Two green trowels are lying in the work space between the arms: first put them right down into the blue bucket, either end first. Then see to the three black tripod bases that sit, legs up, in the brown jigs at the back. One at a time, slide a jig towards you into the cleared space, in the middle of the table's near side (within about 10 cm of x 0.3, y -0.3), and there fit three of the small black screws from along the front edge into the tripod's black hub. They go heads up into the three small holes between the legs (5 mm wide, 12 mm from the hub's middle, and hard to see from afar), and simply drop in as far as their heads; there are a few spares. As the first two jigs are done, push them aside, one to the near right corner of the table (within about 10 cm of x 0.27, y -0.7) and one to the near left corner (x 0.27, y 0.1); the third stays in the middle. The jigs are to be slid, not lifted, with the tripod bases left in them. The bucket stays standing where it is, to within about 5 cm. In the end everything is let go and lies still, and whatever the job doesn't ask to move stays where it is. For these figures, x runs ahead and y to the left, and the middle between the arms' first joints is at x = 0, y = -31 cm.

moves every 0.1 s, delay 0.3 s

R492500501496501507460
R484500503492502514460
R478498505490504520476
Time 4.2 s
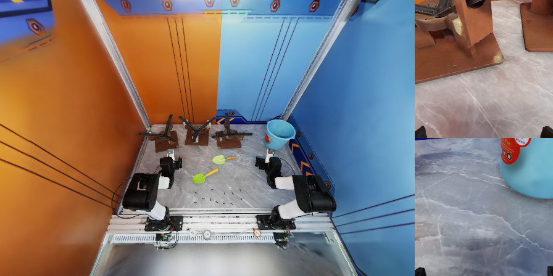C550 R596707374514546587599501484084 L436707377487544589599512508093

R474492508490505522500
R474496505487507523500
R474500502484508523500
R474501501483510523500
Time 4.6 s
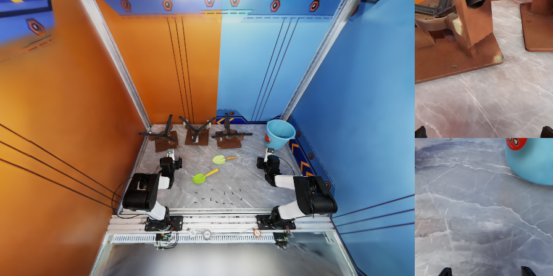C550 R592707375509555583597512481051 L436707377487544589599512508093

R473502500482511523500
R473505499481512521500
R474509498479513520500
R474510496478514519500
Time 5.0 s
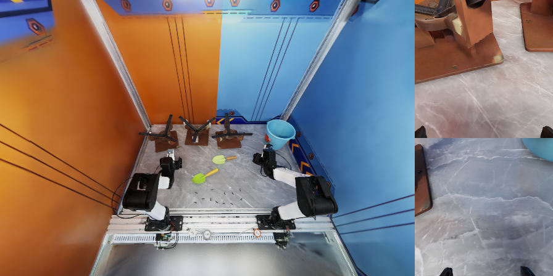C550 R583705378501567574590531470051 L436707377487544589599512508093

R475508496478515518500
R474506496478516516500
R474506496478517515500
R475506495478518513500
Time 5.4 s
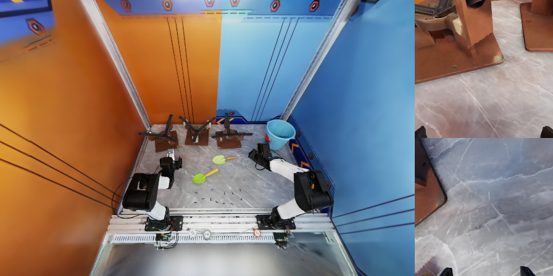C550 R575706379496578562580539455051 L436707377487544589599512508093

R476506494478519512500
R476506493477520510500
R476505493477520509500
R477505492477521508500
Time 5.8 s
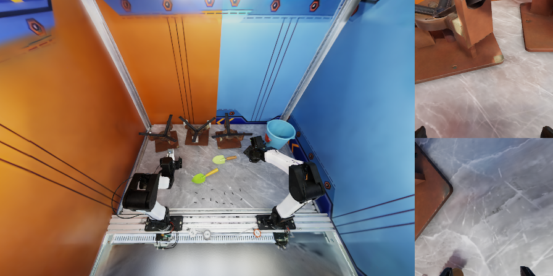C550 R567706381493587548566540437051 L436707377487544589599512508093

R478506491476522506500
R478506490476522504500
R478506489476522503500
R487506486481517501500
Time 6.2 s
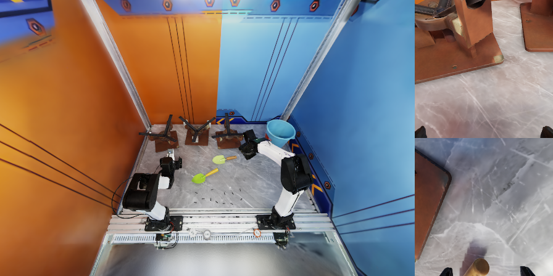C550 R559705383492594533549533420051 L436707377487544589599512508093

R489506485482516499500
R491505485483515498500
R489504490484514498500
R492505488487511498500
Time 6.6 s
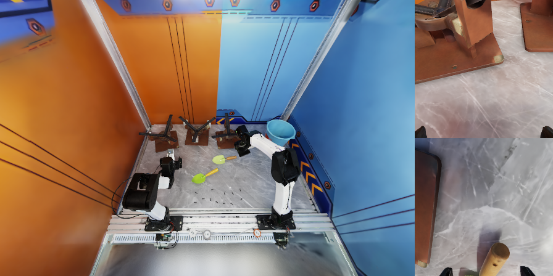C550 R552706384493598518532519407051 L436707377487544589599512508093

R495505487487510497500
R496504487488509497500
R493503490488509497500
R493504489488509497500
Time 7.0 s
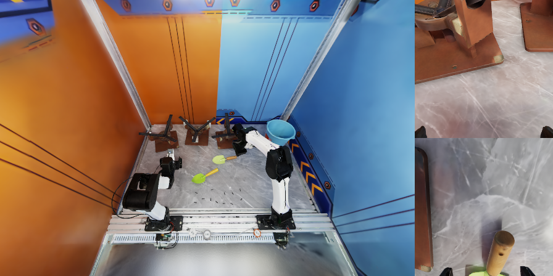C550 R549706385494599512523513403051 L436707377487544589599512508093

R493505488487509496500
R496505487489507496500
R499505487490504496500
R502505486492502497500
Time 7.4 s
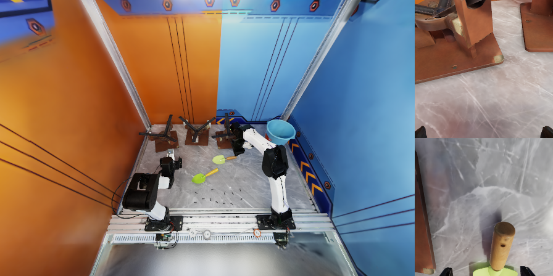C550 R546706386496600506514507401051 L436707377487544589599512508093

R502504488493501497500
R502504490494501497500
R502504490494501497500
R501504492496500498500
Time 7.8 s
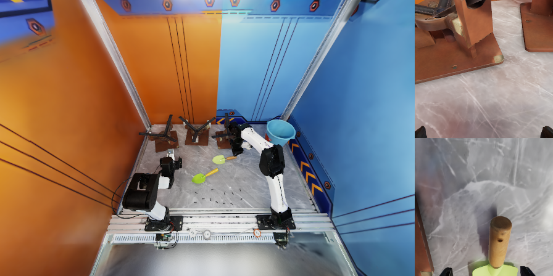C550 R545706385496600503511504401051 L436707377487544589599512508093

R501503494497500498500
R501501496
R501501498
hold
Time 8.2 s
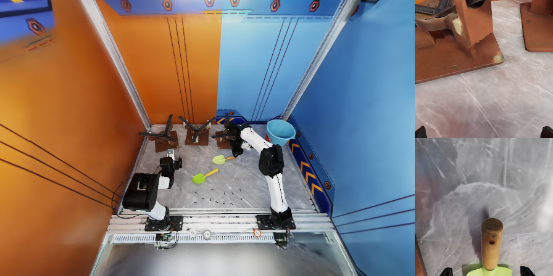C550 R545707383498600499511499401051 L436707377487544589599512508093

hold
hold
hold
hold
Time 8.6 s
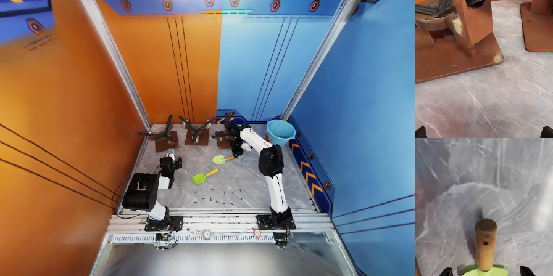C550 R546707382499600498511498401051 L436707377487544589599512508093

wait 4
R499503501501500502500
R499506501
R498507500500500503500
R498509498499500504500
R498509498499500505500
R498509498499500506500
R497508498499501506500
R497507499500500506500
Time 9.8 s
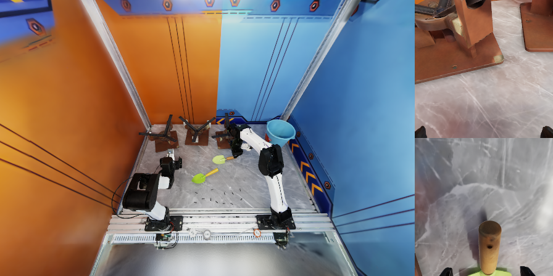C550 R545710382498600498511498401051 L436707377487544589599512508093

R498506499500500506500
R498506499500500506500
R499505500501500506500
R500504501501501505500
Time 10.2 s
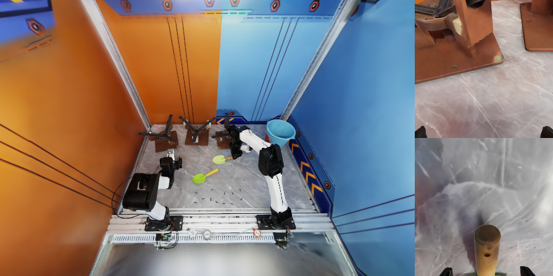C550 R544713382495600497511498401051 L436707377487544589599512508093

R501504501501501505500
R501503502501501505500
R501503500501501505500
R502503500500500505500
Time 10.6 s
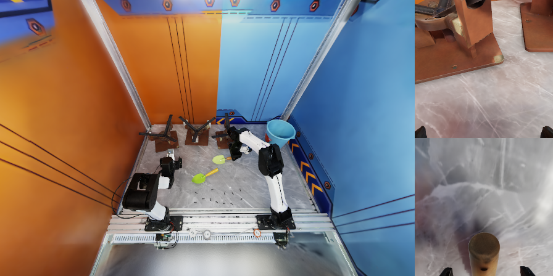C550 R543715382493600497511498401051 L436707377487544589599512508093

R501504500500500505500
R501502501501500505500
R502505500500500505500
R502506499500500505500
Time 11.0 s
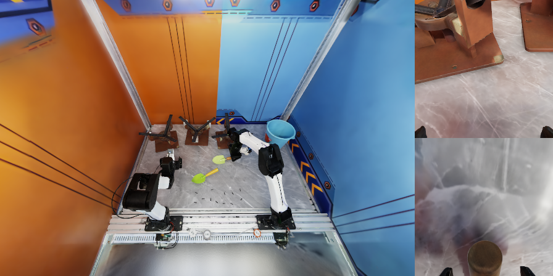C550 R543717382491600497510498401051 L436707377487544589599512508093

R502505500500500504500
R502506500500500504500
R502506500500500504500
R502508499500500504500
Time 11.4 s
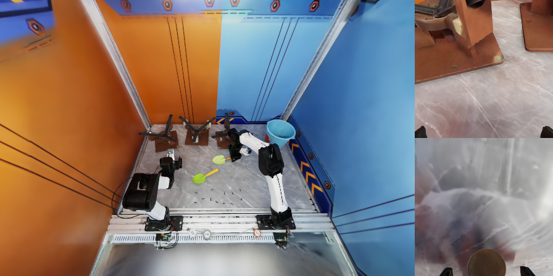C550 R543719381490599497510498401051 L436707377487544589599512508093

R503509499500500504500
R503509500500499504500
R502507500500499504500
R500500500500500500500
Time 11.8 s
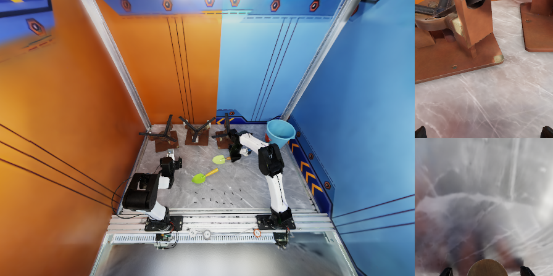C550 R543721381489599498510499400051 L436707377487544589599512508093

R500500500
hold
hold
R502501499
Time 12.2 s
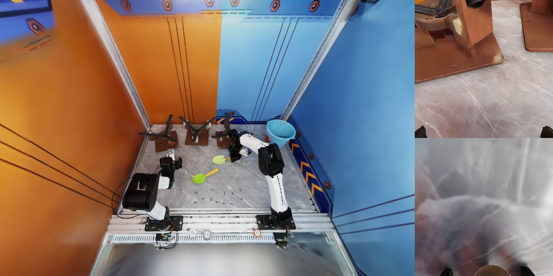C550 R543721382488599499510500400050 L436707377487544589599512508093

R502500498
R502500499500500501460
R502500499500500501460
R501500499500500501468
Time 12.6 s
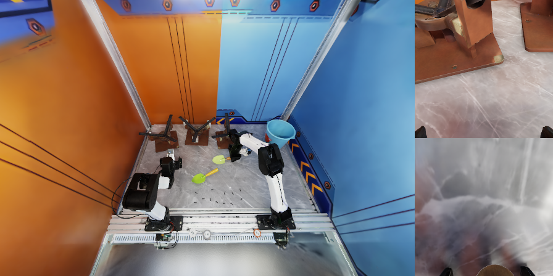C550 R543721382488599499510500400041 L436707377487544589599512508093

R500500499500500501480
R500500499500500501480
R500500499500500501480
hold
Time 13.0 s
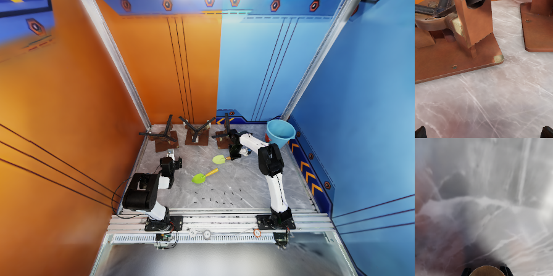C550 R543721382488599498510500400021 L436707377487544589599512508093

hold
hold
hold
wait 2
R500477499500500496490
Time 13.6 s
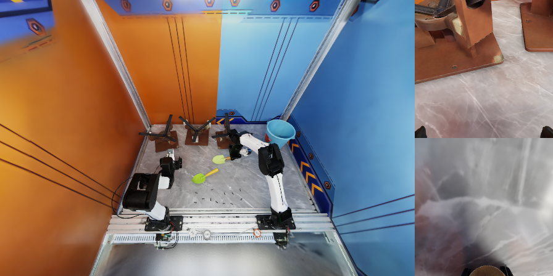C550 R543722382487599499510500400021 L436707377487544589599512508093

R501454499500500493490
R512434502505496491490
R521425504511492490490
R535428499513487488490
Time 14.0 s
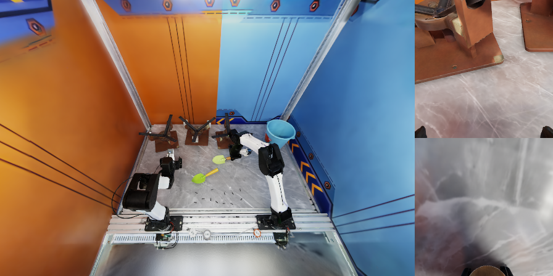C550 R543716383490599498510499400021 L436707377487544589599512508093

R543425501517483488490
R547426505519481488490
R552431507520481487490
R553437507519481485490
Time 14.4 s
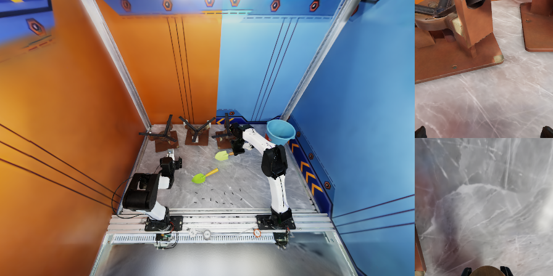C550 R550697383498600509521510403021 L436707377487544589599512508093

R552441507518481483490
R552441508517481481490
R552440509518482480490
R554439511518483479490
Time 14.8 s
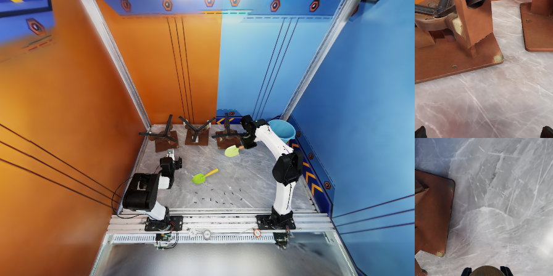C550 R564682384505597524536521409021 L436707377487544589599512508093

R555436514519484479490
R556435519520484478490
R556433524521484478490
R555430529523484477490
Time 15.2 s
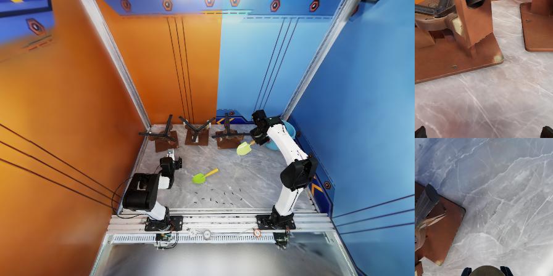C550 R579669385515592537553524419021 L436707377487544589599512508093

R538440525520488483490
R537438527521488482490
R535441529521489483490
R537440532523488483490
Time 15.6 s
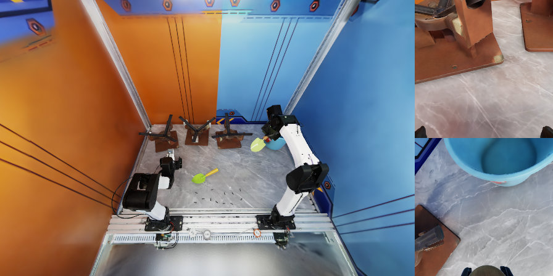C550 R597657390525583550568522430021 L436707377487544589599512508093

R537441532523490484490
R534441534524488484490
R530442537525487484490
R525446535524488486490
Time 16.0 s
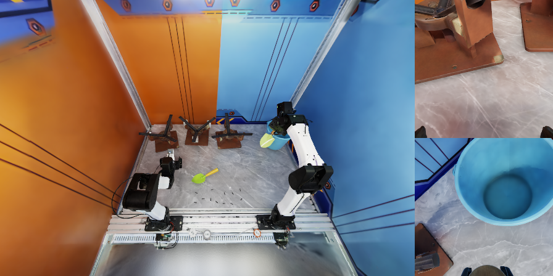C550 R609651397530574560577518439021 L436707377487544589599512508093

R525450537524487485490
R525454540523486484490
R520460535521488486490
R520461535520489485490
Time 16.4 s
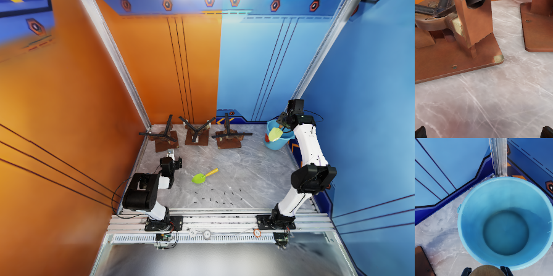C550 R617644403531563571584517448021 L436707377487544589599512508093

R517467535519489485490
R517469534518489485490
R514472528515492488490
R512472525515493488490
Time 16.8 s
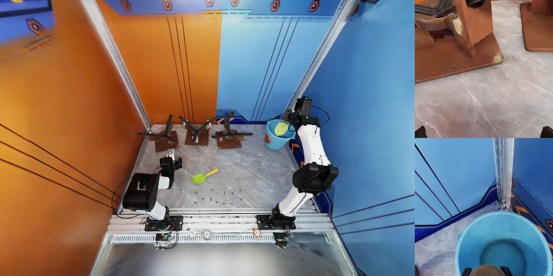C550 R623639410530551581590513458021 L436707377487544589599512508093

R510472523515494489490
R510472521515494490490
R510475519514495490490
R510476518513496491490
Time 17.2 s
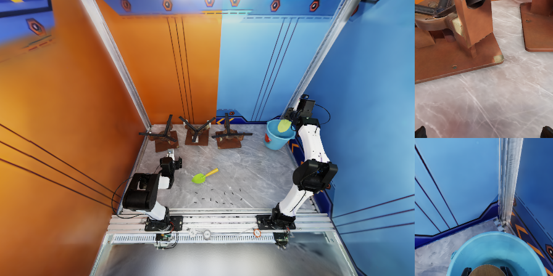C550 R627638415529543585593507465021 L436707377487544589599512508093

R509477517512496491490
R508477517512496492490
R508477515512496492490
R506477513511497494490
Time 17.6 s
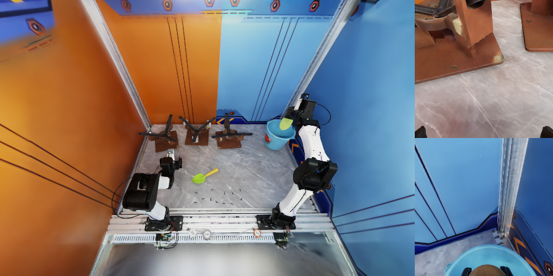C550 R630638418528538588595503468021 L436707377487544589599512508093

R504478511510498495490
R503478510509498496490
R503478509509498496490
R503478509509498496490
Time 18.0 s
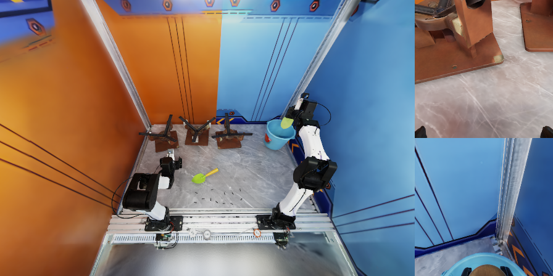C550 R631637420528535589595501470021 L436707377487544589599512508093

R503477509509499496490
R503478507509499497490
R502478505508500497490
R501480502507500498490
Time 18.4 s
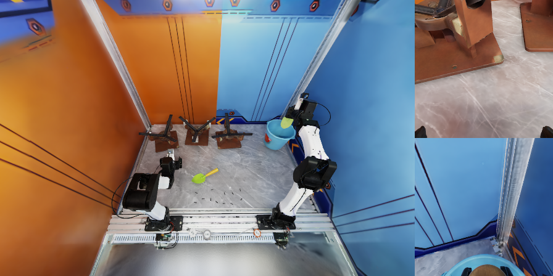C550 R631637421527534590596500471021 L436707377487544589599512508093

R501485501505500499490
R500493500
R500498499
hold
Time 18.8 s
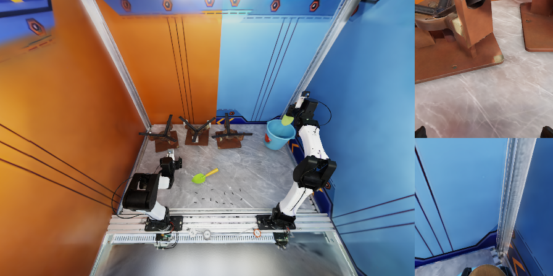C550 R632633422528527592596500471021 L436707377487544589599512508093

hold
hold
hold
hold
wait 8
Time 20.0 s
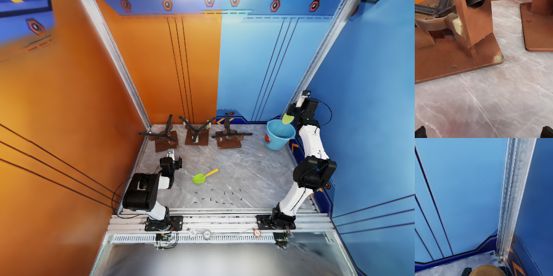C550 R632632422527527592596500471021 L436707377487544589599512508093

hold
hold
hold
R499514500
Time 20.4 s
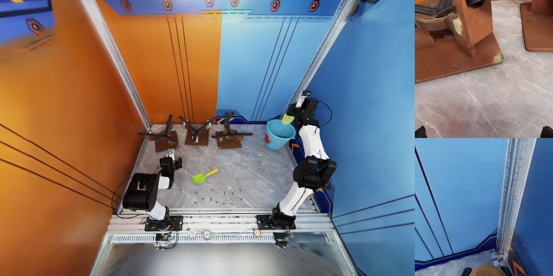C550 R632633422527527592596500471021 L436707377487544589599512508093

R498528499
R497539499
R498540501498500500490
R498531503499500499490
R499523505500500499490
R500533507496500500490
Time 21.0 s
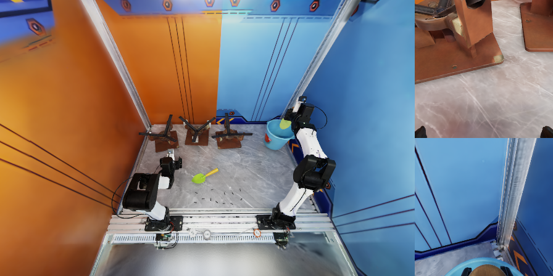C550 R632647422527534590596500471021 L436707377487544589599512508093

R501545509491500502490
R501552511489500502490
R502561513484500503490
R502562513482500504490
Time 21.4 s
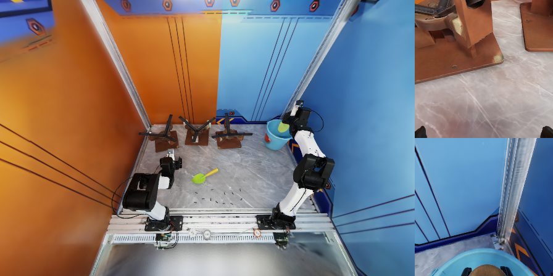C550 R632651422527535590596500471021 L436707377487544589599512508093

R502553511483500504490
R502551510483500504490
R501550508482500504490
R502550507482500504490
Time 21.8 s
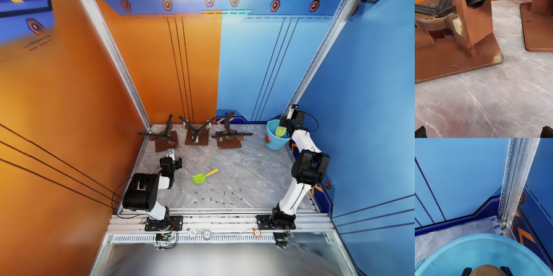C550 R633666426525548584596500471021 L436707377487544589599512508093

R500543502485500503490
R499541500486500503490
R499537500487500503490
R500533503489500502490
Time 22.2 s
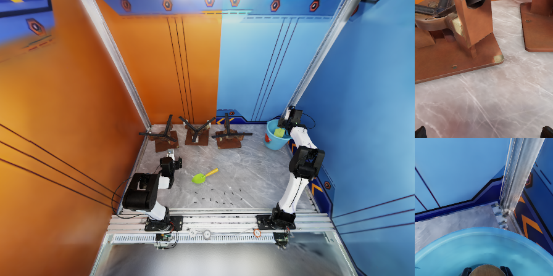C550 R634677429523560577596500471021 L436707377487544589599512508093

R500534501489500502490
R499534499490500502490
R499531499490500502490
R500529500491499502490
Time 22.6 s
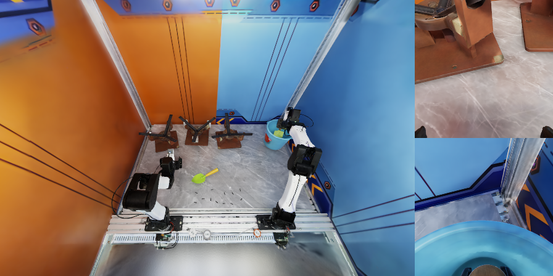C550 R634680431522564573596500471021 L436707377487544589599512508093

R500527501492500502490
R500528500492500502490
R499527498492499501490
R499524498493499501490
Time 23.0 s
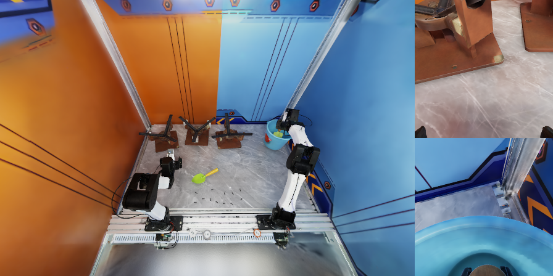C550 R635684431521568570596500471021 L436707377487544589599512508093

R499521498494500501490
R499519499495500501490
R499519499496500501490
R499520499495499501490
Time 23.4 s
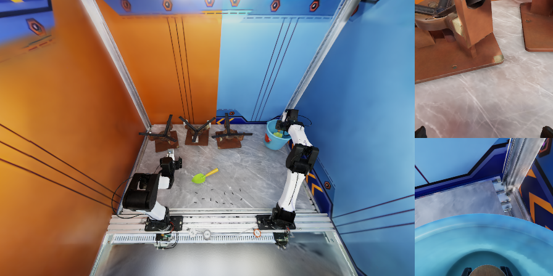C550 R635686431520570568596500471021 L436707377487544589599512508093

R499519498496499500490
R499514498497500500490
R499505499
R499502498
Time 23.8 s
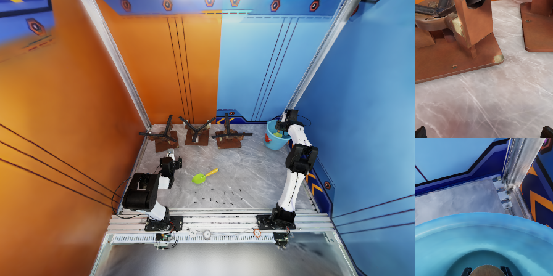C550 R635689431520572566596500471021 L436707377487544589599512508093

R499502498
R499502499
hold
R500496501
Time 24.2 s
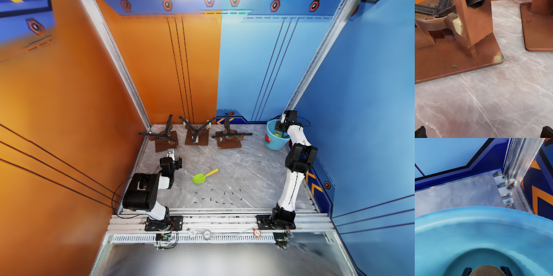C550 R634691431520573565596500471021 L436707377487544589599512508093

R500497501
R500496501
R500497501
R501496501
R501497501
R500497501
R500497501
R500497500
R501497500
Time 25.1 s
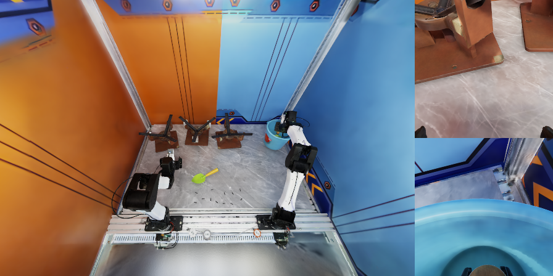C550 R634691431520573565596500471021 L436707377487544589599512508093

R500498500
R499498500
R500498500
R500498500500500500514
R500498499500500500514
R500498500500500500512
R500498500
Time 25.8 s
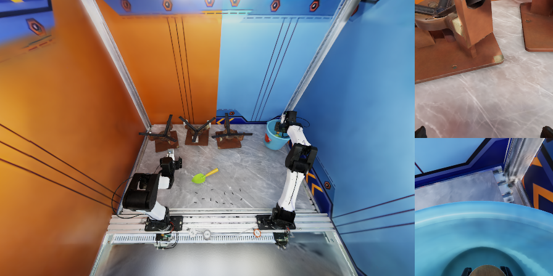C550 R634691431520573566596500472027 L436707377487544589599512508093

R500498500
R500498500
R500498500
R500498500
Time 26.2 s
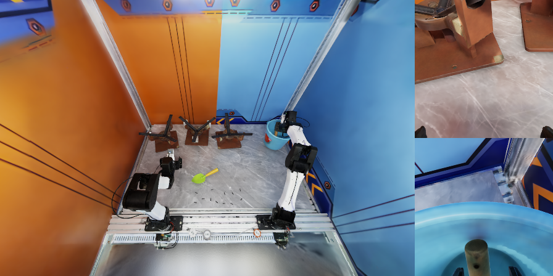C550 R634691431520573566596500472033 L436707377487544589599512508093

R500498500
R500498500
R498476493
R496454487
R489438475499501501500
R482430465498502501500
R472449461493504503500
R463474463489507504500
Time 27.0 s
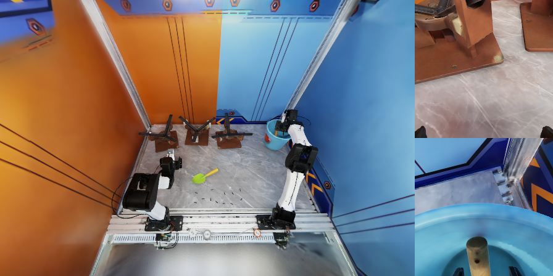C550 R634684429520573565596500471033 L436707377487544589599512508093

R457500465484508506500
R467518472484508506500
R472518471484509504500
R473512470486510502500
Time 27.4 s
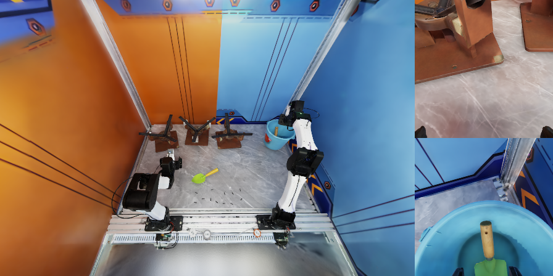C550 R625666420521575563595500469033 L436707377487544589599512508093

R469508467486511501500
R474503474489509501500
R472500472490509500500
R473500471491510499500
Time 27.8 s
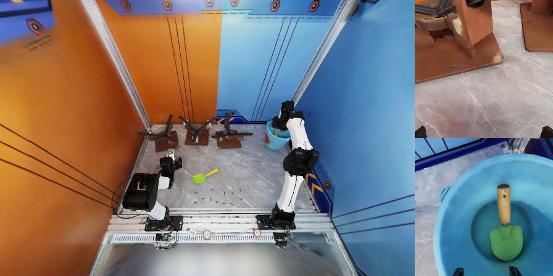C550 R615672414521584550593498464033 L436707377487544589599512508093

R469504467489511499500
R475504472491508499500
R474507471491508500500
R475508469492509500500
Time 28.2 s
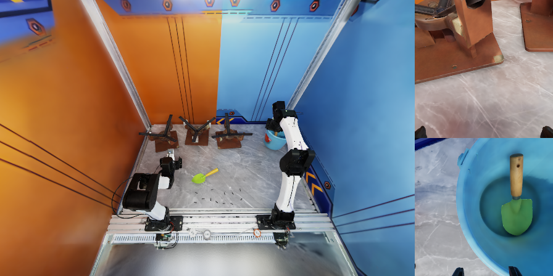C550 R603672407524588541591494459033 L436707377487544589599512508093

R470510466491510500500
R476509471492509499500
R474511473493509500500
R475514471493510501500
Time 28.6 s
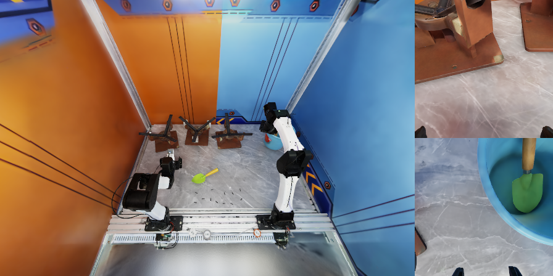C550 R593673401524591535589493456033 L436707377487544589599512508093

R471516467493510501500
R477511473495508500500
R476511473496509501500
R476512473496510502500
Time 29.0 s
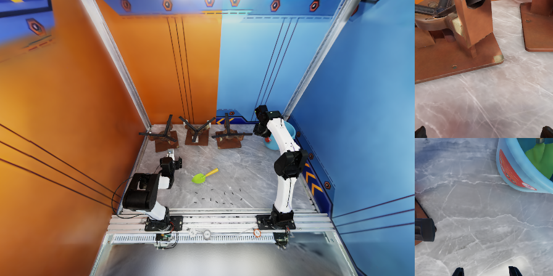C550 R584676396524592530587493452033 L436707377487544589599512508093

R472516470495511503500
R477513476496509502500
R475514476496509503500
R474515475496511504500
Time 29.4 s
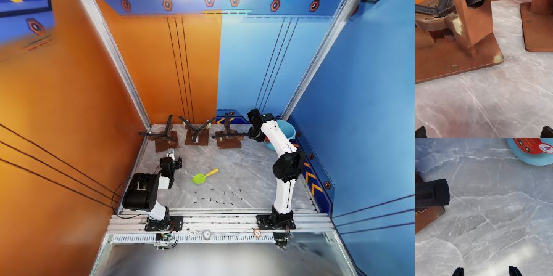C550 R575678390523594527585495448033 L436707377487544589599512508093

R468517471495512505500
R473514476496509505500
R473515475496510506500
R473517475496512506500
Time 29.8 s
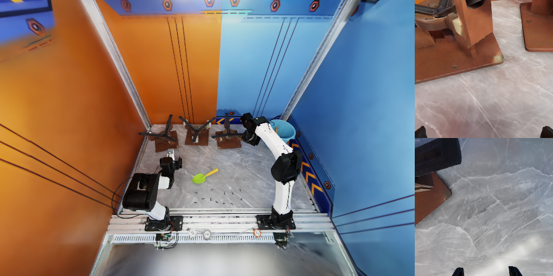C550 R566682385521595524581497442033 L436707377487544589599512508093

R468519473496513507500
R473515478496510506500
R472516477495511506500
R473517477495512506500
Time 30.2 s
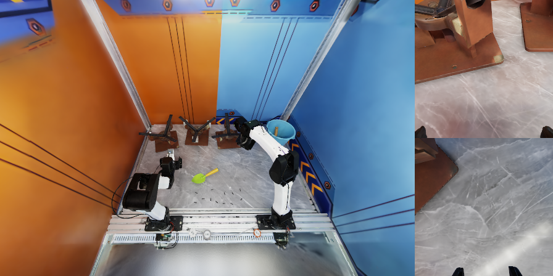C550 R556686379517596521577500436033 L436707377487544589599512508093

R469522473494514507500
R475521476493511505500
R473521476493511505500
R473522477492513504500
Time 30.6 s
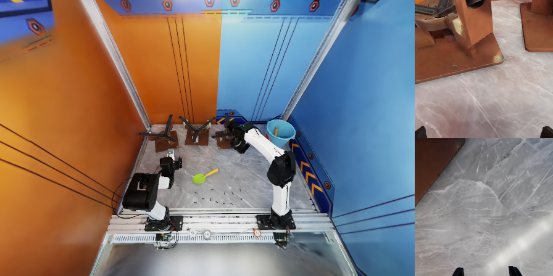C550 R544690374510598518571505430033 L436707377487544589599512508093

R468527473491514504500
R475527476490511502500
R475532476489512501500
R475535476488514501500
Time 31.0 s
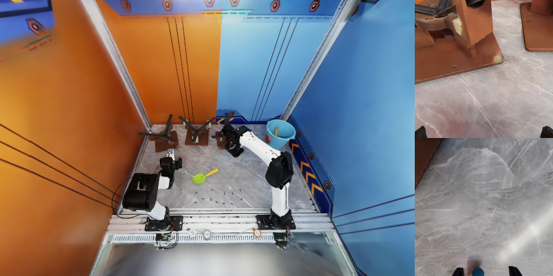C550 R534691369504599516564510424033 L436707377487544589599512508093

R472535474488514501500
R476530477489512500500
R479527479490511499500
R483524483490511499500
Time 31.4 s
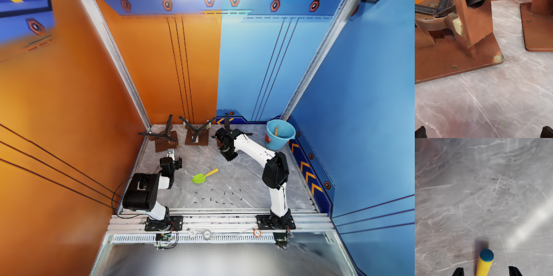C550 R526695365501599511557508418033 L436707377487544589599512508093

R485523484491510498500
R487522483491508498500
R490521484492507497500
R493520485492506497500
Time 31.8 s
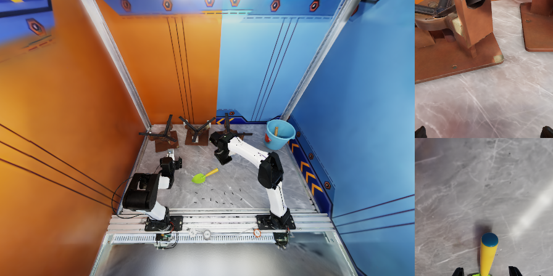C550 R519699361498600506550507414033 L436707377487544589599512508093

R495519488493506496500
R496519488493505496500
R496519487493505496500
R496520486492505496500
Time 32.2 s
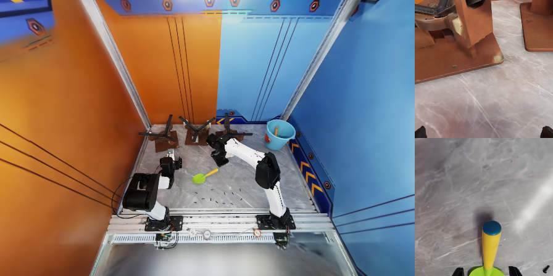C550 R515701359496600504546506411033 L436707377487544589599512508093

R498519488493504495500
R501518490493503495500
R504517490494502495500
R505516490494502495500
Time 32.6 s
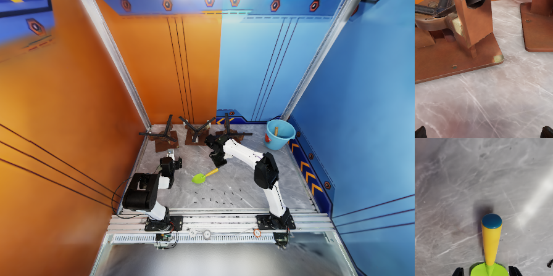C550 R512702358495600503543505410033 L436707377487544589599512508093

R505516490494502494500
R506516490494501494500
R506515490494501494500
R505510492495501496500
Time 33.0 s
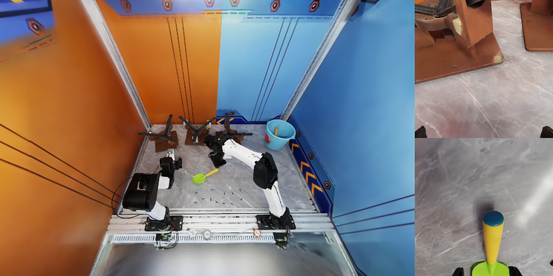C550 R512702358494600503542505409033 L436707377487544589599512508093

R504504494497500497500
R503500497
R502500498
hold
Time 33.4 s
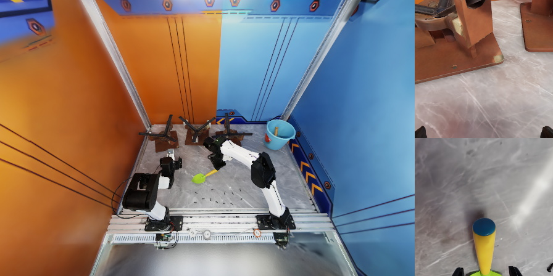C550 R513706356499600498541499409033 L436707377487544589599512508093

hold
hold
R497506501500500503516
R494513502499500505516
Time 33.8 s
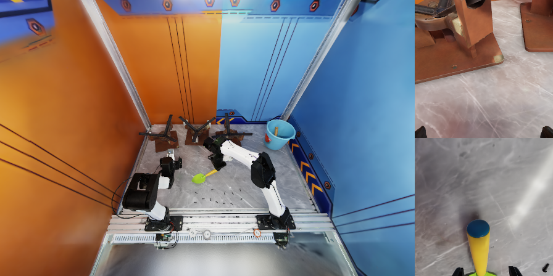C550 R513706355500600497541497409033 L436707377487544589599512508093

R492520502498500507509
R491523503498500508500
R493518504499499507500
R494517505499499506500
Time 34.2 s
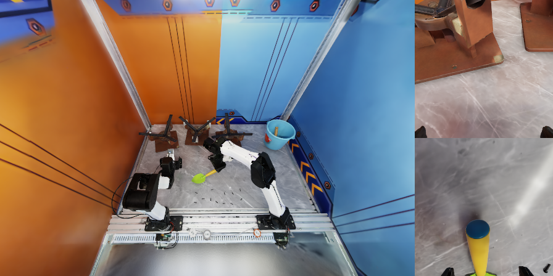C550 R512709354497600495541497409049 L436707377487544589599512508093

R496517506500499505500
R498518506500500505500
R500515505500500504500
R500513506500500503500
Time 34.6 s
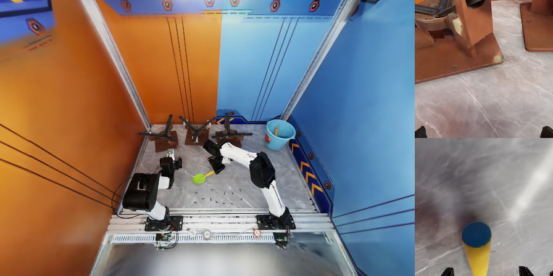C550 R510713354492600494542497409049 L436707377487544589599512508093

R500512507500500503500
R501513506
R502515505
R503515505500500502500
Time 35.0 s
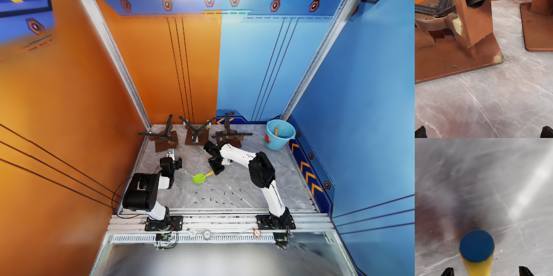C550 R509716354490599493542498409049 L436707377487544589599512508093

R503512505
R503509505
R502506505
R502505505
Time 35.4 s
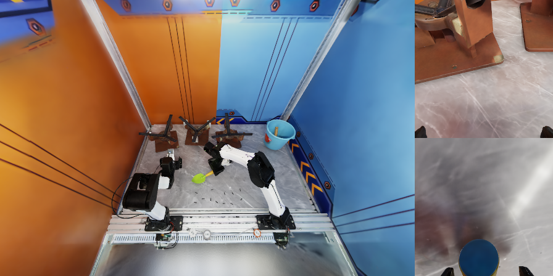C550 R509718354490599493542497409049 L436707377487544589599512508093

R503505504
R503504504
R502503503
hold
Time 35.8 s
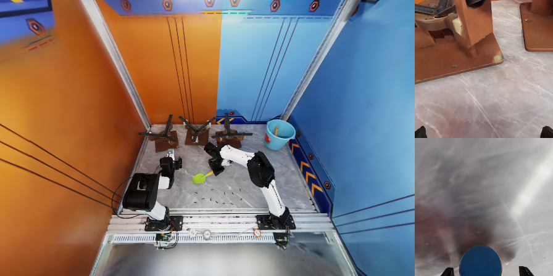C550 R510719355489599493542498409049 L436707377487544589599512508093

hold
hold
R500501499500500500460
R500500499500500500460
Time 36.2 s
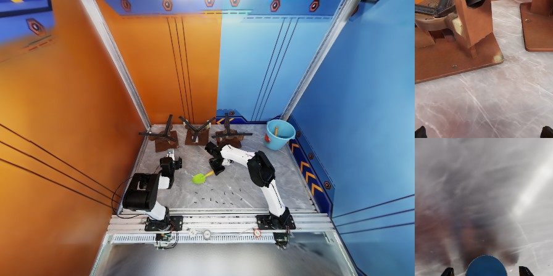C550 R510720356488599493542499409049 L436707377487544589599512508093

R500500499500500500469
R500500499500500500478
R500499499500500500478
R500500499500500500478
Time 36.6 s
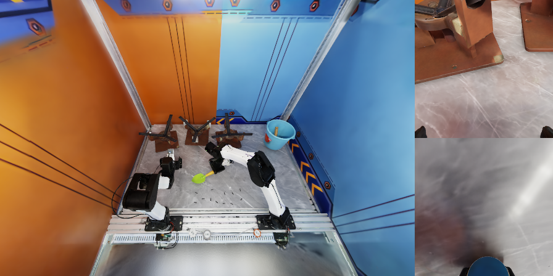C550 R510720355488599493542499409023 L436707377487544589599512508093

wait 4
R502476500502500496490
R503452501503500493490
R515434508508496494490
R523425514512491497490
R540429514513487498490
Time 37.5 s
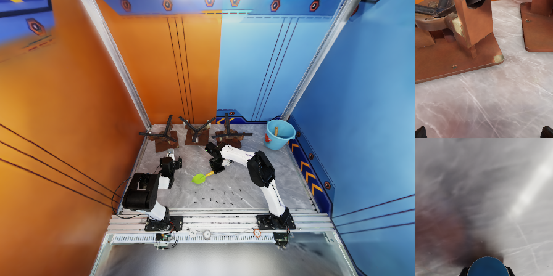C550 R511717355491599493542497409023 L436707377487544589599512508093

R547425519516484500490
R536439519514488502490
R537443519516486501490
R538447518516483499490
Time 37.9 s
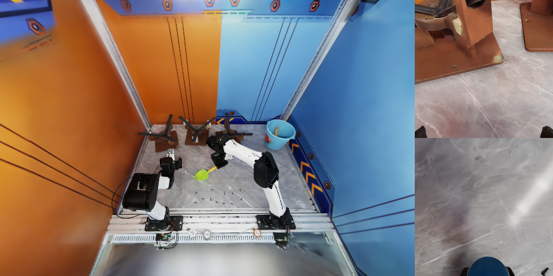C550 R520698361492600504551507414023 L436707377487544589599512508093

R545444521518481498490
R551436525521480498490
R555432527523480496490
R553433526523480494490
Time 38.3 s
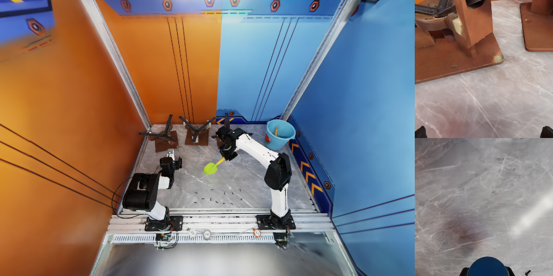C550 R529687366491599513561516423023 L436707377487544589599512508093

R551435526523480492490
R550434528524481491490
R552432529525482489490
R553430529526483488490
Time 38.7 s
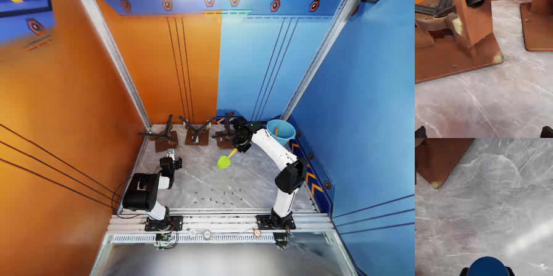C550 R547673374492596528574524437023 L436707377487544589599512508093

R554429529527485487490
R554430529527487486490
R548435528526489487490
R541438527525491488490
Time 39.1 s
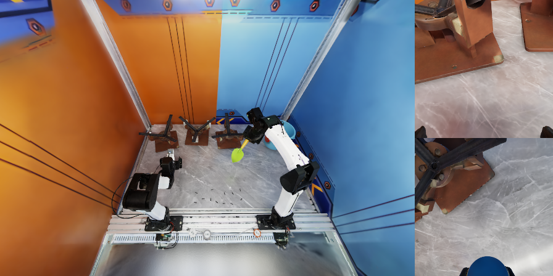C550 R566659384497590544585525454023 L436707377487544589599512508093

R537441525524492489490
R525448519521494492490
R526449520521496492490
R529449522522496492490
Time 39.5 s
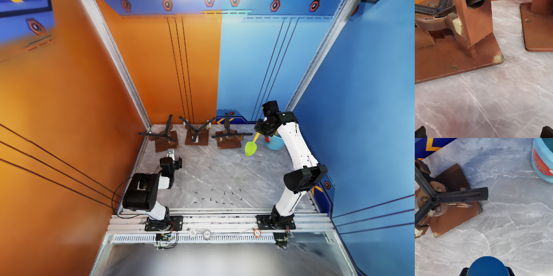C550 R578651390503584554590521463023 L436707377487544589599512508093

R535445526524497491490
R529448522522498493490
R528448523523498492490
R529449525524498492490
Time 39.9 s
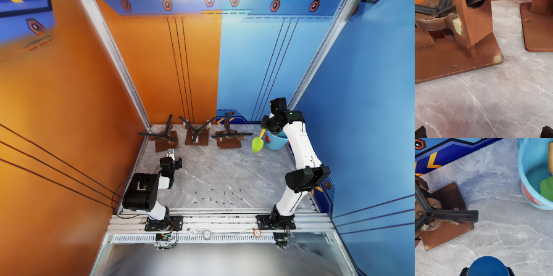C550 R589646395508578562593516467023 L436707377487544589599512508093

R535449528525498491490
R530454523522499493490
R528457523522499493490
R528459525522498492490
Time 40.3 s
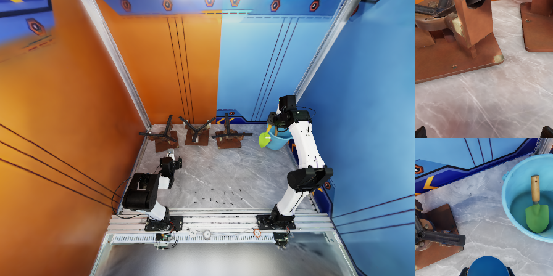C550 R599640400513570571594513469023 L436707377487544589599512508093

R533459528523499491490
R528458524522499493490
R529458525522499492490
R530460528522498491490
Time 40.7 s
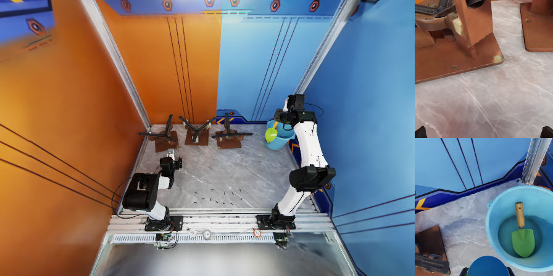C550 R609637405518561577595510470023 L436707377487544589599512508093

R534462530522498490490
R529466526520499491490
R524468524519498491490
R518466521518498491490
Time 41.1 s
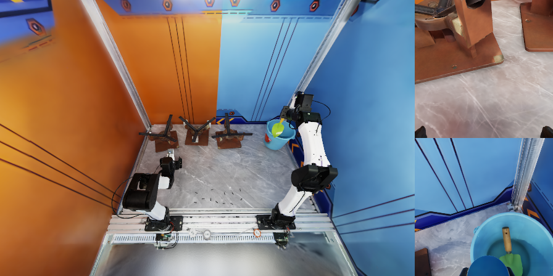C550 R618633410522552583595508470023 L436707377487544589599512508093

R517464520518497491490
R518465518517498492490
R515467515516498493490
R512469513515498494490
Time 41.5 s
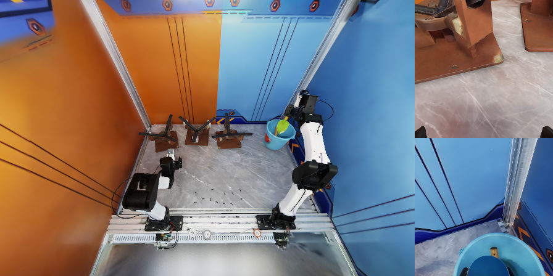C550 R625632415525544586595504470023 L436707377487544589599512508093

R509469512515498494490
R509469511514498494490
R510470511513499495490
R510471511513499495490
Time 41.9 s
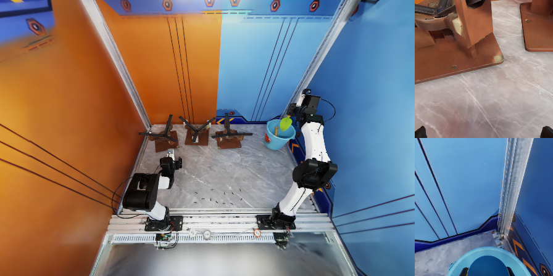C550 R629631417527539588595501470023 L436707377487544589599512508093

R508470509513499495490
R504467507513498496490
R502466505513498496490
R501468504512498497490
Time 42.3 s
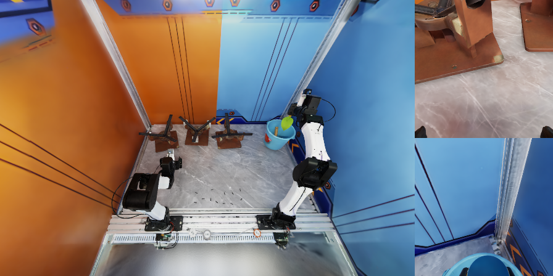C550 R632632419528537589595500470023 L436707377487544589599512508093

R502469504511499497490
R502470503511499497490
R502472503510499497490
R501475502509499497490
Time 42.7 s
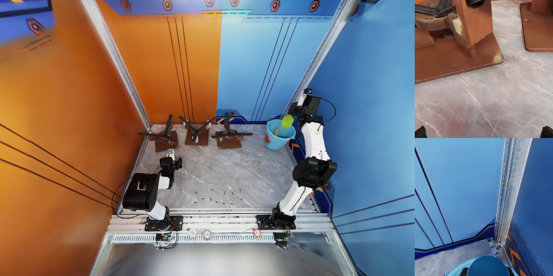C550 R632630420528535590596500471023 L436707377487544589599512508093

R500479501507499498490
R499484500505500499490
R499488499
R499493498
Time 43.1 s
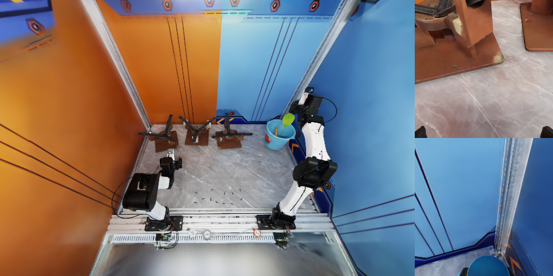C550 R632627421527529592596500471023 L436707377487544589599512508093

R499498498
hold
hold
hold
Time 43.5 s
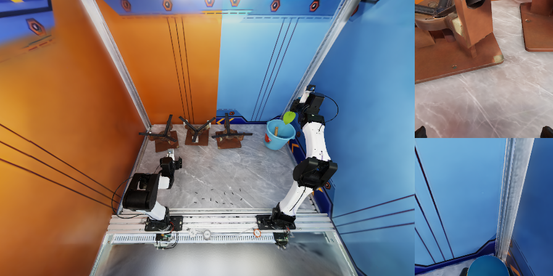C550 R632624421527526593596500472023 L436707377487544589599512508093

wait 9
R500513499 L504487506496496497473
R500525499 L507474511493493494473
R500529500 L508466514492491493485
R501528504 L508464513490489493500
R502523506503500499490 L506476507485486493500
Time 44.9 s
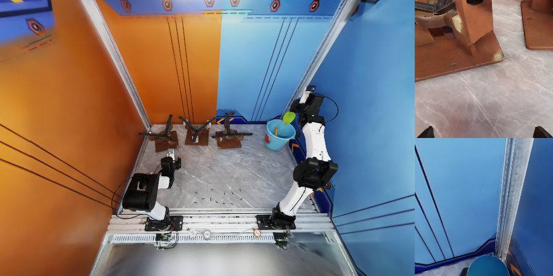C550 R632627420527528592596500472023 L437705379487547587599510509066

R502518505504500499490 L505485502482486494500
R502517506502500499490 L503482503482484494500
R502519507501500499490 L502481504482482495500
R502517507500500499490 L500488502483483496500
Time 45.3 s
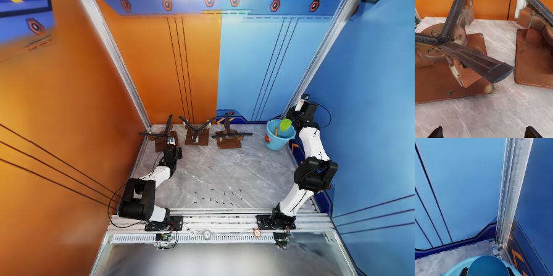C550 R632641420527533591596500472023 L442687387483552584598502519066

R504528509497500501490 L499491503483481497500
R505539512493500502490 L495494503481479497500
R505536512494500501490 L494499501485482499500
R506550515490500503490 L491502501486481498500
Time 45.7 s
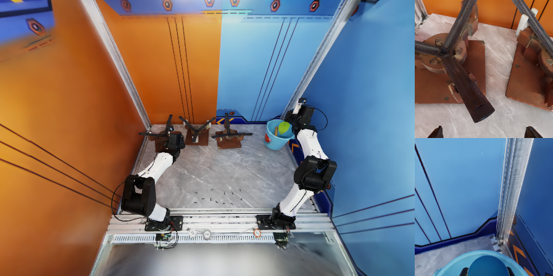C550 R632645420527534590596500472023 L444678392477560577595498530066

R506559517486500504490 L487508500485479498500
R506552515488500503490 L489507501487483499500
R506551514487500503490 L486511502489483498500
R505544512488500503490 L483515497488484498500
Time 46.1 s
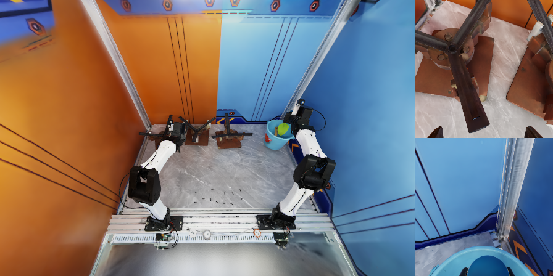C550 R632652422526539588596500472023 L444675397468569565589497546066

R506539512489500503490 L482514502490484498500
R505534510491500502490 L483513499492487499500
R504536508491500502490 L484512496492488500500
R505535508491500502490 L486509496493489501500
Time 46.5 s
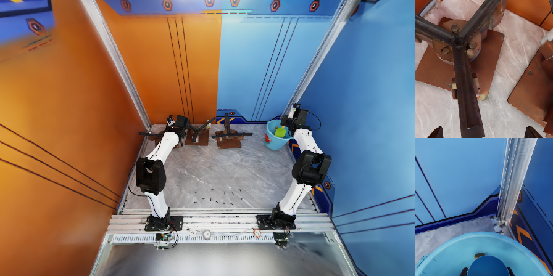C550 R633662424525548584596500472023 L443677402464575556582497557066

R505533509491500502490 L487507500494490501500
R505532509492500502490 L486509499494491501500
R504531507492500502490 L485509497494491501500
R504530506492500502490 L486508498494492501500
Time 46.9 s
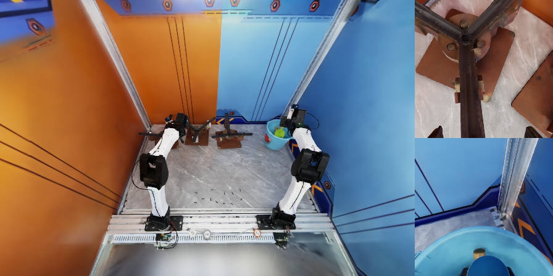C550 R634667426524553581596500472023 L441679403462578549576497564066

R504529507493500502490 L488507498494492501500
R505530507493500501490 L489507498494492502500
R504528506494500501490 L490508496494494502500
R504526505494500501490 L490507494495495502500
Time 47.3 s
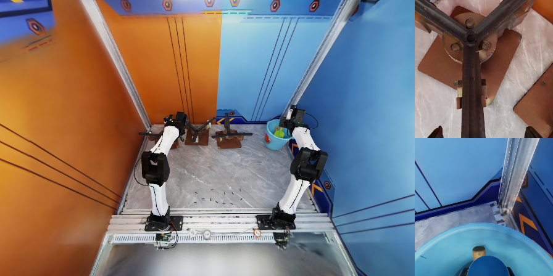C550 R634669426523556579596500472023 L439680404460580546573497568066

R504522504495500501490 L490506493495496503500
R504520505496500501490 L491505494496497503500
R504520505496500501490 L492504494496497503500
R504520505496500500490 L492504495496497503500
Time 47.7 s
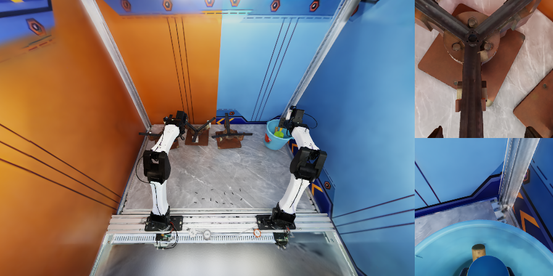C550 R634672426523558578596500472023 L438681405460581544571497570066

R504519504496500500490 L493504496497497503500
R503514501497500500490 L494503497498498502500
R502505500 L496501497
R501497500 L498500498
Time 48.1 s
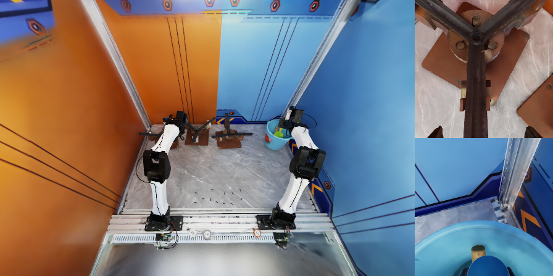C550 R634675428523560577596500472023 L437681404458581541570500572066

R500495501
R500495501
R500495501
R499496501
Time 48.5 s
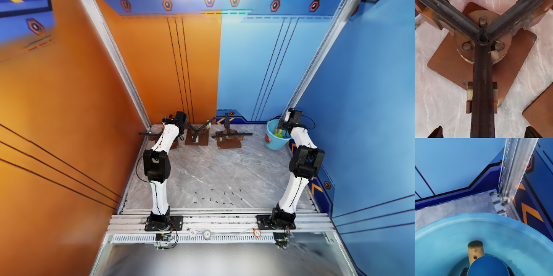C550 R635678427522562575596500471023 L436682403457581540569501572066

R499496500
R500496500
R500497500
R499497500
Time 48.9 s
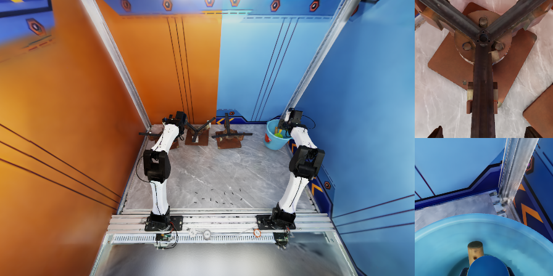C550 R635678427523561576596500472023 L436682403457581539569502572066

R499497500
R500497500
R500497500
R499497500 L501498501
R500497500 L501498501
R499498500 L501498501
R499498500 L501498501
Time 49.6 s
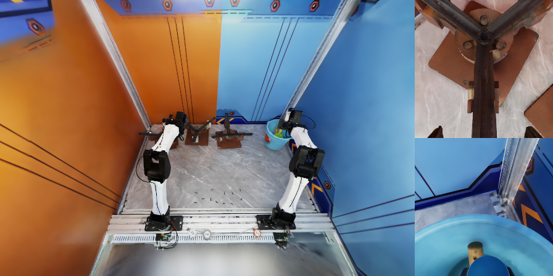C550 R635677428523561576596500472023 L436682403457581539569502572066

L501498501
R499498500500500500514 L500503502499500498500
R499498500500500500514 L499508503497501497500
R500498500500500500513 L498512504496501495500
R500499499 L498517505494501494500
L498521507494501494500
L500525507493502494500
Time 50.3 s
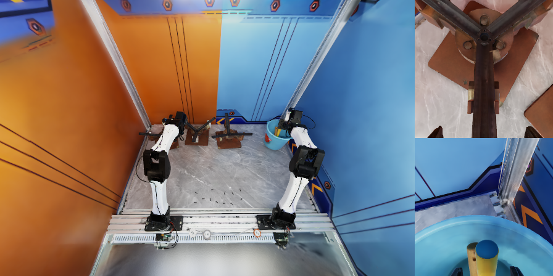C550 R635677428523561576596500472036 L435683403458582539569501573066

R498488496 L500526505493502495500
R498479493 L500523506495502496500
R497473491 L500519506497502497500
R498477491 L501514506498502498500
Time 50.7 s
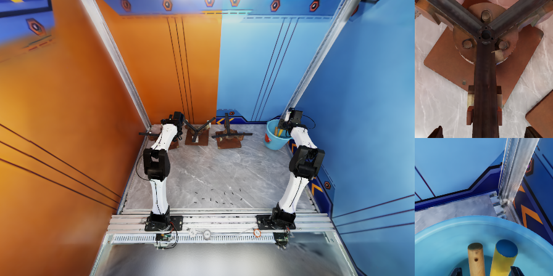C550 R635677428523561576596500472036 L434688405461585535568501573066

R496486488 L501515506498502498500
R496497485497500501500 L500518505497502498500
R495504484496500502500 L500520504496502498500
R495509484495500502500 L500520503496502499500
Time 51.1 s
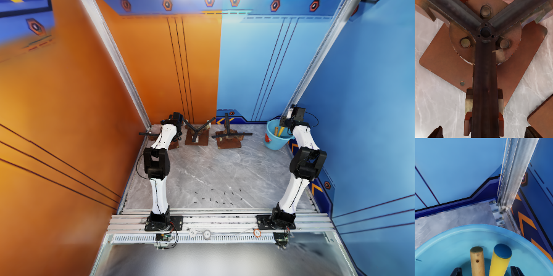C550 R635667426523557579596500472036 L433689406462586536568499573066

R495512485494500502500 L500520502496502499500
R496513486494500502500 L501520502496502499500
R496514485494500502500 L501519502496502499500
R496513485494500502500 L500519502496502499500
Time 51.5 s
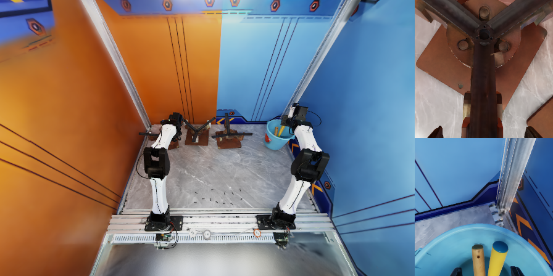C550 R634663423524556579596500472036 L432691407463586536568499573066

R496513488495500502500 L500519502496502499500
R497513491495500502500 L501518501496502499500
R498516493495500502500 L501517501496502499500
R498517494495500502500 L502516500496502499500
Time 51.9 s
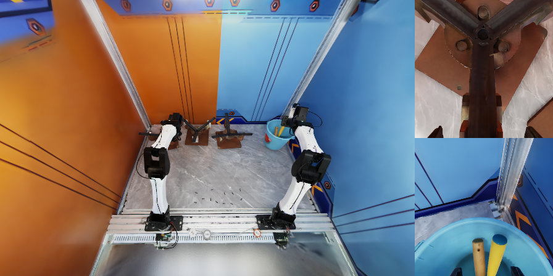C550 R633663421524557579596500472036 L432691407463586536568499573066

R498517494495500502500 L502516500496502499500
R499516494495500502500 L502516500496502499500
R499513495496500502500 L501514500496501499500
R500508497497500501500 L501509499497501499500
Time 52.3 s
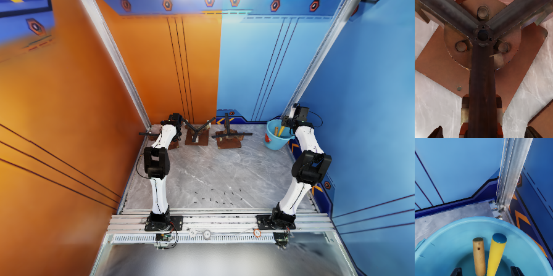C550 R633664420523558578596500472036 L432693407463586535569500573066

R500505498 L500503499
R500503499 L500498500
R501502500 L500497499
L500496500
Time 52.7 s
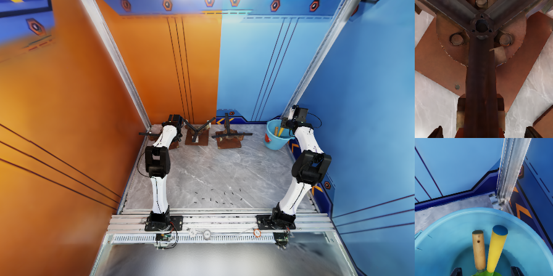C550 R633666419523560576596500472036 L432697407464587533570501572066

L500497500
L500496500
L500497500
L500496500
L500496501
L500496501
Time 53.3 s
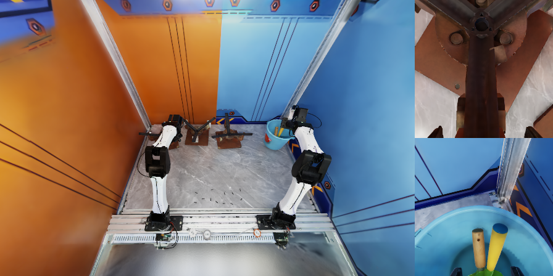C550 R633666419523561576596500471036 L432697407465588533570502572066

L500496501
L500497501
L500498501
L500498501
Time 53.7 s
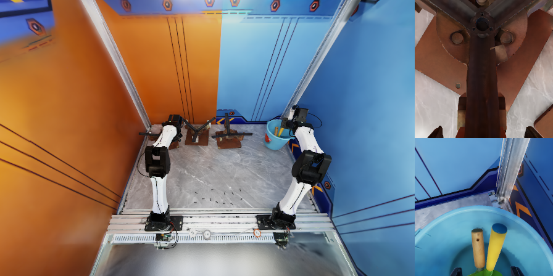C550 R633666419523561576596500471036 L432696407465588532570502572066

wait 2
R495502497499499499500 L500499500501500500460
R490503493498498499500 L500499500501500500460
R486504489496497498500 L500499500501500500460
R483499487497496497500 L501499502501500499461
R481493486498496496500 L501499502501500499461
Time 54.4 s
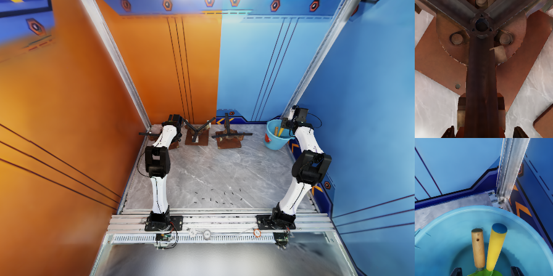C550 R633668419523562575596500471036 L432696407464588532570502572039

R478491486498495496500 L501499502501500499461
R478492488498495496500 L500498487499500500490
R481495488497496496500 L499497472497499501490
R484498489497497496500 L498497462496499502490
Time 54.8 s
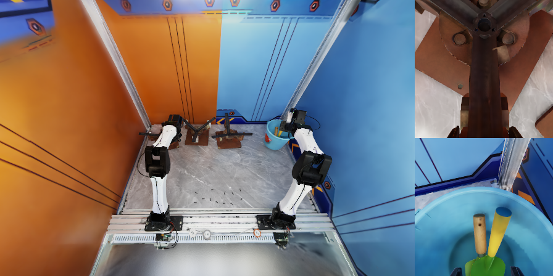C550 R629670415521565573597498475036 L432696407464588532570502572039

R485499489497497496500 L498497451495498502490
R485499488497497496500 L498498442494497502490
R486497489497497497500 L496498442494497503490
R486496489498497497500 L495498440494498503490
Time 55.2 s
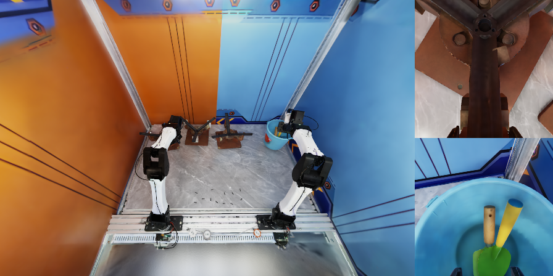C550 R625670412519566572598495478036 L433696402466587535573502568039

R485496489498497496500 L494498441495500504490
R485498488497497496500 L494498443495500504490
R485497489497497496500 L493498443496501504490
R485497489497497497500 L493498444496503504490
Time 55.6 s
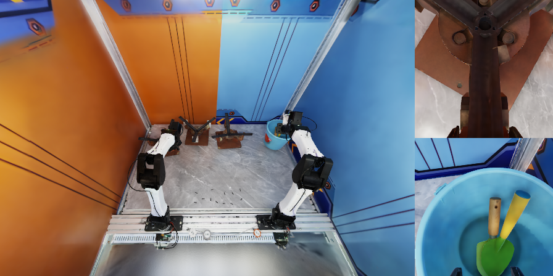C550 R622671410518568571598494481036 L435696388468588535575501566039

R486498489497497497500 L493498447497504504490
R486499488497497497500 L493498446497506504490
R485499487497497497500 L495498447498508503490
R486499488497497497500 L495498451499508503490
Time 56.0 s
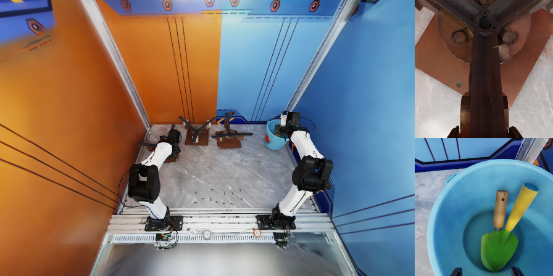C550 R618671407517570570598492484036 L435696373471589536579501561039

R485498488497497497500 L498498451499509502490
R485499488497497497500 L500498452499511502490
R486499488497497497500 L501498456500510501490
R486500488497497498500 L505498455500512500490
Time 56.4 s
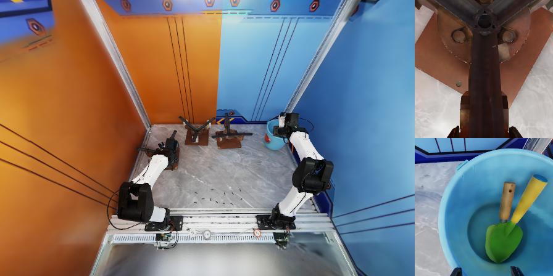C550 R615672405516571568599490487036 L435697358476589539585500553039

R486500488497497498500 L508498457501514500490
R486500488497497498500 L509497461501514499490
R484500487496496498500 L517496462502516497490
R483501486496496498500 L523495465503519496490
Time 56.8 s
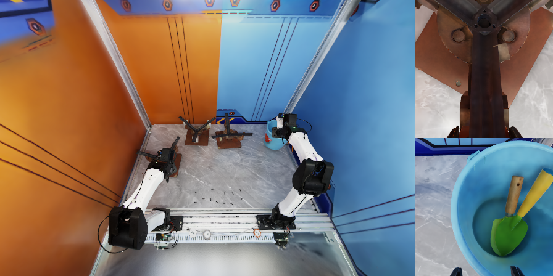C550 R612673402515573566599489490036 L436697344481589542591500541039

R487500488497497498500 L521494478504515496490
R486501486496497498500 L531491487506517494490
R485501486496497498500 L541488495508519491490
R487501488497497498500 L537487501508516491490
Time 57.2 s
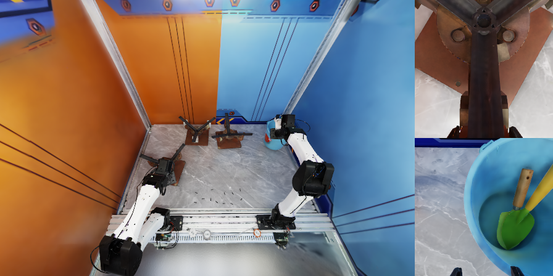C550 R608673400513575565599489493036 L439697331488589545596499527039

R486501488497497499500 L544484510509516490490
R487501487496497499500 L550482520510515489490
R487502488496497499500 L552480523511515488490
R485502486496497499500 L559477530512515487490
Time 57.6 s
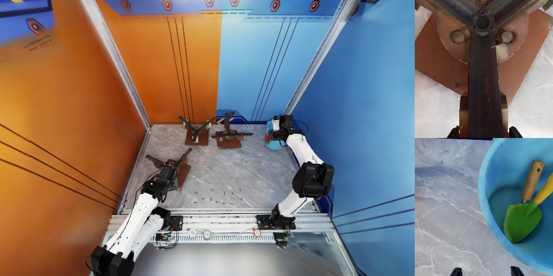C550 R605674397511577563599489496036 L446697327494588547599498517039

R483503485496497499500 L564475536513513486490
R487502487497497499500 L558475534513512486490
R490500490498498499500 L551474532513511486490
R490501490497498500500 L555476533513511485490
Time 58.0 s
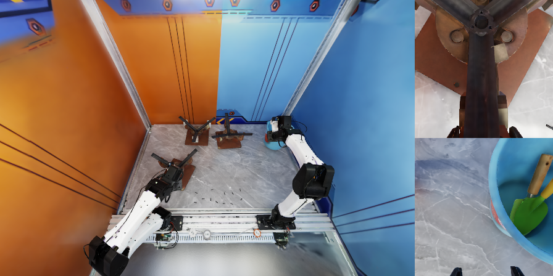C550 R601675394509579560599489499036 L453697329496589546599499512040

R486502487496498500500 L566475536512511485490
R487502488496498500500 L564473536513511485490
R489500490497498500500 L556473533513511485490
R489501489497498500500 L560475530513510484490
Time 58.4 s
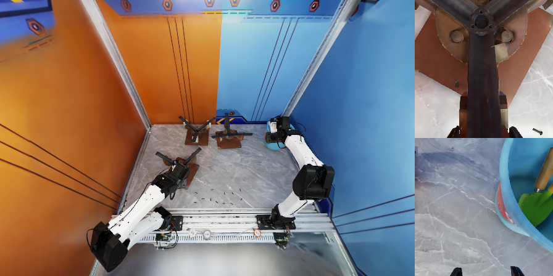C550 R600676393508580559599489501036 L458697331496589546599499511040

R486502487496498501500 L568475530511509484490
R487501488497498501500 L566475529511509484490
R500500500500500500500 L500500500500500500490
R500500500500500500500 L500500500500500500490
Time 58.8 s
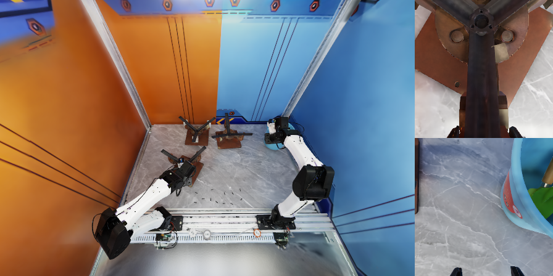C550 R597677391507582556599489503036 L465697334496589546600500509040

hold
hold
hold
hold
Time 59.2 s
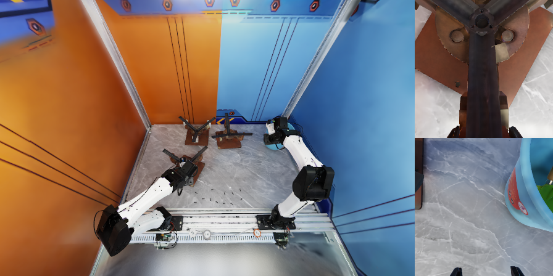C550 R596677390507583556599490504036 L465697334497589546600499508039

R495501498499499500500 L514496505502501497490
R492502495498499501500 L527492510504502494490
R489503492497498501500 L539488515505503490490
R486504489496497501500 L550483520508504486490
R484505487495497501500 L559479524510506484490
R484505485494497501500 L569477527512507482490
R488504487495498501500 L563477526512508482490
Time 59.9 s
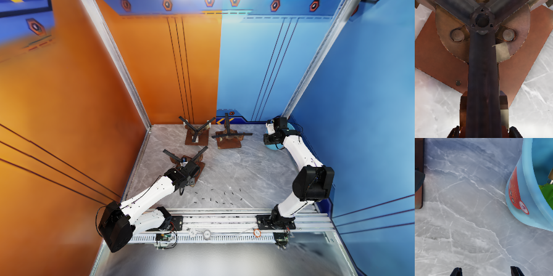C550 R595677390506583555599490506036 L467697334494590544599501512039

R489503487496499501500 L567476526512508482490
R488503486496499502500 L571475526512507482490
R490502488496499501500 L567475525512507482490
R488502487496498501500 L570476525511507482490
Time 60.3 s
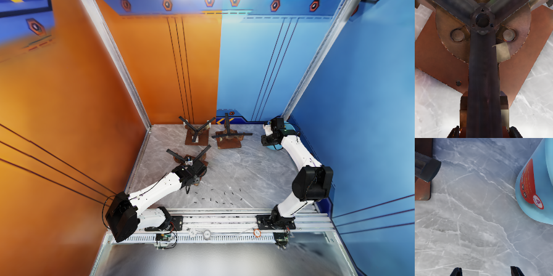C550 R592679388504585552599490508036 L474697336493589545599501513040

R488502486496498501500 L569476524511505483490
R486502485495498502500 L575476523509504484490
R489501487496498501500 L566477520510505484490
R488502486496498501500 L566478517509505484490
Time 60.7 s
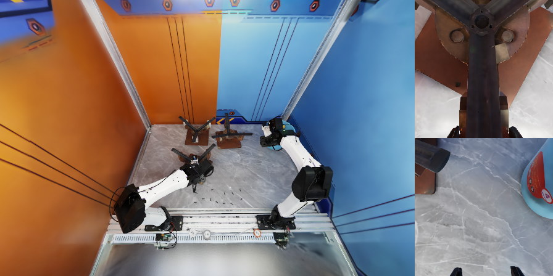C550 R589680386503587549599491510036 L484697339494589546599500514040

R487502486496498501500 L565479512508505485490
R485503484495498502500 L572480509506504487490
R485503483495497502500 L575481504506504487490
R486504483494498501500 L574482499505504488490
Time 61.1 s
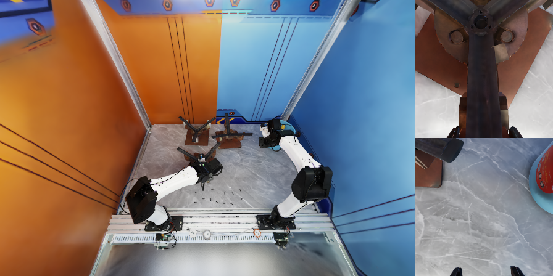C550 R587680384502588547599491512036 L492697341494588546599499516040

R486504482494497501500 L569482495505504489490
R485504482494497501500 L565483492504504490490
R486503483494497501500 L563483492504505491490
R486504482494497501500 L561483492505506492490
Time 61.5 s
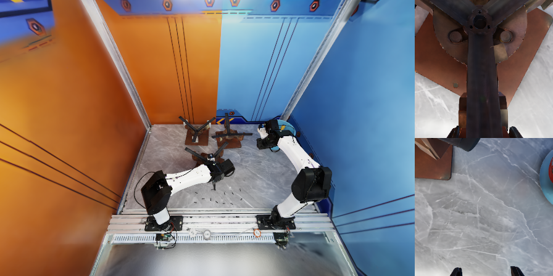C550 R583681381500590544599493515036 L508697340495588546599497517040

R486504482494498501500 L560483492505507492490
R487503483495498501500 L556484492505508493490
R489503485495498501500 L547483495505508493490
R490503485495498501500 L529486498505506497490
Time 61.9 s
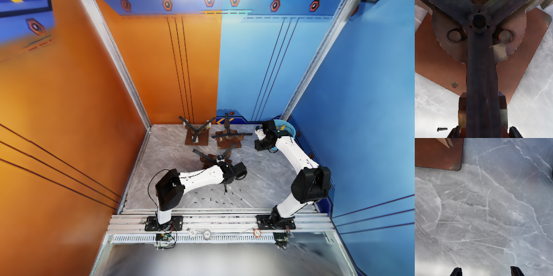C550 R579682378498592540598493519036 L522697337496589546599496516040

R491502485495498501500 L514488500504505499490
R490502485495498501500 L507490501504505501490
R492502487496499500500 L506491501504505501490
R493501488497499500500 L503492501504505503490
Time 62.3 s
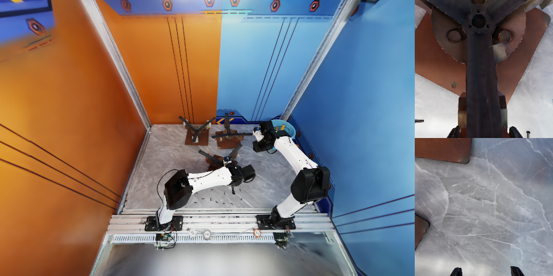C550 R577683377497593538598494521036 L527697336497589546599495516040

R494501489497499500500 L500493501503504504490
R494501488497499500500 L498494501503504505490
R494502488496499500500 L495495501503504507490
R494502488496499500500 L492496502503503508490
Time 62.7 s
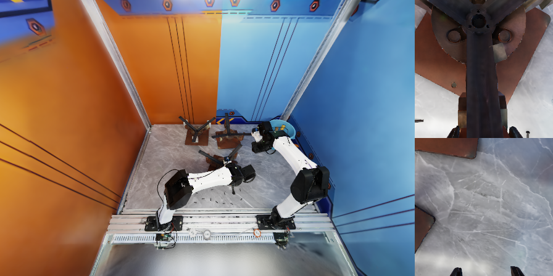C550 R575683375497593536597495523036 L527697336497589546599495516040

R495502488496499500500 L492497502503503508490
R496501490497500500500 L492497502503503508490
R497501491 L492497502503503508490
R497501491 L492497502503503508490
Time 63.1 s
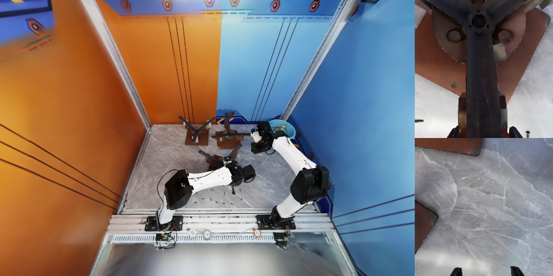C550 R574684374496594535597495524036 L527697336497589546599495516040

R498500491 L492497502503503508490
R498501491 L492497502503503507490
R498500492 L492497502503503507490
R499500495 L492498502503503507490
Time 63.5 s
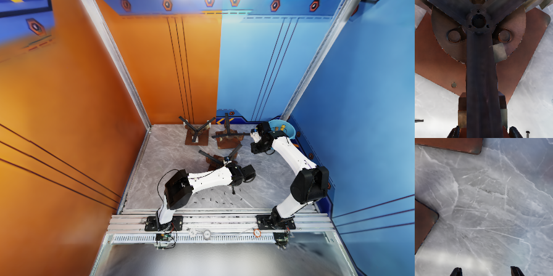C550 R574684374496594534597495524036 L527697336497589546599496516040

R500500497 L492498501502502506490
L493498501502501505490
L493498501501500503490
L494498500
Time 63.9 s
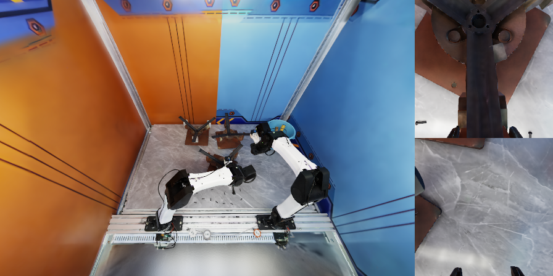C550 R573684372496594533597496524036 L527697336495588547599499513040

L494499500
L494499500
R500499501500500500481 L497500501500499501531
R500500501500500500481 L500501502500499500531
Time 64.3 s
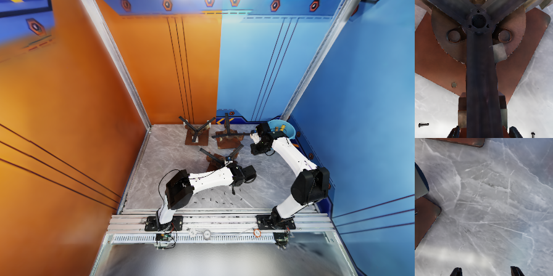C550 R573684372496595532597496524036 L527696336495588548599500512040

R500500501500500500489 L502501502500499500527
L514505499497499492500
L519493495495498489500
L520481492494498488500
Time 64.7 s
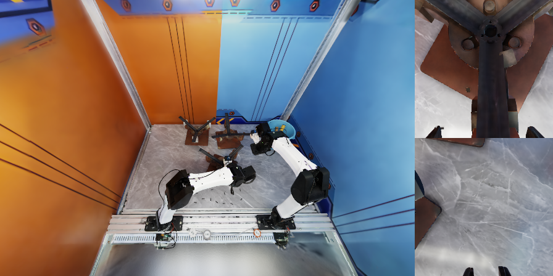C550 R573684372496595532597496524018 L522695337486584552599509511069

L520468491494498488500
L519479490493498488500
R488495494499494499500 L505487495490500491500
R476490486499489497500 L493492501487502494500
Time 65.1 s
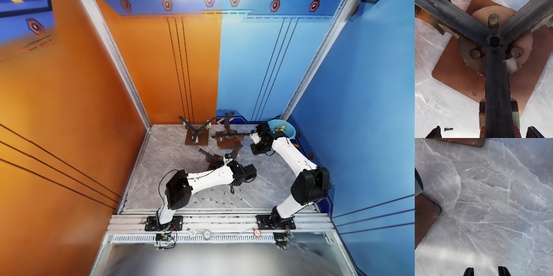C550 R573684372496595532597496524018 L523686338487583554599508511069

R468486481498486496500 L488488505485504493500
R467481480500484495500 L484487511484505489500
R471478481500485495500 L483489512484507487500
R474479481500485494500 L483496512484509486500
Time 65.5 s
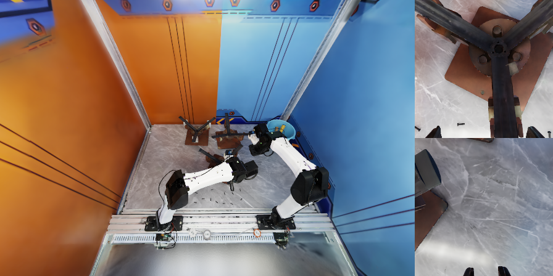C550 R566684368495596529595496532018 L518681339482584551598517507069

R483484486500489495500 L495505506485508487500
R484486485500488494500 L498509507485509486500
R483486484500487494500 L499509510486509485500
R476483482501485494500 L492507513486510484500
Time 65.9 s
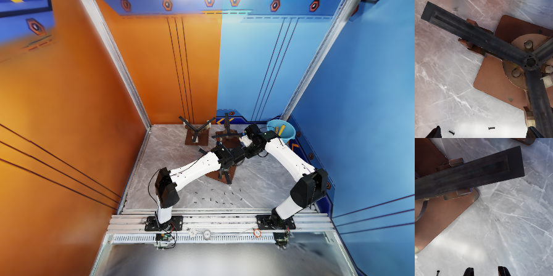C550 R555678362493596527588493547018 L503674346482588544598520500069

R481486487501488495500 L500503512490507482500
R483489487500488494500 L502502513492508481500
R483491487500488493500 L502502515493509480500
R478490485500486493500 L497503519492510480500
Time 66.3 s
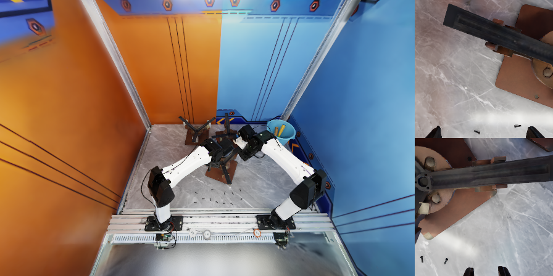C550 R548675357493596527581490557018 L492674350481591537597522493069

R482495489499488494500 L503502518494507480500
R484500490498488493500 L505500519497509479500
R483504490497488491500 L504500521498510479500
R477503487497485491500 L498499525499511478500
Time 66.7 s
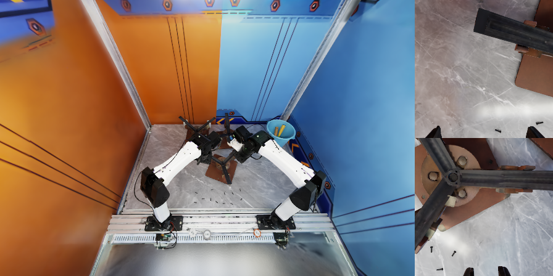C550 R541670352492596527573487567018 L482674355484594531597521486069

R482503490498488492500 L504498524500508478500
R485505490498488492500 L505497524502509478500
R485507490498488491500 L505497527503511478500
R480508488498486491500 L499495531505512477500
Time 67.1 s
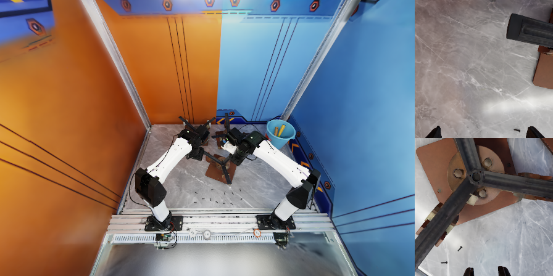C550 R534670347493597524563485576018 L471673359487595527596519479069

R484508492498488492500 L503495529506509478500
R482514489497486491500 L517495523507508479500
R478518487497483489500 L529495518507506480500
R481516489497485490500 L533496516507504480500
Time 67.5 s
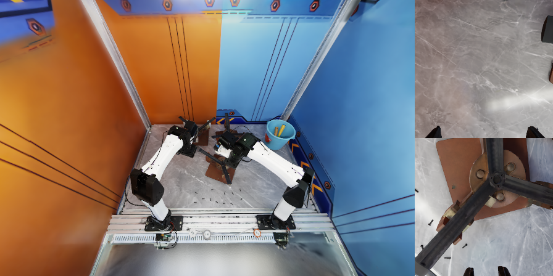C550 R528671343496597522553484583018 L462673363492597525595515473069

R479522488496484489500 L532495516507502480500
R481526488496483489500 L531495516507501480500
R485522491497486490500 L531495516507501480500
R483528489496484489500 L529495516507501481500
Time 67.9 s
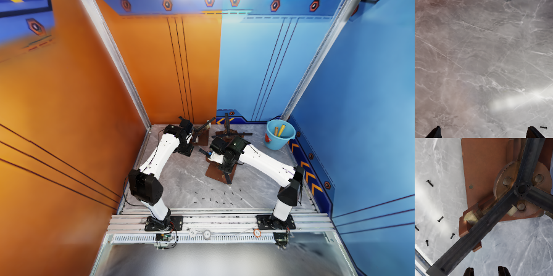C550 R521676338500598518537483591018 L461673364493597525594515468069

R483533490495484489500 L526495514506501483500
R485531493496485490500 L523495513506501486500
R484536492495485489500 L519496511505501488500
R484539492495484490500 L514497509503501491500
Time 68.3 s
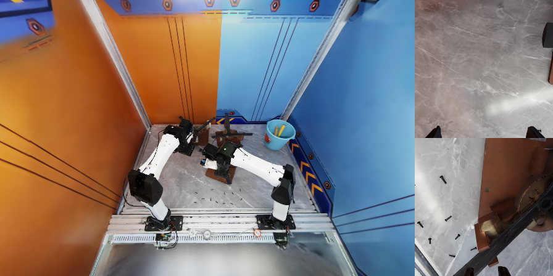C550 R516682334506599514524485596018 L464673365500596527594509468069

R485538493495485490500 L510497506502501494500
R484541492494484490500 L506498504501501497500
R485541491494484490500 L502499502
R485539491494485490500
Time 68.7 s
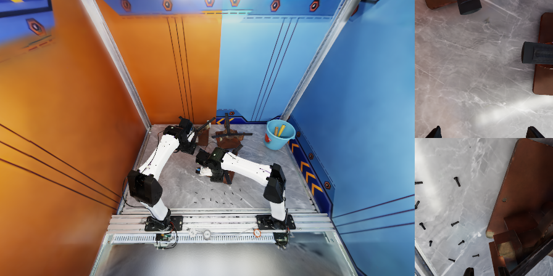C550 R511692331512599511509488599018 L469672367509595530595501468069

R488528494496488493500
R490523496496490494500
R492520496496491495500
R493521496496492494500
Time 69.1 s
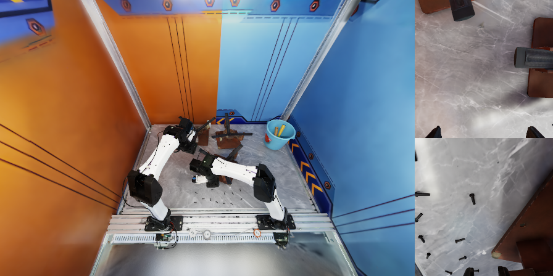C550 R507703327520598507496494600018 L469672368510595531595500468069

R495523494496492493500
R496521494496493494500
R497517495496494494500
R497515497497494495500
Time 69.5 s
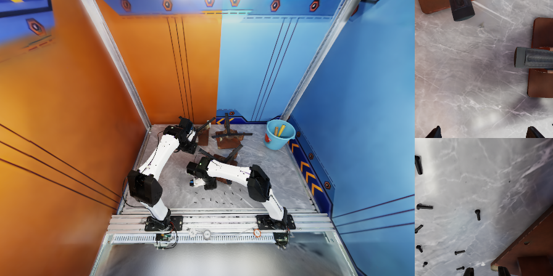C550 R505708326522597506489496599018 L470672368510595531595500468069

R497515497497494495500
R499517495496494494500 L499502499
R500516495497495494500 L499502499
R501513496497496495500
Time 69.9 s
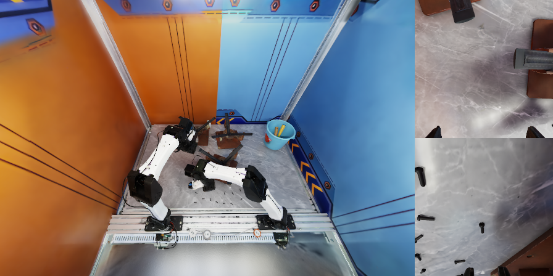C550 R503710326523597506486497599018 L470672368511594531595500468069

R503510497497497495500
R503509498498497496500
R503509498498497496500
R503509498498498496500
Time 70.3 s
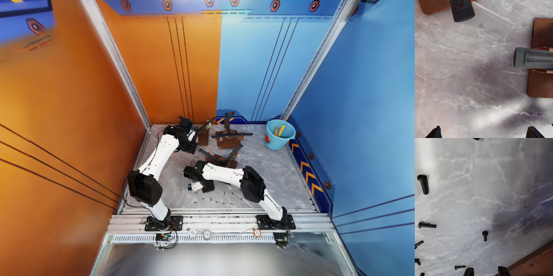C550 R502711325524597506483498599018 L469672368510595531595500468069

R503508498498498496500
R503505498498499497500
R502501498
R502498499
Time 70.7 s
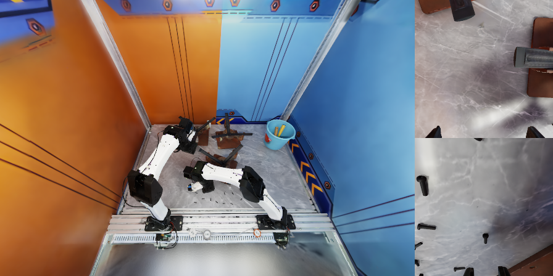C550 R503713325526596505482500598018 L469672368510595530595500468069

R501498499
hold
hold
hold
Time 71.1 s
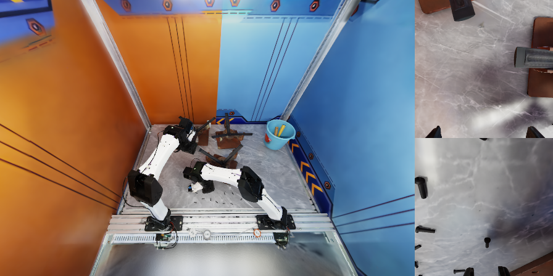C550 R503714325528596504481501598018 L469672368510595530595500468069

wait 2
R498506500
R497512501
R496516501501501500500
R496518501
R496517501
R497516501
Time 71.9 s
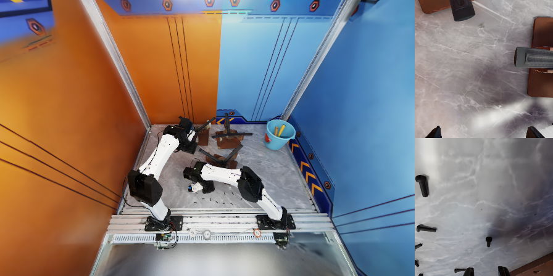C550 R503715325528596504481501598017 L469672368510595530595500468069

R499517501
R500516500
R501515500
R501514500
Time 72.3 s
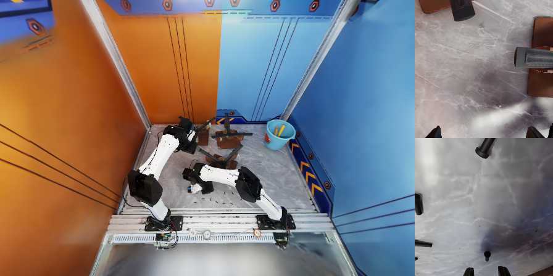C550 R502718325527596505481501598017 L469672368510595530595500468069

R501512500
R501511500
R501509500
R502509500
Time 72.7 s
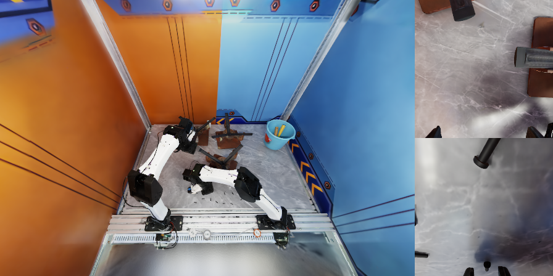C550 R502720325528596505481501598017 L469672368510595530595500468069

R502508500
R500505500
hold
hold
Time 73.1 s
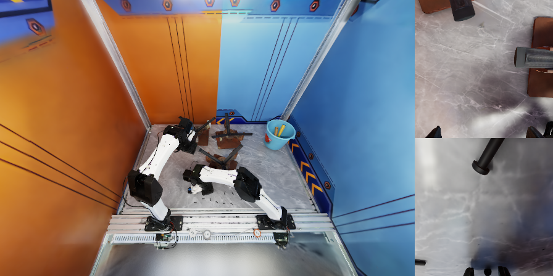C550 R502722325528596504481501598017 L469672368510595530595500468069

hold
R499500501500501500489
R499500501500500500489
R500500500499500500495
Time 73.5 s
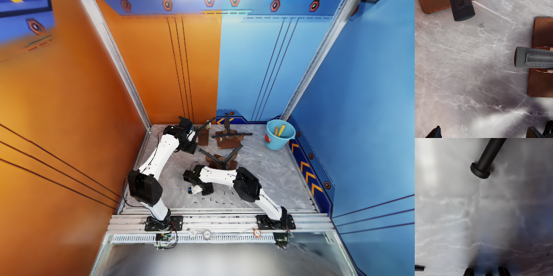C550 R502722325528596504482501598017 L469672368510595530595500468069

R500500500
hold
hold
R501485501499501502500 L500500500500500500460
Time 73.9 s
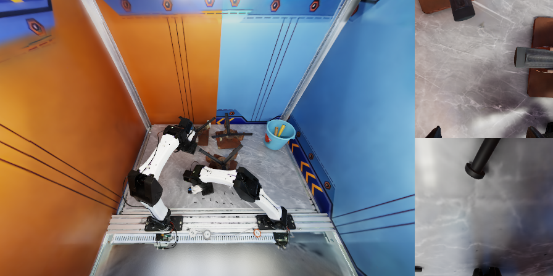C550 R502722325528596505482500598005 L469672368510595530595500468069

R502470502500502504500 L500500500500500500460
R502456502500502505500 L500500500500500500467
R505443505501504511500 L500500500500500500487
R508432509502506517500 L500500500500500500493
R511433510502506518500
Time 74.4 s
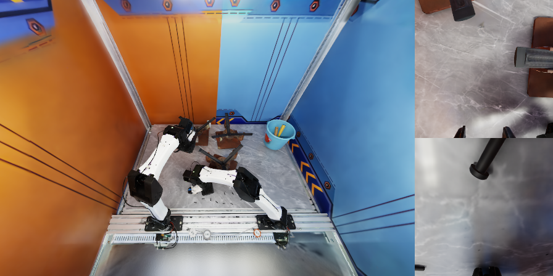C550 R502720324528596503483502598005 L469672368510595530595500468021

R513436511503506520500
R512444510503506520500
R510457506502504517500
R509455510503504521500
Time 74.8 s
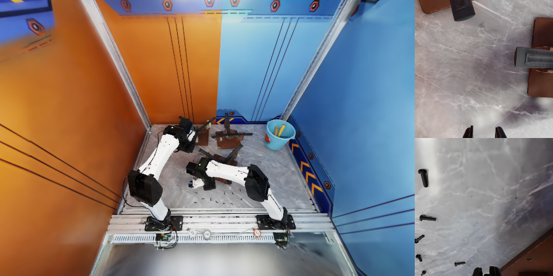C550 R505703328512599504490497599005 L469672368510595530595500468018

R509452512504505524500
R512452516504507527500
R512451520505508529500
R511460522505509529500 L504505488499507503500
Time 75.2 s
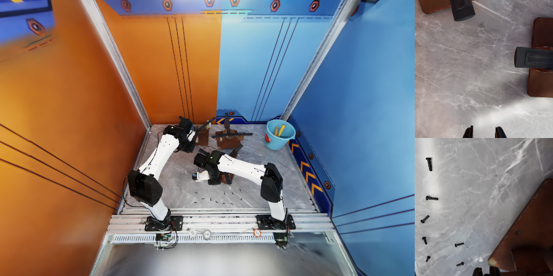C550 R508695330500600503496497600005 L469672368510595530595500468018

R511468523505509529500 L507509477498514507500
R510477525505509529500 L510512467497520509500
R510481527506509530500 L512507462499524510500
R509485531507509531500 L510502462500525509500
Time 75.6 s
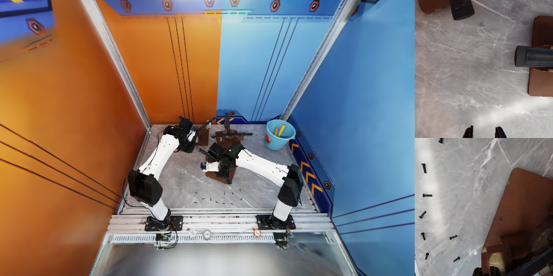C550 R516686337476597507512496599005 L470676364509596526592502462018

R509488533508509531500 L508502462500525510500
R509491537510509531500 L507504464499525510500
R509492539511508532500 L507506464499525510500
R501485530512505526500 L503503474499518507500
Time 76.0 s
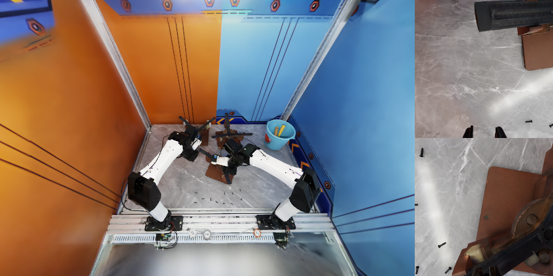C550 R523689343459591510525501597005 L474679355507597522582507443018

R500484530514504525500 L502502476500517507500
R501485532516503525500 L502501477500517507500
R504487528514503523500 L502501477500516506500
R503482523513503517500 L504502473500519507500
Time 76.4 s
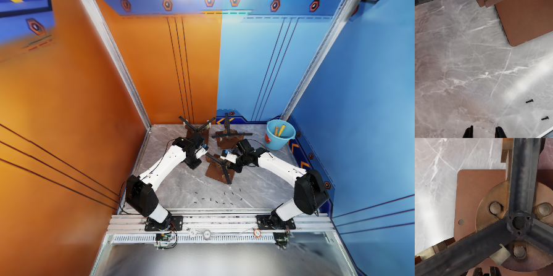C550 R529695352444581517535505594005 L476681347504598518567511427018

R494475515512500513500 L504504472500521507500
R491476509510498510500 L506506469499524508500
R494480505508499507500 L506507469499525508500
R495482503507499506500 L507507470499525508500
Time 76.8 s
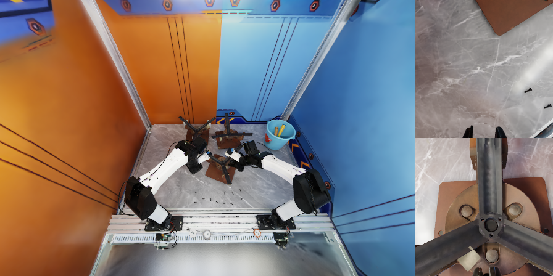C550 R532697358435572524539505592005 L478684340500599517552514416018

R496484503506499505500 L506508470499525508500
R498485502506500504500 L507507472499525508500
R498486502505500503500 L507508473500525508500
R499491501503500502500 L508509474500526508500
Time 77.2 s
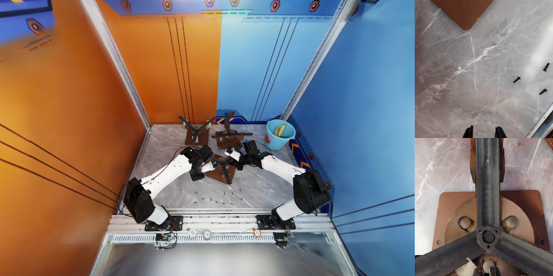C550 R530695359432569525538504592005 L482688331497599514527515405018

R500497501 L509510474500526508500
L511511477500525508500
R500502500 L513513479500525508500
R501502500 L516518480499525508500
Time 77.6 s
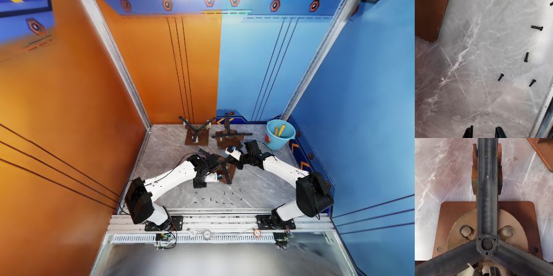C550 R530691359429565528537501593005 L486691323493599514500514401018

R501502500 L517521480499525509500
R501502500 L522523480499525509500
R501502500 L526525481499525509500
R501502500 L529527483499524508500
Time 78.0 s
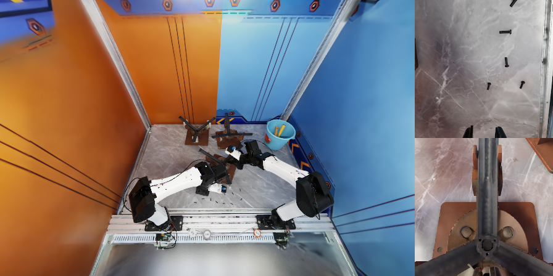C550 R530691359429565528537501593005 L491696316489598515474511404018

R500502500 L530524487500521507500
R501502500 L530518490500518504500
R501502500 L529512493501514502500
R500502500 L524508494501512501500
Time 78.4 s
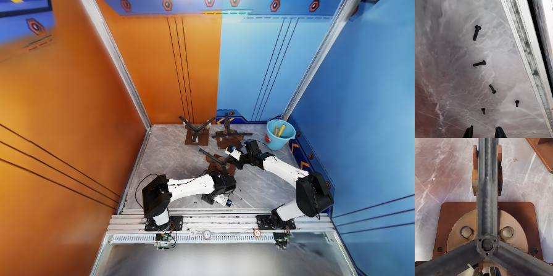C550 R530691359429565528537501593005 L499706310482597515450504413018

R500502500 L519507495501510502500
R500502500 L515505495501508502500
R500502500 L512504495501507502500
L510502495500506502500
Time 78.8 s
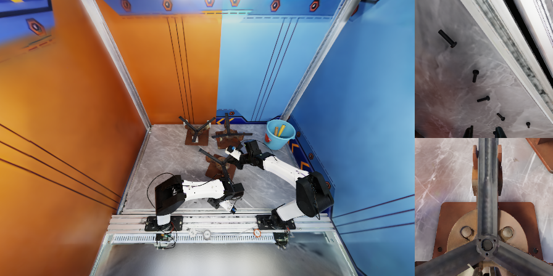C550 R530691359429565528537501593005 L506711308481597517440502420018

L510502496500506502500
L510502496500505502500
L508502495500505502500
L507501495501505501500
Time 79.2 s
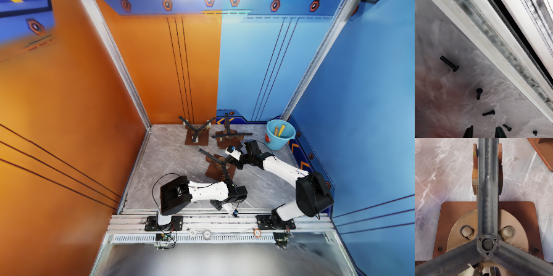C550 R530692359430565528537501593005 L510714307480596518435501424018

L505499496501504501500
L503498497
L503498498
L502498498
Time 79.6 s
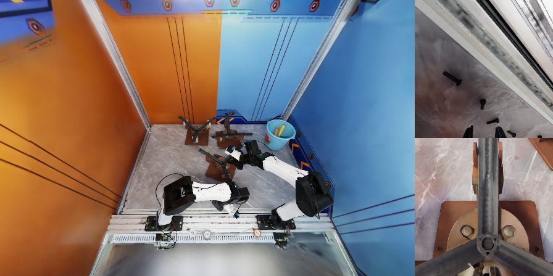C550 R530692359430565527537501593005 L511715307480596518433500426018

L502498497
L501497498
L499498498
L498499499
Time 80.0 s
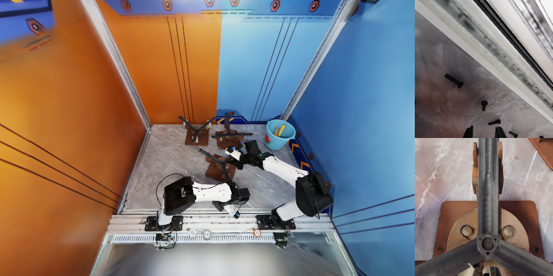C550 R530692359430565527537501593005 L512715307480596519432500427018

L497500499
L497499499
L498500500
hold
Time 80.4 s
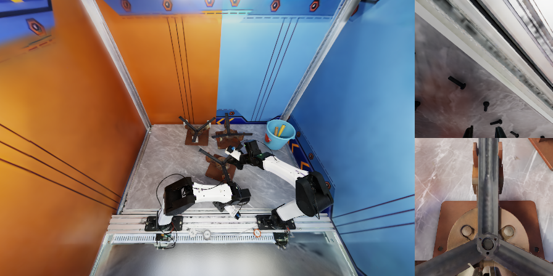C550 R530692359430565527537501593005 L512715306480596519432501427018

hold
hold
R496504502502500505500 L500506500500501500500
R491509503504500509500 L500512499500502500500
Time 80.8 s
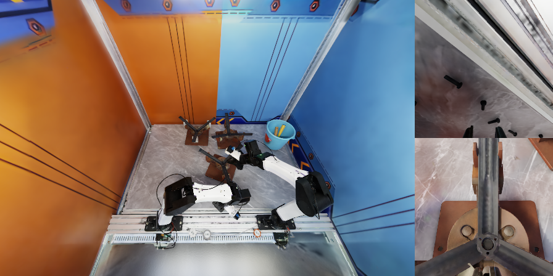C550 R530692359430565527537501593005 L512714306480596519431500427018

R491509502504500509500 L500512499
R489510500504499510500 L500514499499503499500
R487503502505499511500 L500514499
R487502502506499512500 L499514499
R488502501505498511500 L500512499
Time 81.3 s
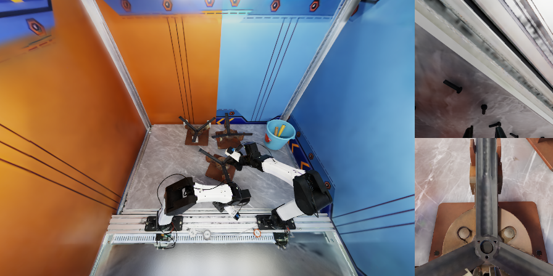C550 R528696360427561530539501592005 L512716306480596519430500428018

R488501500504498508500 L499512499
R489499500503497506500 L499512499
R492499499502497504500 L498512499
R496502497501498503500 L498512499
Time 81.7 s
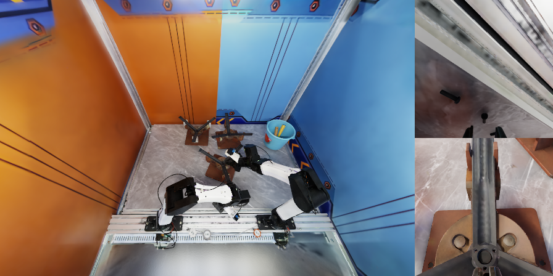C550 R527698361423555533540501592005 L512718306480596520429500429018

R497502497501498503500 L498511499
R499502497501498503500 L498511499
R499503496501498502500 L498509499
R499504495 L498508498
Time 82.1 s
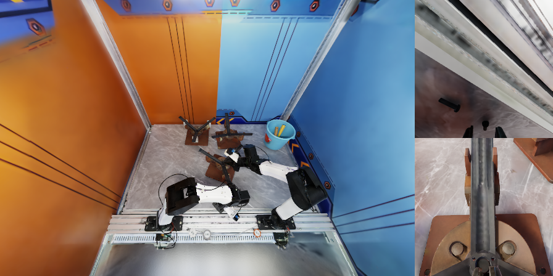C550 R526697362422553533539501592005 L512720306480596520429500429018

R499503495 L498507498
R499503495 L498507499
R499503495 L498507498
R499503495 L497506498
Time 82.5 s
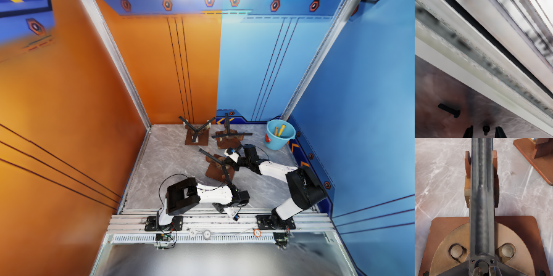C550 R525698362422553533539500592005 L512721306481596520429500429018

R500503496 L498505499
R499501498 L499503499
hold
hold
hold
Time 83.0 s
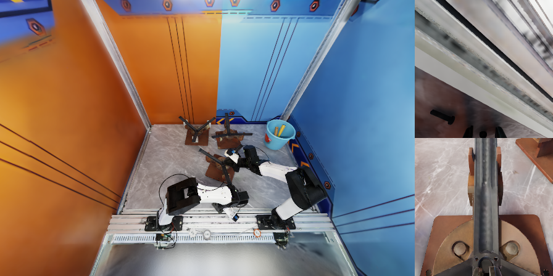C550 R525698361421552532538501592005 L512722306480596519429500429018

hold
hold
R501502499 L500500500500501500489
R501504499 L500500500500501500489
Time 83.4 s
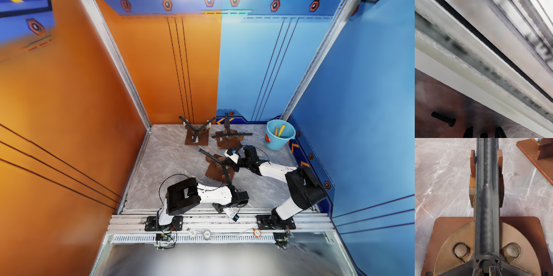C550 R525698361420551532538501593005 L512722306481596520429500429018

R501506499 L499500500500501501495
R500506499
R500506500
R500506500
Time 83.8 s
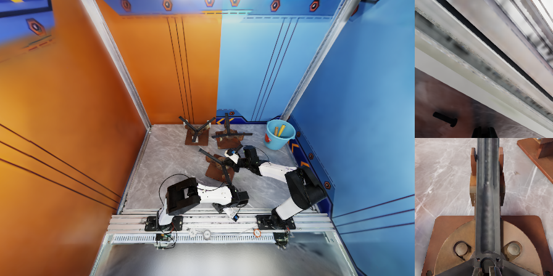C550 R525699361420552532538501593005 L512722306481596520429500430005

R501506500
R501505499
R501503500
hold
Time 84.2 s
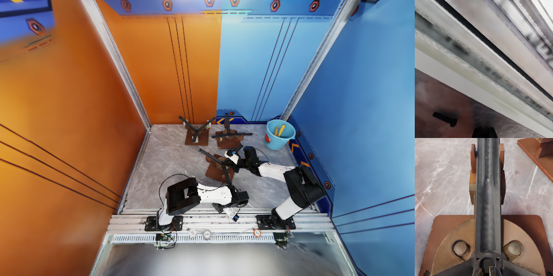C550 R525701361420551532538501593005 L512722306481596520428500430005

hold
hold
hold
hold
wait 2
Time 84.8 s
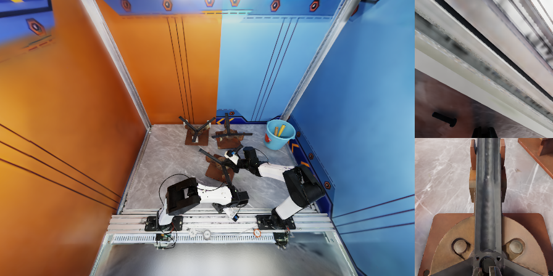C550 R525701361420551532538501593005 L512722306481596520428500430005

hold
hold
R501501500499500500506
R501501500499500500506
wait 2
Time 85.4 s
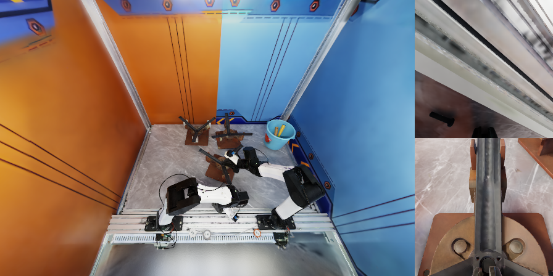C550 R525701361420551532538501593006 L511722306480596520428500430005

hold
hold
hold
hold
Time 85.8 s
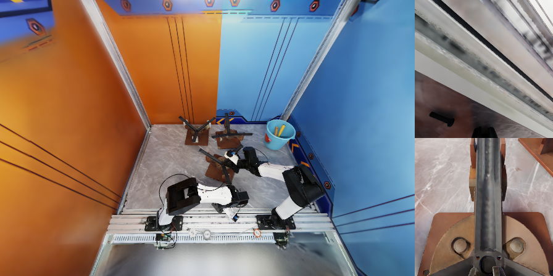C550 R525702361420552532538501593010 L511722306480596520428500430005

hold
hold
R499498500
hold
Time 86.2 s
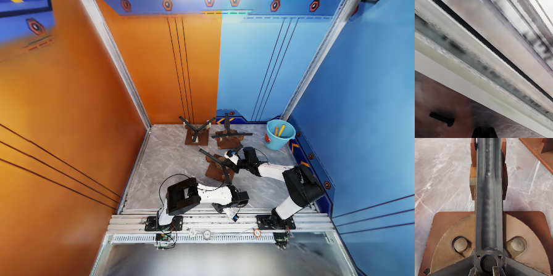C550 R525702360420552531537502593010 L511722306480596520428500430005

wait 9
R508480496500501500500 L500482501500498498500
R517460492499502500500 L499464502500496496500
R521458487493507499500 L497455505501491492500
R520462486488511498500 L495450507501487486500
R516482482481515496500 L492453509501483483500
R518498480476518493500 L490460511500481482500
R518501481475521492500 L487469509499481484500
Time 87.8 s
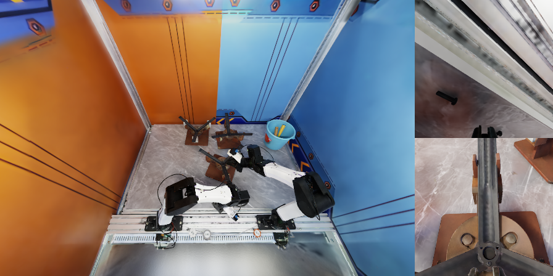C550 R530688357422552533542506590010 L511713307485597520432505427005

R516497482477522492500 L487474508498481484500
R515493483479523492500 L490474508499481483500
R516493483480523492500 L492472509499481481500
R518494482480524491500 L495472509500481480500
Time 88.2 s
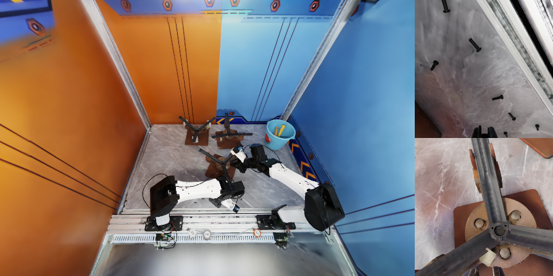C550 R534687351431565532558523579010 L508704310495598519447513416005

R518494482481525491500 L497473511500481480500
R518495481482525491500 L498476512500480480500
R518496481482526491500 L500477513499480480500
R519499480482526491500 L501479515499480479500
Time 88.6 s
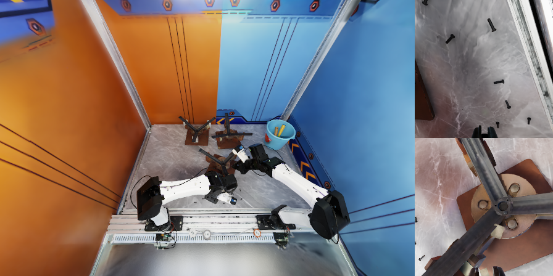C550 R537685346440574531571531563010 L504697312504598518462519409005

R519500480483526491500 L503478516500481478500
R519503479483526491500 L504480518500481478500
R519505479484526491500 L506480519501481478500
R518508479484526491500 L509481522501481478500
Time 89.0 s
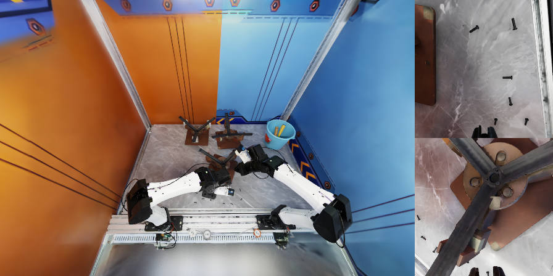C550 R540685340453584527585535539010 L502693316515597519482522404005

R517510479484525492500 L510482523501481478500
R516513479484525492500 L512483526501481477500
R515516480484525493500 L513484528502482476500
R513521479483524493500 L516484531502482476500
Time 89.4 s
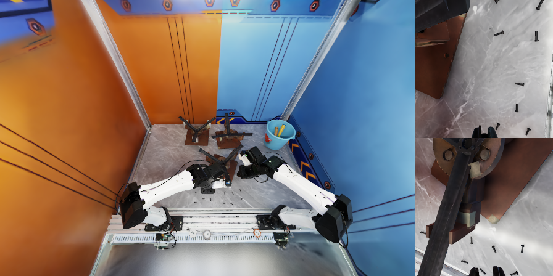C550 R543688332464591520593534513010 L502690322524594522503522403005

R513527479481524493500 L518484533503482475500
R513535477480523492500 L521485537503483474500
R513538475479523492500 L522488539503483474500
R511536475479522492500 L524491542503483474500
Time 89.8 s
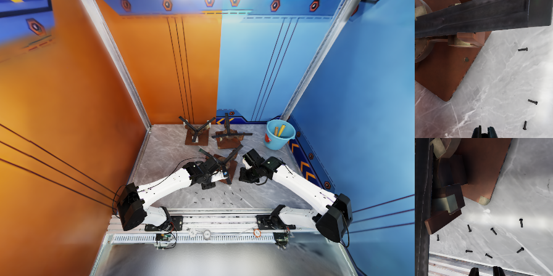C550 R546692326471595510594530484010 L504690330534590528526519405005

R510534475480522493500 L527492545503484474500
R508532477481521493500 L527492545503485475500
R508529479483519494500 L526489543504487476500
R505524483486516494500 L523486538505489477500
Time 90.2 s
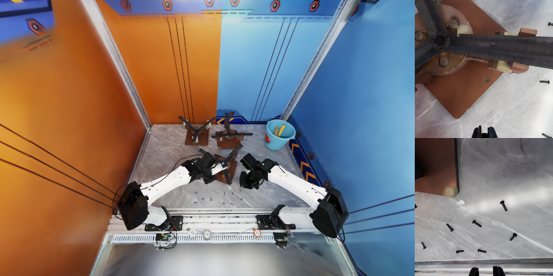C550 R548701321477597498590520462010 L507692340542584533542514410005

R505520486490513495500 L520486532506492480500
R505517489492511495500 L516486528505493482500
R505515490493508495500 L514487524505494484500
R505514491494507495500 L512487521505495486500
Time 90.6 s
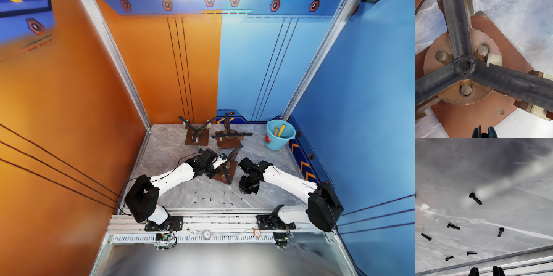C550 R549708316479597486583510445010 L512694349550578538554507416005

R505513491494505495500 L510487518505496487500
R506512491495505495500 L509487518505496488500
R506511490495504495500 L508488517505496488500
R507512490495504495500 L508488517505496488500
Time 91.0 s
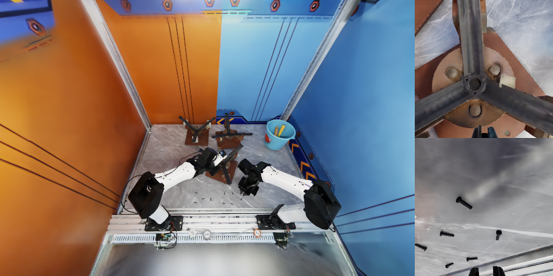C550 R549711315479596483579506439010 L515695354553574540558503418005

R507510491495503495500 L507488515505497489500
R507509492496502495500 L506486513505498491500
R507507493497501496500 L505485511505498492500
R507506494498500496500 L504485509504499492500
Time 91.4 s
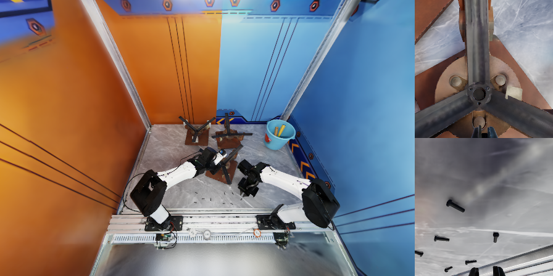C550 R549713313479596481576503435010 L516696356555572542560501420005

R507506494498500496500 L504485509504499493500
R507506494498500496500 L504485509505499493500
R506506495498500496500 L504485509505499493500
R505504496499500497500 L503486508504499494500
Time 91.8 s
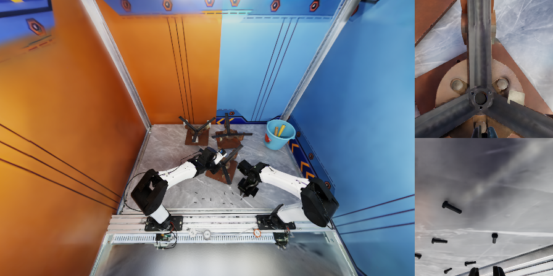C550 R549713313480596480576502435010 L516696357556571542560500420005

R504502498 L502488505503499495500
R503501499 L502491502503500497500
L501493500502500498500
L500494500
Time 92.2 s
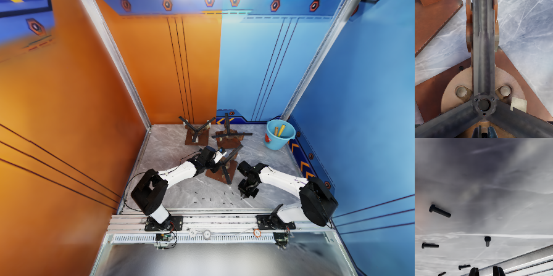C550 R550714312481596478575500434010 L517694359558568544561499421005

L500495499
L500496499
L500498499
hold
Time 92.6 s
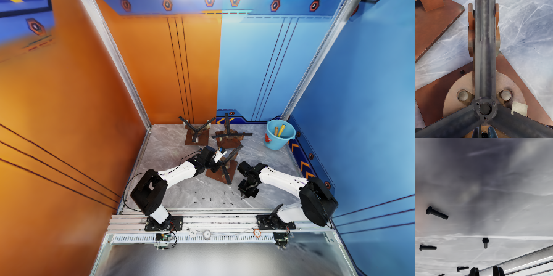C550 R550714312482596478575500434010 L517693359560566545561499421005

hold
hold
R501505500500500500510 L503506500503500496500
R501511500500500500511 L507511500506500493500
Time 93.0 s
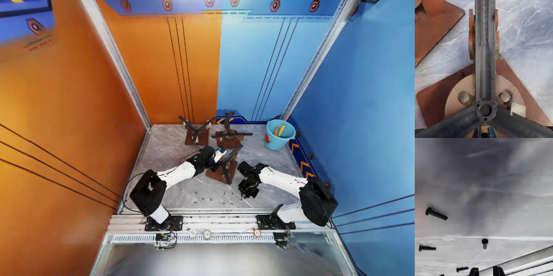C550 R550715312482596478575499434012 L517692359560565546561500421005

R500510501500500500506 L507510500505500493500
R498510504 L510504504507500491500
R497510507 L514500506508500490500
R497510506 L514504505507501491500
R497509506 L512507503505501493500
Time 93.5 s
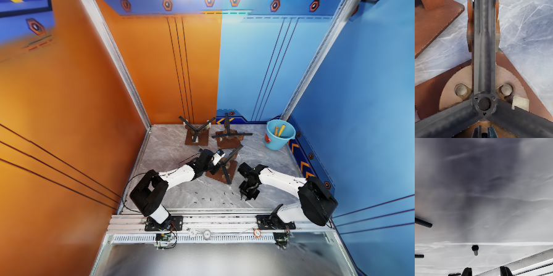C550 R551717310483596477575497434020 L517696359562561549562499421005

R497508506 L510506504504501495500
R497508506 L510506504502501497500
R497508505 L508506504
R497508505 L505509503
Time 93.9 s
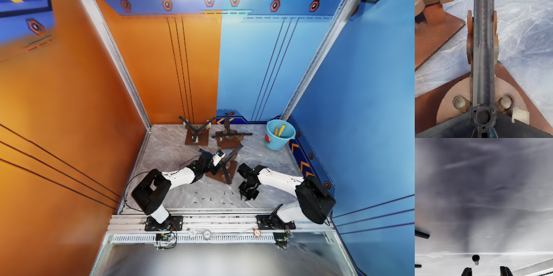C550 R551719310483596477575497434020 L519697360567553552562499422005

R497507505 L504509503
R497506505 L502509503
R498505504 L502510502
R498504504 L502509501
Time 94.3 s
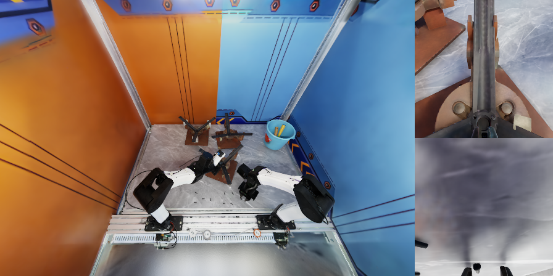C550 R551721311483596477575497434020 L520697360568551553562499421005

R498503504 L502510501
R498503504 L501510501
R498502504 L501510501
R498502504 L501509501
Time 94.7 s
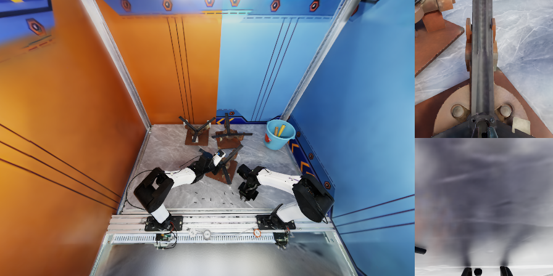C550 R551721311483596477575498434020 L520697360568551552561499421005

R499501503 L500504501
R499501502
hold
hold
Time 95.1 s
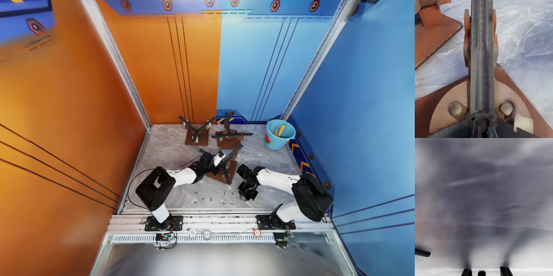C550 R551722311483596478576498435020 L521700360568553551561499421005

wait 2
R500492503
R500485504
R499479505
R499480503
R500485500
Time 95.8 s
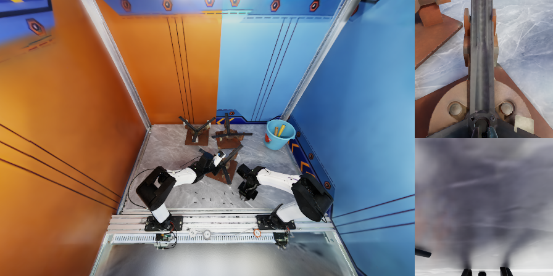C550 R551721312482596478576499435020 L521700361568552551561499421005

R502489498
R501494499
R500498500
R500501500
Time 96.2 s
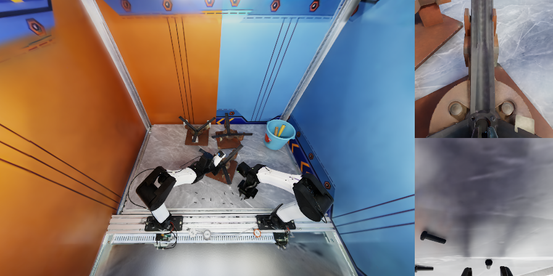C550 R551719313483596477576498435020 L521700361568552551561499421005

hold
R500504499
R501506498 L500499501
R501506498
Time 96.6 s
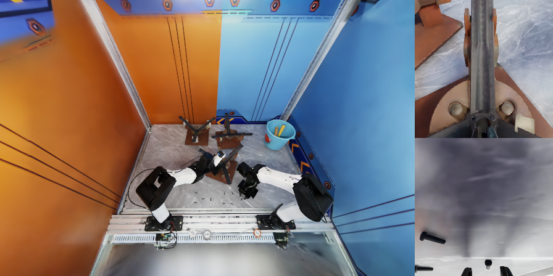C550 R550719313482596478576499435020 L521700361568552551561499421005

R501505498 L500499501
R500504499 L500499500
R501503498
R501502498
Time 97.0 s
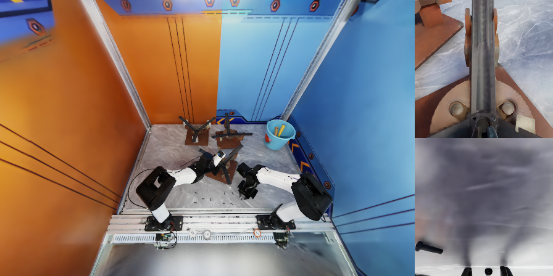C550 R550721313482596478576499435020 L520700361568552552561499421005

R501500498
R501500497
R501500497
R501500497
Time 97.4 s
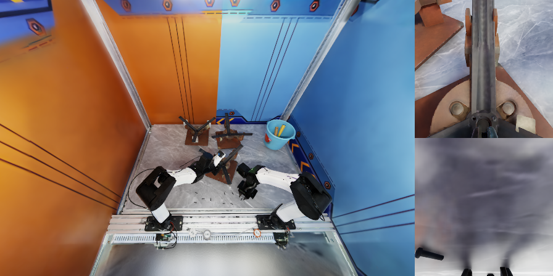C550 R550722313482596478576499435020 L520700361568552551561499421005

R501500497
R501500498
R501500498
R501500498
R501500498
R501500498500500500485 L500501500
R502500498500500499485 L500503501
R502499498499500499494 L500505500
R502497499 L500506500
R502496499 L500509501
R502496499 L500511500
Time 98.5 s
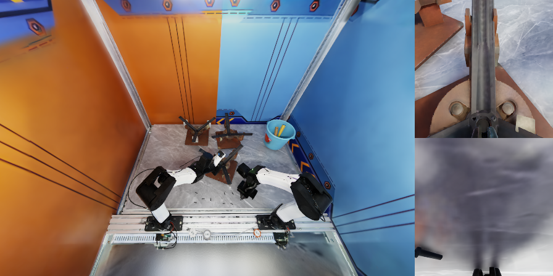C550 R550722313482596478576500435005 L521699361568552551561499421005

R502496499 L499512500
R501496500 L498513499
R500496500 L498512499
R499496501 L498512498
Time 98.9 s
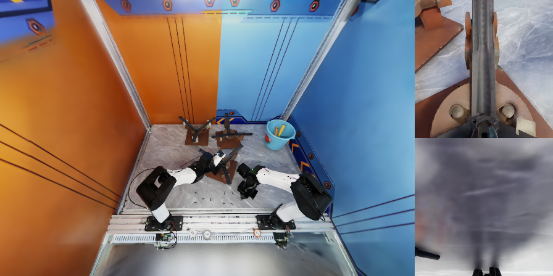C550 R551722312482596478576499435005 L521699361569551552561499421005

R498496502 L498513498
R498497503 L497513498
R497497504 L497512498
R497497504 L498507499
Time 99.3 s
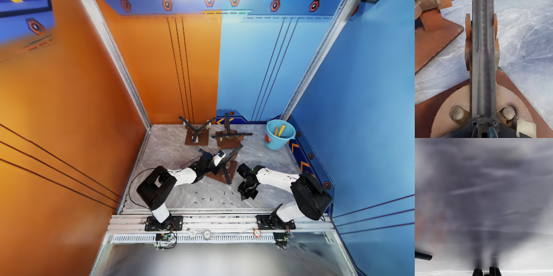C550 R552722311484596476576497435005 L521700361569551552561499421005

R497497504 L498507499
R498498503 L498507499
L498507499
L498507498
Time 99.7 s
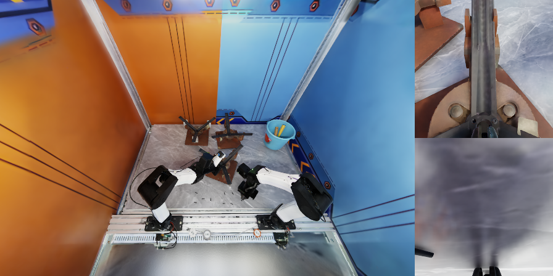C550 R551721312483596477576498435005 L521700361569550552561499420005

L498507498
L497507498
L496506498
L496506498
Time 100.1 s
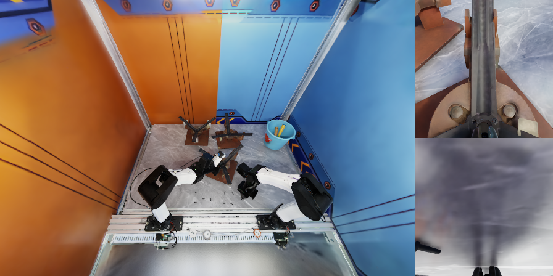C550 R551721313483596478576499435005 L521700361569550552561499420005

L495506498
L494506498
L494506497
L495504498
L496502499
L496502499
L496502499
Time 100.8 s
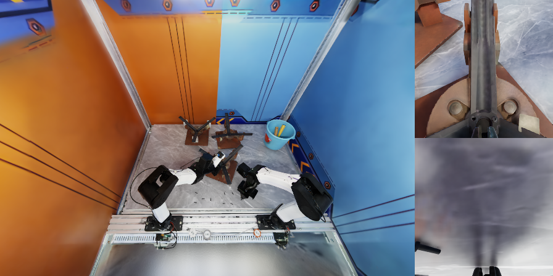C550 R551721313483596478576499435005 L521702361569551552560499420005

L496502499
L496502499
L496502499
L496502498
L497502498499499501506
L497501498499499501506
L498499499
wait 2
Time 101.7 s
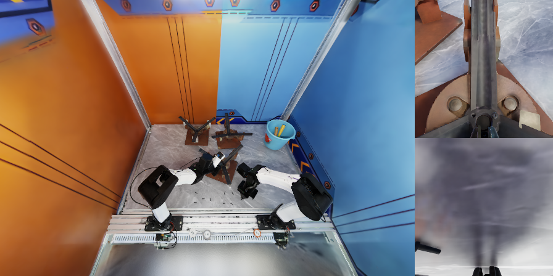C550 R551721313483596478576499435005 L520702360569552551560499420010

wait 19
R499486502503497501500 L500495500
R498471505505493502500 L500491500
R498468505505493502500 L501490500
R498470508507489503500 L502486500
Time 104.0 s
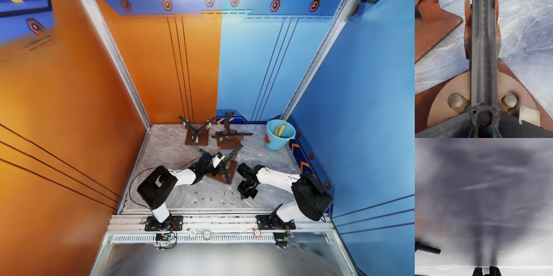C550 R551721313483596478576499435005 L519702360568552551561499421010

R500477506508485502500 L504481500501502498500
R500479508510481502500 L504476500502502497500
R498477512513478503500 L505472500503502496500
R496477514514477503500 L506469500504503495500
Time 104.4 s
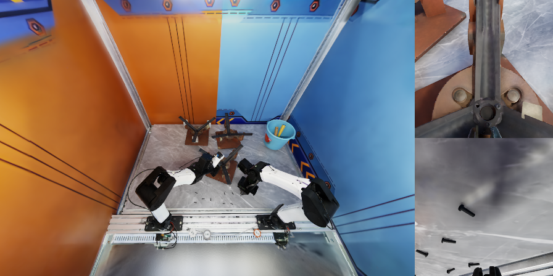C550 R549711316480597485581508442005 L518702360565556551562499422010

R496478514515477503500 L506466501505503494500
R495479515515477502500 L505465501505503493500
R494479515516477502500 L504465500505503493500
R493478516517476502500 L502467500505503493500
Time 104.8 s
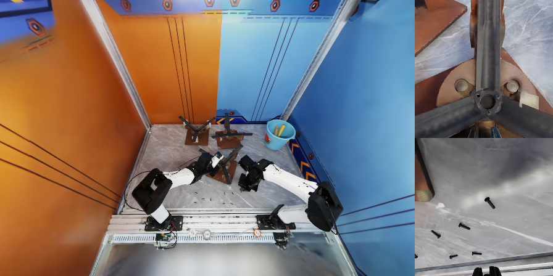C550 R548704321478597493590518461005 L516700358563559551563499422010

R493478517517476502500 L501469500506502493500
R492478518518476501500 L499471500506502493500
R491478519518476501500 L497474498505501494500
R491479520519477501500 L495478497504501494500
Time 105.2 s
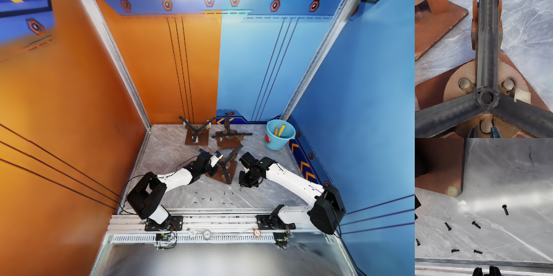C550 R547697325477597503596524484005 L514696357563558551563499423010

R490478521519477501500 L494482496503500495500
R488477523521477501500 L493484497503500495500
R486476526522477502500 L493483497503499495500
R484477528522477502500 L493483498503499495500
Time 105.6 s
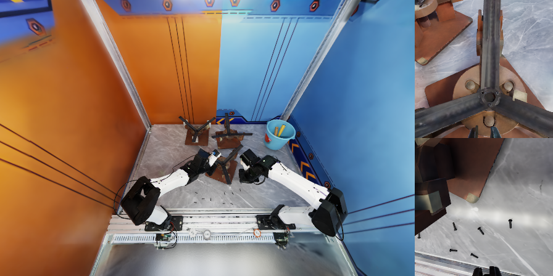C550 R546692329475596511597524508005 L511691356563556553565500424010

R483477529523477502500 L493482498503499495500
R482478531523478502500 L493483498503499495500
R481479533524478502500 L492485498503498495500
R479482536524479502500 L492486497503498495500
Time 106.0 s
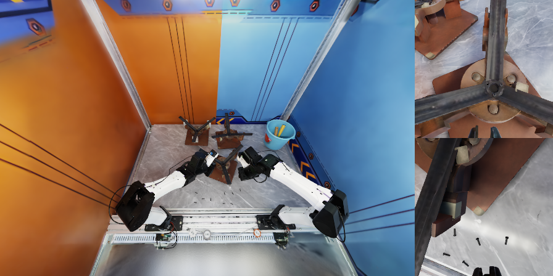C550 R544687334472594521592520533005 L507689355561556555567500426010

R476484539524478503500 L492487497503498495500
R473493544523479505500 L493486498504498495500
R472501546521481506500 L494486499504498495500
R473505542518484506500 L496487500504499495500
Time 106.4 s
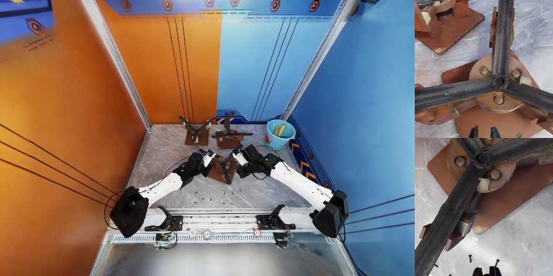C550 R540684342466588532582511557005 L502688353559556558571500429010

R474508534514486507500 L498488501503500495500
R477508528511488507500 L500489501503500495500
R480507524510490507500 L501489501503501495500
R482506520508492507500 L502489501504501495500
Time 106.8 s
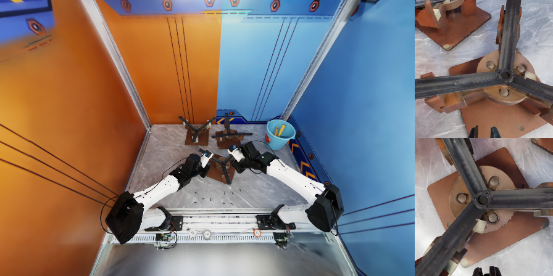C550 R535686351461583539574504567005 L499687353557556560573500431010

R484505516507493506500 L503488501504501495500
R485505515506494506500 L504488501504502495500
R486506513505494505500 L504488501504502495500
R487507513505494505500 L504488501504502494500
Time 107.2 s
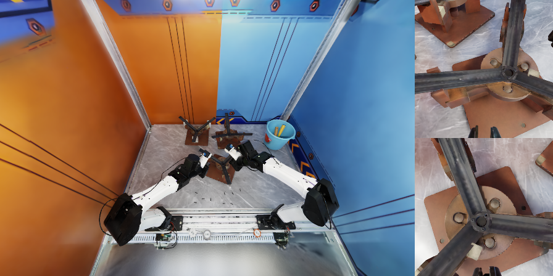C550 R532688356455580541569501573005 L498687352555557561574500433010

R488507512504495505500 L504488501504502494500
R490506510504496505500 L504488502504502494500
R491504508503497505500 L506487502504502495500
R492504506502497504500 L506487502504502495500
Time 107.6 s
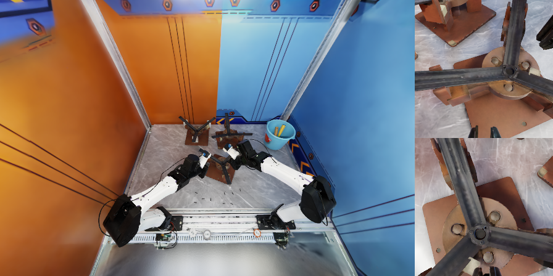C550 R530689359453578542566500575005 L497687352555557561574500433010

R493503505502498504500 L507487502504502495500
R493504505501498504500 L507486502505503494500
R494503505501498504500 L507487502505503494500
R495503504501498503500 L506488503504502495500
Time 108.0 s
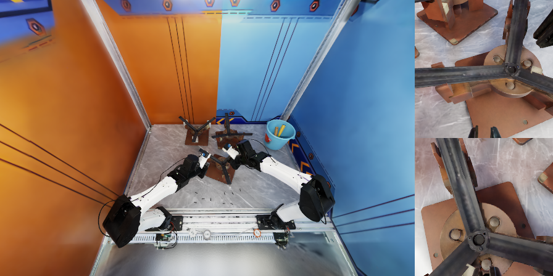C550 R529689360451576542565499576005 L497687352554557562575500434010

R496502503 L505492502503502496500
R497499501 L504495501502501498500
R498499501 L502497501
hold
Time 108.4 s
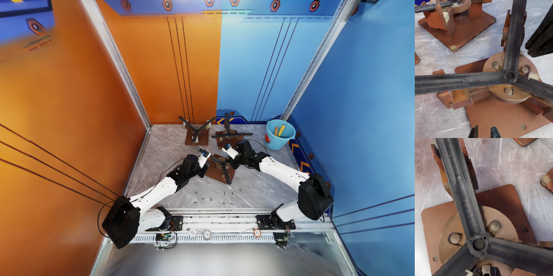C550 R528691361449575542563500577005 L498684352557553563574500433010

hold
hold
hold
hold
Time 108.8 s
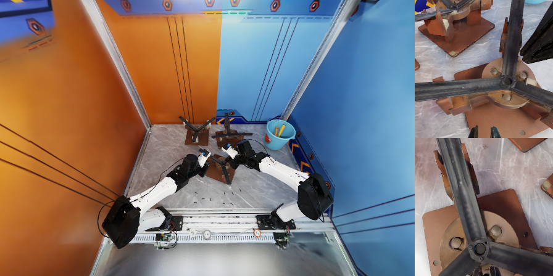C550 R528690361448574542563500578005 L498683353558551563574500433010

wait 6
R497504501503501504500
R493508504507501508500
R488509506510501512500
R484500512514501516500
R483489514513501515500
R482486515513500516500
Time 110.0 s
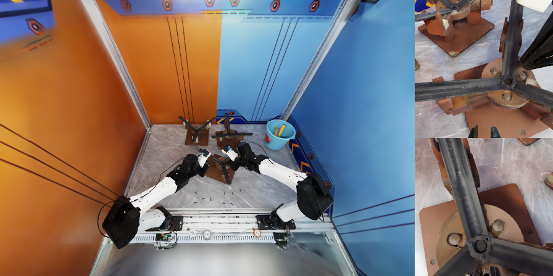C550 R528697359447573543563500577005 L498683353558551563574500433010

R482486514512500515500
R483490511511500515500
R486490508509500512500
R487488508507500509500
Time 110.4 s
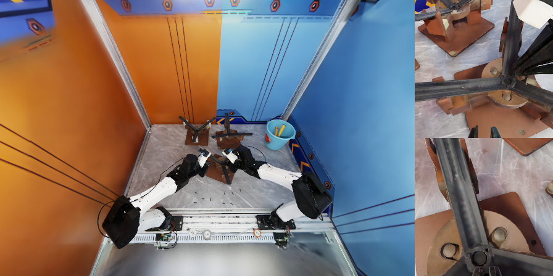C550 R526698362440562550564500577005 L498683353558551563574500433010

R488489507505500507500
R491491506504500505500
R493493505503500504500
R495494504502499504500
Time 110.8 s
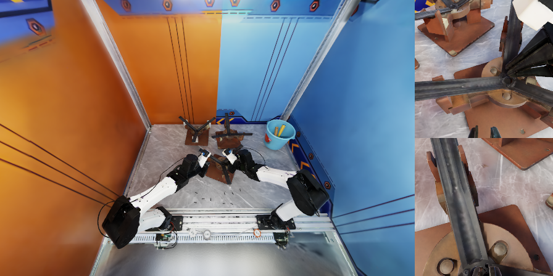C550 R524699364436556553564500577005 L498684353558552563574500433010

R497495504502500504500
R497495503502500504500
R497494502502500503500
R497494502501500503500
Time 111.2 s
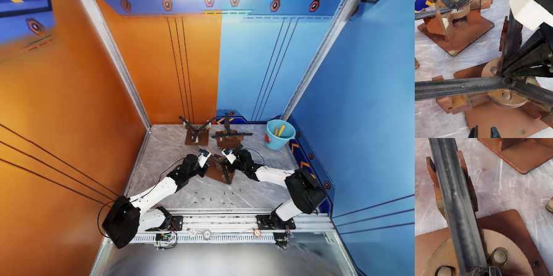C550 R523699364436555553564500577005 L498684353558552563574500433010

R497494502
R497494502
R497494502
R497494502
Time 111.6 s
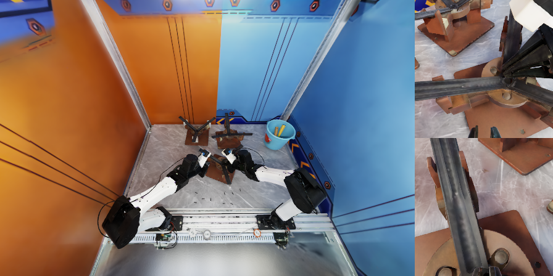C550 R523699364435554554563500577005 L498684353558552563574500433010

R498495502
R498496502
R499497501
R499498501
hold
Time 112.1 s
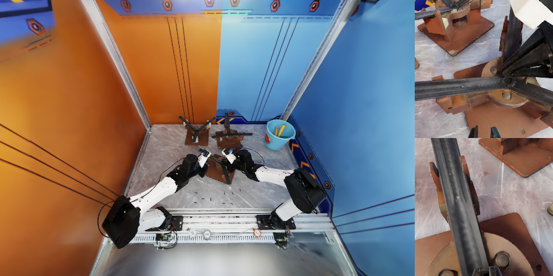C550 R522698365434552554564501577005 L498684353558552563574500433010

hold
R500501501
R500502500
R500504500
R500505500
R500508499
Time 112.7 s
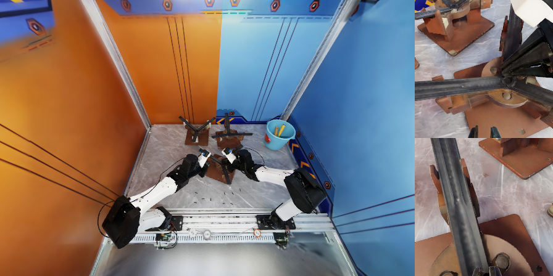C550 R522698365434552554564501577005 L498684353558552563574500433010

R501510499
R502509498
R502508497
R502506497
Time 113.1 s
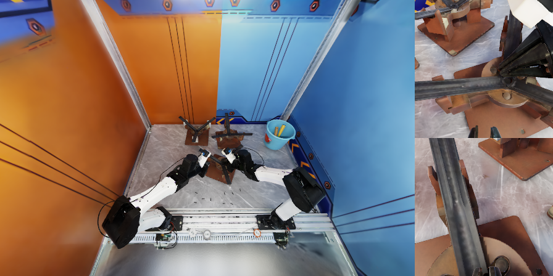C550 R522699366434551554564500577005 L498684353558552563574500433010

R502506497
R502506497
R502506497
R502506497
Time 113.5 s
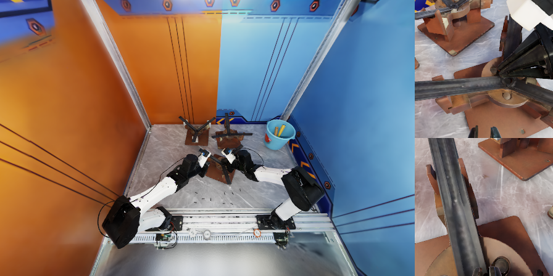C550 R522699366433551555564500577005 L498684353558552563574500433010

R502506497
R502506497
R502506498
R502506498
R502506498
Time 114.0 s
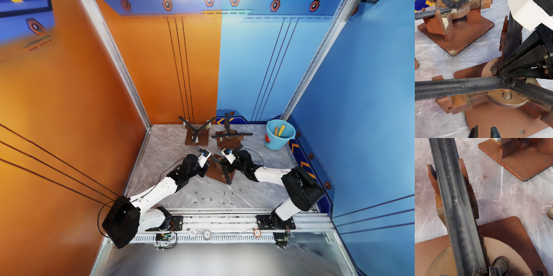C550 R522699365433550555564500577005 L498684353558552563574500433010

R502506498
R502505498
R502505498
R502505498
R501505498
R501505498
R501505498
R501505498
R501505498
R501505498
R501505498
R501505498
R502505498
R502504498
R503504498
R504504497
R504503497
R505503497
R505503497
R505503497
R505503498
R504502498
R504502498
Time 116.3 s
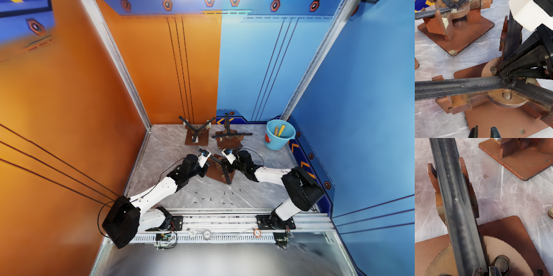C550 R522700365433550555563501577005 L498684353558552563574500433010

R504502498
R504502498
R504502498
R504502498
R503503499
R502504499
R502504499
R502504499
R502505499
R502505499
R502505499
R502505499
R502505499
R502505499
R501497500
R499489501
R499480502
R500474502
R500475502
R497470506506500503500
R495464511510500505500
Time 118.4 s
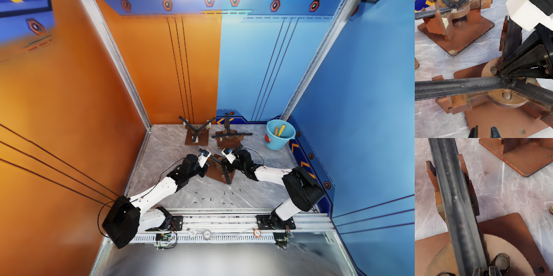C550 R523701364435556551564503577004 L498684353558552563574500433010

R495464513511501505500
R493464513511501506500
R493464513511501506500
R494465514511501506500
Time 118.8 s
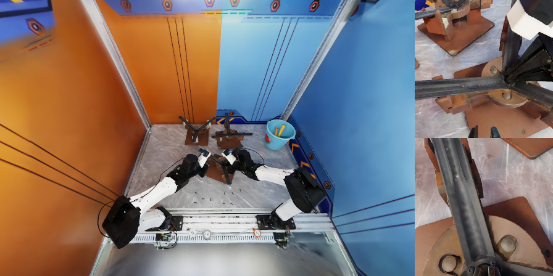C550 R524703362436560548563505577004 L498684353558552563574500433010

R493467514511500506500
R494474511509500505500
R495483508507500504500
R497492504504500502500
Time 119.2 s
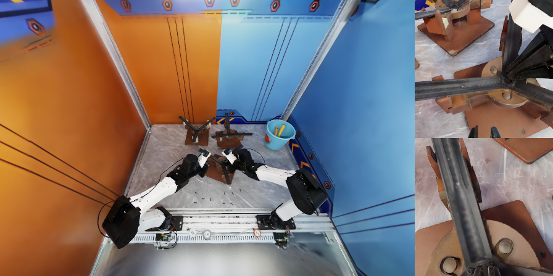C550 R523698364436557551564503577004 L498684353558552563574500433010

R498496503
R499498502
hold
hold
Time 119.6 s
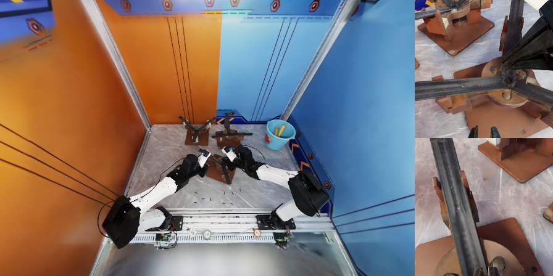C550 R522694365434552554564501577004 L498684353558552563574500433010

R502503499
R504505499
R506507498
R508509497
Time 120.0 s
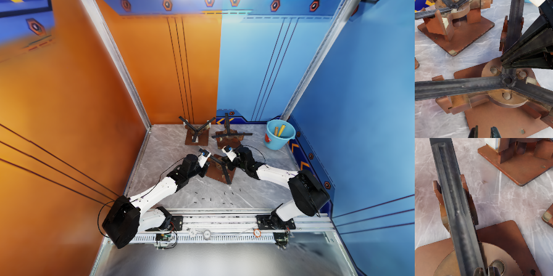C550 R522694366434552555564500577004 L498684353558552563574500433010

R506512497
R504514496
R501516494497499499500
R500518493496499499500
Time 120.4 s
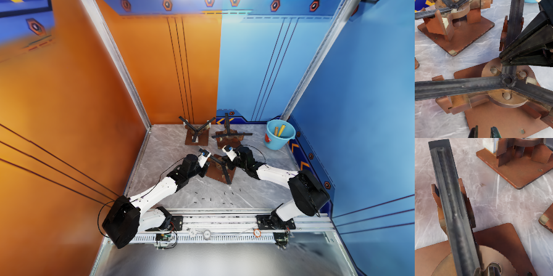C550 R523693367434550556564499576004 L498684353558552563574500433010

R500521492496499499500
R500523491495499498500
R502524492494499498500
R501523492494499498500
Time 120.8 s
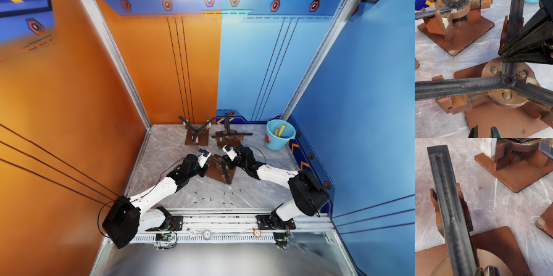C550 R522692367434548557564498576004 L498684353558552563574500433010

R502522492494499498500
R502522492494499498500
R502522491494499498500
R501519492495499498500
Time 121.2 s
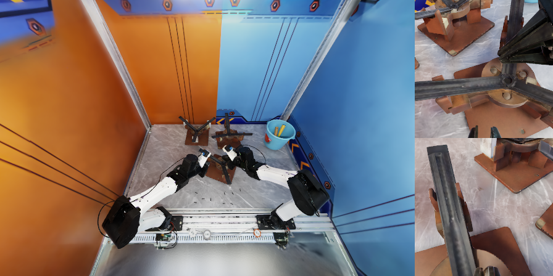C550 R522692367433548557564498576004 L498684353558552563574500433010

R500511494496499499500
R499503497
R499500498
R499501498
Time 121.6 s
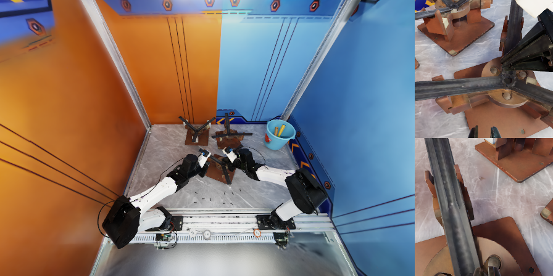C550 R523697366435552555564500577003 L498684353558552563574500433010

hold
hold
R499501499
R498501498
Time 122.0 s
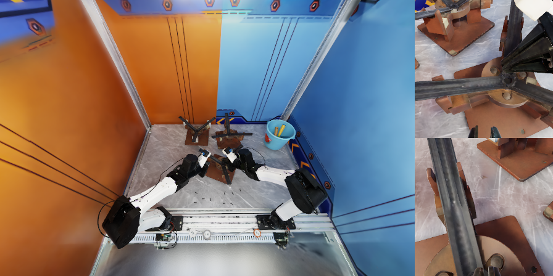C550 R523697365434552554564500577003 L498684353558552563574500433010

R498501498
R499501499
hold
hold
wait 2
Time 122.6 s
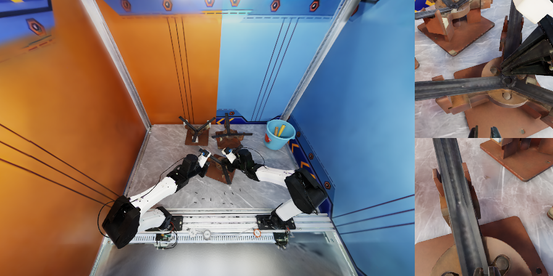C550 R522697365433552553563501578003 L498684353558552563574500433010

R502500502
R503500502
R503499503
R503499503
R503499503
R502499503
R502498502
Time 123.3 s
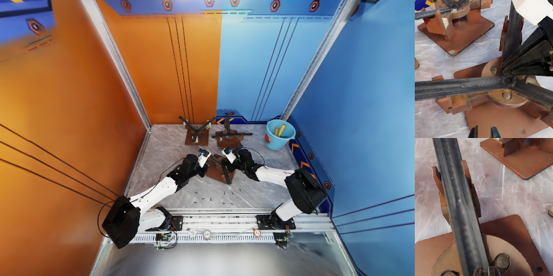C550 R523698365434553553563501577003 L498684353558552563574500433010

R501498502
R501499502
R501499502
R501498502
R501499502
R501499502
R500498501
R500499501
hold
R500500501
R500502501
R500504501
R500505500
R500507500
R500508500
R500507500
R500507499
R500504499
R500503499
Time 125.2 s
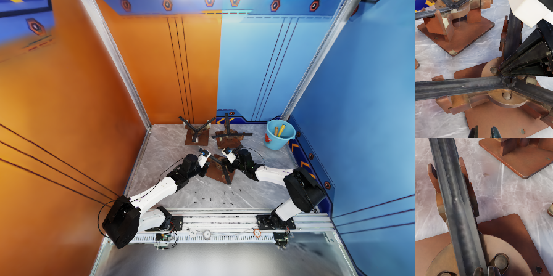C550 R522699365434553553563501577003 L498684353558552563574500433010

R501504498
R501504498
R501504498
R500502499
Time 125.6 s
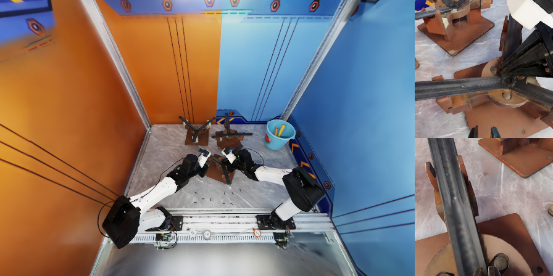C550 R522699365434552554563501577003 L498684353558552563574500433010

hold
hold
hold
hold
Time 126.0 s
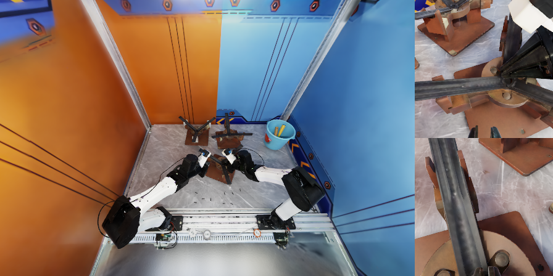C550 R522700365434552554563501577003 L498684353558552563574500433010

hold
R502487498498500497500
R505474496495500494500
R509470493492499489500
R511466493491499487500
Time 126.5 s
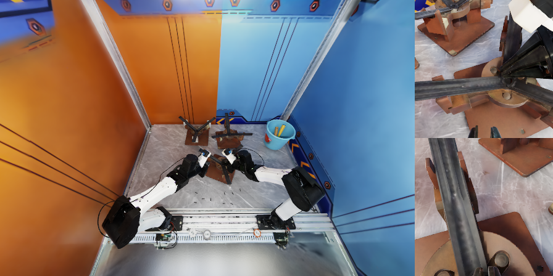C550 R523701365434553554563501577003 L498684353558552563574500433010

R513479489490499486500
R515496485487499485500
R516503484486499486500
R514499486488499488500
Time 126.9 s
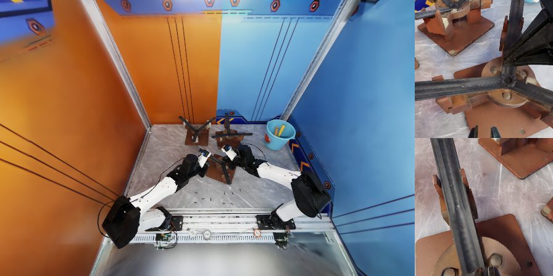C550 R524691365438560551563499578003 L498684353558552563574500433010

R510495491493499492500
R508496493495500495500
R506497495497500497500
R504495497
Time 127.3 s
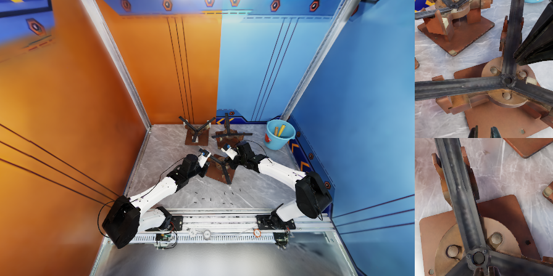C550 R527692362446572543562500579003 L498684353558552563574500433010

R503492499
R502492499
R501491500
R500491501
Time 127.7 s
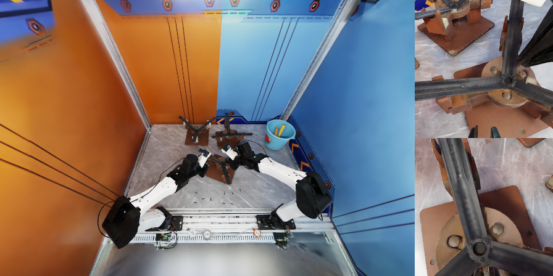C550 R528693361448575541562500579003 L498684353558552563574500433010

R500493501
R500494500
R500496500
R499497500
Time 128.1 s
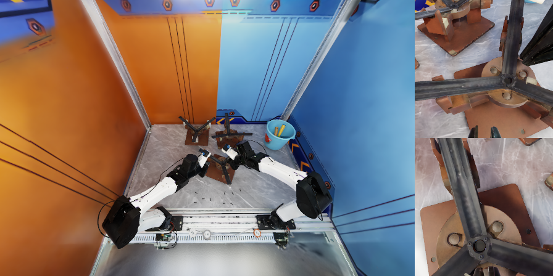C550 R528692361448575540562501579003 L498684353558552563574500433010

hold
hold
hold
R505490510503497497540 L505499499496496500540
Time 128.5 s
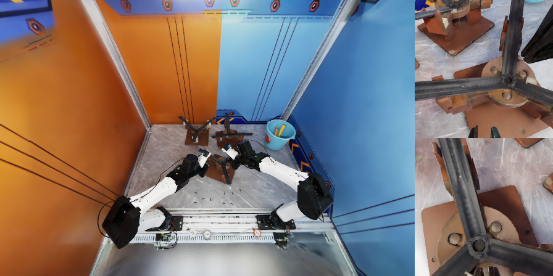C550 R528691361448575541562500578003 L498684353558552563574500433010

R511481520506495494540 L510499498492492501540
R516474527508493492540 L513499497489489501536
R518479527507491490530 L512502496488486502516
R518489523504489487521 L507507496487482504508
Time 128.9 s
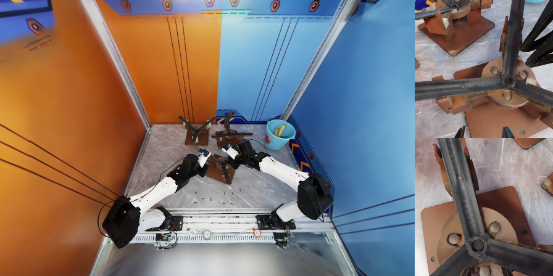C550 R530687364448574543561497579042 L500683353557553563575498434050

R517496520502488486507 L505509496487481505500
R518498521501488487500 L505508496489479505500
R519498522500488488500 L504508496491478505500
R519499523499489489500 L503508495492478505500
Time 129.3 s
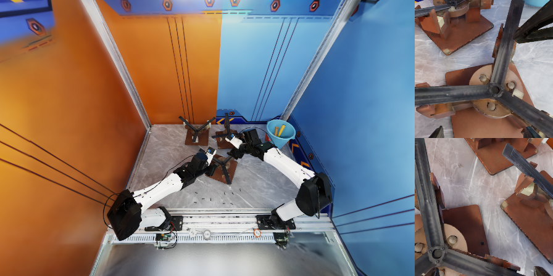C550 R536673376452572550554479581072 L508680351549560564583492444065

R521505524496491492500 L503508495493477506500
R522511525493493494500 L503507494494477506500
R522516525491495496500 L503506493495477506500
R522523525488498499500 L502507489494477506500
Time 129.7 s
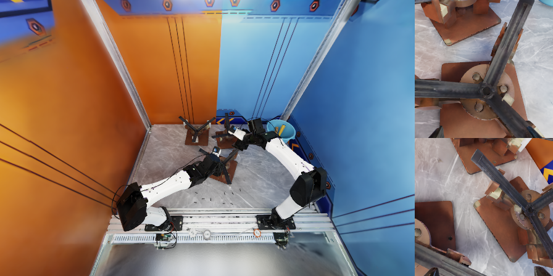C550 R543667385456573552547470583072 L513680350538564566590491458065

R522527523486500501500 L501508486494476506500
R521529523485501503500 L501508483494477507500
R522532523484503505500 L499510478492478508500
R521534522484504507500 L496511475491479509500
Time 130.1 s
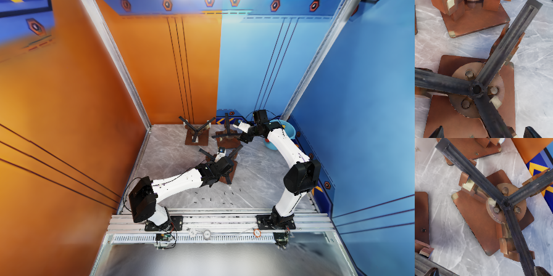C550 R554667398458577549548473583072 L521679346524569569597490477065

R518534519483504508500 L493511474490480509500
R511530511485503507500 L488512480493484510500
R507528508486502507500 L485512483494486511500
R504527505487502507500 L484511485495487511500
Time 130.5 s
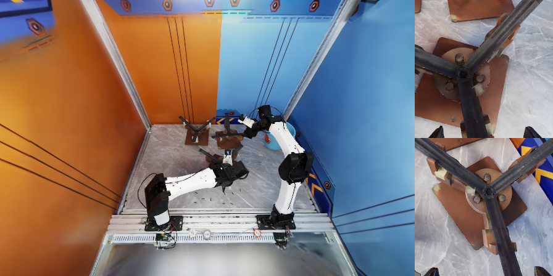C550 R562671407459579546553480582072 L527679340514574566599489491065

R504525507488503508500 L487509485496489511500
R505527506488503507500 L488508486497490510500
R504527504488503507500 L486508488498492511500
R502526503489502506500 L485507491498493511500
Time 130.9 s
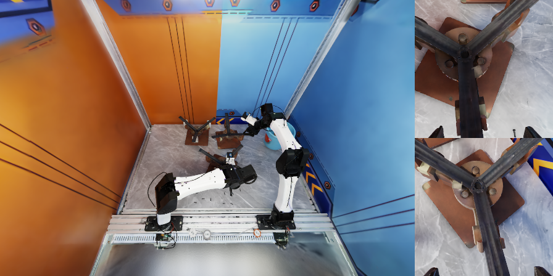C550 R566673411457579543556486581072 L529680335505579562600491503065

R500525502489502506500 L485507492499494510500
R500524502489501506500 L486507493499494510500
R501525502489501506500 L487507492499495510500
R501525501489502505500 L489506493499496510500
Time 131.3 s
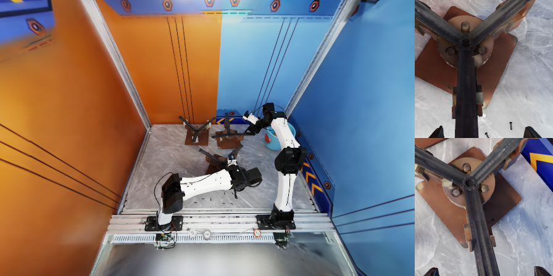C550 R568675414456580542559491580072 L530680332500580559599493510065

R499525498489501505500 L487507494499497510500
R497524496490501504500 L486506496500498510500
R495523496491500504500 L485506497500498509500
R495522496492500504500 L486506497500499509500
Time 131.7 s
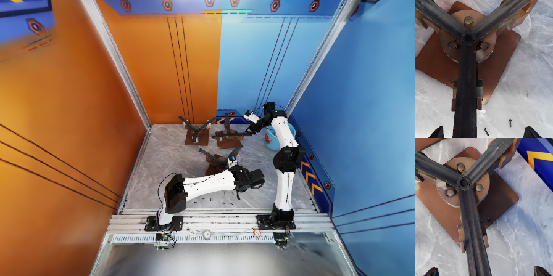C550 R570675416456580541560493580072 L531680331498581558599494513065

R495522496492500504500 L487506498500499509500
R495522497492500504500 L487506498500500509500
R496522497492500503500 L489505498500500508500
R497519497493500502500 L491503499501500506500
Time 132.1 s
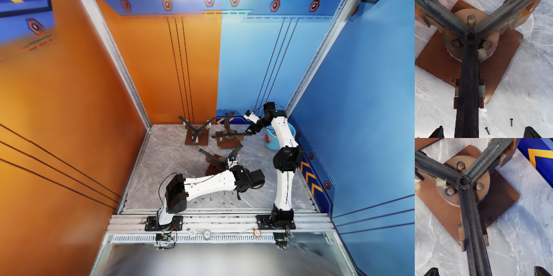C550 R570676416455580540560494580072 L530681330496581558599495514065

R499510497496500501500 L494501500501500504500
L496501501
R500495499 L498501501
R500496499
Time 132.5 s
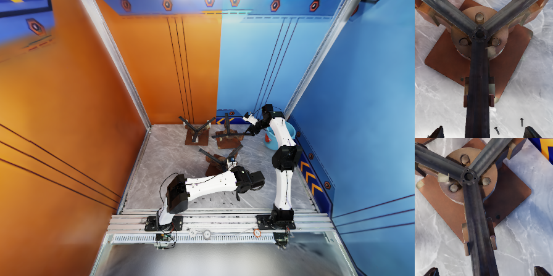C550 R569682415453582534560502580072 L527682330491581558599501514065

R500496499
R500496500
R500494500
R500494501
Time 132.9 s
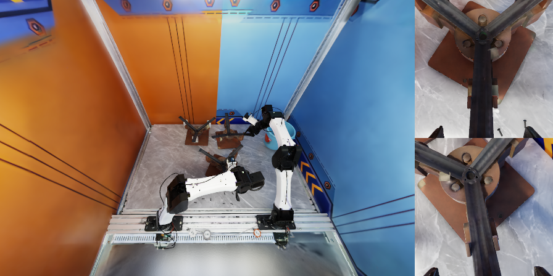C550 R569683415453582533560503580072 L527682330490581558599502514065

R500494501
R500494501
R500494501
R500494501
R500494501
R500494501
R501494501
R500495500
R500496500
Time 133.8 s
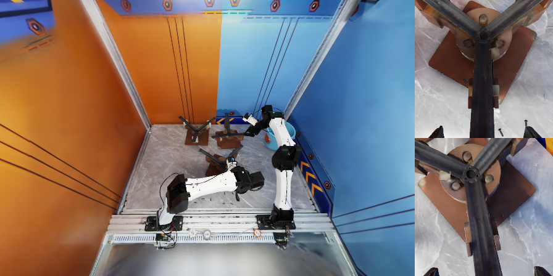C550 R569683415453582533560503580072 L527682330490581558599502514065

R500498499
hold
hold
hold
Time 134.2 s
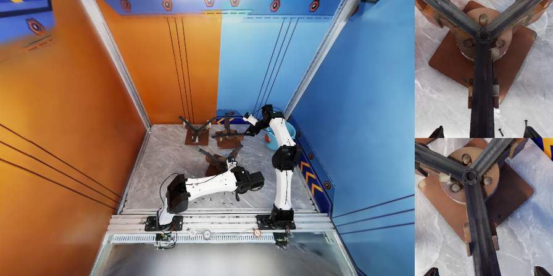C550 R569681415453581534560502580072 L527682330490581558599502514065

R500503500
R500504500
R500504500
R496517502497500497500 L499507502497500499500
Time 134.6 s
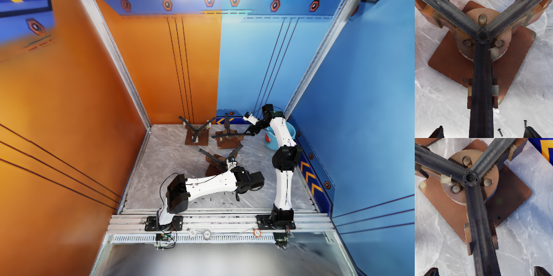C550 R569680415453581535560501580072 L527682330490581558599502514065

R491530503494500493500 L499514505494500499500
R488542506493501492500 L499518506491501499500
R485549509492500492500 L500516508490501497500
R487550510492500493500 L501513505491502497500
R493541506494499495500 L502515504493502498500
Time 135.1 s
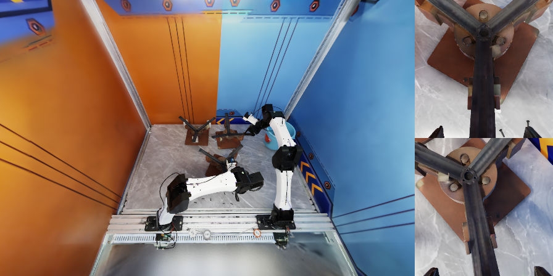C550 R567683415456583534560499580072 L526686331490583555599503514065

R497528500495499497500 L503515504495502497500
R497518497497498498500 L503514505496502497500
R497515498498498499500 L503510504497502498500
R496512497499496499500 L504506504498501497500
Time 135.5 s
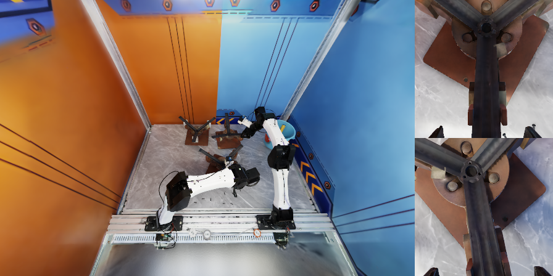C550 R564691416459587529559501580072 L525691333490586551599504514065

R494507496500495499500 L504505504498501497500
R493503495501494499500 L502508504498501498500
R492501494501494499500 L501508505498501498500
R491498494502493500500 L502508505498501498500
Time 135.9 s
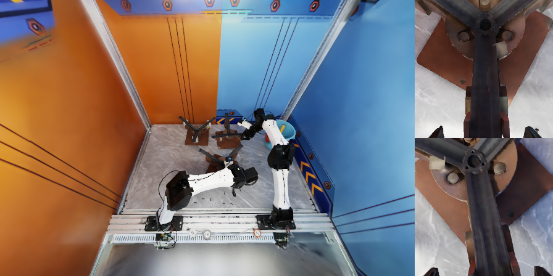C550 R564694414460588526559503581072 L526694334491586550599503513065

R491496495503493500500 L502507504498501498500
R492496496503495500500 L503504503498501498500
R493497498502496501500 L503503502
R494497500502497501500 L502501501
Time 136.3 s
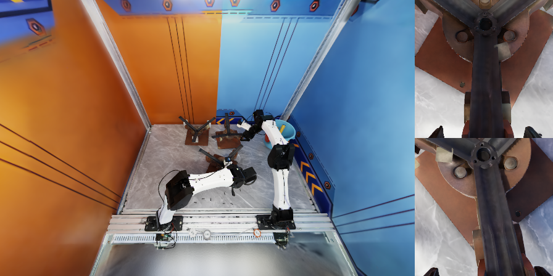C550 R564695412459588524555503583072 L525696336491586550599502513065

R494497500501497501500
R494497500501497501500
R494497500501497501500
R494497500501497501500
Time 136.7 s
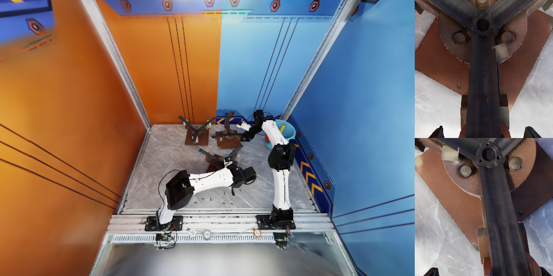C550 R563695412459588524554502584072 L526697336492586550599502512065

R494498500
R495499499
R497501499
R497502498
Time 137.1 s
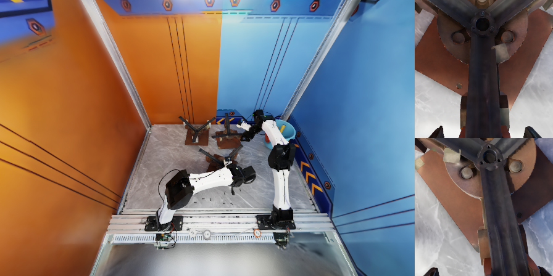C550 R563694412459588525553501585072 L526697336493587548599502512065

R497502498
R499505498
R499505498
R499505498
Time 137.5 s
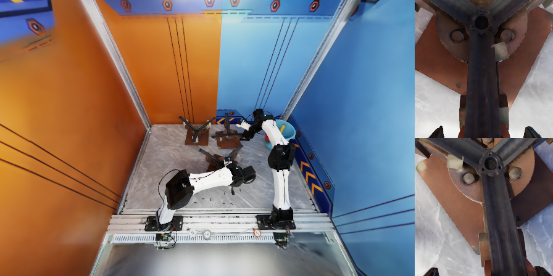C550 R562693413458587526552500585073 L526697336493587548599502512065

R499505498
R499504498
R499505498
R499505498
R499504498
R499504498
R499504498
R499504499
R499504499
R499504499
R499504499 L500499500500500500460
R499504499 L500499500500500500460
R499504499 L500499500500500500460
R500504499 L501499500500500500461
R499504499 L501499500500500500461
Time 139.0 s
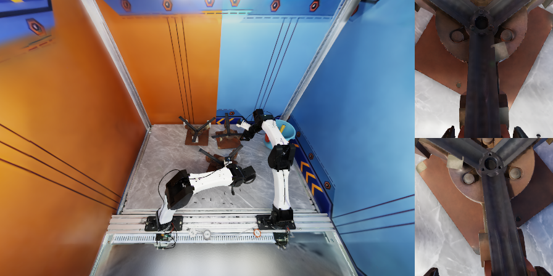C550 R562693413458587525552500585073 L526697336493587548599502512039

R499503499 L501499500500500500461
R500503499
R500503499
R500503499
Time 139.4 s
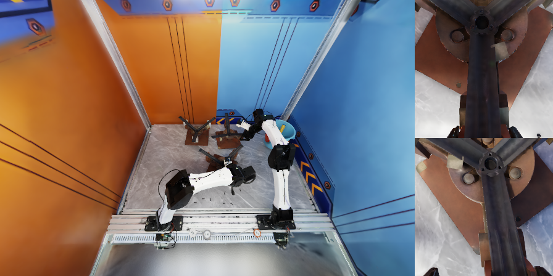C550 R562693413458587525552500585073 L526697336493587548599502512039

R500502499
R501502499 L485499502500499503490
R501501499 L470499503501498507490
R501502499 L464499503501498509490
L450499505501497512490
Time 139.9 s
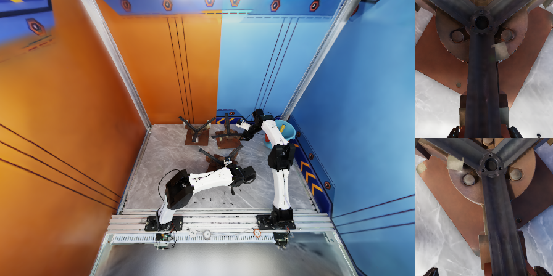C550 R562694413458587525552500585073 L526697336493587548599502512039

L437499506501495516490
L434499507501494517490
L425499509502493517490
L418499510502493517490
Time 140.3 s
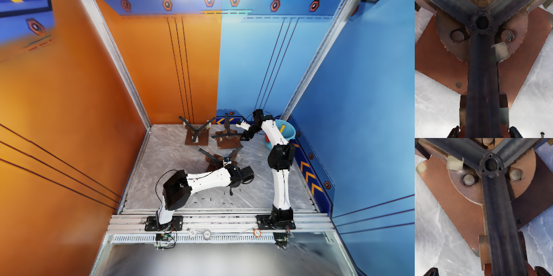C550 R562694413458587525552500585073 L523697335494587548600502509040

L425499509503493516490
L429499509503492517490
L430498508503492515490
L423498507504493515490
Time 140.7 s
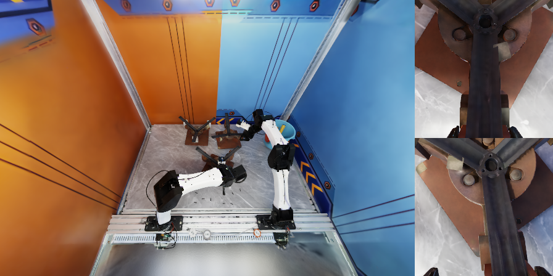C550 R562694413458587525552500585073 L512697336494588547600503508039

L428498506504492515490
L433498506504491515490
L433498505504492514490
L427498505504493513490
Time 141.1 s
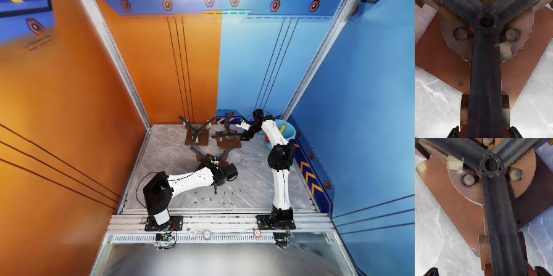C550 R562694413458587525552500585073 L502697337493588547600504507040

L425498505504492513490
L422498504504491513490
L425498502504492512490
L432498501504493511490
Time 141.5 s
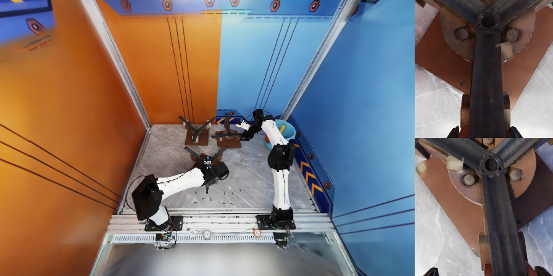C550 R562694413458587525552500585073 L492697337492589546600505508039

L431498499503493511490
L432498496503493510490
L438497496503493509490
L436497491503493509490
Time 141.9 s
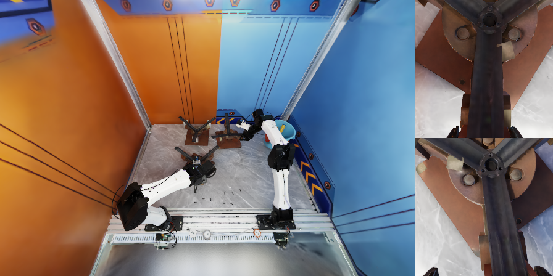C550 R562694413458587525552500585073 L478698337491589545599506509040

L438498488503493508490
L445497488504494508490
R500497499 L444498485504493508490
R500497500 L445498484504492507490
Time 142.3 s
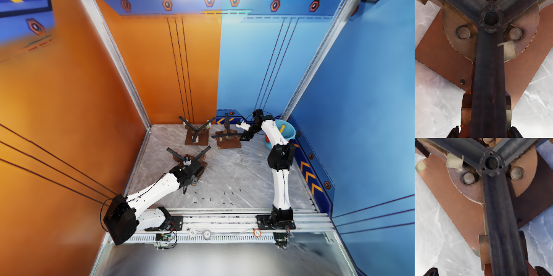C550 R562695413458587525552501586073 L465698334491589544599505509040

R500497500 L451497486504492507490
R499497500 L447497486504490508490
R499497500 L446497488505488508490
R500497500 L450497491506488508490
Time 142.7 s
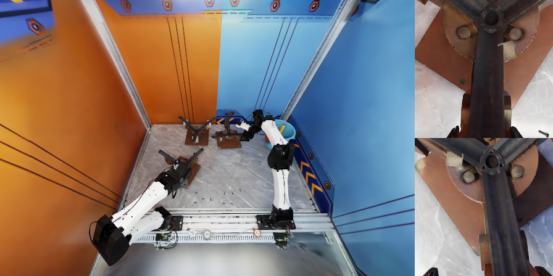C550 R562695413458587525552501586073 L452698329490589544599506512040

R500497500 L447494495506486508490
R499497500 L446493500507485507490
R499497500 L450492504507486507490
R500497500 L452491506508486507490
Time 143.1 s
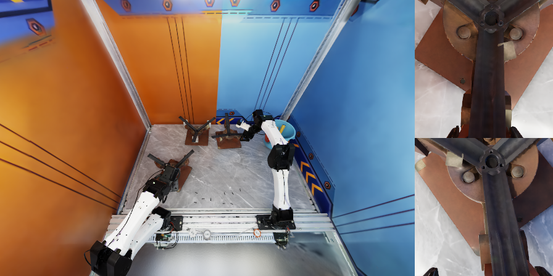C550 R562695413458587525552501586073 L441698324487589543598506518040

R500497500 L458490509508489507490
R500497500 L461489513510490507490
R500497500 L464487515511490507490
R500497500 L476489516511493505490
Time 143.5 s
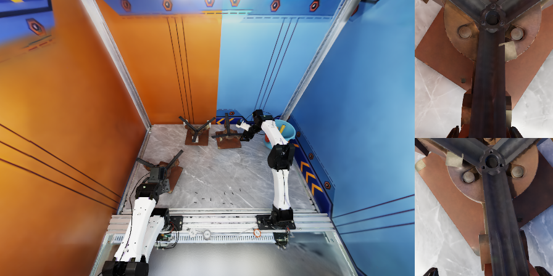C550 R562695413458587525552501586073 L428698322482590540596506529040

R500497500 L486490516510496504490
R499498501 L492491517510497502490
R499498501 L495492517510498501490
R499498501 L498493517510499500490
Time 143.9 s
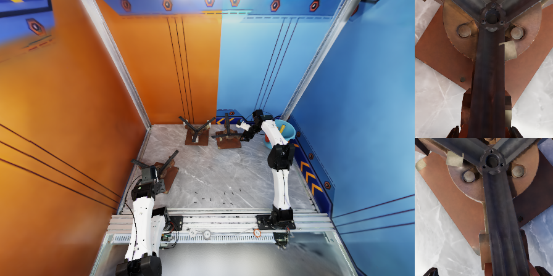C550 R562695412458588524552501585073 L425698321483590539595505530040

R500498501 L501494517510500498490
R499498501 L504495517509501497490
R499498501 L504495517509501497490
R500498501 L503495517509501497490
R499498501 L503495517509501498490
R500498501 L503495517509501498490
R500498501 L503495517509501497490
R500498501 L503495517509501497490
R499498501 L503495517509501498490
R499498501 L503495516509501498490
R500498501 L503495516509501498490
R500498501 L503495516509501498490
R500498501 L503495516509501498490
R499498501 L503495516509501498490
L503495516509501498490
L503495516509501498490
L503495516509501498490
R500498501 L503495516509501498490
L503495516509501498490
L503495516509501498490
L503495516509501498490
L503495516509501498490
L503495516509501498490
L503495516509501498490
L503495516509501498490
L503495516509501498490
R500499501501500500460 L502496508504500499531
R500499501501500500460 L500496499500500500531
R498499498500500501460 L500496499500500500527
R496499495499499501461 L499498495
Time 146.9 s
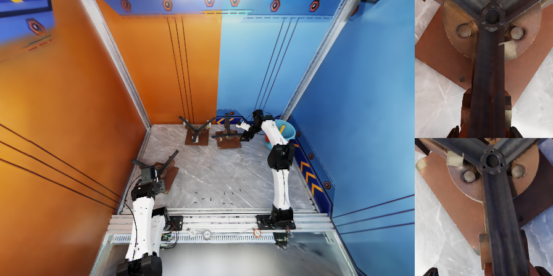C550 R563695413459587525552500585056 L425698322483590540595505530042

R496499496499499501461 L498483494497499502500
R497499496498499501461 L499468493497499502500
R497499496 L499457492498499502500
R492498484496500502490 L504458488495506504500
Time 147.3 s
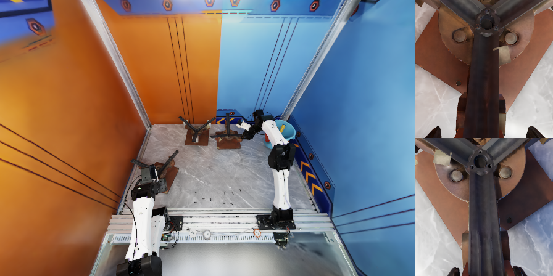C550 R563695413459587526553499585040 L426697323485590541595503530069

R488498472494500503490 L509464483490513505500
R484498461492501504490 L512476481485519507500
R481497455490500505490 L512485481484522509500
R480497455491501505490 L512494480484524511500
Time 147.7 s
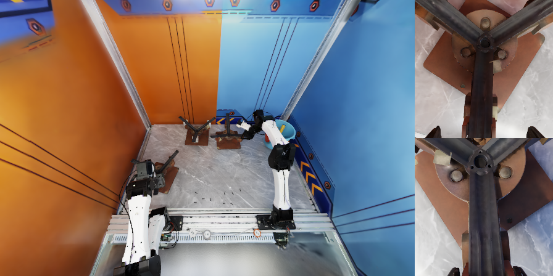C550 R563695412459587527554500584040 L427681324485588545596502527069

R481497457494502505490 L510496480485524512500
R482497457496504504490 L507495482486524513500
R481497457497505504490 L506495484487524513500
R481496459499505503490 L506497485488525513500
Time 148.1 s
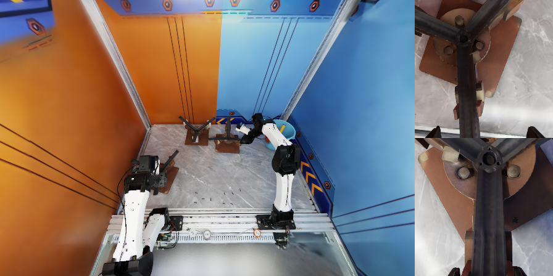C550 R559695398458588522558507581039 L434677322491592537600510500069

R481496462500506503490 L507499485489526512500
R480496465501507503490 L507502485489526512500
R480496467501508504490 L508503485490526512500
R479496470502508504490 L508505486490526512500
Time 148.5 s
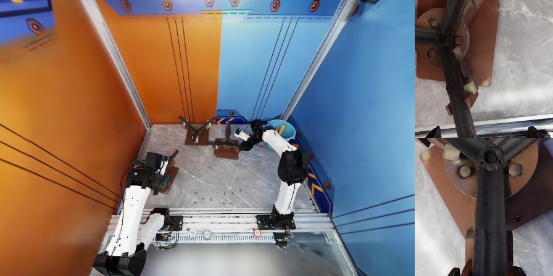C550 R555695385460589522562509578039 L438676321493595532596515477069

R478495471502508504490 L508506486491526512500
R475494473503508504490 L508508486491526512500
R473494474503508504490 L508510485491526512500
R471493476504507505490 L508514485491526512500
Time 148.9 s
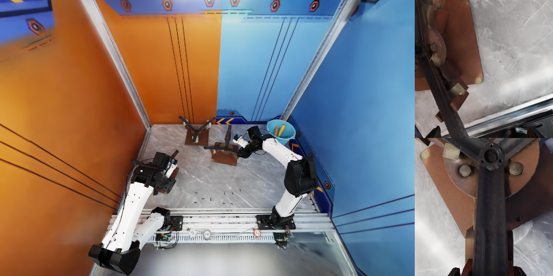C550 R550695372463589525569509572039 L443678319495596527585518451069

R470492478504507505490 L508517484490526512500
R468491480505508506490 L508520485491526513500
R465490483505508506490 L509520486492526512500
R462489485506507507490 L511521488493526512500
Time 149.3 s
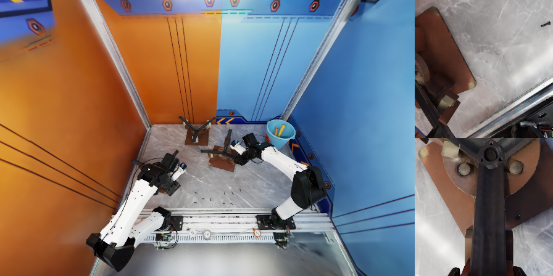C550 R544695361466590527575508566039 L450681317496597522568519429069

R460487487507507508490 L511521489493526512500
R457486490508507509490 L513522490494526512500
R454485492509507509490 L513524490494526512500
R452483496510507510490 L514525490494526512500
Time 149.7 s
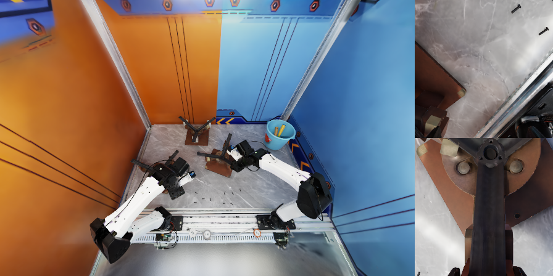C550 R537695351471591529581507558039 L456687314494599515545516412069

R449482499511507510490 L515526490495526512500
R448482502511507510490 L517528490495526513500
R446481506512507510490 L518529490495526513500
R461484517513507507490 L518529491495524513500
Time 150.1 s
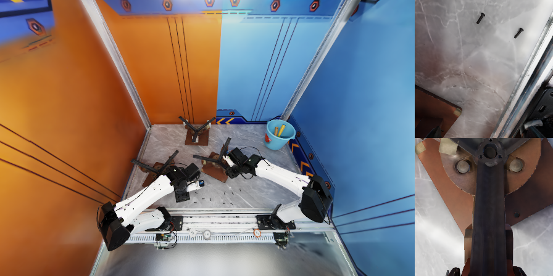C550 R529695341474592531585507552039 L465695311491599510520512403069

R473486526513506505490 L516527492496522512500
R481487531514504505490 L511521494498518511500
R484488533514504504490 L506518495499515509500
R487489534515504503490 L502515496499513509500
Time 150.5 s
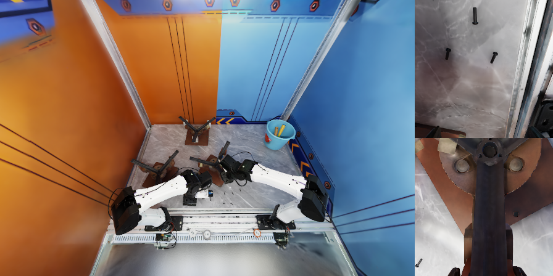C550 R523696336478592532589506546039 L474704308484598507495506400069

R488489535515504502490 L500513496499511509500
R489490535515505501490 L497512496499510509500
R490491535515505501490 L495509497500509509500
R491491535515505501490 L494507497500508508500
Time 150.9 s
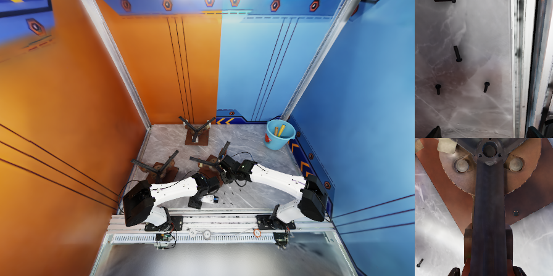C550 R523696336478592532589506545039 L479711307481598506482503402069

R492492535515505500490 L493506497500508509500
R493492536515506500490 L493506497500507509500
R495493536515506499490 L493505497500507509500
R495493536515506499490 L493503498500507508500
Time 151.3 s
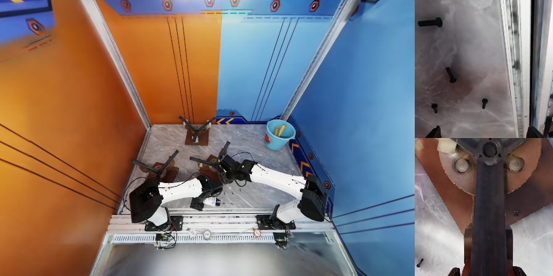C550 R523696336478592532589506545039 L481713306480598506478502402069

R495493536515506499490 L492500500501506507500
R495493536515506499490 L491498500501505506500
R495493536515506499490 L490497500501504506500
R495493535515506499490 L489497500501504507500
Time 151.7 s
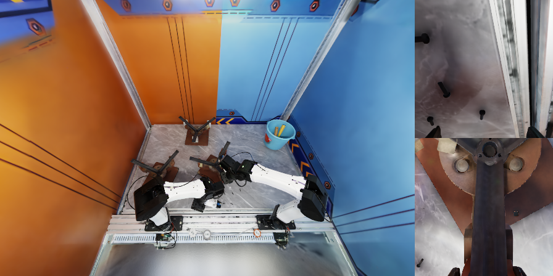C550 R523696336478592531589506545039 L482716305478597506475500403069

R495493535515506500490 L489496499501504507500
R495493535515506500490 L489497499500503507500
R495493535515506500490 L490497499500502505500
R495493535515506500490 L493498500500501504500
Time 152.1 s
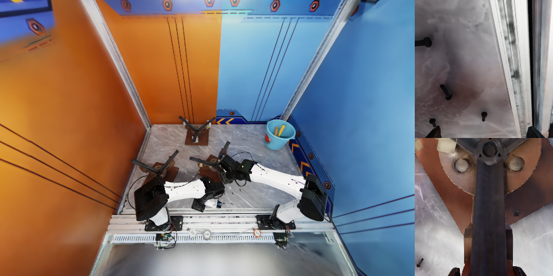C550 R523695336478593531589505545039 L482716306478597507474501404069

R495493535515506500490 L497498500
R495493535515506500490
R495493535515506500490
R495493535515506500490
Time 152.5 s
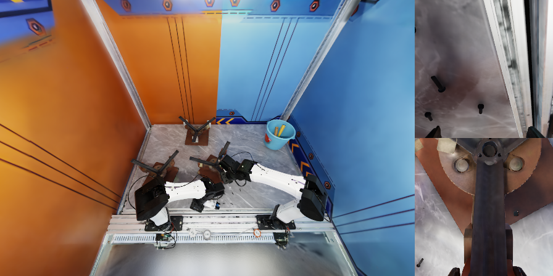C550 R523695336478593531589505545039 L480715306473596508472500404069

R495493535515506500490
R493493542515507500490
R492493547515508499490
R492493551515509500490
R491494549516508501490
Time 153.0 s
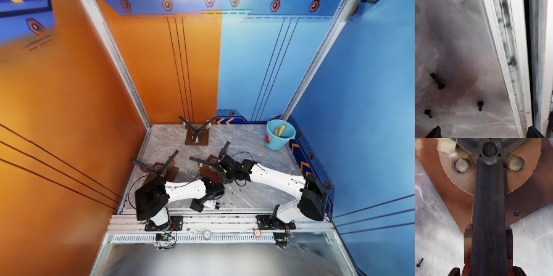C550 R523695336479593531589505545039 L480715306473596508471500404069

R491495552517508502490
R490494555518509502490
R489493558519509502490
R488492561520510503490
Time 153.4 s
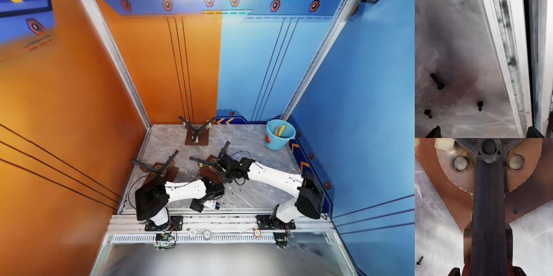C550 R523696336481594528589504545039 L480715306473596508471500404069

R488492563521510504490
R488492564522510504490
R488492564523510505490
R488492564523510505490
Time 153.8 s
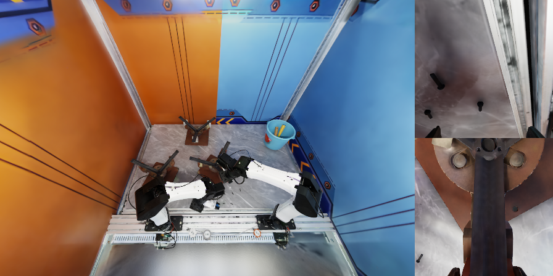C550 R523696336483595525589504545039 L480715306473596508471500404069

R488492564523510505490
R488492564524510505490
R488492564524510505490
R488492564524510505490
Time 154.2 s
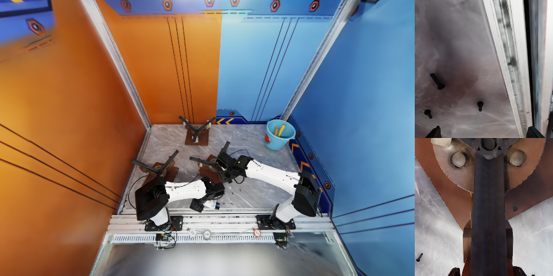C550 R523696336484596524589504545039 L480715306473596508471500404069

R488492564524510505490
R488492564524510505490
R491494548518508504490 L500503500500500499460
R493495535513506503490 L500506501500500499460
R494496532512505503490 L499507501500500500467
R496497523509504502490 L497508500500501500487
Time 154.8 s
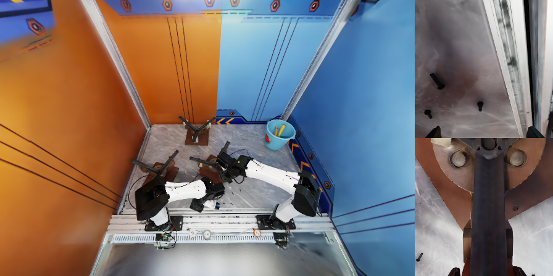C550 R523696336484596524589504545039 L480715306473596508471500404051

R498498515506502501490 L495509500499501501493
R499498509503502500490 L494509499
R501499506502501500490 L494509499
R502499505501501499490 L493508498
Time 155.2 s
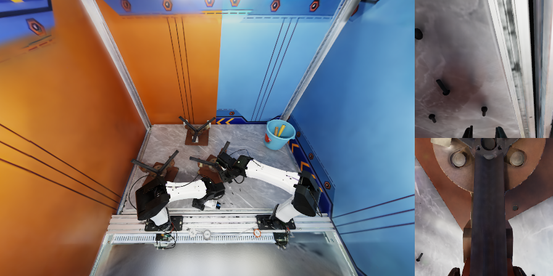C550 R523696336484596524589504545039 L481716306475596509471501404018

R501499505 L493510499
R501499506 L492512499
R501499506 L492511499
R501499506 L493512499
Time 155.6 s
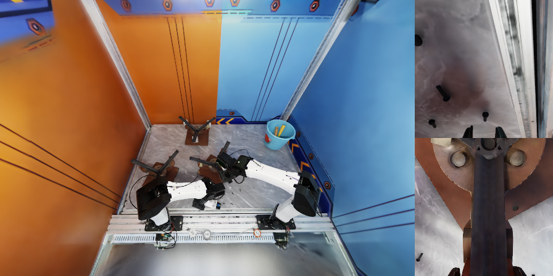C550 R523696336484596524589504545039 L481717306475596509471501404018

R501499506 L494512499
R501499506 L494512499
R501499506 L493511499
R501498505 L493510499
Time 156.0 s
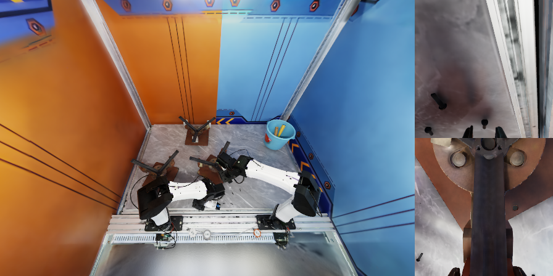C550 R523696336484596524589504545039 L481720306475596509471501404018

R501499505 L493508499
R501499505 L492507499
R501499505 L493505499
R500499504 L492505498
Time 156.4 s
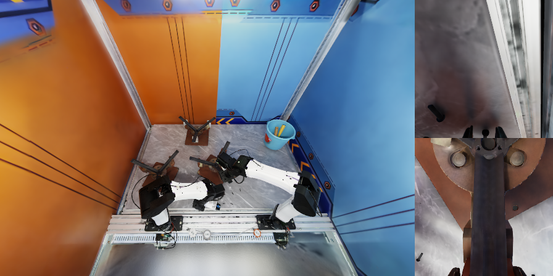C550 R523696336484596524589504545039 L481721306475596509471501404018

R500499504 L492505498
R500499504 L492505498
R500499503 L493503499
R500500503 L496502500
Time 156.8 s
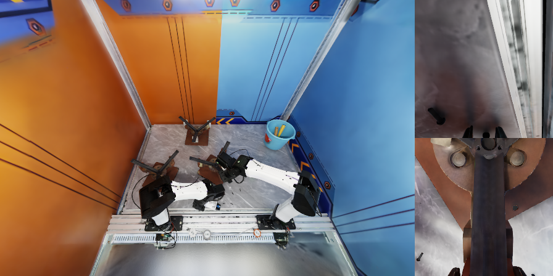C550 R523695336484596524589504545039 L481722306475596509471501404018

R500500503 L496502500
R500500502 L496502500
L496502500
R500499501501500500531 L496493500
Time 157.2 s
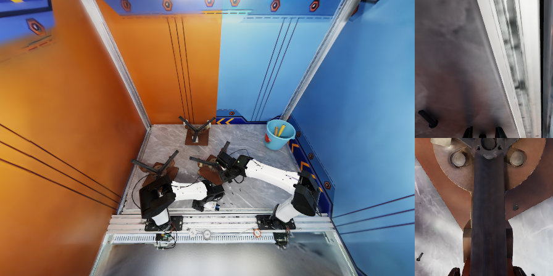C550 R523695336484596524589504545039 L480722306474596508470500405018

R500499500500500500531 L496486501
R500499500500500500528 L496480501
L498480501
L501483502
R499500501 L502488502
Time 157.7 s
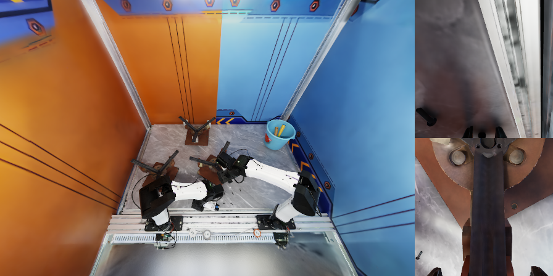C550 R523695336485596523589503545069 L479722306472596507470499405018

R498500501 L501495501
R498500501 L502498501
R498500501 L502501501
R498500501 L502501501
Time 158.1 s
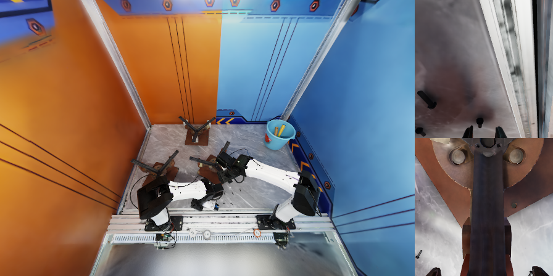C550 R523695335485596523589503545069 L479720306472596507470498405018

R498500501 L502504501
L501506501
L501506501
L501506501
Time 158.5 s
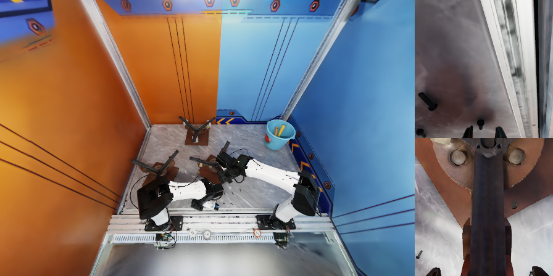C550 R523695336484596524589503545069 L479720306473596508470499405018

L502505501
L501504501
L501502501
hold
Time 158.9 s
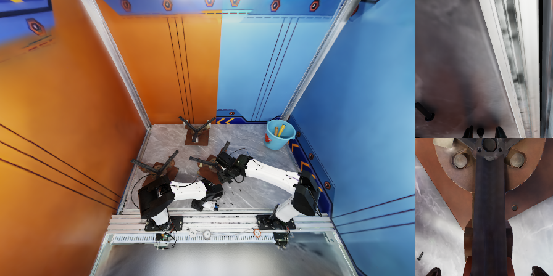C550 R523695336484596524589504545069 L479722306473596508470499405018

hold
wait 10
L500500500501500499488
L500498500501500499488
L500498500
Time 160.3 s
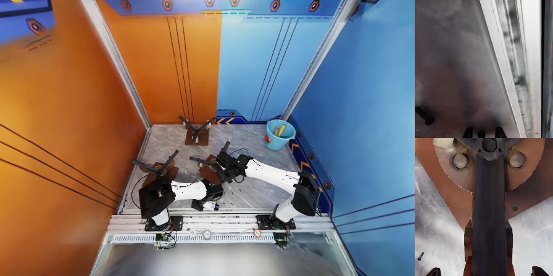C550 R523695336484596524589504545069 L479722306473596508470499405014

L500498499
L500498500
L500498500
L500498499500500500507
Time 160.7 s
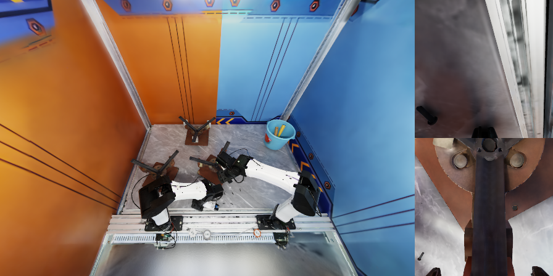C550 R523695336484596524589504545069 L479722306473596508470500405005

L500498499
L500498499
L500498500
L500498500
L500498500
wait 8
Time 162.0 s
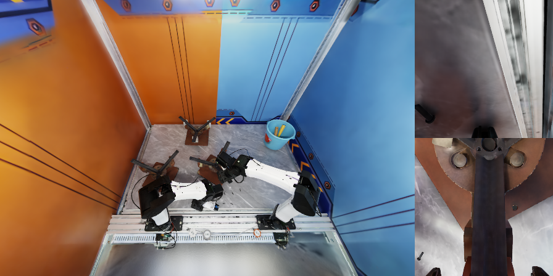C550 R523695336484596524589504545069 L479722306472596508470500405005

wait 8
R501483499 L502483503501496497500
R502466498 L504466506502493494500
R505449499 L507460512504487490500
R509440500500501502500 L506464515504483488500
R523448497498501503500 L503476514502481490500
R536458496496502504500 L503482513501481490500
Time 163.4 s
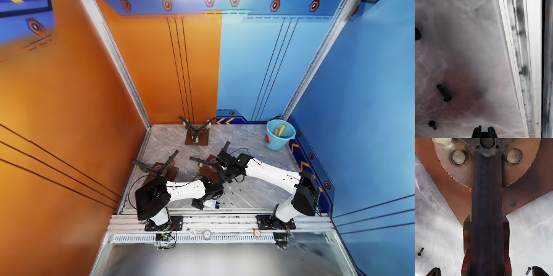C550 R523689336485596524589503545069 L482713309480597511474506404005

R534469494496501504500 L505488509501485492500
R533470494497501506500 L508487511502486490500
R532471495498500507500 L510485513503485488500
R527473497498500507500 L509487513503487489500
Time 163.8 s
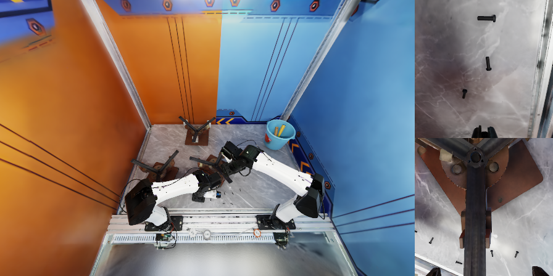C550 R532676337483596523592506540069 L483706314489599512493511401005

R530472497499501508500 L511485515504486487500
R530472496499501509500 L514484516504485485500
R526474496500501508500 L514486516504487486500
R529475495500503509500 L517484519505486485500
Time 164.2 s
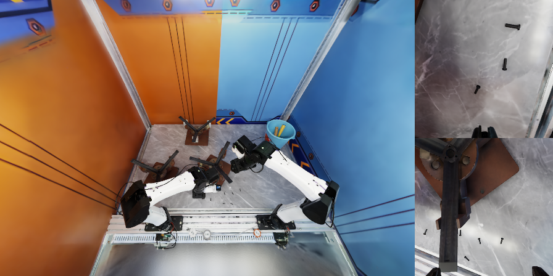C550 R541672338480596521593511535069 L484702317495599514505514401005

R531476495500504509500 L519483521506486483500
R526479495500503509500 L518486520505487485500
R525490493497504507500 L519483523506486483500
R521500489494505507500 L521481526507485481500
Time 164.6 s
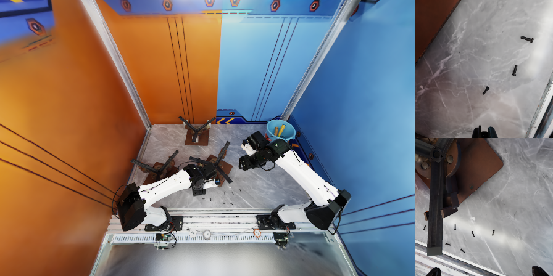C550 R552667339476595521595518527069 L486697320504598517520516403005

R514518487489505504500 L523480530509483479500
R508532484485504502500 L525478532510482477500
R499524487488500502500 L523483526508487481500
R493525489489500501500 L522485526508487482500
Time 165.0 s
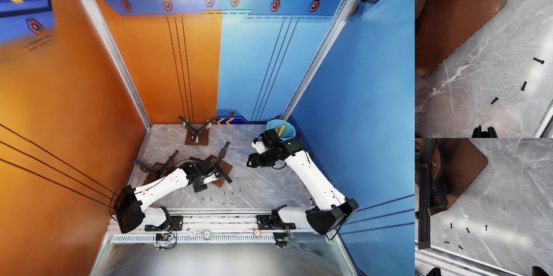C550 R562667338474595519596523515069 L488693326513596523535517408005

R489529492489499499500 L522486528508487482500
R489528492489500498500 L520488526507488483500
R486532493489499497500 L521489528508487482500
R485533495490499496500 L522491529509486481500
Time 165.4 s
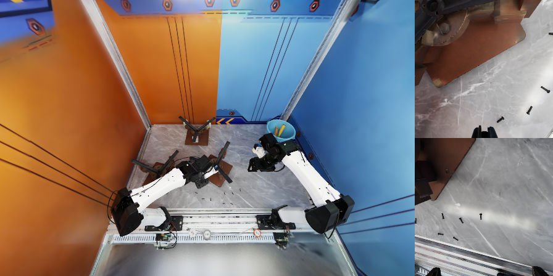C550 R562677334477597506597523511069 L492690331523592531549517414005

R487529495492499496500 L519494526508488483500
R487531496492499494500 L519498529508487483500
R487533496492499493500 L519500533509485482500
R488529496493499493500 L518501530509487484500
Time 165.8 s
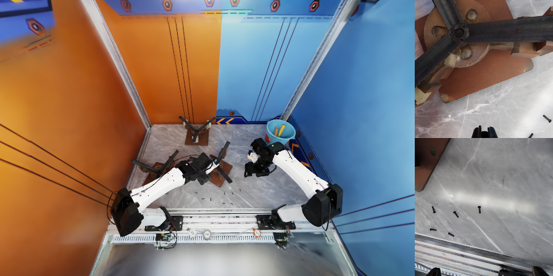C550 R558688331482598492598519510069 L496688337530587539560514421005

R489532495492499492500 L519505532509486484500
R489529495493499492500 L519506533509486485500
R490529494493499492500 L518507533509486485500
R493520495495499495500 L513504527508489488500
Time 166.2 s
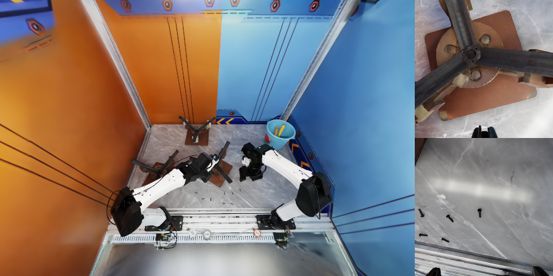C550 R554700329490598483599512511069 L500689343537580547571509430005

R495516496497500495500 L511501525508490489500
R496513497497500496500 L510500524507491489500
R496515495496499495500 L510502522507491490500
R497515494496499495500 L508504520506492492500
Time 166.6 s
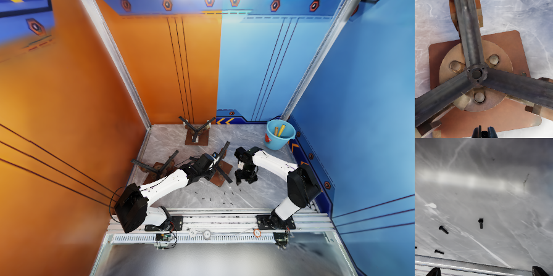C550 R551706328495597478599507512069 L503691347538576553576506436005

R497512495497499495500 L507504518505493492500
R498509495497499496500 L507503517505493493500
R498509496497499496500 L506503516505494493500
R498509496497499496500 L505504516505494494500
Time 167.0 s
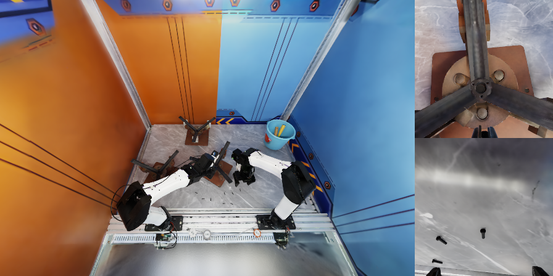C550 R550711328500597475599504512069 L505692351540572557580503440005

R498508496497499497500 L505504515505494494500
R498505496498499498500 L504503513504495495500
R500502497 L503502511504496496500
R500500497 L502502510504497496500
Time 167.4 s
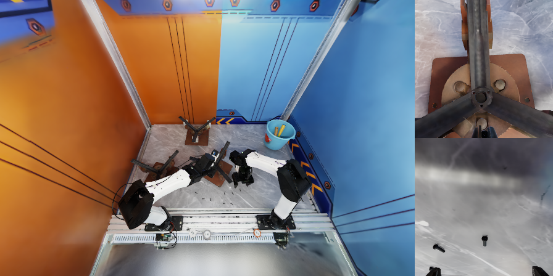C550 R549714327502596473599501513069 L506692353540570559582501443005

R501500496 L502502509504497497500
R501500496498500498500 L501503509503497497500
R501500496498500498500 L501501508503497498500
R501500496 L502498507503498498500
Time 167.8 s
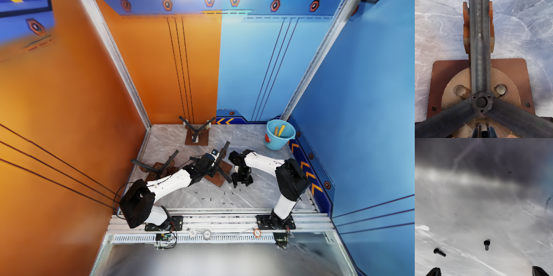C550 R549714327502596474599501513069 L507693354540568561583500444005

R501500496 L502496505503499498500
R502499497 L502497503
R502499498
R501499499
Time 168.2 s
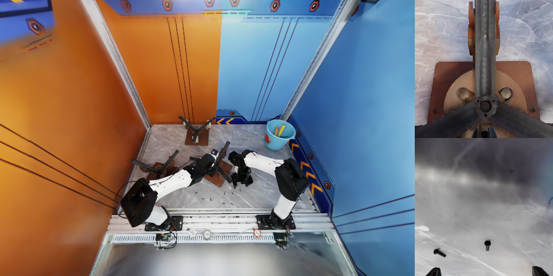C550 R549714327503596473599500513069 L507693356540566563584500446005

hold
L499502499
L499502499
R499499501 L499501499
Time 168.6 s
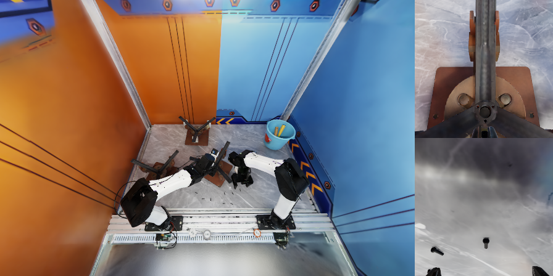C550 R549714326504596472599499513069 L507692356541565564584500446005

R499499502
R499499502
R499499501
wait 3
R500503501500500500460 L502505500504500498500
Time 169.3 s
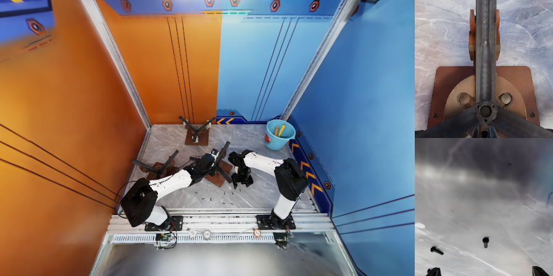C550 R549714326504596472599499513069 L507693356541566564584500446005

R500506501500500500460 L505510500508500495500
R501510501500500500466 L507513501512500492500
R501512501500500500487 L512508504514500490500
R501511501501500501493 L515496507514501490500
R502513500 L516487509512501491500
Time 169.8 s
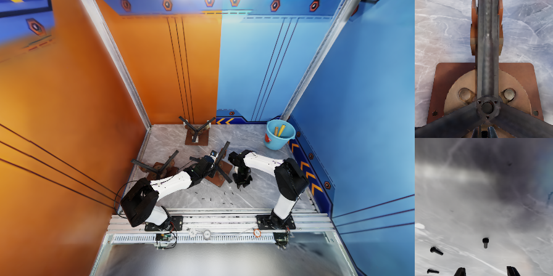C550 R549715326504596471599499513021 L505700355540563566585501448005

R503514500 L513487508509501494500
R502512500 L511488506506501495500
R502513500 L508493504505502497500
R502514499 L506495503504502498500
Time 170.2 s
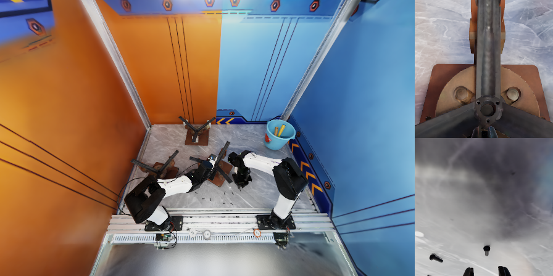C550 R549717327504596472599500513018 L507700357543556571585500448005

R503513498 L505496502503502498500
R503513498 L505498501503502499500
R502512499 L504499501502502499500
R502510499 L504499501
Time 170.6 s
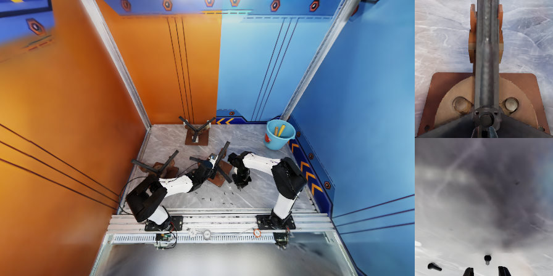C550 R549719327504596472599500513018 L508700358544554572585500448005

R503509499 L503498500
R503507499 L503497500
R503507498 L504497500502502498500
R503507498 L504496501502502498500
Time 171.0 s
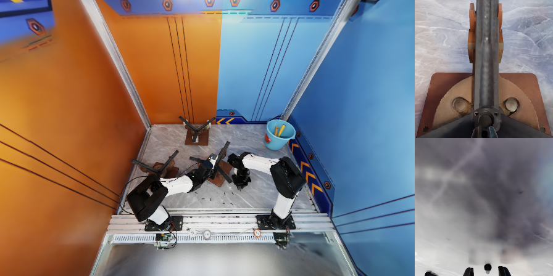C550 R549720327504596473599500513018 L508700358544554572585500447005

R503507498 L504496501502502498500
R503505498 L503497501
R501503499 L503498500
hold
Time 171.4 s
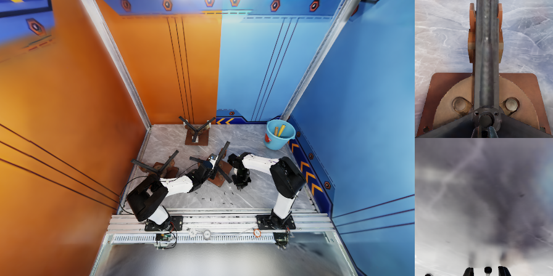C550 R549721326504596472599500513018 L509700358545553572585500447005

hold
hold
hold
R500500501500501500488 L500502499
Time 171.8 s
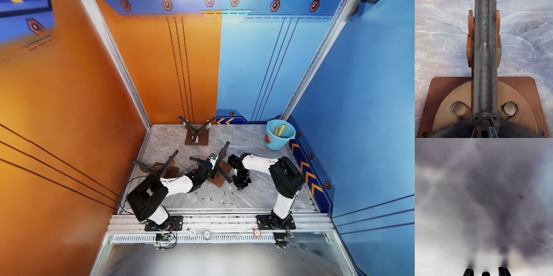C550 R549722326504596472599500513018 L509699358546552572584500446005

R500499501500501500488 L500504499
L500506499
L501506499
R500498501 L501506500
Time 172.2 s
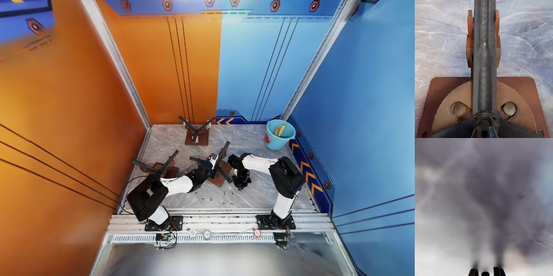C550 R549722326504596472599499513005 L509700358546552572584500446005

R500498501 L501505500
R500498501500500500507 L501504499
R500498500 L500504499
R500498500 L499503499
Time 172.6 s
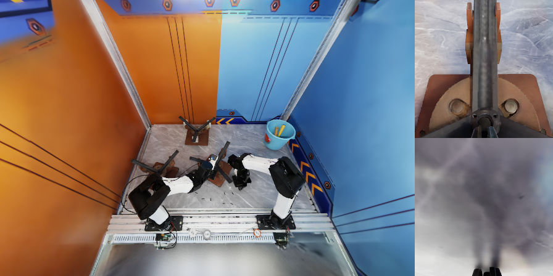C550 R549722326504596472599499513005 L509701358546551572584500446005

R500498500 L499503498
R500498500 L499503498
R500498500 L499503498
R500498500 L499503498
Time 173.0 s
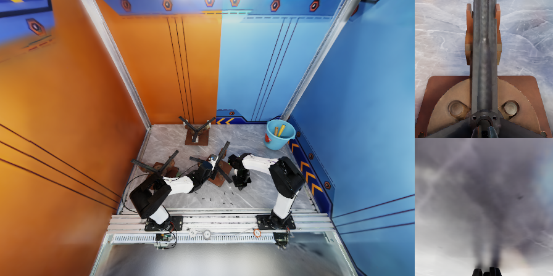C550 R549722326504596472599499513005 L509702358546551573584499446005

R500498500 L499503498
R500498500 L499503498
R500498500 L499503498
R499498501 L499503499
R499498501 L499503499
L499503499
L499503499
L499502499
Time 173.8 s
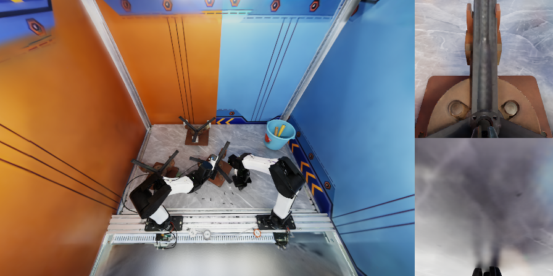C550 R549721326504596472599499513005 L509702358546551573584499446005

hold
hold
hold
L500500500500500500514
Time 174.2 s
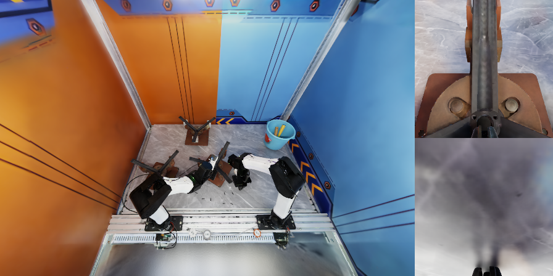C550 R549721326505596472599499513005 L509702358546552572584500446005

L500500500500499500506
hold
hold
hold
hold
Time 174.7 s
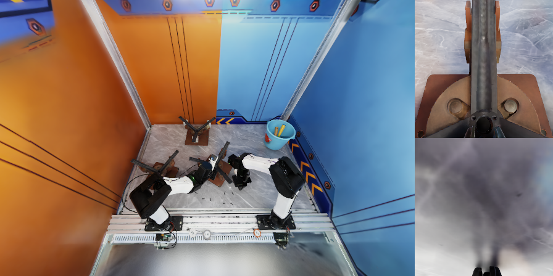C550 R549721326505596472599499513005 L509702358546551572584499446012

hold
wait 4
R500483501501498504500 L495480493500500501500
R500466502502495507500 L490461486
R500460504504490511500 L485460475498505507500
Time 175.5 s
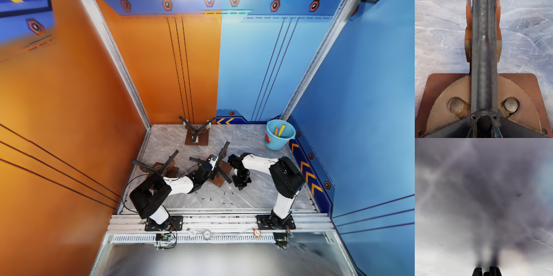C550 R549721326504596472599499513005 L509702358546552572585500447012

R501463504505486514500 L485464470497509511500
R502473500504483515500 L486480469495513516500
R502479499504481515500 L486495466493517520500
R500482500506480516500 L487500465492519520500
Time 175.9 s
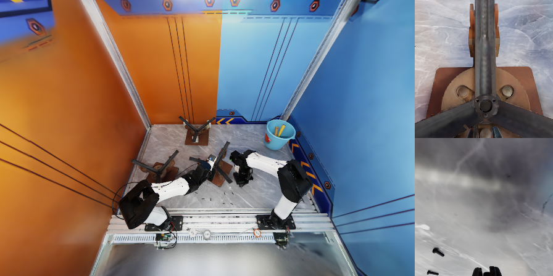C550 R550709329496598480598508521005 L504693351544557569583504444012

R500483500507479516500 L488498465492520519500
R499485499508479516500 L491494466493521517500
R499487499509479515500 L492493468493522516500
R497489500510479515500 L492495469493522516500
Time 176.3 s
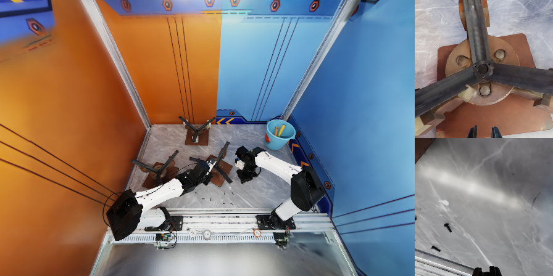C550 R551701331485598487591519538005 L498695341538573557572515432012

R496489503511479515500 L491496471493522516500
R493489506512478514500 L492498473493522516500
R491490508513478514500 L492499475494521516500
R488490510514478514500 L493502479494521516500
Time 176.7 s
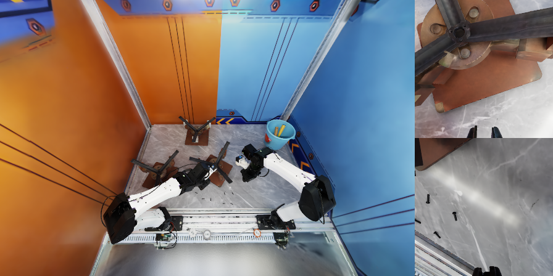C550 R552696331476597493580524555005 L493696332532584543555521419012

R487491511515479515500 L493505481493521516500
R484491514516479515500 L493507484493521516500
R482492515516479515500 L495506485493521516500
R477493519517479515500 L496507487494521516500
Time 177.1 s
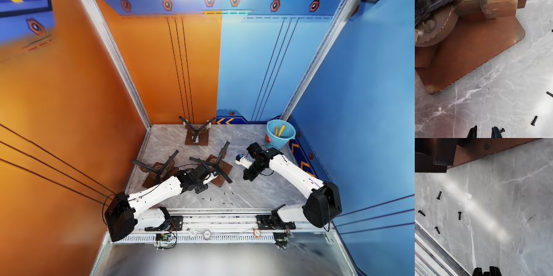C550 R551692333467595499568524569005 L490699327522592533538523410012

R475494521517479515500 L496508490494520516500
R470496524517479516500 L495509493495520516500
R467498527516479516500 L494510495495520516500
R461502531515479517500 L495509497495520515500
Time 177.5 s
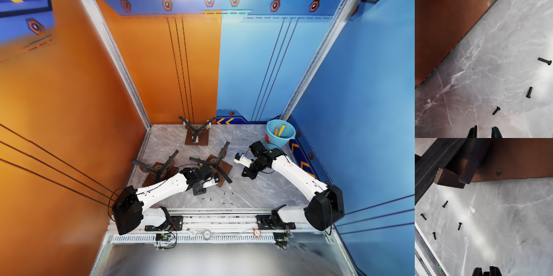C550 R547689337455589506549519585005 L486704322506598520514519403012

R456505534514480517500 L495508498495519515500
R461502530512484515500 L498504499496515510500
R458498532512484516500 L498504499496514510500
R456494531513484516500 L498503499496514509500
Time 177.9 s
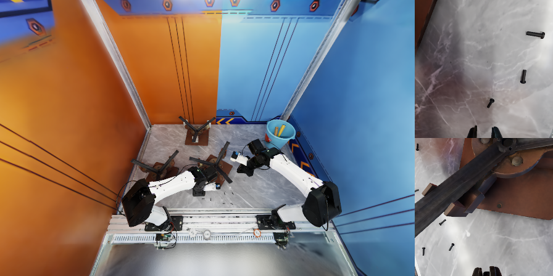C550 R540690343446584507535515593005 L484709321493599515496514401012

R456496530512484516500 L498504499496513509500
R466498521509488513500 L499501499497510506500
R470497518508489512500 L500501499497509505500
R472496516508490512500 L501500499497508504500
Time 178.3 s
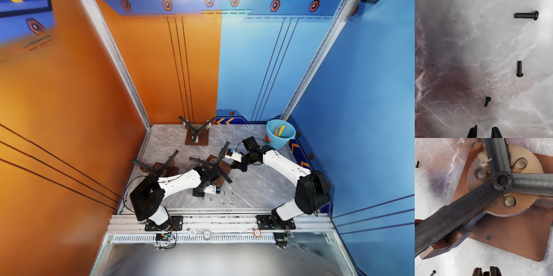C550 R531692352437577506522510597005 L482712320482598512482508402012

R471497517507490511500 L501501499496508504500
R474499514506491510500 L501501499496507503500
R476499512506492509500 L501500499497506503500
R478499510505492509500 L501499499497505502500
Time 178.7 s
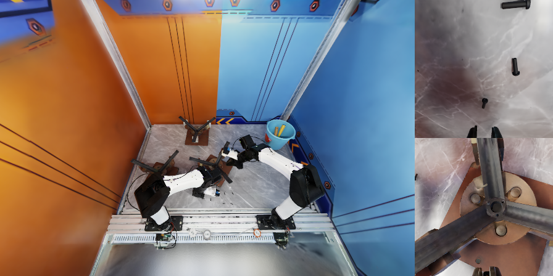C550 R526692355432573506516507598005 L481714320478597511476505403012

R479499510505493509500 L501499499498505502500
R479499511505493508500 L502499499497505502500
R480500510505493508500 L502499499497505502500
R482499508504493507500 L502499499497504501500
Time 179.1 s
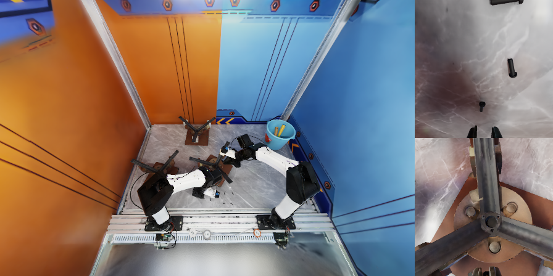C550 R523692357429571505512505599005 L480715320475596510472502404012

R484499506503494507500 L502497499498503500500
R486499504503495506500 L502496499
R487500503503495506500 L502496499
R488500503502496505500 L502496499
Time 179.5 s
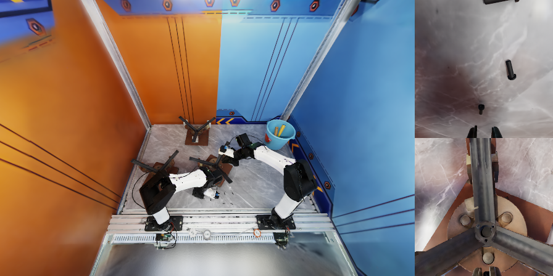C550 R521692359428569505510503599005 L480716320473596509470501405012

R488501503502496505500 L502496499
R490501502502496504500 L502497498
R493500502502497503500 L501498498
R497498502
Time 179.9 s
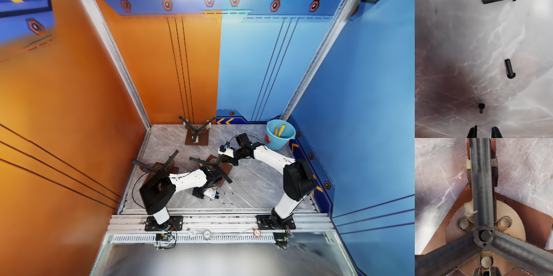C550 R520692359426568504508503600005 L480715320473596509469500405012

R499498501
hold
hold
hold
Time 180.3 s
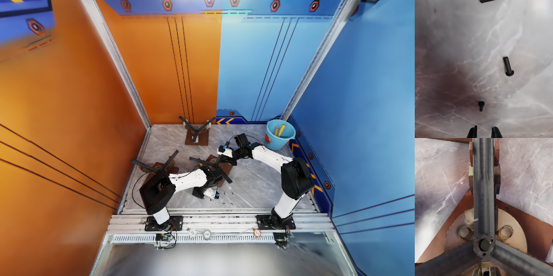C550 R518692360424565503505501600005 L480715320473596509468500405012

hold
R498506499499501504500 L501506500500500500510
R496510499500501509500 L501511501500501500510
R497511498499501509500 L500512501500501500506
R497513497498502510500 L500515501
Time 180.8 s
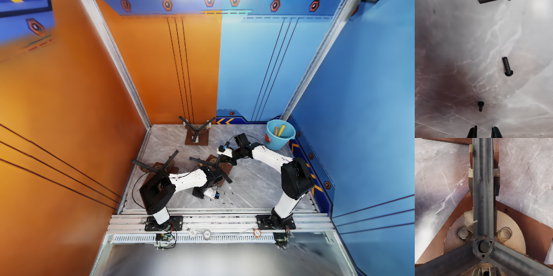C550 R517692360423563504505499600005 L480715320473596509468500405018

R496509500499501510500 L497517500
R496511499499501510500 L496519499
R498509500498501508500 L496517499
R498508500498502505500 L496516499
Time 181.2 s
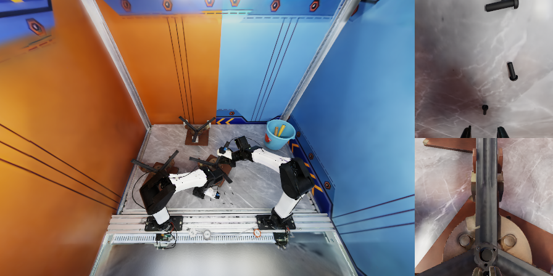C550 R515695359417556503504499600005 L481717321475596510467501406021

R499507501498502503500 L496515499
R499508500498502502500 L496515499
R500512498497502501500 L496515498
R501513496496502500500 L496515499
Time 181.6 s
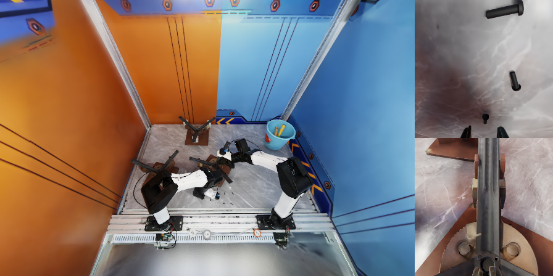C550 R514695360414551504504498600005 L481718321475596510467501406021

R501512495496502499500 L495515498
R501510495496502499500 L495513498
R501509495496502499500 L495511498
R503510495496502499500 L495510498
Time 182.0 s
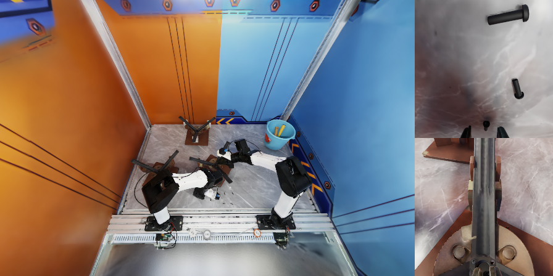C550 R513697360414550505504498600005 L482720321475596510467501406021

R503510496496502499500 L495510498
R503510496496502499500 L495510498
R502508497497501499500 L495508499
R502505499 L497505500
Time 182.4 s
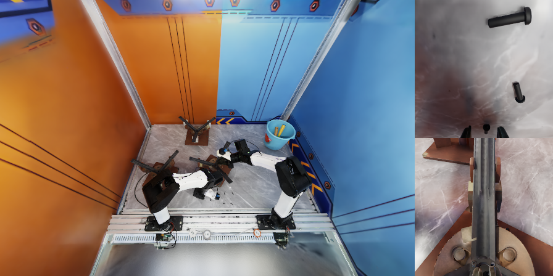C550 R513697360414550505505499600005 L482721321475596510467501406021

R501502500 L499502501
hold
hold
hold
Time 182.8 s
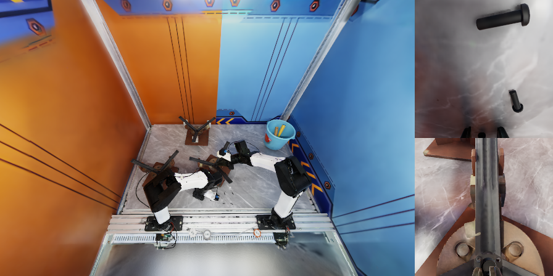C550 R513699359414551504505501600005 L481722320473596509467499406021

R501502500 L500501500501500500485
R501504500 L500501500501500500485
R501506500 L499501499500500500493
R501506501 L498500498
R501506501 L498500498
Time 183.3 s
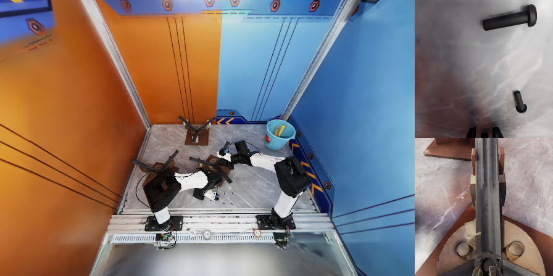C550 R514699359414551504505502600005 L481722321474596510467501406005

R501506502 L498499497
R501505501 L498499497499500500507
R501504501 L498500497
R501504500 L498499498
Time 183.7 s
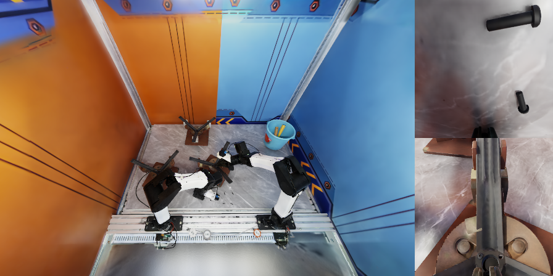C550 R514701359414551504505502600005 L481722321474596510467501406005

R502504500 L498500498
R502504500 L498500497
R502504500 L498500497
R502504499 L498499497
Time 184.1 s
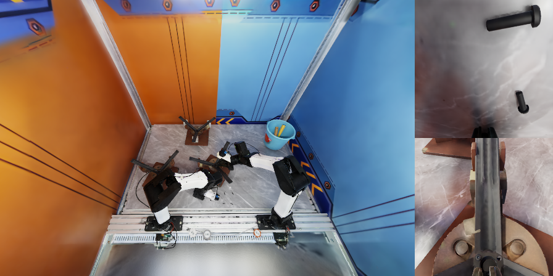C550 R513701359414550504505500600005 L481722321474596510466501406005

R501504499 L498499497
R501504499 L498499497
R501504499 L498499497
R501503499 L498500497
R501501498 L498500497
R501499498 L498499497
R501499498 L498499497
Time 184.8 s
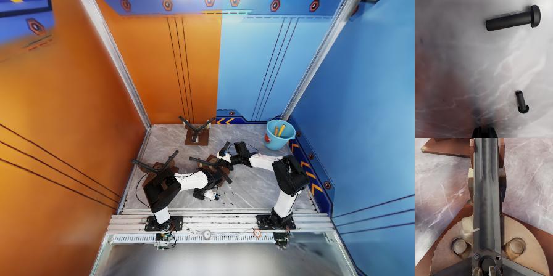C550 R513702359414551504506501600005 L481722321474596510466501406005

R501499499 L498500497
R501499499 L498500497
R501499498 L498499497
R501499498 L498499497
L498500497
L498500497
R500499498 L498499497
R500499498 L498500497
L498500497
L498500497
L498500497
L498499497
L498499497
R500498500500500500514 L498499497
R500498500500500500506 L498500497
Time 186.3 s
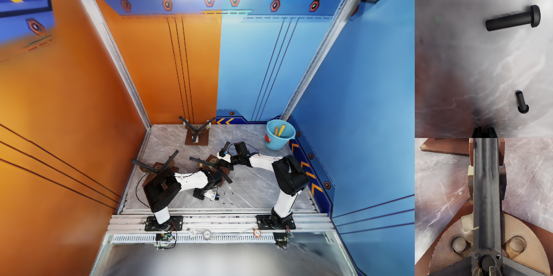C550 R514702359414551505506501600005 L481722321474596510466501406005

L498500497
R499502501 L498499497
R499502502 L498500497
R499502503 L498500497
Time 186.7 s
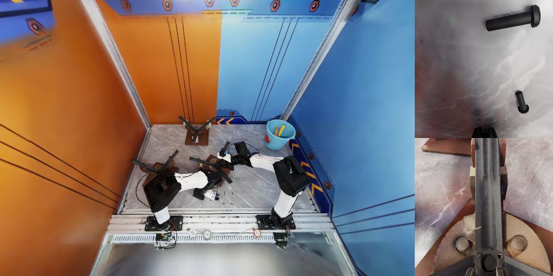C550 R514701358414551504506502600011 L481722321474596510466501406005

R499501502 L498500497
R499501502 L498500497
R499501502 L498500497
R499501502 L498500497
R499501502 L498500497
R499501502 L498500497
R499501502 L498499497
R499501502 L498499497
R499501502 L498499497
L498500497
L498500497
L498499497
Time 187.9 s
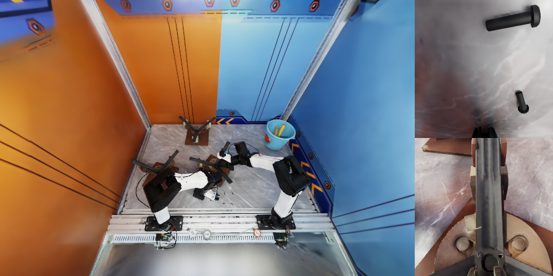C550 R514702359414551504506502600011 L481722321474596510466501406005

L498500497
R501494500 L498485498500498499500
R502487500 L498470499500497499500
R502482500 L498458499501496498500
R507475500 L501453504504490493500
R512468500 L502454507507484490500
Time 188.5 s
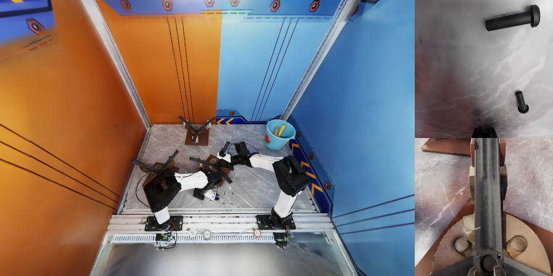C550 R514702359414551504506502600011 L480722320473596510466500406005

R516464500503502501500 L499461507508479488500
R519461503505504502500 L499466508509477488500
R517463506507506503500 L500468509509476486500
R514469506507508502500 L501469511510475485500
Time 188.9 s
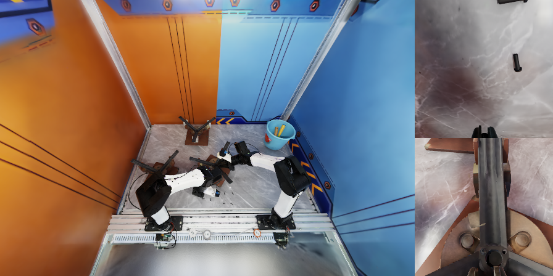C550 R516700357416554502506506600011 L481711322479597512476507403005

R512477504506509501500 L502470511510474484500
R510481505506510501500 L503470511510475483500
R509480508507511502500 L504472512509475483500
R509478510508512503500 L505473514510475482500
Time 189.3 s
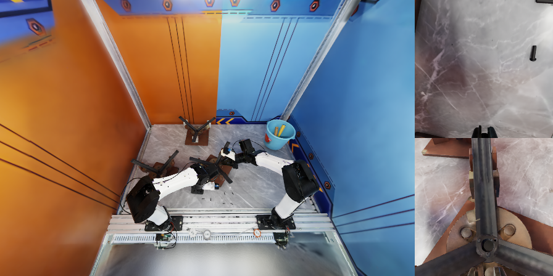C550 R521695358417555509513503599011 L480704324489598518502518402005

R509477511509513504500 L507474515510475482500
R510477511510513504500 L508473516510475481500
R511478512510513504500 L510474518511475480500
R511478512510513504500 L511474519511475480500
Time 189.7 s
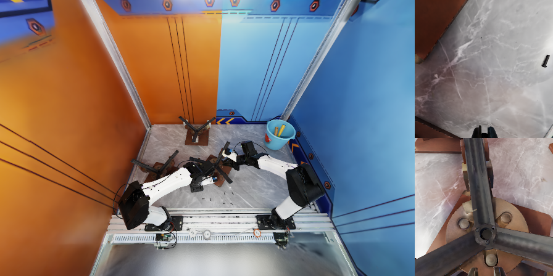C550 R523695358419556517522502598011 L480699326496597522523523405005

R512479512510513504500 L514475521511475480500
R514480512510513505500 L515476523511475480500
R515480512510513505500 L518477526512475479500
R516480513510513504500 L521476528513475478500
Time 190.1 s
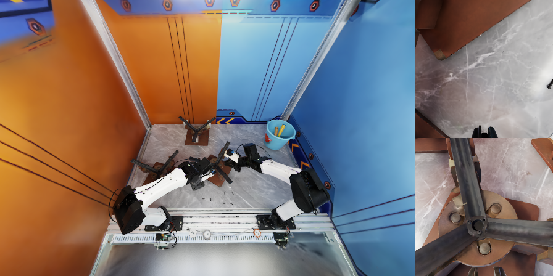C550 R526695358422556527532499595011 L482695330504595530546525414005

R516480513510513504500 L525476532513474478500
R517480512511513504500 L526477535514474479500
R518482511510513504500 L531480538514474479500
R518483511510513504500 L535481541515474479500
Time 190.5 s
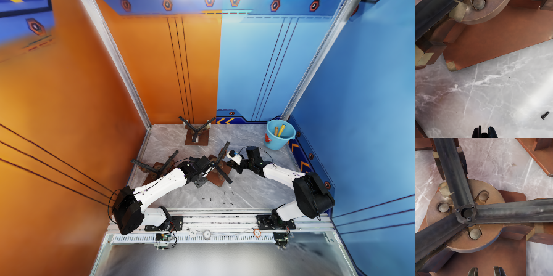C550 R531697358425555536542497591011 L487693335511592537566521428005

R517482512511512504500 L538478541515476479500
R516481512511511504500 L537474540515478479500
R513479512511510504500 L533471537515481480500
R511478512510508505500 L528474532514483482500
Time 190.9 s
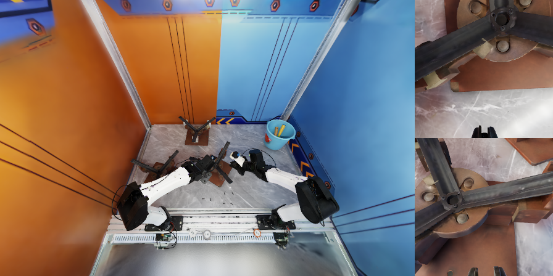C550 R536700358431555546553495585011 L495696343513588547584515448005

R509477511510507505500 L524478527513486484500
R508478510510506504500 L521480524511488486500
R506478509510505504500 L518480522510490488500
R505478509509505504500 L516481520510491489500
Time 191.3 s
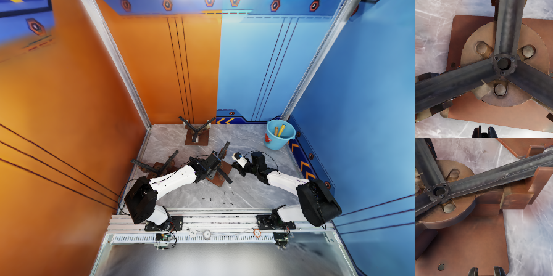C550 R539700359434554551558494581011 L501696349515583554591509460005

R505478509509505504500 L516481518509492490500
R505478509509505504500 L516481518509492490500
R505478509509504504500 L515483517509492491500
R504478509509503504500 L513481516509494492500
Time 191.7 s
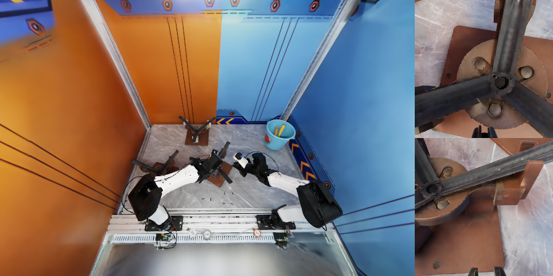C550 R540701359435554553560493580011 L503696352516581557594506466005

R504477509509503504500 L511479514508495493500
R503478508508503504500 L509478513508496493500
R502478508508502504500 L508479512507496494500
R502477508508502504500 L508479511507497494500
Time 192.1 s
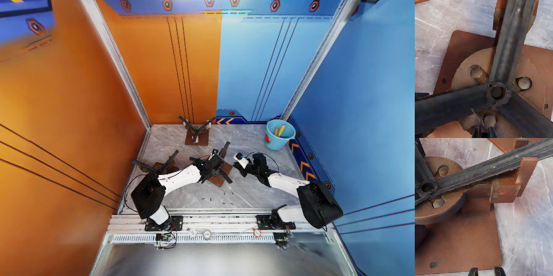C550 R541701359436554555561492579011 L505697353516579559595504469005

R502477508508502504500 L507479511507497495500
R501480507507502504500 L507481510506497495500
R500487504505501502500 L506484507505498496500
R500496502 L504490504503499497500
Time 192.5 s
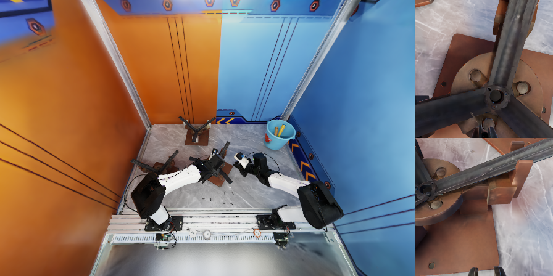C550 R542697360436550558563490577011 L506695355517577561596502471005

L501496500
L500497499
L499498499
L500498499
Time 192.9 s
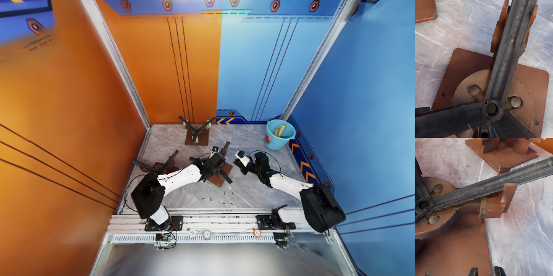C550 R542695361435547560563489577011 L507693356518575564596501472005

L499498499
L499498499
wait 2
L500502499
L500503499
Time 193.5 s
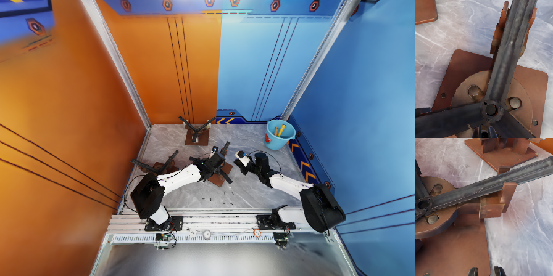C550 R542695361436547560563489577011 L507692356518574565596500472005

L499502499
L500502499
L500502499
L500502499
L500502499
L500502499
L499502499
L501506504505501499500
L502509508510501498500
L502512511515501496500
L504509515519500495500
L505500515516500495500
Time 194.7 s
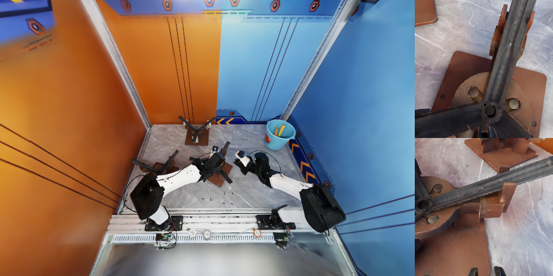C550 R542695361436547560563489577011 L507693357520573566596500472005

L508495517517499494500
L507496517516499494500
L504504514515499496500
L502506510510499498500
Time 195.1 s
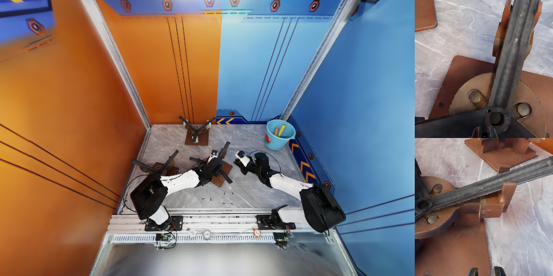C550 R542695361436547560563489577011 L508696359523563574596500471005

L502503509508499499500
L503501509506499499500
L502505506504499500500
L500510502
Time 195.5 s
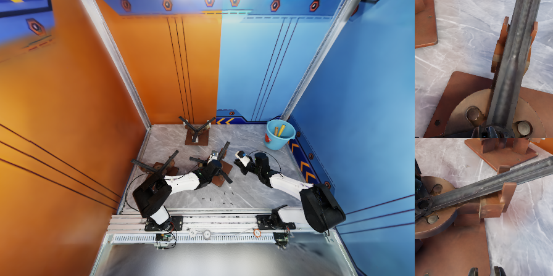C550 R542695361436547560563489577011 L509697362525554581596499471005

L500510500
L500510499
L499510499
L498510500
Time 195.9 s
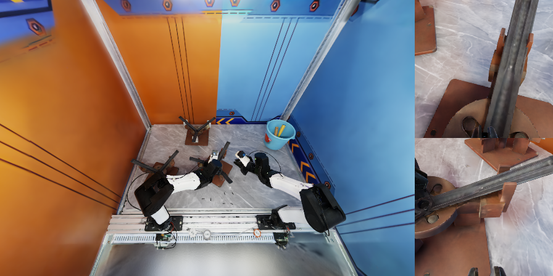C550 R542695361436547560563489577011 L510697363525552582596499471005

L497509500
L497509500
L497509500
L497508500
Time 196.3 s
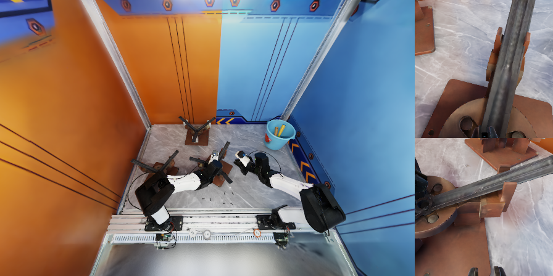C550 R542695361436547560563489577011 L510697363525552582596499471005

L499504500
hold
hold
hold
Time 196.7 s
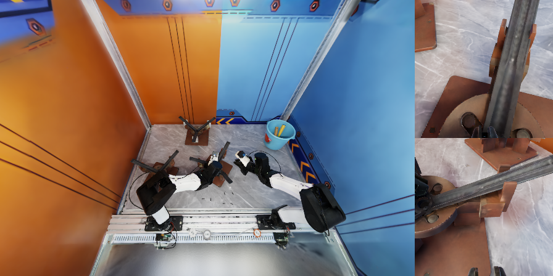C550 R542695361436547560563489577011 L509700363524552582596500472005

hold
hold
L499503500
L499504500
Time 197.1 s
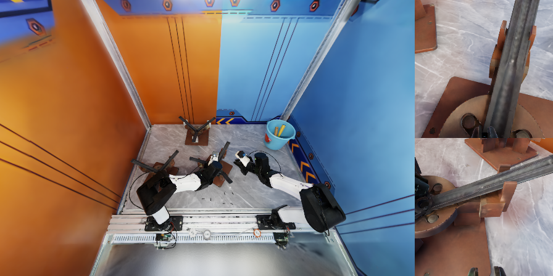C550 R542695361436547560563489577011 L510699363524552582596500472005

L499506500
L499506500
L499506500
L499507500
L499507500
L499507499
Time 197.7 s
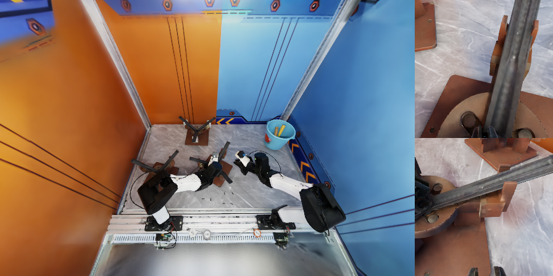C550 R542695361436547560563489577011 L509701363524551582596500472005

L499506499
L499505498
L499504498
L499504498
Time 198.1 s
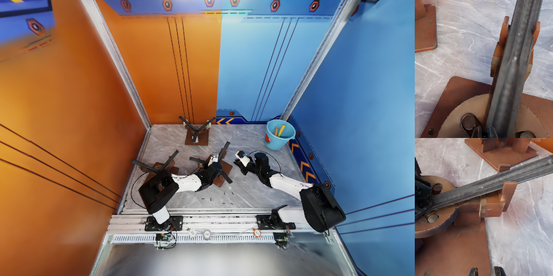C550 R542695361436547560563489577011 L509701363523550583596500473005

L499504498
L499504498
L499504498
L500504498
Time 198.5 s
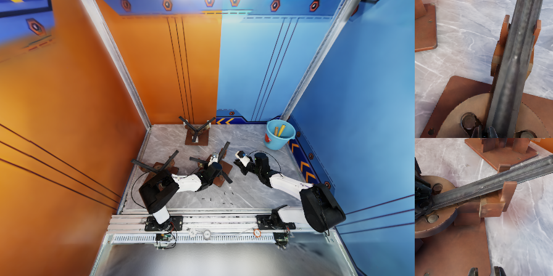C550 R542695361436547560563489577011 L509701363524550583596500473005

L500504498
L499503498
L499503499
L499503499
L500503498
L500503498
L499503498
L499503499
L499503499
L499502499
L499502499
L499502499
L499502499
L499502499
L499502499
L499502499499500501514
L499502500499500501506
hold
L499499502
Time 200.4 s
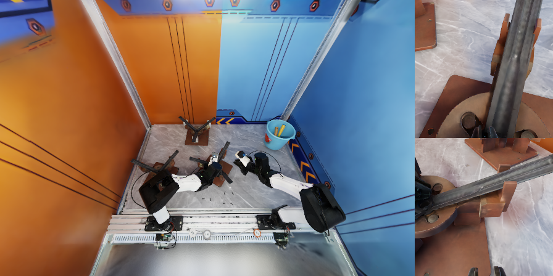C550 R542695361436547560563489577011 L509702362524552582596500471010

hold
hold
hold
hold
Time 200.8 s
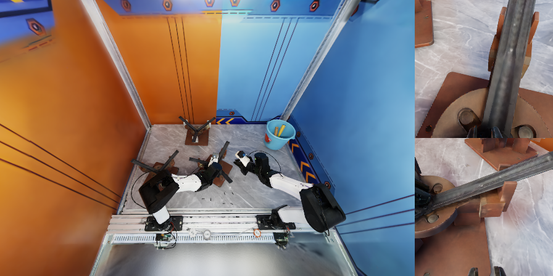C550 R542695361436547560563489577011 L510703362525552582596500471012

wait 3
R497492496498502500540 L499484497
R493486493495505499540 L498470494
R491479491494508498536 L496457491
R486464489494510498516 L488446506499494499500
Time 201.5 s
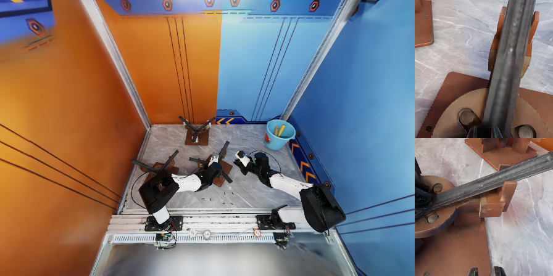C550 R542696360437549560564490576039 L509702362524554581596502471012

R487458489493514497508 L483437522497489498500
R490461488492515496500 L481441535496486497500
R494468487492516495500 L476453540494485498500
R498476487491517495500 L478467536493487499500
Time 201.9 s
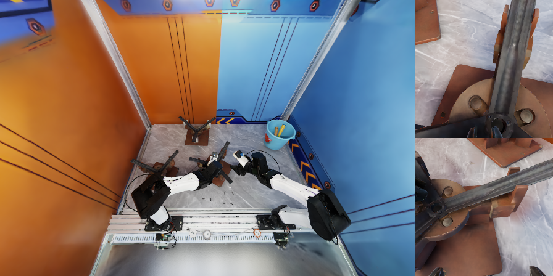C550 R536687356441554561568492573065 L506692363517560578597505475011

R502485491494513496500 L488482523494492499500
R501483490495513497500 L490485524494493499500
R500480487495513497500 L489481528494493498500
R493472483496513498500 L487471540494490496500
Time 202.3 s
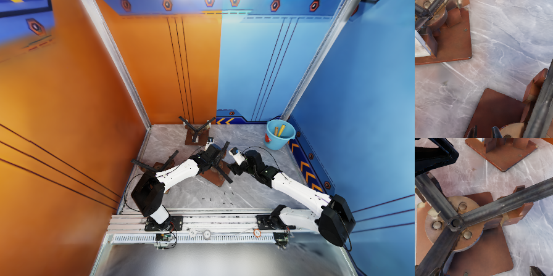C550 R532681352451561562575494566065 L498683373505567574599506488011

R496475490498511499500 L491473532498492495500
R500484489497511499500 L490476529497493495500
R501493485494512497500 L488481529495494496500
R496493479493511497500 L487478539494493496500
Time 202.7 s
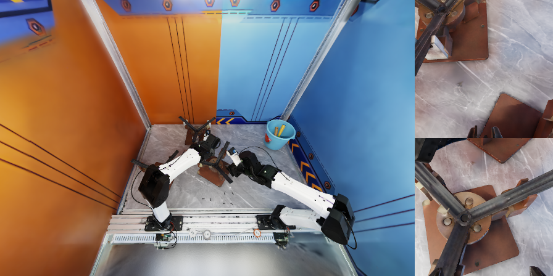C550 R529676348456565562578494562065 L494679382497572569600507497011

R496491486495509499500 L488480531497494496500
R500497487495510499500 L485485527497497496500
R502503485493510499500 L483490526496499496500
R498504482493508498500 L483490533497500495500
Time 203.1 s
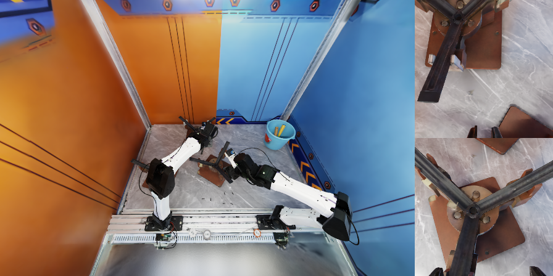C550 R527675342462570560582495557065 L488676392492578562600507504011

R498500487495507499500 L485489531500500495500
R499498490496507500500 L488496521502503496500
R500498491497507500500 L494499515504506496500
R499498490497506500500 L496501516506507495500
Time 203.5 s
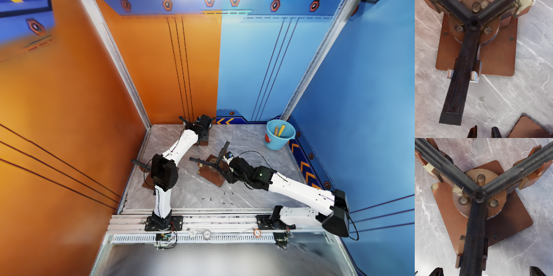C550 R527679336469577556586497552065 L480677398491584554600506508011

R498497491498505500500 L496499517508507495500
R498496494499504500500 L497490520511506494500
R498494496500504500500 L500482521513505494500
R498493497500504500500 L502476521514505493500
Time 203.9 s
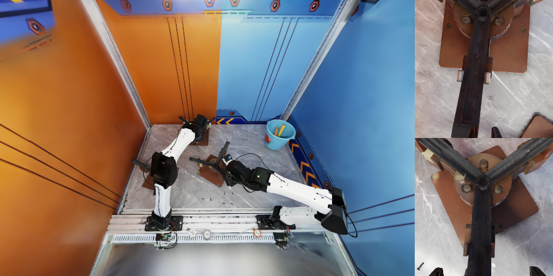C550 R526681333471580553587498549065 L477684398493587548600507503011

R498493497500503500500 L501476519513504494500
R498493497500503500500 L499478518513504494500
R499494497500503500500 L499479517512503495500
R499493498 L500478515511503495500
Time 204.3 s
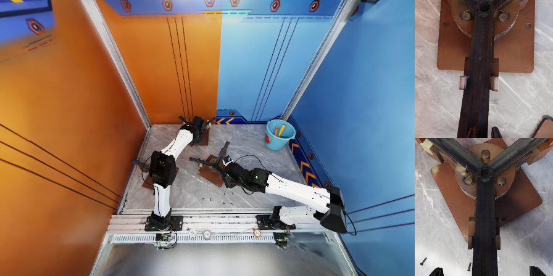C550 R526683331473581552588499547065 L476687400496587549600505500011

R499492500 L502477513511502496500
R499490501502502501500 L502477512510502496500
R498490501503501501500 L502477512510501496500
R498490501503501501500 L502476512510501496500
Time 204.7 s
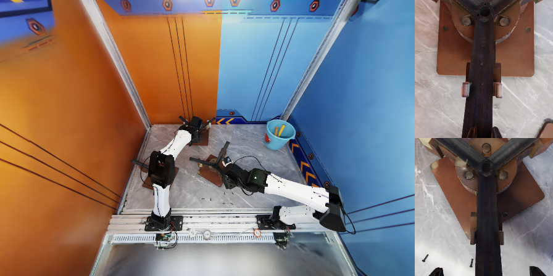C550 R526683330475582551589499546065 L475688401498586550600503498011

R498490502503501501500 L502477512510501496500
R499491502 L502477511510501496500
R500494502 L502479510509500497500
R501497500 L503485509507500498500
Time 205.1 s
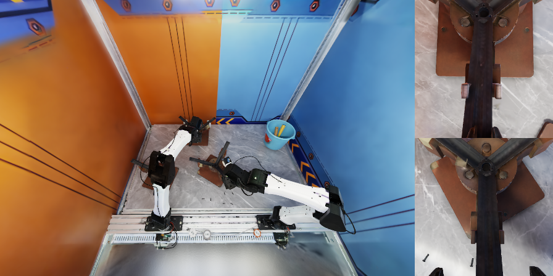C550 R526682330474582552589499545065 L475686402499585552600502497011

L502494506504500499500
L501500504
L501502501
L500503500
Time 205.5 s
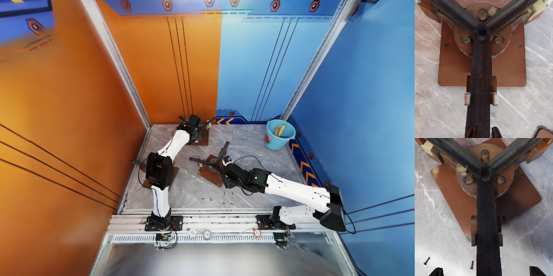C550 R526681330475581553589499545065 L475682404501581558600500497011

L500503499
L500503499
L500503499
L500503499
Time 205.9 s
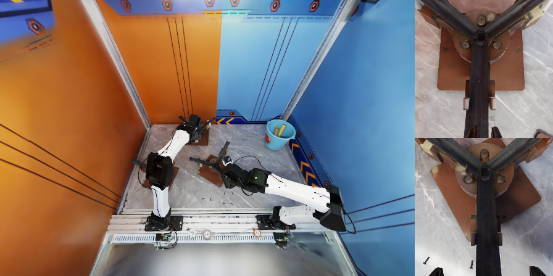C550 R526681330475581553589499545065 L475681404502581559600500497011

L500503499
L499503499
L500503499
L500503499
L500503499
L499503499
L499503499
L499503499
R498507503497500499500 L499508501496501500540
R497513507494499497500 L497513503493501501540
R496519510492499496500 L497518506490502500536
R496526511490499494500 L497520509490503500515
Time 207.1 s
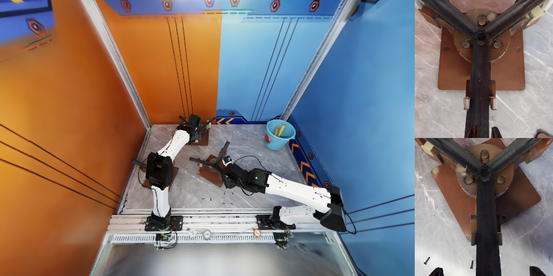C550 R526681330474581553589499545065 L475681404501581559600500497029

R496529510491498495500 L497519509492503499508
R495527508494497496500 L499517507494503499500
R495523508496497498500 L501514507496503498500
R496518506497498499500 L502507507498502498500
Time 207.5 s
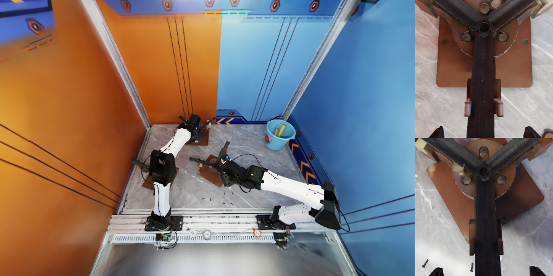C550 R525685333478585548590499544065 L474688406500586551600502497065

R497519505497498499500 L502505508499502497500
R499521504497499498500 L502503509
R499523504497499498500 L502504509
R501526504497499497500 L502505511
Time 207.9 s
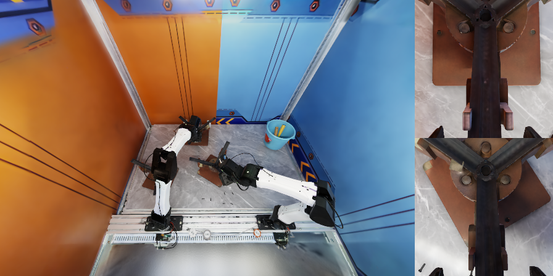C550 R523688335477586546589500545065 L474693406500588547600502495065

R501527504497499497500 L503506512
R501525504497499497500 L503505512502501498500
R502522503497499497500 L503502511503501498500
R503519502497499497500 L502499510503501498500
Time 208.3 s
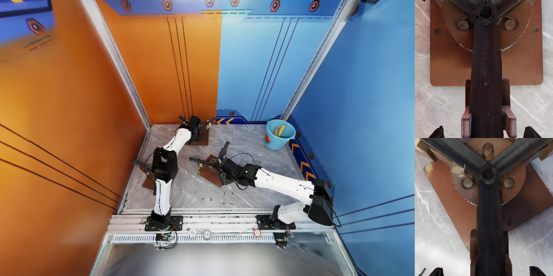C550 R522690336477586546589500545065 L474696407500589545600502495065

R504518501497499497500 L502498509502501498500
R504518501497499497500 L501499508
R504518500496499497500 L501499507
R504518500496499497500 L501499507
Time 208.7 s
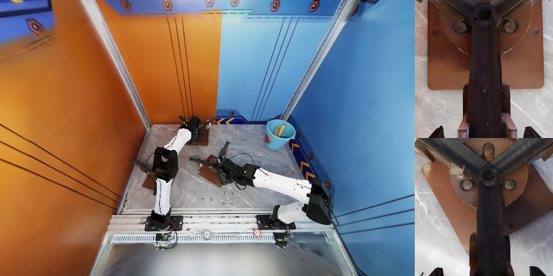C550 R522691337476586546589500545065 L474696408501589546600502495065

R504516499497499497500 L501498506
R502509499 L502497505
R500503500 L502497504
L502498502
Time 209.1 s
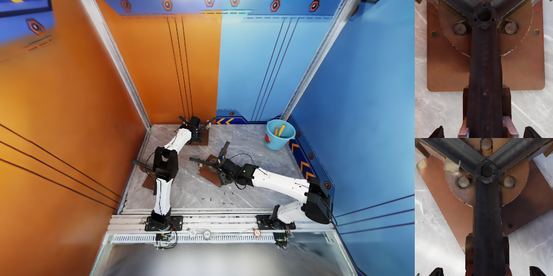C550 R523695337478587544589499545065 L474697409501589546600502494065

hold
hold
hold
hold
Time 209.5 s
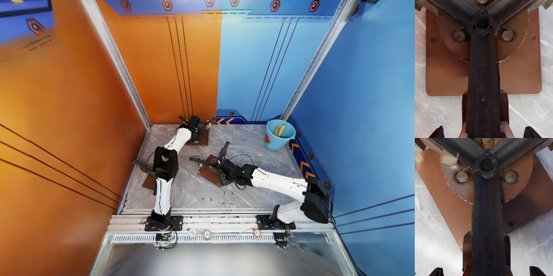C550 R523695337478587543589499546065 L474696410503588547600500494065

R500500500500500500460
R500500500500500500460
R500500500500500500460
R501500500500500499462
R501500500500500499462
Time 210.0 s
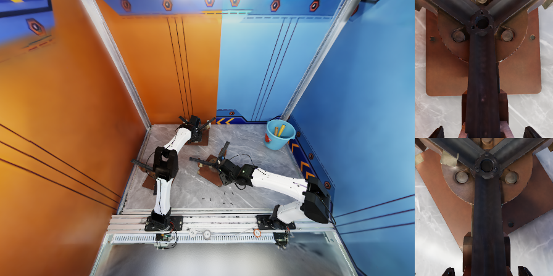C550 R522695337478587543589500546039 L474696410503588547600500494065

R501500500500500499462
hold
hold
hold
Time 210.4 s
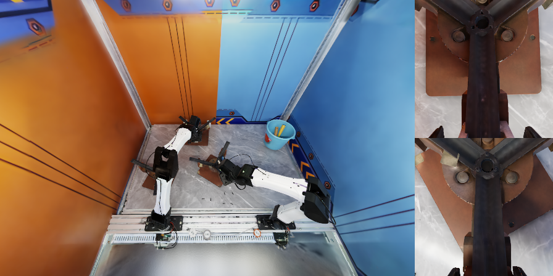C550 R523695337478587543589500546039 L474696410503588547600500494065

hold
R515500506501504497490
R529499512503508494490
R531499513503509494490
R545499516505513491490
R558499520506517489490
R559499520507518488490
R569499517506521488490
R577499513506524488490
R571499511506523488490
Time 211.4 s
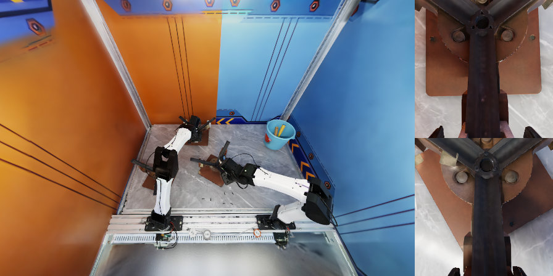C550 R526695338477588542588501547039 L474696410503588547600500494065

R565499509505521487490
R566498506505522487490
R573498502505524488490
R573498502505524488490
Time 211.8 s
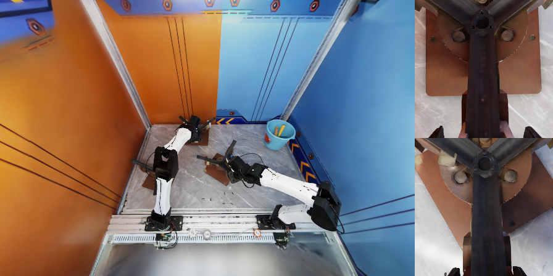C550 R536695339480588544591501541039 L474696410503588547600500494065

R578499498504526487490
R577498496504526487490
R569498496504523487490
R573497494504525487490
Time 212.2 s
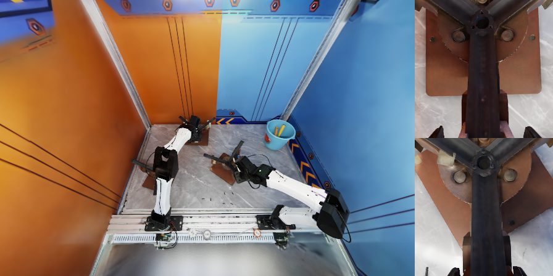C550 R545696339484588545594501533039 L474696410503588547600500494065

R575498492504526487490
R568498493505524487490
R571497491504526488490
R573497490504527488490
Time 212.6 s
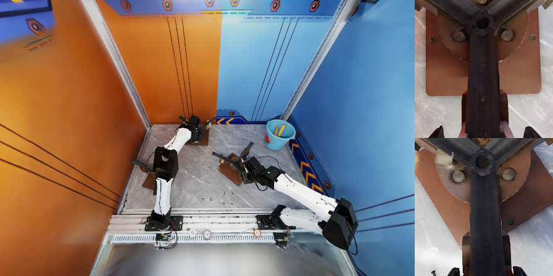C550 R557696337489588546597500523040 L474696410503588547600500494065

R566497492504524488490
R568497490503525489490
R568496489503525490490
R561496490503523490490
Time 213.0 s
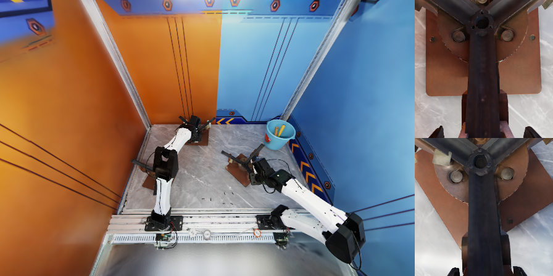C550 R569696334496588547599499511040 L474696410503588547600500494065

R563495488503524491490
R561495489503522492490
R556494491504520492490
R552494491504520492490
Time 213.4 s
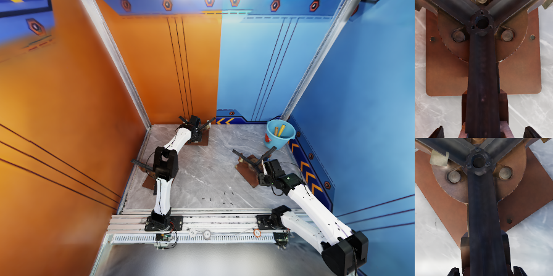C550 R583696332502589546600499496040 L474696410503588547600500494065

R545493493504517492490
R542492495504516493490
R541492496504516493490
R537492497504515492490
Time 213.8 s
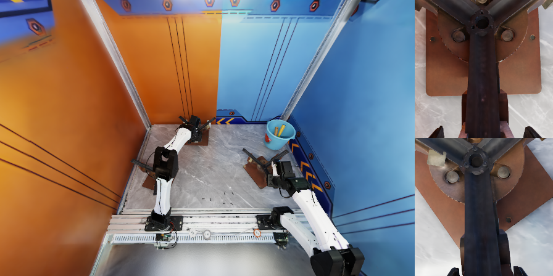C550 R593696330507589546599499487040 L474696410503588547600500494065

R527493499504512493490
R520493500504510494490
R515494501504509496490
R512495501504508497490
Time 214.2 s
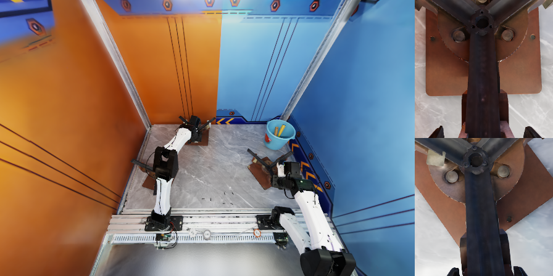C550 R597696329507589545599500484040 L474696410503588547600500494065

R509496502504507498490
R508496502504507499490
R508496502504507499490
R508496502504507499490
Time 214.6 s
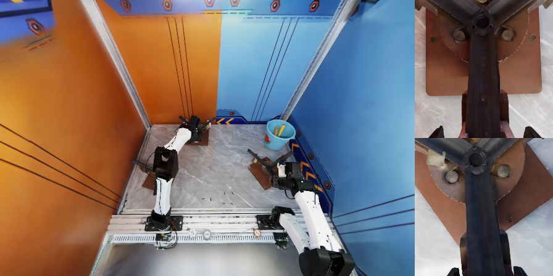C550 R597696328507589545599501484040 L474696410502588547600500494065

R508496502504507499490
R508496502504507499490
R508496502504507499490
R508496502504507499490
R508496502504507499490
R508496502504507499490
R504497501502504499530 L500500500500500500460
R500499500500500500530 L500500500500500500460
R500499500500500500527 L500500500500500500460
R497498500 L499500500501499500461
R497483499 L499500500500499500461
R496468498 L499500500500499500461
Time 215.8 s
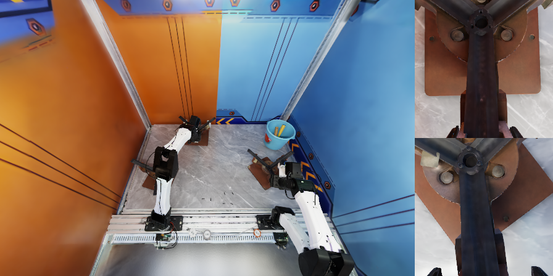C550 R598696328508589545598500482069 L474696410503588547600500494040

R495457498 L509497489500501498490
R493455497500497501500 L518494478500501497490
R492470494497496501500 L520494474499501496490
R486479493493494501500 L526493462497501496490
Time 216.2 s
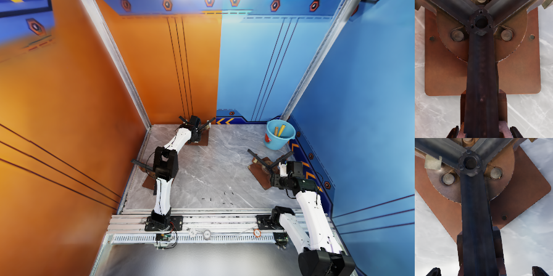C550 R598689329509588547598500482069 L474696410503588547600500494040

R480483495491491501500 L532491452496502496490
R480484497492491501500 L533491450495504496490
R481486499492492500500 L537491444493505496490
R481490498492492500500 L539491441493505496490
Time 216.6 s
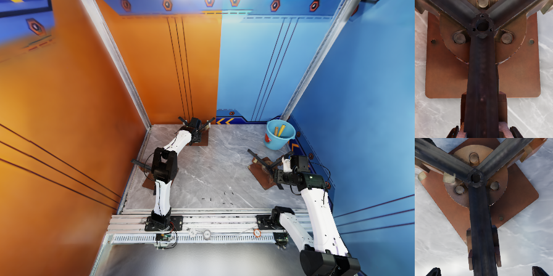C550 R596680329507590544599499487069 L475696407500585552600500500040

R482491498493492500500 L537491446494506496490
R482492499493492499500 L539491443494506495490
R480492499492492498500 L540491442494506495490
R481492499494493499500 L537491446495507496490
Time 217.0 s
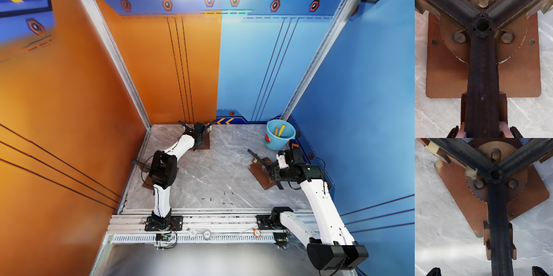C550 R591678330504593537600497496069 L480696396497586551600501505040

R482494500494493499500 L538491444495507496490
R482496499493493498500 L538491443495506496490
R483496499493493498500 L535491449495506496490
R482500499492492498500 L535491446495506496490
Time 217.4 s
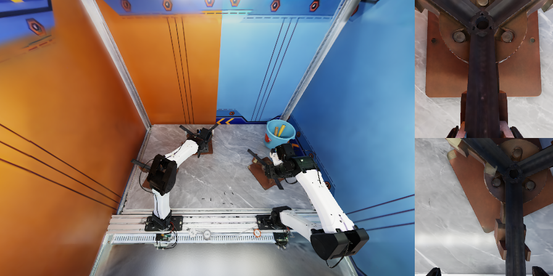C550 R586677332504596529600495504069 L486696385495586551600500508040

R483503497492492498500 L535491444495506496490
R485503497493493499500 L531491448495506496490
R484508497492493499500 L532492445495506497490
R484511497492492500500 L531492444495505497490
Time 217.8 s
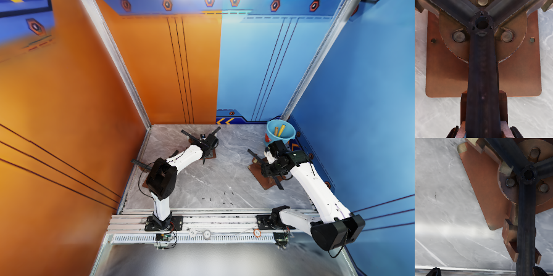C550 R581678333505597522599492513069 L492696375493586551599501512040

R484511496493492500500 L527492449495505498490
R485516496492492501500 L526493447495504498490
R485520495492492502500 L524493449495504498490
R485524494491491503500 L521493450495503499490
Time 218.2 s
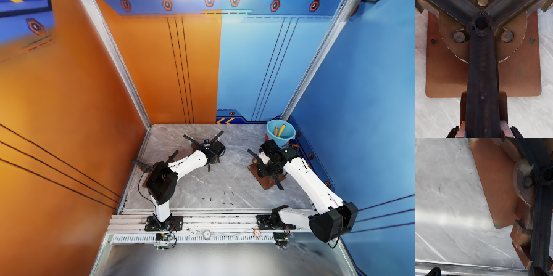C550 R577683333506599514598491519069 L500697363492585551599501515040

R487518494493492503500 L517493458494504499490
R487514495494492504500 L514493462494505499490
R487512495495493504500 L512493466495505499490
R487514494494493504500 L513493467495505499490
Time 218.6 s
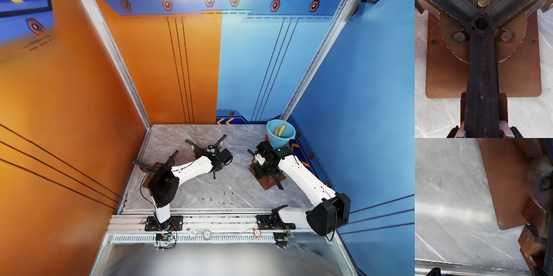C550 R576688333507599507597492523069 L504697355490585551598500518040

R488514493494493503500 L513493467495505499490
R488512493495493503500 L512493470495505499490
R488510493495494503500 L511493472495505499490
R489509493495494503500 L511493473495506500490
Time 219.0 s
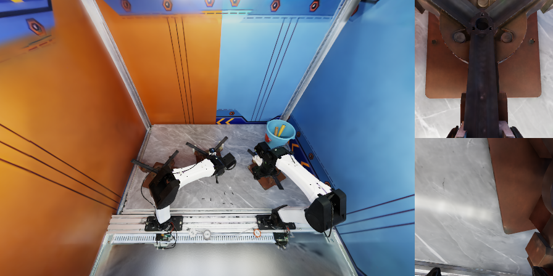C550 R574692333505600505596494527069 L506697350490585552598500520040

R490509493495494503500 L511493473495506500490
R490509492495494503500 L511493474495505500490
R491507492495495503500 L510493477495506500490
R491504492496496503500 L508493480495506500490
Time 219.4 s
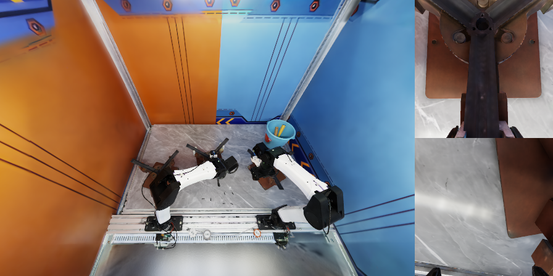C550 R573694334505600503596495529069 L507697347489585552598500520040

R492503492496496502500 L508493483495506500490
R493502492496496502500 L508493484495506500490
R493502491496496502500 L508493483494506500490
R493502491496496502500 L508494483494506500490
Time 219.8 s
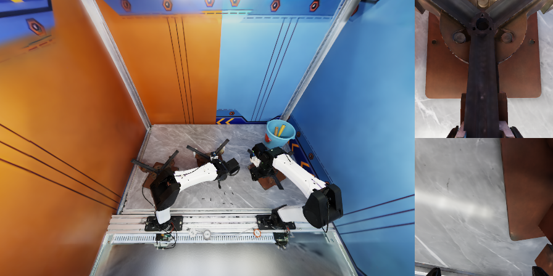C550 R573695334504600502595495530069 L508697345489585552598500521040

R494502492497497502500 L507493486495506500490
R497502494497498501500 L505493489496506500490
R499501496 L504494491497506500490
R500500497 L503494494498505500490
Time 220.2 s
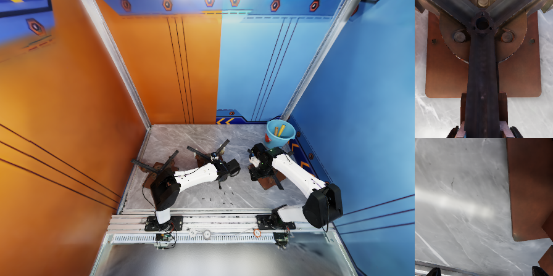C550 R571695333503600501595497532069 L509697343489586550598500521040

R500500498 L503494496499505500490
L502495498499504500490
L502495499500503499490
L502495500
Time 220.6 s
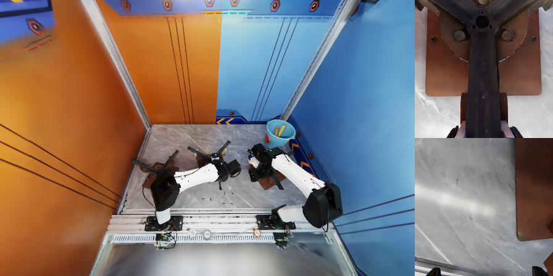C550 R571696332502600500594498533069 L509696342490587548598501518040

L502496500
L502496501
L502497503
L501498504502498499490
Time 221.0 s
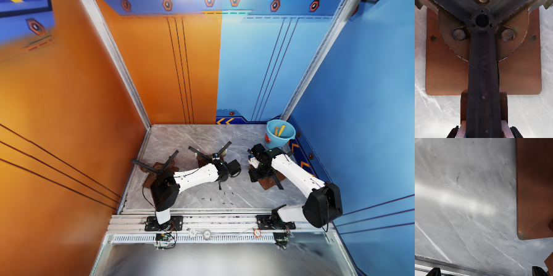C550 R571696332502600499594498533069 L509696341491588547599503515040

L501498504502498499490
L501498504502498499490
R500499501501500500460 L500500502501499499530
R500499501501500500460 L500501499499500500530
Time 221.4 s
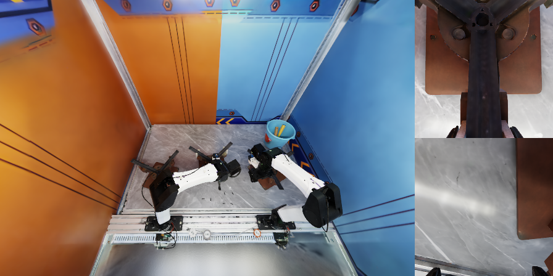C550 R571696332502600499594498533069 L509696340492589546599502514040

R500499500501500500466 L500501500500500500528
R500499501501500500487 L494504504500495501500
R500499501501500500493 L489494506500492502500
L489481505500491502500
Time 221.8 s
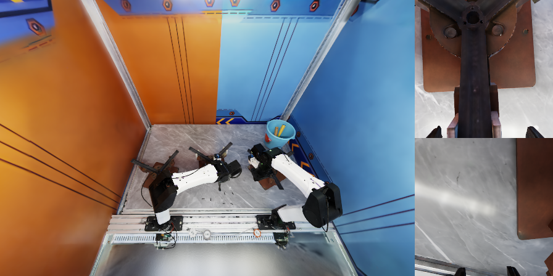C550 R571696332502600499594498533024 L512693338497589546600500507069

L489469504500491502500
R489496491501495500500 L477472509496493501500
R478493481501490499500 L465480514492494502500
R471490474501487499500 L457487518489495502500
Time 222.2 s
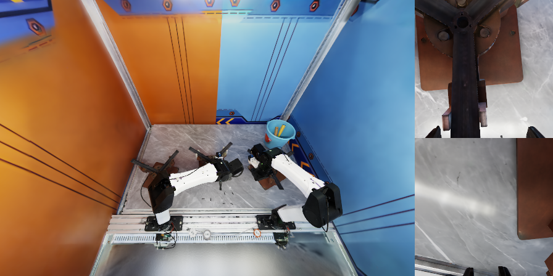C550 R571696332502600499594498534018 L515686338500588547600497505069

R472488471501488499500 L452498526489497501500
R475488471501489498500 L453508527490500500500
R476487473501489498500 L453516527490503499500
R475486475502489498500 L455522528491505501500
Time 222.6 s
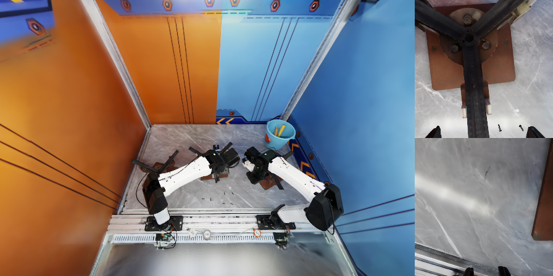C550 R561694325502600500587498549018 L508675342505591542600493503069

R475484477503489499500 L458525529493507502500
R474485477504489499500 L460526530494509503500
R473486477504489498500 L459527529495510505500
R471487477503489498500 L458526530497511506500
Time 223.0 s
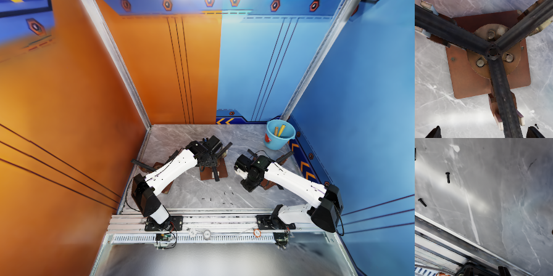C550 R552691315504600501577497563018 L495674350511593536599490496069

R470489478503490497500 L458526529497511507500
R468493480503490497500 L457527529498511507500
R467495481503490497500 L456527529498511507500
R466496482503490497500 L456531529497511507500
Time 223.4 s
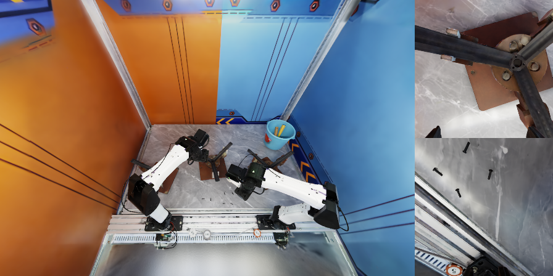C550 R540687305504600504563494577018 L482677359513593534598495479069

R463500487502491497500 L467530520496506505500
R461504491502491496500 L480529513494502504500
R461507494502490496500 L489528506493498502500
R461512500501489495500 L491527504493495501500
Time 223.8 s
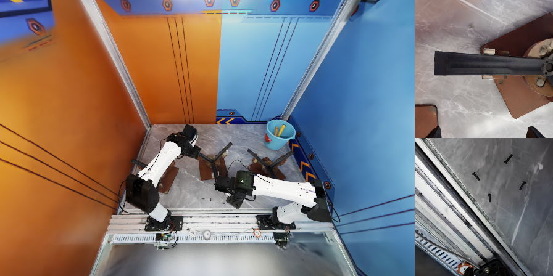C550 R529686298505600506552493585018 L472678366513593536594500466069

R462516505500487495500 L490526504493492501500
R462519510500486495500 L489525504493491501500
R465523514499485495500 L490523503494492501500
R466525518498484495500 L491515502496493501500
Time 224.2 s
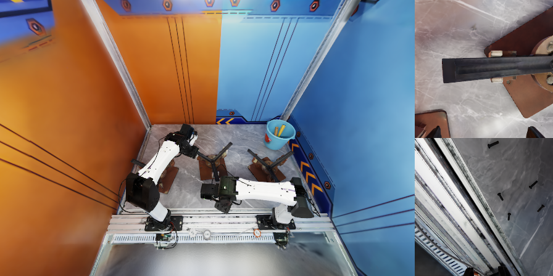C550 R516690296509599506543491590018 L472679367514593535592501461069

R467527521497483495500 L495505502499495500500
R468528524496483495500 L498499502500497500500
R471529525495483495500 L498499501
R475527523495484495500
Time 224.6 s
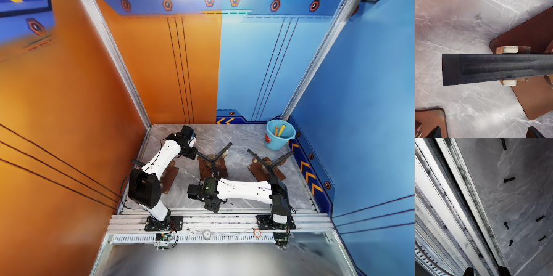C550 R505698299514599505528491596018 L470685367511595530594500466069

R484520517496487496500
R490516513496489496500
R493513512496490496500
R492513512496491496500
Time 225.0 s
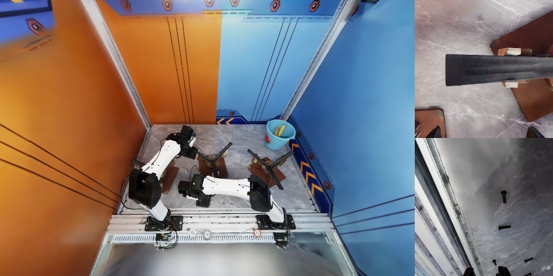C550 R495707306517599504514494599018 L470685367511595530595499467069

R494514512496493495500
R498514510496494495500
R499512508497495495500
R500510507497496495500
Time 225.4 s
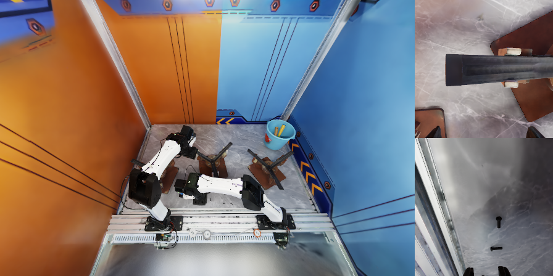C550 R490710309517598503504496600018 L470685367511595530595499467069

R500510507497496496500
R501511508497496496500
R502510507497497495500
R503508507497498496500
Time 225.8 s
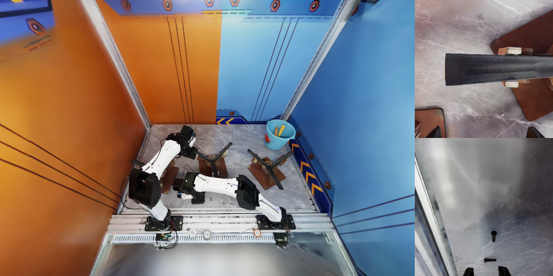C550 R488712310518598503500497600018 L469685367511595529595499467069

R504507505497499496500
R507506504498500496500
R506506503498501496500
R505506503498501497500
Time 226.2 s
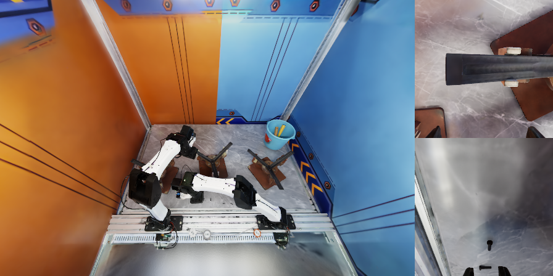C550 R487713311519598503497498600018 L469685367511595530595499467069

R505506503498501497500
R505505503498501497500
R503504502
hold
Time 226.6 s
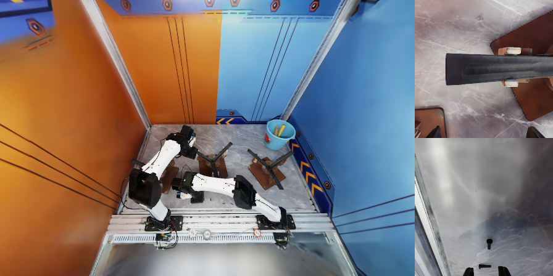C550 R488713311520598502497499600018 L469685367511595530595499467069

hold
hold
hold
hold
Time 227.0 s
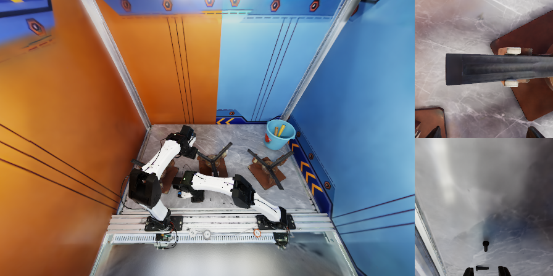C550 R489715312523597500498500600018 L469685367511595530594500467069

R499505500
R498510501
R498514501500501501500
R498517501
R499517501
R499516502
R499516502
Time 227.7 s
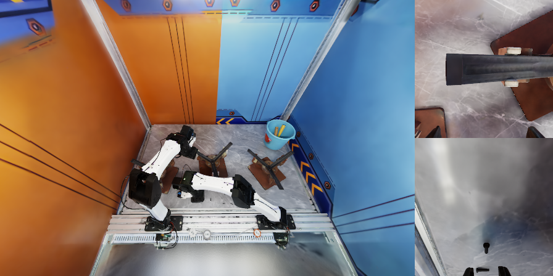C550 R489716312522598500498500600018 L469685367511595530594500467069

R500515501
R500515501
R500514501
R501513501
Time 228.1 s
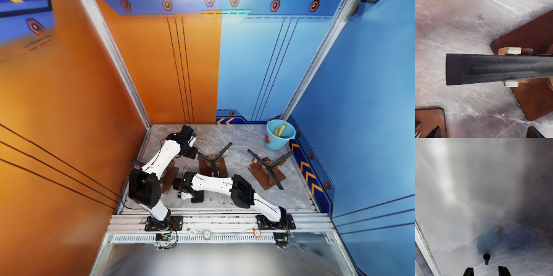C550 R488719312522598500498500600018 L469685367511595530594500467069

R501511501
R501509501
R501508501
R501508501
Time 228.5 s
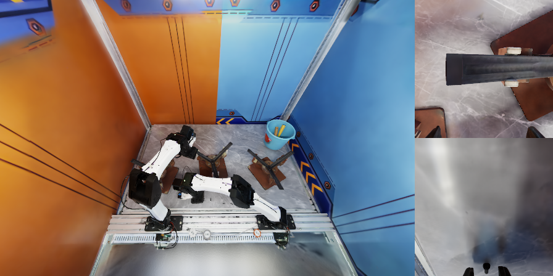C550 R488720312522598500498500600018 L469685367511595530594500467069

R501508501
R501506501
R501504501
R501502501
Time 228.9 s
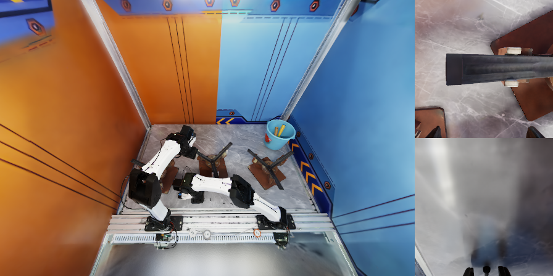C550 R488721312522598500498500600018 L469685367511595530594500467069

hold
hold
hold
R500500500500501500488
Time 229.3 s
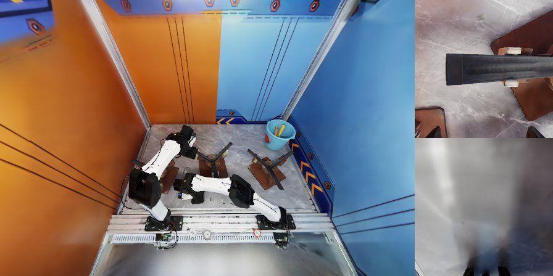C550 R489722312522598500498501600018 L469685367511595530594500467069

R500500500500501500488
hold
hold
hold
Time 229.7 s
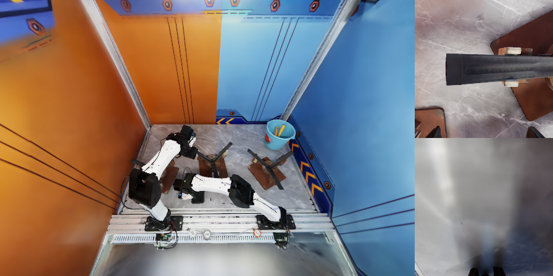C550 R489722312522598500499500600005 L469685367511595530594500467069

hold
R501485502500501502500 L500500500500500500460
R502470503501501504500 L500500500500500500460
R503458505501501506500 L500500500500500500466
R505445508502502511500 L500500500500500500487
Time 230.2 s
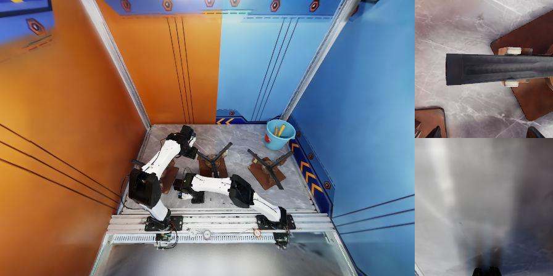C550 R489722312522598500499500600005 L469685367511595530594500467051

R506434511502503516500 L500500500500500500493
R507433512503503518500
R504436515504503521500
R503442515505502521500
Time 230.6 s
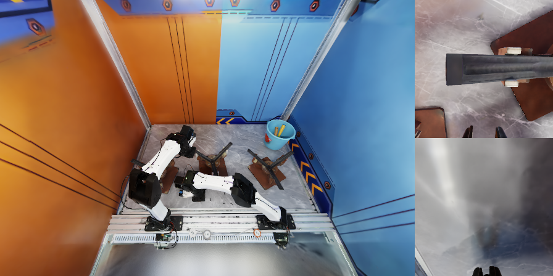C550 R491715314518598499502501600005 L469685367511595530594500467018

R502450512504501520500
R501449514505500521500
R501447515506500522500
R500450514506500521500
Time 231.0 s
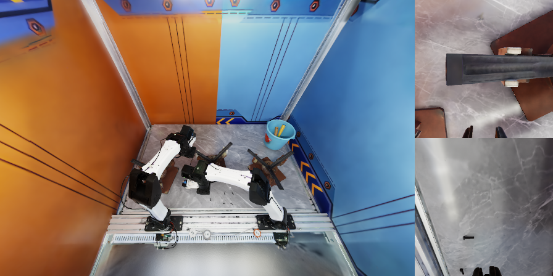C550 R495698319501600501509499600005 L469685367511595530594500467018

R501449517507501523500
R502449519508502524500
R501458516507501521500
R501458522508502523500
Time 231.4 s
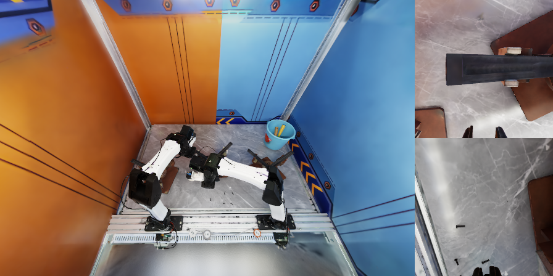C550 R498687324485599505514498599005 L469685367511595530594500467018

R501460526509502525500
R505467534509504527500
R505470541510506529500
R502480542510505529500
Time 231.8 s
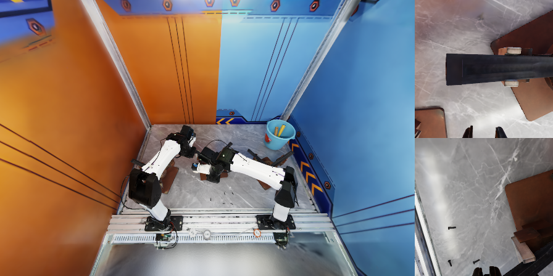C550 R502681330472596508520497598005 L469685367511595530594500467018

R498487542511504527500
R494490538511502525500
R492491538511501524500 L502499489500505501500
R492491539512501523500 L505498477500511503500
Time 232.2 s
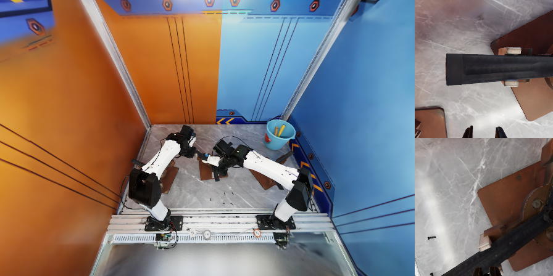C550 R509683341457589515532500595005 L469685367511595530594500467018

R493490539513501523500 L506497468500515504500
R493492540514501522500 L507496459500518505500
R494495541514500521500 L507496457500519505500
R494497541514500520500 L505498459500519506500
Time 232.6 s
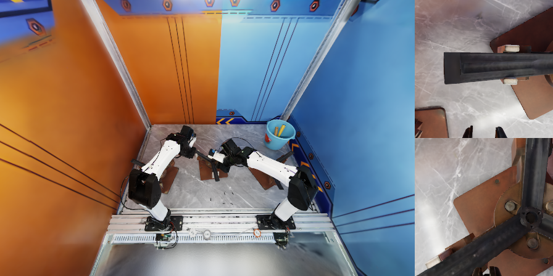C550 R513691352446582519539504592005 L470685364511595529592501462018

R491493531512498515500 L505500455499521507500
R488487519511497511500 L505501452499523507500
R485479511511495509500 L503502462499518505500
R487478508510496508500 L502501464499518505500
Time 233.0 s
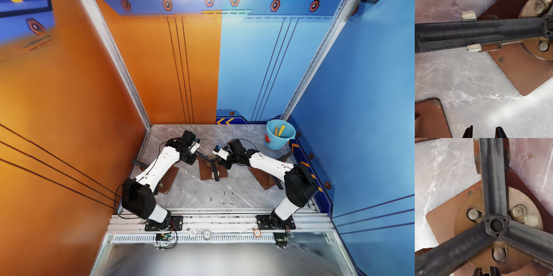C550 R516697361437574526544506590005 L473682354512595529583506445018

R489481505508496506500 L502502468499517505500
R491483504508496505500 L502504466498517505500
R493485504506497504500 L501503472498513504500
R495488503505498503500 L499503476498511504500
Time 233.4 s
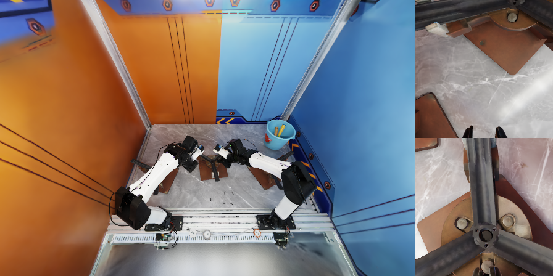C550 R514695363434570527542505591005 L475681344513595527571510431018

R497491502503499502500 L499504478498510504500
R499492501 L499505478498510503500
R500494500 L499504479499509503500
R500494500 L499504481499508502500
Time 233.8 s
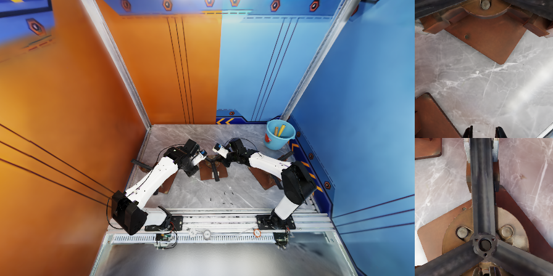C550 R512693364431566529540502592005 L476680338514596525561512422018

R500495500 L499504481499508502500
R500496500 L499504482498507502500
L498504483498506502500
L498504486498505502500
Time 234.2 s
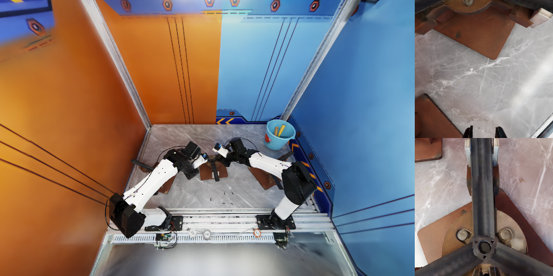C550 R512692364430566529540501592005 L476680335514596525556513418018

L497504488498503502500
L497505490499502501500
L498505490
L498504491
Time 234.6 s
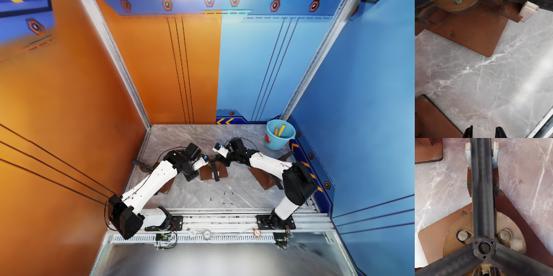C550 R512692364430566529540501592005 L477680334514596524552514416018

L498504491
L499503494
L499502496
L500501498
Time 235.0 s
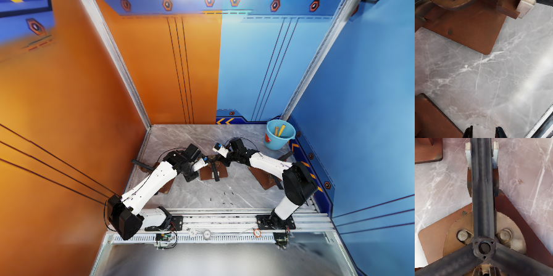C550 R512692364430566529540501592005 L476681332514596524552514415018

hold
L502500487499508502500
L505499476500516503500
L506498468500523505500
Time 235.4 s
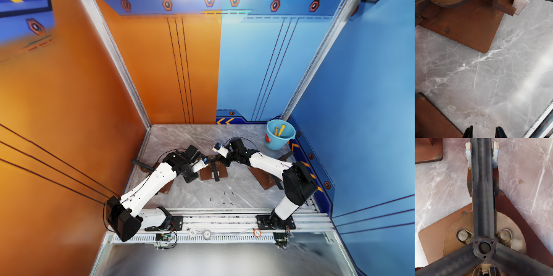C550 R512692364430566529540501592005 L476681331514596524551514415018

L505498467501525505500
L505499470501525506500
L505502471501526506500
L505502474501526507500
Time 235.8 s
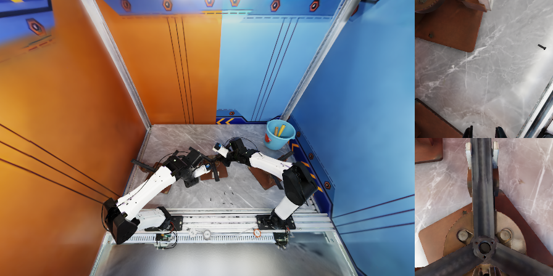C550 R512692364430566529540501592005 L479680323516596522533516407018

L505503475501526507500
L506503477502525506500
L507504478502525506500
L508505480503525506500
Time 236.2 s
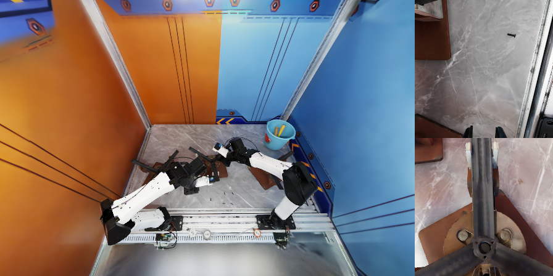C550 R512692364430566529540501592005 L482680313517597518501518402018

L509505482503526506500
L511507484503526507500
L512509486503526507500
L516512489503525508500
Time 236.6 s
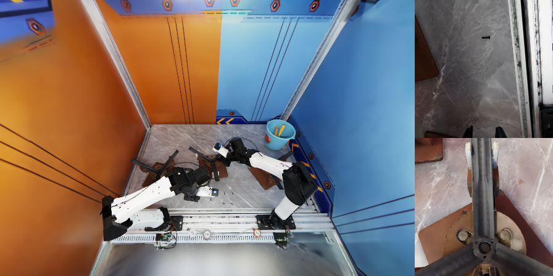C550 R512692364430566529540501592005 L485681306517597516477520405018

L518513491504525508500
L523516495505525508500
L526517498505526507500
L532521505506525508500
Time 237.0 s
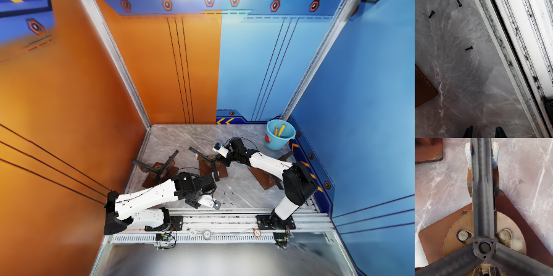C550 R512692364430566529540501592005 L489685301513598514448519417018

L536525510506525508500
L530517510505518505500
L532515514505515503500
L535513518506514502500
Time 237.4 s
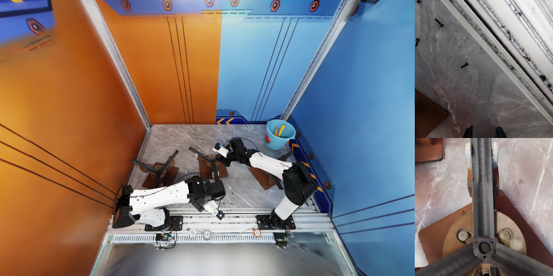C550 R512692364430566529540501592005 L496693301505599515427514433018

L539519522506515505500
L531515518504511503500
L530515519504511504500
L531515520504512504500
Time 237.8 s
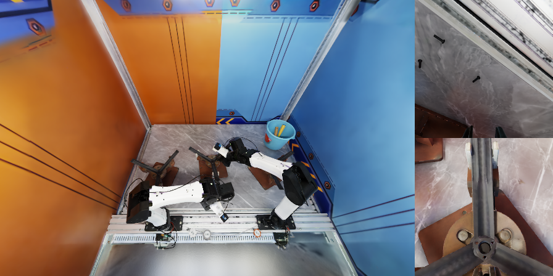C550 R512692364430566529540501592005 L503699304502598518419512443018

L535519523504513506500
L527519520503510505500
L522516519502509505500
L519512518502508504500
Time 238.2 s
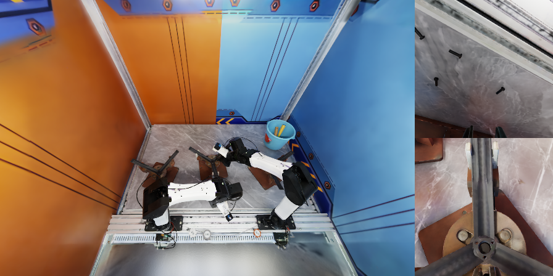C550 R512692364430566529540501592005 L512705309498598521412508454018

L520511517502507504500
L517511515502506504500
L513510513501505504500
L511508512501504503500
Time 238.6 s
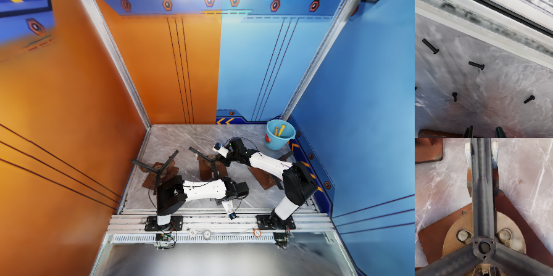C550 R512692364431566529540501592005 L518710313495597523407505462018

L509507511501503503500
L508507511501502503500
L508508511501502503500
L508508511500502503500
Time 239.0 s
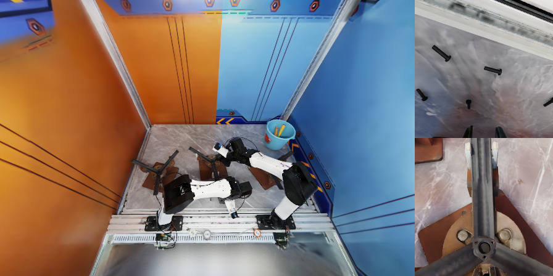C550 R512692364431566529540501592005 L521712314494597525405502468018

L506507509
L504505508
L502503507
L502503507
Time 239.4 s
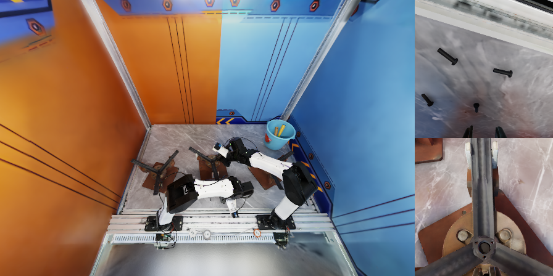C550 R512692364431566529540501592005 L523714316493597525405501470018

L502503506
L501503505
L499502502
hold
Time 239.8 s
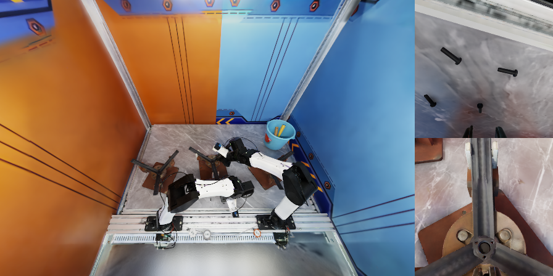C550 R512692364431566529540501592005 L524714317493596525405501470018

hold
hold
R495505500502500504500 L498506501
R491510500504501509508 L498512502
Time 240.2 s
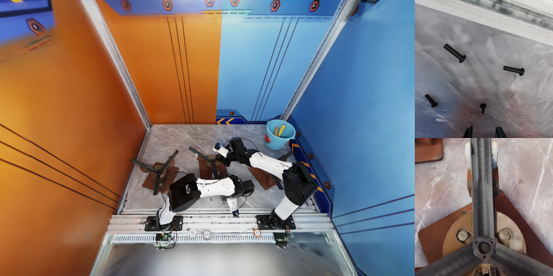C550 R512692364431566529540501592005 L524715317492596525405500470018

R492511499504501508500 L498512502
R492515498503500509500 L498514501
R490510501504500510500 L498514500
R490511500503499511500 L497514500
R491514498501499509500 L497513500
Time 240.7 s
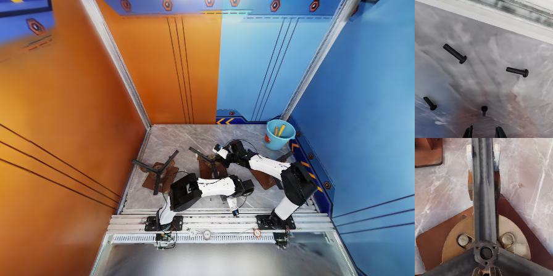C550 R510694364427561532541500591005 L524716318492596525405500470018

R492516498500498506500 L497513500
R493518498499499503500 L497512500
R496519498498498502500 L497512499
R500521497497499500500 L497512499
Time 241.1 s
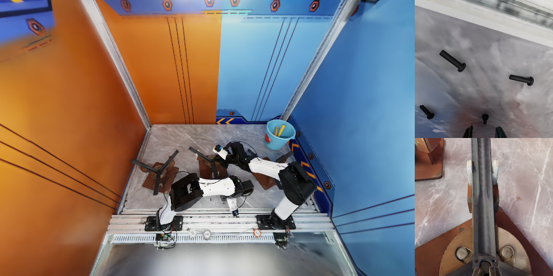C550 R508693366423552536541498591005 L524718318492596525405500470018

R503522497496499500500 L497511499
R504523497495499499500 L497511499
R504523497495499499500 L496510499
R503522496495499499500 L496508499
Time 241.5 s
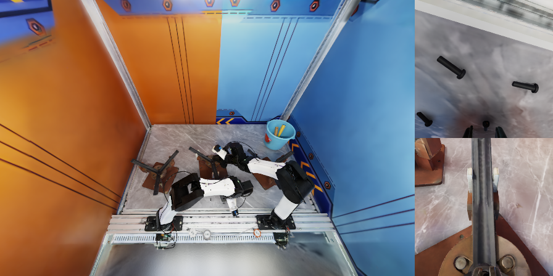C550 R507693366421550537541497591005 L524720319492596525405500470018

R503520496496499499500 L496507499
R503519496496499499500 L496507499
R503520496496499499500 L496507498
R503518496496499499500 L497506499
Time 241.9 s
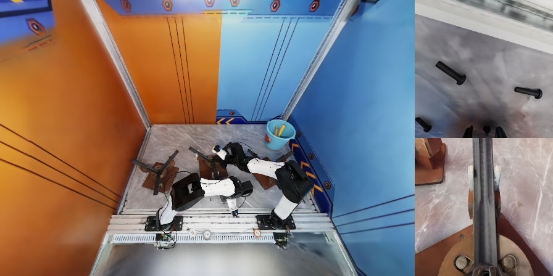C550 R507694366421550536540498591005 L524721319492596525405500470018

R503511498 L499503499
R502502500
R501498502
R501498501
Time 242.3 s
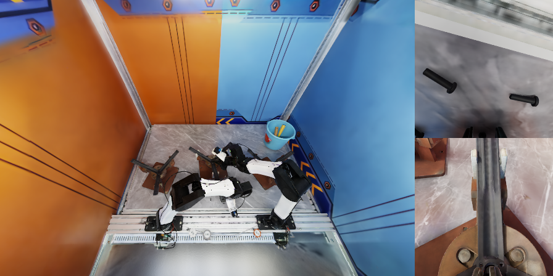C550 R507699364421553533539501592005 L523722318492596525405500470018

hold
hold
hold
R501500500 L499501499500499500488
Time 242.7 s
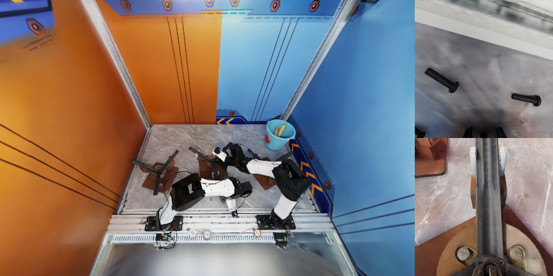C550 R507699365421552533539501592005 L524722319492596525405500470018

R502500501 L499501499500499500488
R502500501 L497500498
R502500501 L498499498
L497499498
L498499498
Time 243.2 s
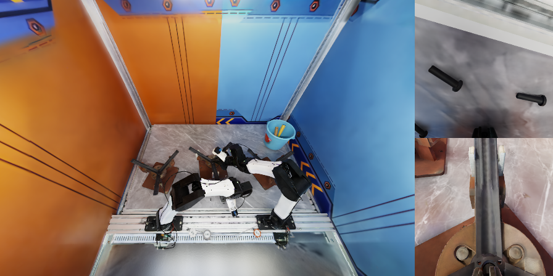C550 R508699365421552533540501592005 L524722319492596526405501470005

L497499498500500501507
L497499498
L497499498
L498499498
L497499498
L497499498
R500502500 L497499499
R500504500 L497500499
R500505500 L497499499
R500507500 L497499498
R501509500 L497499498
R500511500 L497500498
R500509501 L497499499
R500507501 L497499499
R500507500 L497499499
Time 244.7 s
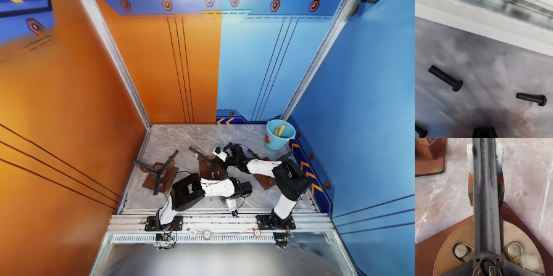C550 R508700365421552533540501592005 L524722319492596526405501470005

R500507499 L497499499
R500507499 L497499498
R500507499 L498499498
R500507499 L497499498
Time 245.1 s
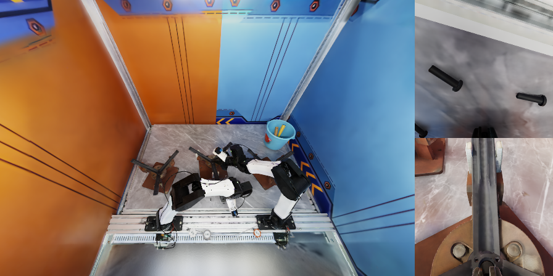C550 R508700365421551534540501592005 L524722319492596526405501470005

R500505499 L497499499
R500503499 L497500499
R500503499 L497499499
R500502499 L498499498
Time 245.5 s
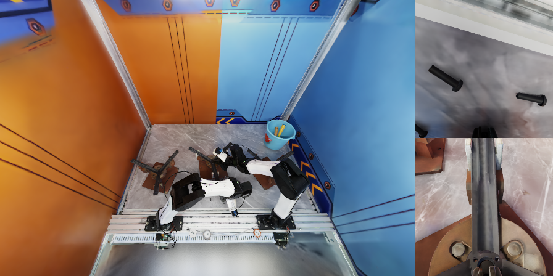C550 R508701365421551534540501592005 L524722319492596526405501470005

R500502499 L497499498
R500502499 L497499499
R500502500 L497500499
L497500499
L497499498
L497499498
L498499498
L497499499
R500502500 L497499499
R500503500 L497499499
R500503500 L497499499
R501503500 L497500499
R501503500 L498499498
R501503500 L498499498
R501503500 L497499498
R501503500 L497499499
R501503500 L497500499
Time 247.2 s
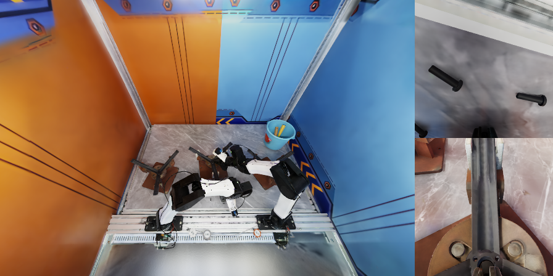C550 R508701366421551533539501592005 L524722319492596527405501470005

R501502500 L497499499
R501501500500501499514 L497499499
R501499500500501499506 L497499499
R502497500 L497500498
R502498500 L498500498
R502498500 L497500498
R502498500 L497499499
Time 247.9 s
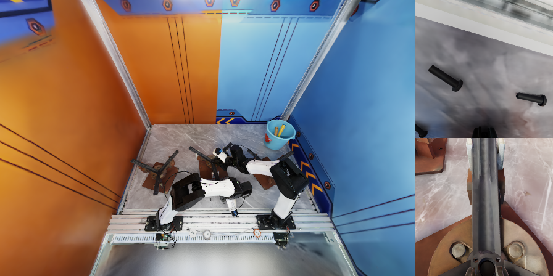C550 R508702366421551533539501592011 L524722319492596527405501470005

R502498500 L497499499
R502498500 L497499499
R502498500 L497499499
R501498499 L498499499
R501498499 L498499498
R501498499 L498499498
R501498500 L498499499
R501498500 L497500499
R501498500 L497500499
R500498500 L498499499
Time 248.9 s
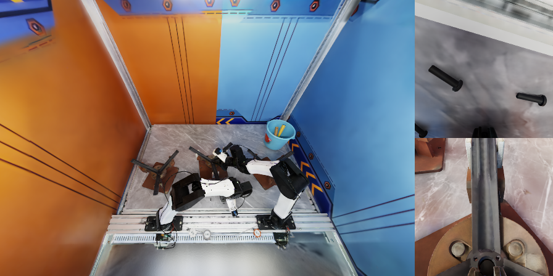C550 R508702365421552533539501592011 L524722319492596527405501470005

R500498501 L498499499
R499498501 L498499499
R499498501 L498499499
R499498501 L498499499
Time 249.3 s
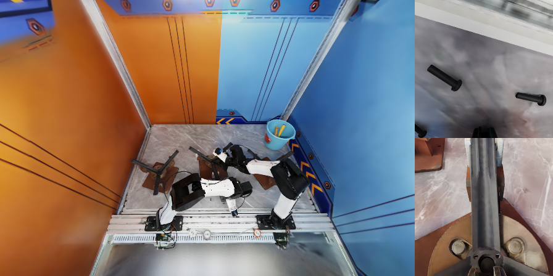C550 R508702365421552533540501592011 L524722319492596527405501470005

R499498501 L498500499
R499498501 L498499499
R499498501
R499498501
R499498501
R499498501
R499498501
R499498501 L497485497499498499500
R499498501 L495470496499497498500
R499498501 L495456495499496496500
R499498501 L503457497500497493500
R500498501 L503453494500493488500
R500498501 L501452491499490484500
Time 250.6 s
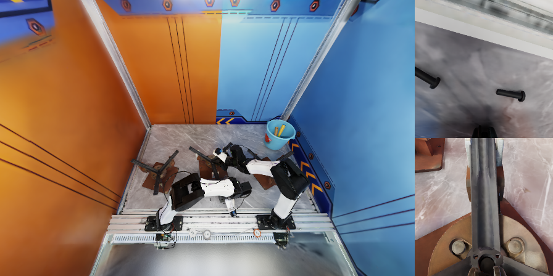C550 R508702365421552533540501592011 L519719318487596525405496468005

L499455489499489483500
R500498501 L495454485498487481500
L493456483497486481500
L496464484497487483500
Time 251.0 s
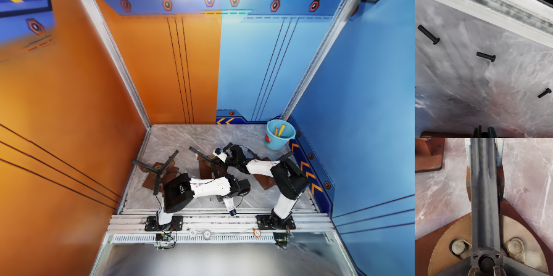C550 R508702365421552533540501592011 L516706315495597524409505459005

R499498501 L496462483497487482500
L495460482496485481500
L496465485496487483500
R506479497 L495460485495486481500
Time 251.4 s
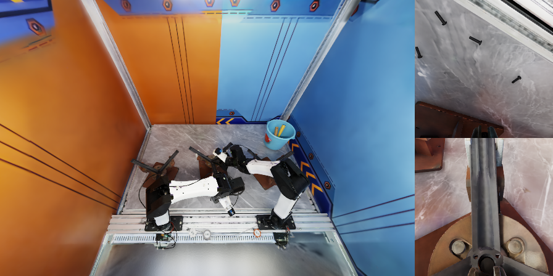C550 R508702365421552533540501592011 L512698311503597522415514449005

R513459494 L493459484494484479500
R522457484502499497500 L493462486493483480500
R528463478504497493500 L495465489493484480500
R532480472503495489500 L499471493494485482500
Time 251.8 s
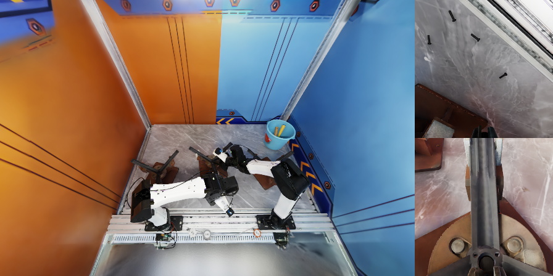C550 R511697364422553534541501591011 L505687306514597519428523435005

R534499465500494484500 L501476497494485483500
R536510461499493482500 L501476502494484483500
R535514460498493481500 L503476504494484483500
R535514460498493481500 L504477506495484483500
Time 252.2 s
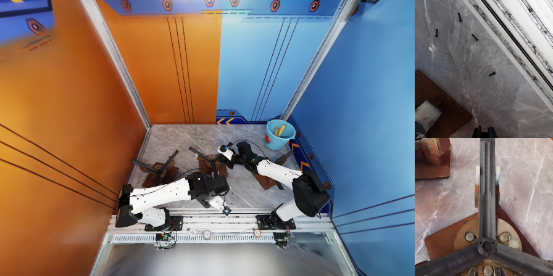C550 R517684359424554536538492592011 L501681303522596517439527425005

R535513459498492480500 L505478508495484483500
R533514460498492481500 L505480509496485483500
R531515456495492481500 L507481512496484482500
R529517453493492480500 L509481514497484482500
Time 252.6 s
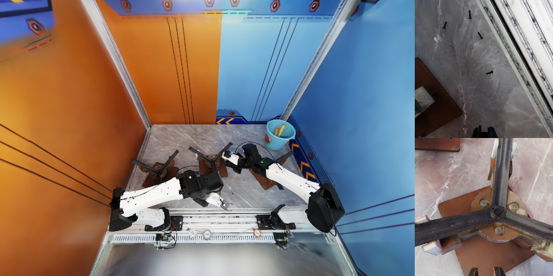C550 R527683348432565534531484594011 L498678304527595515455527415005

R527518453492493481500 L512481516498485481500
R523518450491493481500 L514481519499484480500
R521518449490494481500 L515482521499484480500
R518518452490495482500 L516481522500485480500
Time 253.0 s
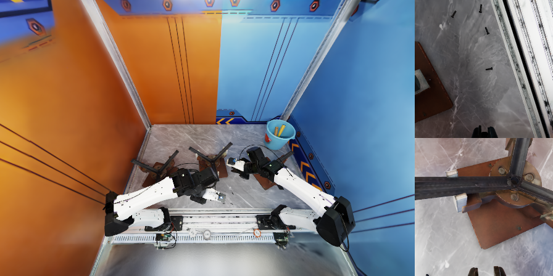C550 R535684337442576529522481596011 L495677306531594515472524407005

R515519452489495482500 L517482526500484480500
R513520452489497481500 L517484529501484479500
R511519456490498483500 L517484529502485480500
R507521459491498481500 L519485535502483479500
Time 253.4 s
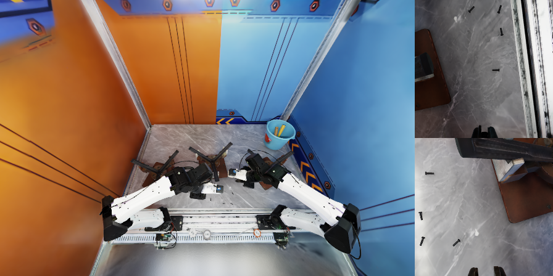C550 R539688322455587519510484598011 L494679312536592517493521402005

R503523463492498479500 L521485541503481477500
R497526468493497477500 L521489550503480476500
R492526477494498476500 L522491554504480476500
R494517487496501482500 L523488546505485479500
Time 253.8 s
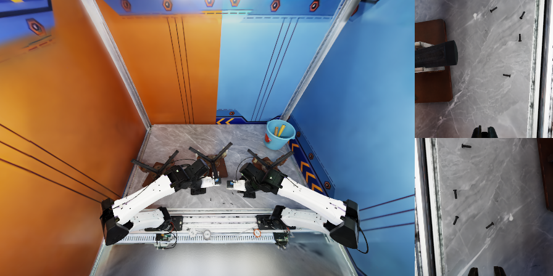C550 R539693310468594511501489599011 L493681318539590521512518402005

R490516493498502483500 L524486546507487479500
R488516496498502483500 L524486550508487478500
R486517496497501483500 L521487550508487479500
R486519498497501482500 L521488554508487479500
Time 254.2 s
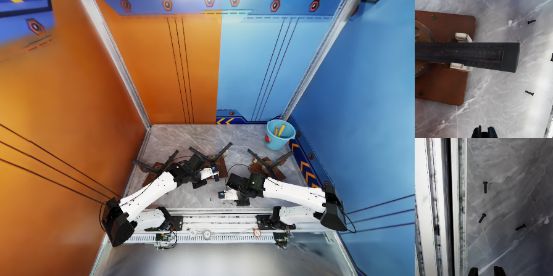C550 R534700304490599505495494600011 L494686330544586527534512407005

R486518499497501482500 L522486556509488478500
R486518499497501482500 L522485557509488478500
R494514498497501486500 L520481545510492481500
R499513496498501486500 L519480540511494483500
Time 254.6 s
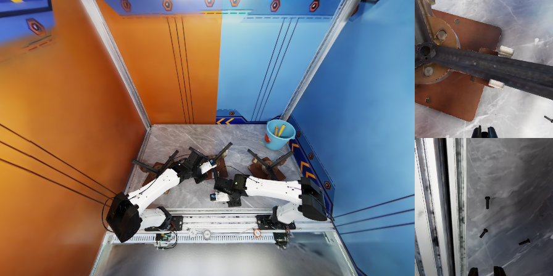C550 R527705305503600504494496600011 L495691340547582532548506412005

R502510496498501487500 L518479537511495484500
R499511496498501487500 L516483538510495485500
R501512496497501488500 L515484535510496486500
R504510495497501488500 L514482532510497487500
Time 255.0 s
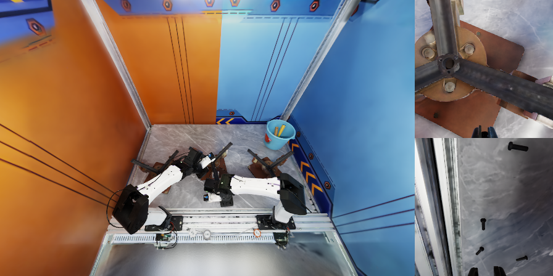C550 R522709306512599504494497600011 L497694349551578537556502417005

R505508495497501489500 L514479529511498488500
R505507494498500490500 L513478528511498489500
R506508494498500490500 L513479526511498489500
R507508494498500490500 L512480526510498490500
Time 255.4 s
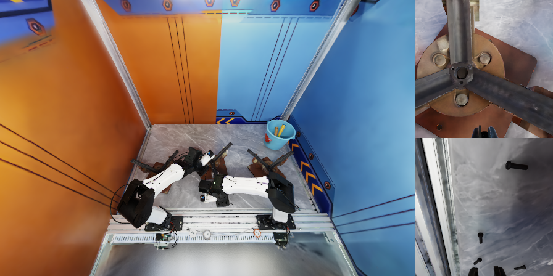C550 R519712306518598503494498600011 L498697354553576539561498420005

R506508495497500490500 L511481526510498490500
R508506495497501491500 L511479524510499491500
R509505494497501492500 L511477521511500491500
R511504494498501492500 L511475519510500492500
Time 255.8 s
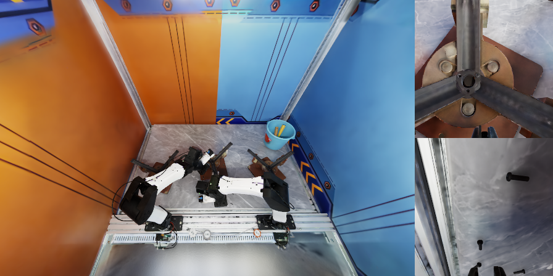C550 R518713306522598503494498600011 L498699357554574540563497422005

R510503494498500492500 L510476518510500492500
R510503494498500493500 L510476518510500493500
R510504494497500493500 L510476518510501493500
R509504495498500494500 L509477516510501493500
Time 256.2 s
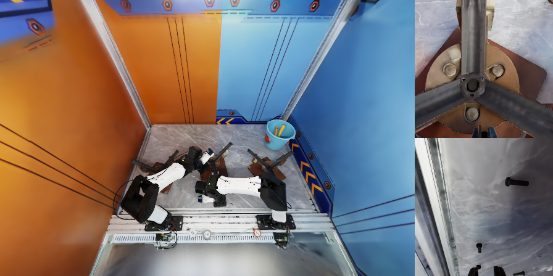C550 R518713307522597503494498600011 L498699357554573541563496423005

R507502496498500495500 L508479515508500494500
R504500497 L507483512507500496500
R501499498 L505487508505500497500
L503492505503500498500
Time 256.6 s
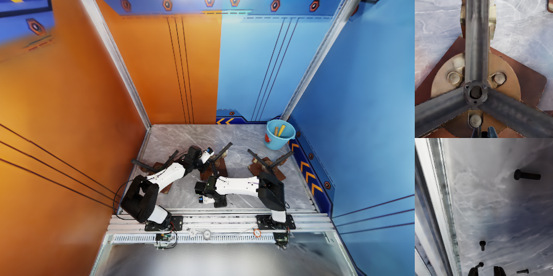C550 R520715305528596502494500600011 L499696360557569544563497422005

L501497501
hold
hold
hold
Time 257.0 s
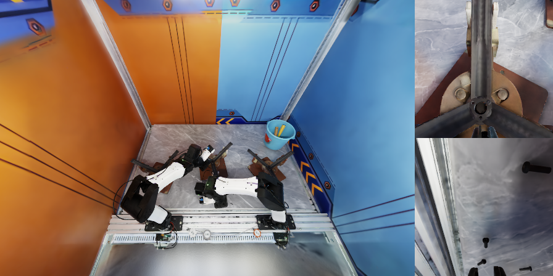C550 R520714305529596501494501600011 L501693362559566547563499422005

R499506500500500501510 L502504501503500497500
R499512500500500501510 L505509503506500493500
R499512500500500501506 L504510502505500493500
R500515500 L504516500504500493500
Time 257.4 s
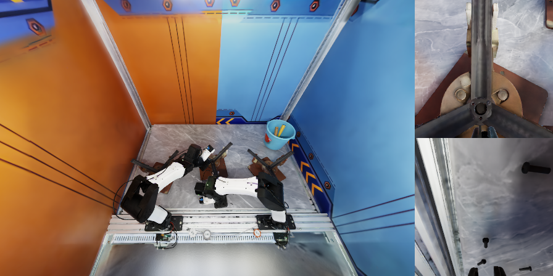C550 R520714305529596501494501600015 L501693362559565547563499422005

R501516500 L504514502505500493500
R501516500 L504514502506500492500
R501513500 L502512500504500494500
R501512500 L502508501503500496500
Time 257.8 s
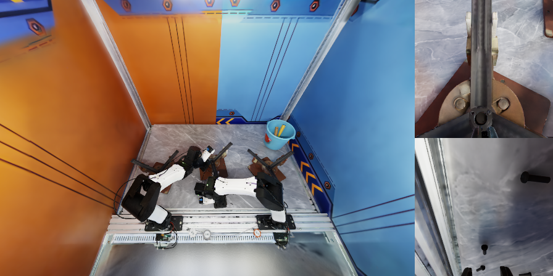C550 R520717305528596501494500600020 L503695364565556552563500422005

R502512499 L502506501502500497500
R503512499 L500509501
R503512499 L497513499
R502511499 L495515497
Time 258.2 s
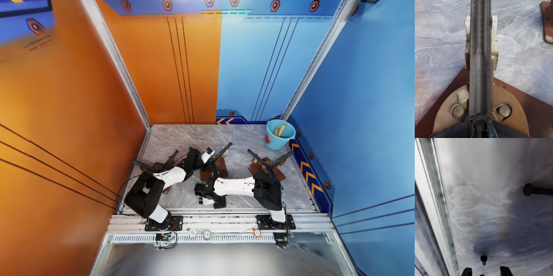C550 R519719305528596502494500600020 L505696365567551554562500422005

R502511499 L494514497
R503510499 L494515495497500501500
R503508499 L495514494497500502500
R503507499 L496514494497500502500
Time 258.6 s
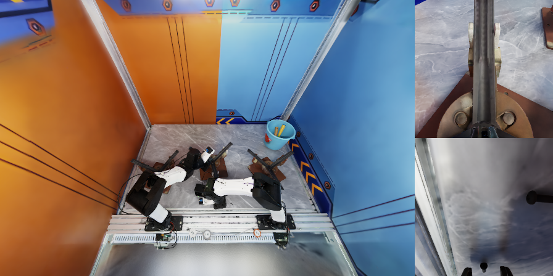C550 R519720305528596502494500600020 L504696366568550554563500422005

R503507499 L496514494497500502500
R503507499 L496514494497500502500
R502505499 L497512494
R501503500 L498508497
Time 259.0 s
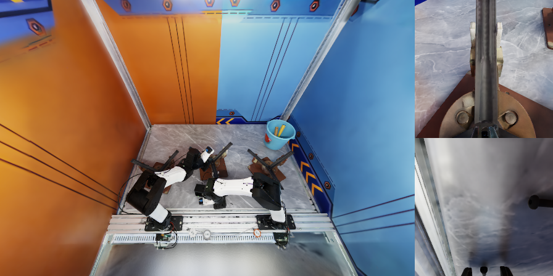C550 R519721305528596502494500600020 L504696366568550554563500422005

L499503499
hold
hold
hold
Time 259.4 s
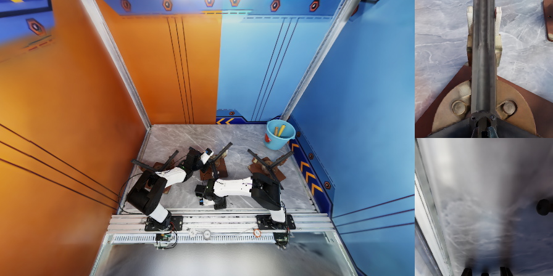C550 R520722305528596501494500600020 L503700365567552553563499422005

R500500500500500500485 L500501500
R500500500500500500485 L500503500
R500500499500500500494 L500505500
L500506500
R500499499 L500506500
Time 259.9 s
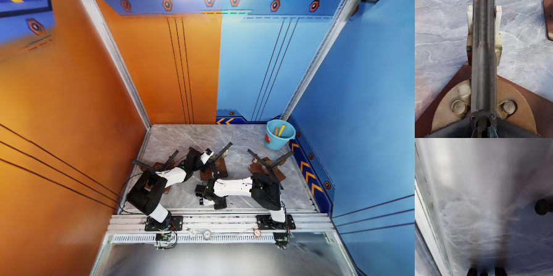C550 R520722306529596502493500600005 L503700365567552553563498422005

L500505501
L500505500
L499505499
L499505498
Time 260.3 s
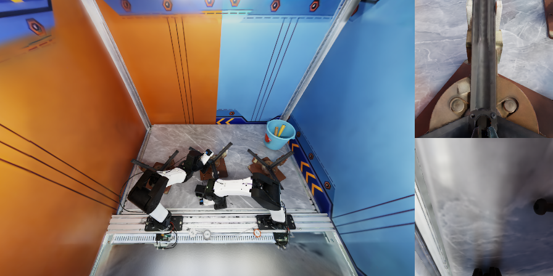C550 R520722306529596502493500600005 L503701365567551553563499422005

L499505498
L499505498
L499505498
L499505498
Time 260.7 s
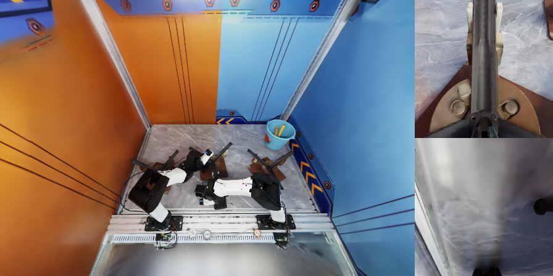C550 R520722306529596502494500600005 L504701365568551554563499422005

L499505498
L499505498
L499504498
L498504498
L498504498
L499504498
L499504498
L499504498
L499504498
L499504498
L499504498
L499504498
L499504498
L499504498
L499503498
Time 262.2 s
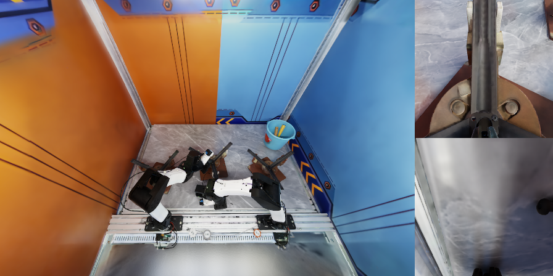C550 R520722305529596501494500600005 L504701365568551554563499422005

L499503498
L499503498
L499503499
L498503499
L498503500
L497502500
L497502501
L496502501
L496502501
L496502501
L496502501
L496502501
L496502501
L497502501
L497502501
L497502501
L497502501
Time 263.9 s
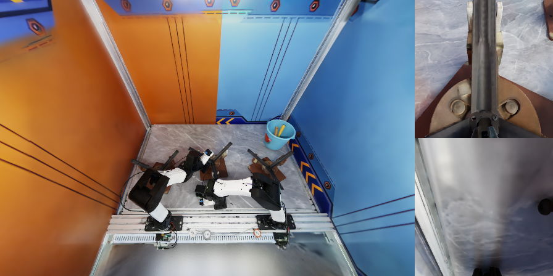C550 R520722305529596501494500600005 L503701365568550553562499422005

L496502501
L496502502
L495502502
L494502502
L494502502
L494503503
L495502502
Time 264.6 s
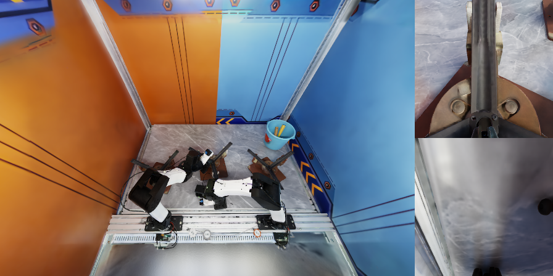C550 R520722305529596501494500600005 L503701365569550552561498421005

L495502502
L495503502
L495502502
L495503502
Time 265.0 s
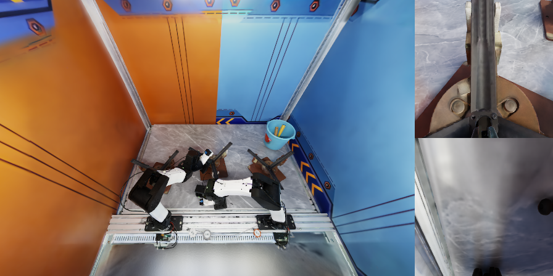C550 R520722305529596501494500600005 L503701365570550552561498421005

L495502502
L495502502
L495502502
L495503503
L495502504
L495502504
L495502505
L496502506
L496502506500498502500
L496502506500497502500
L496502506500497502500
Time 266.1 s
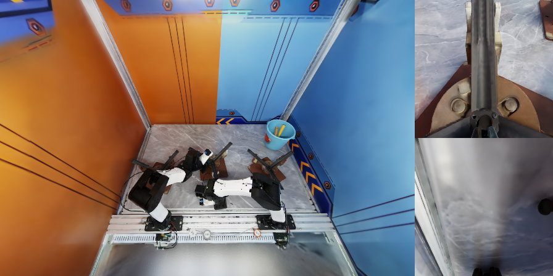C550 R520722305529596501494500600005 L503701365570550551560497420005

L496502506500497502500
L496502506500497502500
L496502506500497502500
L496502506500497502500
L496502506500497502500
L496502506500497502500
L498497504500497502500
L501491501500497502500
L500484501500497502500
L501477501
L503477504
L506476506505499498500
L507477507506500497500
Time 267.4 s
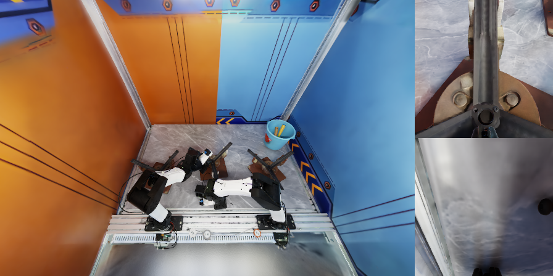C550 R520722305529596501494500600005 L501702364566555551562497422006

L508477508507500496500
L508477508507500496500
L508477508507500496500
L508477508507500496500
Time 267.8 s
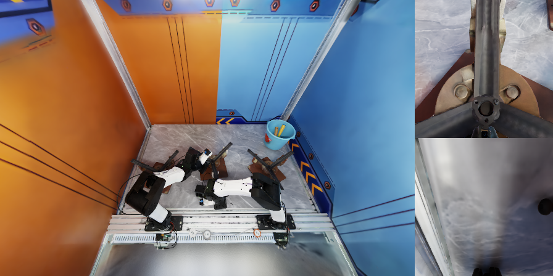C550 R520722305529596501494500600005 L500701363565557550563496422006

L508478508507500496500
L507478508507500495500
L507480508507501495500
L506483507506501496500
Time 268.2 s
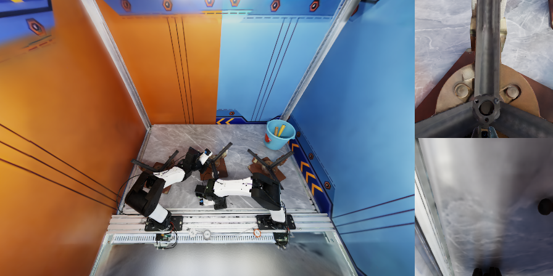C550 R520722305529596501494500600005 L500701364564557551564497423006

L505487506505501496500
L504492503503501497500
L502496501
L501499499
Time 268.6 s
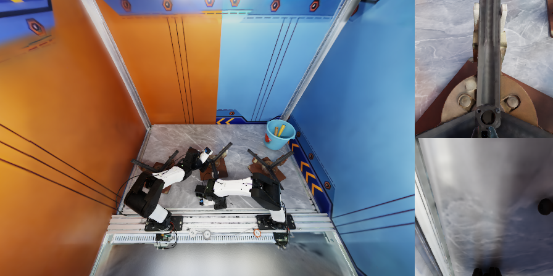C550 R520722305529596501494500600005 L501697365565554553564499423006

hold
hold
L500502499
L499502499
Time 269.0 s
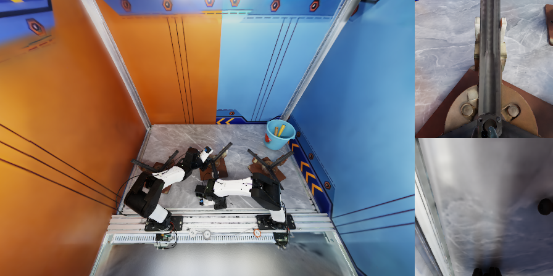C550 R520722305529596501494500600005 L502696366567551554563499423006

L499502499
L499502499
L499502499
L499502499
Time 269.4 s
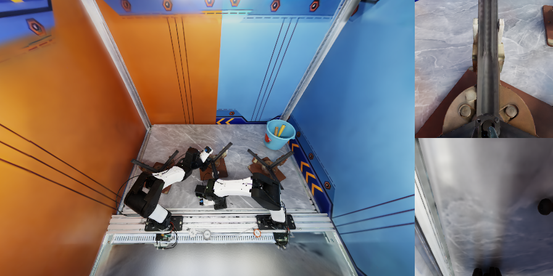C550 R520722305529596501494500600005 L503696366567551553563499422006

L499502499
L500502499
L498504499
L497505499
L496507499
L496509498
L497510499
L498511501
L499511501
L500513500
L500516499
L500517497
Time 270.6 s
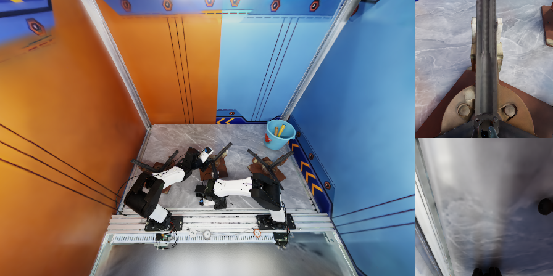C550 R520722305529596501494500600005 L503695366568550554562499422006

L499517498498499502500
L499515498498499502500
L499514499498499502500
L499514499498499502500
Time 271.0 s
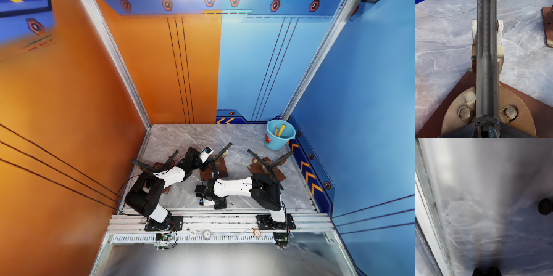C550 R520722305529596501494500600005 L503696366568550554562499422006

L499514499498499502500
L499514498498499502500
L498513498498499502500
L498507499
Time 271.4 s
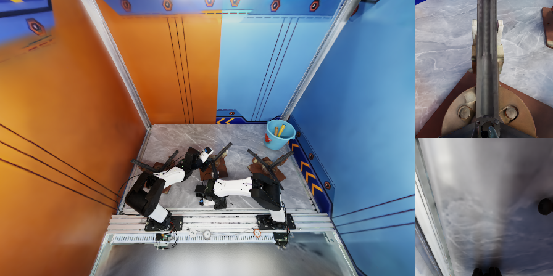C550 R520722305529596501494500600005 L503697366568550554563499422006

L499502501
hold
hold
hold
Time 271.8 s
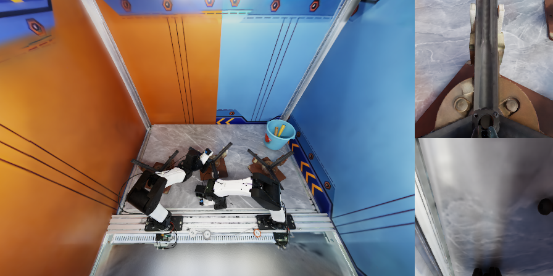C550 R520722305529596501494500600005 L502700365567552554563499422006

hold
hold
L501500499
L503500498
L503500498
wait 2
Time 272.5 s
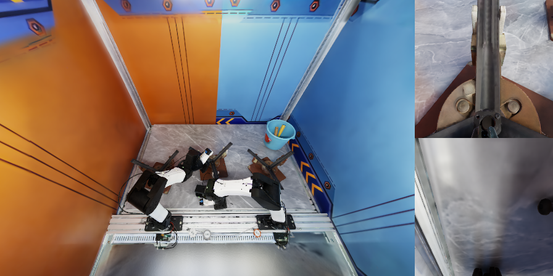C550 R520722305529596501494500600005 L503700365567551554563499423005

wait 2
L499502500
L500503500
L500505500
L500506500
L499506500
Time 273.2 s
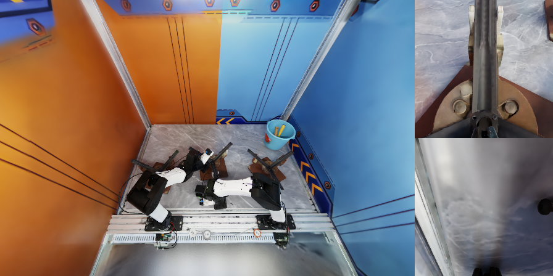C550 R520722305529596501494500600005 L503700365567551554563499423005

L499506500
L499506500
L499505499
L499505498
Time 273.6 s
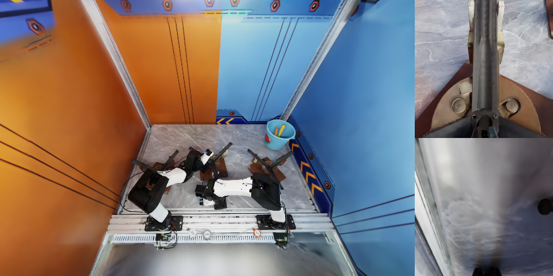C550 R520722305529596501494500600005 L503701365567551554563499423005

L498505498
L498505498
L498505498
L498505498
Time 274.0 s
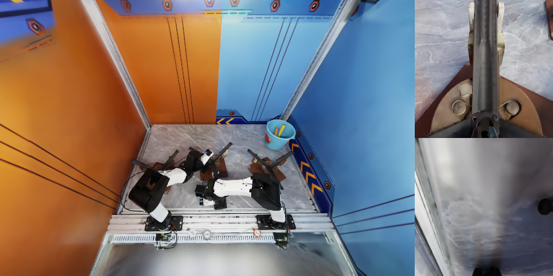C550 R520722305529596501494500600005 L503701365567550554563499422005

L498505498
L498504498
L499504499
L499504499
L499504498
L499504499
L499504498
L499503499
L499502499
L499502499
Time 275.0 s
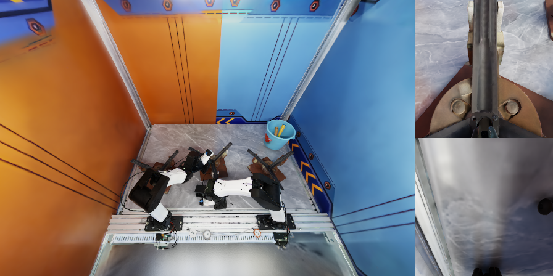C550 R520722305529596501494500600005 L504702365567550554563499422005

L499502499
L499502499
L499502499
L499502499
L499502499
L499502499
L500502498
L500502498
L499502499499500501514
L498502499499500501506
L500500500
hold
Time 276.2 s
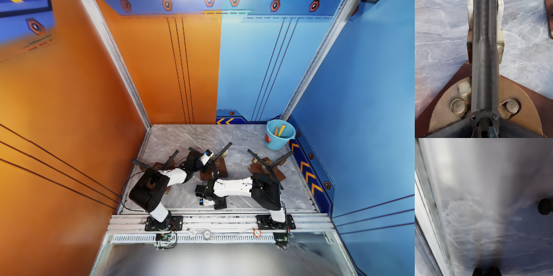C550 R520722305529596501494500600005 L503702365567551554563499422010

hold
hold
hold
hold
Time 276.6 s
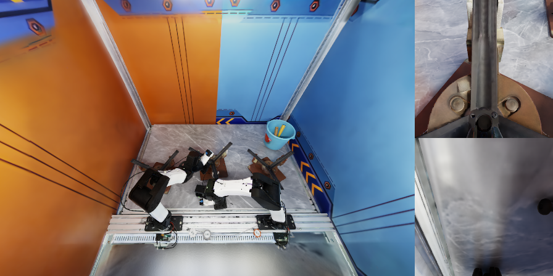C550 R520722305529596501494500600005 L503702365567551554563499422012

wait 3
R499485500500500502500 L499495500
R498470500501500504500 L499490500
R497457500501501505500 L499485500
R499466500501501504500 L500486500
R501469499500501504500 L501481501
R503470498500502505500 L503475502504501497500
R500463499500502508500 L503471503504501497500
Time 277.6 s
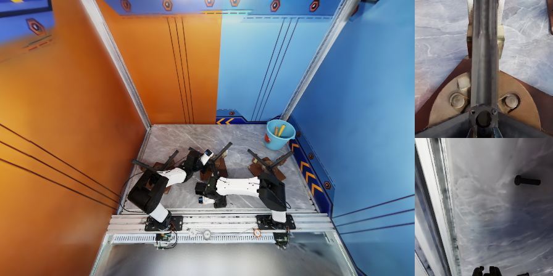C550 R517711306521598504494498600005 L502703364565555552564498423012

R498470499500502508500 L504471505506501496500
R496468499500502509500 L505467506507501495500
R497469499500503509500 L505462507508501494500
R495464500500503511500 L504458507509501494500
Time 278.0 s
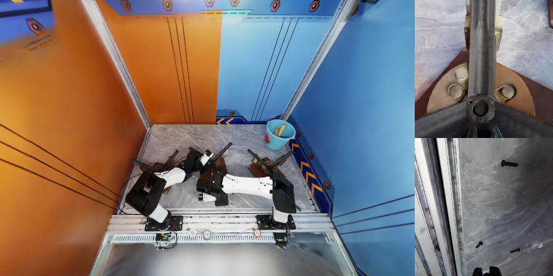C550 R517700306513599505494495600005 L501702362564559550563496423012

R495472501500503509500 L505459509510501493500
R494470503500504511500 L504456510512501492500
R494469505500505512500 L502455510512500492500
R492465506500505514500 L500453509513500492500
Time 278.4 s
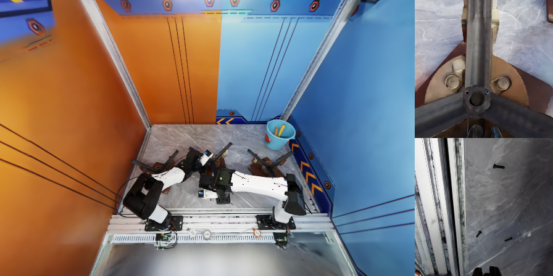C550 R516687305502600507496493600005 L500701359562562547564495423012

R490461513501508518500 L496454507513499492500
R489461519502510521500 L492459505513498492500
R489472528502513521500 L488466502512496493500
R486481535502515522500 L486473499511495494500
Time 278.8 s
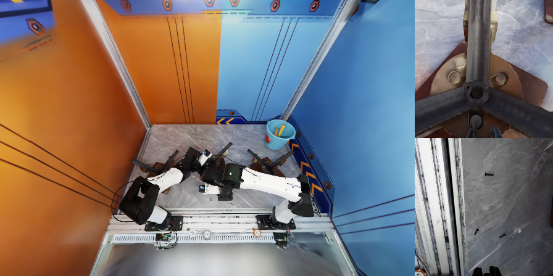C550 R515677307490599509500491600005 L498698359562561549564495424012

R482493543502516522500 L485477500510493494500
R481503547502517521500 L485477502510492494500
R481508536502512516500 L490475506510493493500
R480511537502511516500 L492475507511494493500
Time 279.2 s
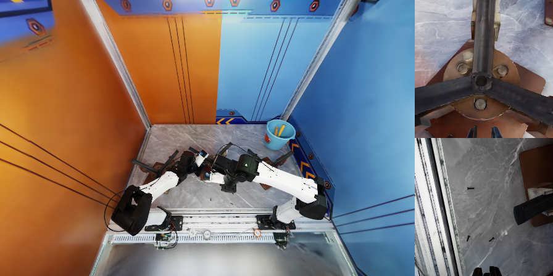C550 R516669318473595515520491598005 L492696355560561553568497427012

R480513540503511516500 L492475508511493493500
R483515544503513517500 L491476507511493493500
R484516548504513517500 L491476508511493493500
R482517548505512517500 L491477508511493493500
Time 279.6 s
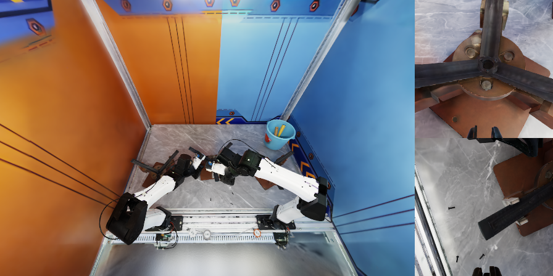C550 R515672326466592518531492595005 L488697353557561555571497430012

R481517549505512517500 L491479508511493493500
R482512538505508514500 L496477509511495493500
R482515539504508513500 L496477510512495493500
R483521542504508513500 L496477511512495493500
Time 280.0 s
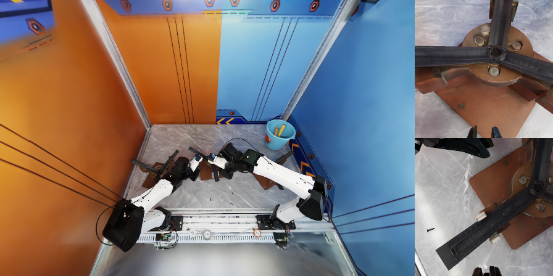C550 R515678338460588526545494589005 L484698351553561559575498434012

R485526546504509512500 L494478510512494493500
R487524539503507510500 L497475512513495492500
R486518535504505510500 L498473513513495492500
R486514532504504510500 L499473514514496492500
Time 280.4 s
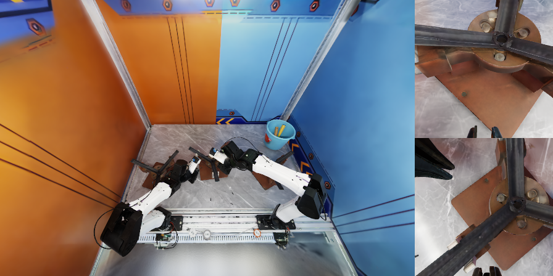C550 R514683349455583533554496584005 L481701348550562560578498437012

R488514530504504510500 L500472515514496492500
R490517527503504508500 L501472515514496492500
R490516523502503507500 L502470515514497492500
R490514521502503507500 L502469516514497492500
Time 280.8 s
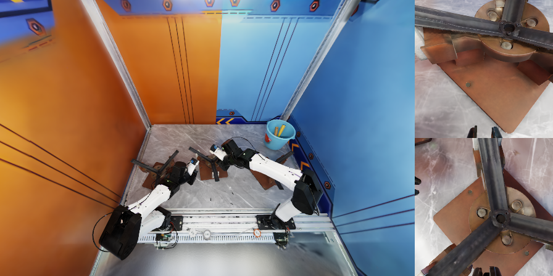C550 R513686356452580537558497581005 L479703347548563561580498439012

R491513520502503506500 L503469516514497492500
R493513519502503506500 L503470515514497492500
R493514518502502505500 L503471515514497492500
R494515517502502505500 L503470515514497492500
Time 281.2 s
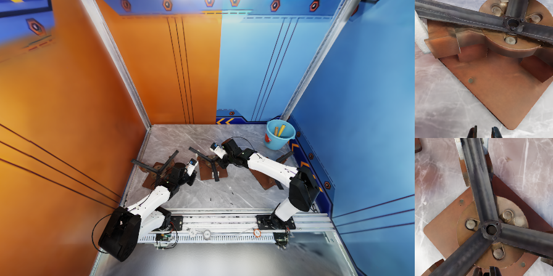C550 R512687360451578539560498580005 L478703347547563562580498440012

R494514515501502505500 L504469516514498492500
R494513512501501504500 L505468516514498492500
R494512510501501504500 L505468516514499492500
R494511509501501503500 L505469516514499492500
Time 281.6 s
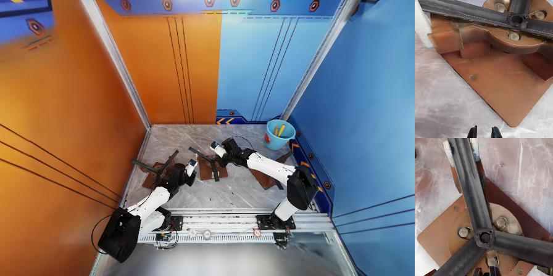C550 R512688362450576541562499579005 L477704347546563563581499442012

R495512508 L506469516514499492500
R495512508 L506471515513499492500
R496510507 L506476512511500493500
R496504507 L505481510508500495500
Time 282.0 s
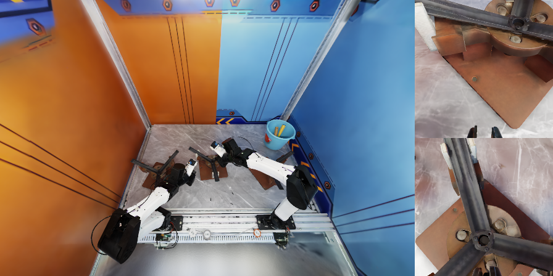C550 R511689363449576541562499578005 L477701348547559565582499442012

R496497506502500503500 L504486507506500496500
R497495504502500502500 L504490504504501497500
R498497501 L503493503503501498500
L502497501
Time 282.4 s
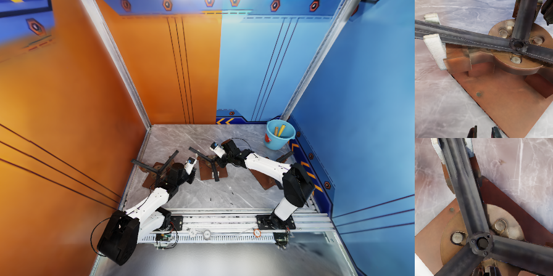C550 R510692365448575541563500578005 L478697351548553570582500443012

hold
hold
L499502499
L499502499
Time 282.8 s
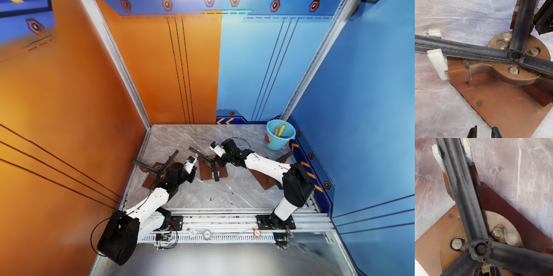C550 R510691365448574542563500578005 L479696351550550571582500443012

L499502499
L500502499
L500502499
L500502499
L500502499
L500502499
L500502499
L500502499
L500502499
hold
R500498501
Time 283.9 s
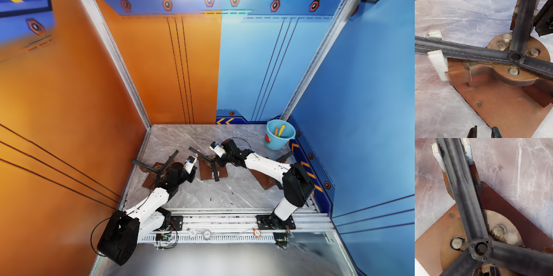C550 R510692365448575542563500578005 L479696351550550571582499443012

R496502504504500505500
R492505506508500509500
R489509507511500513500
R486509508512500516500
R487499509511500514500
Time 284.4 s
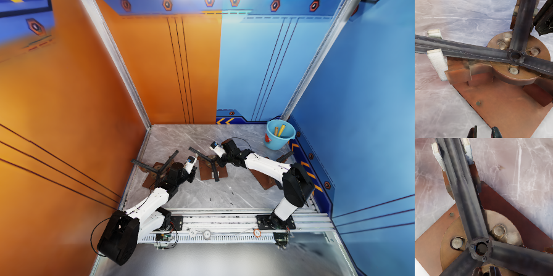C550 R510693365447573543563500578005 L478696351550551570582499443012

R484494511512499515500
R484495509511498514500
R486501507510498513500
R489502504507498510500
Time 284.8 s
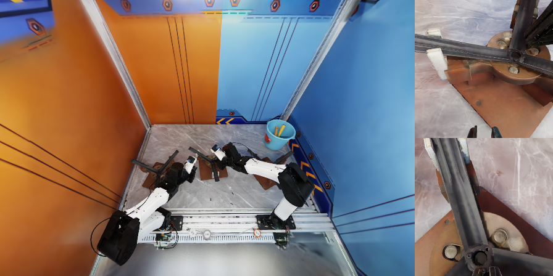C550 R509696367441564550564500577005 L478696351550551570582499443012

R490500503505498508500
R491498502504498506500
R494500502503498504500
R496505500502498503500
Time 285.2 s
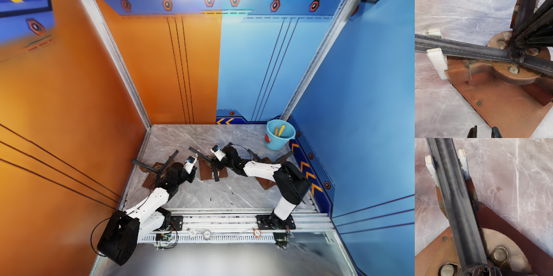C550 R506698369436556553564500577005 L478696351550551570582499443012

R498506500501498502500
R499507499
R500506498
R499505497
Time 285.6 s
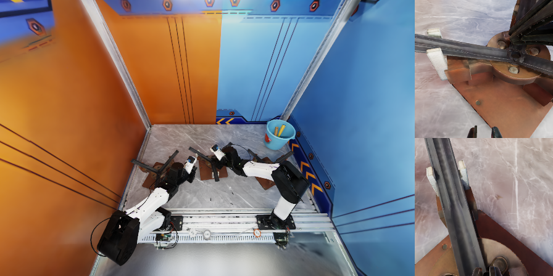C550 R505697370435553555564499577005 L478696351550551570582499443012

R499505498
R499505498
R499505498
R500505498
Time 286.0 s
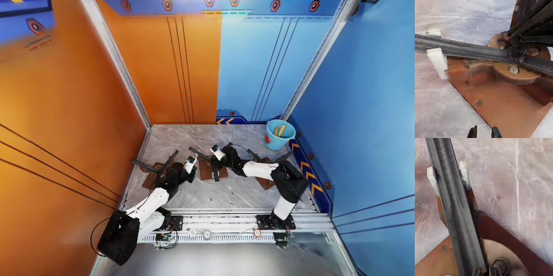C550 R505697370435553554564500577005 L478696351550551570582499443012

R500503499
hold
hold
hold
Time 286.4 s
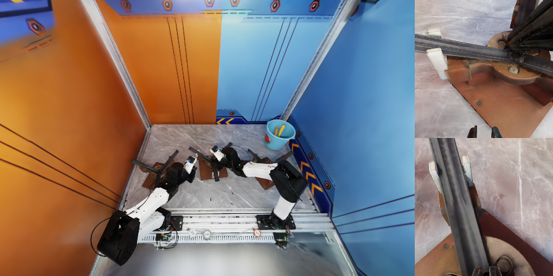C550 R505699369433552553563500578005 L478696351550551570582499443012

hold
hold
hold
hold
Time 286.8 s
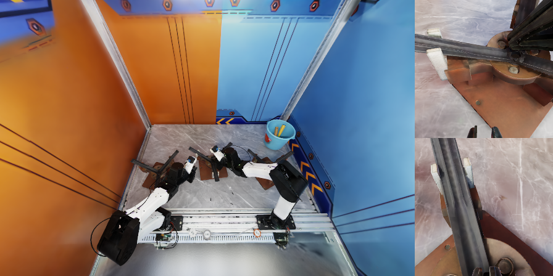C550 R505699369433551554563500578005 L478696351550551570582499443012

R502501500
R503501501
R502500501
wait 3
R499500499
R498500498
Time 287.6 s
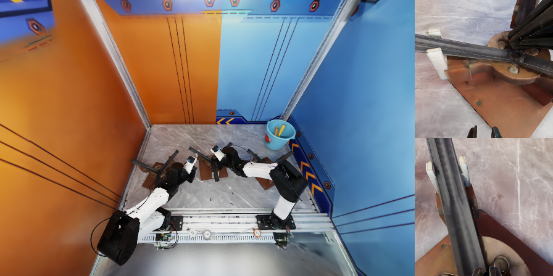C550 R505699370433552554563500578005 L478696351550551570582499443012

R497500498
R498500498
R498500498
R498500499
R498500498
R498500499
hold
R499501499
R499503498
R500505499
R500506498
R500508499
R499508499
R499506499
R500505499
R500502499
R499502499
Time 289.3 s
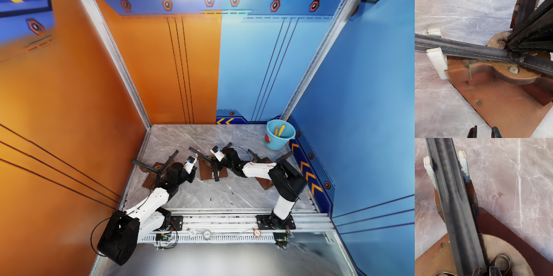C550 R505701369433552553563500578005 L478696351550551570582499443012

hold
hold
hold
hold
hold
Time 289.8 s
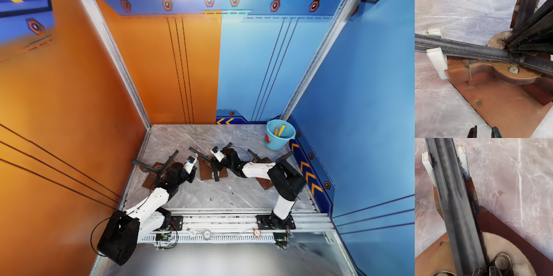C550 R505701369433552554563500578005 L478696351550551570582499443012

hold
hold
R500501499499500500506
R500501499499500500506
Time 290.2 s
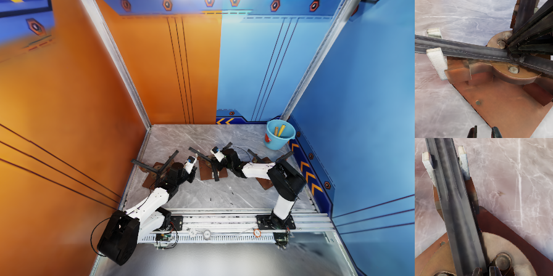C550 R505701369433551554563500578005 L478696351550551570582499443012

hold
hold
R502499501
hold
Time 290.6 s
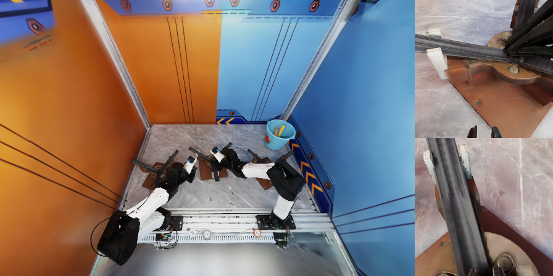C550 R505702369433552554563500578010 L478696351550551570582499443012

R502499501
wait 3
R508480493
R515460487
R524454480495500494500
R528453479492500489500
R528467480487500483500
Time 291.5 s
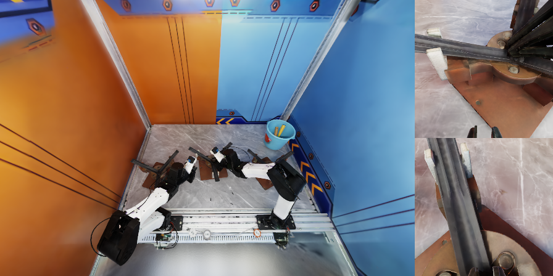C550 R506700367434554552563501578010 L478696351550551570582499443012

R528480480484499479500
R524494483487499482500
R520502487492500487500
R515502492496500492500
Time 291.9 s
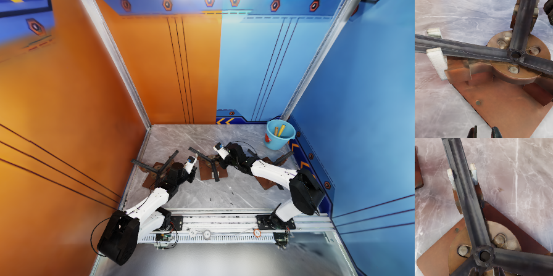C550 R512686362439564548563502578010 L478696351550551570582499443012

R509494498500500496500
R505489502503500499500
R503486505505500500500
R501484506505500501500
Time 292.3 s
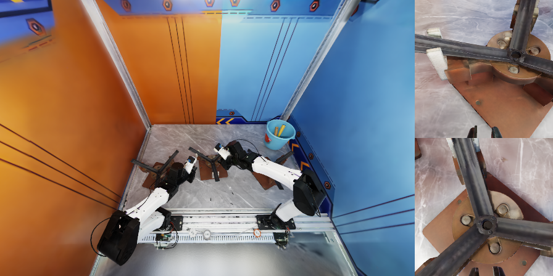C550 R516689358447575540563503578010 L478696351550551570582499443012

R500485505504500502500
R499490504503500502500
R499497501
hold
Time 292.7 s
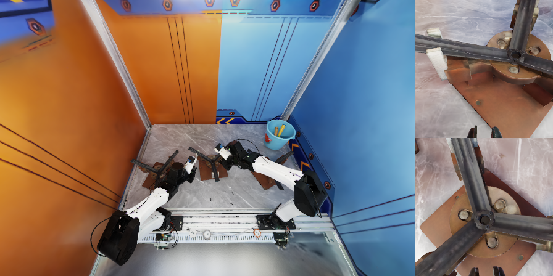C550 R517687359447574542563501578010 L478696351550551570582499443012

hold
hold
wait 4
R500502499
R500503499
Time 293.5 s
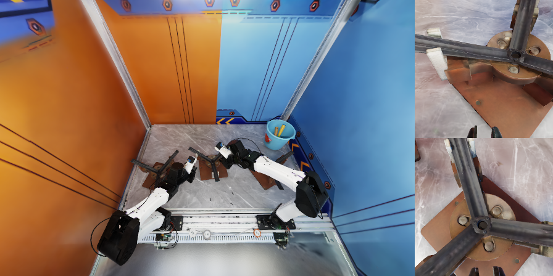C550 R517685359446573543563500578010 L478696351550551570582499443012

R500503499
R500503499
R500503499
R500503499
R501503499
R501503499
R500503499
R500502499
hold
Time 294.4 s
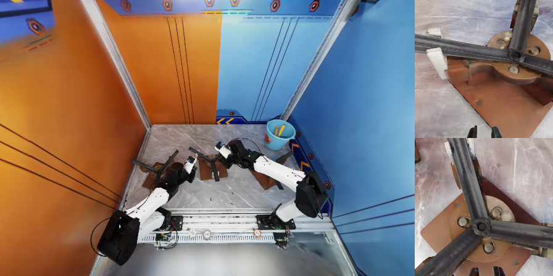C550 R517685359446573543563500578010 L478696351550551570582499443012

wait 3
R506489495500500499540 L500500500500500500540
R511479491500500499540 L500500500500500500540
R515472488500500500531 L500500500500500500530
R512471491501500501510 L500500500500500500509
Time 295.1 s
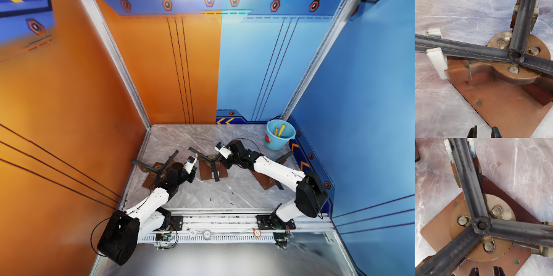C550 R517686359447573542563500578039 L478696351550551570582499443040

R511470493501500501505 L500500500500500500505
R509473494
R509474493
R509474493
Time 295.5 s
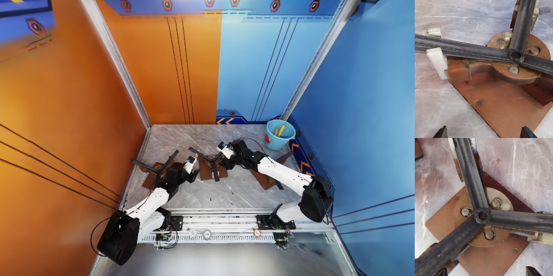C550 R521681356447574542563501577059 L478696351550551570582499443059

R507475494
R506477495
R506478495
R506478495
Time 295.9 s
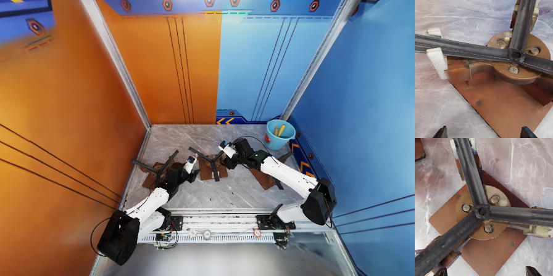C550 R523677355448574542564501577059 L478696351550551570582499443059

R506477496
R504479497502498502500
R503482498502498502500
R502484498
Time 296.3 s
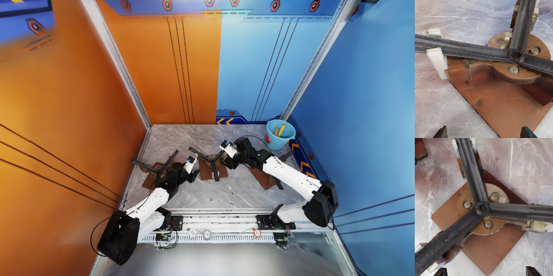C550 R524675354448575542564501577059 L478696351550551570582499443059

R501485498
R501484499
R501484499503499501500
R501486500503499501500
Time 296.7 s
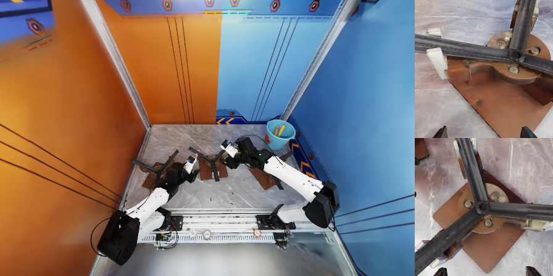C550 R524675353448575541563501578059 L478696351550551570582499443059

R501491499
R501497500
hold
hold
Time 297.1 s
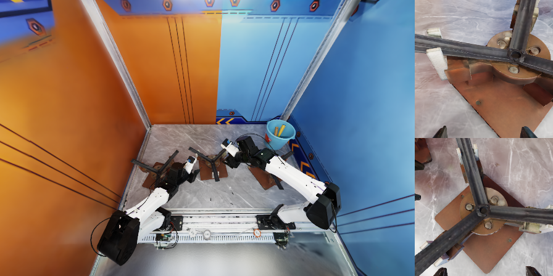C550 R524670353446573543562500578059 L478696351550551570582499443059

hold
hold
hold
hold
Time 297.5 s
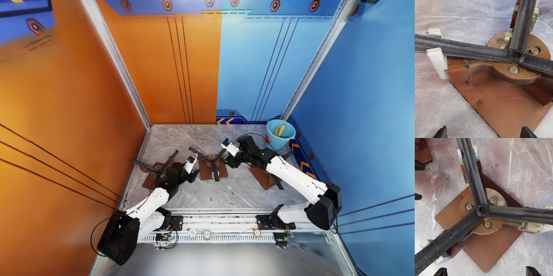C550 R525670353447573543562500578059 L478696351550551570582499443059

hold
R499502501
R499502500
hold
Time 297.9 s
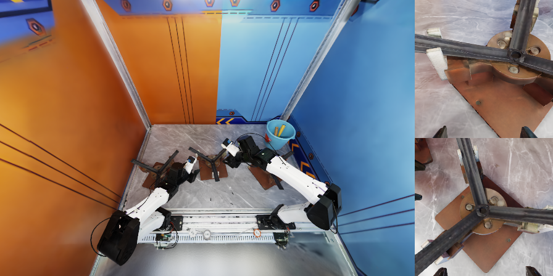C550 R525670353447573543562500578059 L478696351550551570582499443059

hold
hold
hold
hold
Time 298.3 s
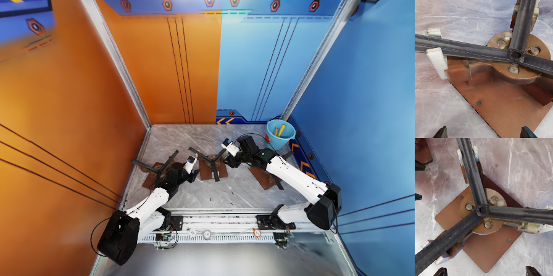C550 R525670353447573543562500578059 L478696351550551570582499443059

hold
hold
hold
hold
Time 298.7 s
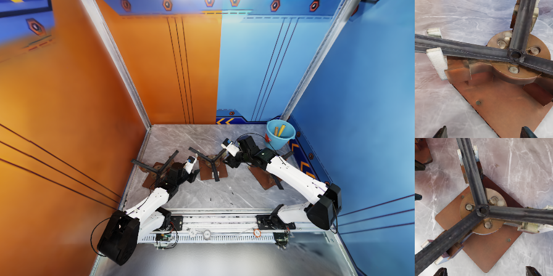C550 R525670353447573543562500578059 L478696351550551570582499443059

hold
hold
hold
hold
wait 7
done
